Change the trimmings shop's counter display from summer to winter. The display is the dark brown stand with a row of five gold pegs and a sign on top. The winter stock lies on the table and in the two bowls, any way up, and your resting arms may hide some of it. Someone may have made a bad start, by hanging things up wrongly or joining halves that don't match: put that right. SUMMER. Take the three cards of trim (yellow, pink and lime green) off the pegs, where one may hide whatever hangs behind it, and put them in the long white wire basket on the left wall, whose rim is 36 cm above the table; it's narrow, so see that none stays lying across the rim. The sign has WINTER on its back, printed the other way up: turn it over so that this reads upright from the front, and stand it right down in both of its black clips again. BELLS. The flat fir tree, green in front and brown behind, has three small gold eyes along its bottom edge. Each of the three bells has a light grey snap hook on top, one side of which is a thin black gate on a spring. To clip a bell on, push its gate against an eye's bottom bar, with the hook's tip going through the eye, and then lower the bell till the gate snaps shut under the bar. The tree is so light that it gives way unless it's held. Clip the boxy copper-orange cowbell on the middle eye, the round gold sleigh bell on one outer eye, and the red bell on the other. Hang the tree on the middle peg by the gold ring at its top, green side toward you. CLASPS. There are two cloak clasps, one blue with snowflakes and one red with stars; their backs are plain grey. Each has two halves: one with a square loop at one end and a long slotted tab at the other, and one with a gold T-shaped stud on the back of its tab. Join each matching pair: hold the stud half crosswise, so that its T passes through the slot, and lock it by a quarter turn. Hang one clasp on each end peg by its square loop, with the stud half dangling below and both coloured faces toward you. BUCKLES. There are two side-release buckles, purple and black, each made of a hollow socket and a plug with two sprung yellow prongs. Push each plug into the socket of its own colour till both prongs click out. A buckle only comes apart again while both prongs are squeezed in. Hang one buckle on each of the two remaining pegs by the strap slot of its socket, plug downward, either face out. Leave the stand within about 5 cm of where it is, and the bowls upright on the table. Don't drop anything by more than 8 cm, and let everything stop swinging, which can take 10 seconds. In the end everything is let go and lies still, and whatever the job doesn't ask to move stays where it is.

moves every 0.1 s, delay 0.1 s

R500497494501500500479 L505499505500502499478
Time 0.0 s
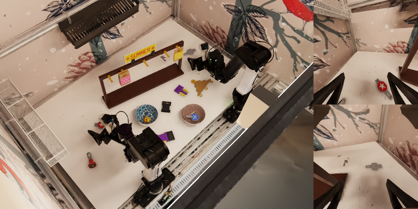C557 R553796524450530581586508550091 L428780407414507551551507586092

R499494488502500500479 L509497509500504499478
R498485471505501501488 L522493523500509498488
R497475459508502502500 L532487533500512497500
R495467448511503503500 L542482544500516495500
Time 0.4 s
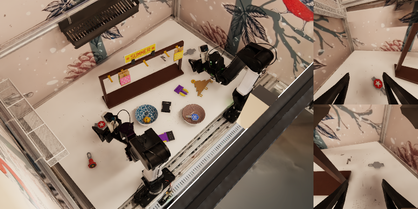C557 R551795518447528580584507553071 L432780411418509557557507582071

R496464446512507504500 L545481549499518494500
R489468449512510503500 L547485550498518493500
R485472456512513502500 L548490550496518492500
R478477478512515501500 L549491550495519491500
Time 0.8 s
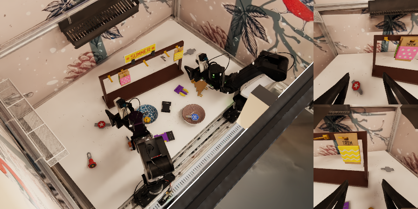C557 R542783496440513578579504561071 L448773428433511574574504567071

R470469496513516505500 L549488551496519492500
R478470513510514507500 L538489551496517493500
R487471518507510509500 L528494552496515494500
R497478514504506508500 L512501541496509495500
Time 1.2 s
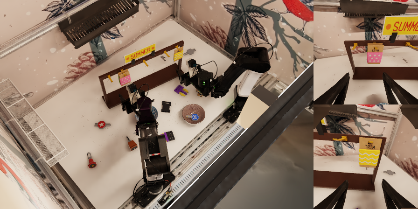C557 R532780492447507584584495554071 L463768445450516585586501550071

R501487509503504505500 L502501530498505496500
R500492504502502503500 L499500516499503498500
R500493503501502503500 L500496509
R500494503501502502500 L499494504
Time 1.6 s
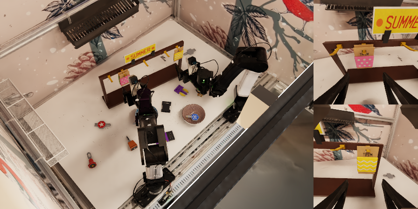C557 R531777494449503586586497551071 L465770454456521587589500545071

R500494503501502502500 L498493503
R500495503 L497492503
R501497502 L497492503
R501499501 L497493503
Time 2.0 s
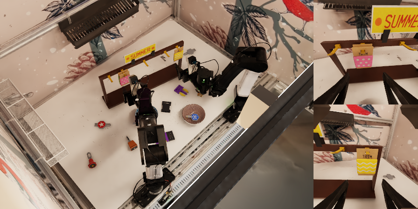C557 R531776495450502586586498550071 L465770455457522588590500544071

L498496501
hold
hold
hold
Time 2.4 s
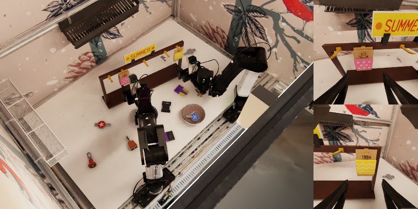C557 R532775495450501587587498550071 L465769455457521588590499544071

R497500505499499500500 L496500506500499499500
R494501510 L492500511499498499500
R490502515497499499500 L489501517499497500500
R488505514497497498500 L489503516498497500500
R487506511496496498500 L491504514497498500500
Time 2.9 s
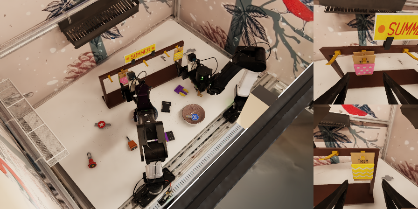C557 R531774500453501588588499547071 L462768459456521587589498546071

R489508508496495498500 L492503511497498500500
R490508504496495498500 L493502507
R491508503497496499500 L494504506
R491507503497496499500 L495505506498498500500
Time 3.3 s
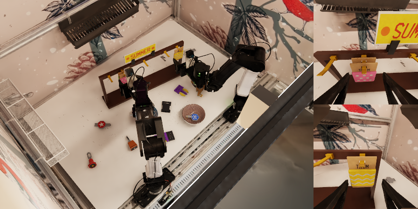C557 R529774503452503588588500548071 L460768463455522586588499547071

R492507504497497499500 L495505507
R492504505497497499500 L495503507
R493504503497497499500 L495503505498498500500
R494505501498497499500 L496503503
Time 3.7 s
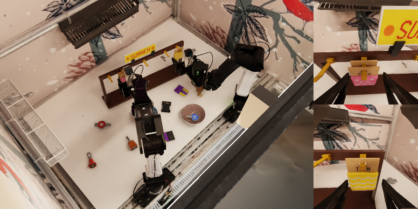C557 R527775505452504588588500548071 L459768465454523586588499547071

R496507499498497499500 L498503501
R496506498498497499500 L498504500
R497504498498498500500 L498504499
R497503498 L498503500
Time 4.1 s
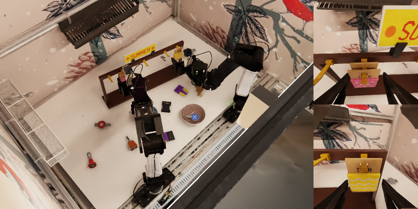C557 R527776506451505587587499549071 L458768466454523586588499548071

R498503499 L498502499
R498502499 L499501500
hold
hold
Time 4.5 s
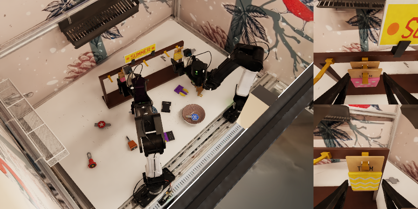C557 R526776505450506586587500550071 L458769466453524585587500549071

hold
R500499500500500500460 L501500500501500500460
R500499500500500500460 L501500500501500500460
R500500500500500500460 L501500500500500500460
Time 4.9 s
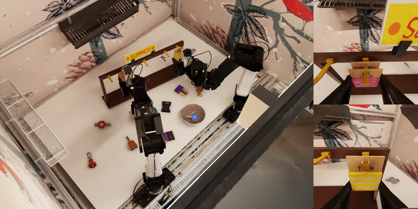C557 R526777505450507586586500550054 L458769466452524585587500549054

R501499500500500500460 L501500500500501500460
R501499500500500500460 L501500500501501500460
hold
hold
hold
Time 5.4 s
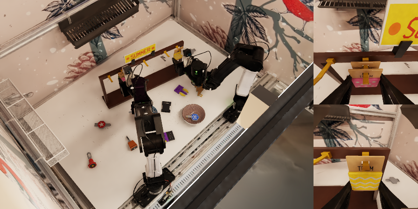C557 R526777505450507586586500550054 L458769466452524585587500549054

hold
hold
hold
L500502499
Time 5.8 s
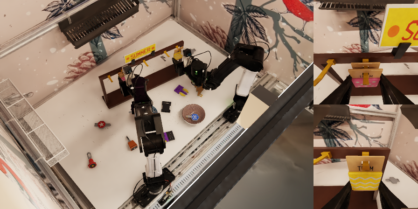C557 R526777505450507586586500550054 L458768466452523585587499549054

L500502499
L500502499
hold
hold
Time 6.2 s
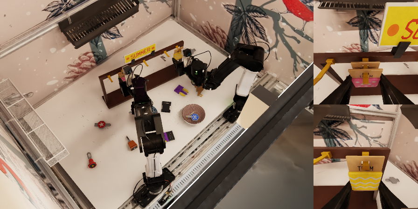C557 R526777505450507586586500550054 L458769466453523585587499549054

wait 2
R502499496 L502498496
R505498491 L504495492
R508497486 L507494486
R510498482 L511493481
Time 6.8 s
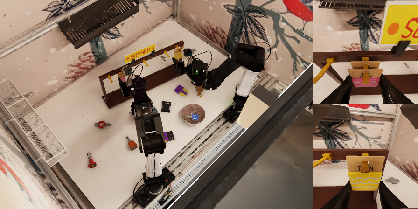C557 R527776504449506586586501551054 L458769465453523585587499549054

R514498477 L515490469499499500490
R517497473 L517488459499497500490
R518498475 L503478447496493499490
R517502479500503499490 L487465442495489498490
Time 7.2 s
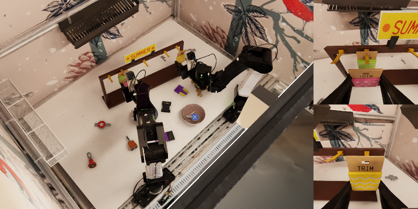C557 R530773497447506585585502553054 L462767455453524585587500549054

R513506489500504497490 L474457439494486497490
R509508495500504497490 L467461435491483496490
R506507499500503497490 L466465436488483495490
R505506499500502497490 L468467436487484495490
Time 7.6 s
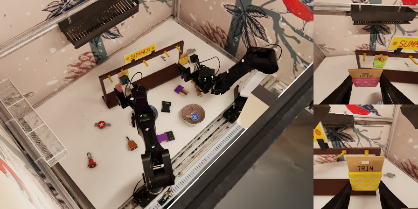C557 R533773493448505585586502552054 L455752437443525578580498559054

R504507499 L469468434487485495490
R503506499 L472469434486486494490
R502505498 L474469434487487494490
R501503499 L477468435487488493490
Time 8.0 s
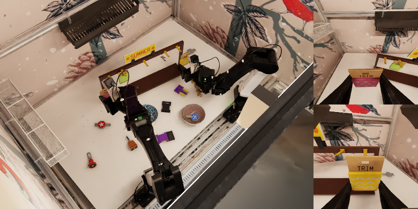C557 R533774493449506586586501551054 L442737418430532564568500574054

R501502499 L479469435487489493490
L480468436487490493490
L481469439487491493490
L481472441487491492490
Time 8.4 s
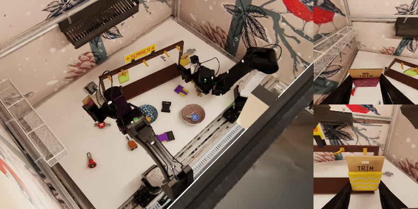C557 R534774493450506586586500550054 L431722397421538548553503585054

L481475443487493492490
L481476445488494492490
L476484449490497493490
L472491454492500494490
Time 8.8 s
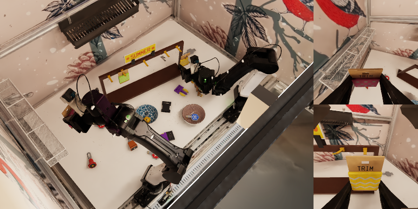C557 R534774493450506586586500550054 L419710376416545531538508592054

L467504462494504494490
L463508469496507496490
L469514479494508495490
L475517486491509493490
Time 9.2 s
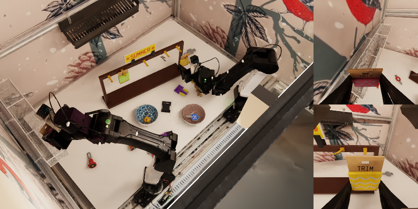C557 R534774493450506586586500550054 L405712360418553524533510594054

L489519497487508491490
L499523501484507488490
L508524502484504487490
L510522500485503488490
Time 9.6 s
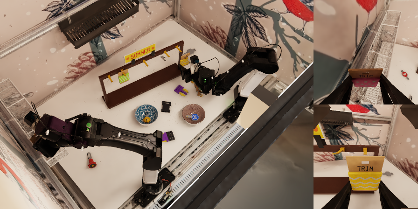C557 R534774493450506586586500550054 L397720357425563522539515591054

L510514499489502492490
L509506498493501495490
L508499499495501498514
L507497500497501499511
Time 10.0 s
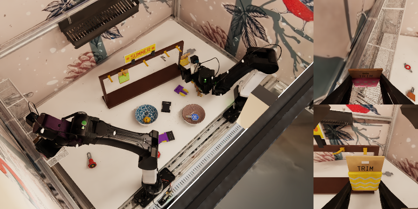C557 R534774493450506586586500550054 L398725357431571517542520589054

L506497501497501500509
L506497501
L505497501
L504497501
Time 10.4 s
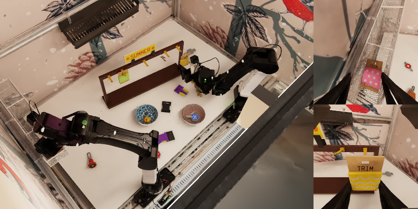C557 R534774493450506586586500550054 L399725357432571516543521588064

L503497500
L502498500
L501498500
L501498500
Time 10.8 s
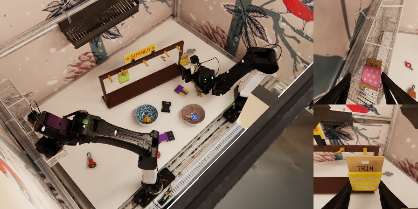C557 R534774493450506586586500550054 L400725357432572516543522587064

L501498500
L501498500
L501498500
hold
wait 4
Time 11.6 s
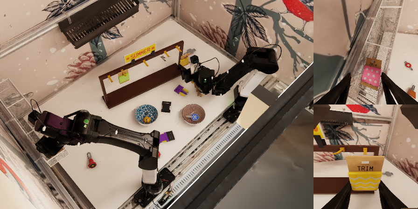C557 R534774493450506586586500550054 L400724357432571516543522587064

hold
L501496500503500502500
L503492499507500505500
L513480502514500513500
L521470505522500520500
L534470521520501519500
L542472537516502516500
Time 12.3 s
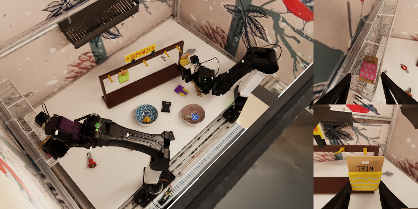C557 R534774493450506586586500550054 L407721357425562522540517590064

L547484547510511511500
L548499546506518507500
L548510537502527507513
L549513536501536509513
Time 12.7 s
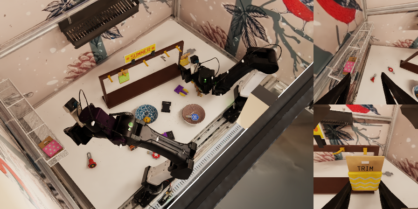C557 R534774493450506586586500550054 L426715371422548539551515584067

L551512539500546512508
L552509541499552515500
R496496496500497501490 L554508542499556516500
R493492491501494501490 L557509543499558516500
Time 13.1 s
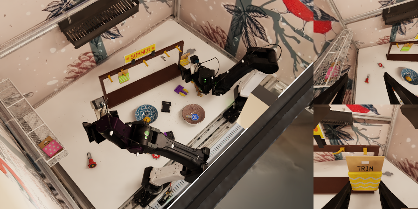C557 R534774492450506586586500550054 L442718380438540567578522559076

R483480477503486502490 L561513541499559515500
R475468466504479504490 L566515538500559514500
R467456455506472505490 L567516536500559513500
R461449450507468505490 L567517535500558511500
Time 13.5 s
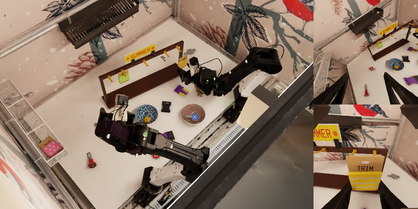C557 R529770485438504578578500562054 L458721391475536590592539510076

R457446446508465505490 L566516531501556511500
R456447443509463504490 L566512528501554512500
R456451439511461503490 L561511527502546511500
R457452436512459504490 L554511529502538508500
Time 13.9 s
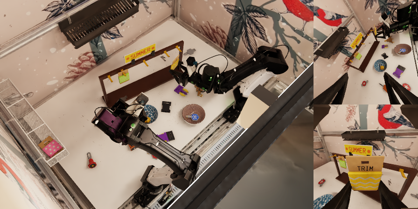C557 R517755470415495553553500585054 L478727403525539589576549457076

R457457431515454507490 L535511524502522504500
R457463427518451509490 L518512520501510501500
R459474425521448511490 L502509514
R464475427523447515490 L497505509
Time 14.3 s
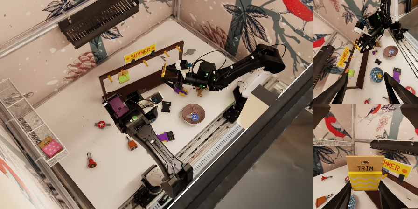C557 R503746451401489510511490599054 L491730410546540579557555439076

R472474429524446520490 L497503505499498497500
R478474430524445524490 L498505503498499496500
R485477435523448525490 L499505502497499496500
R490481440522452524490 L500505502497500496500
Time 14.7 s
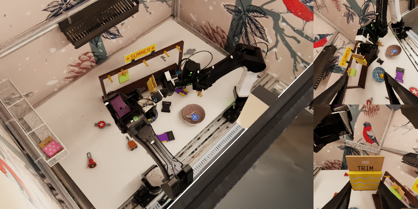C557 R489745432411482457463471588054 L490729411544539581557557441076

R499484455518463520490 L500505501497500496500
R503487469514472516490 L500505501498500497500
R507492483509483511490 L501504500498500498500
R504494493506491508490
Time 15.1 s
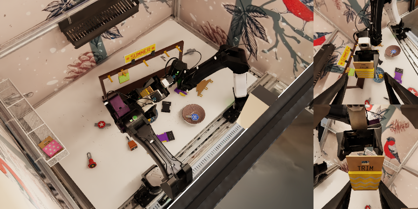C557 R486742418437479425440452564054 L490730412545540580559554440076

R502497499503496505490
R499497502502499504490
R497497503501500503490
R496497504
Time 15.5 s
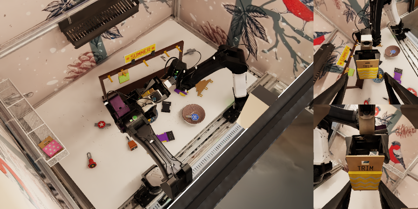C557 R488742416443479420438447558054 L490731412545540580559554440076

R496497504
R497498504
R498499502
hold
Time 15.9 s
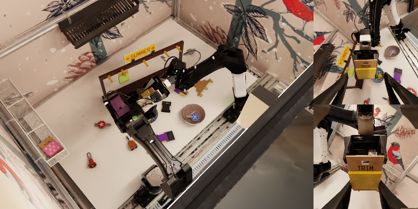C557 R487741417443478420439446558054 L490731411545540580559553440076

hold
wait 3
L500501504
L501504507500499500500
L502505510500498500500
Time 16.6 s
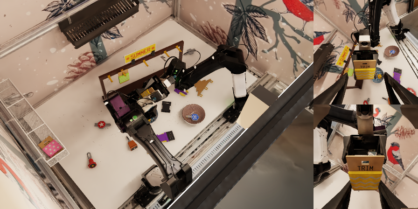C557 R487741417443478420439446558054 L490731412546540579559553439076

L501507511
L500505510500497501500
L499503509501497502500
L499502510501497502500
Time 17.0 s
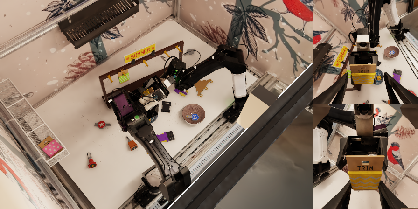C557 R487741417443478420439446558054 L492733414546541579559551438076

L499503509501497501500
L499502509502497501500
L498501506502498501500
L497499504502498501500
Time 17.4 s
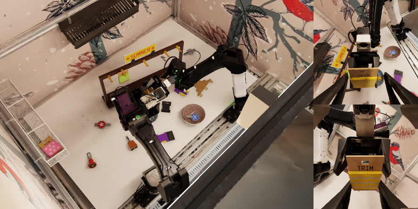C557 R487741417443478420439446558054 L493735416545542579560551438076

L497498502
L497499502
L498499502
L498499502
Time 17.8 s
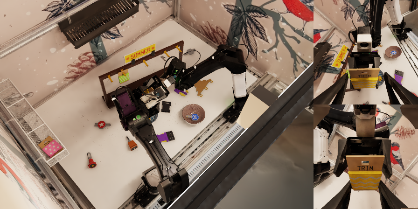C557 R487741417443478420439446558054 L493735417544542579560551439076

hold
hold
hold
L500500500500500500460
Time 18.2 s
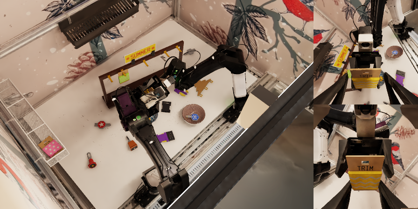C557 R487741417443478420439446558054 L492734417543541580560553440076

L500500500500500500460
L500500499500500500460
L500500499500500500460
L500500500500500500460
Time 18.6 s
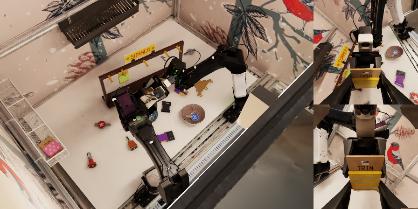C557 R487741417443478421439446558054 L492734417543541580560553440054

L500500500500500500460
hold
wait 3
R500500500500500500518
R500500500500500500518
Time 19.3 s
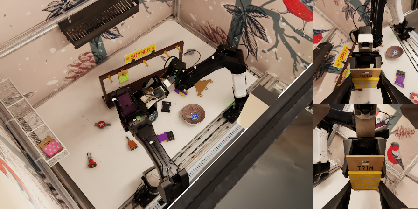C557 R487741417443478421439446558054 L492734417543541580560553440054

R500500500500500500517
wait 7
R505502506
R509503511
R516507528504506499500
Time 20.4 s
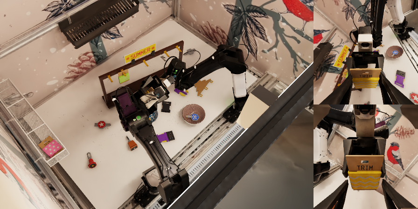C557 R486741418443478421440446559071 L492734417543541580560553440054

R524509539508511497500
R524503546517522496500 L494498496500496499490
R520495546525529496500 L488495493501491498490
R512499547531537493500 L471489483502478494490
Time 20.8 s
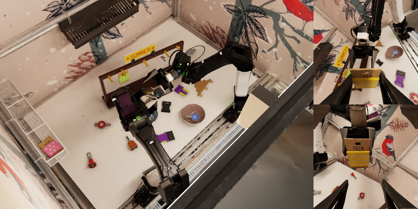C557 R491743432429487430448443564071 L492734417542541581561553441054

R506515551533542488500 L457483475502467491490
R502529557534546483500 L443477468503457488490
R501530562534549481500 L437474465504453485490
R504522565535550483500 L432474463504450483490
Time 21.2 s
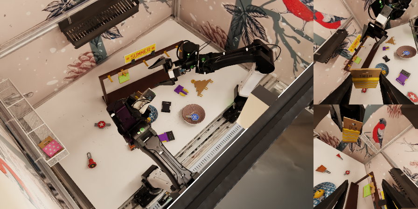C557 R493741446407508464470427561071 L478729408513536592581550469054

R508512564536549485500 L431471462504449483490
R511506565537549487500 L431468461505448483490
R513500567537549488500 L431468458505447483490
R507498568534546490500 L428472456505445482490
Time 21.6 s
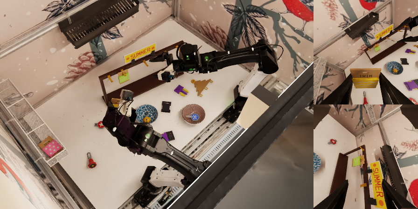C557 R494746463405527516483412544071 L457720395468533589591537519054

R499500568531543491500 L425475454505443482490
R494501553522530494500 L425478452505443483490
R492495537515518499500 L425479448505443484490
R496484520508508504500 L428484445504450487490
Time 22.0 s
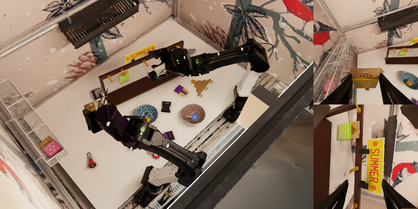C557 R492751480422529556481405523071 L436711384433538564574521564054

R497477511505504507500 L431489443503457490490
R498479503503501507500 L436499444502470493490
R498484500502500506500 L442502449501482496490
R498487500501500505500 L452507458497492497490
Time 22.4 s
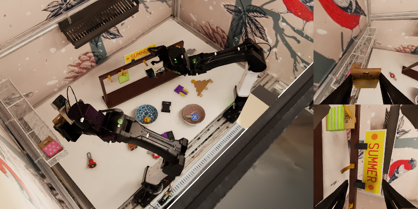C557 R491750484425525562483403519071 L413711368418547533543512589054

R498488499501499505500 L458510470494499496490
R498489499500499505500 L474517486488503493490
R499491499500499504500 L488523495484504489490
R499494499 L498526499483504488490
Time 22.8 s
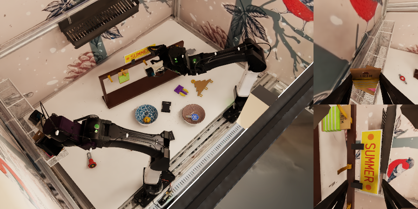C557 R491748484425523562486403518071 L399716358421555526538512592054

R500496499 L502523498483502489490
R500497499 L502514497488501493490
R500498499 L501507496491500496490
R500498499 L500501495494500499514
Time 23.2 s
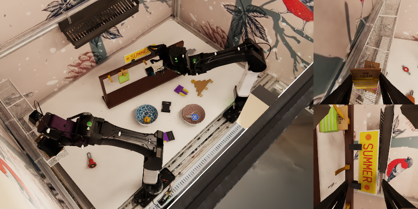C557 R491747484425522562487403518071 L400723358428567520542519589054

L499498496496501501511
R501498499 L498497498497501501510
L498497498
L498497499
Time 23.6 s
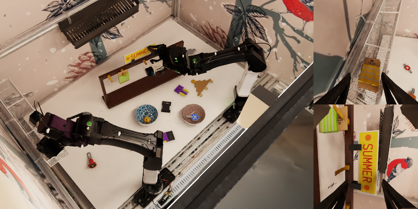C557 R491747484424522562487403518071 L400724358429568519543521588065

L498499499
hold
hold
hold
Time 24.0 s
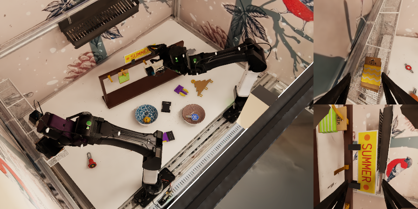C557 R491746484424521562488402518071 L400723358428567518543522587065

hold
R500502500
R500502500
R500502500
R500502500
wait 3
L502495499503500503500
L505490499507500506500
L516479503515500514500
L528466506523500522500
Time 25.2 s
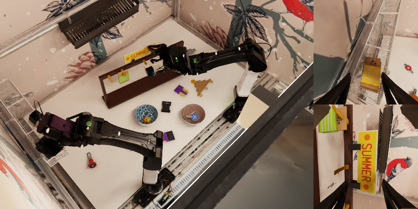C557 R491746484424521562488402518071 L400723358428566520543521588065

L544466524520500521500
L551467541515502517500
L549486555510505511500
L544508555508504505500
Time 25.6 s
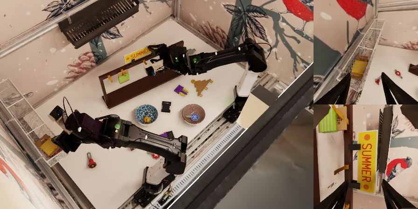C557 R491746484424521562488402518071 L416716366419549532543514589065

L534529550507503501505
L528534548508503501505
L523533547509503503500
L522530548511504505500
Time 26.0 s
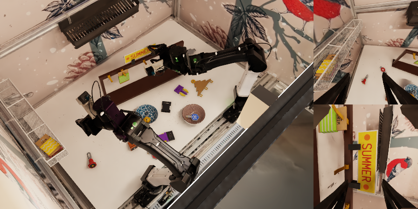C557 R491746484424521562488402518071 L431726387425548545556510582069

L522527550512505506500
L522525551513506507500
L522524553514507507500
L522523554515507506500
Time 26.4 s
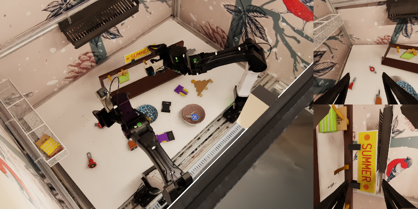C557 R491746484424521562488402518071 L442741405432545558567508573069

L523522556516508506500
L523523558516508505500
L524524559516509504500
L525523559516510504500
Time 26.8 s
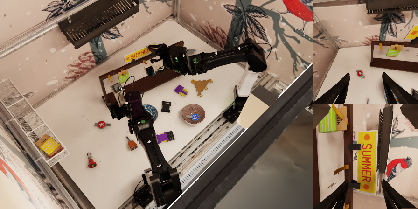C557 R491746484424521562488403519071 L452754424440540570577506563069

L527520560517510504500
L528519560518511504500
L520513559517510503500
L511506557516508503500
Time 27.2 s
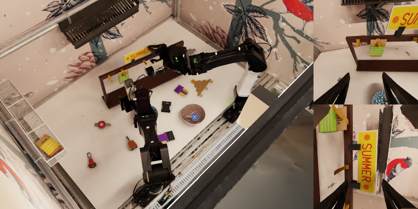C557 R491746484424521562488403519071 L462768443450534579585504552069

L502493545515506502500
L497480535514504502500
L496473521513502502500
L497477511510501502500
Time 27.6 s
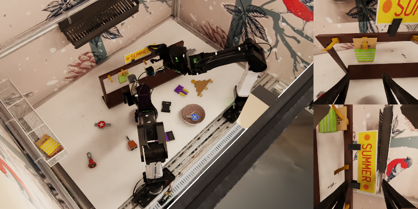C557 R491746484424521562488403519071 L463773456454529584588500548069

L497487504506501502500
L497493501503501501500
L497495501
L497496500
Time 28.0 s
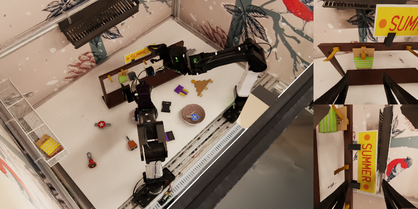C557 R491746484424521562488403519071 L463770458454524586588498547069

L498496500
L499497500
hold
hold
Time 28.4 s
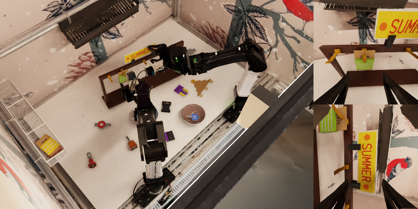C557 R491746484424521562488403519071 L462769458455522586588498547069

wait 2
L497501505
L493501511499499500500
L489500517
L489499519
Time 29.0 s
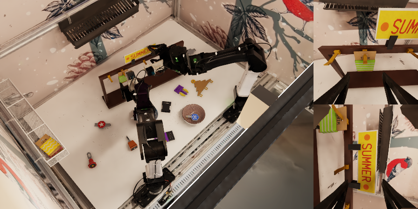C557 R491746484424521562488403519071 L461769460454522586588498547069

L491500516499499501500
L493502513
L495502510
L495501508
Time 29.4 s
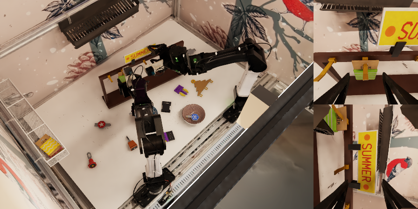C557 R491746484424521562488403519071 L458768465453522586588499548069

L495501508
L495502509
L495504509497499499500
L496504508
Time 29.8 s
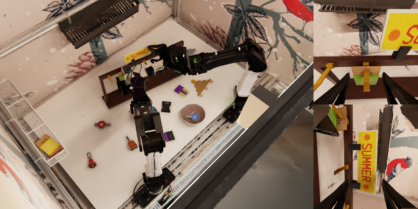C557 R491746484424521562488403519071 L456768467453521586587499548069

L498504505
L499506502
L499507501
L500507501
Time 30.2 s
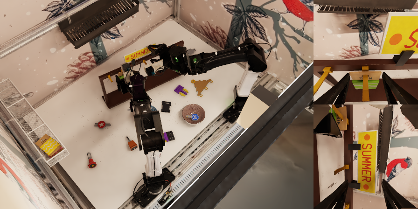C557 R491746484424521562488403519071 L456767469453521585587499549069

L500506501
L500503500
hold
hold
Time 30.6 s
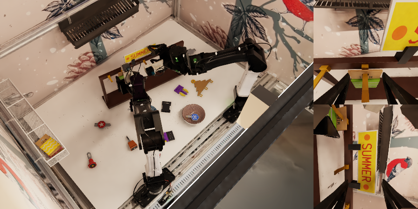C557 R491746484424521562488403519071 L456769469453524585587500549069

hold
hold
L500499500501500500460
L500499500501500500460
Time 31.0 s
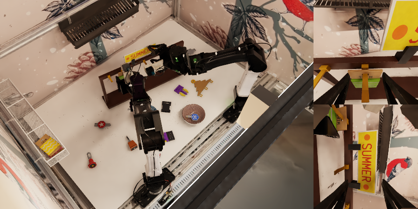C557 R491746484424521562488403519071 L456769469453524585587500549061

L500499500501500500460
L500499500501500500460
L500499500501500500460
hold
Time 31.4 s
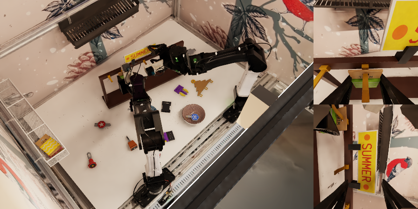C557 R491746484424521562488403519071 L456769469453524585587500549054

hold
hold
hold
hold
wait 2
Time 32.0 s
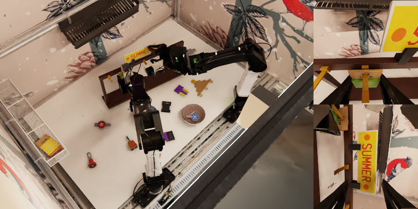C557 R491746484424521562488403519071 L456768469453523585587500549054

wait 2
L502501495
L505500491
L508499485
L511494481
L512493478
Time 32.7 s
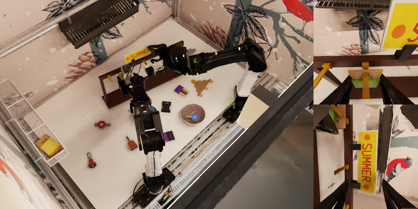C557 R491746484424521562488403519071 L456769467453523585587499549054

L512491478
L516490470
L518491462
L504481450497495499490
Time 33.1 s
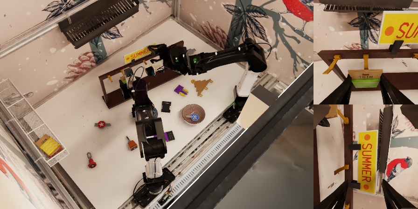C557 R491746484424521562488403519071 L460767460453523585587499548054

L488470444496492499490
L474462440495489498490
L465467436492488497490
L464475438488488496490
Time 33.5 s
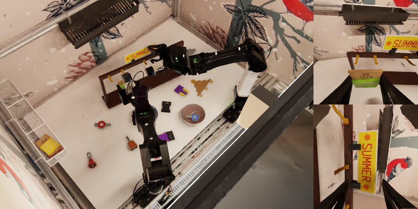C557 R491746484424521562488403519071 L457754444447521582584498555054

L467475441487490495490
L471472442488492495490
L473471441488493495490
L475472441487493495490
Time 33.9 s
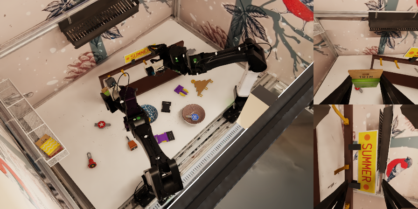C557 R491746484424521562488403519071 L442742425435526571574498568054

L477472441487493494490
L480472441487493494490
L484472440487492493490
L487471440486491492490
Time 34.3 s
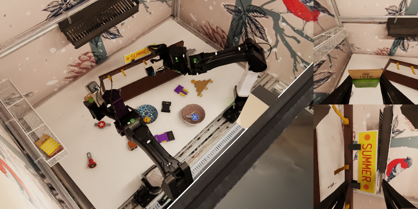C557 R491746484424521562488403519071 L430728405426533559563501578054

L488473441485490491490
L489476441485489490490
L490479441485488489490
L486487443486490490490
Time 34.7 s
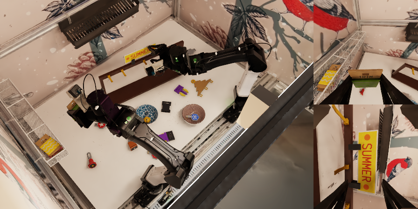C557 R491746484424521562488403519071 L421713385418540542548505588054

L480493446488492490490
L473507453491497491490
L467512461493502492490
L468520471493506492490
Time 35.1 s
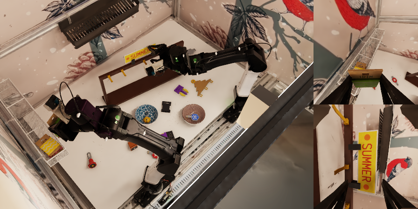C557 R491746484424521562488403519071 L410708366416548525534510594054

L469520479492508492490
L484524492488509489490
L496527499483508485490
L507525503483506485490
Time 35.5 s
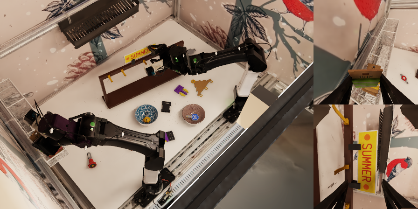C557 R491746484424521562488403519071 L397716357422558522537514592054

L512522502484504486490
L514517501489503489490
L513510498492502493490
L511505498495501496514
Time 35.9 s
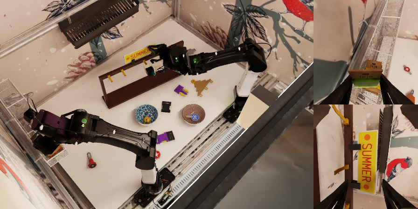C557 R491746484424521562488403519071 L397721358430569518542520589054

L509502499497501497510
L508501501497502498510
L508500501498502498500
L506500502
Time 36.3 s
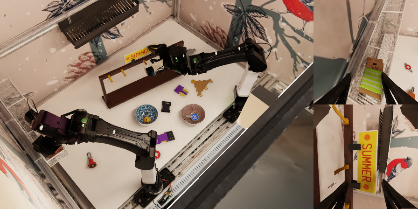C557 R491746484424521562488403519071 L398722357431571516542521588064

L505500501
L503500501
hold
hold
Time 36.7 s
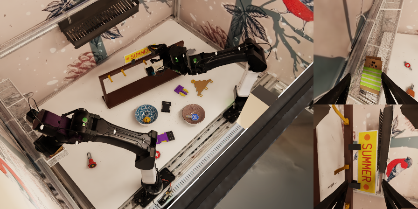C557 R491746484424521562488403519071 L400722357432572516544522587064

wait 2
R496500502
R491501503500501500500
R485501506501502501500
R480499507501502502500
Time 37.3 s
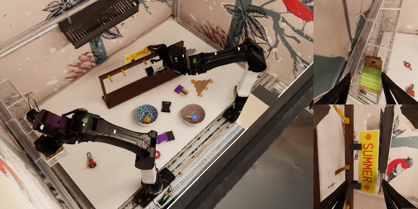C557 R490748484425522562486403519071 L400722357432572516544522587064

R482494507501502504500
R485489508501502505500
R488487508501501505500
R489488508501501504500
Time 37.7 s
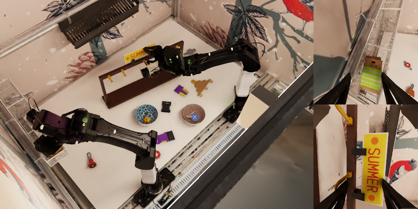C557 R486751486426523563486403519071 L400722357432572516544522587064

R490489506501500504500
R489490507501500503500
R489492509501501503500
R489493510
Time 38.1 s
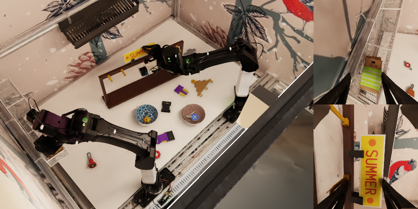C557 R484750487425522562487403519071 L400722357432572516544522587064

R492494509
R494494507
R495495506
R495495505
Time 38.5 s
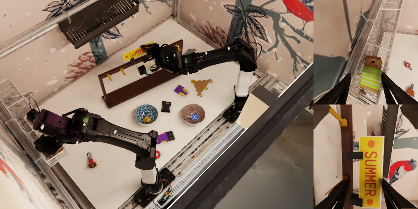C557 R482749488425521563488403519071 L400722357432572516544522587064

R495495505
R495495505
R496495505
R498496503
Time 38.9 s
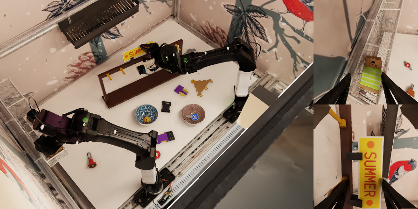C557 R482749488425521563489402519071 L400722357432572516544522587064

R500497501
R500497501
R500498501
R500497501
R500498501
R500498501
R500498501
R500498501
R500498501
R500498501
R501498501
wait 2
R501499501500500500460
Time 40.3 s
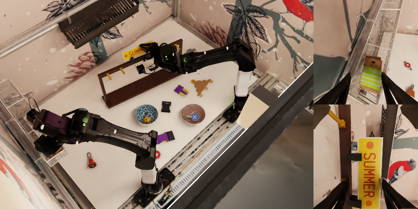C557 R481749489425520563489402518071 L400722357432572516544522587064

R501499501500500500460
R501502500500500499460
R502506499499500498468
R502506499499500498476
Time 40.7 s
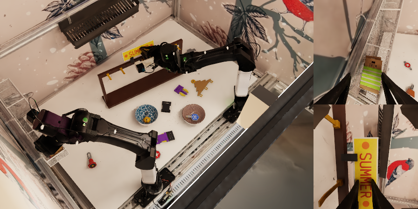C557 R481747489425518563491402518014 L400722357432572516544522587064

R502506499
R502506499
R502506499
R502506499
R502505499
R502505500
R502505500
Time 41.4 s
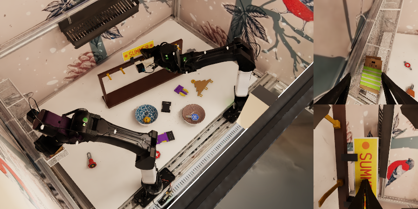C557 R481747489425518563491402518000 L400722357432572516544522587064

R502505500
R501505500
R501503499
hold
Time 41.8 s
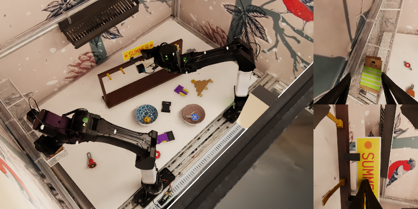C557 R481748489425520563490402519000 L400722357432572516544522587064

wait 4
R501498499
R501498498
R502498496
R503498495
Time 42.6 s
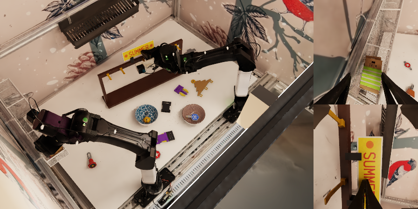C557 R481749489425521563489402519000 L400722357432572516544522587064

R503498494
R503497494
R503497494
R504496493
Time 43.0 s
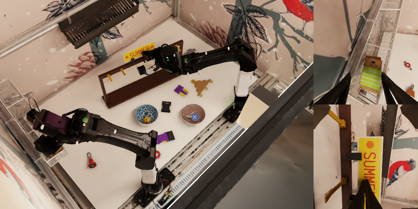C557 R482749487425521563488402519000 L400722357432572516544522587064

R504495492501500501540
R504493492501500501540
R503491493501500502540
R503481492501500505532
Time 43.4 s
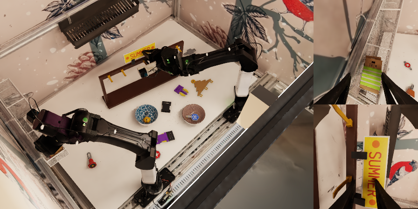C557 R484752486426524563485403519042 L400722357432572516544522587064

R504477489501500505526
R503477490501500506511
R500484489500499504500
R497486491500498504500
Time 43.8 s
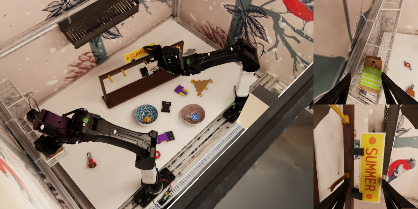C557 R486749485428523565486403518071 L400722357432572516544522587064

R497486492500498505500
R496484491500497506500
R496484491500497506500
R496484492500497506500
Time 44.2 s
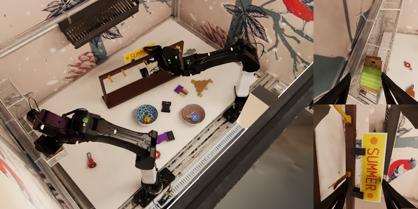C557 R486750485428524565485403518071 L400722357432572516544522587064

R497485495500498505500
R497487497500499505500
R497491498500499503500
R497494499
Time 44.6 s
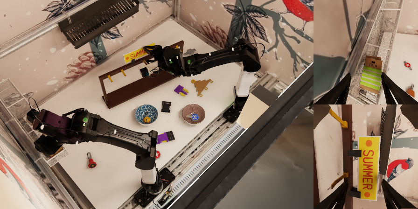C557 R486747484426521564488402518071 L400722357432572516544522587064

R498497499
hold
hold
hold
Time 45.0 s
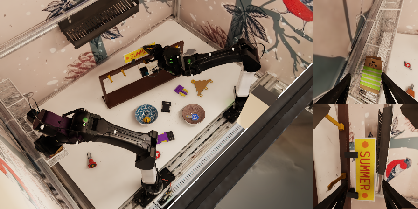C557 R485746483426520564490402518071 L400722357432572516544522587064

R498501505
R496501510
R494502513
R493506514
R492511514
R491514512500501496500
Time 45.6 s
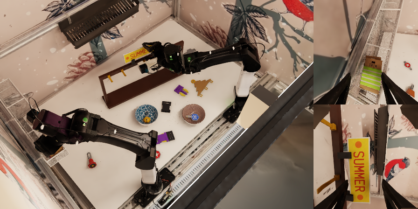C557 R484743485425518563493402518071 L400722357432572516544522587064

R491516511500501496500
R491517511501501496500
R492517512501501496500
R493516510501501496500
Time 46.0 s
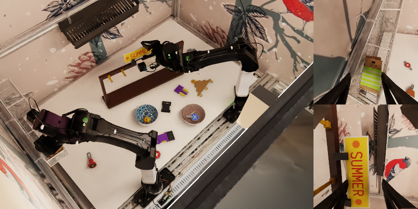C557 R483743487425518564493402519071 L400722357432572516544522587064

R495514508501500496500
R496514508501501496500
R496514508501501496500
R497514508501502496500
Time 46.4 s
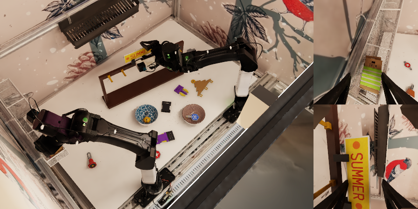C557 R482743487424518562493402519071 L400722357432572516544522587064

R497514508501502495500
R498513508501502496500
R499511508501502496500
R501508507501502497500
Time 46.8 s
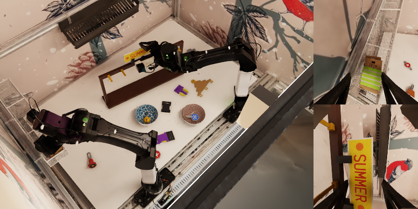C557 R481745487424518562491402519071 L400722357432572516544522587064

R502507505500502497500
R502507504500502497500
R503507504500502497500
R503507504500501497500
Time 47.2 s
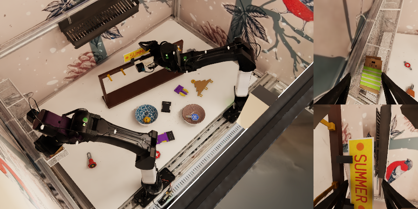C557 R480745488424518562491402518071 L400722357432572516544522587064

R503506503
R500500494
R498496488500497502500
R498496488500497502500
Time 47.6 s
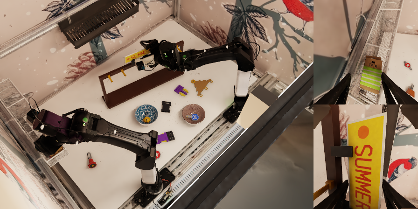C557 R482748493428521566488402518071 L400722357432572516544522587064

R499496490499497502500
R500495495
R501494498
R501494499
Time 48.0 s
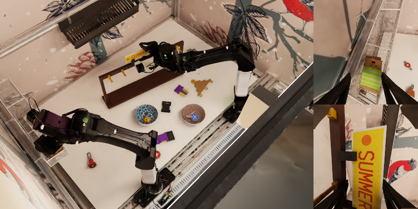C557 R481748490427521564487402518071 L400722357432572516544522587064

R501494499
R501494499
R501494499
R500495500
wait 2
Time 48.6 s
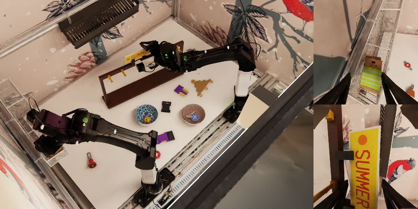C557 R481747490426521564489402519071 L400722357432572516544522587064

hold
R500498500
R500497500
R500497500501501500460
R500497500501501500460
R500496500501500500460
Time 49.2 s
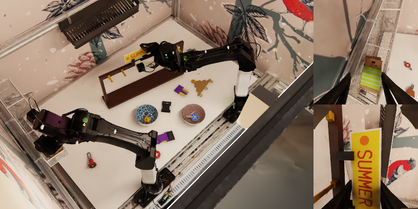C557 R481747490426521564489402519053 L400722357432572516544522587064

R500497500501500500460
R500497500501500500460
R500497500501500500460
R500497500
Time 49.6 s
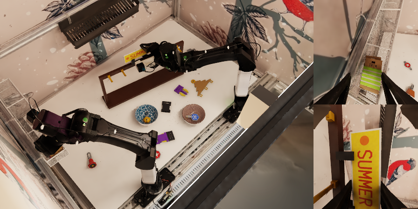C557 R481747490426521564489402519052 L400722357432572516544522587064

R500497500
R500497500
R500497500
R500497500
R500497500
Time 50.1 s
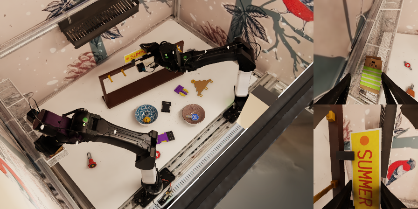C557 R481747490426521564488402518052 L400722357432572516544522587064

R500497500
R500497500
R500497501
R500497501
R500498500
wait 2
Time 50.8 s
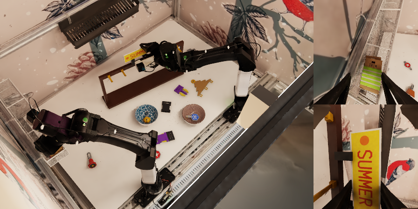C557 R481746490425520564489402518052 L400722357432572516544522587064

hold
R501500500500500502490
R501501500501500504490
R501495500500500504490
R502492500
R501491500
R501490500
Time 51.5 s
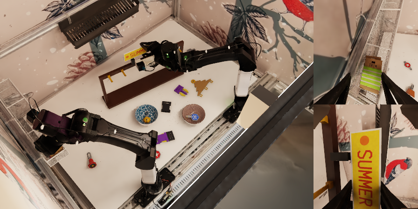C557 R481744490425517564492402517052 L400722357432572516544522587064

R500493500
hold
R500504500
R500506500
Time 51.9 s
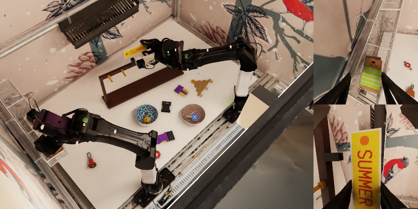C557 R481740490424515564494402517052 L400722357432572516544522587064

R500505500
R500504500
R500503500
hold
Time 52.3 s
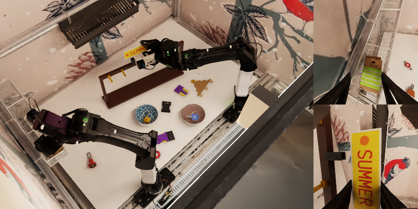C557 R482741490425517564493402518052 L400722357432572516544522587064

hold
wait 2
R502498495 L502496500503500503500
R505495490 L504493499506500506500
R512490476502497501490 L516482503514500514500
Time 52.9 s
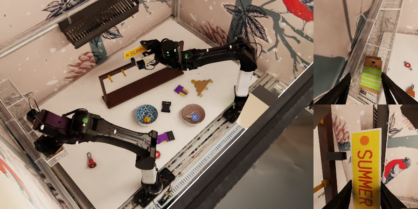C557 R482741489425518564492402518052 L400723358432572516544522587064

R519484464503494503490 L526468507522500523500
R523486452509481506490 L541465522521500521500
R522490446515470509490 L548465538516501518500
R516495444519461512490 L551477547514506508500
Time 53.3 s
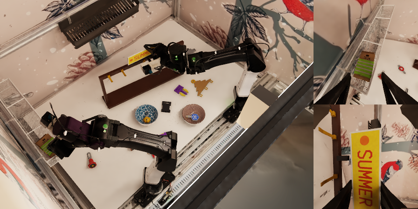C557 R488737477418512556495401514052 L411719360423559525541515590064

R510492438522455516490 L553497545513508498500
R507486432523451518490 L555511534515510489511
R510483430524450520490 L561519531516513483511
R514480430524449521490 L568522531518519479507
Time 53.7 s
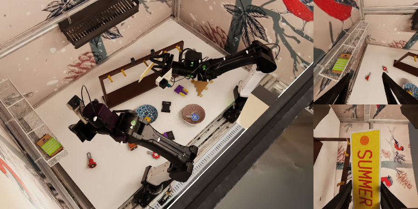C557 R492738460402497519503400498052 L429716375426552543552505585072

R519482429524449522490 L573523534519524476500
R522486428524448521490 L576523536520527473500
R523493427525448520490 L578523539520530472500
R521503433524452517490 L580521539520534470500
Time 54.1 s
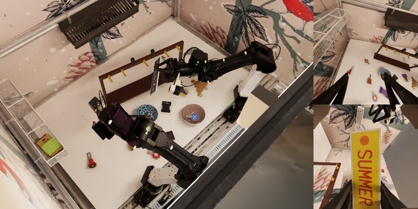C557 R496731442408478469527405486052 L450721384448554566568480570075

R521505440522456515490 L581519538519536469500
R519501456517466513490 L580517537517539467500
R517501468514474511490 L582514536516542467500
R511506481509484507490 L579510533514544468500
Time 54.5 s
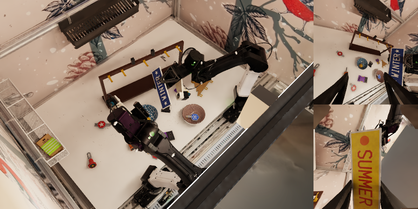C557 R501730426431475432546412486052 L474729396492550586578449537075

R505510490506491503490 L575505530513545469500
R500513496504496500490 L566502530511539473500
R498513498503498499490 L558501532509533477500
R496513499 L540498528507521485500
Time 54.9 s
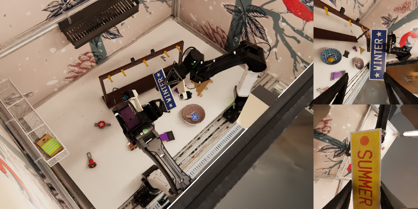C557 R503729423440475424552416486052 L497736406544538581566425499075

R496512500 L524493524506510491500
R496511501 L509489516506503495500
R497508501 L502491510504500497500
R498505501 L499494505
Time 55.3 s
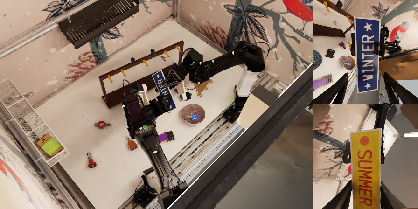C557 R503731422441477423552416486052 L505737412559530575557419488075

R499503501 L499497503
R499502501 L500499501
hold
hold
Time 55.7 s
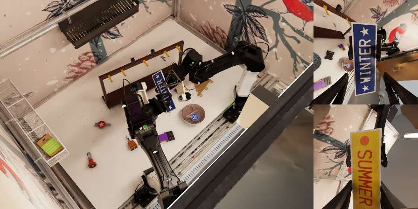C557 R503731422441477423552416485052 L505736413558528576557419487075

hold
hold
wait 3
L503501504
L504502508502500499500
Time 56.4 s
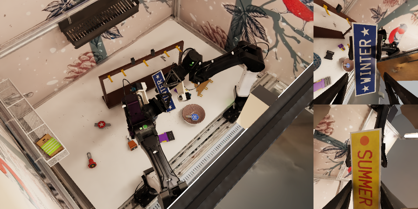C557 R503731422441477423552416485052 L505736413558528576556418487075

L505503510
L501502509502498500500
L500498509503498500500
L500497509503498501500
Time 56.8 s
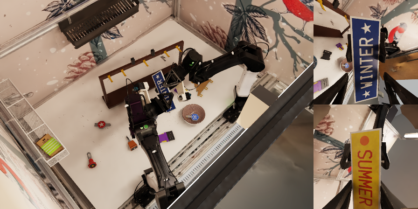C557 R503731422441477423552416485052 L507738415560527575555417486075

L502499509
L502500510
L500501509
L498501507500497500500
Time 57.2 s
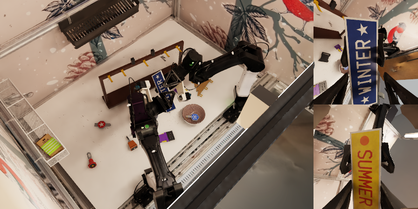C557 R503731422441477423552416485052 L509738417561526575555418484075

L497500505
L497500504
L497500503
L498500502
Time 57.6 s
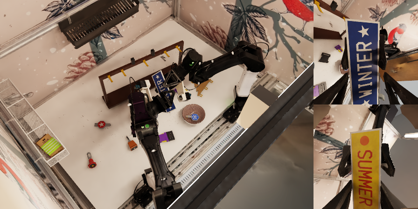C557 R503731422441477423552416485052 L509738418560525576555418485075

L498501502
hold
L499500501500500501460
L500500501500500500460
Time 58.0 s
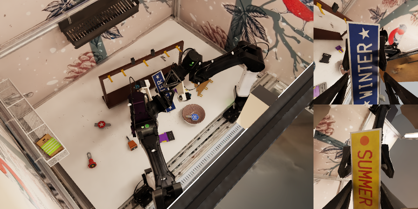C557 R503732422441477423552416485052 L508738419559526577555418485066

L500500500500500500460
L500499500500500500460
L500499500500500500460
L500499500500500500460
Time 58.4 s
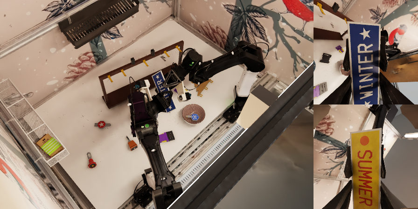C557 R503732422441477423552416485052 L508738419558526577555418486053

hold
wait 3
R500500500500500500518
R500500500500500500518
R500500500500500500517
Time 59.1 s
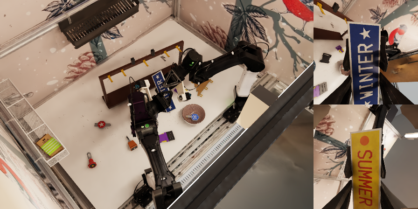C557 R503732422441477423552416485060 L508738419558526577555418486053

hold
L501498499
L501498499
L501498499
L500498499
L500498499
L500498499
R505502505
R509503511 L500498499
R519510523496502495500
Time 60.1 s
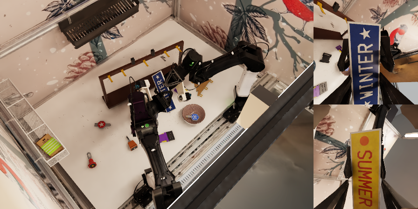C557 R503733423440478423550415485069 L508738419558526577555418486053

R529512533493503491500
R534518535485507480509 L499497505504501505490
R532523533478510470509 L497496510507501509490
R529524527472513465505 L490498524511501521490
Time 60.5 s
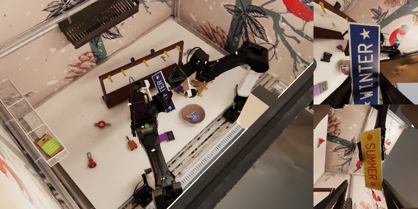C557 R510740434431481431536407490075 L508738419558527577556418487053

R525527528469516461500 L484501536514501531490
R520534533466519459500 L478502548518501543490
R518541536464522457500 L473505554520501550490
R518546536463524456500 L471507556520502556490
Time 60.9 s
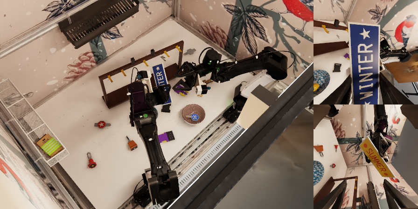C557 R519747442416490447503401514078 L504737429552533579575438476053

R520549535462525456500 L469503557521503559490
R522551535461527457500 L469503557519504561490
R524556535461528457500 L468504557516505562490
R525558535461530458500 L467505556512505562490
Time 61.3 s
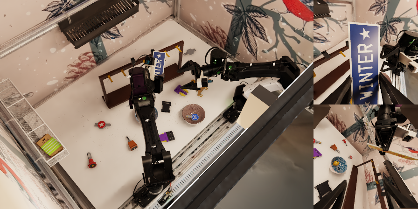C557 R526757453405510471476417550078 L497737447536542583593490465053

R527555534462531460500 L467505556510506562490
R529548533464533463500 L467508554506506562490
R530541532466535466500 L468511553502507562490
R531539531468536467500 L468513552498507562490
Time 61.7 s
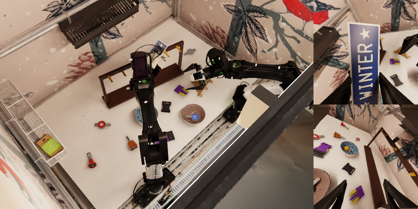C557 R533774464410543493471452583078 L489736465516547587579547460053

R532540531469538468500 L467515551496507561490
R533541532471539468500 L468521546494505549490
R534541532473541469500 L469527541493503537490
R534538532476542470500 L475528530493501523490
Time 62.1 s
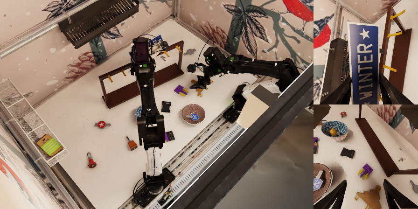C557 R542788475431572508497486599078 L482736482497549587541580456053

R533535532479542471500 L481527522494500513490
R530531531483540473500 L488520512496500507490
R528528529486538474500 L490513506497499504490
R522519521491530481500 L491510503498498502490
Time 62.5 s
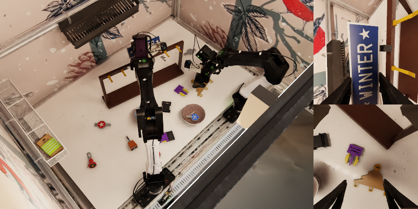C557 R552801485464593512536502593078 L479741489493552585527583452053

R516511516494522486500 L491510503498498501490
R509502509497513493500 L492511502498498501490
R503497505499507497500 L492511502497498501490
R500494502500503500500 L493511502498498500490
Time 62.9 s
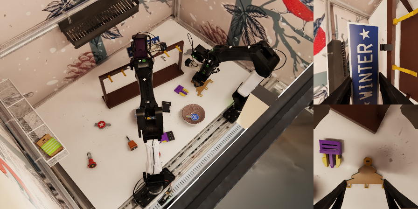C557 R557807490482598512556500583078 L478741489492551585526584452053

R499494501 L495510502
R498494500 L498506501
R497494500 L500503500
R497494500 L501502500
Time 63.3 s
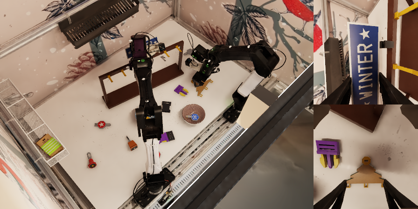C557 R557807490484598512558499582078 L477743489491553584527583451053

R497495500 L501502500
R499497499 L501502500
R499498499 L501502500
L501502500
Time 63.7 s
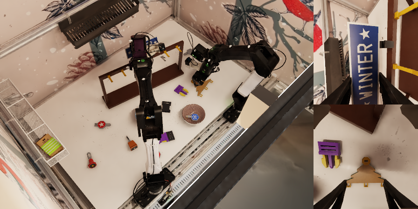C557 R557806490483598512558499582078 L477743489491553584527583451053

hold
hold
hold
hold
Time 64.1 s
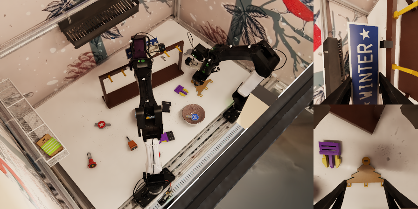C557 R557805490483598513558499582078 L477744489491553584527583451053

L500501500
L499503500501499500490
L498505499
L497504499502499501490
L497497499503499501490
L498494498
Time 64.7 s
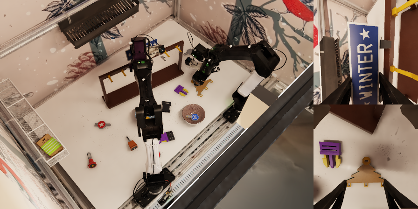C557 R557805490483598512558500582078 L476748490490553584528583451053

L498490497
L498491497
L498491497
L498491497
L499491497
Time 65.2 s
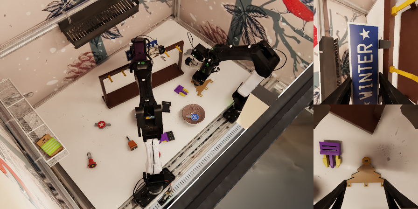C557 R557805490483598512558500582078 L476748490490553584528583451053

L499491497
L499491497
L499491498
L499493498
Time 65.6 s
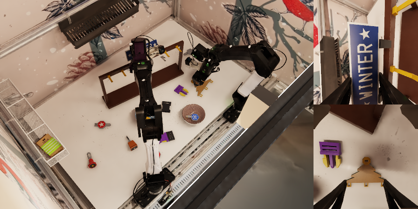C557 R557805490483598512558500582078 L476748490490552585527583452053

L500496499
hold
hold
hold
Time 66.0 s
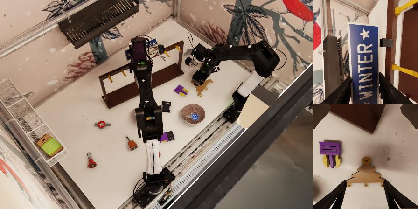C557 R557805490483598512558500582078 L476746489489551585527584453053

L500502500
L500503500
L500504501
L500505501
L499506502
L498506504
L498507504501501500490
L498507504503501501490
L500508504505501503490
L502507501507501504490
L503504500508501505490
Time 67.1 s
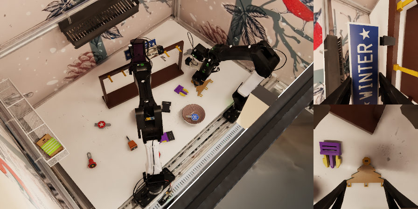C557 R557805490483598512558500582078 L475747490488548587526586456053

L504505500508501505490
L504506501508501505490
L504507501508500505490
L504507501509500506490
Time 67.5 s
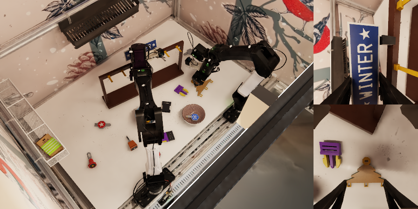C557 R557805490483598512558500582078 L475746489487539591521591464053

L504508501509500506490
L504509501509500506490
L504509501508500506490
L504510501507500505490
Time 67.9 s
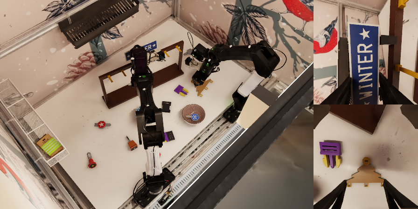C557 R557805490483598512558500582078 L475746488485528595515595474053

L504510501506500505490
L504511502503500503490
L504511502
L504511503
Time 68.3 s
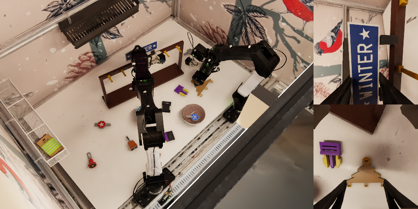C557 R557805490483598512558500582078 L476746487484521597511598481053

L503512503
L503512503
L502512502
L501512502
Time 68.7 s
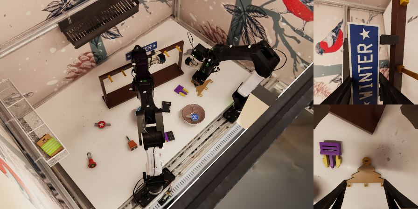C557 R557805490483598512558500582078 L475746487484520597511598482053

L501511502
L501511502
L501511502
L501511502
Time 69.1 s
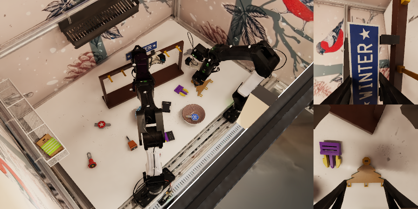C557 R557805490483598512558500582078 L475746487483519597510598483053

L501511502
L501510501497500499490
L501510501497500499490
L501510500497500499490
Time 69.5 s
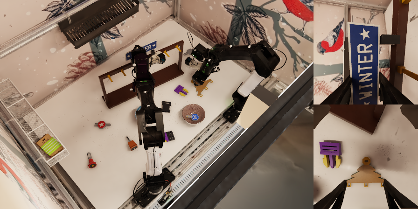C557 R557805490483598512558500582078 L475746488483518597510598483053

L501510500497500499490
L501510500497500499490
L501510500497500499490
L501510500497500499490
L501510500497501499490
L501509500497501499490
L501509500497501499490
L501509500497501499490
L501509500497501499490
L501509500497501499490
L501507500496501499490
L500505500495500498490
L499500500495500498490
L498496500495500497490
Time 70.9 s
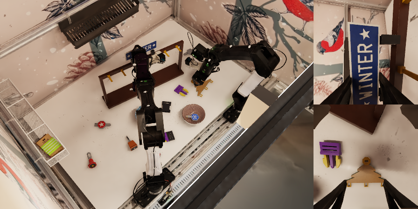C557 R557805490483598512558500582078 L475746488482519597510598483053

L498496500493500497490
L498495500492500496490
L498496500490501495490
L498497500489501494490
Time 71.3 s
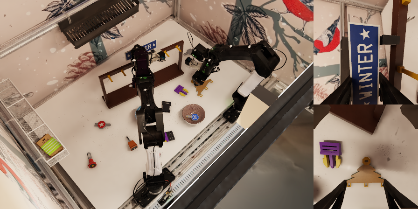C557 R557805490483598512558500582078 L475746489483526595514596476053

L500497498489501493490
L500497496490501494490
L500496494493501496490
L500496494496501497490
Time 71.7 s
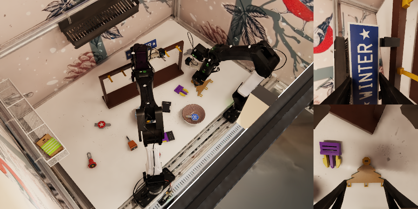C557 R557805490483598512558500582078 L475746490484536592520592467053

L500495494498501498490
L500494494
L500494494
L500494495
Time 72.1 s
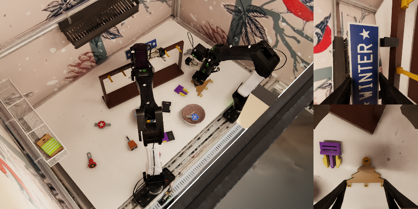C557 R557805490483598513558500582078 L475746490485538591521591465053

L500494495
L499495496
L499494496
L499495497
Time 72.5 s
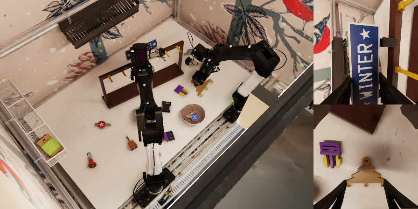C557 R557805490483598513558500582078 L476747489487541590522590462053

L498491500503500501490
L498489501504500502490
L498489501504500502490
L498490501505500503490
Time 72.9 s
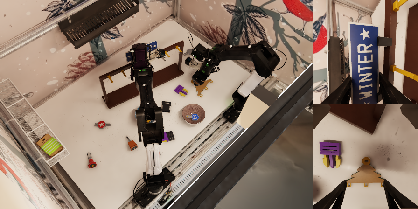C557 R557805490483598513558500582078 L476748488487543589522589461053

L498491501506500503490
L498492500508500504490
L499493500509500505490
L499494500510500506490
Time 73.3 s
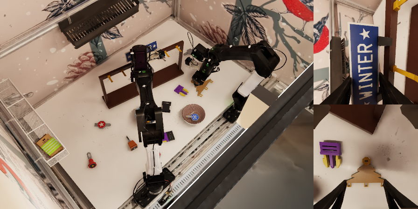C557 R557805490483598513558500582078 L476748488487539591521591464053

L499495501509499506490
L500496501509499506490
L500497501509499507490
L501497502509499506490
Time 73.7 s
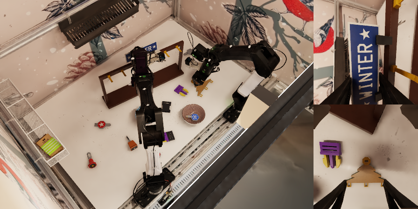C557 R557805490483598513558500582078 L475749488486532594518594471053

L501499502508499506490
L501499502506499504490
L501499503504499503490
L501500503502499502490
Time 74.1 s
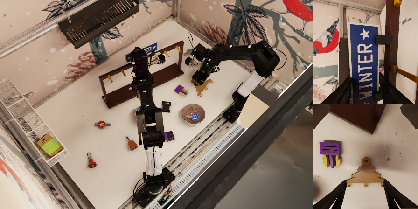C557 R557805490483598513558500582078 L475748487485525596513596477053

L501500503
L501500503
L501499503
L500499503
L499499503
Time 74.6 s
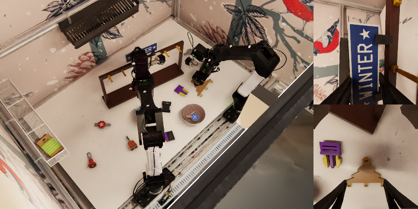C557 R557805490483598513558500582078 L475748487485524596513597477053

L499499503
L498499502
L499500502
L499499502
L499499502
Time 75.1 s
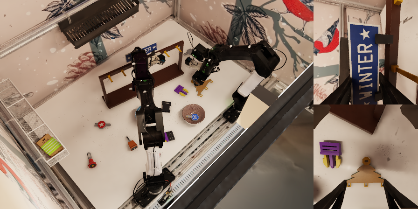C557 R557805490483598513558500582078 L475748487484524596513597478053

R499506501498500498500 L499499502501499500517
R499512502496500496500 L499500502501499500517
R498523503494500493500 L499500501501500500516
R497533503492500491500 L501495500
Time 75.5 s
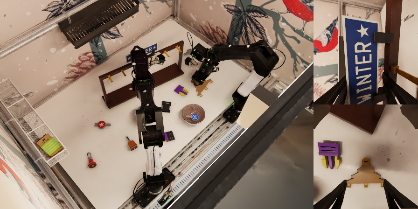C557 R556807491485598511558500581078 L474749488482524595512597478069

R497531502494499494500 L503496499
R498525501497499497500 L504496499
R498513501 L505496493
R500509498 L505496487
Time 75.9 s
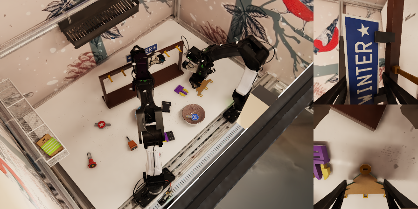C557 R555814492490599507558500581078 L474749488481523595512597479069

R504510495498499498500 L506495480
R506510494497499497500 L506494477
R506510493497499497500 L506492478
R507510493497499497500 L505492482
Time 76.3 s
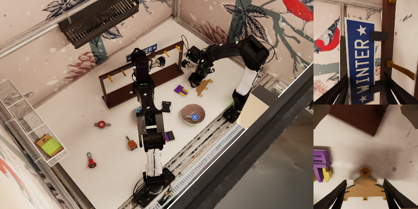C557 R554814493489599508558500581078 L475750484482523596512597479069

R506509493497499497500 L504491486
R504505496 L504489487
R501502498 L504489487
L504488486
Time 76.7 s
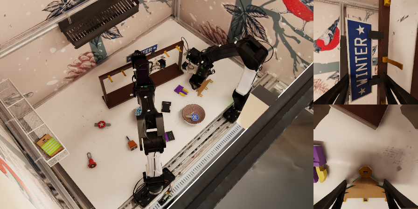C557 R556816492491599506558500581078 L475750481482523596512597479069

L504487486
L504487487
L504488490
L504490492
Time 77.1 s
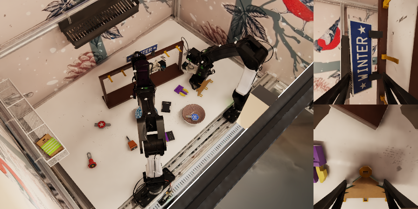C557 R556816492491599506558500581078 L476748478482523596512597479069

L503492494
L503492494
L503491495
L503491495
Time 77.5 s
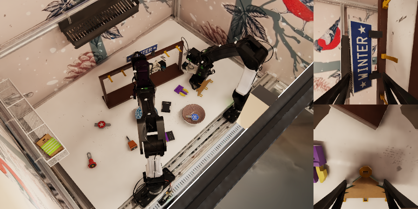C557 R556816492491599506558500581078 L476748478482524595512597478069

L503491495
L502494497
L502498499
L501502500
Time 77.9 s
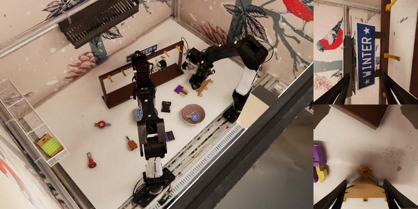C557 R556816492491599506558500582078 L476745476483522596512597480069

L501503501
L500502501
hold
hold
R500500500500500500460
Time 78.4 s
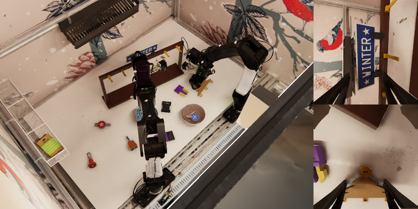C557 R556816492491599506558500582078 L477746476483522596512597479069

R500500500500500500460
R500500500500500500460
R501501499500500500460
R501501499500500500460
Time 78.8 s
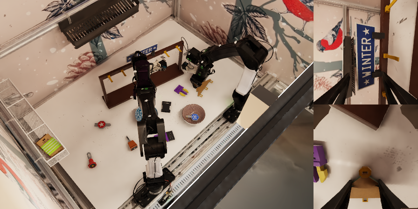C557 R555816492491599506557501582055 L477746476483522596512597479069

R501501499500500500460
hold
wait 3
R501494499 L503501497498499497461
R501487500 L507502494496498493461
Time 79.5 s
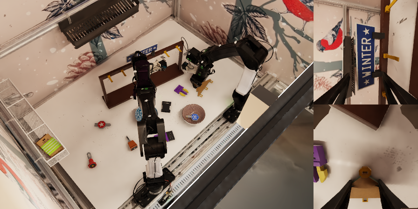C557 R555816492491599506557501582055 L477746476483523596513597479060

R498467497500502504490 L516502484491495483479
R494448494500504509490 L524498475488493475500
R480433486501510525490 L531491464485489466500
R468428478502517539490 L534486457483487460500
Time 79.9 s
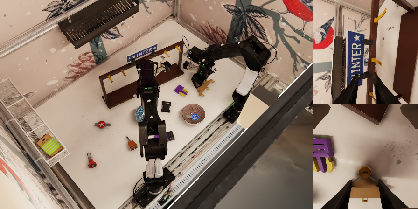C557 R556810489488599503558504581055 L484750473486536592529591469031

R463432468499521547490 L535491452480485455500
R460438463497522551490 L536501450476484453500
R456437467496524554490 L538509447473484452500
R452432471496526557490 L540511446472485451500
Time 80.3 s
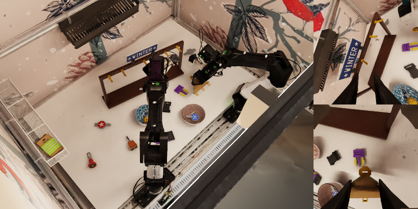C557 R549794477450586509564529571055 L496746462495555584566565461031

R450424475496528559490 L542509444472485450500
R450418481496531561490 L543504444473485450500
R455416489496532560490 L544505454476487455500
R460413495495534560490 L543508464479489459500
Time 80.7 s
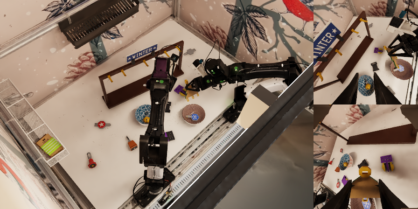C557 R537783461418556514551559562055 L508750449515572567591517462031

R471419506494531552490 L532509480486492472500
R480425512494528545490 L521511492492495482500
R491435518494522535490 L511507496496497491500
R498445517495517528490 L506502498499499495500
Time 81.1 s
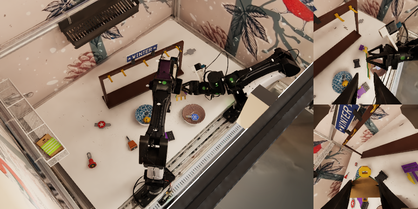C557 R528774456409527530540574554055 L517754443530576558594486470031

R501456513495511521490 L503497500
R502466510496508516490 L502497500
R501471508496506513490 L502497500
R501473507497505512490 L501498499
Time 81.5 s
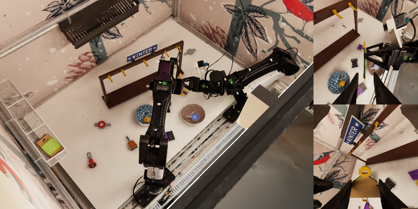C557 R527768458409517537535579550055 L518754443531575558594483471031

R501476505497504510490 L501498499
R501481503498503508490 L500498499
R500486501499501505490 L500497499
R499491500 L500497499
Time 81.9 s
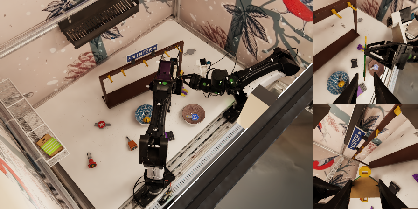C557 R527763460409511541531583547055 L518754443532575558594482471031

R499495499 L500497499
R499497499 L500497499
hold
hold
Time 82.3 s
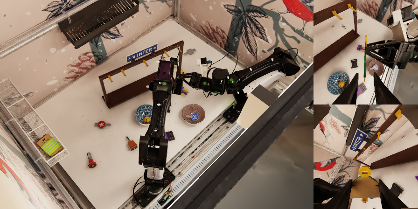C557 R527761460409509541529584546055 L518754443532575558594482471031

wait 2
L500502505500501501500
L499505509500502501500
L501507513500503501500
L503510515500503501500
L505510515
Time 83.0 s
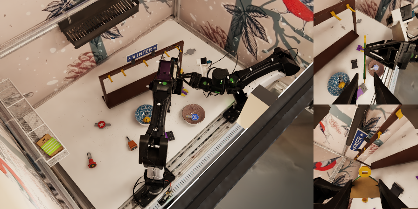C557 R527761460409509540529584546055 L519755444533575558594483469031

L504507514501502500500
L502504512
L503506511
L503509511
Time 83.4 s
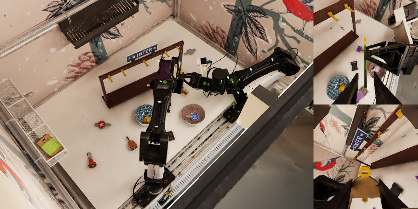C557 R527761460409509540529584546055 L519756447533574558593484467031

L503511511
L503511509
L502510507
L502509505
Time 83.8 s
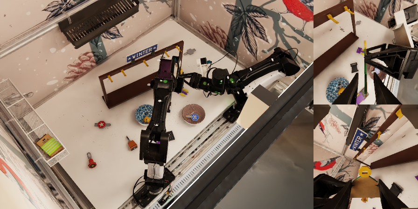C557 R527762460409509540529583547055 L520756448534573559593484467031

L501509504
L501510504
L500510504
L500509504
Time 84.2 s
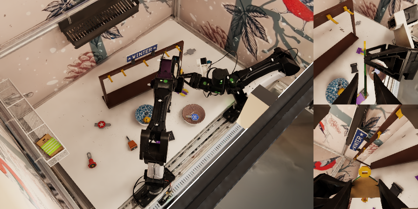C557 R527762460409509540529583547055 L520757449534573559593484466031

L500505502
hold
hold
hold
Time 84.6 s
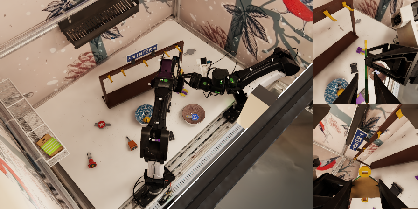C557 R527762460409509540529583547055 L520759450534575558593484467031

L500500500500500500469
L500500500500500500469
L500500500500500500488
hold
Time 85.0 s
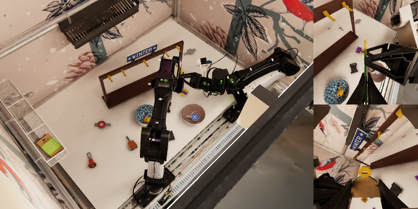C557 R527762460409509540529583547055 L521759450534574557593483467005

hold
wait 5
R500500500500500500518
R500500500500500500518
R500499500500500500517
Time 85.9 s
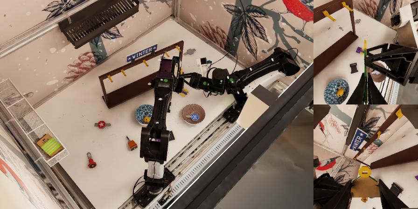C557 R527762460409509540529583547063 L521759450534574557593483467005

hold
hold
hold
hold
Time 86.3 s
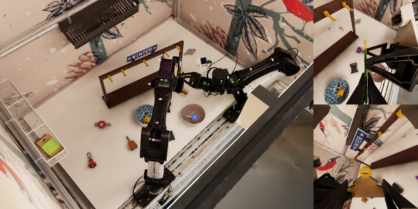C557 R527761460409509540529584547072 L521759450534575558593484467005

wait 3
R505501497
R511500495
R524492491
R535488489
R534476493498503495460 L497500497504499503496
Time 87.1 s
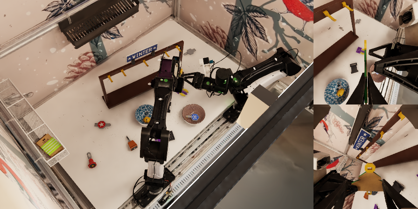C557 R531758456407507537525585547072 L521759450534575558593484467005

R529467500497505490460 L495501495508498506496
R510472502492507480476 L488500489519495513496
R497488499488507470500 L484491485530493518496
R481509493483506459500 L477482484542490524496
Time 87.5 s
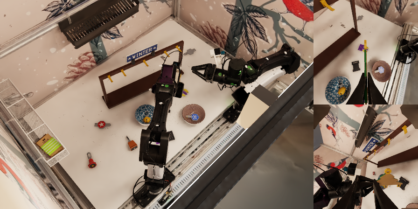C557 R538738454407510536525588539032 L519765445527575561594492468005

R474523489479504452500 L472475488551488528496
R474530488475504449500 L470472494552486528496
R478530486472503449500 L469469497551485527496
R483536487473502453500 L474462502544486520496
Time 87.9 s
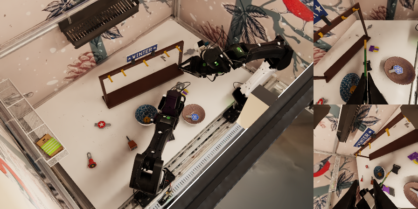C557 R524733450421551534560577521031 L514770436506552585592530475005

R488540488475502458500 L478459502537488515496
R499545492482501468500 L485457504528492507496
R505541494489501477500 L491461503520494502496
R511530497494500486500 L495468502514496500496
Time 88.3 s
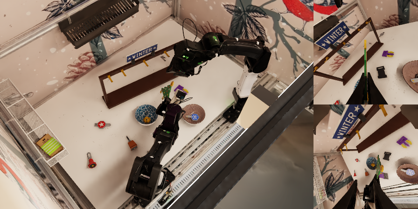C557 R515740448444580520582556505031 L509767436493527596586550493005

R508519499497501491500 L497477501510498499496
R505516501499502493500 L498483500507499499496
R504514502500502494500 L498486499506499498496
R503513502500502495500 L498490499504499498496
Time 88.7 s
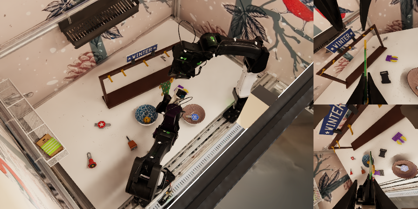C557 R516742447448584516585552504031 L508763436491520598586551498005

R503513502500502495500 L498494499
R502512502501502495500
R501509502501502496500
R500506502
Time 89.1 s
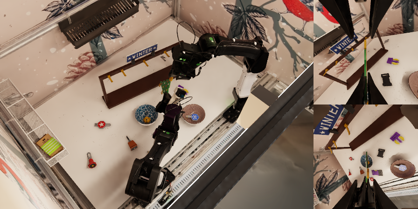C557 R517745447451586517587549503031 L508760436491516598587550500005

R501502502
hold
R500499502
R500498502
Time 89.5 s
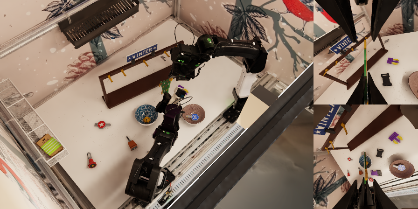C557 R517746447453587517588547502031 L508760436491516598587550500005

R500499501
L501502500
L501502500
L500502500
L500502500
R499503500500500502500 L500502500
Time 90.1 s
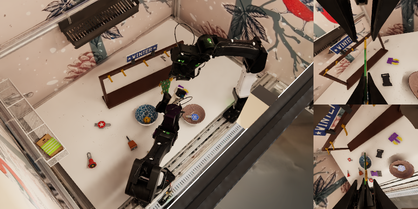C557 R517746447453587518588547502031 L508760436491516598587550500005

R498507501
R496508501499500503500
R493502502499500506500
R492498502498500507500
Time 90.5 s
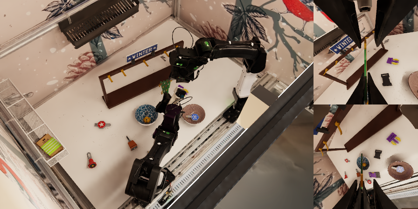C557 R517751448456588519590544502031 L508760436491517598587550500005

R492497501498500507500
R492497500499499506500
R492499500499499505500
R493498500499498504500
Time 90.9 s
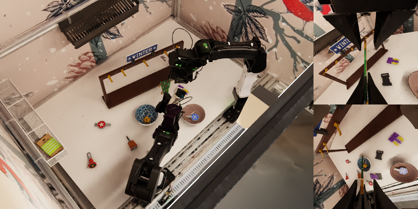C557 R515753448454587519589547501031 L508760436491517598587550500005

R495496500499498504500
R496494499499498504500
R497494498499498503500
R498494498499498503500
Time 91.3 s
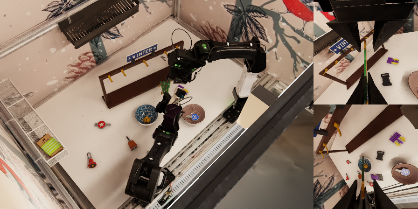C557 R514754449453586519588547501031 L508760436491517598587550500005

R498494498499498503500
R499494498499498503500
R500495498499498502500
R500497498
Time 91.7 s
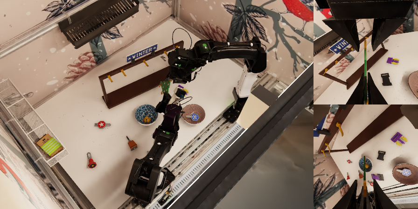C557 R514753449451585519587549502031 L508760436491517598587550500005

hold
hold
R500501499499500500469
R500501500500501500469
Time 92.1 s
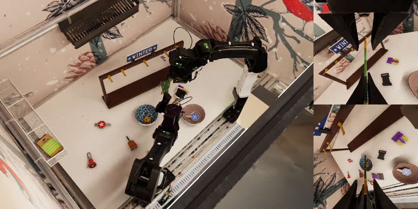C557 R514752448451585517587550502022 L508760436491517598587550500005

R500501500500501500487
hold
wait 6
L501500500500500501518
L501500500500500501518
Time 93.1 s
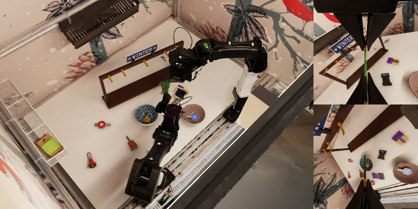C557 R514752448450585517587550501005 L507761436490517598587549500006

L500500500500500501515
hold
hold
hold
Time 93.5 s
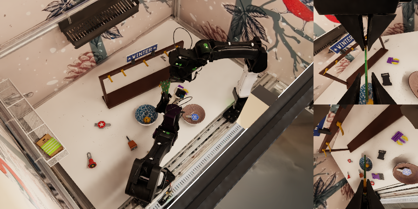C557 R514753448451585518587550502005 L508761436490517598587550500022

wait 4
L501499494
L501498488
L502496473500500499500
L500494460499498499500
L485512457488490492537
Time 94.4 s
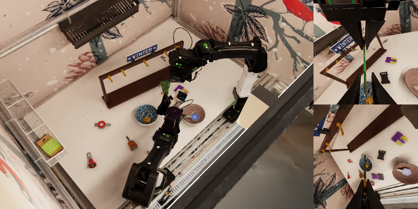C557 R514753449451585518587549502005 L509759431493516599587550499022

L469532461475482486537
L454554467463476480520
L448560468458473477500
L447563464457471474500
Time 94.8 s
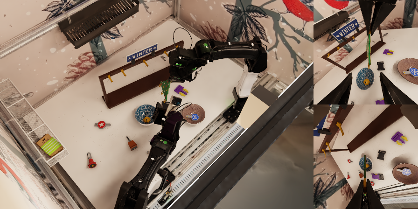C557 R514753449451585518587549502005 L502764421484534593593538503058

L454565461456473472500
L460563458457475470500
L463558458458475469500
L468553459460476468500
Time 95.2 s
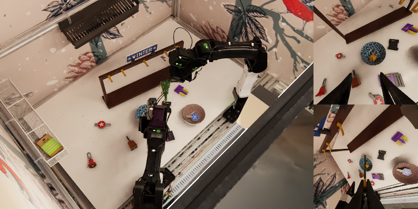C557 R514753449451585518587550502005 L483783412471574561596520521058

L471549461462477468500
L477542465466480470500
L480536469470482473500
L489523477478488479500
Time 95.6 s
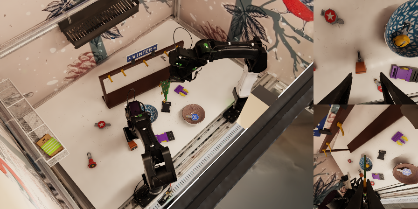C557 R514752449451585518587550502005 L470800401485597519590505544058

L493513482484492485500
L500503488491497491500
L503498491494499494500
L504496493496500496500
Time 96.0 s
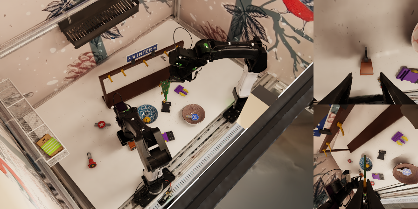C557 R514752449451585518587550502005 L466806398497600504585500552058

L503496494497499497500
L502496494497499497500
L502496494497499498500
L501497495497499498500
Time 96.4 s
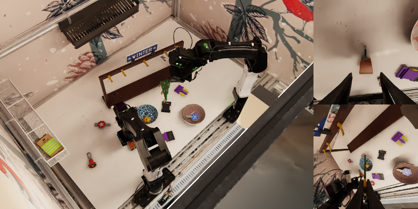C557 R514752449451585518587550502005 L467806397499600503585499552058

L501498496
L501500497
hold
hold
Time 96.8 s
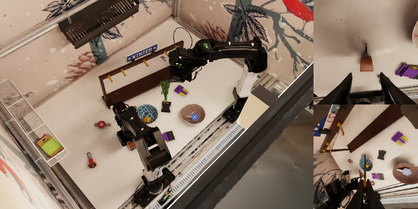C557 R514752449451585518587550502005 L467805396500600501585499553058

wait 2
L500505501
L500511502
L499518502501499500500
L500522502
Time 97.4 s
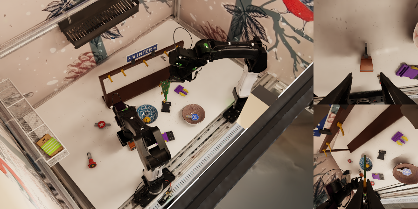C557 R514752449451585518587550502005 L467806396501600500585499553058

L500523501
L499519503503499501500
L499516504503499501500
L499512503503499501500
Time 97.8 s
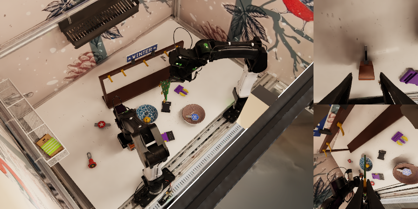C557 R514752449451585518587550502005 L467812396501600500585499553058

L499512502
L500512500
L500514499
L500513499
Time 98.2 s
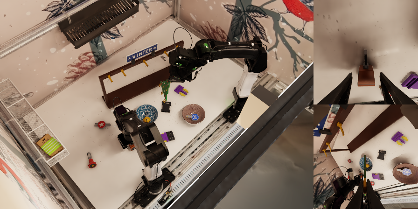C557 R514752449451585518587550502005 L467814397501600502585498553058

L500509499
L501506499
L501505499
L501505498
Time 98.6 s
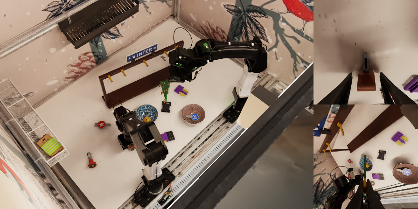C557 R514752449451585518587550502005 L467816397500600502585498553058

L501505498
L501504498
hold
hold
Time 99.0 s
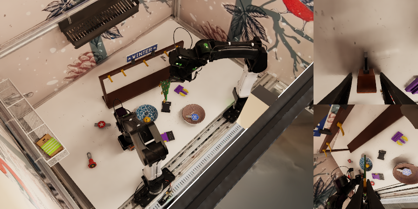C557 R514752449451585518587550502005 L467817397500600502585498553058

hold
hold
hold
L501500499499499500460
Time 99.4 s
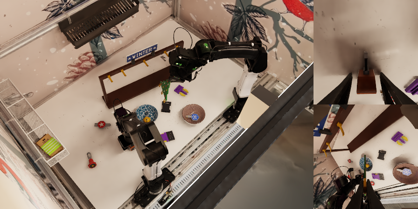C557 R514752449451585518587550502005 L467817397500600503585498553058

L501500499499499500460
L500500499499500500460
L501500499499500500464
L501500499499500500464
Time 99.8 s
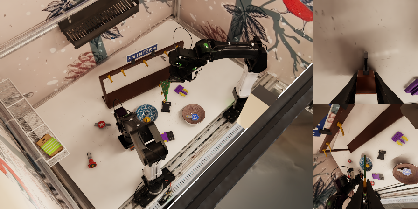C557 R514752449451585518587550502005 L467817397500600503584498554036

L501500500500500500464
L501500500
L501500500
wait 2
R499498499502495500496 L500493499
R498496499504491499496 L500487499
R496491497510481498496 L501469502504500499490
R494488495514472497496 L500452506510499498490
R492487493520462495496 L499443517527497498490
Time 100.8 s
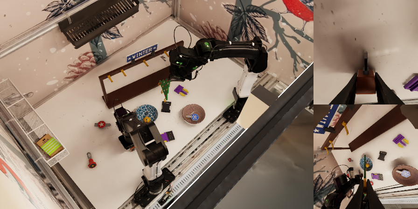C557 R514750449449584518586550511005 L468814396502600502584497554036

R491489491524455493496 L500445522540496496490
R490490489526449491496 L504453523548500496490
R491489488528447491496 L506459527552505498490
R492491488526449491496 L505458535554512504490
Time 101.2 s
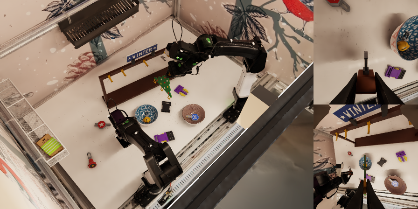C557 R511743448444582515574541553005 L468800399503593536579475557036

R494493489524452492496 L502451541557516510490
R495498490519462492496 L501445544558522516490
R496501491515469493496 L501440544557525521490
R498505493509480494496 L505438544555528527490
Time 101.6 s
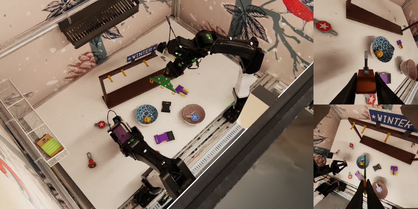C557 R508738446443582510547522585005 L470794405506567574583455534036

R499507494505487496496 L508436543554530531490
R499507494502492497496 L515436544551532534490
R498506495500494498496 L521436545549533536490
R498506495499496498496 L535443550544531536490
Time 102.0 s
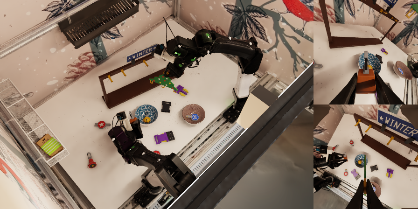C557 R508738446444582509538516591005 L472786417518534592592462496036

R497506495499496498496 L547449553541528535490
R498506496499497498496 L554460553534519529490
R498506497 L551468552528508522490
R498504498 L545471553524500516490
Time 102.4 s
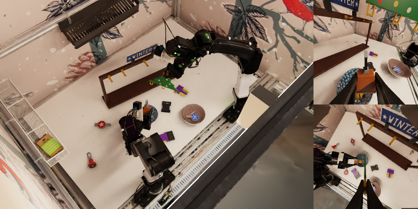C557 R508738444445583507535516592005 L490784432542518589590483461036

R499503499 L540474556521495512490
R499502500 L529465546519492509490
L521456535517491507490
L505449519516492505490
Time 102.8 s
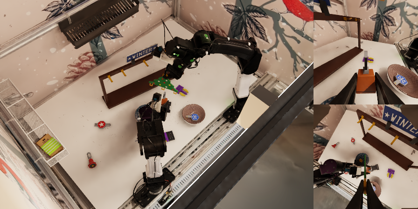C557 R508739444445584506534516593005 L508786445546516587589494454036

L495450508514493503490
L491460503512495503490
L494470503510496502490
L495478504508497502490
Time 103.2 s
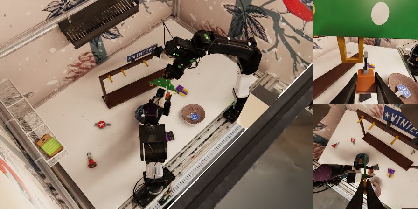C557 R508739444445584506534516593005 L509778447542511590591498458036

L495479504508498502490
L497478504508499502490
L497477504509499502490
L497477504509499502490
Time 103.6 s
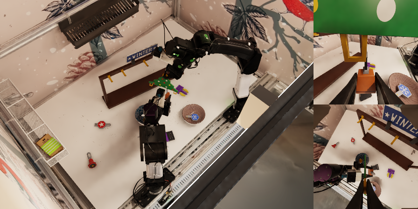C557 R508739444446584506534516593005 L509778447541512591591498459036

L497479503508499502490
L498485502506499502490
L498491501504499501490
L499498500
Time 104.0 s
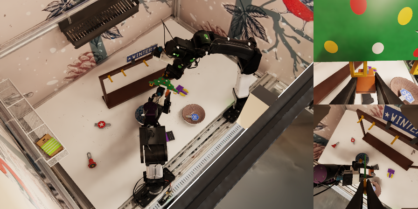C557 R508739444446584506534516593005 L508773448540507591592502460036

hold
L500502500
L500504500
L500504500
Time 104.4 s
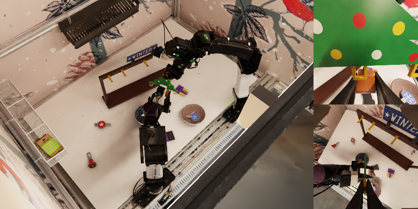C557 R508739444446584506534516593005 L508771448539505592592503460036

L500504500
L500504500
L500504500
L500504500
L500504500
L498503498
L496503496
L495502494
L495502491499500500490
L497502489
L498500488499501501490
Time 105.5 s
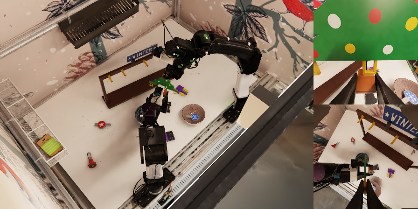C557 R508739444446584506534516593005 L505772448537506593593503463036

L499500489
L501501491
L502503493
L504504494498502500490
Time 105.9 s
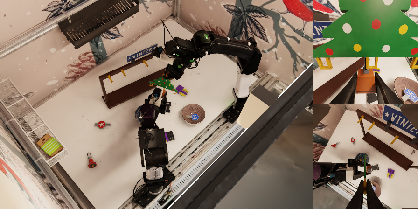C557 R508739444446584506535516593005 L503771446536505593593504464036

L504503494
L504503494
L504502495
L504502496
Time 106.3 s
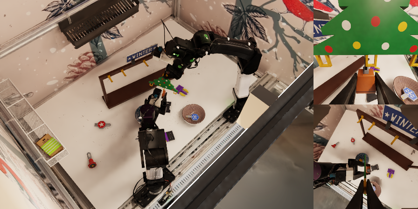C557 R508739444446584506535516593005 L504772446536506593593504464036

L503501497
L502502498
hold
hold
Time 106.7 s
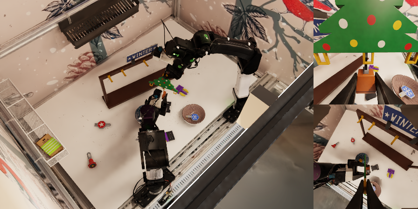C557 R508739444446584506535516593005 L504772445537506593593503463036

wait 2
L503500499500501500490
L505501499501502500490
L505501499
L503500499
L502499500
L502499501
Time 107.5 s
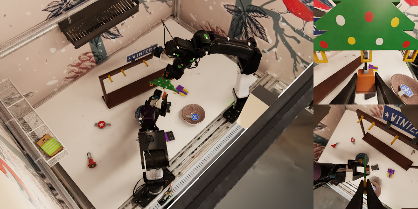C557 R508739444446584506535516593005 L504773444538507592592503462036

L502498501
L502498501
hold
hold
hold
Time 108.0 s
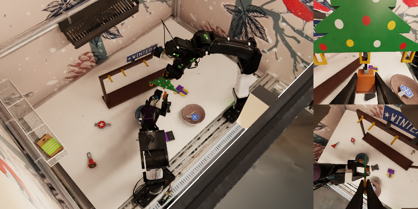C557 R508739444446584506535516593005 L505772444538506592592504461036

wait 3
L499499501
L499498502
L499498502
L499498502
L500498502
L500498502
L500498502
L499498502
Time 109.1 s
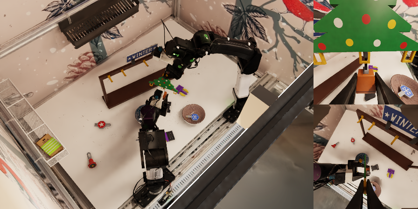C557 R508739444446584506535516593005 L505772444539506592592504461036

L500498502
hold
hold
hold
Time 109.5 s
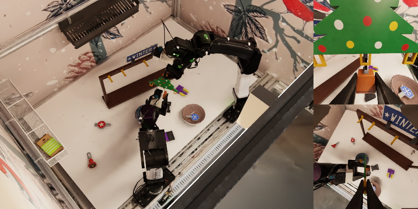C557 R508739444446584506535516593005 L505772445539506592592504461036

hold
L498499501502499499490
L496498501503499499490
L496498501503499499490
L497497500503499500490
L499496500503499499490
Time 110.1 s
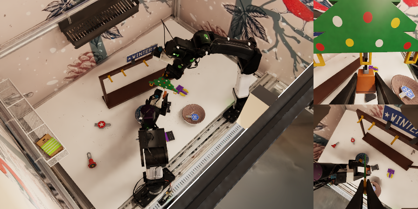C557 R508739444446584506535516593005 L505772445539505592592504461036

L499497499
L498498499
L498499499
L498501499
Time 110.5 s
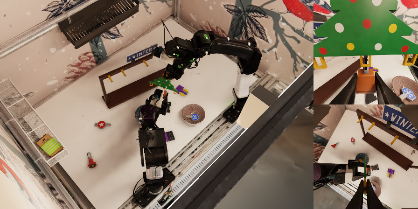C557 R508739444446584506535516593005 L505771445539503592592505461036

L499503499
L499503499
L500503498
L500503499
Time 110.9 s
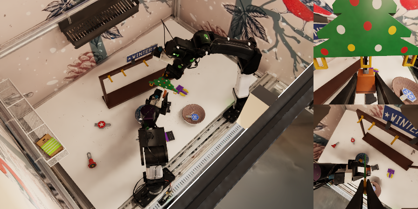C557 R508739444446584506535516593005 L505771445539502592592505461036

L500502499
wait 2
L499500499
L499501499
L499501498
L499501497
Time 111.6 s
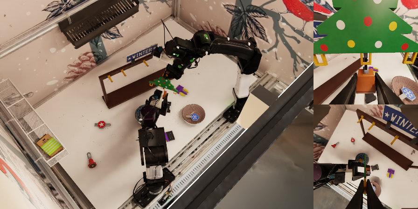C557 R508739444446584506535516593005 L505772445538503592592504462036

L499501497
L498500496
L498498495
L497497495
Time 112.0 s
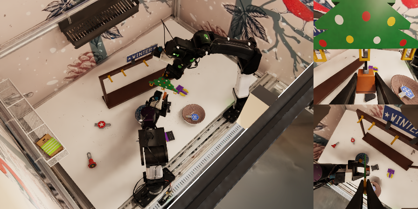C557 R508739444446584506535516593005 L505773444538504592592503462036

L497495495
L497493495
L498492496
L498492497
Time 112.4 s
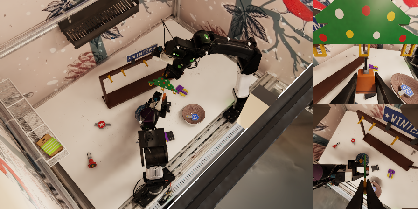C557 R507739444445583506534516593005 L504774443537504593593503463036

R502501501 L499492498
R502501501 L500493498
R502501501 L500493498
R502501501 L500493498
R502501501 L500493498
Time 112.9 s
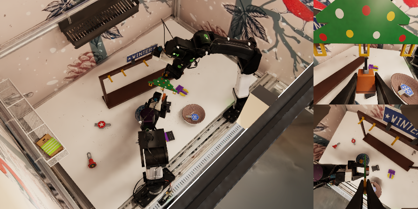C557 R507739444445583506534517592005 L504774443537505593593503463036

R502501501 L500493499
R503501502 L500493499
R503502502 L500493500
R503501502 L500494500
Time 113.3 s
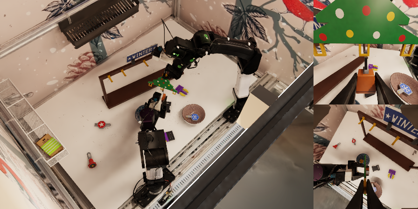C557 R507739444444583505534517592005 L504774442538505592592503462036

R503501502 L500494500
R503501502 L500494500
R503502502 L500494500
R502502502 L500494500
R502502502 L500495501
R502502502 L500495501
R502502502 L500495501
R502501501 L500495501
R501501501 L500495501
L500495500
L500495500
L500495500
L500495500
L500496500
L500496500
L500496501
L501496500
L501496500
L501496500
L501497500
L500497500
L500497500
L501497500
L501497500
L500497500
L500498500
L501498500
L501498500
L501498500
L500497500
L499496499
L498494498502501501490
L497493497503501502490
L497494497503501502490
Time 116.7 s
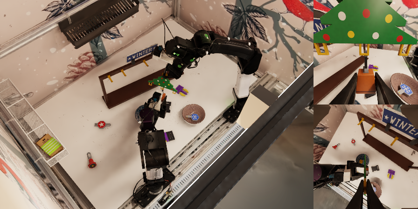C557 R507738444444583506535516592005 L503773442538504593593503462036

R501502499 L497495497503501502490
R501502498 L498498498503501501490
R501502497 L499500498503501501490
R501502497
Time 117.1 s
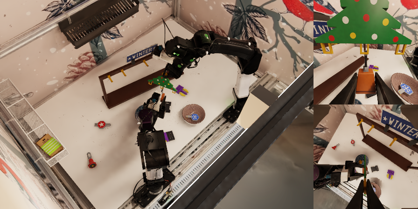C557 R507738445444582508535515592005 L502772441538502593593504462036

R501502497
R500502496 L500502502
R499501495497498500496 L500503502
R498501493497498500496 L500504502
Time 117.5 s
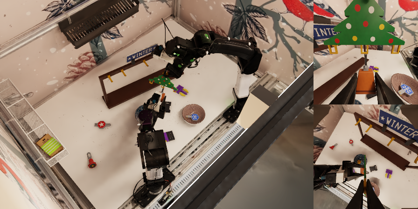C557 R508739446445583510537513592005 L503771441538500592592506462036

R497500492496498501496 L499504502
R497500492496498501496 L498504502
R497500492496498501496 L498504502
R497500493497498501496 L498503502
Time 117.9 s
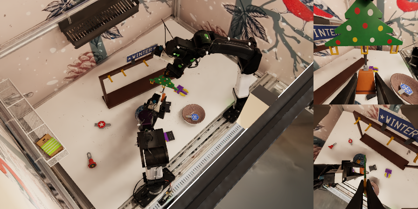C557 R508739446446584510536512592005 L503771441539499592592506461036

R497499495497499501496 L498504502
R496494498499500503496 L498514501493499499490
R497493502501501503496 L498516501492499499490
R497492503501501504496 L498519500491499499490
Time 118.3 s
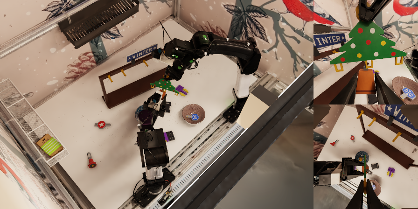C557 R509742443448586505534515593005 L503767441540494591591510461036

R497490504501502505496 L498520500490499498490
R497490504501502505496 L498521500490499498490
R497490503501501505496 L498520500490499498490
R497490503501501504496 L499519500491499498490
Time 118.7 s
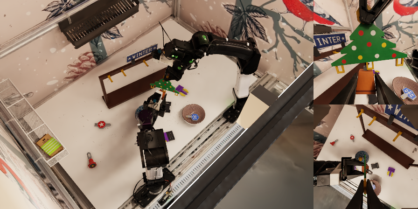C557 R508742443449586505534515593005 L503767442540495592591510461036

R497491502501501504496 L499516499493499499490
R498491500500500504496 L500512499495500499490
R498493499499500503496 L501508499497500499490
R498494498498499503496 L501505499
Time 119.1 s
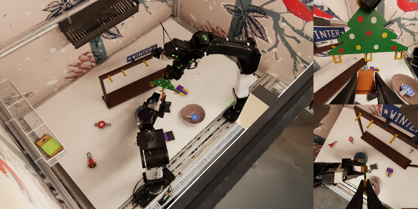C557 R508741445448585508536513592005 L502771442539500592592507461036

R499495498 L501503499
R500496498 L501502499
R501497498
R501500498
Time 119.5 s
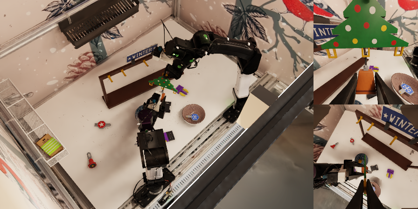C557 R508739445445583507535515592005 L502772441539501592592506461036

R500502498
R500502499
R500502500
R500502500
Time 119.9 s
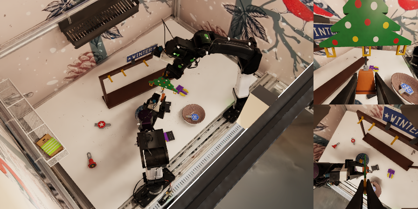C557 R508739444445583506535516592005 L502772441539501592592506461036

hold
L502500500
L504502499
L505503499499501499490
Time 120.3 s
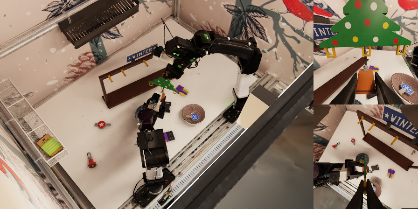C557 R508739444445583506534516592005 L502772441539501592592506461036

L504504499499500498490
L504504499
L504506498499499497490
L504505499499499497490
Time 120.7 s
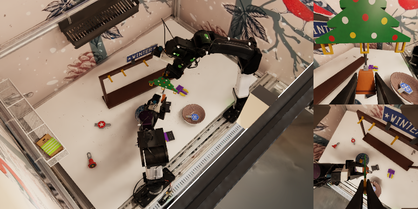C557 R508739444445583506534516592005 L503774441539501592592505461036

L504504499499499497490
L503502500500499497490
L503501499500499497490
hold
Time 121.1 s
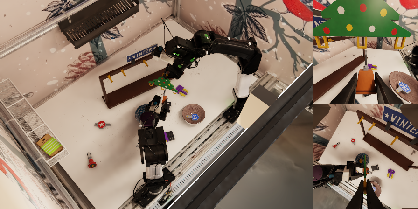C557 R508739444445583506534516592005 L504776440538502592592502462036

L501498500
L501498500
hold
hold
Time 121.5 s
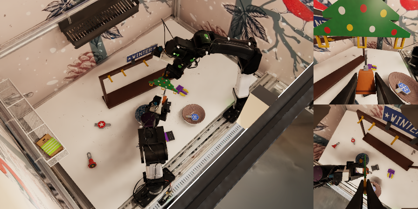C557 R508739444445583506534516592005 L505775440537501593593501463036

hold
hold
hold
R502499503499498501496 L501499503500497501490
R504497507497495502496 L502498506501494502490
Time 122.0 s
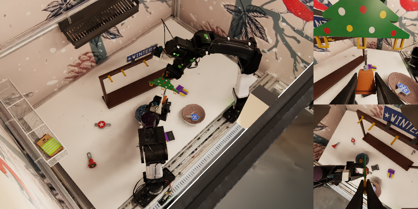C557 R508739444445584506534516593005 L505775440537501593593501463036

R507491512493489504496 L503495510502490503490
R510481515489484508496 L502493514503485504490
R512475514486480511496 L499491518505481506490
R512475510485477512496 L497488522506479507490
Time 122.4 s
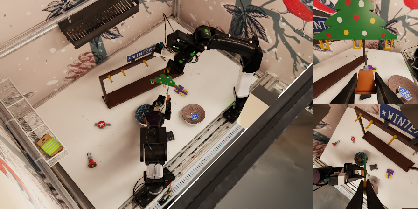C557 R510740451445584498529522593005 L509775442531501595595502469036

R511477505485474512496 L494485523507477507490
R510479502485473511496 L493482523508476508490
R510482498486475510496 L492479519508478507490
R510483494488477508496 L492478515507480506490
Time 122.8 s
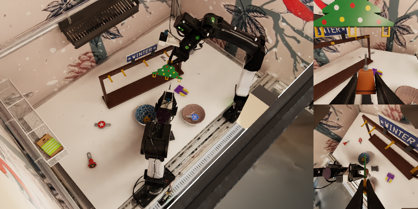C557 R513735460439577478511536593005 L512774447515499599599509485036

R506487489491482506496 L491477509505485504490
R503492488493487503496 L492477505504490503490
R502496489495492502496 L494479502502494503490
R501496492496495501496 L497477501502496503490
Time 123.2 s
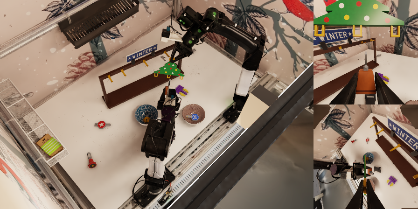C557 R515732459439572465497541591005 L510770449502496600599512498036

R500496494496497501496 L500478501502498502490
R500497495496497501496 L501481502
R500497496497498500496 L500485502
R500498498 L501485502
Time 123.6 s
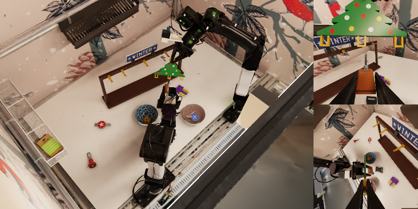C557 R515731458440570462494543590005 L510766449500494600599512501036

L502483501
L502484501
L501484501
L501484502
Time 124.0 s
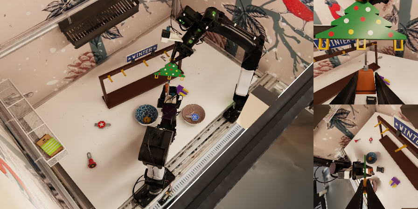C557 R515731458440570460493545589005 L510764448500495600599512501036

L501486502
L501486502
L501488502
L501489502
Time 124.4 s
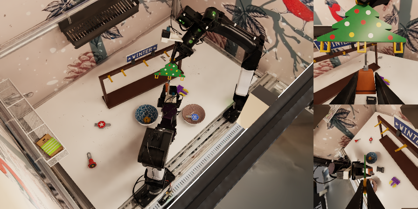C557 R515731458441570460493545589005 L511763448500495600599513501036

L501488502
L501487502
L500488502
L500493501
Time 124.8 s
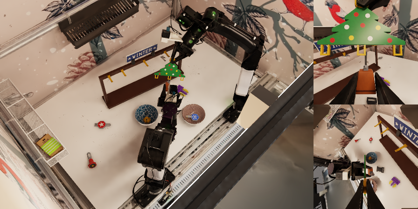C557 R515731458441570460493545589005 L511761449500494600599513501036

hold
L500502500
hold
hold
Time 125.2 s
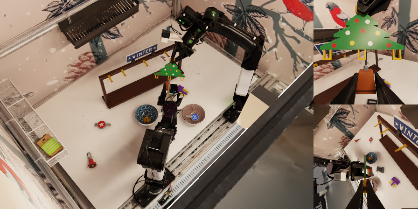C557 R515731458441570460493545589005 L511760449500494600599514501036

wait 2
R500500503 L498498501
R500500505500502500496 L496496502501499500490
R500500505 L495495502
R501500506500502500496 L495492503502498499490
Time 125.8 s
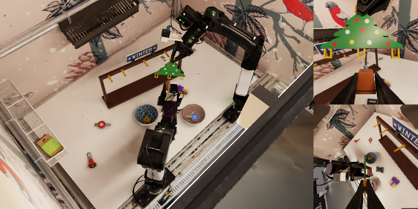C557 R515731459440570461494545589005 L511760449500494600599514501036

R501500507500502500496 L494491503502498499490
R501500505 L494492503
R500500502 L494495502
L495497501
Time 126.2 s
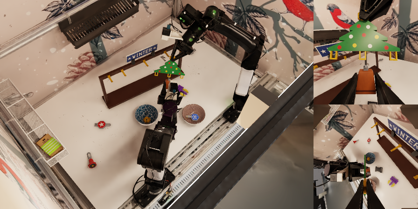C557 R515731461439570462496545589005 L511758450500492600599514502036

L496498501
L496498501
L496498501
L496498501
L497498500
hold
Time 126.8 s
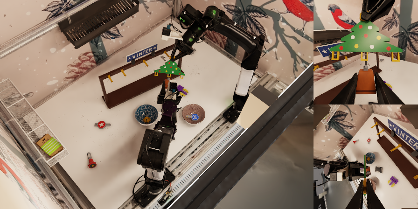C557 R515731461439570462496545589005 L510758450499492600599514503036

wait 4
R500500501
R501500502500501500496
R501500503
R501500505500502500496
R501500507
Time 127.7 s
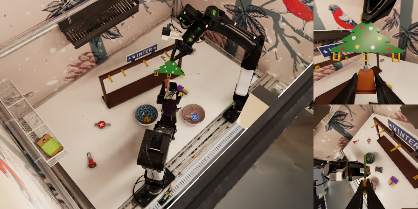C557 R515731461439570462496545589005 L510758450498492600599514503036

R501500508500503500496
R501500507
R501500506
R501500506
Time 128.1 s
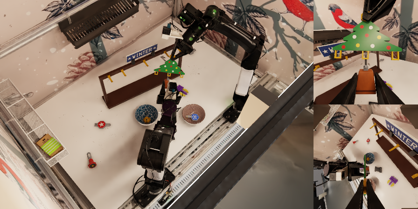C557 R515731462439570463497545589005 L510758450498492600599514503036

R501501505
R501501505
R501501505
R501501505
R501501504
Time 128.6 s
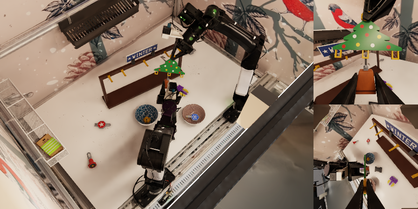C557 R515731462438569463497546589005 L510758450498493600599514503036

R500501503
R500501502
R500501502
R500501502
R500501502
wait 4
R500501501
R501501503501501500496
R501501504
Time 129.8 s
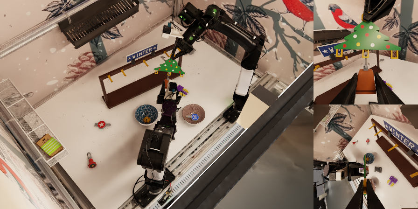C557 R516731463438569463498546589005 L510758450498493600599514503036

R501500505501502500496
R501500504
R501500504
R501499502 L500500500
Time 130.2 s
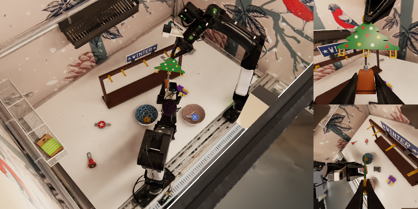C557 R516731465438570465500545589005 L509758450498493600599514503036

L500502499
L500503499
R500499498 L500504499
R500499498 L500504499
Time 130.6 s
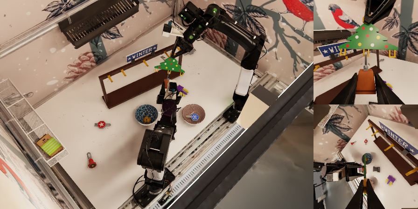C557 R516731466437570466500545590005 L509758450498492600599514503036

L500504499
L500505499
L500506499
L500506499
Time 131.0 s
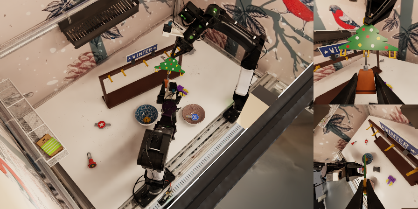C557 R516731465437570465500545589005 L509757450498491600599514503036

L500506499
L500506500
L500506500
L500506500497500501490
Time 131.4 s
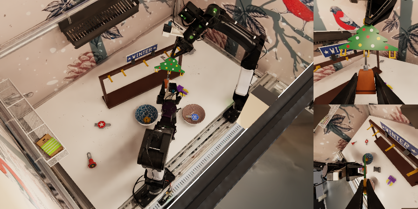C557 R516731465437569464500545589005 L509757450498490599599513503036

L500505500497500501490
L500505500497500501490
L500505500
L500504500
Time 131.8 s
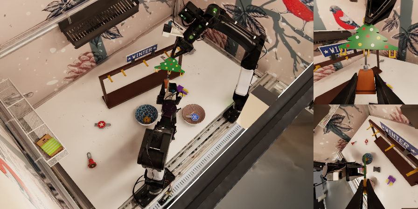C557 R516731465437570465500545589005 L509758450498491600599513503036

L500503500
L500503500
L500503500
L500502500
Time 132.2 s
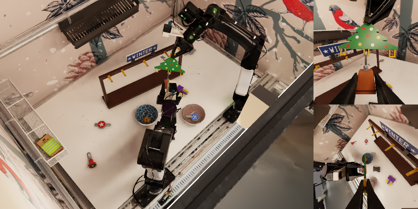C557 R516731465438570465500545590005 L509758450498491600599514503036

L500502500
L500503501
L500502501
L500502501
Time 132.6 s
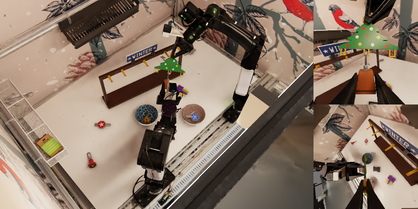C557 R516731465438570465500545590005 L509758449498492600599514503036

hold
hold
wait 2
L500500501500500500524
L500500500500500500524
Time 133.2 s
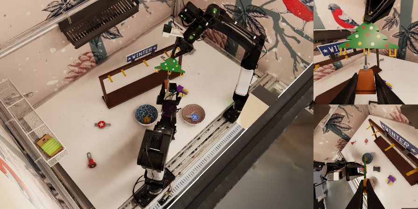C557 R516731465438570465500544590005 L509759450498493600599514503037

L500500500500500500522
R500499498
R501499497 L501497500
R501499497 L501497500
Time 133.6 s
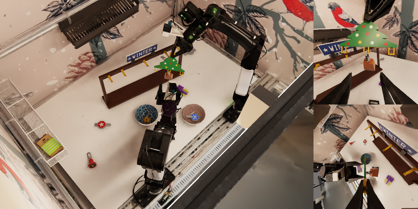C557 R516731466437571467501543590005 L509759450498494600599514503059

R501499497 L501497500
R501499497 L501497500
R501499497 L501498500
R501499497 L501498500
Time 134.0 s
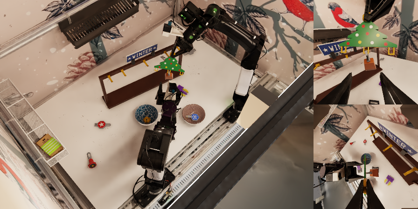C557 R516731466437571467501543590005 L509759450498494600599514503059

R501499497 L500498493
R501500498 L500499486
L500504470498500500500
L499507456496500499500
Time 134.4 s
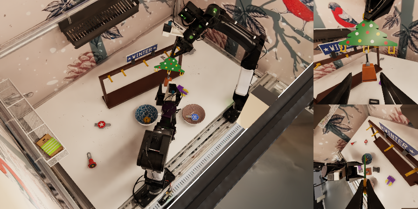C557 R516731466437570466500544590005 L509760448498494600599514503059

L493517460485499498490
L487529472473498497490
L481547486459498496494
L477562492448498496500
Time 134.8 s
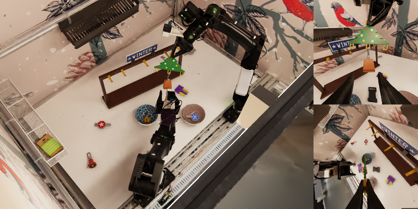C557 R516731466437570466500544590005 L507758436498501600599511502050

L476571491440500494500
L478578485436501492500
L480581479433502490500
L482580473432502489500
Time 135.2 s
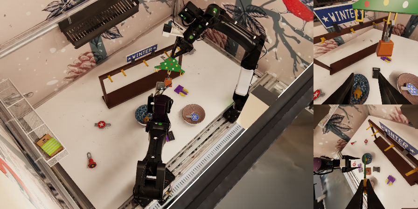C557 R516731466437570465500544590005 L497770438494547588600508502050

L483573468433502489500
L484565465435502488500
L486556463440502489500
L487548461444502490500
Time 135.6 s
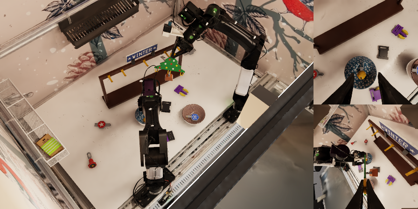C557 R516731466437570465500544590005 L488790438500590544600499503050

L493534462456503492500
L497522465466503493500
L501509469477502495500
L503502475485502496500
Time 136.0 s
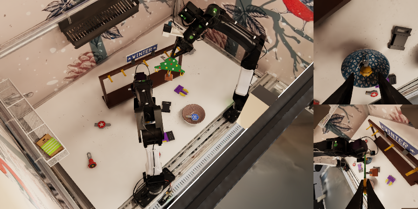C557 R516731466437570465500544590005 L484801434506600507600494504050

L503500480490501497500
L503500483492501498500
L502500486493501498500
L502500487494500498500
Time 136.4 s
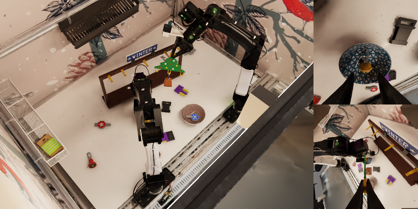C557 R516731466438570465500544590005 L484801432507600502600493503050

L502500489495500498500
L501500493496500499500
L501500496
hold
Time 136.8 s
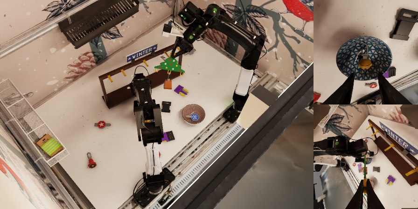C557 R516731466438570465500544590005 L484801429508600497600492503050

hold
hold
hold
hold
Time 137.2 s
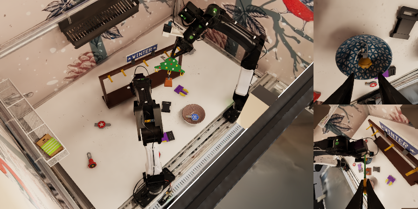C557 R516731466438570465500544590005 L485801429508600496600492503050

hold
hold
hold
hold
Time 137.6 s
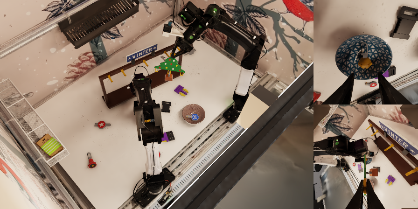C557 R516731466438570466500544590005 L485801429508600496600492503050

hold
hold
hold
hold
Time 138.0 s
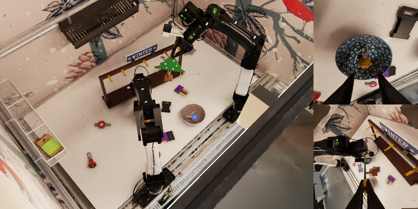C557 R516731466438570466500544590005 L485801429508600496600492503050

hold
hold
hold
hold
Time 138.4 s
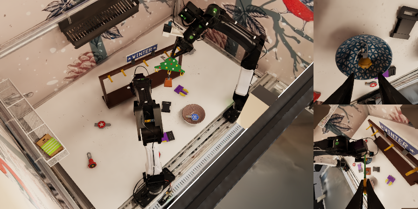C557 R516731466438570466500544590005 L485801429508600496600492503050

hold
hold
hold
hold
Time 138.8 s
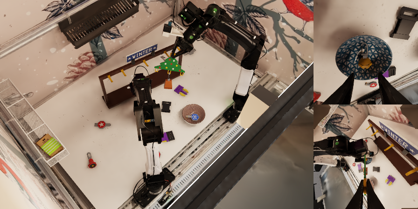C557 R516731466438570466500544590005 L485801429508600496600492503050

hold
hold
hold
hold
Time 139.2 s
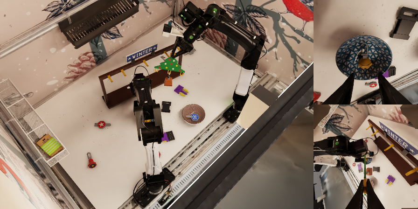C557 R516731466438570466500544590005 L485801429508600496600492503050

hold
hold
hold
hold
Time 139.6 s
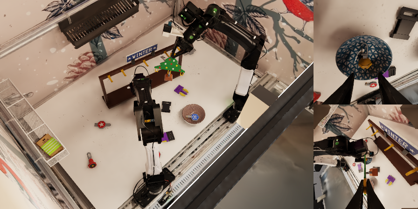C557 R516731466438570466500544590005 L485801429508600496600492503050

hold
hold
hold
hold
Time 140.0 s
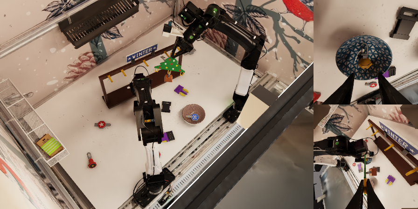C557 R516731466438570466500544590005 L485801429508600496600492503050

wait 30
L500506501499500501500
L500512502498499502500
L499518503497499503500
L499519502498499503500
L499516502498499503500
L500513500499499503500
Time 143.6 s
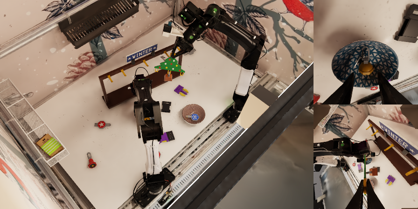C557 R516731466438570466500544590005 L484805430507600494600493504050

L499512499499499502500
L500513498
L500513497
L500514497
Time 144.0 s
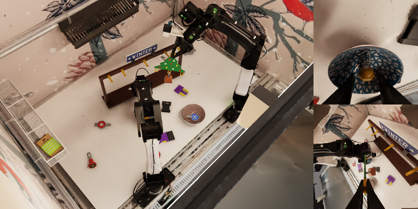C557 R516731466438570466500544590005 L484808431505600494600495504050

L500511497
L500508497
L500505497
L500504496
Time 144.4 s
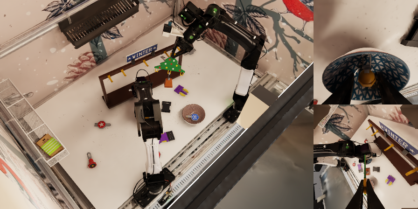C557 R516731466438570466500544590005 L484810431505600495600495504050

L500504496
L500504495
L500504496
L500502497
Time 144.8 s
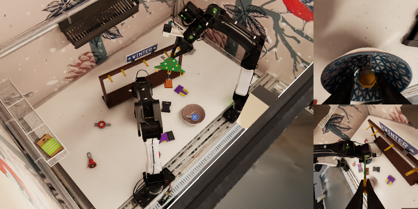C557 R516731466438570466500544590005 L484811430505600494600495504050

hold
hold
hold
hold
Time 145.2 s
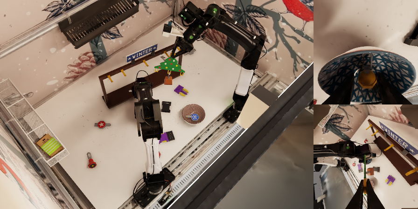C557 R516731466437570466500544590005 L484811430505600493600495504050

hold
hold
hold
hold
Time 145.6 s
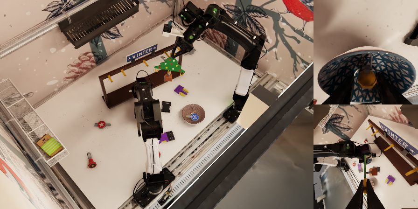C557 R516731466437570466500544590005 L484811430505600493600495504050

hold
hold
hold
hold
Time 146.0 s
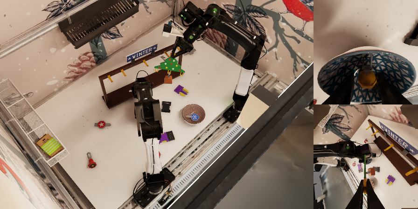C557 R516731466437570466500544590005 L484811430505600493600495504050

hold
hold
hold
hold
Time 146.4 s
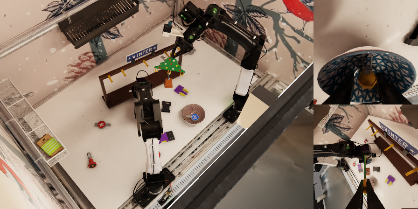C557 R516731466437570466500544590005 L484811430505600493600495504050

hold
hold
hold
L500500500500500500460
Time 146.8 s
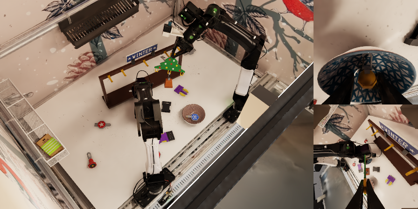C557 R516731466437570466500544590005 L484811430505600493600495504050

L500500500500500500460
L500500500500500500465
L500500500500500500465
L500500500500500500465
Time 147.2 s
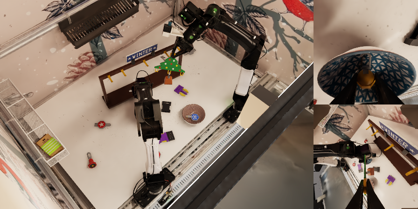C557 R516731466437570466500544590005 L484811430505600493600495504036

hold
hold
hold
hold
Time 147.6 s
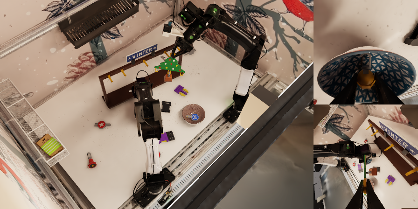C557 R516731466437570466500544590005 L484811430505600493600495504036

hold
hold
hold
hold
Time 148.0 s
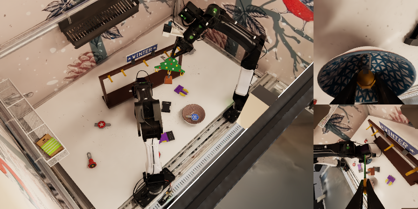C557 R516731466437570466500544590005 L484811430505600493600495504036

hold
hold
hold
hold
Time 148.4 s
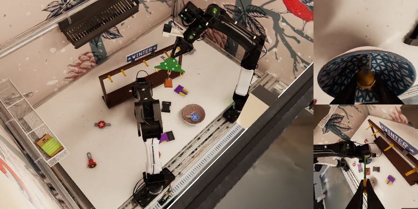C557 R516731466437570466500544590005 L484811430505600493600495504036

hold
hold
hold
hold
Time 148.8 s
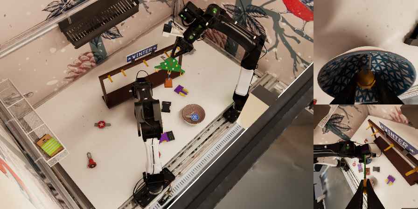C557 R516731466437570466500544590005 L484811430505600493600495504036

hold
hold
hold
hold
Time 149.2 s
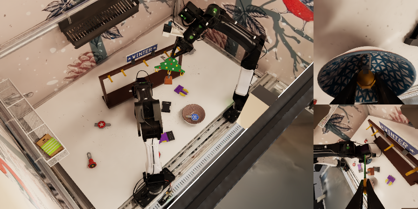C557 R516731466437570466500544590005 L484811430505600493600495504036

hold
hold
hold
hold
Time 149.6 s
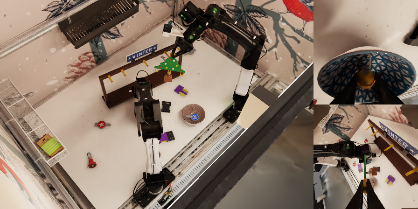C557 R516731466437570466500544590005 L484811430505600493600495504036

hold
hold
hold
hold
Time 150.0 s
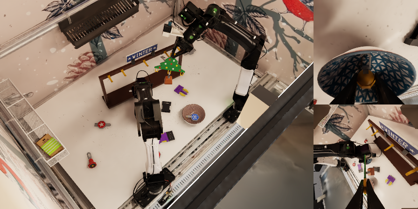C557 R516731466437570466500544590005 L484811430505600493600495504036

hold
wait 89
R501499501499505500496 L500494500
R502499502498508499496 L500488500
R505498506497520498496 L500470500
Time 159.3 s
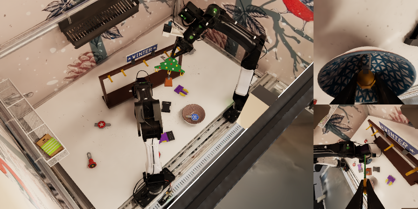C557 R516731466437570466501545589005 L484811430505600493600496504035

R507497510496530497496 L500452500
R510496513495541496496 L504438509512503503490
R509494517494548495496 L509431513523506505490
R508495521493554495496 L514439516535510507490
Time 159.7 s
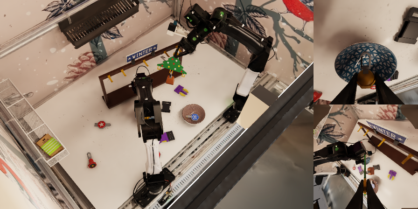C557 R520731466433572480526547584005 L485801431504600496600496503036

R506499525492558494496 L516452522543512509490
R505505527492560493496 L515466529548514510490
R505506528492562493496 L514468541553514511490
R503510527493562493496 L513462551558515512490
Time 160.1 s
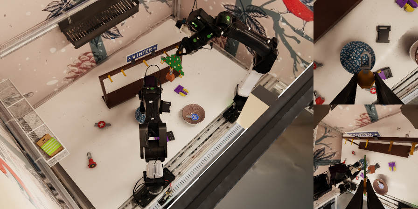C557 R522730468435576507564550558005 L492791430500596529599503490036

R500516525493562492496 L513454556562515512490
R492528520495556492496 L513450556562514511490
R486534516497550492496 L514447555562513510490
R482536511499537495496 L513447551559512509490
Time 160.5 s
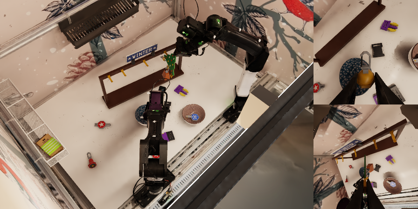C557 R519735470451582529587547514005 L497791437500574567596518479036

R478534507501526497496 L513446547557511508490
R482525506503517499496 L512454542553510507490
R483519505505511500496 L512463536549510507490
R489513506505507500496 L509454530543509505490
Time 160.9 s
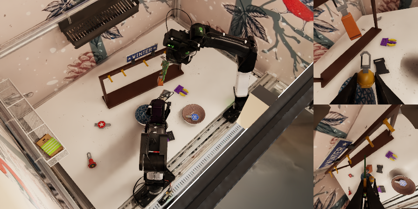C557 R513744470462585536590543492005 L500793445504547588592532479036

R494509506505505499496 L506440526539507504490
R497505507505504498496 L503427522534505503490
R498504507505504498496 L501428517527503502490
R498505507505503498496 L499444512520502501490
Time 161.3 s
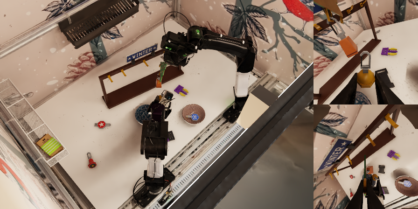C557 R511746469462585536589545490005 L502789450509528596590539480036

R498504507505503497496 L498452510517501501490
R498504505505503498496 L498460508514501501490
R499503504504502498496 L497464507513500501490
R501500502 L497464507513500500490
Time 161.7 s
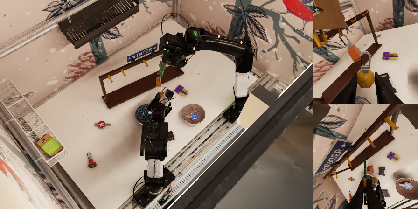C557 R510747471464584540590543489005 L503785451510523597589541481036

R502498502 L497464507513500500490
R502498501 L498467507512500500490
R502499500 L499475505509500500490
L500486502505500500490
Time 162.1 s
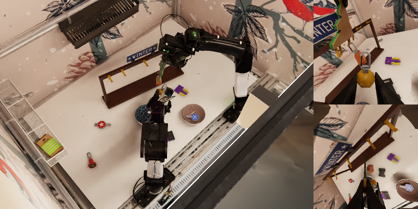C557 R510747471465583542590543489005 L502779453510515598589542484036

L500496500
hold
L500503500
L499503500
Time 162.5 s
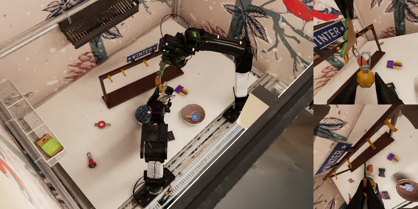C557 R510747471465583542590543489005 L502776453510512599589543486036

L499503500
L500503500
L500503500
L500503500
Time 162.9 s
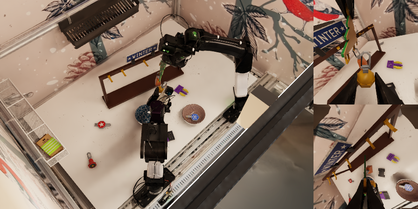C557 R510747471465584542590543489005 L502776453510512599589543486036

L500503500
L500503500
L500503500
L500503500
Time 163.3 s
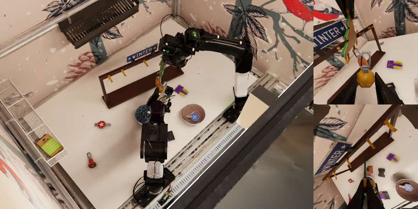C557 R510747471465584542590543489005 L502776453510512599589543486036

L500502500
L500503500
L500502500
L500502500
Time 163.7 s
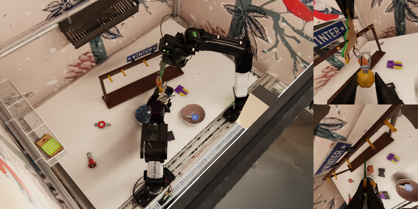C557 R510747471465584542590543489005 L502776453510512599589543486036

L500503500
L500502500
hold
hold
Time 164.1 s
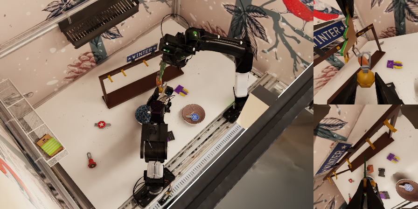C557 R511747471465583542590543489005 L502776453510512599589543486036

hold
hold
hold
hold
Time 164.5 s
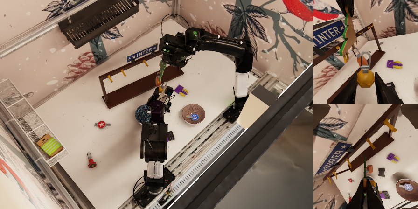C557 R511747471465584542590543489005 L502776453510512599589543486036

hold
hold
hold
hold
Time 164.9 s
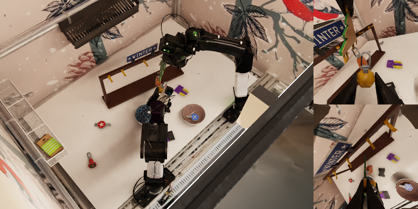C557 R511747471465584542590543489005 L502776453510512599589543486036

hold
hold
hold
hold
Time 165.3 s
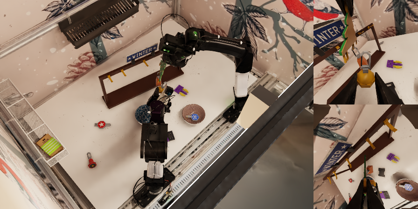C557 R511747471465584542590543489005 L502776453510512599589543486036

hold
hold
hold
hold
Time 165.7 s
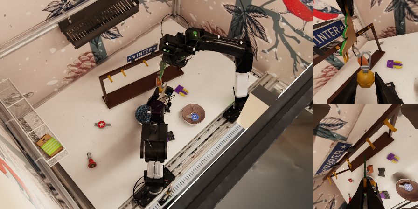C557 R511747471465584542590543489005 L502776453510512599589543486036

hold
hold
hold
hold
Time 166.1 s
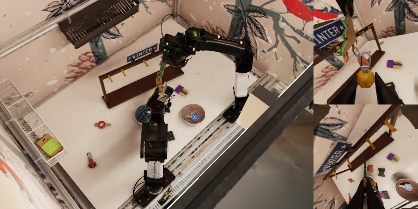C557 R511747471465584542590543489005 L502776453510512599589543486036

hold
hold
hold
hold
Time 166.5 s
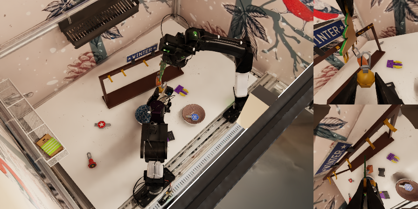C557 R511747471465584542590543489005 L502776453510512599589543486036

hold
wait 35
L498499501
L496497502501499500490
L494496503
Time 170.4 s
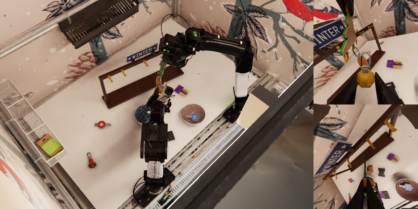C557 R511747471465584542590543489005 L502776453510512599589542486036

L493495503502498500490
L493494503
L494495503
L494493504502498500490
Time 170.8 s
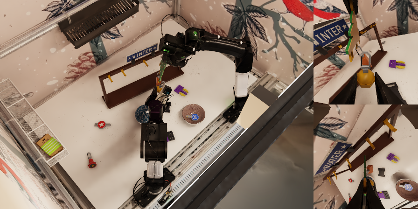C557 R511747471465584542590543489005 L499776454508512599590543488036

L496494503
L498496502
L499498501
L499498501
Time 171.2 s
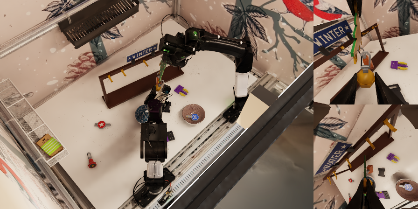C557 R511747471465584542590543489005 L498775455507511599590543489036

L499498501
L499498501
L499498501
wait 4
L499500500
L498500500
L496500500
L495500500500499500490
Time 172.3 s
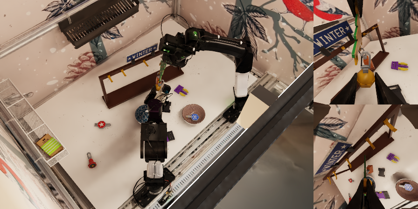C557 R511747471465584542590543489005 L498774455507510599590543489036

L494500500
L495500500500499500490
L495500500
L495500500500499500490
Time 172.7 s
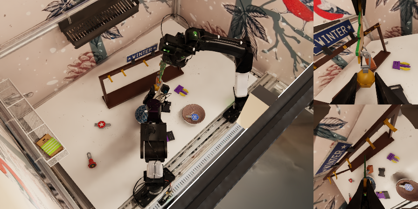C557 R510747471465584542589543489005 L497774455506510599590543490036

L494500500
L494500500
L495500500
L496500500
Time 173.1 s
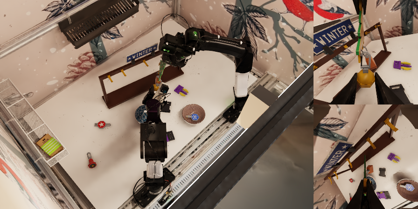C557 R510747471464583542589544489005 L496774455505510599590543491036

R502501500 L497500500
R502501500 L497500500
R502501500 L497500500
R502501500 L497500500
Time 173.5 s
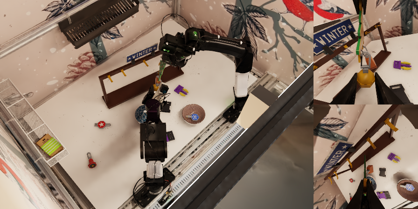C557 R510747471464583542589544489005 L496774455506510599590543490036

L498500500
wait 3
L498500500500498500490
L496500500
L495500500
L493500500500497500490
L492501499500497500490
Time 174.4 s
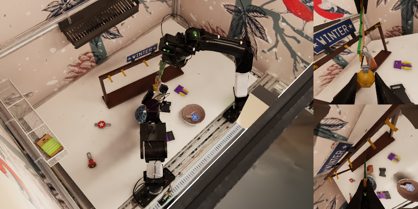C557 R510747471464583542589544489005 L495774455505510599590543491036

L492501499500497500490
L494503499
L496504499
L497503499
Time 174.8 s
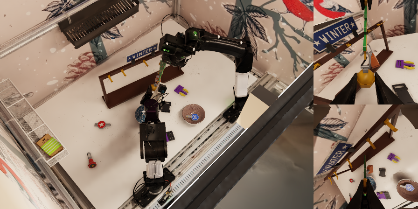C557 R510747471464583542589544489005 L493775455503511599590543492036

L499502498
L499502498
R498500499 L498502498
L498502498
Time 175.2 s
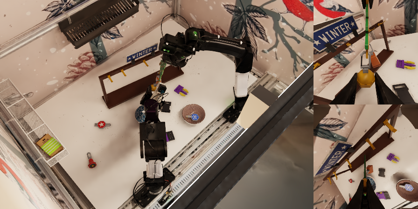C557 R511747471465583542589543489005 L493775455503510599590543493036

L499502498
L499502498
L499502498
L499503498
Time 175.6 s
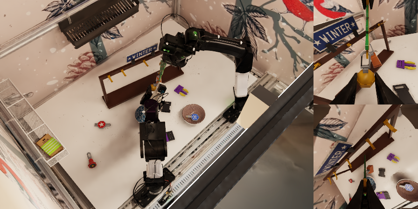C557 R510747471465583542589543489005 L493775455503510599590543493036

L499503498
L499503499
L499503499
L499503499
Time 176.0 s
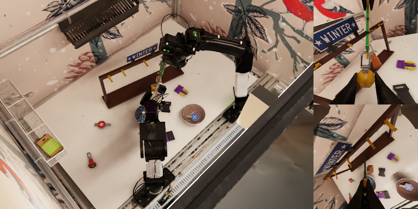C557 R510747471464584542589543489005 L493774455503509600590543493036

L499503499
L499503500
L500503500
L499503500
L500503500
L500502500
L499502500
L499502500
L500502500
L500502500
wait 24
L500500500499500500524
L500500500499500500524
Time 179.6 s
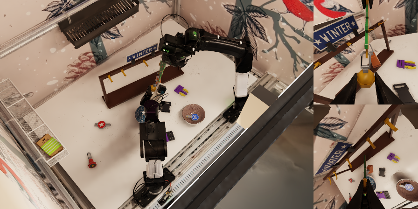C557 R510747471464584542589544489005 L492775454502510599590543493036

L500499500499500500522
R497499499 L505492501503503500500
R496498499499501503496 L506488501505504500500
R496498499499501503496 L507487501505504500500
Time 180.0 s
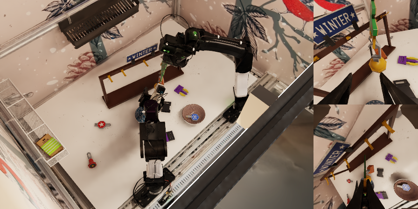C557 R512748471467584542591541490005 L491778454498515599590543495058

R496498499499501503496 L506487501505503500500
R496498499499501503496 L505489501504503500500
R496499499 L504490501504503500500
R497499499 L503492501503502500500
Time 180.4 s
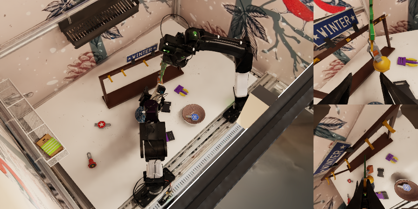C557 R511747471466584542590542490005 L491777454500514599590543494058

L502493494
L500495487
L498497469499499500500
L496503455496498500500
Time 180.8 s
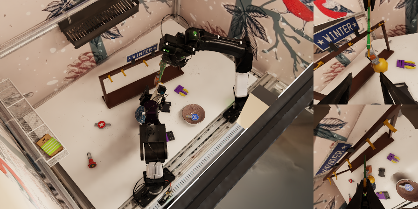C557 R510747471465583542589543489005 L492773452502509600590543494058

L481514448486493501485
L467526448476489501485
R505500496500495498496 L453542450465483500492
R509499493500490497496 L448560448455481498500
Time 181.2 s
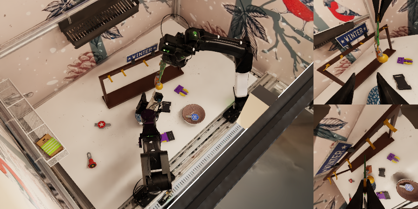C557 R510747471465583542589543489005 L485766437493509599590543502044

R517499486502482496496 L447571447448480495500
R525497480503474495496 L446568444447479492500
R528495476505469494496 L448564440448479489500
R527493476505466495496 L451560436450479486500
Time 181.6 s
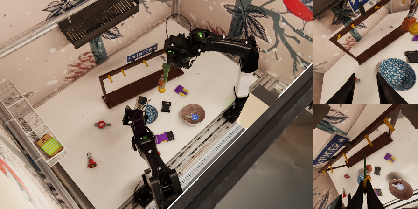C557 R516747467462584538592540504005 L466776423472544586591541508044

R525496476506465494496 L453558434452479483500
R525499476507464494496 L455553432454479480500
R524500475508464495496 L457547432457480477500
R524500475508464495496 L459542433460480475500
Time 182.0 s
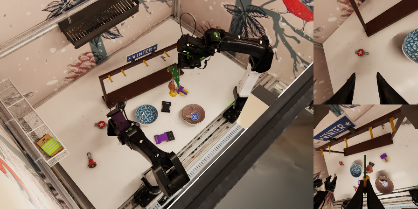C557 R525744461454584529587536534005 L446788407464577552593532518044

R523499475508464496496 L461539434464482472500
R523499475508464497496 L464537435466483469500
R523500476509464497496 L469533439471486468500
R523501476509463498496 L476529443475489468500
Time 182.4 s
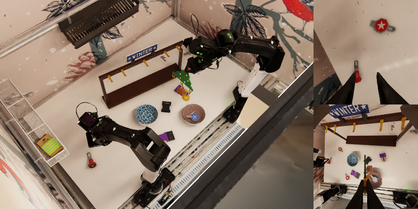C557 R533743454448583519571530564005 L426797391476595518592516535044

R523501476509463498496 L492522454480494473500
R524502475510464499496 L504517464484497477500
R523501475510464499496 L516511476488501482500
R524502475510464499496 L519508483491502486500
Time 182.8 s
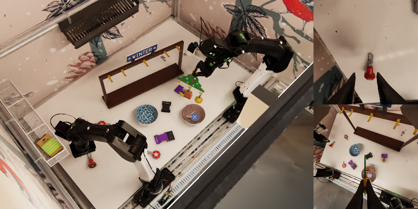C557 R541741448442581508545524586005 L415803380493600503590505544044

R524502477510464500496 L519507487493503488500
R525504476510464500496 L518507489494502490500
R525504477510464501496 L516506489494502490500
R524503476510465502496 L515506490494502491500
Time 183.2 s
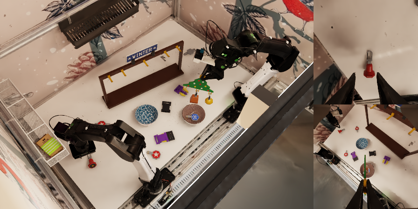C557 R549740441439579495514516598005 L416803379496600501590503543044

R523503477510465502496 L513506491495502492500
R523503476510465503496 L511504493496501494500
R518504481509471503496 L508501495497501496500
R515505484508475502496 L504500497
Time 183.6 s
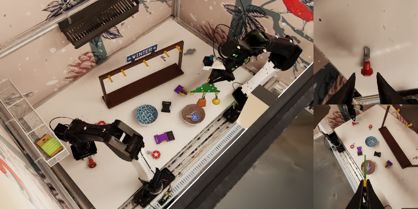C557 R556738436439577483481507598005 L419804377503600497591499541044

R508505489505484500496
R504506492503490499496
R501506494501494498496
R501505495501495498496
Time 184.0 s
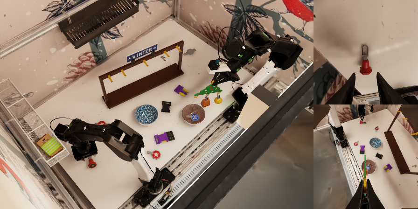C557 R559738434439576478468501595005 L420804376504600496591498541044

R500505495500496498496
R501505496500496498496
R501504497500497499496
R500503498
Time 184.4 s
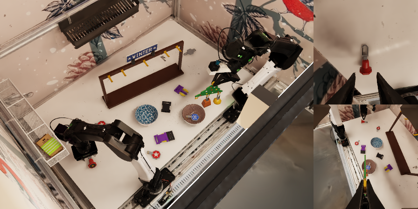C557 R559739433440577477465501594005 L420804376504600496591498541044

hold
hold
hold
hold
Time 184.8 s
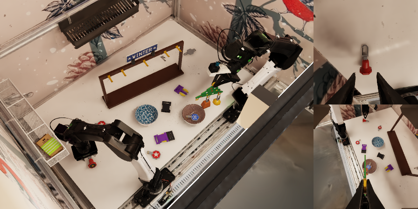C557 R559739432441577476464501593005 L420804376504600496591498541044

hold
hold
hold
hold
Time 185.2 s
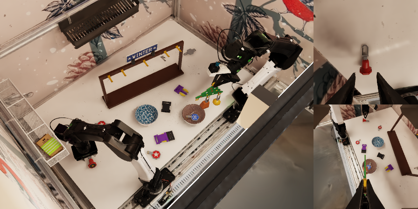C557 R559740432441577476463501593005 L420804376504600496591498541044

hold
hold
hold
hold
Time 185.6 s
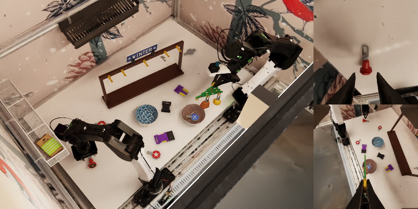C557 R559739432441577476463501593005 L420804376504600496591498541044

hold
hold
hold
hold
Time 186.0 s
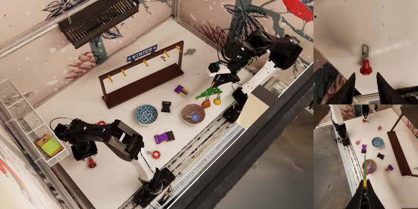C557 R559739432441577476463501593005 L420804376504600496591498541044

hold
hold
hold
hold
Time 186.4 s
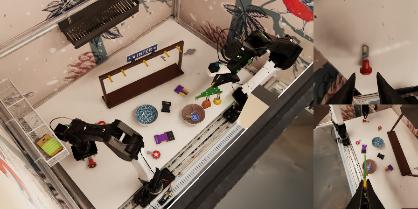C557 R559739432441577476463501593005 L420804376504600496591498541044

hold
hold
hold
hold
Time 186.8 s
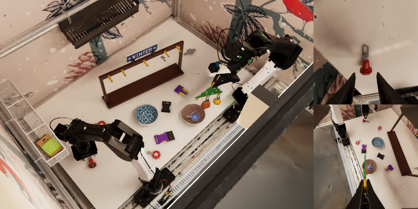C557 R559739432441577476463501593005 L420804376504600496591498541044

hold
hold
hold
hold
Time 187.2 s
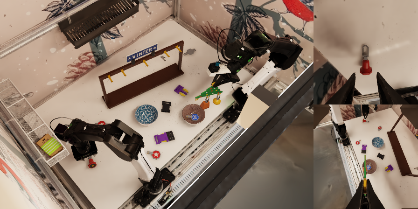C557 R559739432441577476463501593005 L420804376504600496591498541044

hold
hold
hold
hold
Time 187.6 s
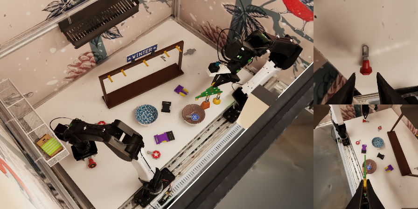C557 R559739432441577476463501593005 L420804376504600496591498541044

hold
hold
hold
hold
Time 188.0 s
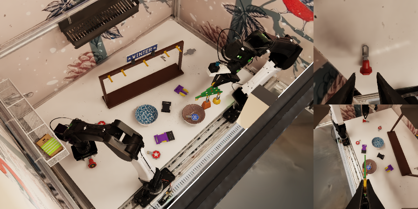C557 R559739432441577476463501593005 L420804376504600496591498541044

hold
hold
hold
hold
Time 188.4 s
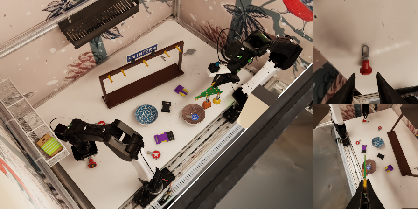C557 R559739432441577476463501593005 L420804376504600496591498541044

hold
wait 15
L500506500
L500511499
L501518499500499500500
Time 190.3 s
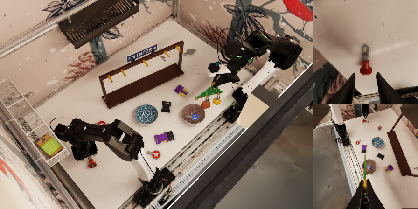C557 R559739432441577476463501593005 L419804377504600496591498541044

L503522498
L504523497
L502519498
L501516498
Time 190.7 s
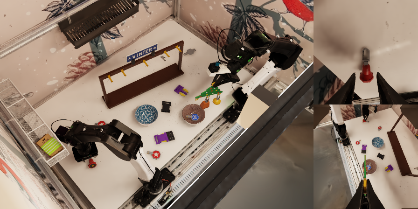C557 R559739432441577476463501593005 L419809377504600496591498541044

L502513498
L503513497
L504513497
L504514497
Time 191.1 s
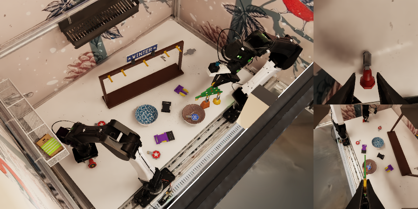C557 R559739432441577476463501593005 L419812377503600496591499541044

L505513497
L505510497
L505507497
L505506497
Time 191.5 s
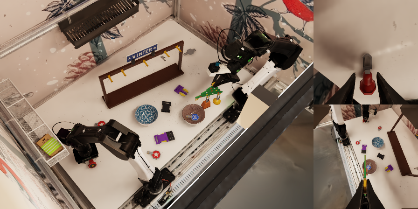C557 R559739432441577476463501593005 L419814377503600496591499541044

L505506497
L505504497
L503502498
L501501498
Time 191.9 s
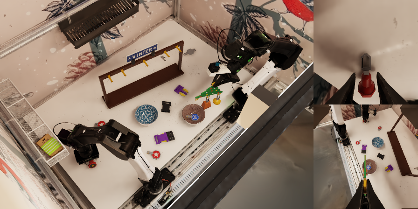C557 R559739432441577476463501593005 L420816376504600496591498541044

hold
hold
hold
hold
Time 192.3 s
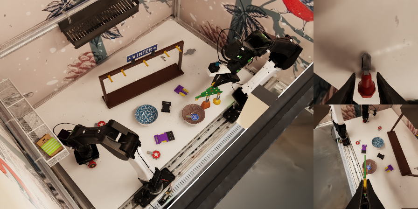C557 R559739432441577476463501593005 L420816376504600496591498542044

hold
hold
hold
hold
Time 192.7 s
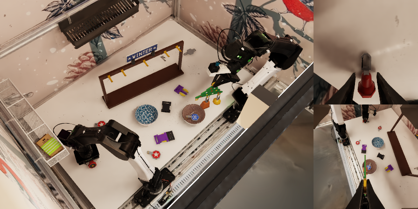C557 R559739432441577476463501593005 L420816376504600496591498542044

hold
hold
hold
hold
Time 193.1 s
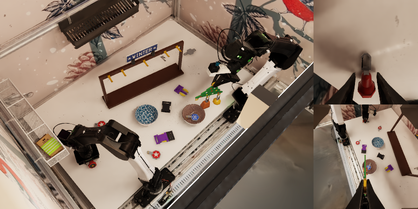C557 R559739432441577476463501593005 L420816376504600496591498542044

hold
hold
hold
L500500500500500500460
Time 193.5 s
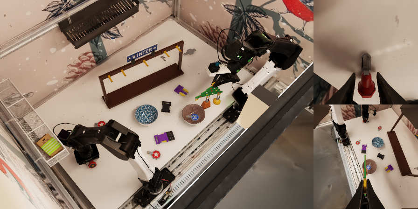C557 R559739432441577476463501593005 L420816376504600496591498542044

L500500500500500500460
L500500500500500500476
L500500500500500500479
L500500500500500500479
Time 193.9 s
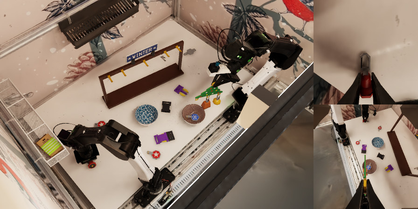C557 R559739432441577476463501593005 L420816376504600496591498542021

L500500500500500500479
hold
hold
hold
hold
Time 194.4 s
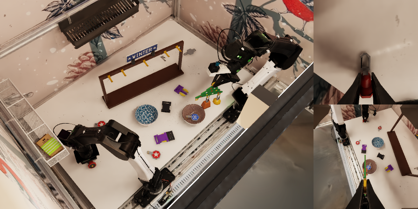C557 R559739432441577476463501593005 L420816376504600496591498542021

hold
hold
hold
hold
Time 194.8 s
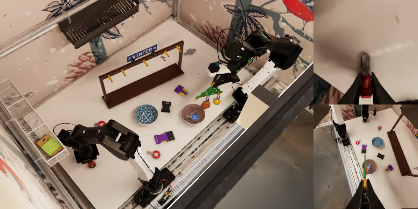C557 R559739432441577476463501593005 L420816376504600496591498542021

hold
hold
hold
hold
hold
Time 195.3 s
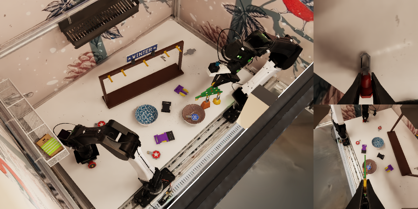C557 R559739432441577476463501593005 L420816376504600496591498542021

hold
hold
hold
hold
hold
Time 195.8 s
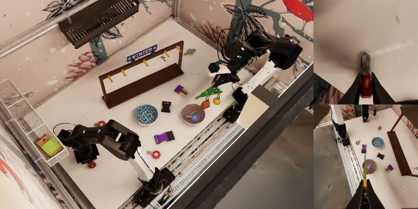C557 R559739432441577476463501593005 L420816376504600496591498542021

hold
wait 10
L500493500
L500487501
L505469502503500501490
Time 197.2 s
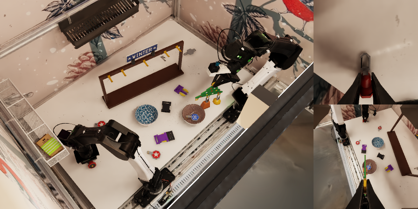C557 R559739432441577476464501593005 L420816376504600496591498542021

L510452503506501502490
L530445508519504505490
L548445513530507507490
L567454516538511507490
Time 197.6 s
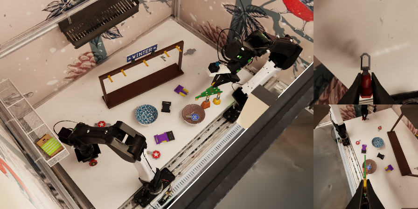C557 R559739432441577476464501593005 L425806375502600503591497542021

L571461522541513507490
L568464528544515508490
L566462530545516509490
L568463532544519507490
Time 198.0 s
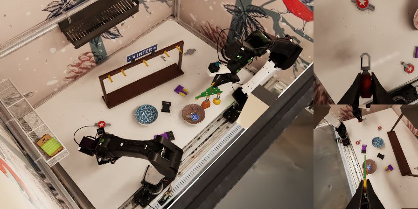C557 R559739432441577476464501593005 L448795377496592538594490533021

L571463533543522505490
L577466534541526500490
L580469533539529497490
L582471534536532493490
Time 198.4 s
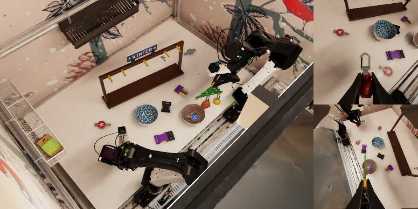C557 R559739432441577476464501593005 L469787384500572570598487512021

L584473534534535492490
L583475533531537490490
L577475531528535488490
L565474530525531488490
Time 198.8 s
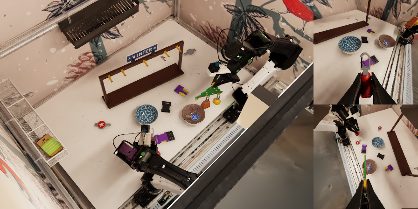C557 R559739432441577476464501593005 L495785393534549580594483471021

L557473530523527488490
L549470530523523489490
L545468530523521490490
L541466530524519492490
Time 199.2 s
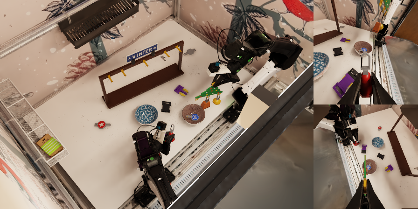C557 R559739432441577476464501593005 L516785399566532568575477438021

L539466529525518493490
L540463527528518494490
L542460526531519493490
L547456526533521492490
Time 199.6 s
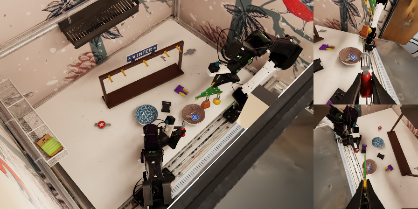C557 R559739432441577476464501593005 L529786405581522554558474423021

L551453527535524491490
L542442528534520491490
L530431527534515492490
L514433517529509494490
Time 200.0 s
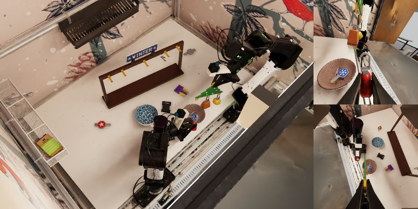C557 R559739432441577476464501593005 L543784414592511539540479411021

L507449509520506496490
L504467502512505498490
L504476499509504498490
L504481498508503499490
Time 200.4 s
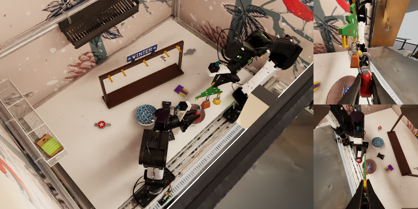C557 R559739432441577476464501593005 L544773418593502536536491407021

L503483498508502499490
L503483499508502499490
L503483499508502499490
L503484499507502499490
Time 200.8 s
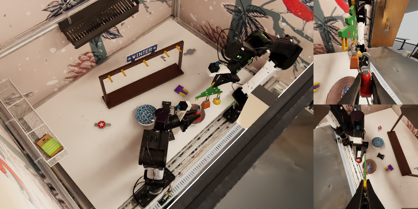C557 R559739432441577476464501593005 L545772418594501535535492407021

L502488499506502499490
L501493499504501500490
L500498499
L500499500
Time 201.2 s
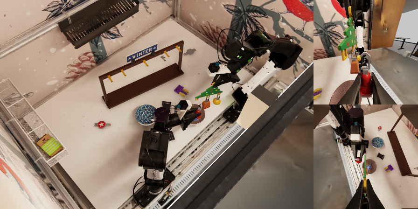C557 R559739432441577476464501593005 L545768418594499534534497406021

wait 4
R501500498500499500496 L499501501
R502500495500498500496 L499501502
R502500493500497500496 L498500503500499500490
R503500492499496500496 L498499503
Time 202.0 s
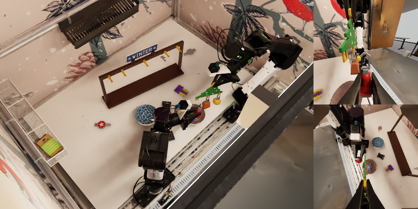C557 R559739432441577475463501593005 L545767418594498534534498406021

R502500495 L497500503500499500490
R501499497 L496500504
R500500497 L497500503
R500500498 L497501503
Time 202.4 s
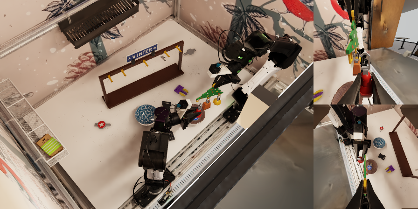C557 R559739431442577474461501592005 L545767418594498534534498406021

R501500498 L498502502
R501500498 L498502502
L498502502
L498502502
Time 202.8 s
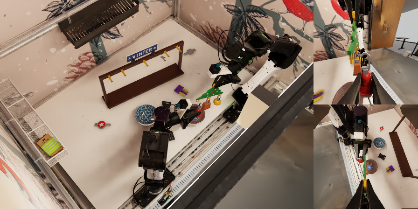C557 R560739431442577474460501592005 L545767418594498534534499406021

L498502501
L499502501
L500502500
L500502500
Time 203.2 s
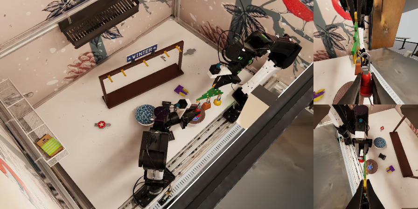C557 R560739430442577474460501592005 L544767419594498535535498406021

L500502500
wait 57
L499500501500499500490
R500500499501499500496
R501500498
R501499497500498500496
R502499498
R501499498500499500496
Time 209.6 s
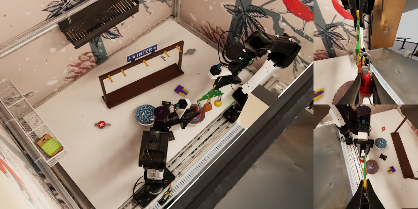C557 R560739429442577472458502591005 L544767419594498535535498406021

R502499497500498500496
R502499497
R502499498500498500496
R502499498
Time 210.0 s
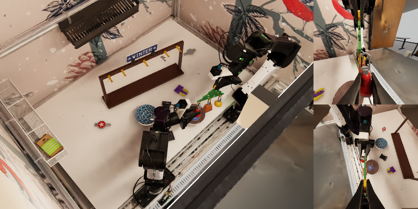C557 R560739429443577472457501590005 L544767419594498535535498406021

R502499498
R502499498
R502499498
R502499498
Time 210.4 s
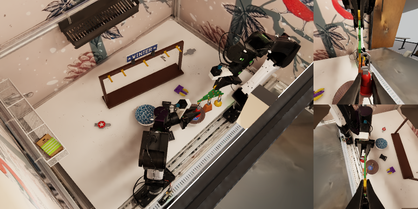C557 R560739429442577472457500590005 L544767419594498535534498406021

R502499498
R502499499
R501499499
R501499499
R501499499
R501499499
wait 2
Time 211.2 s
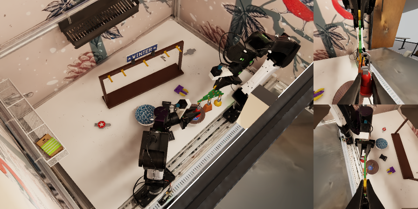C557 R560739429443577472456500590005 L544767419594498535534498406021

hold
hold
hold
hold
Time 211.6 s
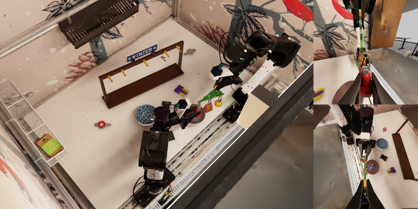C557 R561739428443577471456501590005 L544767419594498535534498406021

hold
hold
hold
hold
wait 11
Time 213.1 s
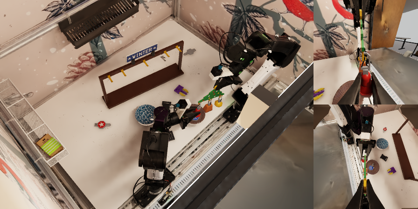C557 R561739428443577471456501590005 L544767419594499535535497406021

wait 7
R501500499
R501500498500499500496
R501500498
R502500497500498500496
R502500497 L500500500
R502500498 L500502499
R502500498 L500503499
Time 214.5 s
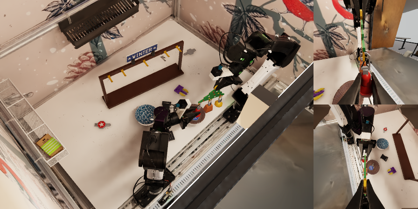C557 R561739428443577471455501589005 L544767419594499535535498406021

R502500498 L500503498499500500490
R501500498 L500502499
L500502499
hold
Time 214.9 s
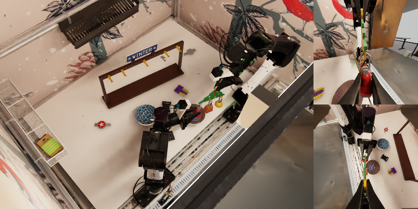C557 R561739427444577470454501589005 L544768418594499535535497406021

hold
hold
R499500502
R499500502
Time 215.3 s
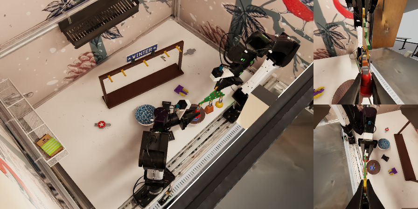C557 R561739427444577469453502588005 L544768419593499536536497407021

hold
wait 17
L500501500500500500524
L500500500500500500524
L500501500500500500521
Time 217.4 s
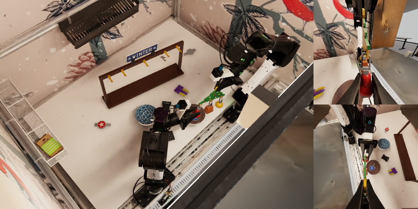C557 R561739427444577469453502588005 L544768419593499536536497407033

hold
hold
hold
hold
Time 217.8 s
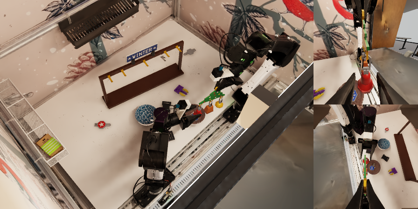C557 R561739427444577469453502588005 L544768418593498536536498407044

hold
hold
hold
L494500498
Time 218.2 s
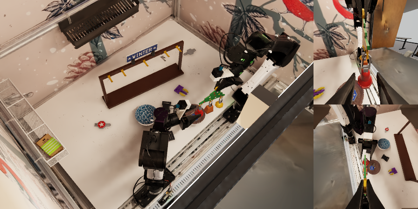C557 R561739427444577469453502588005 L544768419593498536536498407044

L488500495
L473499489
L463495482501499500500
R495505501500501500496 L462481474504494502534
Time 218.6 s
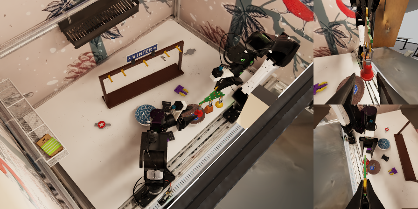C557 R561739427444577469453502588005 L537770418592500538538495408044

R491511502499503500496 L469469469506490503534
R478516508498512501496 L477462470505484505518
R466517512496518503496 L479468477501479505500
R456510517494526506496 L481483505496471505500
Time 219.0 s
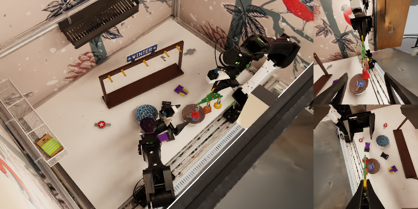C557 R558745429445579474460502592005 L527756408587496550550512414077

R450504521492532508496 L480490532495463505500
R446496523492536509496 L481502561495458505500
R444493527492540509496 L483507575499456507500
R445491529492541509496 L484506579502460508500
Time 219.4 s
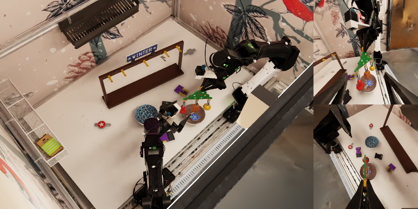C557 R546749435437577487488507599005 L525752414570500571571514430077

R447490531492542509496 L484495576507464508500
R457485527493536510496 L486476556513474506500
R466479523495530511496 L490462539516483503500
R479480516497520510496 L492461521515490501500
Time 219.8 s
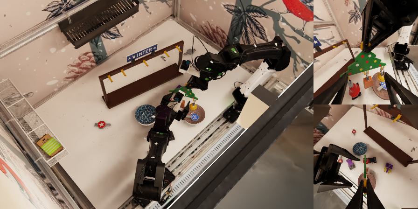C557 R532752441436576507524511596005 L524762434548512587586517451077

R488483512498512508496 L496468510512494500500
R493487509499508506496 L498475504509497500500
R495488507500505505496 L500479503507498500500
R495488506500504504496 L501481502507499500500
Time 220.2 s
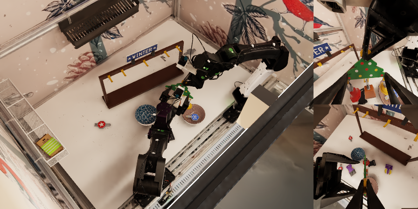C557 R529751443434574512534515593005 L523758438542507590588520457077

R495488505501504504496 L501481502506499500500
R496489504501503504496 L501483502506499500500
R497494503501502503496 L501487501504499500500
R499499501 L500493500
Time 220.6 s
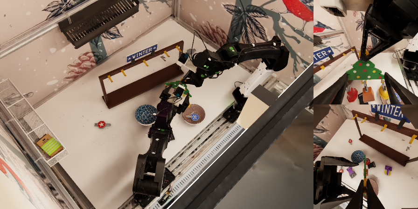C557 R528748444432572514536516592005 L523754438541503591588522459077

hold
hold
hold
hold
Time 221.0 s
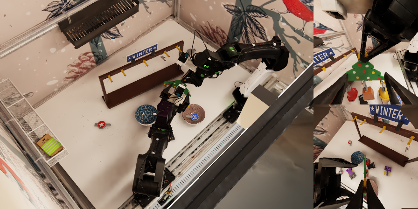C557 R527747445431571515537516592005 L523753438541502591589523460077

hold
hold
hold
hold
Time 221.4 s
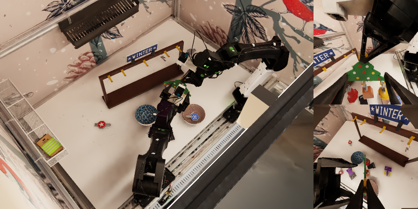C557 R527747445431571515537516592005 L523753438541501591589523460077

hold
hold
hold
hold
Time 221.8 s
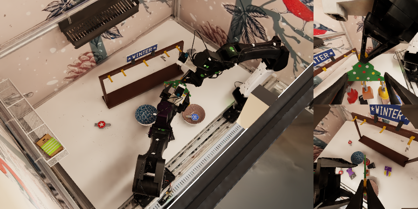C557 R527747445431571515537516592005 L523753438541501591589523460077

hold
hold
hold
hold
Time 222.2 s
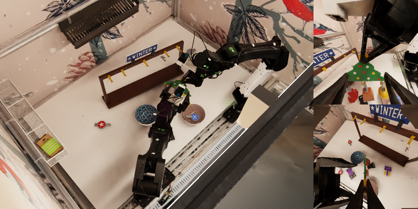C557 R527748445431571515537516592005 L523753438541501591589523460077

hold
hold
hold
hold
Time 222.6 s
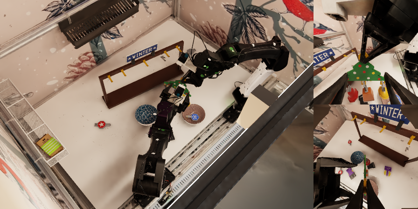C557 R527748445431571515537516592005 L523753438541502591589523460077

hold
hold
hold
hold
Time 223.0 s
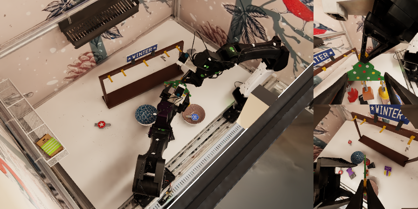C557 R528748445431571515537516592005 L523753438541502591589523460077

hold
hold
hold
hold
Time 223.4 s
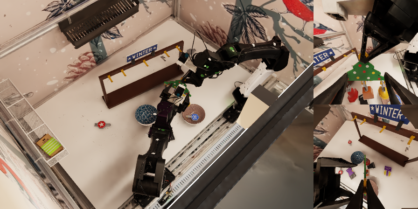C557 R528748445431571515537516592005 L523753438541502591589523460077

hold
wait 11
L499499505
L499499510501500501500
L501500514
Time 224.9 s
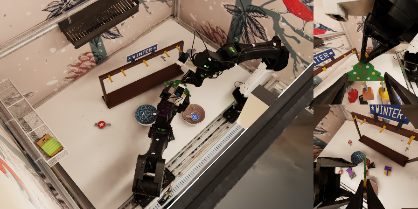C557 R528748445431571515537516592005 L523752439541501591589523460077

L503502515
L503501512
L503498510502501501500
L502498507
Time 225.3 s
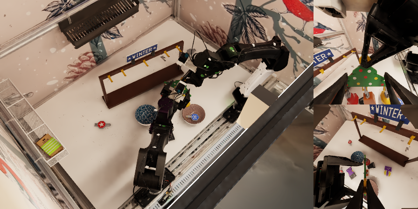C557 R528748445431571515537516592005 L524753443541502591589523459077

L503499507
L504500508
L505500509
L503501507
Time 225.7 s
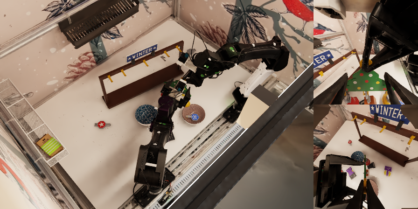C557 R528748445431571515537516592005 L524752445541502591588523460077

L502501504
L501501503
L501500502
L501501502
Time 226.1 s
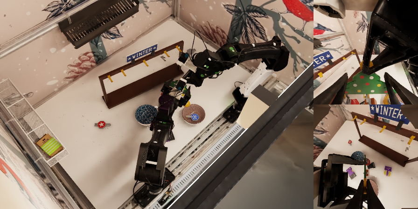C557 R528748445431571515537516592005 L524752446541502591588523460077

L501501502
L501501502
hold
hold
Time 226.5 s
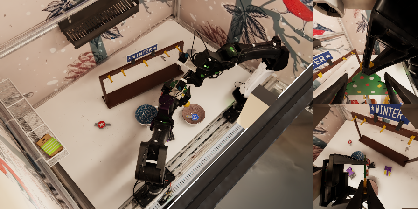C557 R528748445431571515537516592005 L525753446541502591588524460077

hold
hold
hold
hold
L500501500500500500460
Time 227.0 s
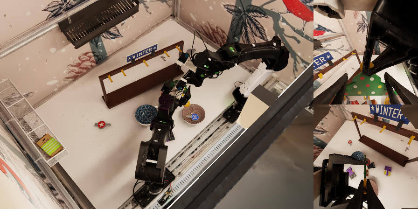C557 R528748445431571515537516592005 L525752446541501591588524460077

L500501500500500500460
L499502500500499500460
L498503500499499501460
L498503500499499501460
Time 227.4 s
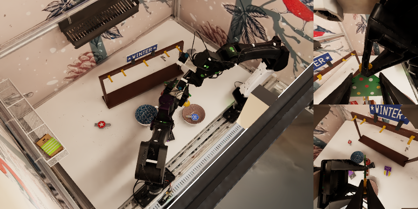C557 R528748445431571515537515592005 L525752446542500591588524459055

L498503500499499501460
L498503500
L499503500
L499503500
L499503500
L498503500
L499503500
L499503500
L499503500
L498503500
L499503500
L500503500
L500503500
L499503500
L499503500
L500502500
L501502500
L501503500
L501502500
L500502500
L500502500
L500502500
L501502500
L501502500
L501502500
L500502500
L500502500
L500502500
L501502500
L501502500
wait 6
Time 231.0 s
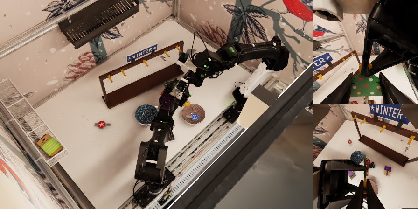C557 R528748445432571515536515592005 L525752446542500591588525459055

hold
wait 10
R499499500500500500518
R499499500500500500518
R499500500500500500514
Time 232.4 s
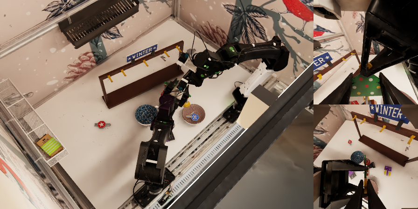C557 R527747445431571515537517591014 L525755446542505591587526458055

R501503500 L500482498506500496490
R502504501501499498500 L499473498509500495490
R502505501502499497500 L499473499510500495490
R502504501502499497500 L499473499510500495490
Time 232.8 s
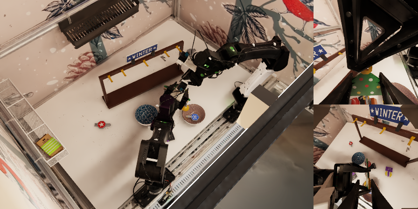C557 R527747445430570515537518591021 L525759446542510590587525457055

R502504500502499497500 L500475498509500496490
R502504501502499497500 L500480498507500497490
R503506501502499497500 L500484499506500498490
R508503500502499496500 L500486499505500498490
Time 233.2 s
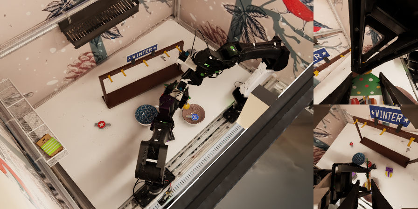C557 R527746445430570515537518591021 L525755446542505591588524458055

R511497498 L500495500
R522491505501497497540 L501503501
R532486513501495498540 L501507501
R536501533502489495523 L495508505498496500490
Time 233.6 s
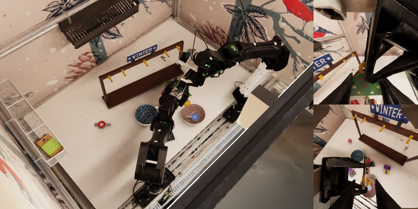C557 R530746445433573514535515592050 L525751446542499591588525460055

R536516548503484493500 L489510509499491499490
R533533553504479490500 L475514518501480496490
R529544545504471487500 L464518525503472493490
R523544539503466488500 L454520530504465491490
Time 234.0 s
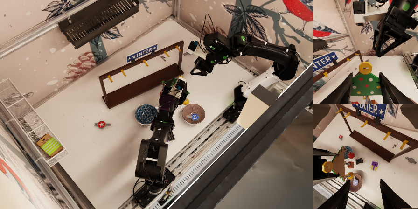C557 R542750466438577515534509593062 L521752449532497595592524469055

R521541537503463490500 L449516530506461489490
R520540537503462491500 L446509528509459489490
R520540538503463492500 L445502528512458488490
R521540540503464493500 L446496528513459489490
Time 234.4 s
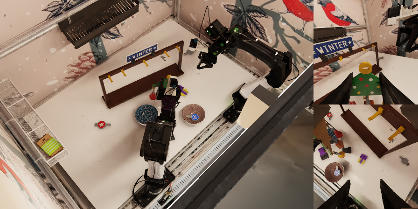C557 R551764485449586504515504599062 L509763458497496600598517504055

R522539542503465493500 L448496526513461489490
R520537545504466494500 L454502524510468491490
R518533550505468494500 L459510524507475493490
R512532553505471495500 L468515520504484495490
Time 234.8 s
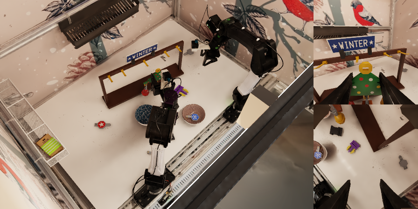C557 R559778503460591492489504599062 L496763468463486592592507538055

R509533557505474494500 L474516518501490497490
R501535559505477494500 L484512511500495499490
R496535561505480494500 L492507507
R488534561504483494500 L496506504
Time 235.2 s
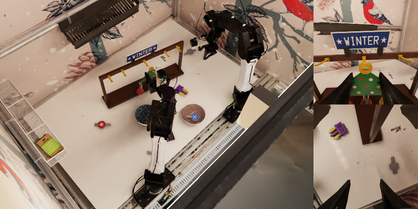C557 R560790523468594488466501594062 L489765472453485587588502548055

R484533561503486495500 L497507504
R482530555501489495500 L497508504
R483529545499491495500 L498508504
R489522526497493495500 L498508504
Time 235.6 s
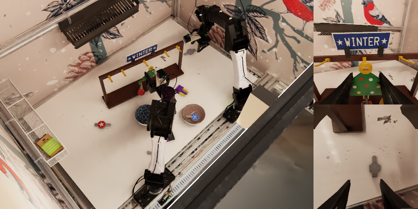C557 R553800547473596491454496589062 L489765473452484586587502548055

R494516511495495495500 L499506503
R499509496494496496500 L499504502
R500505490494498497500 L499503501
R502505486493498497500 L500503500
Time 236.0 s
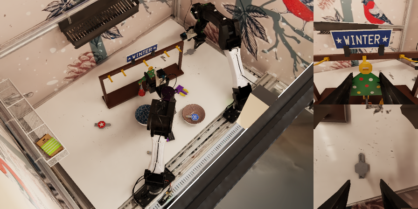C557 R550804556476597492450495587062 L489766473452485586587502549055

R501505487493499498500 L501503500
R501505488494499498500 L501502500
R500506488494499498500 L501502500
R500506490495499498500
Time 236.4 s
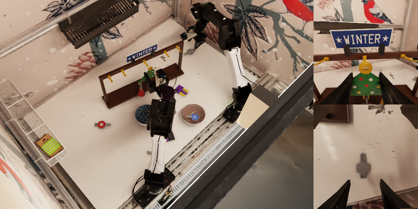C557 R551804554477597490450497586062 L489767473452485586587503549055

R500505492496500499500
R500502496
hold
hold
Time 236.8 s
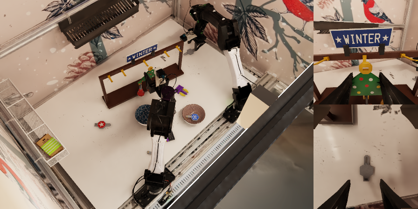C557 R551806552479597486449501586062 L489767473452486586587503549055

hold
hold
hold
hold
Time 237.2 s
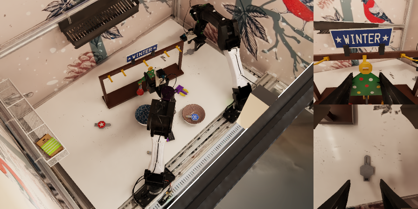C557 R551806552479597486449501586062 L489767473452486586587503549055

hold
hold
hold
hold
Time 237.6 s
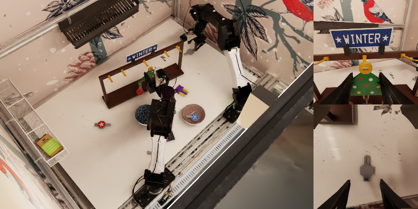C557 R551806552479597486449501586062 L489767473452486586587503549055

hold
hold
hold
hold
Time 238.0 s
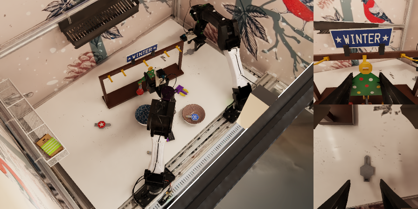C557 R551806552479597486449501586062 L489767473452486586587503549055

hold
hold
hold
hold
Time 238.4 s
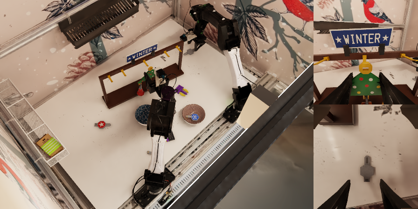C557 R551806552479597486449502586062 L489767473452486586587503549055

hold
hold
hold
hold
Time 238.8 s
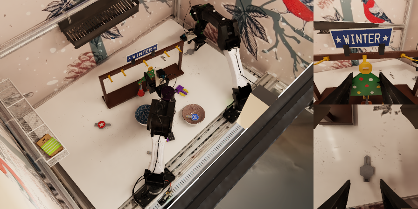C557 R551806552478597486449501586062 L489767473452486586587503549055

hold
hold
hold
hold
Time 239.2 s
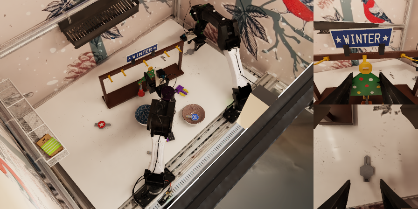C557 R551806552478597486449501586062 L489767473452486586587503549055

hold
hold
hold
hold
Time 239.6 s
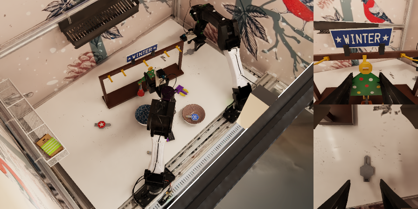C557 R551806552478597486449501586062 L489767473452486586587503549055

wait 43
L498499502
L496498504
L496498504
L495497506
L493496508
L494496508
L495496508
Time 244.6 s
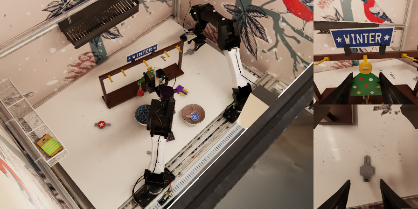C557 R551806552478597486449501586062 L488767474452486586587503549055

L497497507
L498498506
L498498506
L498498505
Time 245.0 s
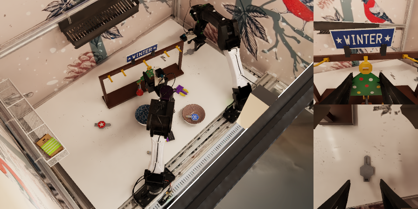C557 R551806552478597486449501586062 L487767474452485586587503549055

L498499504
L499501503
L500502502
hold
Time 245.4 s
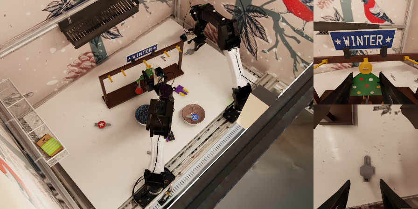C557 R551806552478597486449501586062 L487766475452485586587503549055

hold
hold
hold
hold
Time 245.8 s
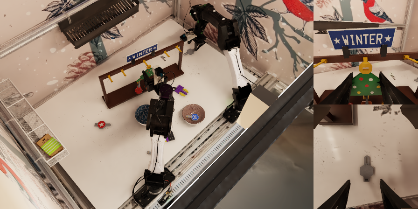C557 R551806552478597486449501586062 L487766475452486587587503549055

hold
hold
hold
hold
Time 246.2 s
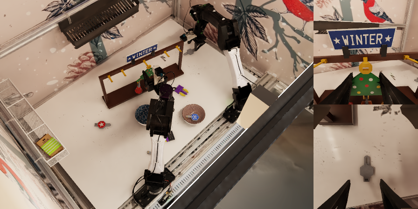C557 R551806552478597486449501586062 L487766475452486587587503549055

hold
hold
hold
hold
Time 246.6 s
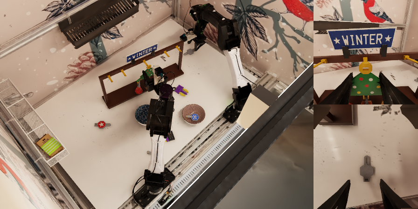C557 R551806552478597486449501586062 L487766475452486587587503549055

hold
hold
hold
hold
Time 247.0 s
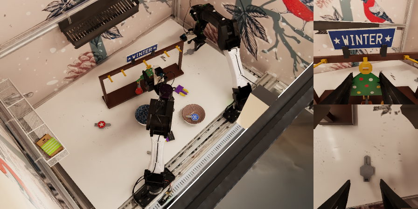C557 R551806552478597486449501586062 L487766475452486587587503549055

hold
hold
hold
hold
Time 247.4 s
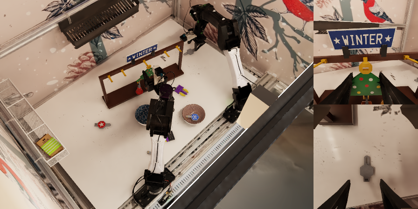C557 R551806552478597486449501586062 L487766475452486587587503549055

hold
hold
hold
hold
hold
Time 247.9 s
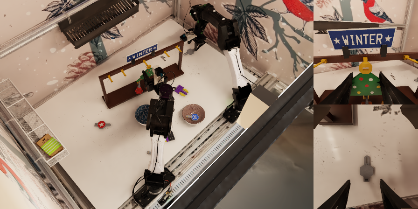C557 R551806552478597486449501586062 L487766475452486587587503549055

hold
hold
hold
hold
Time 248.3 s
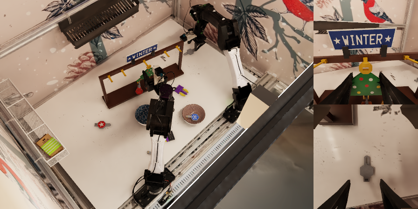C557 R551806552478597486449501586062 L487766475452486587587503549055

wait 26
L499500501
L499500502
L497499503
L496499505
L495500506
L496501507
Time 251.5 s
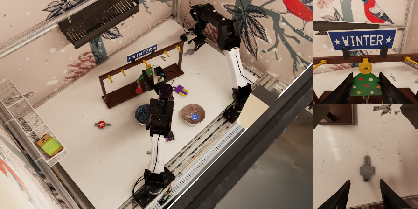C557 R551806552478597486449501586062 L486766476452485586587502549055

L497505506
L499506505
L498506505
L498506504
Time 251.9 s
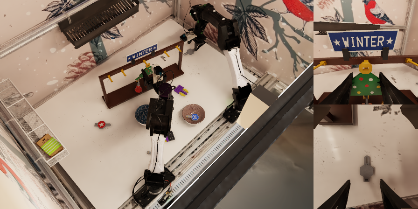C557 R551806552478597486449501586062 L486765477451484586587502549055

L498506504
L498506503497501500490
L498506503
L497506503
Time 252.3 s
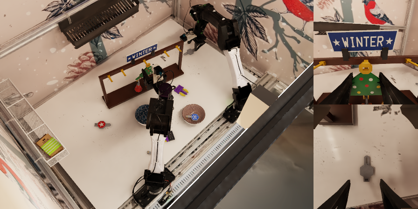C557 R551806552478597486449501586062 L486765477452484586587501549055

L497506503497500500490
L497506502497500501490
L498507501497500501490
L499507500
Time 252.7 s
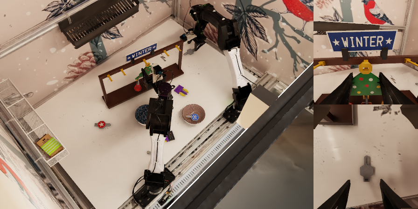C557 R551806552478597486449501586062 L485765478453484587588502548055

L500506500
L500504499
hold
L503496498
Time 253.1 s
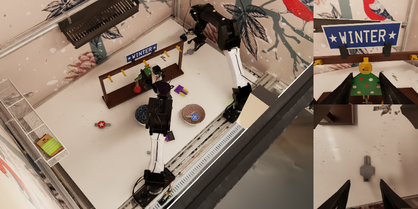C557 R551806552478597486449501586062 L484768479452487587587504549055

L504495498
L504495498
L504495498
L503495498
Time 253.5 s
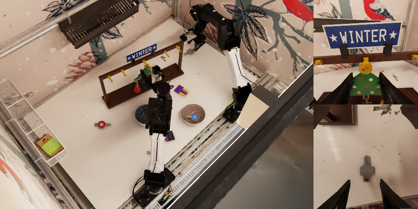C557 R551806552478597486449501586062 L484768479452487587587504549055

L502496498
L501496498
L501496498
L501496498
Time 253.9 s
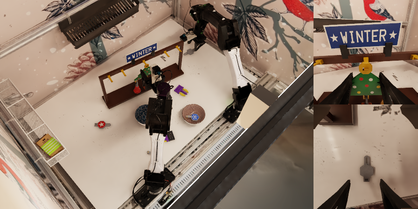C557 R551806552478597486449501586062 L484768478452487587587504549055

L501496499
L500496499
L500497499
L499497500
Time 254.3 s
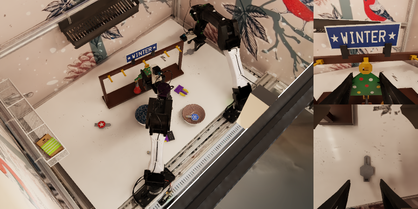C557 R551806552478597486449501586062 L484768478452486587587503549055

L500497500
L500498500
L500498500
L500498500
L500498500
L500498500
L500498500
L500498500
L500498500
L500498500
L500498500
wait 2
L498499502
L496501504499499500490
L495502505
L495502508
L495503510
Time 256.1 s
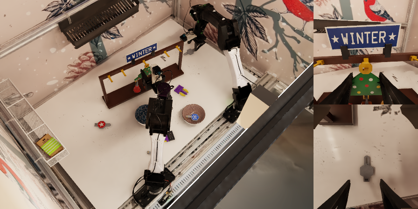C557 R551806552478597486449501586062 L484767478452486587587503549055

L494504511
L494504509
L495503508
L495503507
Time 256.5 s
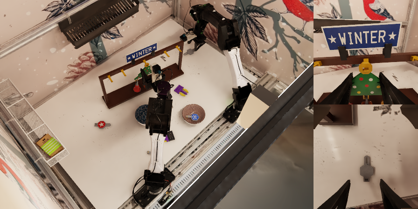C557 R551806552478597486449501586062 L484767479452487587587504549055

L495503507
L495504507
L495504507
L496503505
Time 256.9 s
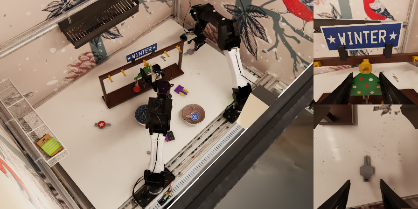C557 R551806552478597486449501586062 L483767480451487586587504549055

L499503502
L501503501
L501503501
L501503500
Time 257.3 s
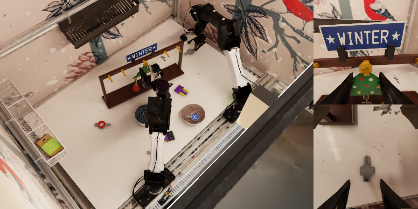C557 R551806552478597486449501586062 L483767481451486586587504549055

L501503500
L500503500
L500503500
L500503500
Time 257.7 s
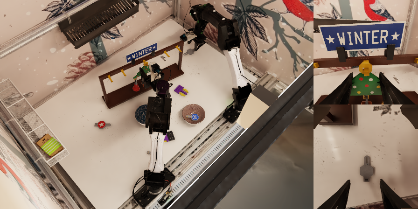C557 R551806552478597486449501586062 L483767481452486586587504549055

L500503500
L500503500
L500503500
L500502500
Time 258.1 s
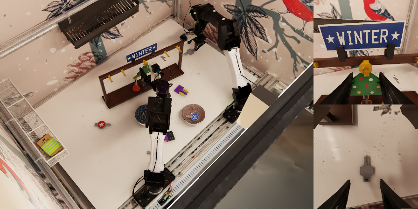C557 R551806552478597486449501586062 L483768481452486586587504549055

hold
hold
hold
hold
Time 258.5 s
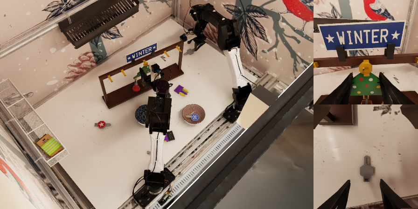C557 R551806552478597486449501586062 L483768481452486586587504549055

hold
hold
hold
hold
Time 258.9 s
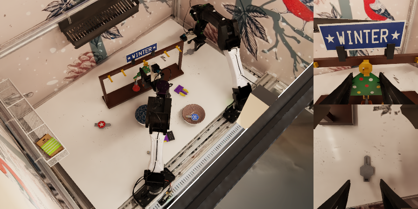C557 R551806552478597486449501586062 L483768481452486586587504549055

hold
hold
hold
hold
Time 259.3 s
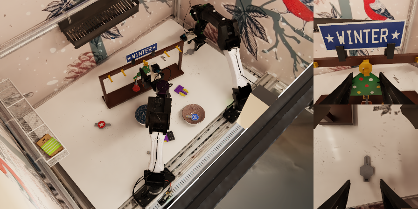C557 R551806552478597486449501586062 L483768481452486587587504549055

hold
hold
hold
hold
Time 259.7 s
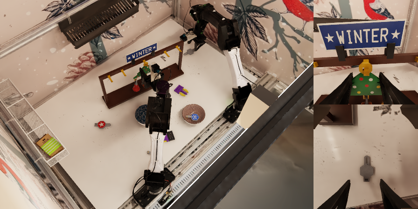C557 R551806552478597486449501586062 L483768481452487587587504549055

hold
hold
hold
hold
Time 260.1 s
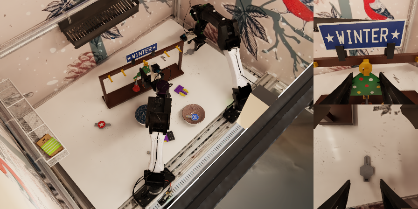C557 R551806552478597486449501586062 L483768481452487587587504549055

hold
hold
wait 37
L500500500499500500518
L500500500499500500518
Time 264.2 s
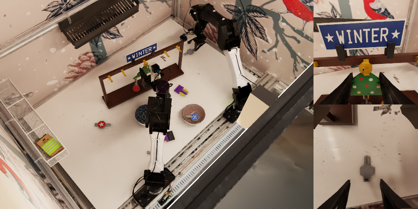C557 R551806552478597486449501586062 L483768481452487587587504549055

L500500500499500500516
hold
hold
hold
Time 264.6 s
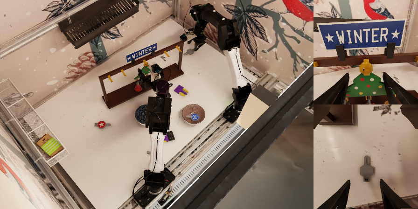C557 R551806552478597486449501586062 L483768481452487587587504549072

hold
hold
hold
hold
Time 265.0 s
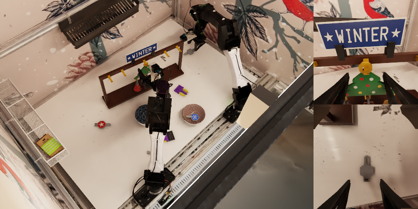C557 R551806552478597486449501586062 L483769481452487587587505549072

L504498493
L507498487
L518500473499501497500
L527500462498502494500
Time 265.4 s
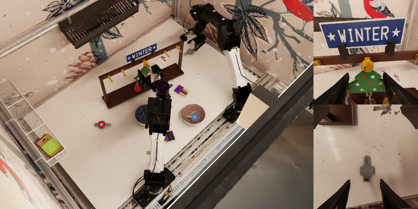C557 R551806552478597486449501586062 L483769479452489587587505549072

L536502462493505483481
L538505467487507474481
L536513473481507466489
L536527475474509462500
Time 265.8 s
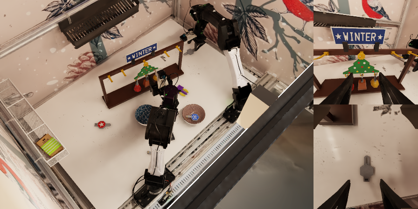C557 R551806552478597486449501586062 L495764467458500591590493542054

L540545473466508459500
L546551472462508457500
L551554467459503456500
L552556461456498456500
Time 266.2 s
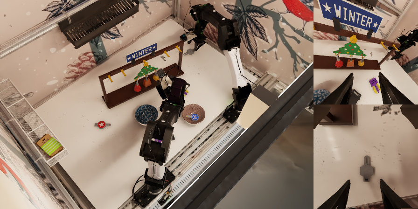C557 R551806552478597486449501586062 L507767461474535590586466538053

L549558457454490458500
L547560455452483460500
L544565454450477465500
L542565452448473469500
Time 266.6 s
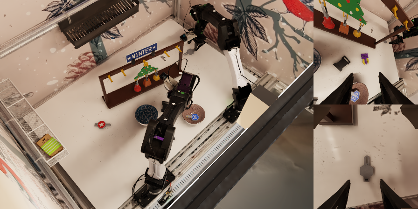C557 R551806552478597486449501586062 L523776453493572569564450558053

L539560451448470473500
L538554452449469475500
L535548453451470478500
L534544455454472480500
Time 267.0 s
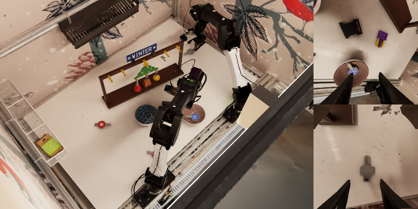C557 R551806552478597486449501586062 L536791444506595531532469589053

L526534461462478485500
L519525468470484490500
L511515477480490495500
L507510484487494498500
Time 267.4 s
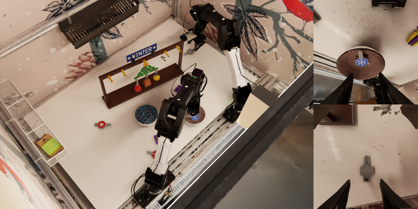C557 R551806552478597486449501586062 L544799436518598504509495599053

L503509488490497500500
L501510490492498501500
L500510492493499502500
L499510492493500502500
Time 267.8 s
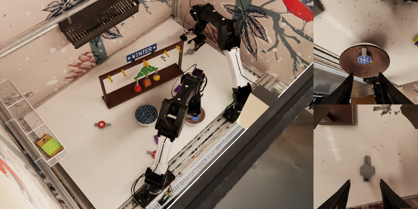C557 R551806552478597486449501586062 L545799434521598500505499600053

L499510493494500502500
L499507495496500501500
L499503497
hold
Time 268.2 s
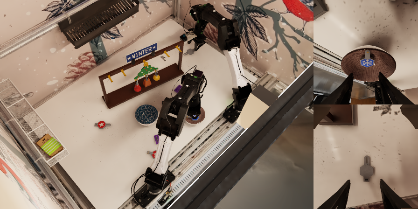C557 R551806552478597486449501586062 L545801433519598495505504600053

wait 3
R499505501 L501505501
R499510501501500499500 L502510501501501498500
R498517501 L503516502501501497500
R498521502502501498500 L504520502501501496500
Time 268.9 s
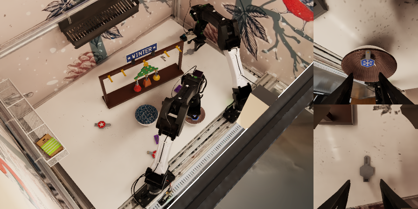C557 R551807552478597486449501586062 L545802433520598495505504600053

R497519504502501498500 L505520503502501496500
R496516505503501498500 L505517505502501496500
R496514504503501498500 L505515505502501496500
R497515502 L504512505502501496500
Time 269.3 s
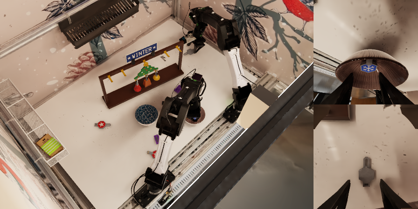C557 R550811552479597487450501586062 L546807432523597495505504600053

R498514502 L501512503502501497500
R498514503 L500512503
R499516501 L499513503
R500516500 L499511503
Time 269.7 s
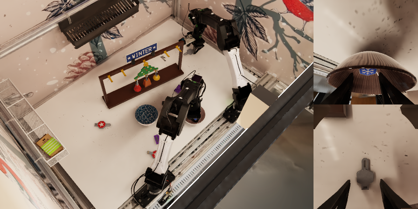C557 R550813553479597489450499587062 L547809432525597495505504600053

R500514500 L498509503
R500511500 L498506502
R500511500 L498505502
R500511499 L498505502
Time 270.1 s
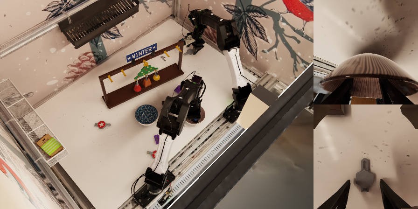C557 R550814553479597489450499587062 L548810433525597496505503600053

R500510499 L498505501
R500510498 L498504501
R500509498 L498503501
R501508498
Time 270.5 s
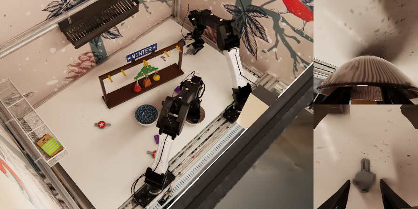C557 R550815553480597490450499587062 L547811433526597496506503600053

R501506499
R501503499
hold
hold
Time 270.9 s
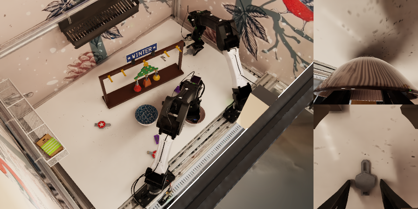C557 R550816553481597489450500587062 L547812433526597496506502600053

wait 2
R500501500499500500460 L500500499500500501460
R500501500499500500460 L500500499500500501460
R500501500500500500460 L500500499500500501462
R500501500500500500462 L500500499500500501462
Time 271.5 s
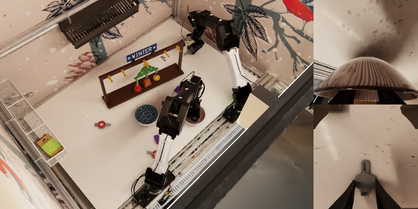C557 R550816553481597489450500587039 L547812433526597496506502600039

R500501500500500500462 L500500499500500501462
R500501500499500500462
hold
hold
hold
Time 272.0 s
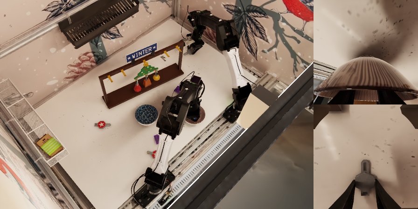C557 R550816553481597489450500587039 L547812433526597496506502600039

hold
R500494500 L499493500
R500487500 L499486500
R503469493500502501490 L500466500
R505451487499504501490 L500446501
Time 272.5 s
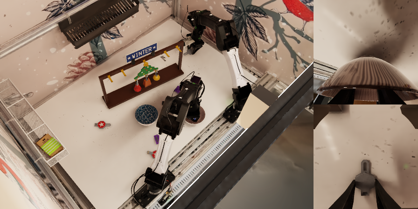C557 R550816552481597487451502587039 L547811433525597495506503600039

R513442466498512503490 L500433499514504495490
R519433449497518505490 L498428493527508492490
R522429436497524507490 L496435486540513489490
R518431439499528509490 L500442492550516486490
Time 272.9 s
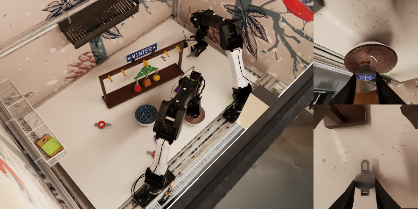C557 R555808539482596481459511591039 L545797429528596504509493599039

R513440440496534510490 L505451501556518485490
R507446438493538510490 L507453509559518484490
R497447438489543510490 L510447514562519483490
R490446436485547511490 L512440514565519482490
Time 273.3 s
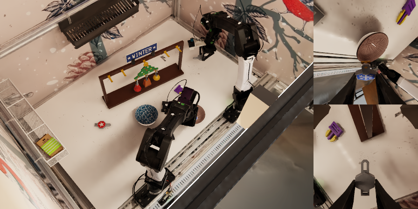C557 R561793518472594481488516598039 L541789420542583537521452585039

R481446433478549510490 L512433512566520481490
R475447429472550510490 L512428509567520481490
R471448428466549507490 L510424507567520481490
R471449427461548506490 L509420502568520481490
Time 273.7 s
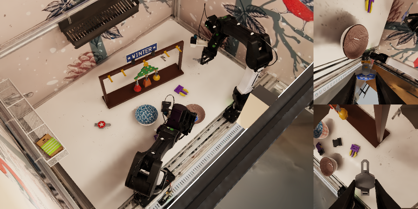C557 R557779499458589480530534589039 L542785418560551561523415548039

R471448427457545502490 L507416498566520482490
R473449426454542500490 L505413493565519482490
R474448426451537495490 L498409493559517485490
R474446427450533492490 L491408491554515487490
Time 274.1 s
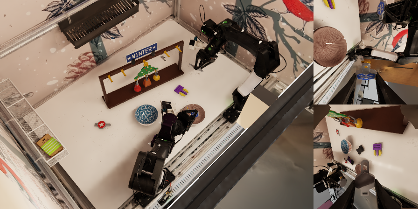C557 R548768477449579465560561551039 L542777420574514566513401507039

R474444428450529487490 L488414491544511491490
R474442429450525483490 L491426488533509494490
R476441430451521478490 L498444488524508497490
R477442432451518473490 L500455490519506498490
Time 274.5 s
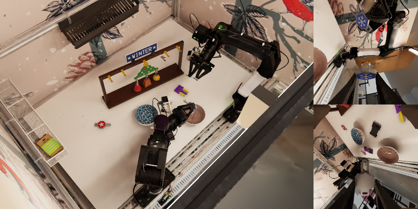C557 R540756454452566442579561504039 L538762421578490561504402479039

R479448438455514470490 L501464491516504498490
R481452443460511469490 L500468493514503498490
R487458458470509476490 L499469494514502498490
R492464471478507483490 L499470495514501499490
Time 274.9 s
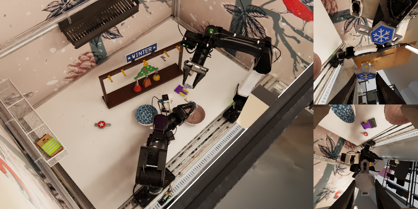C557 R533745434464552423593526475039 L538759420580487558502403476039

R498472485486505493490 L499473495513501499490
R500477491492503499490 L499479496510500499490
R502481495496501504490 L499489498506500499490
R502482496498500506490 L500496499
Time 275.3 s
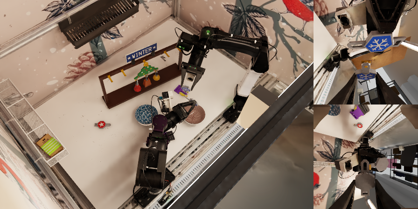C557 R531741430467547418594508467039 L538753419581480555501406466039

R502482496498500507490
R502482496499499508490 L500502502
R503484496499499507490 L500503502
R504486497500499506490 L500503502
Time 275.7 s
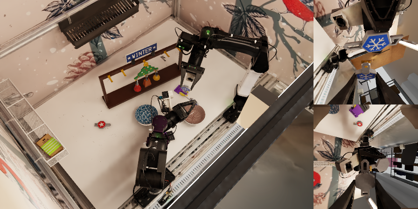C557 R530740429467545417594508466039 L538751418581479555500407463039

R504491498500500505490 L500503502
R503495499 L500503502
L500502501
R500504501
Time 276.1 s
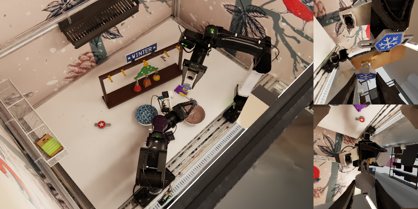C557 R531736429464543417593513467039 L538752418581479555500407464039

R499505501
R499505501
R499505501
R499504501
R499504501
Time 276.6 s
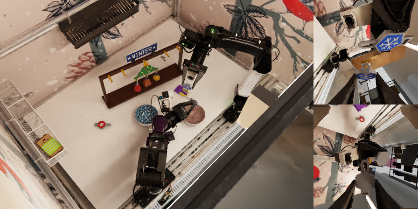C557 R531736429464543417593513467039 L538752418581479555500407464039

R499503501
R499502501
R499502501
hold
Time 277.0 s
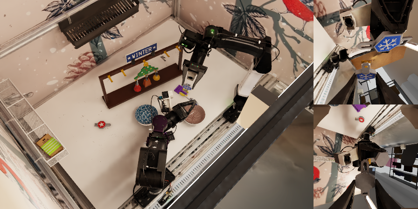C557 R531737429465543417593512467039 L538752419581479555500407464039

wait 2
L499499503501500499490
L497497505503500498490
L496495507504501497490
L496492505506501497490
L498488503507501497490
L500487502508502498490
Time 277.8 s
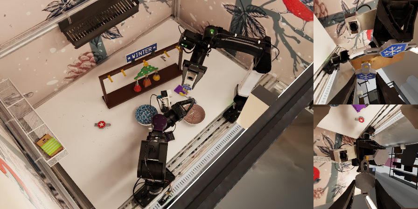C557 R531737429465543417594512467039 L537753422580478556498406465039

L500488503507502498490
L500491501505502499490
L500494498504501500490
L500495497503501500490
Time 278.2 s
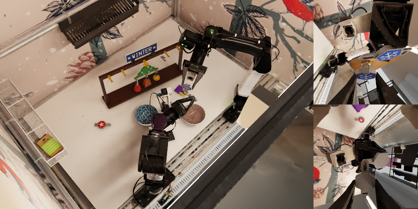C557 R531737429465543417594512467039 L537751423580474555496408462039

L500496497503501500490
L500496497503501500490
L500497498
hold
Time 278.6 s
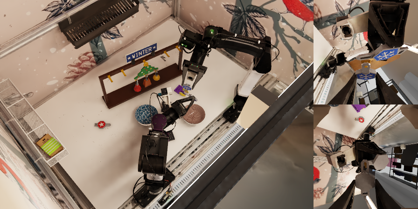C557 R531737429465543417594512467039 L537750423580473554496408460039

hold
hold
hold
hold
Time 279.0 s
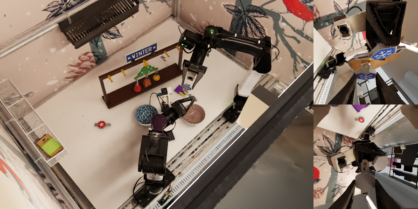C557 R531737429465543417594512467039 L537750422580472553495409459039

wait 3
L501500501
L502500502
L502501503
L502501505
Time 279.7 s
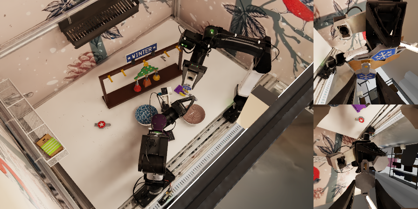C557 R531737429465543417594512467039 L537750423580472553495409459039

L502502503
L502501502
hold
hold
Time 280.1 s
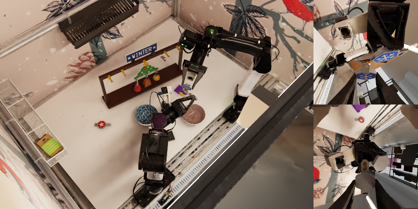C557 R531737429465543417594512467039 L537750424580472553496409459039

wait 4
L500501502
L500501502
L499502503
L498502503
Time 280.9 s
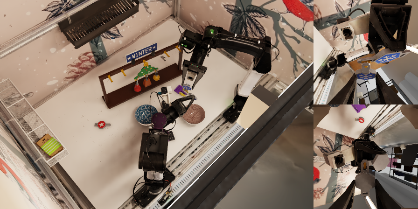C557 R531737429465544417593512467039 L537750424580473554496408460039

L496503503
L496503502
R500498499 L496503502
R500498499 L496503503499500500490
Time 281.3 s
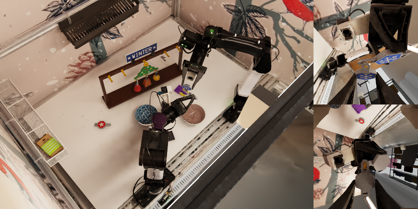C557 R531737429465544418593512467039 L537751425580472553496409458039

R501498499 L498501503497498499490
R501498499 L500500502496497499490
R501498499 L502499503495495499490
R501498499 L502498503495493499490
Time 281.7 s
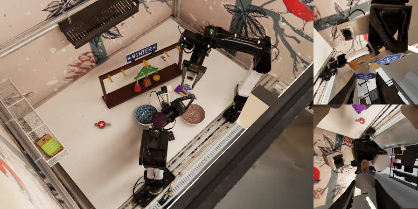C557 R531737429464544418593513467039 L537751425579472554496409459039

R501498499 L502499504495491499490
R501498498 L501498504495490499490
R500498498 L501498504495488498490
R500497498 L501498505495487499490
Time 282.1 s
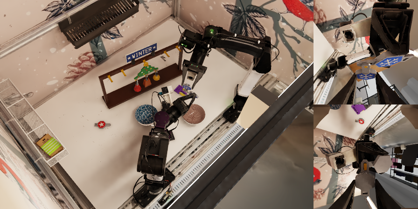C557 R531738429465544418593511466039 L538750426575474561497407464039

R500497498 L500498504495487499490
R499498498 L500498504495487499490
R499498499 L500499504495487499490
L500500505495488500490
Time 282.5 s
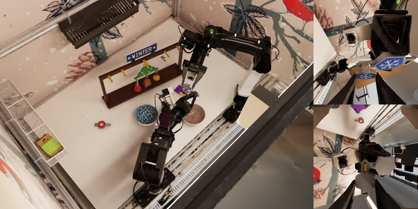C557 R531737429465544417593511466039 L539749427566476571499405469039

L499500504496490500490
L499500505496491500490
L499500503497494500490
L499500503498497501490
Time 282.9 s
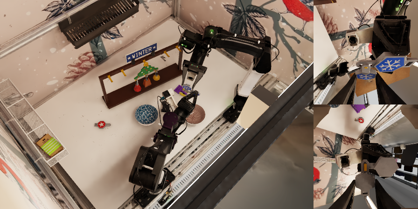C557 R531737429465544417594512467039 L540749428559478578501404472039

hold
hold
hold
L501501501500500504490
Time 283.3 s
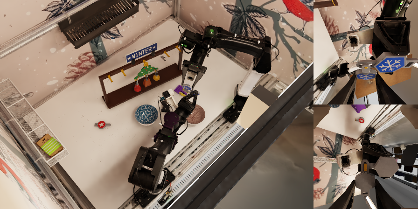C557 R531737429465544417593512467039 L539749428557479579502404472039

L501503501501499508490
L501507502505498518490
L500510503508498526490
L499513504511496533490
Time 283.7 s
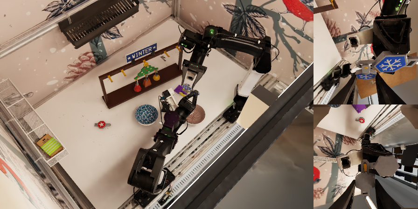C557 R531737429464544417593513466039 L539749429557482580511405470039

L498515504513494537490
L497516505514493539490
L495516506514492540490
L493516506514491540490
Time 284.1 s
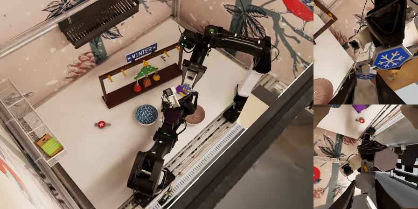C557 R531737429464544418593512466039 L538752430557491582543419461039

L491515507514490540490
L489515507514490541490
L487514507514490541490
L486512507514489541490
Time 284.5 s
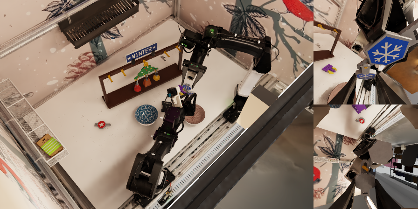C557 R531737429464544418593512466039 L535755432551500586573447456039

L485510506515489540490
L485507506515489539490
L485504505515490538490
L488502503512492531490
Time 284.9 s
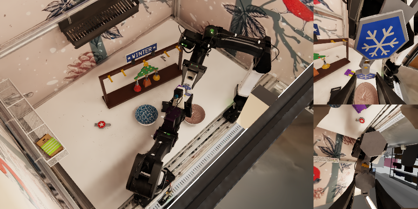C557 R531737429464544417593513466039 L531758434541505591590484460039

L490502502509494524490
L494501501506496515490
L496500500504498508490
L498500499502499504490
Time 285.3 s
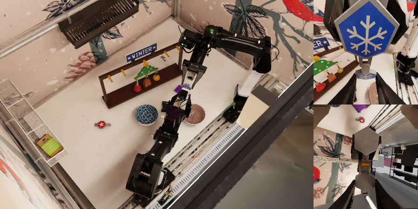C557 R531737429464543417593513466039 L529758435535506593593509464039

hold
hold
hold
L500500499501500500516
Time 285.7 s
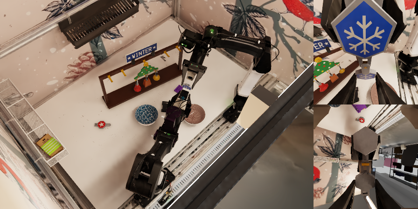C557 R531737429464543417593513466039 L528758435534506594593512465039

L500500499501500500516
L500500499501500500515
R500503502
R500503503
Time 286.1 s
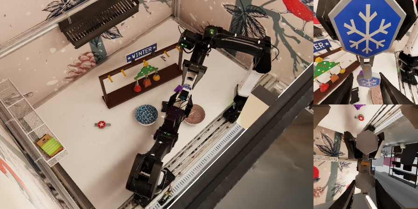C557 R531736428465542416594513467039 L528758435534506594593513465054

R499504503
R500503503
R500503503
R500503503
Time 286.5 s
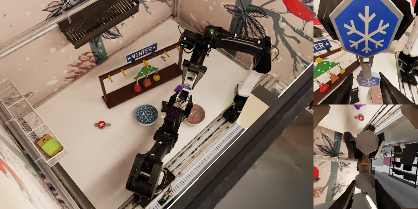C557 R531736428465542416594513467039 L528758435534506594593513465054

R500503502
R500502501 L498500493
L496500487
L492496475501500499500
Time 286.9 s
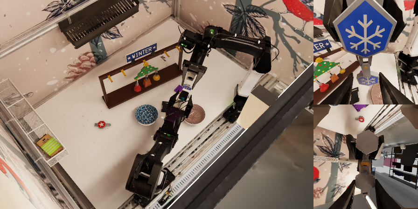C557 R531737428465543417594513467039 L528758434534505594593513465054

L489494467
L490498472499500500500
L495481477504501499486
L500468482508501498486
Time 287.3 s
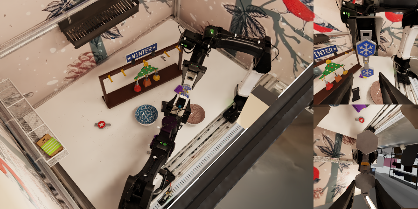C557 R531737428465544417594513467039 L525750424535495594593512466051

L503458485511502497492
L503447488514501495500
L502453498512500496500
L503463506509500497500
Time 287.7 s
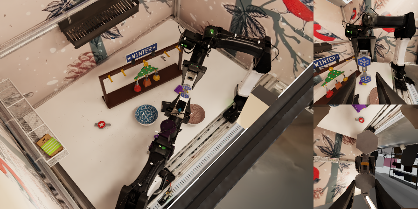C557 R531737428465544417594513467039 L526739418537483591593513465041

L502479508504499499500
L502488506
L500489502
L499488501
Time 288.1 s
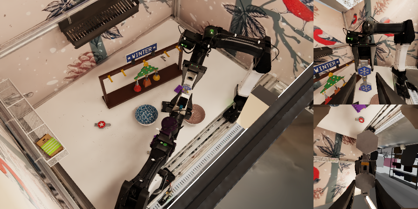C557 R531737428465544417594513467039 L527735420537480591593513465041

L499488501
L499488501
L499491501
L499497501
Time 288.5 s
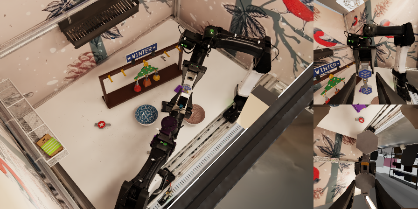C557 R531737428465544417594512467039 L527732420537477590593513466041

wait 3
L501500504
L501499508499499500500
L502497511
L502497512
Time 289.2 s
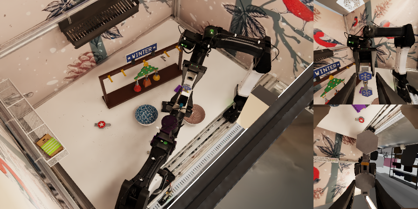C557 R531737428465544417594512467039 L528732421537478590593513466041

L501495510
L500494509
L500492507
L500492508
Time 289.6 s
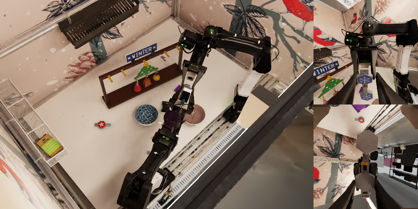C557 R531737428465544417594512467039 L529732425536480591593513466041

L500494507
L499495505
L498495502
L498495500
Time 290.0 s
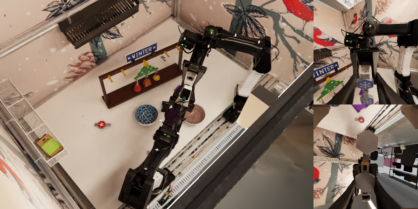C557 R531737428465544417594512467039 L530732427536480591593513466041

L498496500
L498497500
L498497500
L499498500
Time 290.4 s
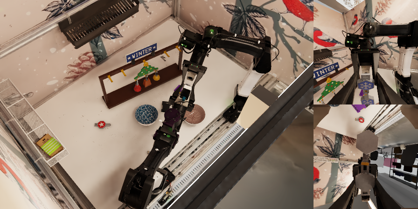C557 R531737428465544417594512467039 L529731427535479591593513467041

hold
hold
hold
hold
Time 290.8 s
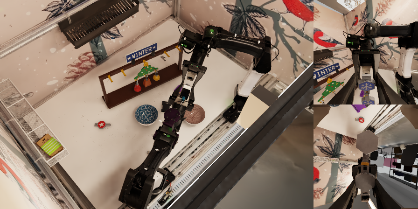C557 R531737428465544417594512467039 L529730427535478591594513467041

L501500500499500500460
L500500500499500500460
L500501500499500500481
L500501500499500500483
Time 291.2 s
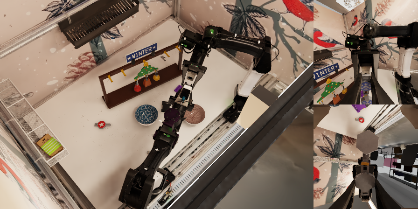C557 R531737429465543417594513467039 L529730427536478591593513466018

L500501500499500500483
L500501500499500500483
hold
hold
hold
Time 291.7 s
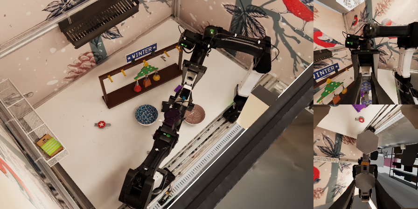C557 R531737429465543417594512467039 L529730427536478591593513466018

hold
R500501500500500500518
R500501500500500500518
R500501500500500500517
hold
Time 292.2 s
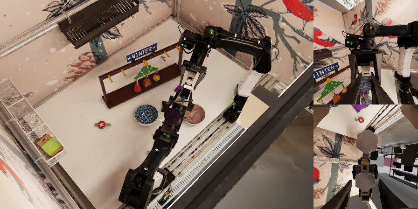C557 R531737429465543417594512467055 L529731427536479591593513466018

hold
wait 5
R502497505
R504494511
R505509514509496503509
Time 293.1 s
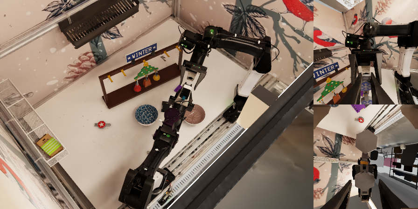C557 R532737429465544417594512467056 L529731427536480591593513466018

R503523514517491505509
R500552509528486507505 L493501500500497500490
R496571508537483508500 L487503499499494500490
R494583507544481511500 L471508498497489499490
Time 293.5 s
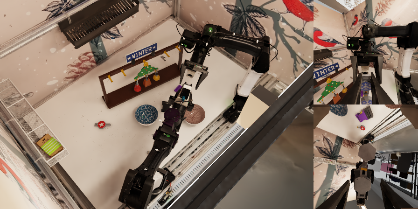C557 R533744432468554422595521476064 L529730427535478591594513467018

R490584508547479514500 L458516498495484498490
R485576510550479518500 L450525499492480498490
R481566511552479520500 L449530500490479498490
R475553510553479522500 L449533501489479498490
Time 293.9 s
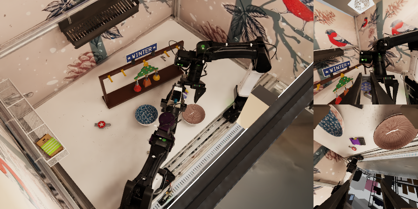C557 R534770430480580443595531510064 L516729425520475595598509482018

R471544509553480523500 L448534501488478497490
R467535508553480523500 L448534500488479497490
R466530508553481522500 L449533499488479497490
R464524506553482521500 L448534499488480497490
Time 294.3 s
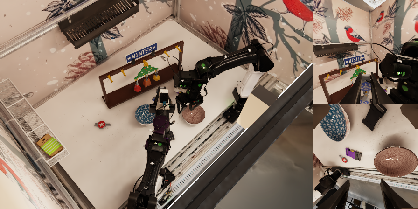C557 R531784426474594477580534550064 L500733423496480598600505505018

R464522506553483520500 L450534500488480496490
R466515505550485520500 L450534502489481496490
R467508506547486519500 L451534504489482496490
R472502508537491516500 L451536509489483496490
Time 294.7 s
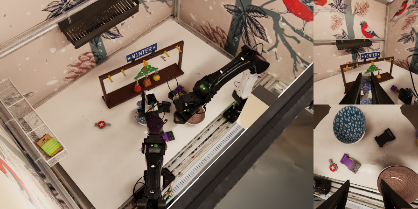C557 R525792422460591512560516578064 L483736422474485595596502527018

R476498509529494514500 L453535512490485496490
R483496510520498510500 L457532518493488496490
R488496509514499507500 L459526522496491497490
R491498507510500505500 L465519529499495498490
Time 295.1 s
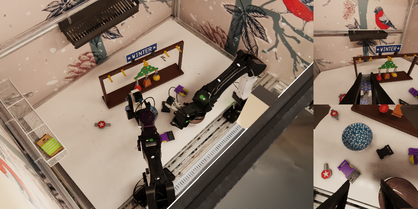C557 R520792422449582528552504585064 L467747426455496589589502545018

R493500506508501503500 L470512533501498499490
R494501505507501503500 L475502536505500500490
R495501504507501502500 L476496537507501501490
R496501503505501502500 L478499535507501502490
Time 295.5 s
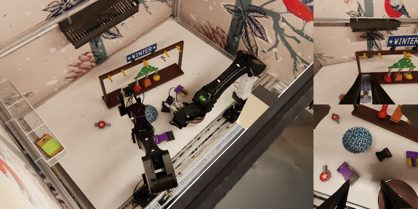C557 R519792423447579531552501585064 L456757436450504587587502550018

R497499502503501502500 L480503533506501502490
R497497501 L485502527505501502490
R498498501 L488500521505502501490
L493496512504502501490
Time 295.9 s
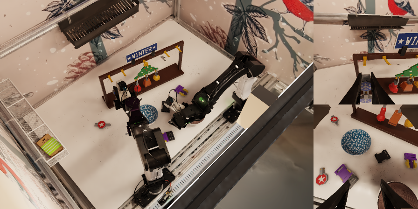C557 R518792424446577534553499585064 L450761446450502586586502550018

L496495507503501501490
L499497504
L499500503
L499502503
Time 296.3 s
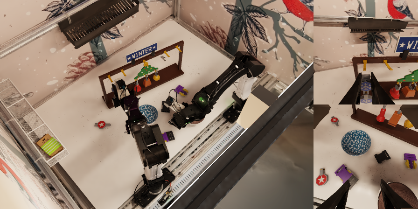C557 R518792424446577534553499585064 L449759448450499587587501550018

L499503503
L499503503
L499501502
hold
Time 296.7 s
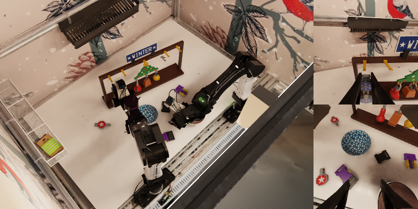C557 R518792424446577534553499585064 L449760449450499587587501550018

hold
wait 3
L498500501
L496500503
L494499505
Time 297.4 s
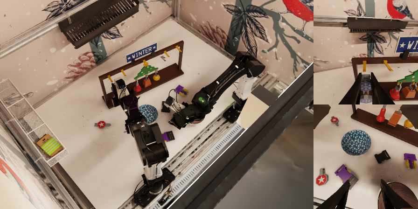C557 R518792424446577534553499585064 L448759449451498587587501549018

L494500506
L496501504
L499503502
L500504501
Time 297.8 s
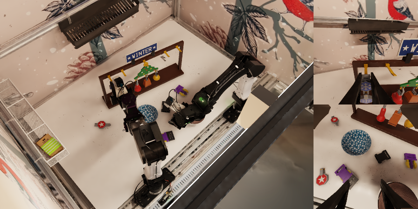C557 R518792424446577534553499585064 L446758450450497587587501550018

L500505501
L500504501
L500504501
L501503500
L500503500
L500503500
L500502500
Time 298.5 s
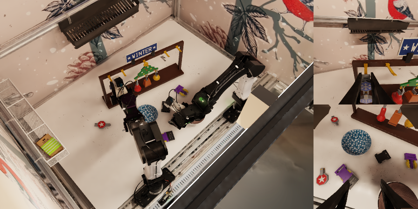C557 R518792424446577534553499585064 L446759450451498587587501549018

hold
hold
hold
hold
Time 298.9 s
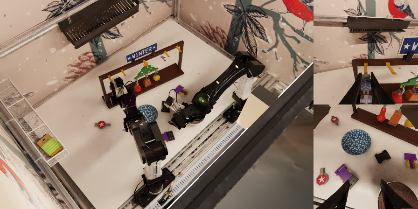C557 R518792424446577534553499585064 L446759450451499587587501549018

hold
L500499501
L499499502
L498499503
L497500504
L497500505
L496500505
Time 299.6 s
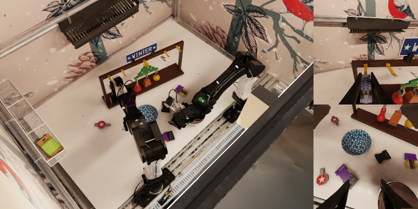C557 R518792424446577534553499585064 L446759451451499587587501549018

L497501504
L497502503
L498501502
L498501502
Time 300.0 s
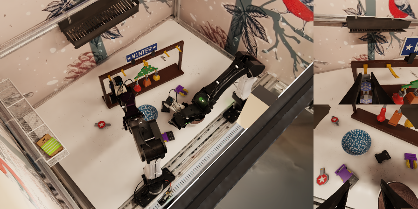C557 R518792424446577534553499585064 L445759452451499587587501549018

L498502502
L498502502
L498502502
L498502501
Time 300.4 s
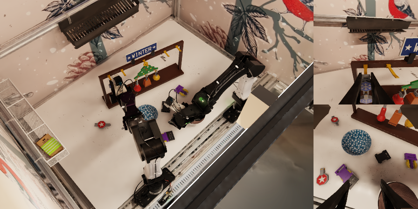C557 R518792424446577534553499585064 L445759453451498587587501549018

L499502500
L499502500
L500503500
L500502500
L500502500
L500502500
L500502500
L498503502
L497503504
L496504507
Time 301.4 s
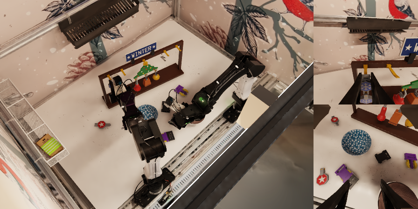C557 R518792424446577534553499585064 L445759453451498587587501549018

L495504507
L497496505
L498495504
L498496505
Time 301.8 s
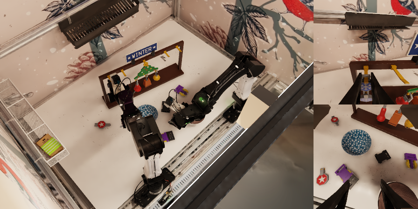C557 R518792424446577534553499585064 L443762456450500587587501550018

L499496504
L500496501
L501496499
L502496498
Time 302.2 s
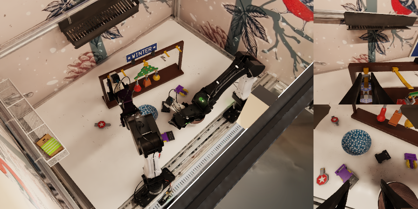C557 R518792424446577534553499585064 L442762457450500587587501550018

L502496498
L502496498
L502496498
L502496498
L502497498
L501497498
L501497498
L501497499
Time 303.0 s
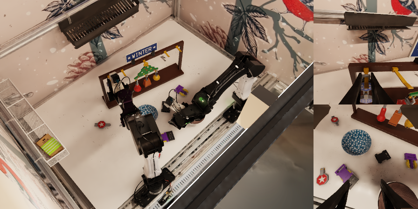C557 R518792424446577534553499585064 L442762457450500587587501550018

L501497499
L501497499
L501498499
L501498500
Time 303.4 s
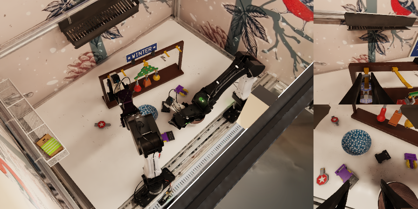C557 R518792424446577534553499585064 L442762457450500587587501550018

L501497500
L501497500
L501497500
hold
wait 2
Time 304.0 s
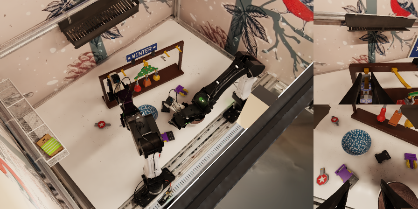C557 R518792424446577534553499585064 L442761457450499587587501550018

hold
L499501500500500500518
L499501500500500500518
L500501500500500500516
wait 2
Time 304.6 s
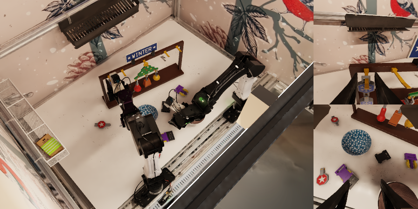C557 R518792424446577534553499585064 L442761457450499587587501550035

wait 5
L503502495
L506502489
L513503474498498497500
L517502462498497494500
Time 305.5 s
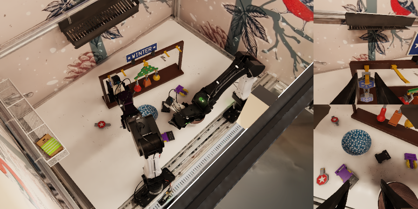C557 R518792424446577534553499585064 L443762454450500587587501550035

L511511459491492483530
L501525463483487472530
R498502494500499500500 L491543468475483462516
R496504489500498500500 L488558468470481455500
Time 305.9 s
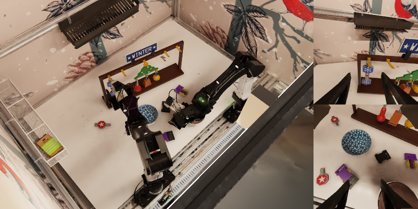C557 R518792424446577534553499585064 L447760443446510584583490555064

R491510475501496500500 L486565468467479452500
R487517463501494499500 L486569464465479450500
R481524449501492499500 L483570463464478450500
R477526442500492500500 L486574463464479449500
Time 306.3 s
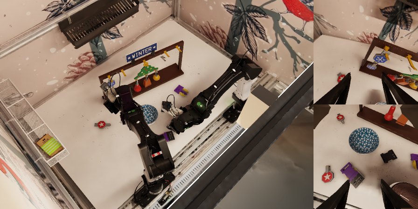C557 R515794416445577532548498588064 L442770438446551567564473572064

R475525437499492501500 L489574465465480448500
R475526436499492501500 L492568466466481448500
R478524443499492501500 L492562469468481448500
R481523449499493501500 L493557470468481448500
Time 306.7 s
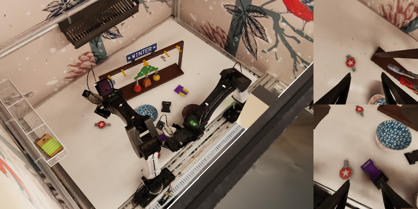C557 R507802397442577526540498592064 L432788433468587537534474590064

R488519463500494500500 L497552471470483450500
R492515473500495500500 L502546470471484453500
R497512485501497499500 L512533470476488461500
R500509491 L518521471480491469500
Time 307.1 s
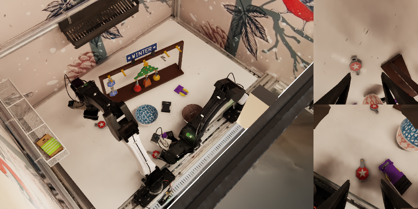C557 R502805386440577523535500594064 L421803432501599514509486599064

R501509495 L523509473485495477500
R503510497 L521502478489497484500
R504511497 L518502481491498488500
R504511497501498498500 L514504483492498491500
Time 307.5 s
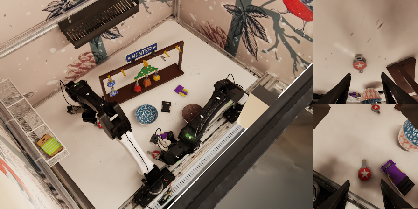C557 R502805385440577522535500594064 L423806429516598506503494600064

R503510497 L511504485492498492500
R502507498 L510504486493499493500
R501504499 L509504487494499494500
R501503500 L508504489495499495500
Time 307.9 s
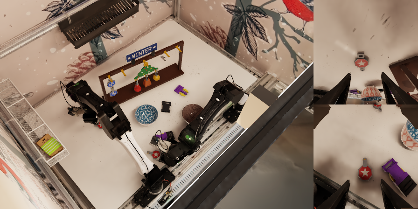C557 R502807384440577522534499594064 L424806428520598503502496600064

R501502500 L506502492496499496500
R501502501 L505502495497500497500
R501502501 L503502498
hold
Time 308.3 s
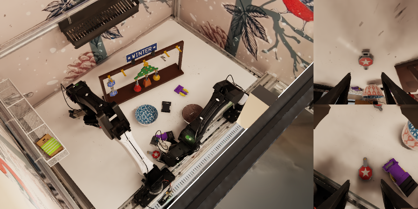C557 R502808384440577522533499594064 L426807425524597499501501600064

L499498502
L498498502
L498498502
L498498502
hold
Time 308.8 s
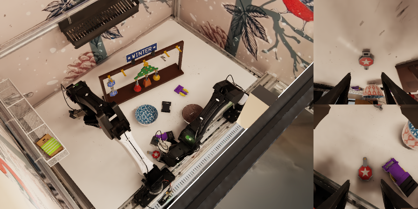C557 R502808384441577522533499594064 L426807425524597499501501600064

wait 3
R498503501 L501505500
R495507502501499500500 L501510500
R493512503 L501517500
R492515504 L502520500501499500500
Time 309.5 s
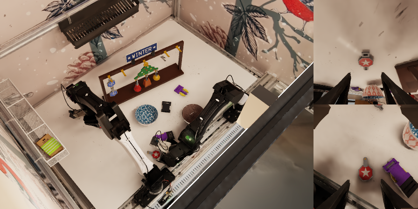C557 R502809384440577522533499595064 L426808425524597499501501600064

R492514505500499500500 L501519501
R492511505 L500516502
R491508505499499500500 L498512503
R492505503 L499509502
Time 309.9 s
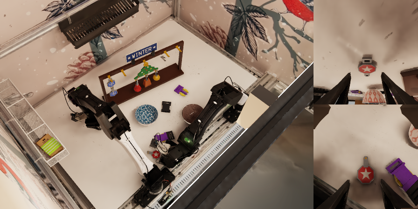C557 R501813384440578521531498595064 L427813424525597499501501600064

R494506502 L500509501
R496508503 L500509501
R496509503 L500510501
R496508504 L500509500
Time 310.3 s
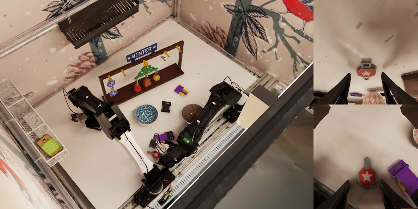C557 R501815384440578520530498596064 L427815425524597500501500600064

R496505504 L501508499
R496503504 L501506499
R497502504 L501505499
R497502505 L502505499
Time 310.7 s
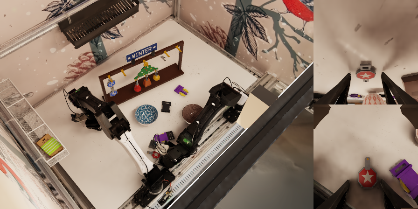C557 R500816383440577519529499596064 L426816425524597500501499600064

R497502505 L502505499
R498502504 L501504499
R499502503
R500502502
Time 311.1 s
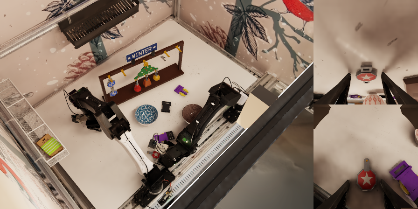C557 R500816384440577520530499595064 L427817425524597500501500600064

R501502501
R501502501
R501502501
R501502501
R501502501
R501502501
R501502501
R501502501
R501502501
R501502501501500500460 L501500500500500500460
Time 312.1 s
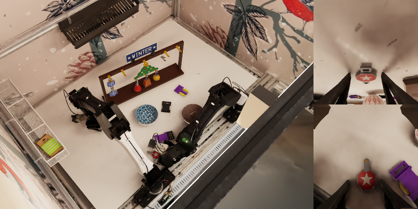C557 R499816384440577520530499595064 L427817425524597500501499600064

R501502501501500500460 L501500500500500500460
R501502501501500500460 L500500500500500500460
R502502502501500499460 L500500499500500500460
R502501502501500499460 L500500499500500500460
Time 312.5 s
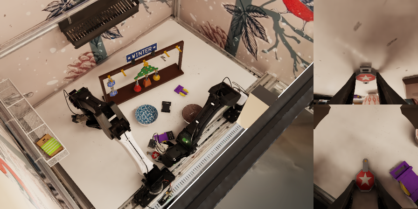C557 R499816384439577520530500595042 L427817425524597501500499600042

R502501501501500499460 L500500499500500500460
R502502502
R501501502
R501501502
R501501501
hold
R500494501 L500493500
R500486501 L500487500
R502469508501495497490 L502469501500502503490
R502451515502489494490 L504451503502503505490
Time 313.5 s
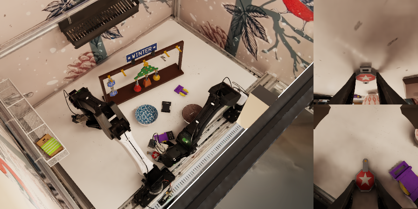C557 R499816385440577520530498595042 L427817425525597500500499600042

R504444533502474489490 L514433511508509519490
R504439547499461487490 L524419520514515532490
R504437554496450492490 L535416527518518540490
R501437550494442497490 L534421537521519543490
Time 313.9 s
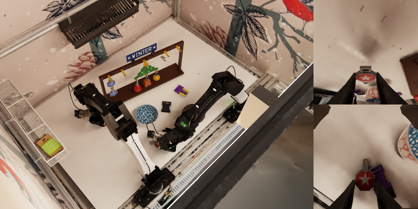C557 R503809401453587515509488599042 L435803424512599502509496599042

R500441543494436508490 L530433540519514539490
R498442538493432517490 L529442539516510534490
R498442537496433528490 L531445538513506528490
R494438537497435537490 L536444536512504524490
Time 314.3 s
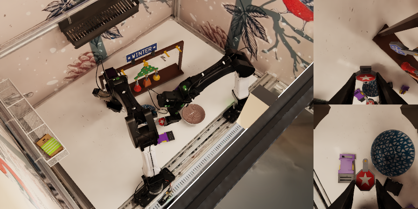C557 R507800426460591489460494592042 L451784433481596519533488594042

R491435535502438547490 L541442534512502520490
R488432535506442554490 L543437534512501518490
R487430535512446559490 L539437529512500516490
R485427535516450562490 L536444525510499515490
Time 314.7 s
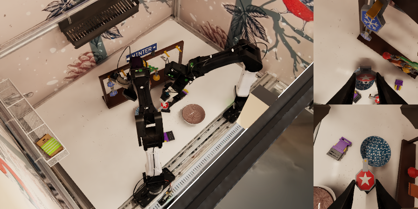C557 R509792446449578465425479563042 L467771444467590529543487589042

R477420536519456561490 L524462517506498512490
R471415536521460559490 L515477511502497509490
R461417520518468549490 L504486505501496507490
R454424505515475540490 L498487503502497505490
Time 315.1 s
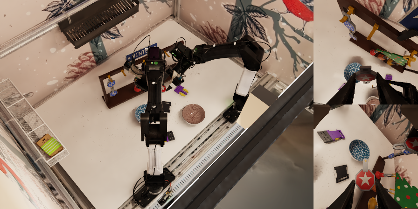C557 R504779463432557454427439531042 L478761450461585534546486588042

R462442488509482527490 L497486503503498504490
R470454481505488520490 L497486505504499504490
R482462483503492515490 L499486506505499504490
R489465488502494513490 L499486507505499503490
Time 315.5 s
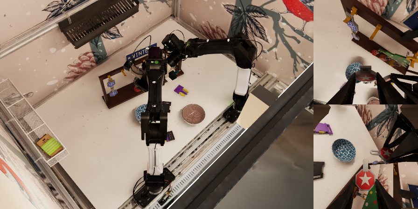C557 R494771464430549448436425515042 L477761449459585532545489589042

R491465492501496512490 L499488506504499503490
R492466493501496512490 L499492505503500502490
R493467493501496512490 L500498503
R493468493501496512490 L501502501
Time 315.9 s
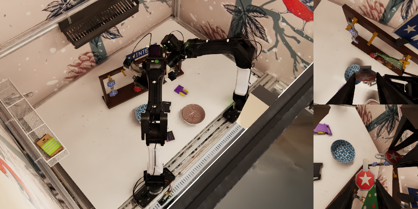C557 R493770463430548448437424514042 L476758450456583535544486589042

R494470493501497511490 L501502501
R496476495501498508490 L501502501
R499482497500499505490
R501487499500500503490
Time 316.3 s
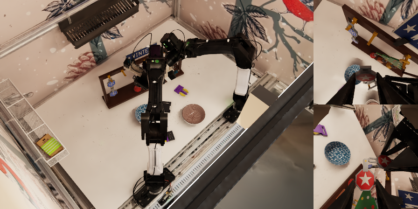C557 R491765461428543446442419512042 L476758450456583535544486589042

R502492500
R501498500
R501502501 L500502500
R500504501 L500502499
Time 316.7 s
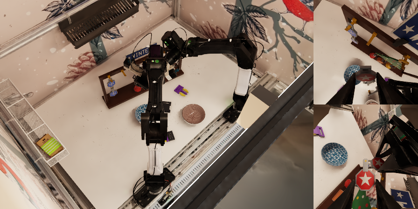C557 R491761461427541445445417511042 L476758451456582535544486589042

R500503501
R500504501
R500504501
R500503501
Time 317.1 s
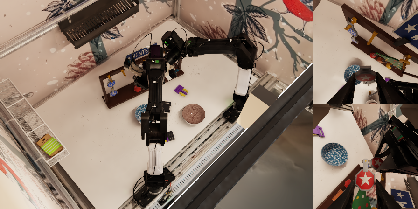C557 R491761461427541445445417512042 L476758451456583535544486589042

R500503501
R500503501
R500503501
R497503499500501500490
R494503498
R491503497500501502490
R492503497
R490505500
R489508501
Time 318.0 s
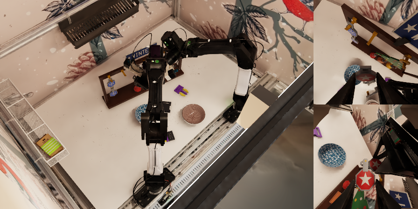C557 R490760460426539445447416512042 L476758451456583535544486589042

R489509502500501500490
R491508501
R492504502
R494502501
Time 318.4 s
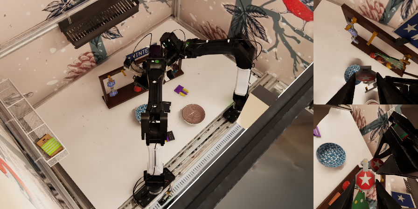C557 R488762460426539445446417513042 L476758451456583535544486589042

R494503501
R494503501
R495504501
R496503501
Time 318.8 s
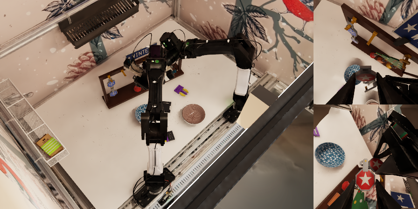C557 R488762460426539446447416513042 L476758451456583535544486589042

R497502501
hold
hold
hold
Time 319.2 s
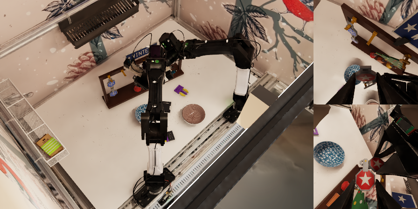C557 R487762460425539446447416512042 L476758451456583535544486589042

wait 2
R500501502
R500502503499501500490
R500503504
R500504504
R500505503
R501505503
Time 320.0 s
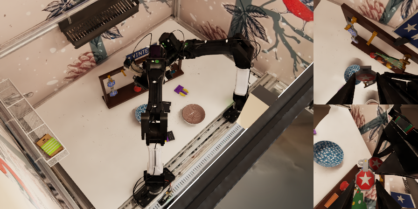C557 R486762461425538446448416513042 L476758451456583535544486589042

R502505503
R502504503
R502504503
R502504501
R502504500
R502504501
R502504500
R502504500
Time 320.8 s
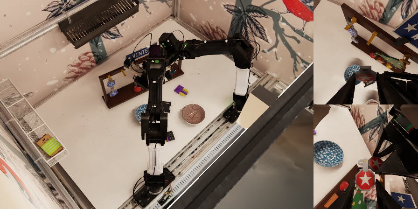C557 R486762461425538446448416513042 L476758451456583535544486589042

R501503500
R501502501
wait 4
R501502501
R501504501
R502505502
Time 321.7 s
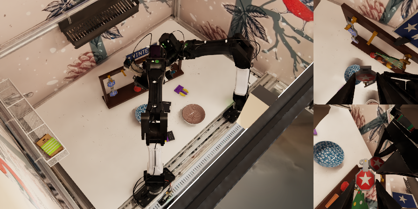C557 R487763461425538446447416513042 L476758450456583535544486589042

R503504503
R504503503
R505503504
R505503504501501499490
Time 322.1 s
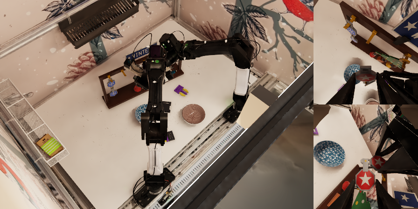C557 R487764461425538445447416514042 L477759451457583535544486588042

R504503504502503498490 L498499500
R502502502503505497490 L499499500
R500501501503507496490
R500500500504509493490 L498499500
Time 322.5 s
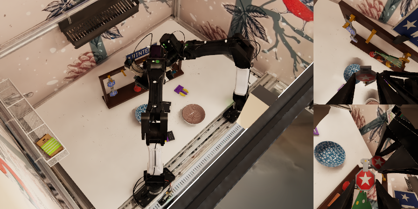C557 R488764461425538445447416515042 L477759451457583535545486588042

R500499501505512492490 L498499500
R501499502506513490490
R502499502507514490490
R502498502507514489490
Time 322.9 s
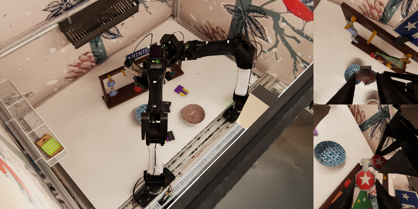C557 R487764461424543451444419517042 L477758450456583534544487589042

R503498502507514489490 L501499502
R503498503507514489490 L502499502
R503498503507513490490 L502499503
R503498503506512492490 L503499503
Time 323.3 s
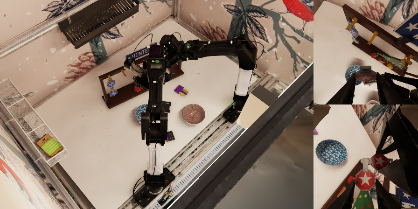C557 R488763460424551461439423519042 L476758450454582534544488589042

R503497503506511493490 L503499503
R502497504505508495490 L503499502
R501496505504507497490 L502498502
R501495505504505498490 L502498502
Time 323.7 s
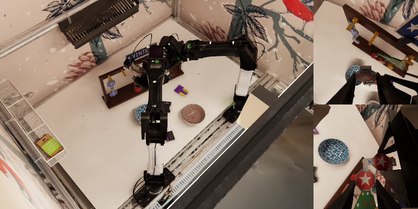C557 R488764459425557467435427521042 L476759450454583533544488589042

R501496504504504499490 L502498501
R501496504504504499490 L502498501
R500496504503503500490 L502498501
R500497503502503500490 L501498500
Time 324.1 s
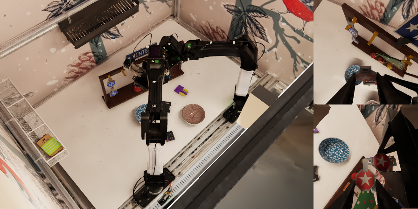C557 R489764460425559469435427521042 L476759450455583534544487589042

R499497503
R499497502
R498498502
R498498501
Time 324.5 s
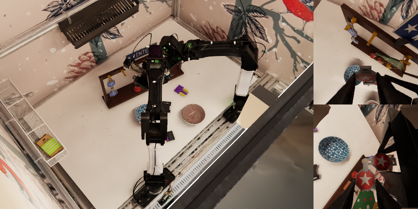C557 R489763460425560471434428521042 L476758451455583535544486589042

R498498501
R499499501
R499499501
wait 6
R500500499498502503490
R501501499496505504490
R503505498491513508490
R505507497486520511490
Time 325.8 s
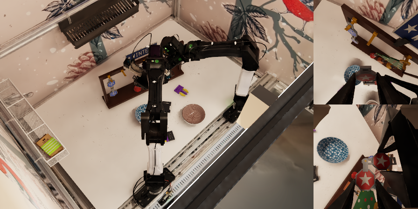C557 R489763460423557473437426525042 L476758451456583535544486589042

R505509496481525514490
R503509496477527515490
R501508496474528517490 L499498502
R500509495472528517490 L499498503
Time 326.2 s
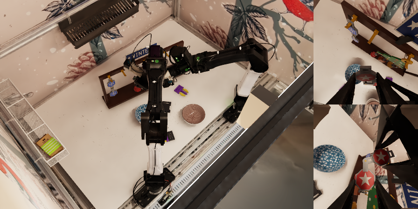C557 R492767457411542484456425549042 L476759450456584533544488589042

R500508495471529518490 L500498503
R501508494471528517490 L501499503
R500508493471528518490 L501499503
R499507493471528518490 L501499503
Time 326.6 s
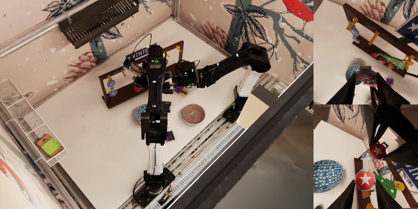C557 R493770454403524502486436575042 L476759450455583533544488589042

R498507492471527519490 L502500503
R499506491471527519490 L502500502
R499505491472526518490 L502501502
R499505491473524517490 L503501501
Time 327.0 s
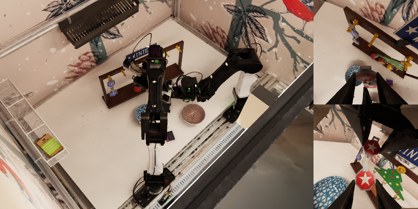C557 R493772450404509527521458588042 L475758450454582534544487589042

R497503493479519514490
R496502495484514511490
R497501497490507506490 L500502498
R497501497495502503490 L499502497
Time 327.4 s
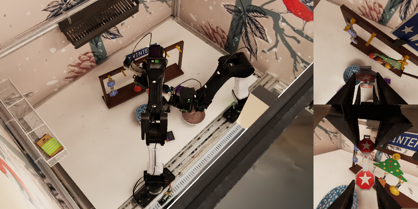C557 R493773448411503546544481588042 L476758452456582536544485588042

R496501497 L498503495
R496502496 L497503494497499501490
R495502495500497499490 L496503494497499501490
R495503494500497499490 L496503494497499501490
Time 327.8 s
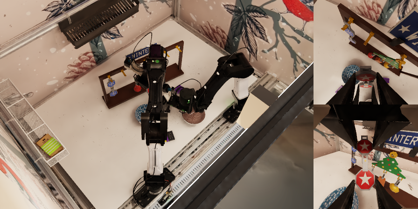C557 R493773448413503548548485587042 L477758452457582537545483588042

R495503495500497499490 L497503495497499501490
R496503495500497499490 L497502496
R497503496500497499490 L498502497
R498503497 L498502499
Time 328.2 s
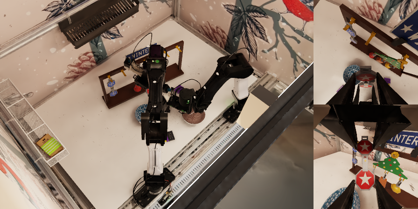C557 R492773447412502547547486587042 L477758451456582536544485588042

R499502498
R499502499
R500502500
L500501502
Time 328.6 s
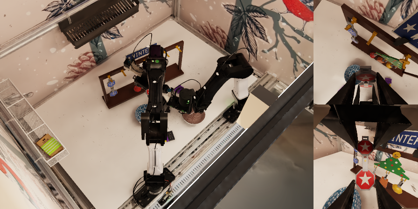C557 R492773447411503546545486588042 L476758450456583535544487589042

L500501502
L500500502
L501500502
L501500502
L501500502
L500500502
hold
R500502501501500499516
R500501501501500499516
R500501501501500499515
R500497499 L499502501
R500494498 L498502501
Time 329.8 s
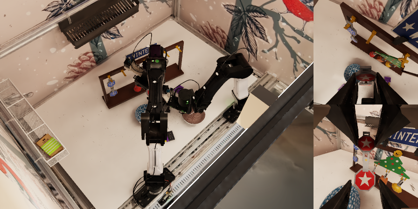C557 R492775447412505546545483588056 L477758450457583535545486588042

R500494498 L498502501
R500494499 L498502501
R500494499 L498502501
R500495499 L498502501
R501496499 L498502500
R506497497 L498501500
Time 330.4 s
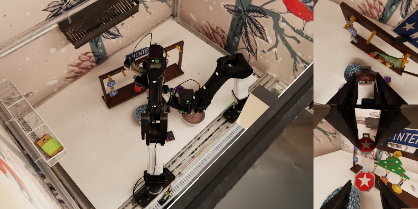C557 R492774447411504546545484588056 L477758450457583535545486588042

R512498495
R528500491
R542498488500500499500
R552496508501500495500
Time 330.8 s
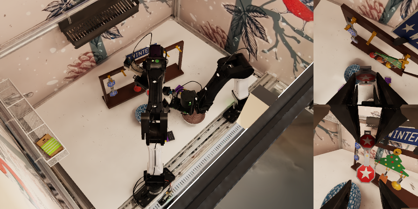C557 R496777445410505544543482589056 L477758451456583535544486589042

R555497531501500492500
R556504549502502486500 L506501504501501502490
R554515553502502482500 L512501508503503504490
R552524548500501478500 L525502517506506508490
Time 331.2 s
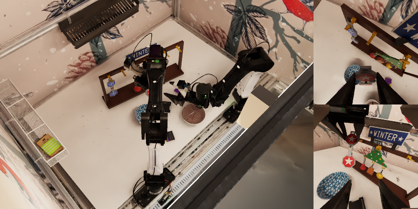C557 R514772455412508546544480588056 L477758451455582535545487588042

R552533545498501474500 L536502524508509511490
R554538544495504472500 L541499530511510513490
R556542544493506471500 L541498534512510515490
R558547543489510470500 L539499535512510516490
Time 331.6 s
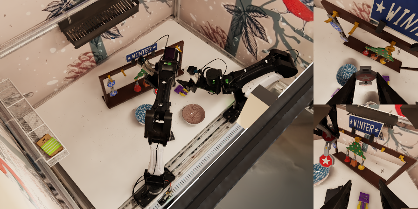C557 R530772473417520552547475584056 L490760457452575545555487582042

R559548542485513471500 L538498535512510516490
R559544540481516474500 L538497535513510516490
R558534540478519479500 L539495535513510517490
R557527539476522484500 L540494535513511517490
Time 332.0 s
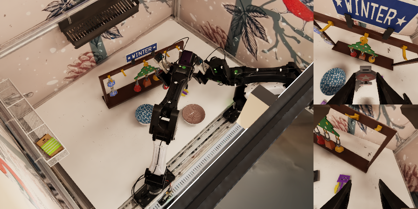C557 R548782491437544564558472577056 L503763467448563558567488573042

R556524538475523488500 L541494535513511517490
R549522533475522493500 L541494535513511517490
R544521529475521496500 L541493535514511516490
R530515518481514500500 L542493536514511516490
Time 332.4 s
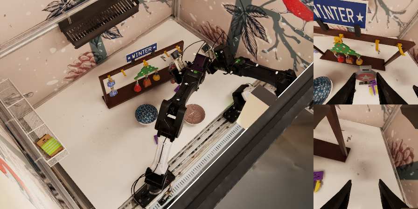C557 R567787507463564567576479561056 L517765476448548571578493563042

R519508510486510502500 L543493536513511516490
R507502501492504503500 L533496539512510514490
R501499498495501502500 L523498541511508511490
R500498497497501502500 L509494537510506507490
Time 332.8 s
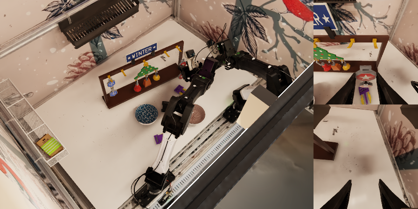C557 R573791512471573562583487555056 L530770486450534580585502552042

R501498497497501501500 L501489532509503503490
R502498497 L496482522508502500490
R502498498 L497480516507501498490
R502498498 L500482510506502498490
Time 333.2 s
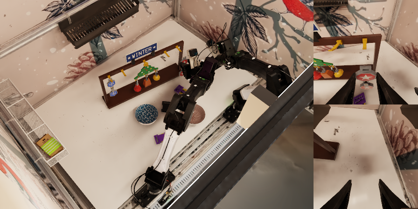C557 R573791512470574561583488555056 L531772493451528582586505550042

R501499498 L502485508505502498490
L502487508504502498490
L502489507503502498490
L502490506503502498490
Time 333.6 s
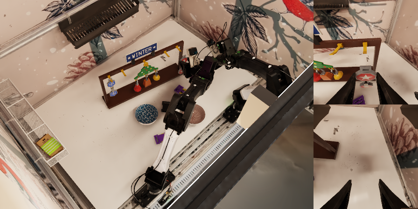C557 R573791511471575559583489554056 L531770494451526583587503550042

L501494505
R500498501 L500499503
hold
hold
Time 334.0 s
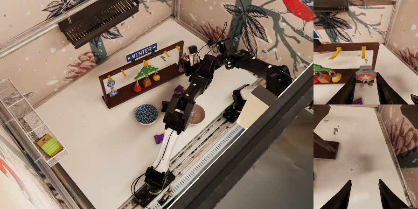C557 R573791511471575559583489554056 L531768495452525584587501549042

hold
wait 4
L498500502
L496499504
L494499505
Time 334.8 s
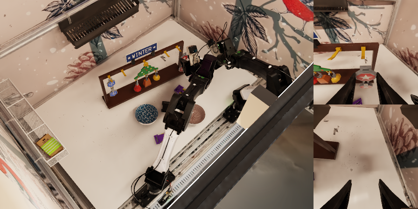C557 R573791511471575560583489554056 L531768496453525585587500549042

L493499505
L493500506
L494500506
L496500504
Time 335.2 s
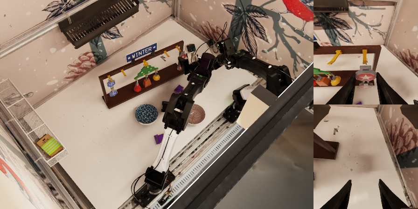C557 R573791511471575560583489554056 L529768498452525585587500549042

L498501501
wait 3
L500501500
L499501501
L498501503
L497501504
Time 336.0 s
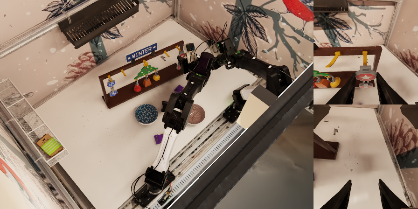C557 R573790511471575560583489554056 L528767499453525585587500549042

L496501505
L496502504
L497503504
L498504504
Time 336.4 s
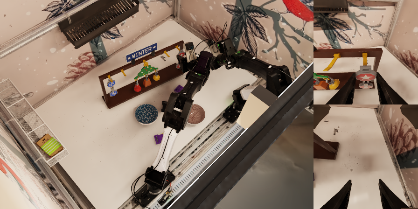C557 R573790511471575560583489554056 L528767500453524585587500549042

L498504503
L496504502
L496504502
L496504502
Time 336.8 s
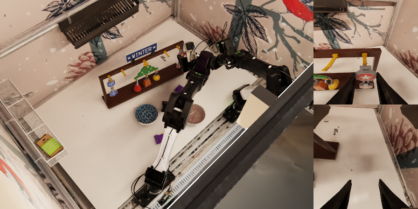C557 R573790511471575560583489554056 L528767500453524585588500548042

L495504502
L496504501
L496504501
L496504501
L496504501
L496503501
L496503501
L496502501
L497502501
L498502500
hold
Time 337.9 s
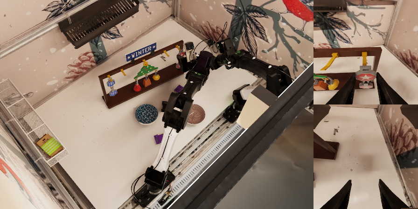C557 R573790511471575560583489554056 L528768501453525585588500548042

hold
L506497497
L508496495
L508496496
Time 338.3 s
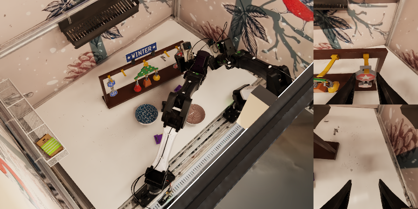C557 R573790511471575560583489554056 L525769502453526584587500549042

L507496496
L504496496
L503497497
L503497498
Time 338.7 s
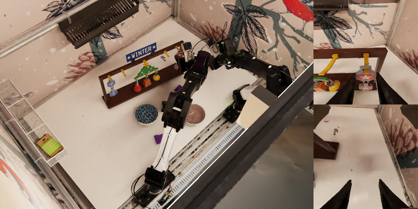C557 R573790511471575560583489554056 L525769501452525584587501549042

L502497499
L501497500
L501497500
L501497500
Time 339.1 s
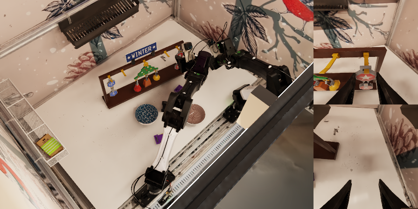C557 R573790511471575560583489554056 L526769501452525584587502550042

L501497500
L501497500
L501497500
L500497500
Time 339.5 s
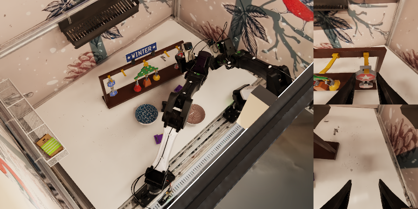C557 R573790511471575560583489554056 L526769501452525584587502549042

L500497500
L500497500
L500497500
L500497500
L498498502
L496498504
L495499506
L495499507
L495500508
L493500510
L491502511
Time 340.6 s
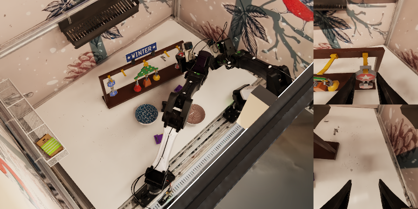C557 R573790511471575560583489554056 L526769502453526585588501548042

L491504511
L492504510
L494504509
L495504508
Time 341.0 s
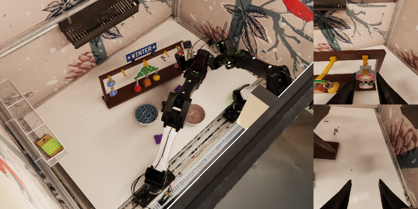C557 R573790511471575560583489554056 L526768503454526585588501548042

L494504507
L494504507
L495504506
L497504504
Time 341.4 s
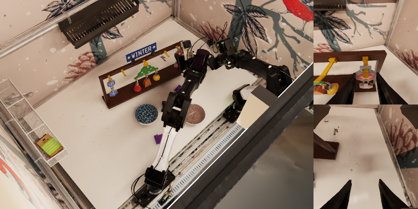C557 R573790511471575560583489554056 L525768504453526585588501548042

L499504502
L501503500
L501503500
L500502499
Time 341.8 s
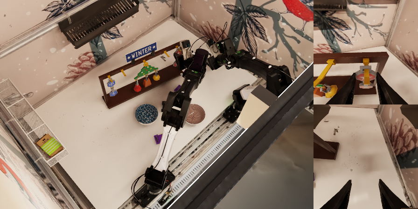C557 R573790511471575560583489554056 L524769505453525585587500548042

L500502499
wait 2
L500501499499500500518
L500501499499500500518
L500501499499500500517
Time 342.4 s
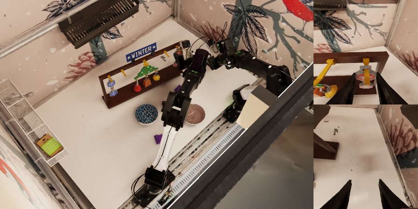C557 R573790511471575560583489554056 L524769505453525585587500548051

hold
hold
hold
hold
hold
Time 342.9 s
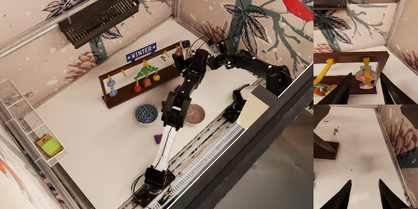C557 R573790511471575560583489554056 L524769505453525585587501549059

hold
hold
L504499494
L508499488
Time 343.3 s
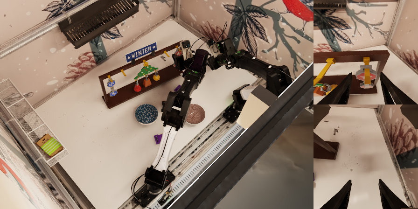C557 R573790511471575560583489554056 L524770504453526584587501549059

L512498471501501499500
L515493455502502497500
R496500494500498500514 L502476441508508491509
R493500487499495499514 L486457436515512485509
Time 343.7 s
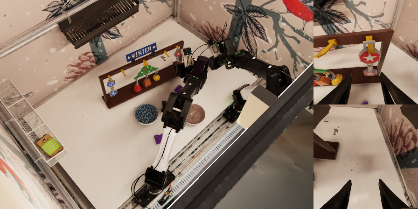C557 R573790511471574560583489554059 L526777495453531583588507547061

R483499469498489497507 L472450436520516480505
R476501453495483495500 L465448442522518477500
R470502438493478493500 L467455445522520477500
R472503432493478491500 L472462445520523478500
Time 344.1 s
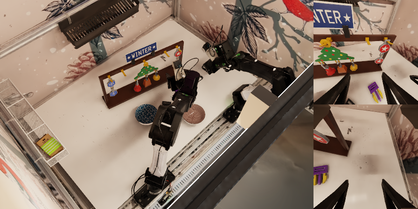C557 R566789502461575554573489567070 L515768472468528590593490536067

R471501430493477490500 L477466443519524479500
R474501431493479490500 L478466441518526479500
R475500434494480490500 L479467439518527480500
R474501436494481490500 L481469438517528480500
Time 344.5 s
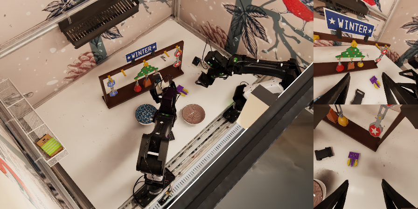C557 R552787477450580534545490589070 L500761452487518597593467519067

R473502436495481489500 L485473437515529481500
R471500437496480490500 L488477436514531482500
R469499436496479492500 L493484438511532484500
R468498436496478493500 L499491442508533486500
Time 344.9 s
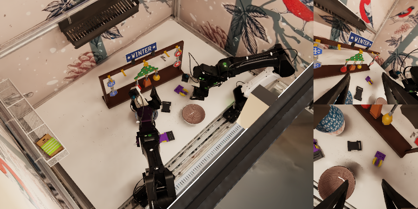C557 R541788455452586515517492598070 L484750432502500600586449498067

R467504434495478493500 L511495456506531489500
R466511431495478492500 L519494467505528492500
R467523432496479493500 L525494479505523496500
R467531433496480493500 L523495487504517500500
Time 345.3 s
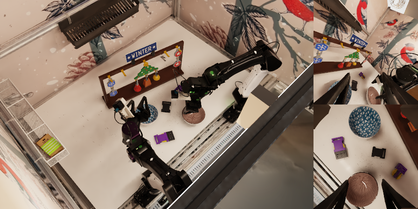C557 R530789434457590501493496600070 L479749420519492598576438480067

R471538442497484495500 L517498491503511501500
R473540449498487496500 L513500494502507502500
R480532462498491498500 L509501495501504502500
R485523472499494499500 L507502495501503502500
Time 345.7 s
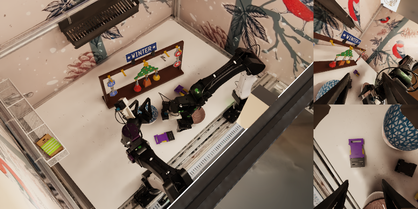C557 R521802417465593492477499597070 L482747418529490595573437472067

R491511484499497501500 L505502496
R495504490 L503501498
R499503494
R501504495
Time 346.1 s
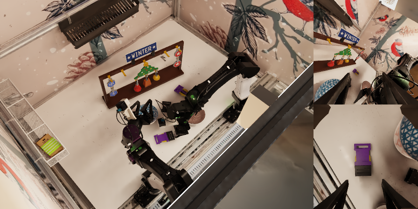C557 R518805413464593490474500597070 L484748417531490594573439469067

R502504496
R503504496
R503504497
R502504498
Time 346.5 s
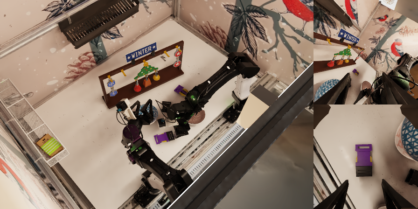C557 R518806412464593490473500596070 L484748417531490594573439469067

R501502500
hold
hold
hold
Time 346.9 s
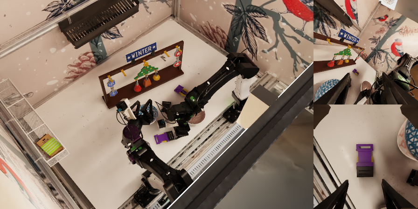C557 R518806411465593490473500596070 L484748417531490594573439469067

R502501501
hold
hold
hold
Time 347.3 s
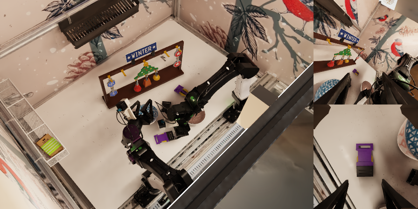C557 R518806412465593490473500596070 L484748417531490594573439469067

hold
R498505499
R496510499500499500500
R495516498
R493517498
R493516498
R494514498499499501500
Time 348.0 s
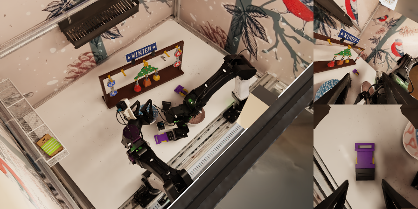C557 R517810411466594491473500596070 L484748417531490594573439469067

R496513499
R498511501
R499511502
R500512502
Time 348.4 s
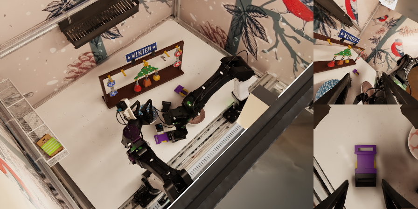C557 R516813410466593490473500596070 L484748417531490594573439469067

R501514502
R501513503
R501509503
R500506503
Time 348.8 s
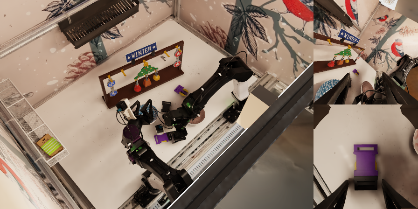C557 R516815410466593490472500596070 L484748417531490594573439469067

R501505502
R501505503
R501505503
R501505502
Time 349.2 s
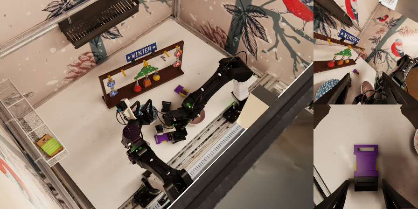C557 R516816410465593490472500596070 L484748417531490595573439469067

R501503501
R501502501
R501502502
R502502502
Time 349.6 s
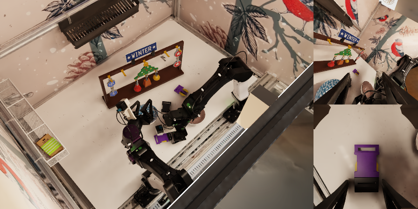C557 R516816410465593489471500596070 L484748417531490595573439469067

R502502502
R502502502
R502502502
R502502502
R502502502
R502502502
R502502502501500499460
R502502502501500499460
R503500501501499498460
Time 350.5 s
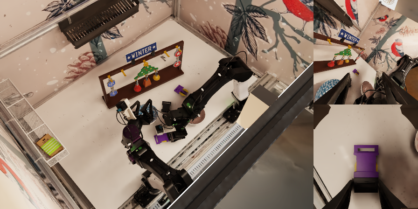C557 R515816410464593489472500596050 L484748417531490595573439469067

R503499501501499498460
R503499501501500499460
R503499501501500499460
R503499500
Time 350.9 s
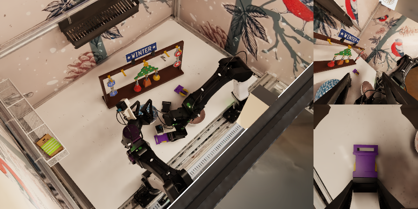C557 R516816410465593489471500596047 L484748417531490595573439469067

R503499500
R503499500
R503499500
R503499500
R503499500
R502499499
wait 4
R500492501
R500484501
R500462501498500501490
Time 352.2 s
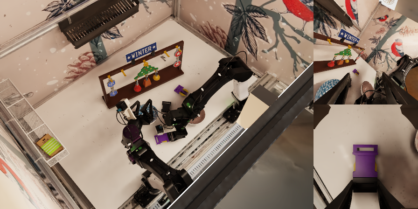C557 R516816411466594490471500596047 L484748417531490595573439469067

R497442499495500504490
R495422502480498515490
R491409505466497525490
R494408511456496532490
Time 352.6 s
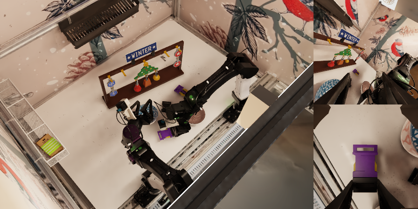C557 R520804414467593484472506596047 L484748417531490595573439469067

R493410507451494536490
R491409499448491540490
R490404497447489543490
R490400496449489544490 L507500498500503500500
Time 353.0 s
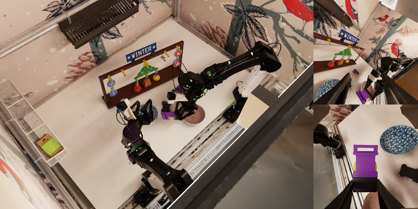C557 R524785423446568451472540587047 L484748417531490595573439469067

R493397497452488544490 L514500497500506500500
R496407495463489540490 L534501493500515499500
R499418496473490535490 L551504490499523499500
R501432495484492529490 L562506494498527498500
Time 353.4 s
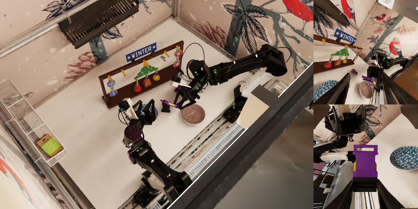C557 R522769425434526430459566563047 L489746417537488592572441463067

R501446496492494524490 L563508498497526498500
R501460497497496519490 L547508506497518498500
R501470498499497516490 L527507512497508498500
R501474499500498514490 L508505512
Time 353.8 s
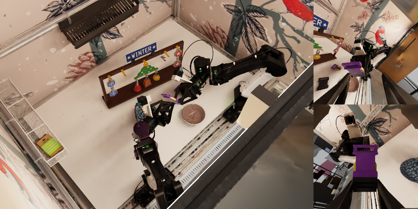C557 R522760424435510425449567554047 L510747415563489577558440444067

R500477500500499513490 L499500508500497500500
R500479501501499512490 L496498504500497500500
R500482501501500511490 L498497502
R500486501501500509490 L499497502
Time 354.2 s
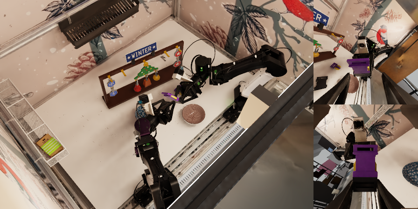C557 R522758424435506424445565552047 L510748418562490578558438447067

R500489500501500507490 L499498501
R500493500501500505490
R500496500
hold
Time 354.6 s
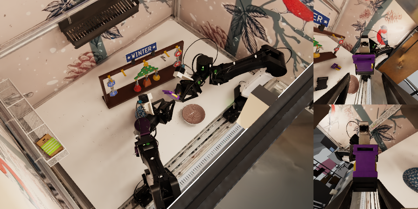C557 R522755424435502424441561552047 L510748418561490579558438447067

hold
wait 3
L502499504
L503497508501499500500
L505497512
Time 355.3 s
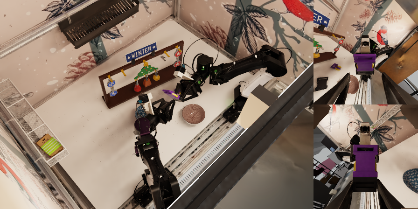C557 R522754424435502424440560552047 L510747419561490579558439447067

L504498513
L503498512
L502497510502498500500
L501495506503498500500
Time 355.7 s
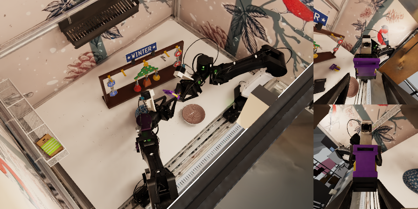C557 R522754424435502424440560553047 L512748422561491579558437448067

L502496506503498500500
L503496507503499500500
L504496507
L502496506
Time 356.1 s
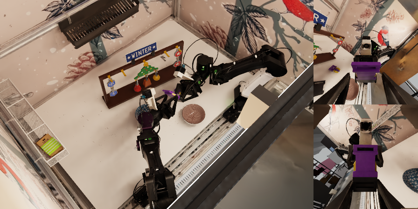C557 R522754424435502424440560553047 L513747424560490579558437448067

L500495503
L500495501
L500496500
L500497500
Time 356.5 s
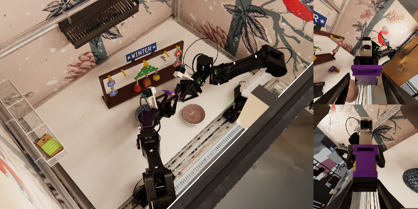C557 R522754424435502424440560553047 L513747425560490579558437448067

L501497500
L501498500
hold
hold
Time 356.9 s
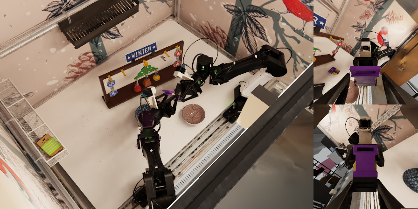C557 R522754424435502424440560553047 L513746425560489579558439447067

hold
hold
hold
L500502500499500500460
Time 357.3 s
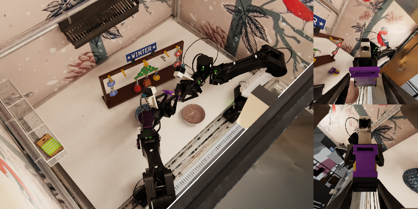C557 R522754424435502424440560553047 L513746425560488579559439446067

L500501500499500500460
L500502500499500500460
L500501500499500500464
L500501500499500500464
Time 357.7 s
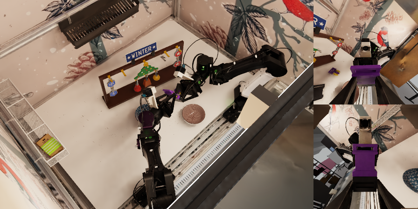C557 R522754424435502424440560552047 L513746425560488579559439447036

L500501500499500500464
hold
hold
hold
hold
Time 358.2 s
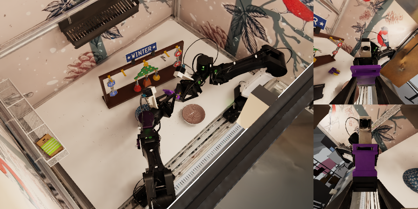C557 R522754424435502424440560552047 L513746425560488579559439447036

R501501500 L499499500
R503503500 L498498500501499500490
R505505500 L496496500502498501490
R507508499 L494494500503498501490
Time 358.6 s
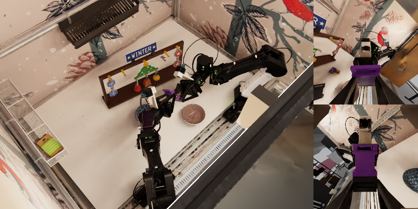C557 R522754424435502424440560552047 L513746425560489579559439447036

R506507499 L495494500503498501490
R507508500 L494492500502499500490
R508510500 L492490500501499499490
R508510500 L492490501499501498490
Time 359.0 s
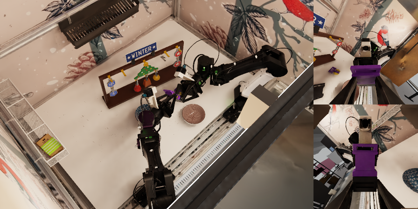C557 R522755423435502424440560553047 L514746425561490579559439447036

R507509500 L490489501497502498490
R505509501 L488489501500499498490
R506510500499499497490 L488489501503496499490
R506511500500499496490 L489490500504495499490
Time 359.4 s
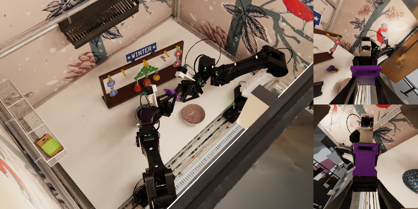C557 R523755424434500425439559554047 L514746425564492576557438446036

R506511500500499496490 L488490500504495499490
R506511500500499496490 L488490500504495499490
R506511500500499496490 L488490500504495499490
R506511500500499496490 L488490501504495499490
R506511500500499496490 L488490501504495499490
R506511500500499497490 L488490500504495499490
R506511500500499497490 L488490500504495499490
R506511500500499497490 L488490501504495499490
R506511500500499497490 L488490501504495499490
R506511500500499497490 L488490500504495499490
R506511500500499496490 L488490501504495499490
R506511500500499497490 L488490501504495499490
R507512500499498495490 L488490501505494499490
R508513500499498493490 L488490500507493499490
R508513500499498493490 L488489500508491498490
R508513500499498493490 L488489500510489498490
R507513500499498494490 L487489501510488498490
R506512500499498495490 L487489501510489498490
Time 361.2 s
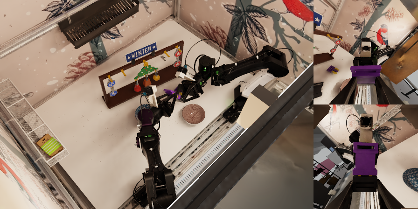C557 R523755423434501425440560553047 L514746425562491578557438446036

R505510500499498496490 L488489501507492498490
R502506499499498497490 L491490500504496498490
R501503498 L492490500502499498490
R500502498 L492490500501500497490
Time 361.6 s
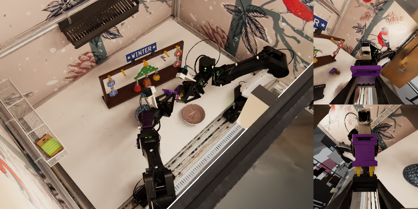C557 R525757424436503424441562552047 L513746426559488580559439448036

R499501499 L494490499503499498490
L496491499504498499490
R498498500 L497492499505498500490
R498499500 L497492499505498500490
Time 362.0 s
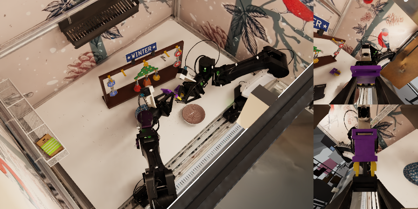C557 R525758424436504423442563551047 L511745426558488580559438448036

R498498500 L497492499504498500490
R498499500 L497492499504498500490
R498499500 L498492499504498500490
L498493499504498500490
L498494499504498500490
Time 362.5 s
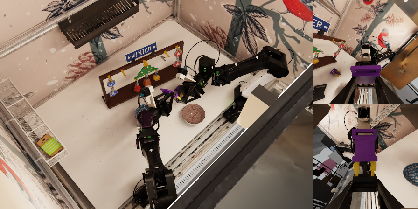C557 R525758424436503423441562552047 L511744426558487581559439448036

L498495499503499500490
L499497500
hold
hold
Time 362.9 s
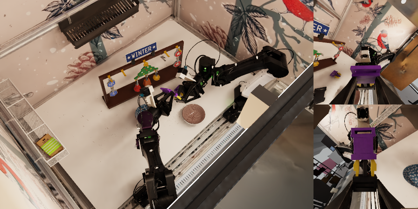C557 R525757424436502423441562552047 L511743426557485581560441447036

R500502500
R500502500
R501502500
R501502500
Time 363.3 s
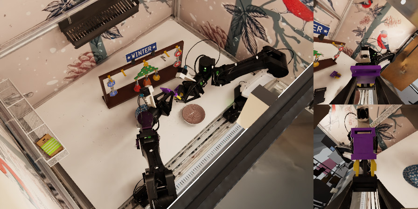C557 R524757424436502424441562552047 L511742426557485581560441447036

R504506499500501499490 L497499500499501500490
R507508499500501500490 L495495500498502500490
R515515498499502503490 L492498497493501498490
R522515497498503509490 L492503495487501496490
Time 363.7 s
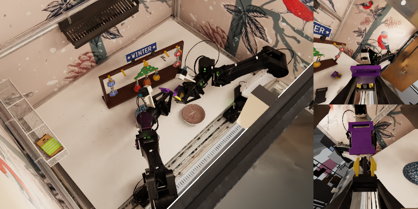C557 R525760424436505423444565551047 L509742426555484582561441447036

R524506498497504515490 L494523486474497491490
R521493499496505521490 L496542480462493487490
R512480501498504521490 L497561476451490484490
R506475502499504519490 L494575475443486483490
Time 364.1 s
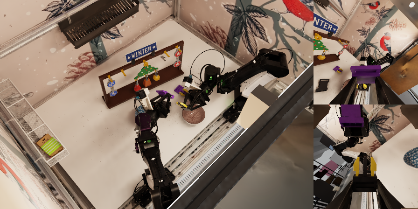C557 R533771422435503424445568549047 L507742420550493586560431460036

R501474503500503516490 L493586473436485484490
R501479502501503513490 L493593468432485486490
R502484502501502511490 L495593460431487490490
R502486502501502510490 L497590454431489492490
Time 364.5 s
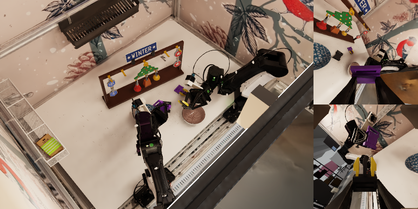C557 R533768422434497425441564549047 L503759415537531588552415508036

R502487502501502509490 L498588449431491496490
R502490501501502507490 L499582445433494499490
R501492501500501505490 L499575442435498502490
R501496501 L498569441436500505490
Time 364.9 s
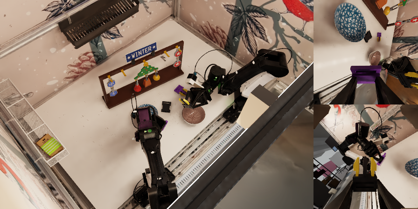C557 R534765423433493426438560551047 L501782406531576557546436561036

L498562441440504507490
R499502500 L498557442442507509490
R499504500 L498547451457506507490
R499504500 L499540461470505505490
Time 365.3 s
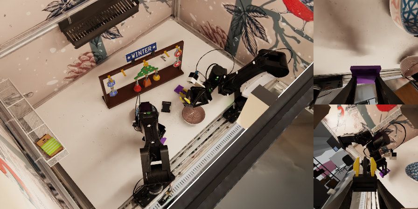C557 R534764423433491426436557551047 L500803395526596506552481583036

R499503500 L500528470482503502490
L502523474487502500490
L504517477489502499490
L504514478490502498490
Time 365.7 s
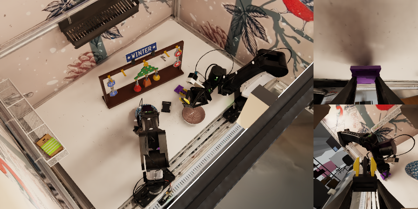C557 R534764423433492426437558551047 L499813392522597494554493584036

L505508477489501498490
L505505476489501498490
L505502475489501498490
L505501474488501498490
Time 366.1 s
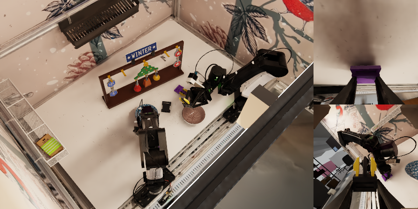C557 R534765423433492426437558551047 L499815393521598495554493584036

L506501473488501498490
L506501473487501497490
L506501473488501497490
L505500476489501498490
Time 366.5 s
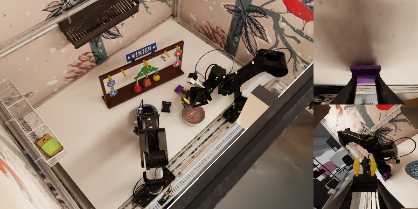C557 R534765423433492426437558551047 L499816392521598493554494584036

L504499481491501498490
L503498486493501498490
L502498492496500499490
L501498496
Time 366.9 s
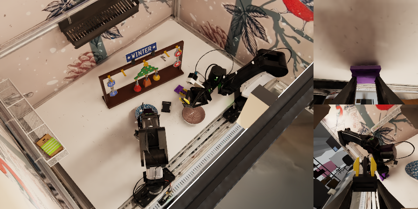C557 R534765423433492426437558551047 L500816387522596485555500584036

hold
L500499502
L500499502
L500499503
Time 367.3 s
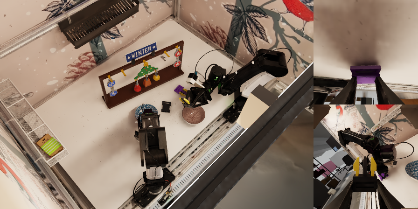C557 R534765423433492426437558551047 L500816386522596484555502584036

L500499503
L500499503
L500499503
L500499502
L500499502
L500499502
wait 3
L500500501500500500526
L500500501500500500526
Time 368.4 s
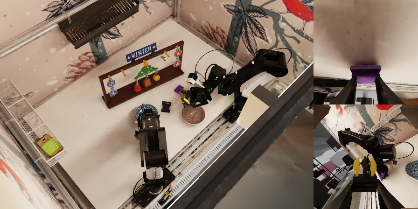C557 R534765423433492426436558551047 L500816386522596484555501584037

L500500501500500500524
L499500501
hold
hold
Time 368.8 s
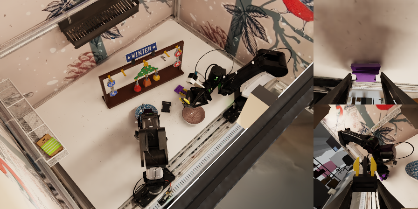C557 R534765423433492426437558551047 L500815387522596484555501584061

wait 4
R505500500 L500494500
R509499500 L500487500
R516499499 L500468500
R521500499 L499452498
R520502499 L504447514501510501509
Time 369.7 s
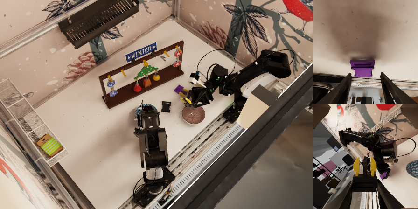C557 R536764422433491426436558551047 L500810389522597486555499584061

R517504500 L510452526500519502509
R509505500500500497490 L517470541500529503505
R505506501500500497490 L518485550500534504500
R501506501500501497490 L516494556501537505500
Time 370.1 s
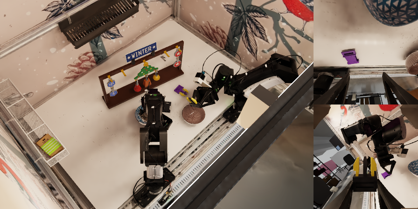C557 R541763422434490425435557550047 L504795404520597489570494571069

R501505501 L515495561504539506500
R501503501 L513497562505539506500
R501502501 L511500561506540507500
L506511557505538507500
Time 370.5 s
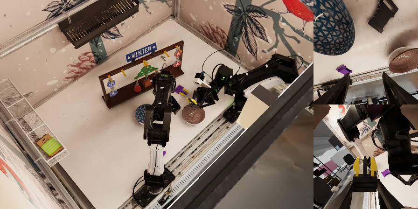C557 R542764422434492425436559550047 L511793427512599490592493540069

L502520554504536507500
L497529547503532506500
L494534543503529506500
L493529531502522505500
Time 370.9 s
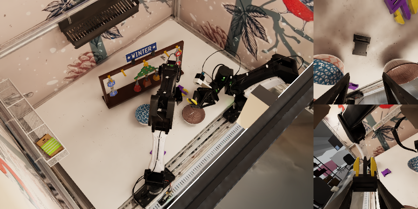C557 R542764422434492426437559550047 L513799445505600492600495507069

L494523525503517504500
L495513516503511503500
L496506510503506502500
L497503507502503501500
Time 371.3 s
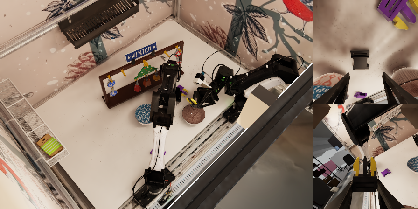C557 R542764422433492426437559551047 L513806451502600493600497490069

L497503506
L497503505
L497504504
L497505503
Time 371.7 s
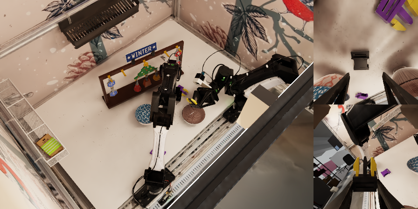C557 R542764422433492426437559551047 L513805452502600494599497488069

L497504503
L498503502
L498501501
hold
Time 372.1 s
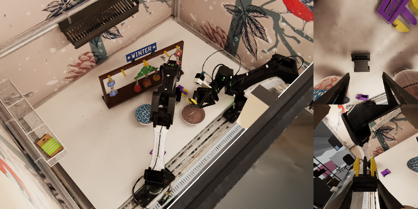C557 R542764422433492426437559551047 L513807453501600494599498488069

hold
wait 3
L499504503
L498508506501500500500
L496514510
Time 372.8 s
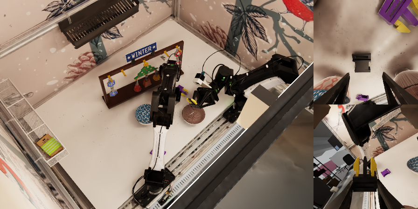C557 R542764422433492426437559551047 L512807453501600494599498488069

L496518511502500500500
L496519511
L497516509
L498514507
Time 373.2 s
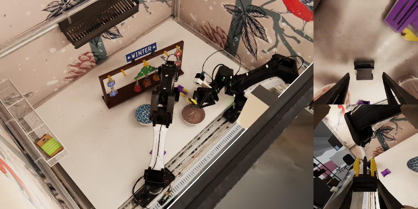C557 R542764422433492426437559551047 L511811456501600496599499489069

L498511504
L499511503
L500510502
L500511501
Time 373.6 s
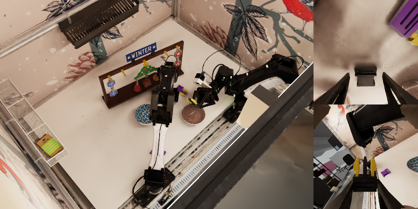C557 R542764422433492426437559551047 L510814457501600496599499489069

L500512500
L500511498
L499510496
L499509494
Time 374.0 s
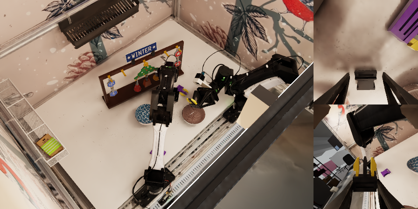C557 R542764422433492426437559551047 L510815459501600498599499489069

L499508494
L499508494
L499508494
L499507495
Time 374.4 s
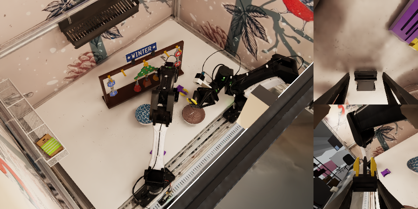C557 R542764422433492426437559551047 L510816459501600498599499489069

L499505497
L500502499
hold
hold
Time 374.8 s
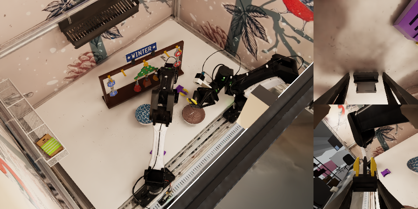C557 R542764422433492426437558551047 L510817458501600496599499488069

hold
L500500500501500500460
L500500500501500500460
L500500499501500500460
L500500499500500500460
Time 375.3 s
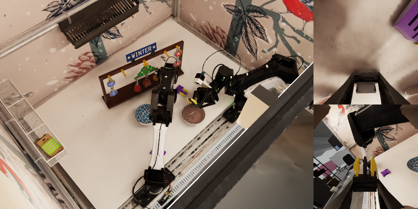C557 R542764422433492426437558551047 L510817458501600497599498488047

L500500499500500500460
L500500499500500501460
hold
hold
hold
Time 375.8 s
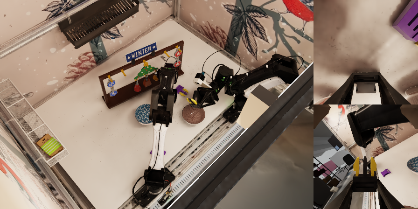C557 R542764422433492426437558551047 L510817458501600497599498488047

hold
L501494497
L503489496
L508473491
L511458487
L514442482507497492490
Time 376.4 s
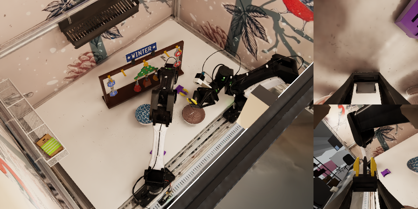C557 R542764422433492426437558551047 L510817456500600495599500488047

L516428482516494484490
L513426483527489473490
L512429493535486464490
L510437500539485459490
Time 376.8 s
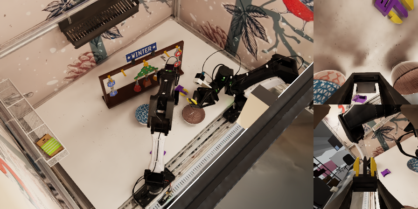C557 R542764422433492426437558551047 L512802445511599505599490493047

L512438508542485457490
L513433511545487456490
L512424511547488456490
R494501499497500497490 L503412511549488456490
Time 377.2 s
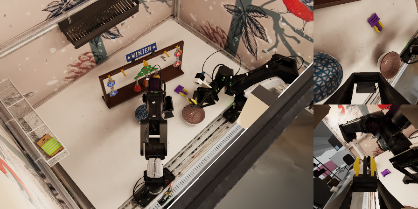C557 R542764422433492426437558551047 L510793436538583540590456504047

R487502497494500494490 L496402509550489457490
R469503494485502486490 L487395506548491460490
R452503491477503479490 L481390501547493463490
R445490495477504482490 L478393498543496469490
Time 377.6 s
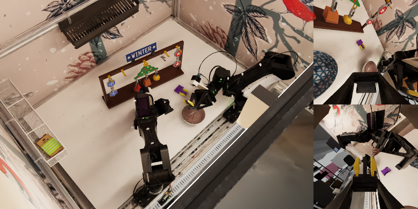C557 R537769421433495426444569546047 L505777435550544575566425500047

R445477502479506488490 L479399493538499474490
R460467507486505497490 L487415493531503482490
R472472507491503500490 L494429491526504489490
R485485504495501499490 L503447492519506495490
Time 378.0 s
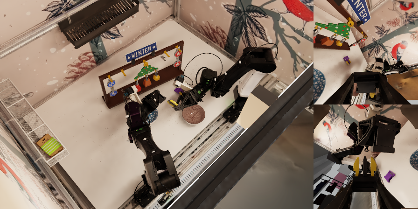C557 R522766421429493430457583535047 L495758435547508588545412484047

R492494501497500499490 L506461493514506499490
R495498501 L506469494511505501490
R495498500 L505474494510505503490
R496497500 L505477495509504503490
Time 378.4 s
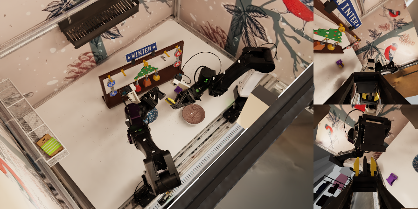C557 R520764421429492431458584533047 L495752435548499588540411477047

R496496500 L505478495509504503490
R497496500 L504481496507503503490
R498497500 L503484497506502503490
L501488499504501502490
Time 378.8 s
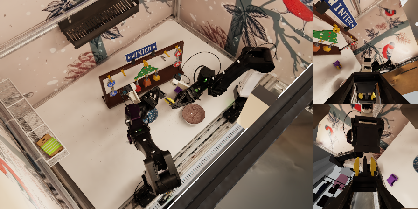C557 R519763421429491431458585532047 L496749434551495586540413472047

L500491501
L499495501
L499498501
hold
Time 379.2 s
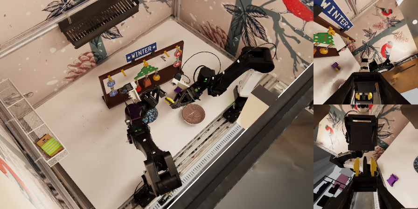C557 R519763421429491431458585532047 L497747433552493585541415468047

hold
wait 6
R499498499499501500490
R498495498498502500490
R497492498497503501490
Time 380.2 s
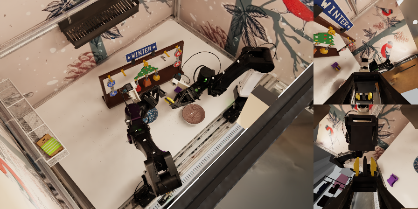C557 R519763421428491431458585532047 L497747433552493585541414469047

R497490499497504501490
R498491499498503501490
R499493499
R501494499
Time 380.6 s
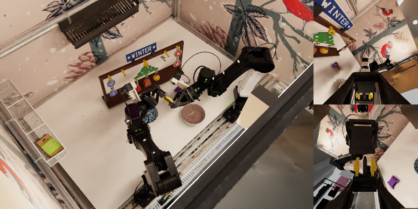C557 R518762421426490433459585532047 L496747433552494585541414469047

R502495499
R502495499
R502495498
R502497498
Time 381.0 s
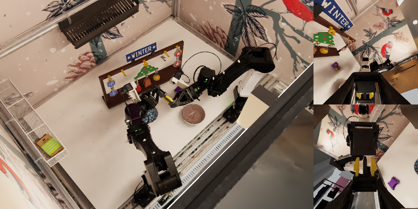C557 R517761421426489434458585532047 L496747433552493585541414469047

hold
hold
R500502500
hold
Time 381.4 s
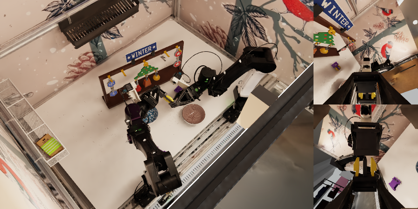C557 R518760421426488434458585532047 L496747433552494585541414469047

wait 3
R500500502
R500500504
R500500504
R500500503
R500500502
R500500502
R500500502
R500500502
R500500502
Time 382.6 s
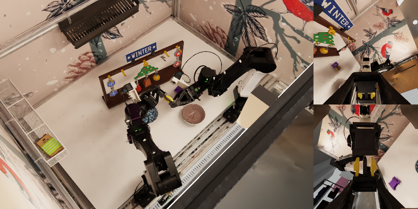C557 R518760421425489434459586532047 L497747433552493585541414469047

hold
hold
hold
hold
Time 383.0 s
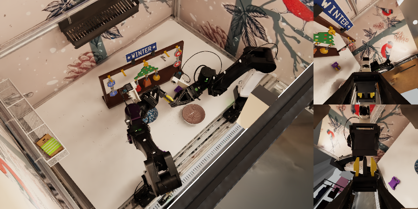C557 R518760422426489434459586532047 L497747433552493585541414469047

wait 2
R499499501
R498499501499499500490
R497498502
R496498502
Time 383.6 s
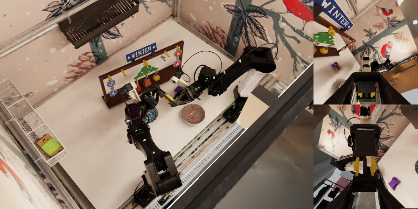C557 R518760422426488434458585531047 L497747433552493585541414469047

R496497501
R495497501
R496499501
R496501501
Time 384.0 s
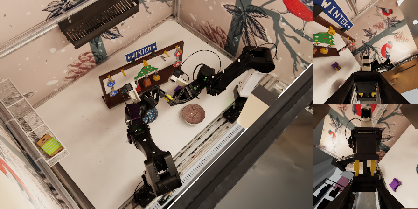C557 R516759422427487433457585530047 L496747433552493585541414469047

R498501501
R498501500
R499502500
hold
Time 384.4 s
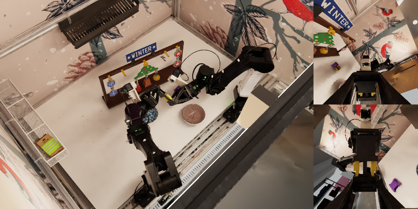C557 R516759423427487433457585530047 L497747433552493585541414469047

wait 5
R497500501500501500490
R495498503
R492496505499502500490
R491494506 L500501500499501501490
R490492506499503501490 L502502499498503501490
R489491507499503501490 L505503499498505501490
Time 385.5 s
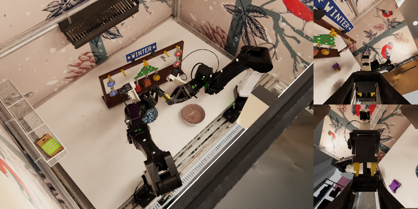C557 R514758423427487433458586530047 L495746434550493587542415469047

R491493506499503501490 L506505498497505501490
R491493506499503501490 L507508498496506500490
R490492507499503501490 L509509497496507500490
R490491508499503501490 L509509497496507500490
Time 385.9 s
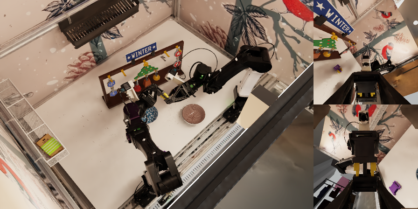C557 R512757424427487433458585530047 L494745434549493587544416469047

R489491508499503501490 L510510497495507499490
R489490508499504501490 L510509497495507499490
R491493508499504501490 L505506499497504499490
R495495507499504501490 L500503501
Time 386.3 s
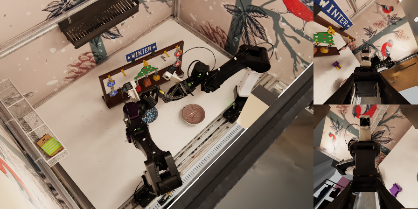C557 R510755425427487433458586530047 L496747433554496584542415469047

R495495506499504501490
R496495505499503502490
R496494505499503502490
R496494505499503502490
R496494505500503502490
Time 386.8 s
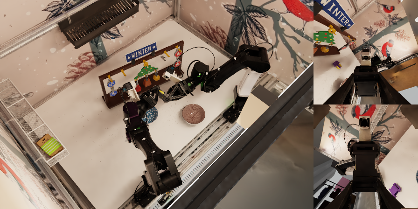C557 R510756425426487434458586529047 L496747433554496584541414470047

R497494504500503502490
R498495504500503502490
R498495504500503502490
R498496504500503502490
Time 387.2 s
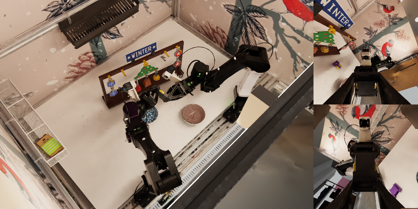C557 R509755425426487434458586530047 L496747433554496584542414469047

R498496504500503502490
R498496504500503502490
R498496503
R498496503
R499496503
R499497503
R499497502 L501501499
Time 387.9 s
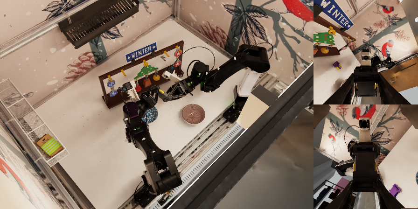C557 R509755425426487434458586530047 L496747434553495584542415469047

R499497502 L501501499
R499497502 L501501499
R499498502 L502501499
R500498502 L502501499
R500498502 L502501499
R500498502 L502501499
R500498502 L502501499
R500498502 L501501499
R500498502 L501501499
R500498502 L501501499
R502500500500499500490 L500500499500498499490
R504501499501498500490 L499499500502496498490
R505502499 L499499500502496498490
R507504498502497498490 L498501500501496499490
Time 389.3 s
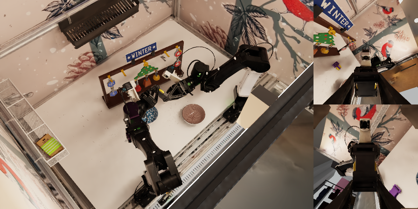C557 R509755425426486435458585530047 L496746433553495585542415469048

R509507497502496498490 L498502500501497499490
R509507497502495498490 L498502501
R508508497502495498490 L497503501
R508508497502495497490 L497503501
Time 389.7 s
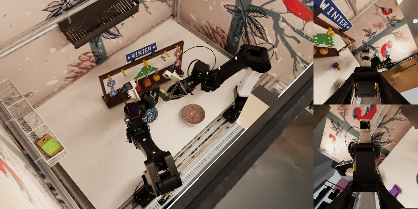C557 R509754425426486435457585531047 L496746433552494585542415468048

R508508497502496497490 L497503501
R508507497501496498490 L497502501
R507507497501496498490 L497501501
R507506497501496499490 L497501501
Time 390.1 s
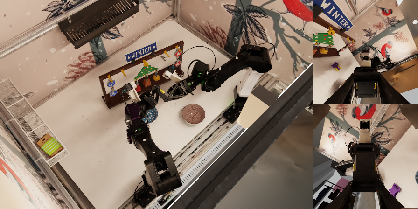C557 R510755425426487434459586531047 L496747433552493585541414468048

R506505497501496499490 L496499501
R505504497501497499490 L496498501
R504503497 L497498501
R503503497 L497498501
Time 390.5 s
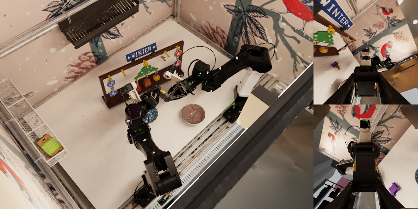C557 R511755425426488433458586531047 L497747433552494585541414469048

R503503497 L496498501
R503503497 L496498501
R503503497 L496498501
R502503497 L496498501
R502503497 L496498501
R502503497 L496498501
R502503497 L496498501
R502503497 L496498501
R502503497 L496498501
R500501498 L496498501
R497500500 L496498501
R498500499501498500516 L496498501
R497500499500498500516 L495498501
R497500499500498500515 L495498501
R499503490500495497500 L495494502
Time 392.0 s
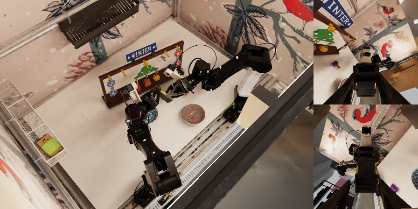C557 R510754429424486436457584532062 L497748433553495585540414470048

R500507485500493495500 L497492502503498501490
R500508485500493495500 L497493502502498501490
R500510487500494494500 L498493502502498501490
R501511488500494494500 L498493502
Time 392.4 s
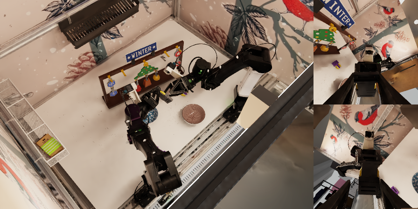C557 R510752429425485436455583533062 L497749433553495585540413470048

R500511492500496495500 L498493502
R501510492500496496500 L498492502
R506510498500496496500 L499492501503499501490
R512510503500496496500 L499491501503499501490
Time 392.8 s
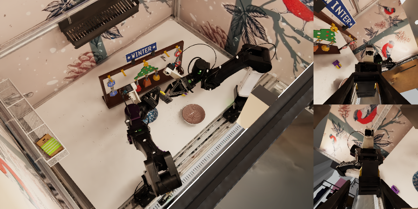C557 R509753428425486436457584532062 L497749433552496585540413471048

R523516515503499493500 L499491501503499501490
R532520526505502490500 L499493501503499501490
R531521533511508488508 L499501501502498502490
R524522532515511485508 L497509502501495503490
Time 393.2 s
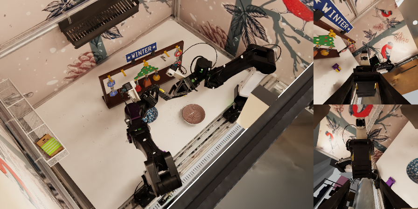C557 R516757432426494434462586534064 L496745434550493586542415468048

R519535529519513478500 L489515507502486509490
R516546532522516472500 L482520511504479514490
R518554540527520466500 L475528515503470522490
R522562546532524462500 L467534519502464527490
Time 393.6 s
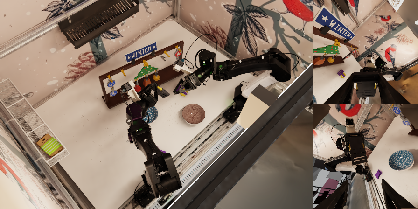C557 R522761439420517442480583552070 L492745436538491592555422470048

R528568552536526458500 L462536521498460532490
R534571556539527456500 L457538522495458535490
R537569559541528455500 L455539521490458537490
R538565560542528455500 L454538519486459538490
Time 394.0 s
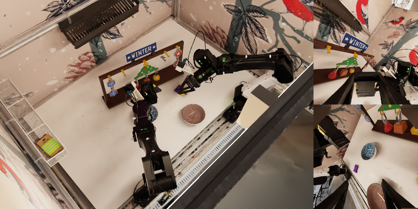C557 R527776450425560472521562575070 L484751443506495600582443492048

R532562564540527459500 L454532518484461539490
R527557569538526464500 L455524519483462538490
R513547567530521475500 L458517522484468532490
R500537561523515486500 L461514524486474526490
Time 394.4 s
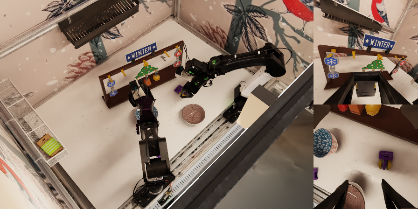C557 R535796463457590509554518582070 L473760450470505595593478531048

R491522549515510496500 L469510520490483517490
R485512541511507502500 L479509516493491510490
R488502529508504504500 L490509508495497505490
R492498521507503504500 L494509504497499503490
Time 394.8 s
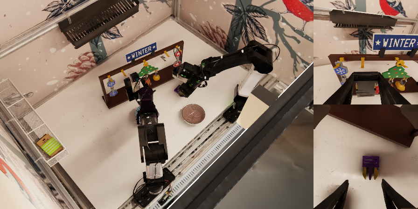C557 R535806473468592521560503580070 L465760457453506588588497547048

R495495517506503504500 L497511502497500501490
R497496515505504503500 L498512502497500500490
R499496515505505502500 L499513502496501500490
R500497514505505502500 L499512502496501500490
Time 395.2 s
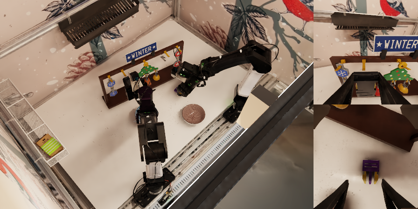C557 R533806474466591522560502580070 L464760457452505587587498548048

R500497512504504501500 L499511501497501500490
R500498508503503501500 L500508501
R501499504 L501506500
L502504500
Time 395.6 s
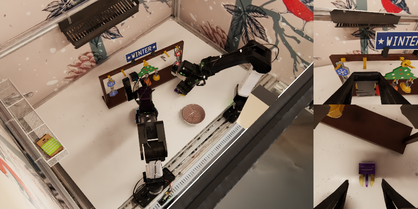C557 R533805477466590527562500578070 L463762458451506587587500549048

L501503500
L501503499
L501503499
L501503499
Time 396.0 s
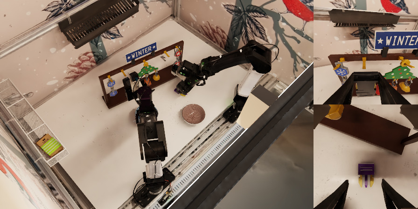C557 R533805478466590528562500578070 L463762458452507587588500548048

L500502499
L500502499
L500502499
L500502499
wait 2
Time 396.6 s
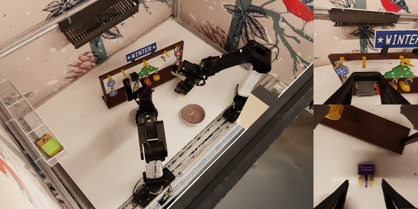C557 R533805478466590528563500578070 L463763458452507587588500548048

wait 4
R498505502 L498499502
R496510504 L496499504
R494516506 L495499506
R492520507 L495498507
R492521506 L496495507
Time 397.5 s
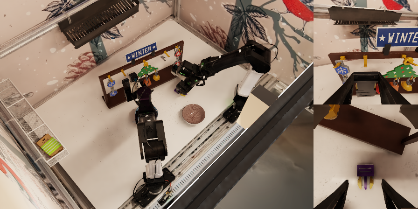C557 R532807479466590528564500577070 L462764458452508587587500549048

R492517505 L497491507
R492514505 L498490507
R492511504 L498490506
R494512502 L499491506
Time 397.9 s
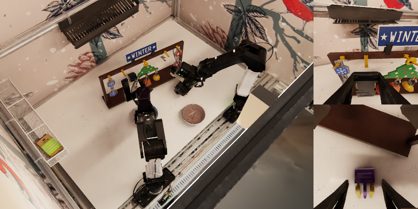C557 R531812480466590528564500577070 L461765458452509587587500548048

R496513501 L499492505
R498514500 L500492505
R498513500499498498500 L500492505
R498510500 L500493504
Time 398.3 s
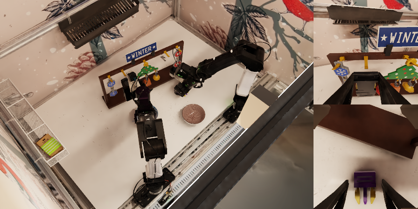C557 R530814481466590528564500577070 L461764459452508587588500548048

R498508500 L500496502
R497505501
R498505501
R498505501
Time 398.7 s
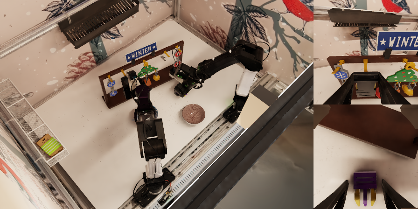C557 R530815481466590528564500577070 L461762460452507587588499548048

R498505500
R498504500
R498502500
R498501500
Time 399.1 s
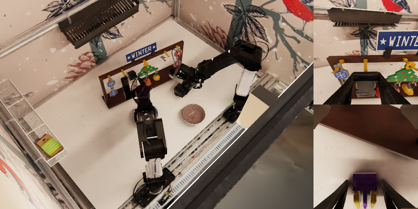C557 R530816481466590527563500577070 L461762460452507587588500548048

hold
hold
hold
hold
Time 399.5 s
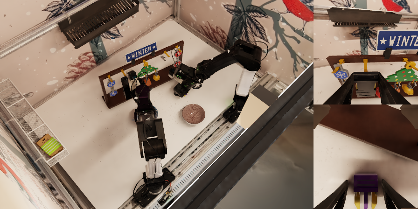C557 R530816481466590527563500578070 L461762460452507587588500548048

hold
hold
R502501500
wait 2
R502501500500500499460
R502501500500500499460
R502501500500500499460
R502501500500500499460
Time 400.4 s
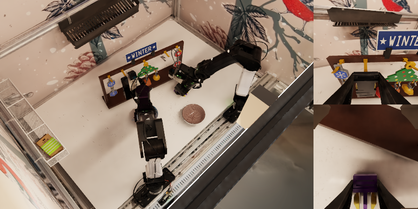C557 R529816481466590527563501578047 L461762460452507587588500548048

R502501500500500499460
R502501500500500499460
R502501500
R502501500
R502501500
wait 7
L499500501
L499500503
L498500504
L497499506
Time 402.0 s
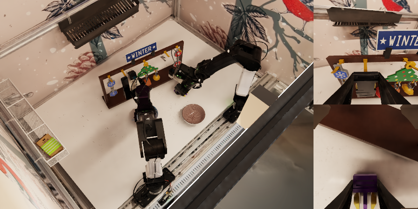C557 R529816481466590527563500578047 L461763460452507587588500548048

L496498506
L495498506
L495500505
L496502504
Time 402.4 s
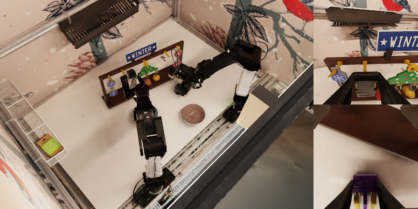C557 R529816481466590527563500578047 L460763462452507587588500548048

L497502503
L498499502
hold
hold
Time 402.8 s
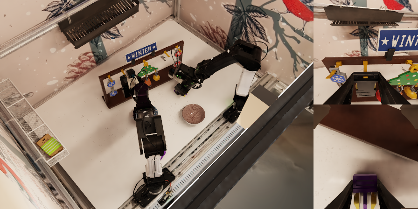C557 R529816481466590527563500578047 L460763463452508587588500548048

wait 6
L499501502
L498502505
L498502505
L498501506
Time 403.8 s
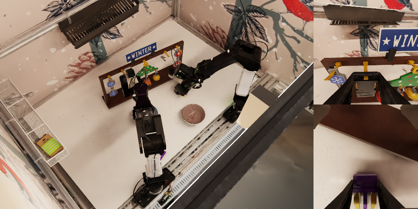C557 R529816481466590527562500578047 L459764464452508587588500548048

L497501506
L497501505
L498501503
hold
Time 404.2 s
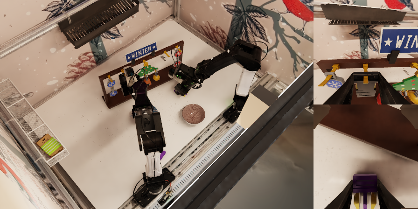C557 R529816481466590527562500578047 L458764465452507587588500548048

hold
hold
R504496496 L500501500499500500514
R507492492 L500501500499500500514
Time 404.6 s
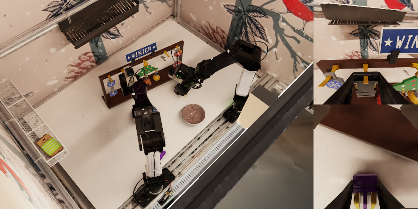C557 R529816481466590527563500578047 L458764466452507587588500548048

R515482483500502500490 L500501500499500500513
R522472474500503501490
R531470482500518503490
R533469496502533506490 L500502500
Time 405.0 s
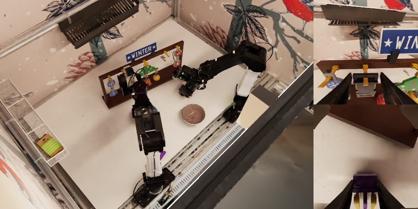C557 R537814476472592527564497577047 L458764466452507587588500548060

R537477513502547506490 L503502494
R539485520502553505490 L506502489
R539488525503557506490 L515503474498500499500
R538487527504559507490 L523503460497500498500
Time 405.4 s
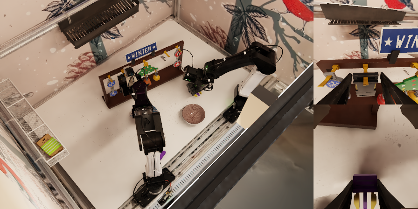C557 R550809478487592537588493547047 L458764465452508587588500548060

R537485528505559508490 L527510448491497491510
R534484528506559508490 L529518445484494484510
R533484528507558508490 L525533442476491477505
R534486527507557506490 L522550439469489473500
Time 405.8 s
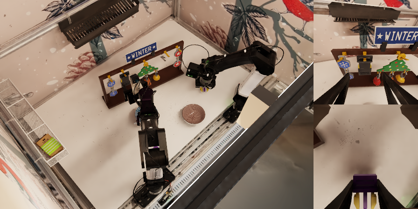C557 R565808486511591541599492490047 L467763451453517587588497548069

R535487526507557506490 L522565434462487469500
R535488525507556505490 L524568430459487468500
R534490524507554504490 L526563425458486467500
R533492523507552504490 L527560419458486467500
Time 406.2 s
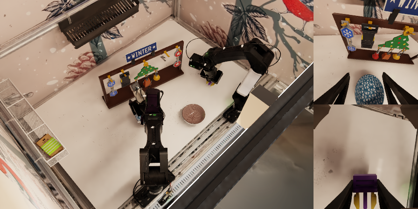C557 R578807493533589530577493436047 L474775436457554572581489557069

R522503518506540504490 L529559417458486467500
R512514513506528504490 L532556415459486467500
R500518507505515504490 L534553415459487467500
R493518506506508505490 L536550416459487466500
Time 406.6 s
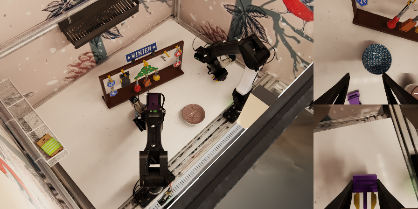C557 R588810498545588516545493411047 L482790417473587542571488570069

R491514506506505506490 L533544422462488469500
R489511508506503506490 L531538428465488471500
R489506508505502506490 L526530440471491478500
R490503507504502505490 L521523449476493483500
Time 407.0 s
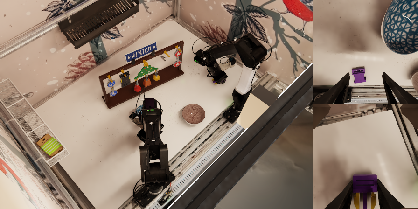C557 R588815498546588515542494410047 L490801399498599511561493579069

R491500506504502505490 L515513464484496489500
R492499505504502504490 L509508472489497494500
R492499505504502504490 L506505477491498497500
R492499504503502504490 L504505478491498499500
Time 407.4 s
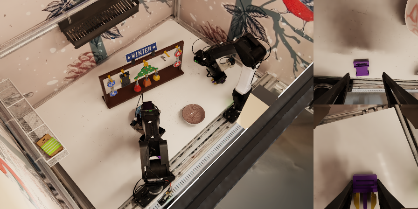C557 R588815498545588516542495409047 L494804394509600501558494581069

R493499504503501504490 L502505479491498499500
R494499503502500503490 L502505479492498500500
R495498502502500503490 L502504482493498500500
R496498502 L501502488495499500500
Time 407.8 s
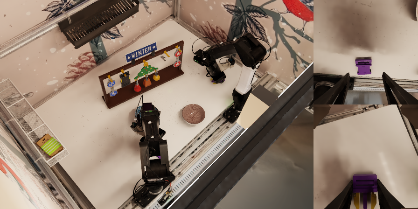C557 R587816499543589517541498409047 L494805391510599496557497582069

R498498501 L500500495
R499497501
R499498501
hold
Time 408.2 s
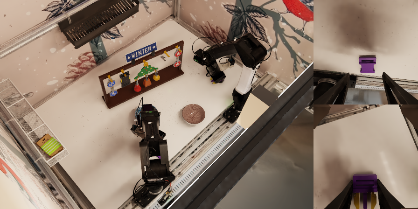C557 R586815499542589518540500408047 L495806388511599493556500583069

hold
hold
R500500500499500499522
R500500500499500499522
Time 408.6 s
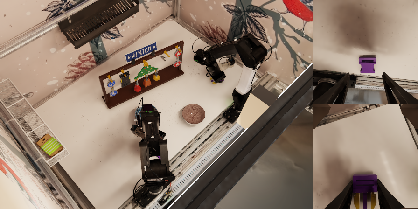C557 R586815499542589518540500408048 L495806388511599493556500583069

R500500500499500499520
hold
hold
hold
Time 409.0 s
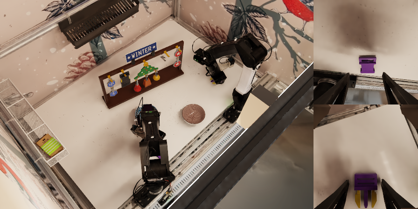C557 R586815500541589518540500408068 L495806388510599493556500583069

R502501498
R502501498
hold
hold
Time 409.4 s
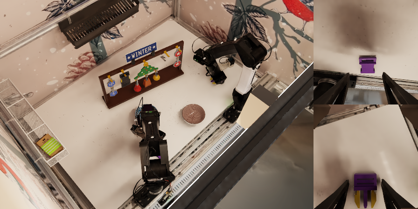C557 R586815499542589518540499408068 L495806388510599493556500583069

R498494499
R496487498
R492474497496494500500
R490464495492489500500
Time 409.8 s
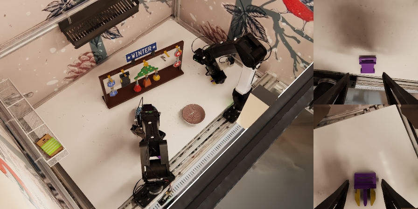C557 R585813499543589517540498409068 L495806388510599493556500583069

R494470495483476501500
R500481494474465501500
R506493492469456502500
R507497494467452504500
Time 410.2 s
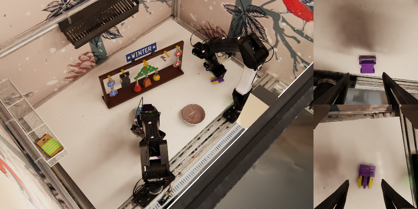C557 R583805500539591512558486420068 L495806389510599493556500583069

R503498496468448508500
R500498498470445512500
R498499499473443515500
R498500499475442517500
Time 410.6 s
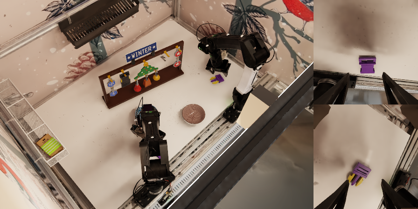C557 R586805499531595498587471460068 L495806389510599493556500583069

R497499500478442519500
R496498501480441521500
R496498502484441523500
R496499502486441525500
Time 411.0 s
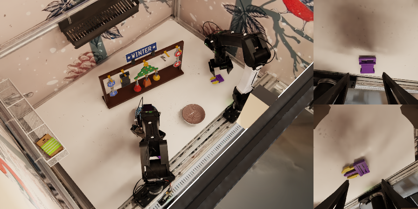C557 R588805499519598488598483514068 L495806389510599493556500583069

R496499502490441527500
R495499502493440528500
R494499502497440529500
R493499502500440530500
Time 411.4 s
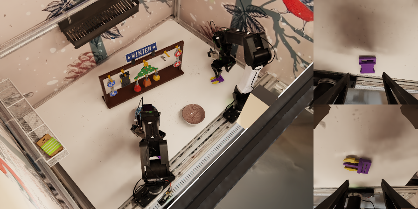C557 R589806500505598481578508562068 L495806389510599493556500583069

R493499502504441531500
R494499502507441532500
R493499502511441532500
R493498503515442532500
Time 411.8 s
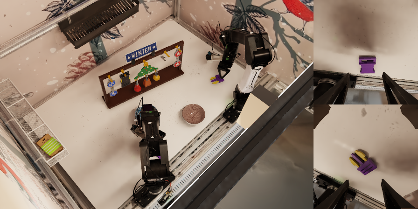C557 R590806501490597478533524591068 L495806389510599493556500583069

R492497504517446530500
R492497504519450528500
R491497504517460523500
R491497503515469519500
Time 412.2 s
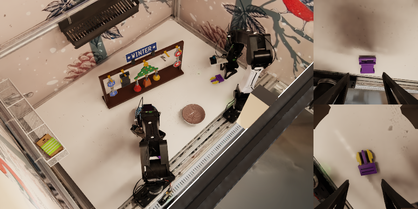C557 R591806501476595479481516597068 L495806389510599493556500583069

R491496503511480514500
R492496502508488510500
R493497501506493508500
R494497501504496506500
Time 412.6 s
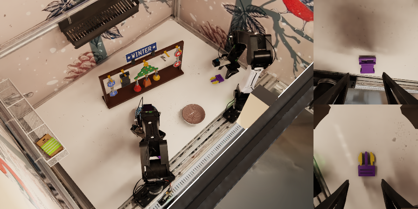C557 R590806502470594481462507592068 L495806389510599493556500583069

R495497501504498505500
R495497501503499505500
R496497500503499504500
R497498500502500503500
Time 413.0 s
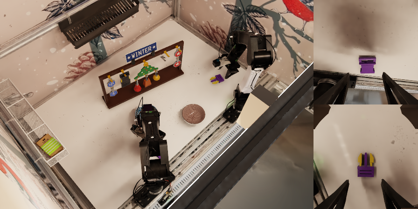C557 R589806502468593482459503591068 L495806389510599493556500583069

hold
hold
hold
hold
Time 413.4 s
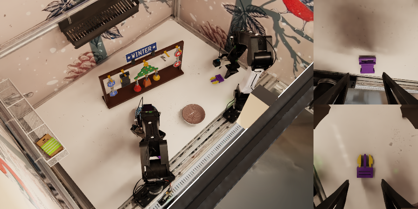C557 R589805502466592484459501591068 L495806389510599493556500583069

hold
R500506499 L500505501
R499511499 L501510501
R499517499 L501517502
R498519500 L501521501500499500500
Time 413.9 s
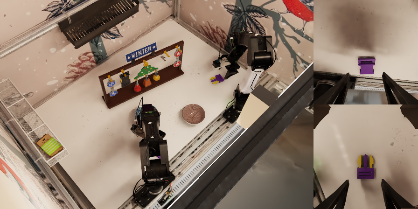C557 R589807501465592484459501591068 L494807389510599494556499583069

R498520501 L501521501
R498518501 L501518502
R498515502 L501515503
R498512502 L501512503
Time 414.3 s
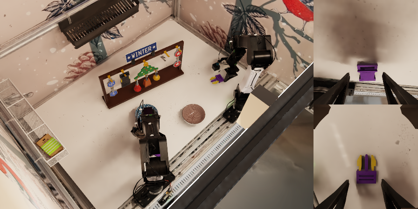C557 R589812501465593484459500591068 L495812389510599495556499583069

R498511501 L501512502
R498512500 L501512500
R498512499 L501513499
R498511499 L501512498
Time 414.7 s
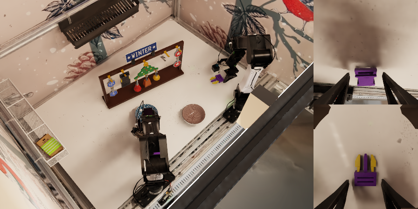C557 R589814501465593485459499591068 L495815390510599496556498583069

R498508500 L501509499
R498506500 L501506499
R498505499 L501504498
R498504498 L501504497
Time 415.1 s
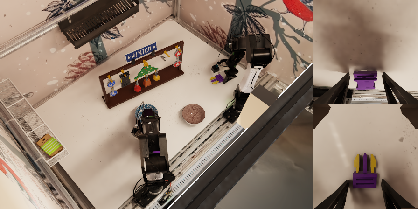C557 R589816502465593486459499591068 L495816390510599496556498583069

R498504497 L501504497
R498504497 L501504497
R498503497 L500503497
R499502498 L500501499
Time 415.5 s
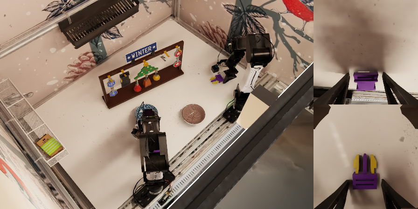C557 R588816502465593485460500591068 L495817390510599495555499583069

R499502498
R500502499
R500502499
R500502499
R500502499
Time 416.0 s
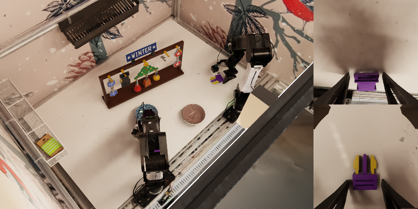C557 R588816501465593485460500592068 L495817389510599494555499583069

R500502499
R501502499
R501502499
R501502499
R501502499500500499460 L500500500500500500460
R500502499500500499460 L500500500500500500460
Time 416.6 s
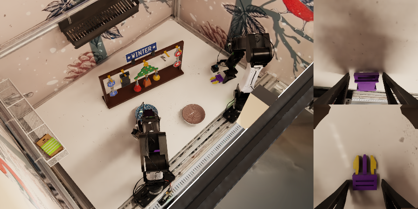C557 R588816501465592484460500592059 L495817389510599495555499583060

R501502499500500498460 L500500500500500500460
R502502499500500498460 L500500500500500500460
R502502499500499498460 L500500500500500500460
R502502499501499498460 L500499500500500500460
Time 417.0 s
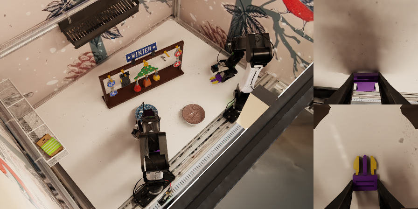C557 R588816501465592484460500592047 L495817390510599495555499583048

R502502499
R502502499
R502502499
R502502499
R502502499
R502502499
R502502499
R502502499
R502502499
R502502499
R502502499
R502502499
R502502499
R502502499
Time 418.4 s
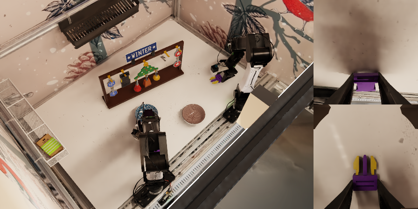C557 R588816501465592484460500592047 L495817389510599494555499583048

R502495499 L500494501
R502487499 L500488501
R498469493502504499490 L501470503504499499490
R494451488504508500490 L501455504508499498490
R480445471508518505490 L505446511522496495490
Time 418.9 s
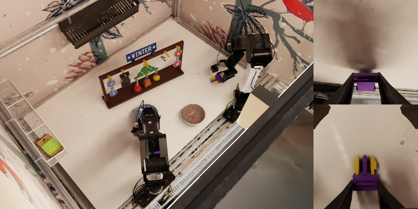C557 R587814500465592484461501592047 L495812391510599497555497583048

R468450455509525511490 L510445515533494491490
R459460438504527519490 L512449519540494489490
R456465435498526525490 L514452523544496488490
R455464439491521529490 L515455528545500488490
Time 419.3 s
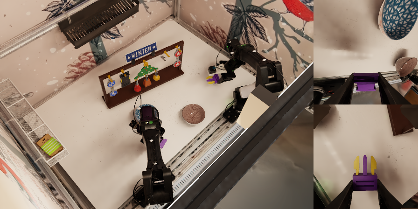C557 R578799485454589504476484596047 L496793396514593533550464579048

R454464440485515532490 L514452535549502489490
R454463440476507533490 L514446541552506491490
R454463441470502533490 L514440544555509494490
R452458443465497531490 L514434544557512497490
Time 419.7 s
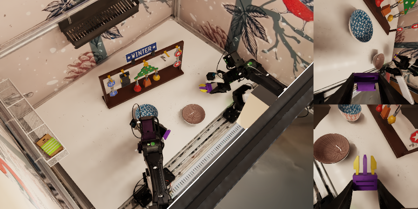C557 R565791463431573496485491598047 L500782402522567571545429554048

R449452444463493531490 L513427544559514500490
R447447445459490527490 L513423540559516504490
R445443446457488525490 L513419536558517507490
R446439450457486521490 L513420530556517509490
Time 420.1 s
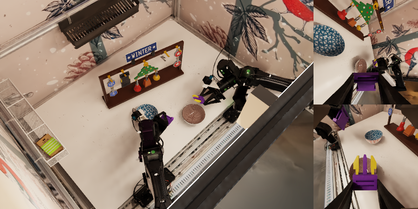C557 R553786442423551461471526592047 L503770414531530590546412513048

R448436452458485519490 L513420525555517511490
R449428462466488519490 L513422519554517513490
R451421468472489520490 L514421514555517515490
R458423481482493521490 L513428506550515515490
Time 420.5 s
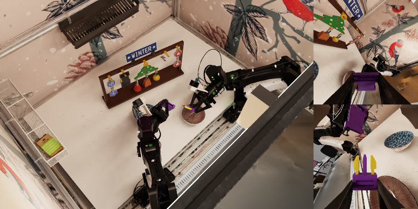C557 R540782427431531434462561569047 L505758424542501591548415478048

R465424494490498523490 L512435500545513515490
R478433501496500523490 L510442492537509512490
R488451502498501518490 L509448486530506510490
R494466502499501514490 L507460484523503508490
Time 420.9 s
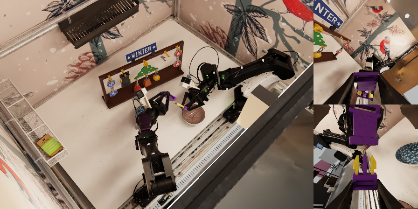C557 R531771423432518429455567559047 L507749430552482583550427453048

R495471502500501513490 L505473487516502506490
R495472502501501513490 L503479490513501505490
R495473502501501512490 L502482491511501504490
R496476502501501511490 L502484492509500504490
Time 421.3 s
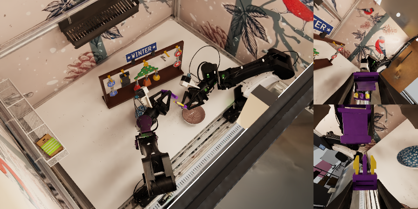C557 R530769423432515428453566559047 L508744428555475580550433445048

R497479502501501509490 L501487494507500503490
R498485502501501507490 L501491496505500502490
R499493502501501503490 L500496499503500501490
R499498502
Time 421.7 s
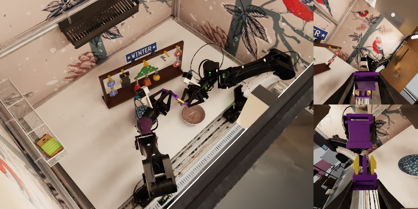C557 R529763423431509429448561559047 L508740426556471578552439440048

R499502501 L499503502
R499502501 L499504502
R499503501 L499504502
R499503501 L499503501
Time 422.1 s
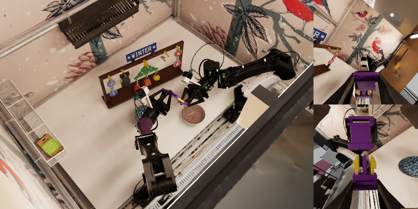C557 R529763423430509429447561559047 L508740426556470577552440439047

R500503501 L500503501
R500503500
R500502500
hold
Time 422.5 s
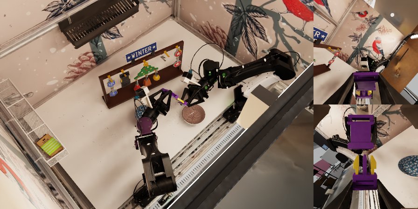C557 R529763423431510429448561559047 L508740426556470578552440440047

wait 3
R500497500
R500494499
R500492499
R500490498500500501490
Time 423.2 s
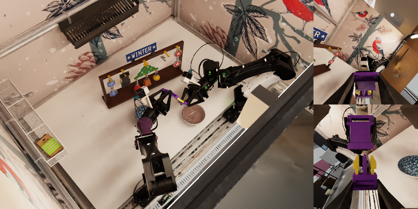C557 R529762423430510429448561560047 L508740426556470578552440440047

R500494498
R501498498
R501500498
R501500498
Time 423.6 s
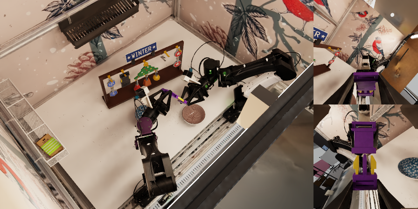C557 R529761423430509429448561560047 L508740426556470578552440440047

R501500498
R501500498
R501500498
hold
hold
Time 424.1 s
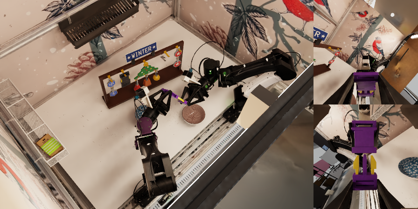C557 R529761423430510429448561560047 L508740426556471578552439440047

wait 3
R498499500
R496498500
R495496501
R493495501
R493496501
R494497501
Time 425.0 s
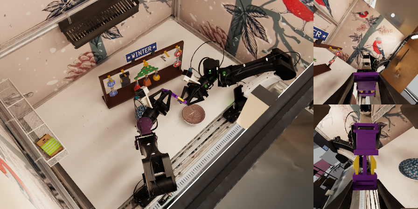C557 R528759423430509429447560560047 L508741426555471578552439440047

R495497501
R496497501
R497498501
R497498501
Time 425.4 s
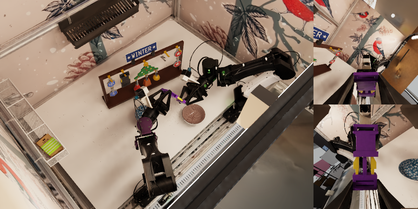C557 R527759423430510429448561560047 L508740426555470578552439441047

R497498501
R498499501
hold
hold
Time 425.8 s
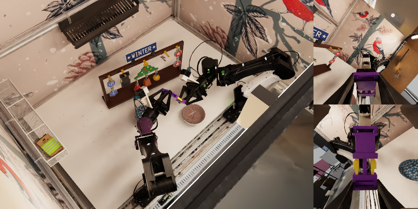C557 R527759423430510429448561560047 L508741426555471578552439440048

hold
R497498501
R495495501499500501490
R493492501
R492490501499501502490 L500500500499500501490
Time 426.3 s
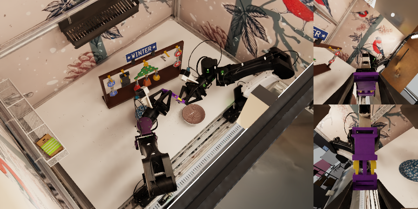C557 R526758423431510429447561559047 L508741426555471578552439440048

R491487501499501502490 L501501500498501502490
R490486502499502503490 L502501500498502503490
R492486502499502503490 L504502500498503502490
R492486502499502504490 L505502500497504502490
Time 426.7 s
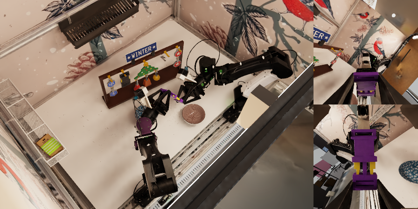C557 R524758423431510429448562559047 L507740426554471579554440441048

R491484502499502504490 L506502500497505502490
R490482502499502505490 L506502500497505502490
R489481502500502505490 L507502500497506503490
R490482502500502505490 L506501499498505502490
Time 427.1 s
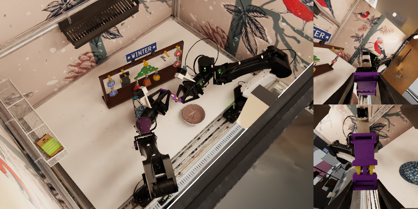C557 R523756423431509429449563558047 L507741426555473579554439442048

R493485503500502504490 L504500499
R494488502500502504490 L503502499
R495491502500502503490 L503503499
R495491502500502503490 L503503499
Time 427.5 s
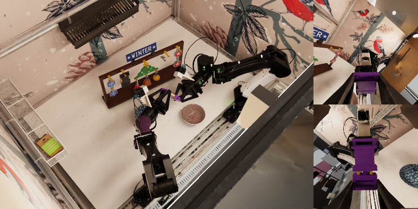C557 R521754423430509429448563558047 L507740427556473578554440441048

R495491502500502504490 L503503499
R495491502500502504490 L503503499
R495491502500502504490 L503503499
R496491502500502504490 L503502499
R496491502500502504490 L503502499
R496490502500502504490 L503502499
R496491502500502504490 L503502499
R496491502500502504490 L503502499
R496491502500502504490 L503502499
R497492502501502503490 L503503499
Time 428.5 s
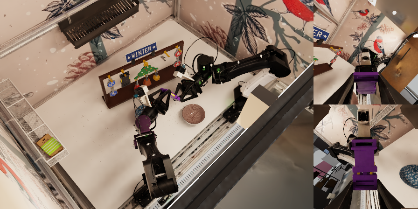C557 R521754424430508429448563558047 L507740427556474578553439441048

R498494502501502503490 L503503499
R499495502 L502503499
R500497502 L501503499
R500497502 L501503499
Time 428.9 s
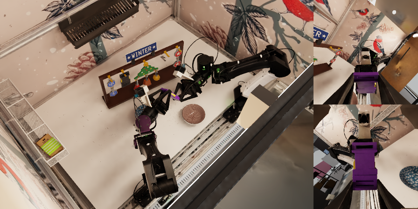C557 R520753423430507429447562558047 L507740426557474578553440441048

R500497502 L501503499
R500497501 L501503499
R500497501 L501503499
R500497501 L501503500
R500497501 L501503500
R500497501 L501503500
R500498501 L501503500
L501504500
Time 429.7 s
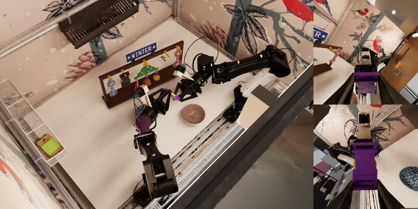C557 R520753423430507429447561559047 L507740426557473578553440440048

L501504500
L501504500
L501503500
L501504500
L501504500
L501504500
L501504500
L501504500
R502501500500499499490 L499503500500499498490
R505503500501498499490 L498501500501497497490
R505503500 L498501500501497496490
R506505500501498498490 L498501501501497497490
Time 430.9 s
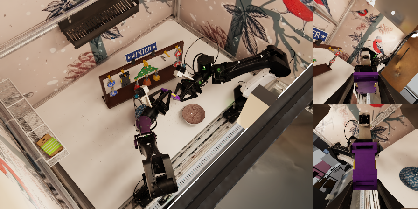C557 R521753423430507429447561559047 L508740426557472578553440440048

R507508500502497497490 L497501501500497498490
R507509500502497497490 L496502502500498498490
R506508500501497497490 L495502502500497498490
R504508500501497497490 L494501502500497498490
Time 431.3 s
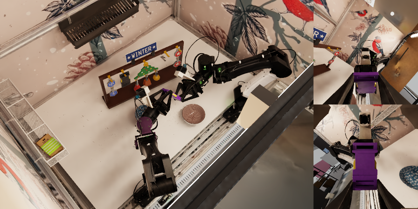C557 R522753423430508429447560559047 L509740426557471577552440439048

R504507500501497498490 L494500502500497498490
R504506500501497498490 L494499502500497499490
R504505500500498498490 L494499502500497499490
R504505500 L494498502500497499490
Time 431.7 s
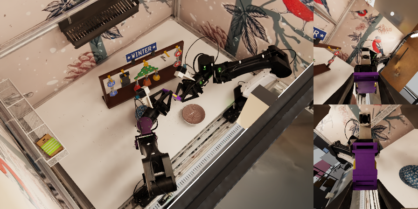C557 R522753423430509429447561559047 L509741426557471577552440439048

R503505500 L494498502500497499490
R503504499 L494498501500497499490
R503504499 L494497501500497499490
R503504499 L494497501501497499490
R503504499 L494497501501497499490
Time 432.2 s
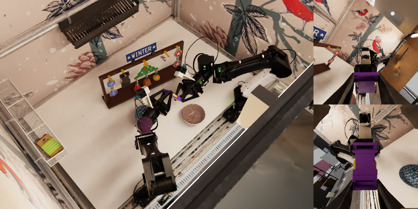C557 R522754423431509428447561559047 L509741426557472577552440439048

R503503499 L493497501501497499490
R502503499 L493497501501497499490
R502503499 L493497501501497499490
R502503499 L494496501501497499490
R502503499 L494496501501497499490
R502503499 L494496501501497499490
R502503499 L494496501501497499490
R501501499501498499490 L494496501501497499490
R499500499 L493496501501497499490
R499499499501498499516 L493496501501497499490
R499499499501498499516 L493496501501497499490
R499499499500498499515 L494496501501497499490
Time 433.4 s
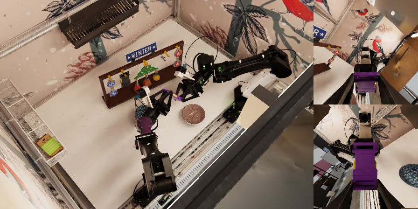C557 R522752424430509429446560560054 L510743426559473577551439440048

R502510493499496495500 L491486503505494498490
R504524489498495489500 L489481503507492498490
R503528489498495487500 L489481503507492498490
R503528491498496487500 L490482503507493498490
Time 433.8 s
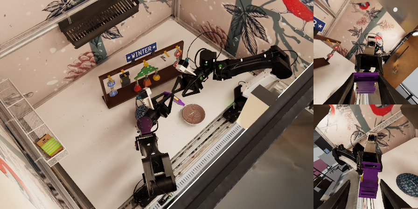C557 R521747426428504430443554562062 L510745426560476576550436441048

R503526492498497488500 L492483501506495499490
R504521493499497490500 L495486501505497500490
R503514496499498493500 L498492500503498500490
R506506503499499496500 L500497500
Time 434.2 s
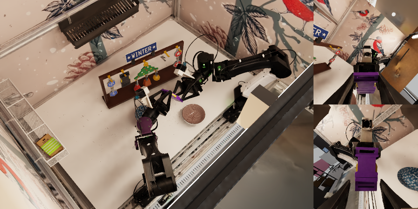C557 R521752425430509429447559560062 L508741426556471578552439441048

R510501508
R520499523501503500500 L502502500
R529495537502506501500 L502502500
R533500552506517499500 L503505505498498503490
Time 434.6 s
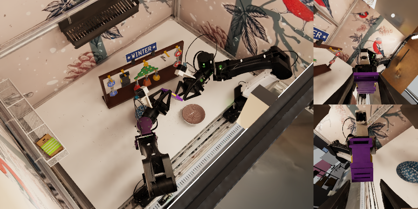C557 R525754429430512430450562560062 L508740426555470578553439440048

R533509559509526496500 L504507511497494505490
R531520564511533492500 L507514529493484511490
R529528568511537489500 L509521544489475517490
R527531572511539487500 L508532560484464523490
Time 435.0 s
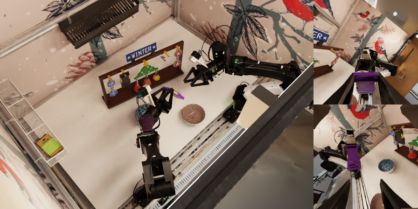C557 R535754448413517454470557577062 L511740430552473581559442444048

R528532574511540487500 L502543570480455527490
R529530574512541487500 L498553576477449531490
R530528575512541488500 L492556575476446534490
R530526576513541488500 L489551570478445535490
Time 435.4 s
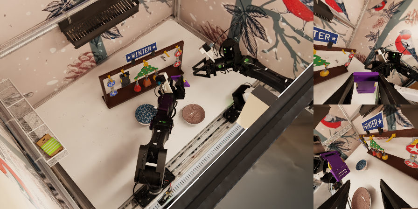C557 R544761471405529496512549586062 L520747450526495597584452475048

R531523578514542489500 L488543565480445535490
R530518574515540490500 L486537560482450533490
R528512572515538492500 L484533554482454531490
R522503559514531494500 L476526542485466523490
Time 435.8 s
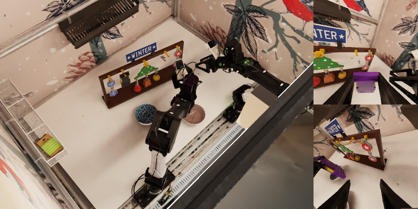C557 R552771491415541535550538578062 L524757474478512597595480524048

R518496548513524497500 L472521533488477516490
R512490532512516500500 L472517521491487511490
R508487521510510502500 L475515518493493507490
R505487514508507502500 L485516511493497506490
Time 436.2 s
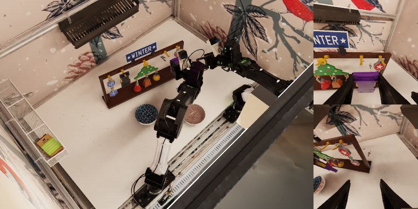C557 R556774501427543553566530569062 L518759486454513588588494547047

R504487511506505502500 L495516507494499504490
R503488509505504502500 L500516504494500504490
R503489508505503502500 L501516503494501503490
R502489507505503502500 L501516503494501503490
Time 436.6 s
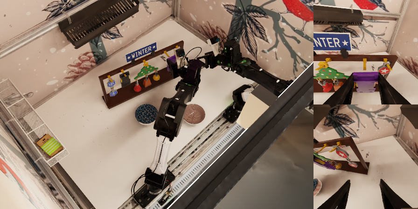C557 R557773503428541556568528567062 L515759487452513587587496549047

R501491505504502502500 L501516503494501503490
R500494502 L501514503495501502490
R500497501 L500509502497501502490
L500503501
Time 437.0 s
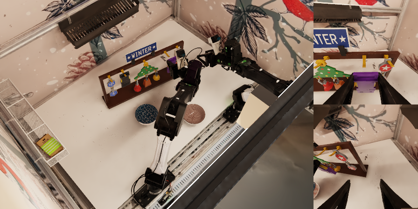C557 R557771504429538559570527567062 L515763488452516586587500549047

hold
hold
hold
L497498502
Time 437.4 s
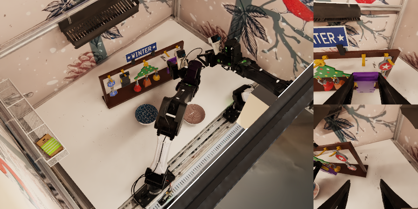C557 R557771504429538559570527567062 L516763488452517586588502548047

L495497504
L495497504
L495496505
L496496505
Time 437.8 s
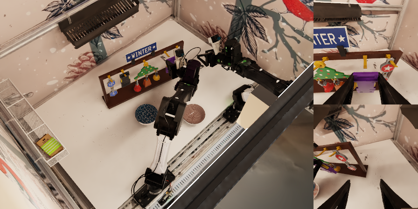C557 R557771505429538559570527567062 L514763489452517586588502548047

L497497505500500500490
L499499503
L500501502
L501503501
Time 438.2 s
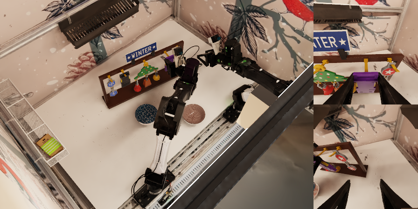C557 R557771505429538559570527567062 L513762490452516586588501548047

L501502501
L501502501
hold
hold
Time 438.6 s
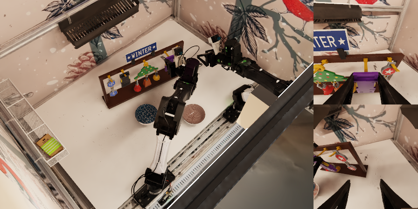C557 R557771505429538559570527567062 L513762490452516586588501548047

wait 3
L500500501
L499500502
L498500503
L497500505
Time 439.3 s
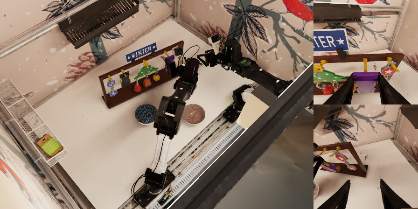C557 R557771505429538559570527567062 L513762490452517586588501548047

L496500505
L496500506
L496501505
L496502505
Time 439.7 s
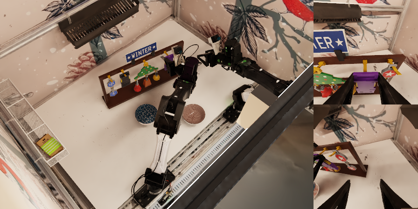C557 R557771505429538559570527567062 L512762492452517586588501548047

L497502503
L498502501
hold
hold
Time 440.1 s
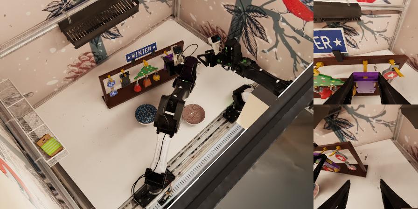C557 R557772505429538559570527567062 L511763493452517586588502548047

hold
L498500502
L496501505
L496501506
L496502507
L496501507
L497501506
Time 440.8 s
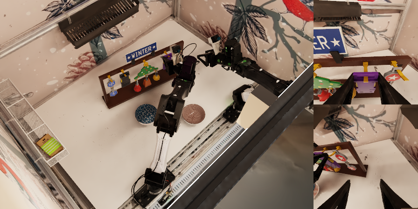C557 R557772505429538559570527567062 L510764495452517586588502548047

L497500504
L498500502
hold
hold
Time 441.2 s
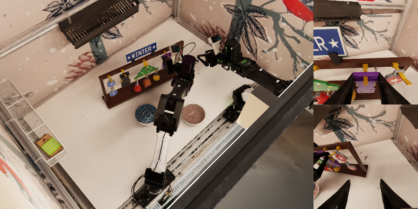C557 R557772505429538559570527567062 L510764496452517586588502548047

hold
L500500501500500500514
L500500501500500500514
L500500500500500500513
hold
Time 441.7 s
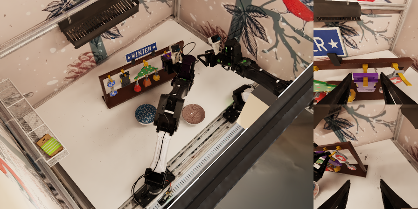C557 R557772505429538559570527567062 L510763496452517586588501548060

hold
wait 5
L503502495
L506502490
L512502476
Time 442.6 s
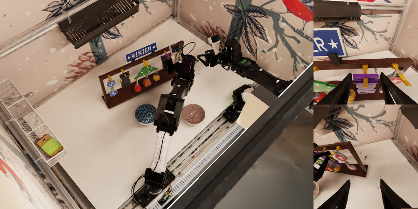C557 R557771505429538559570527567062 L509764496452517586588502548060

L517498464
L516488466
L510474463507499497500
L499471459508497496500
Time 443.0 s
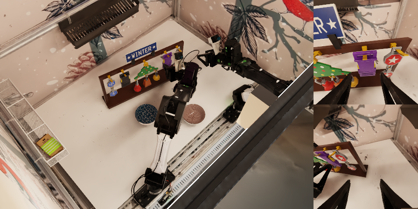C557 R557771505429538559570527567062 L514770488454521586589508546060

L493477452507497497500
L491479451507497497500
L491481451507497497500
L493483454506498497500
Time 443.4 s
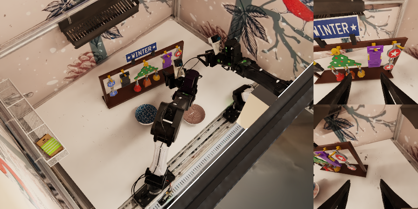C557 R557771505429538559570527567062 L511768475453520586588507547060

L494483464506498497500
L494484469506498496500
L495487473505498497500
L496490473504498497500
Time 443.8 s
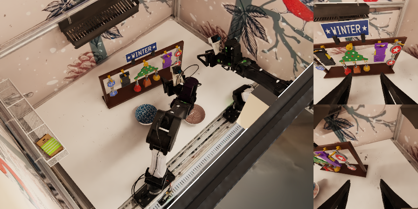C557 R557771505429538559570527567062 L509766464452519586588506547060

L497489476505498497500
L497489479505498497500
L497490482504499497500
L498491487504499497500
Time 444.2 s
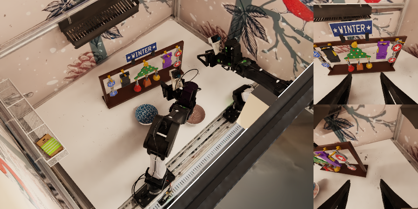C557 R557771505429538559570527567062 L508765458452518586588505548060

L499491487504499498500
L499492486503499498500
L498492484503499498500
L498491485504498498500
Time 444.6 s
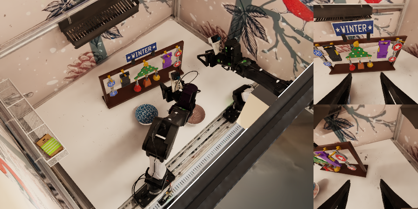C557 R557771505429538559570527567062 L508765456453518586588505547060

L498492487503498498500
L499494490503498498500
L499493492503499498500
L499493492503499498500
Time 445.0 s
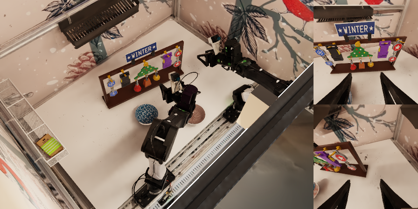C557 R557771505429538559570527567062 L508765455452518586588505548060

L499493492503499498500
L500493493503499498500
L500493494503499498500
L500496497
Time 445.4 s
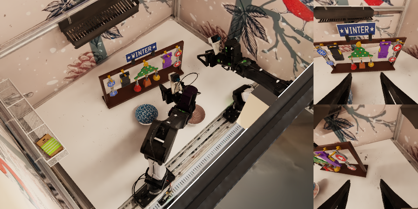C557 R557771505429538559570527567062 L508764453452517586588503548060

hold
hold
hold
hold
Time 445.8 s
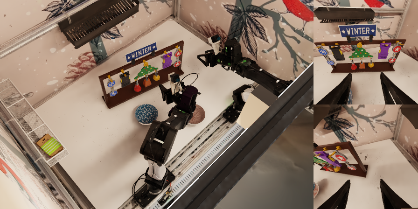C557 R557771505429538559570527567062 L507763453451516586587502549060

hold
hold
hold
hold
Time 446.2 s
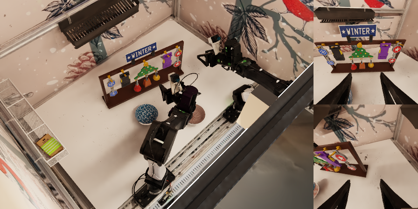C557 R557771505429538559570527567062 L507763453451516586587501549060

hold
hold
hold
hold
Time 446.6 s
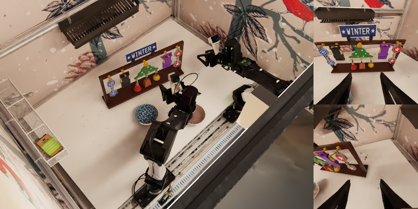C557 R557771505429538559570527567062 L507763453451516586587501549060

hold
hold
hold
hold
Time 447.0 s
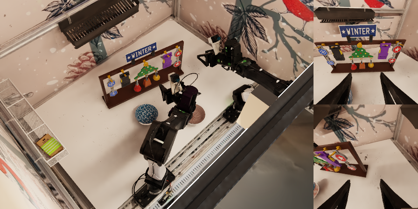C557 R557771505429538559570527567062 L507763453451516586587501549060

hold
hold
hold
hold
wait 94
done
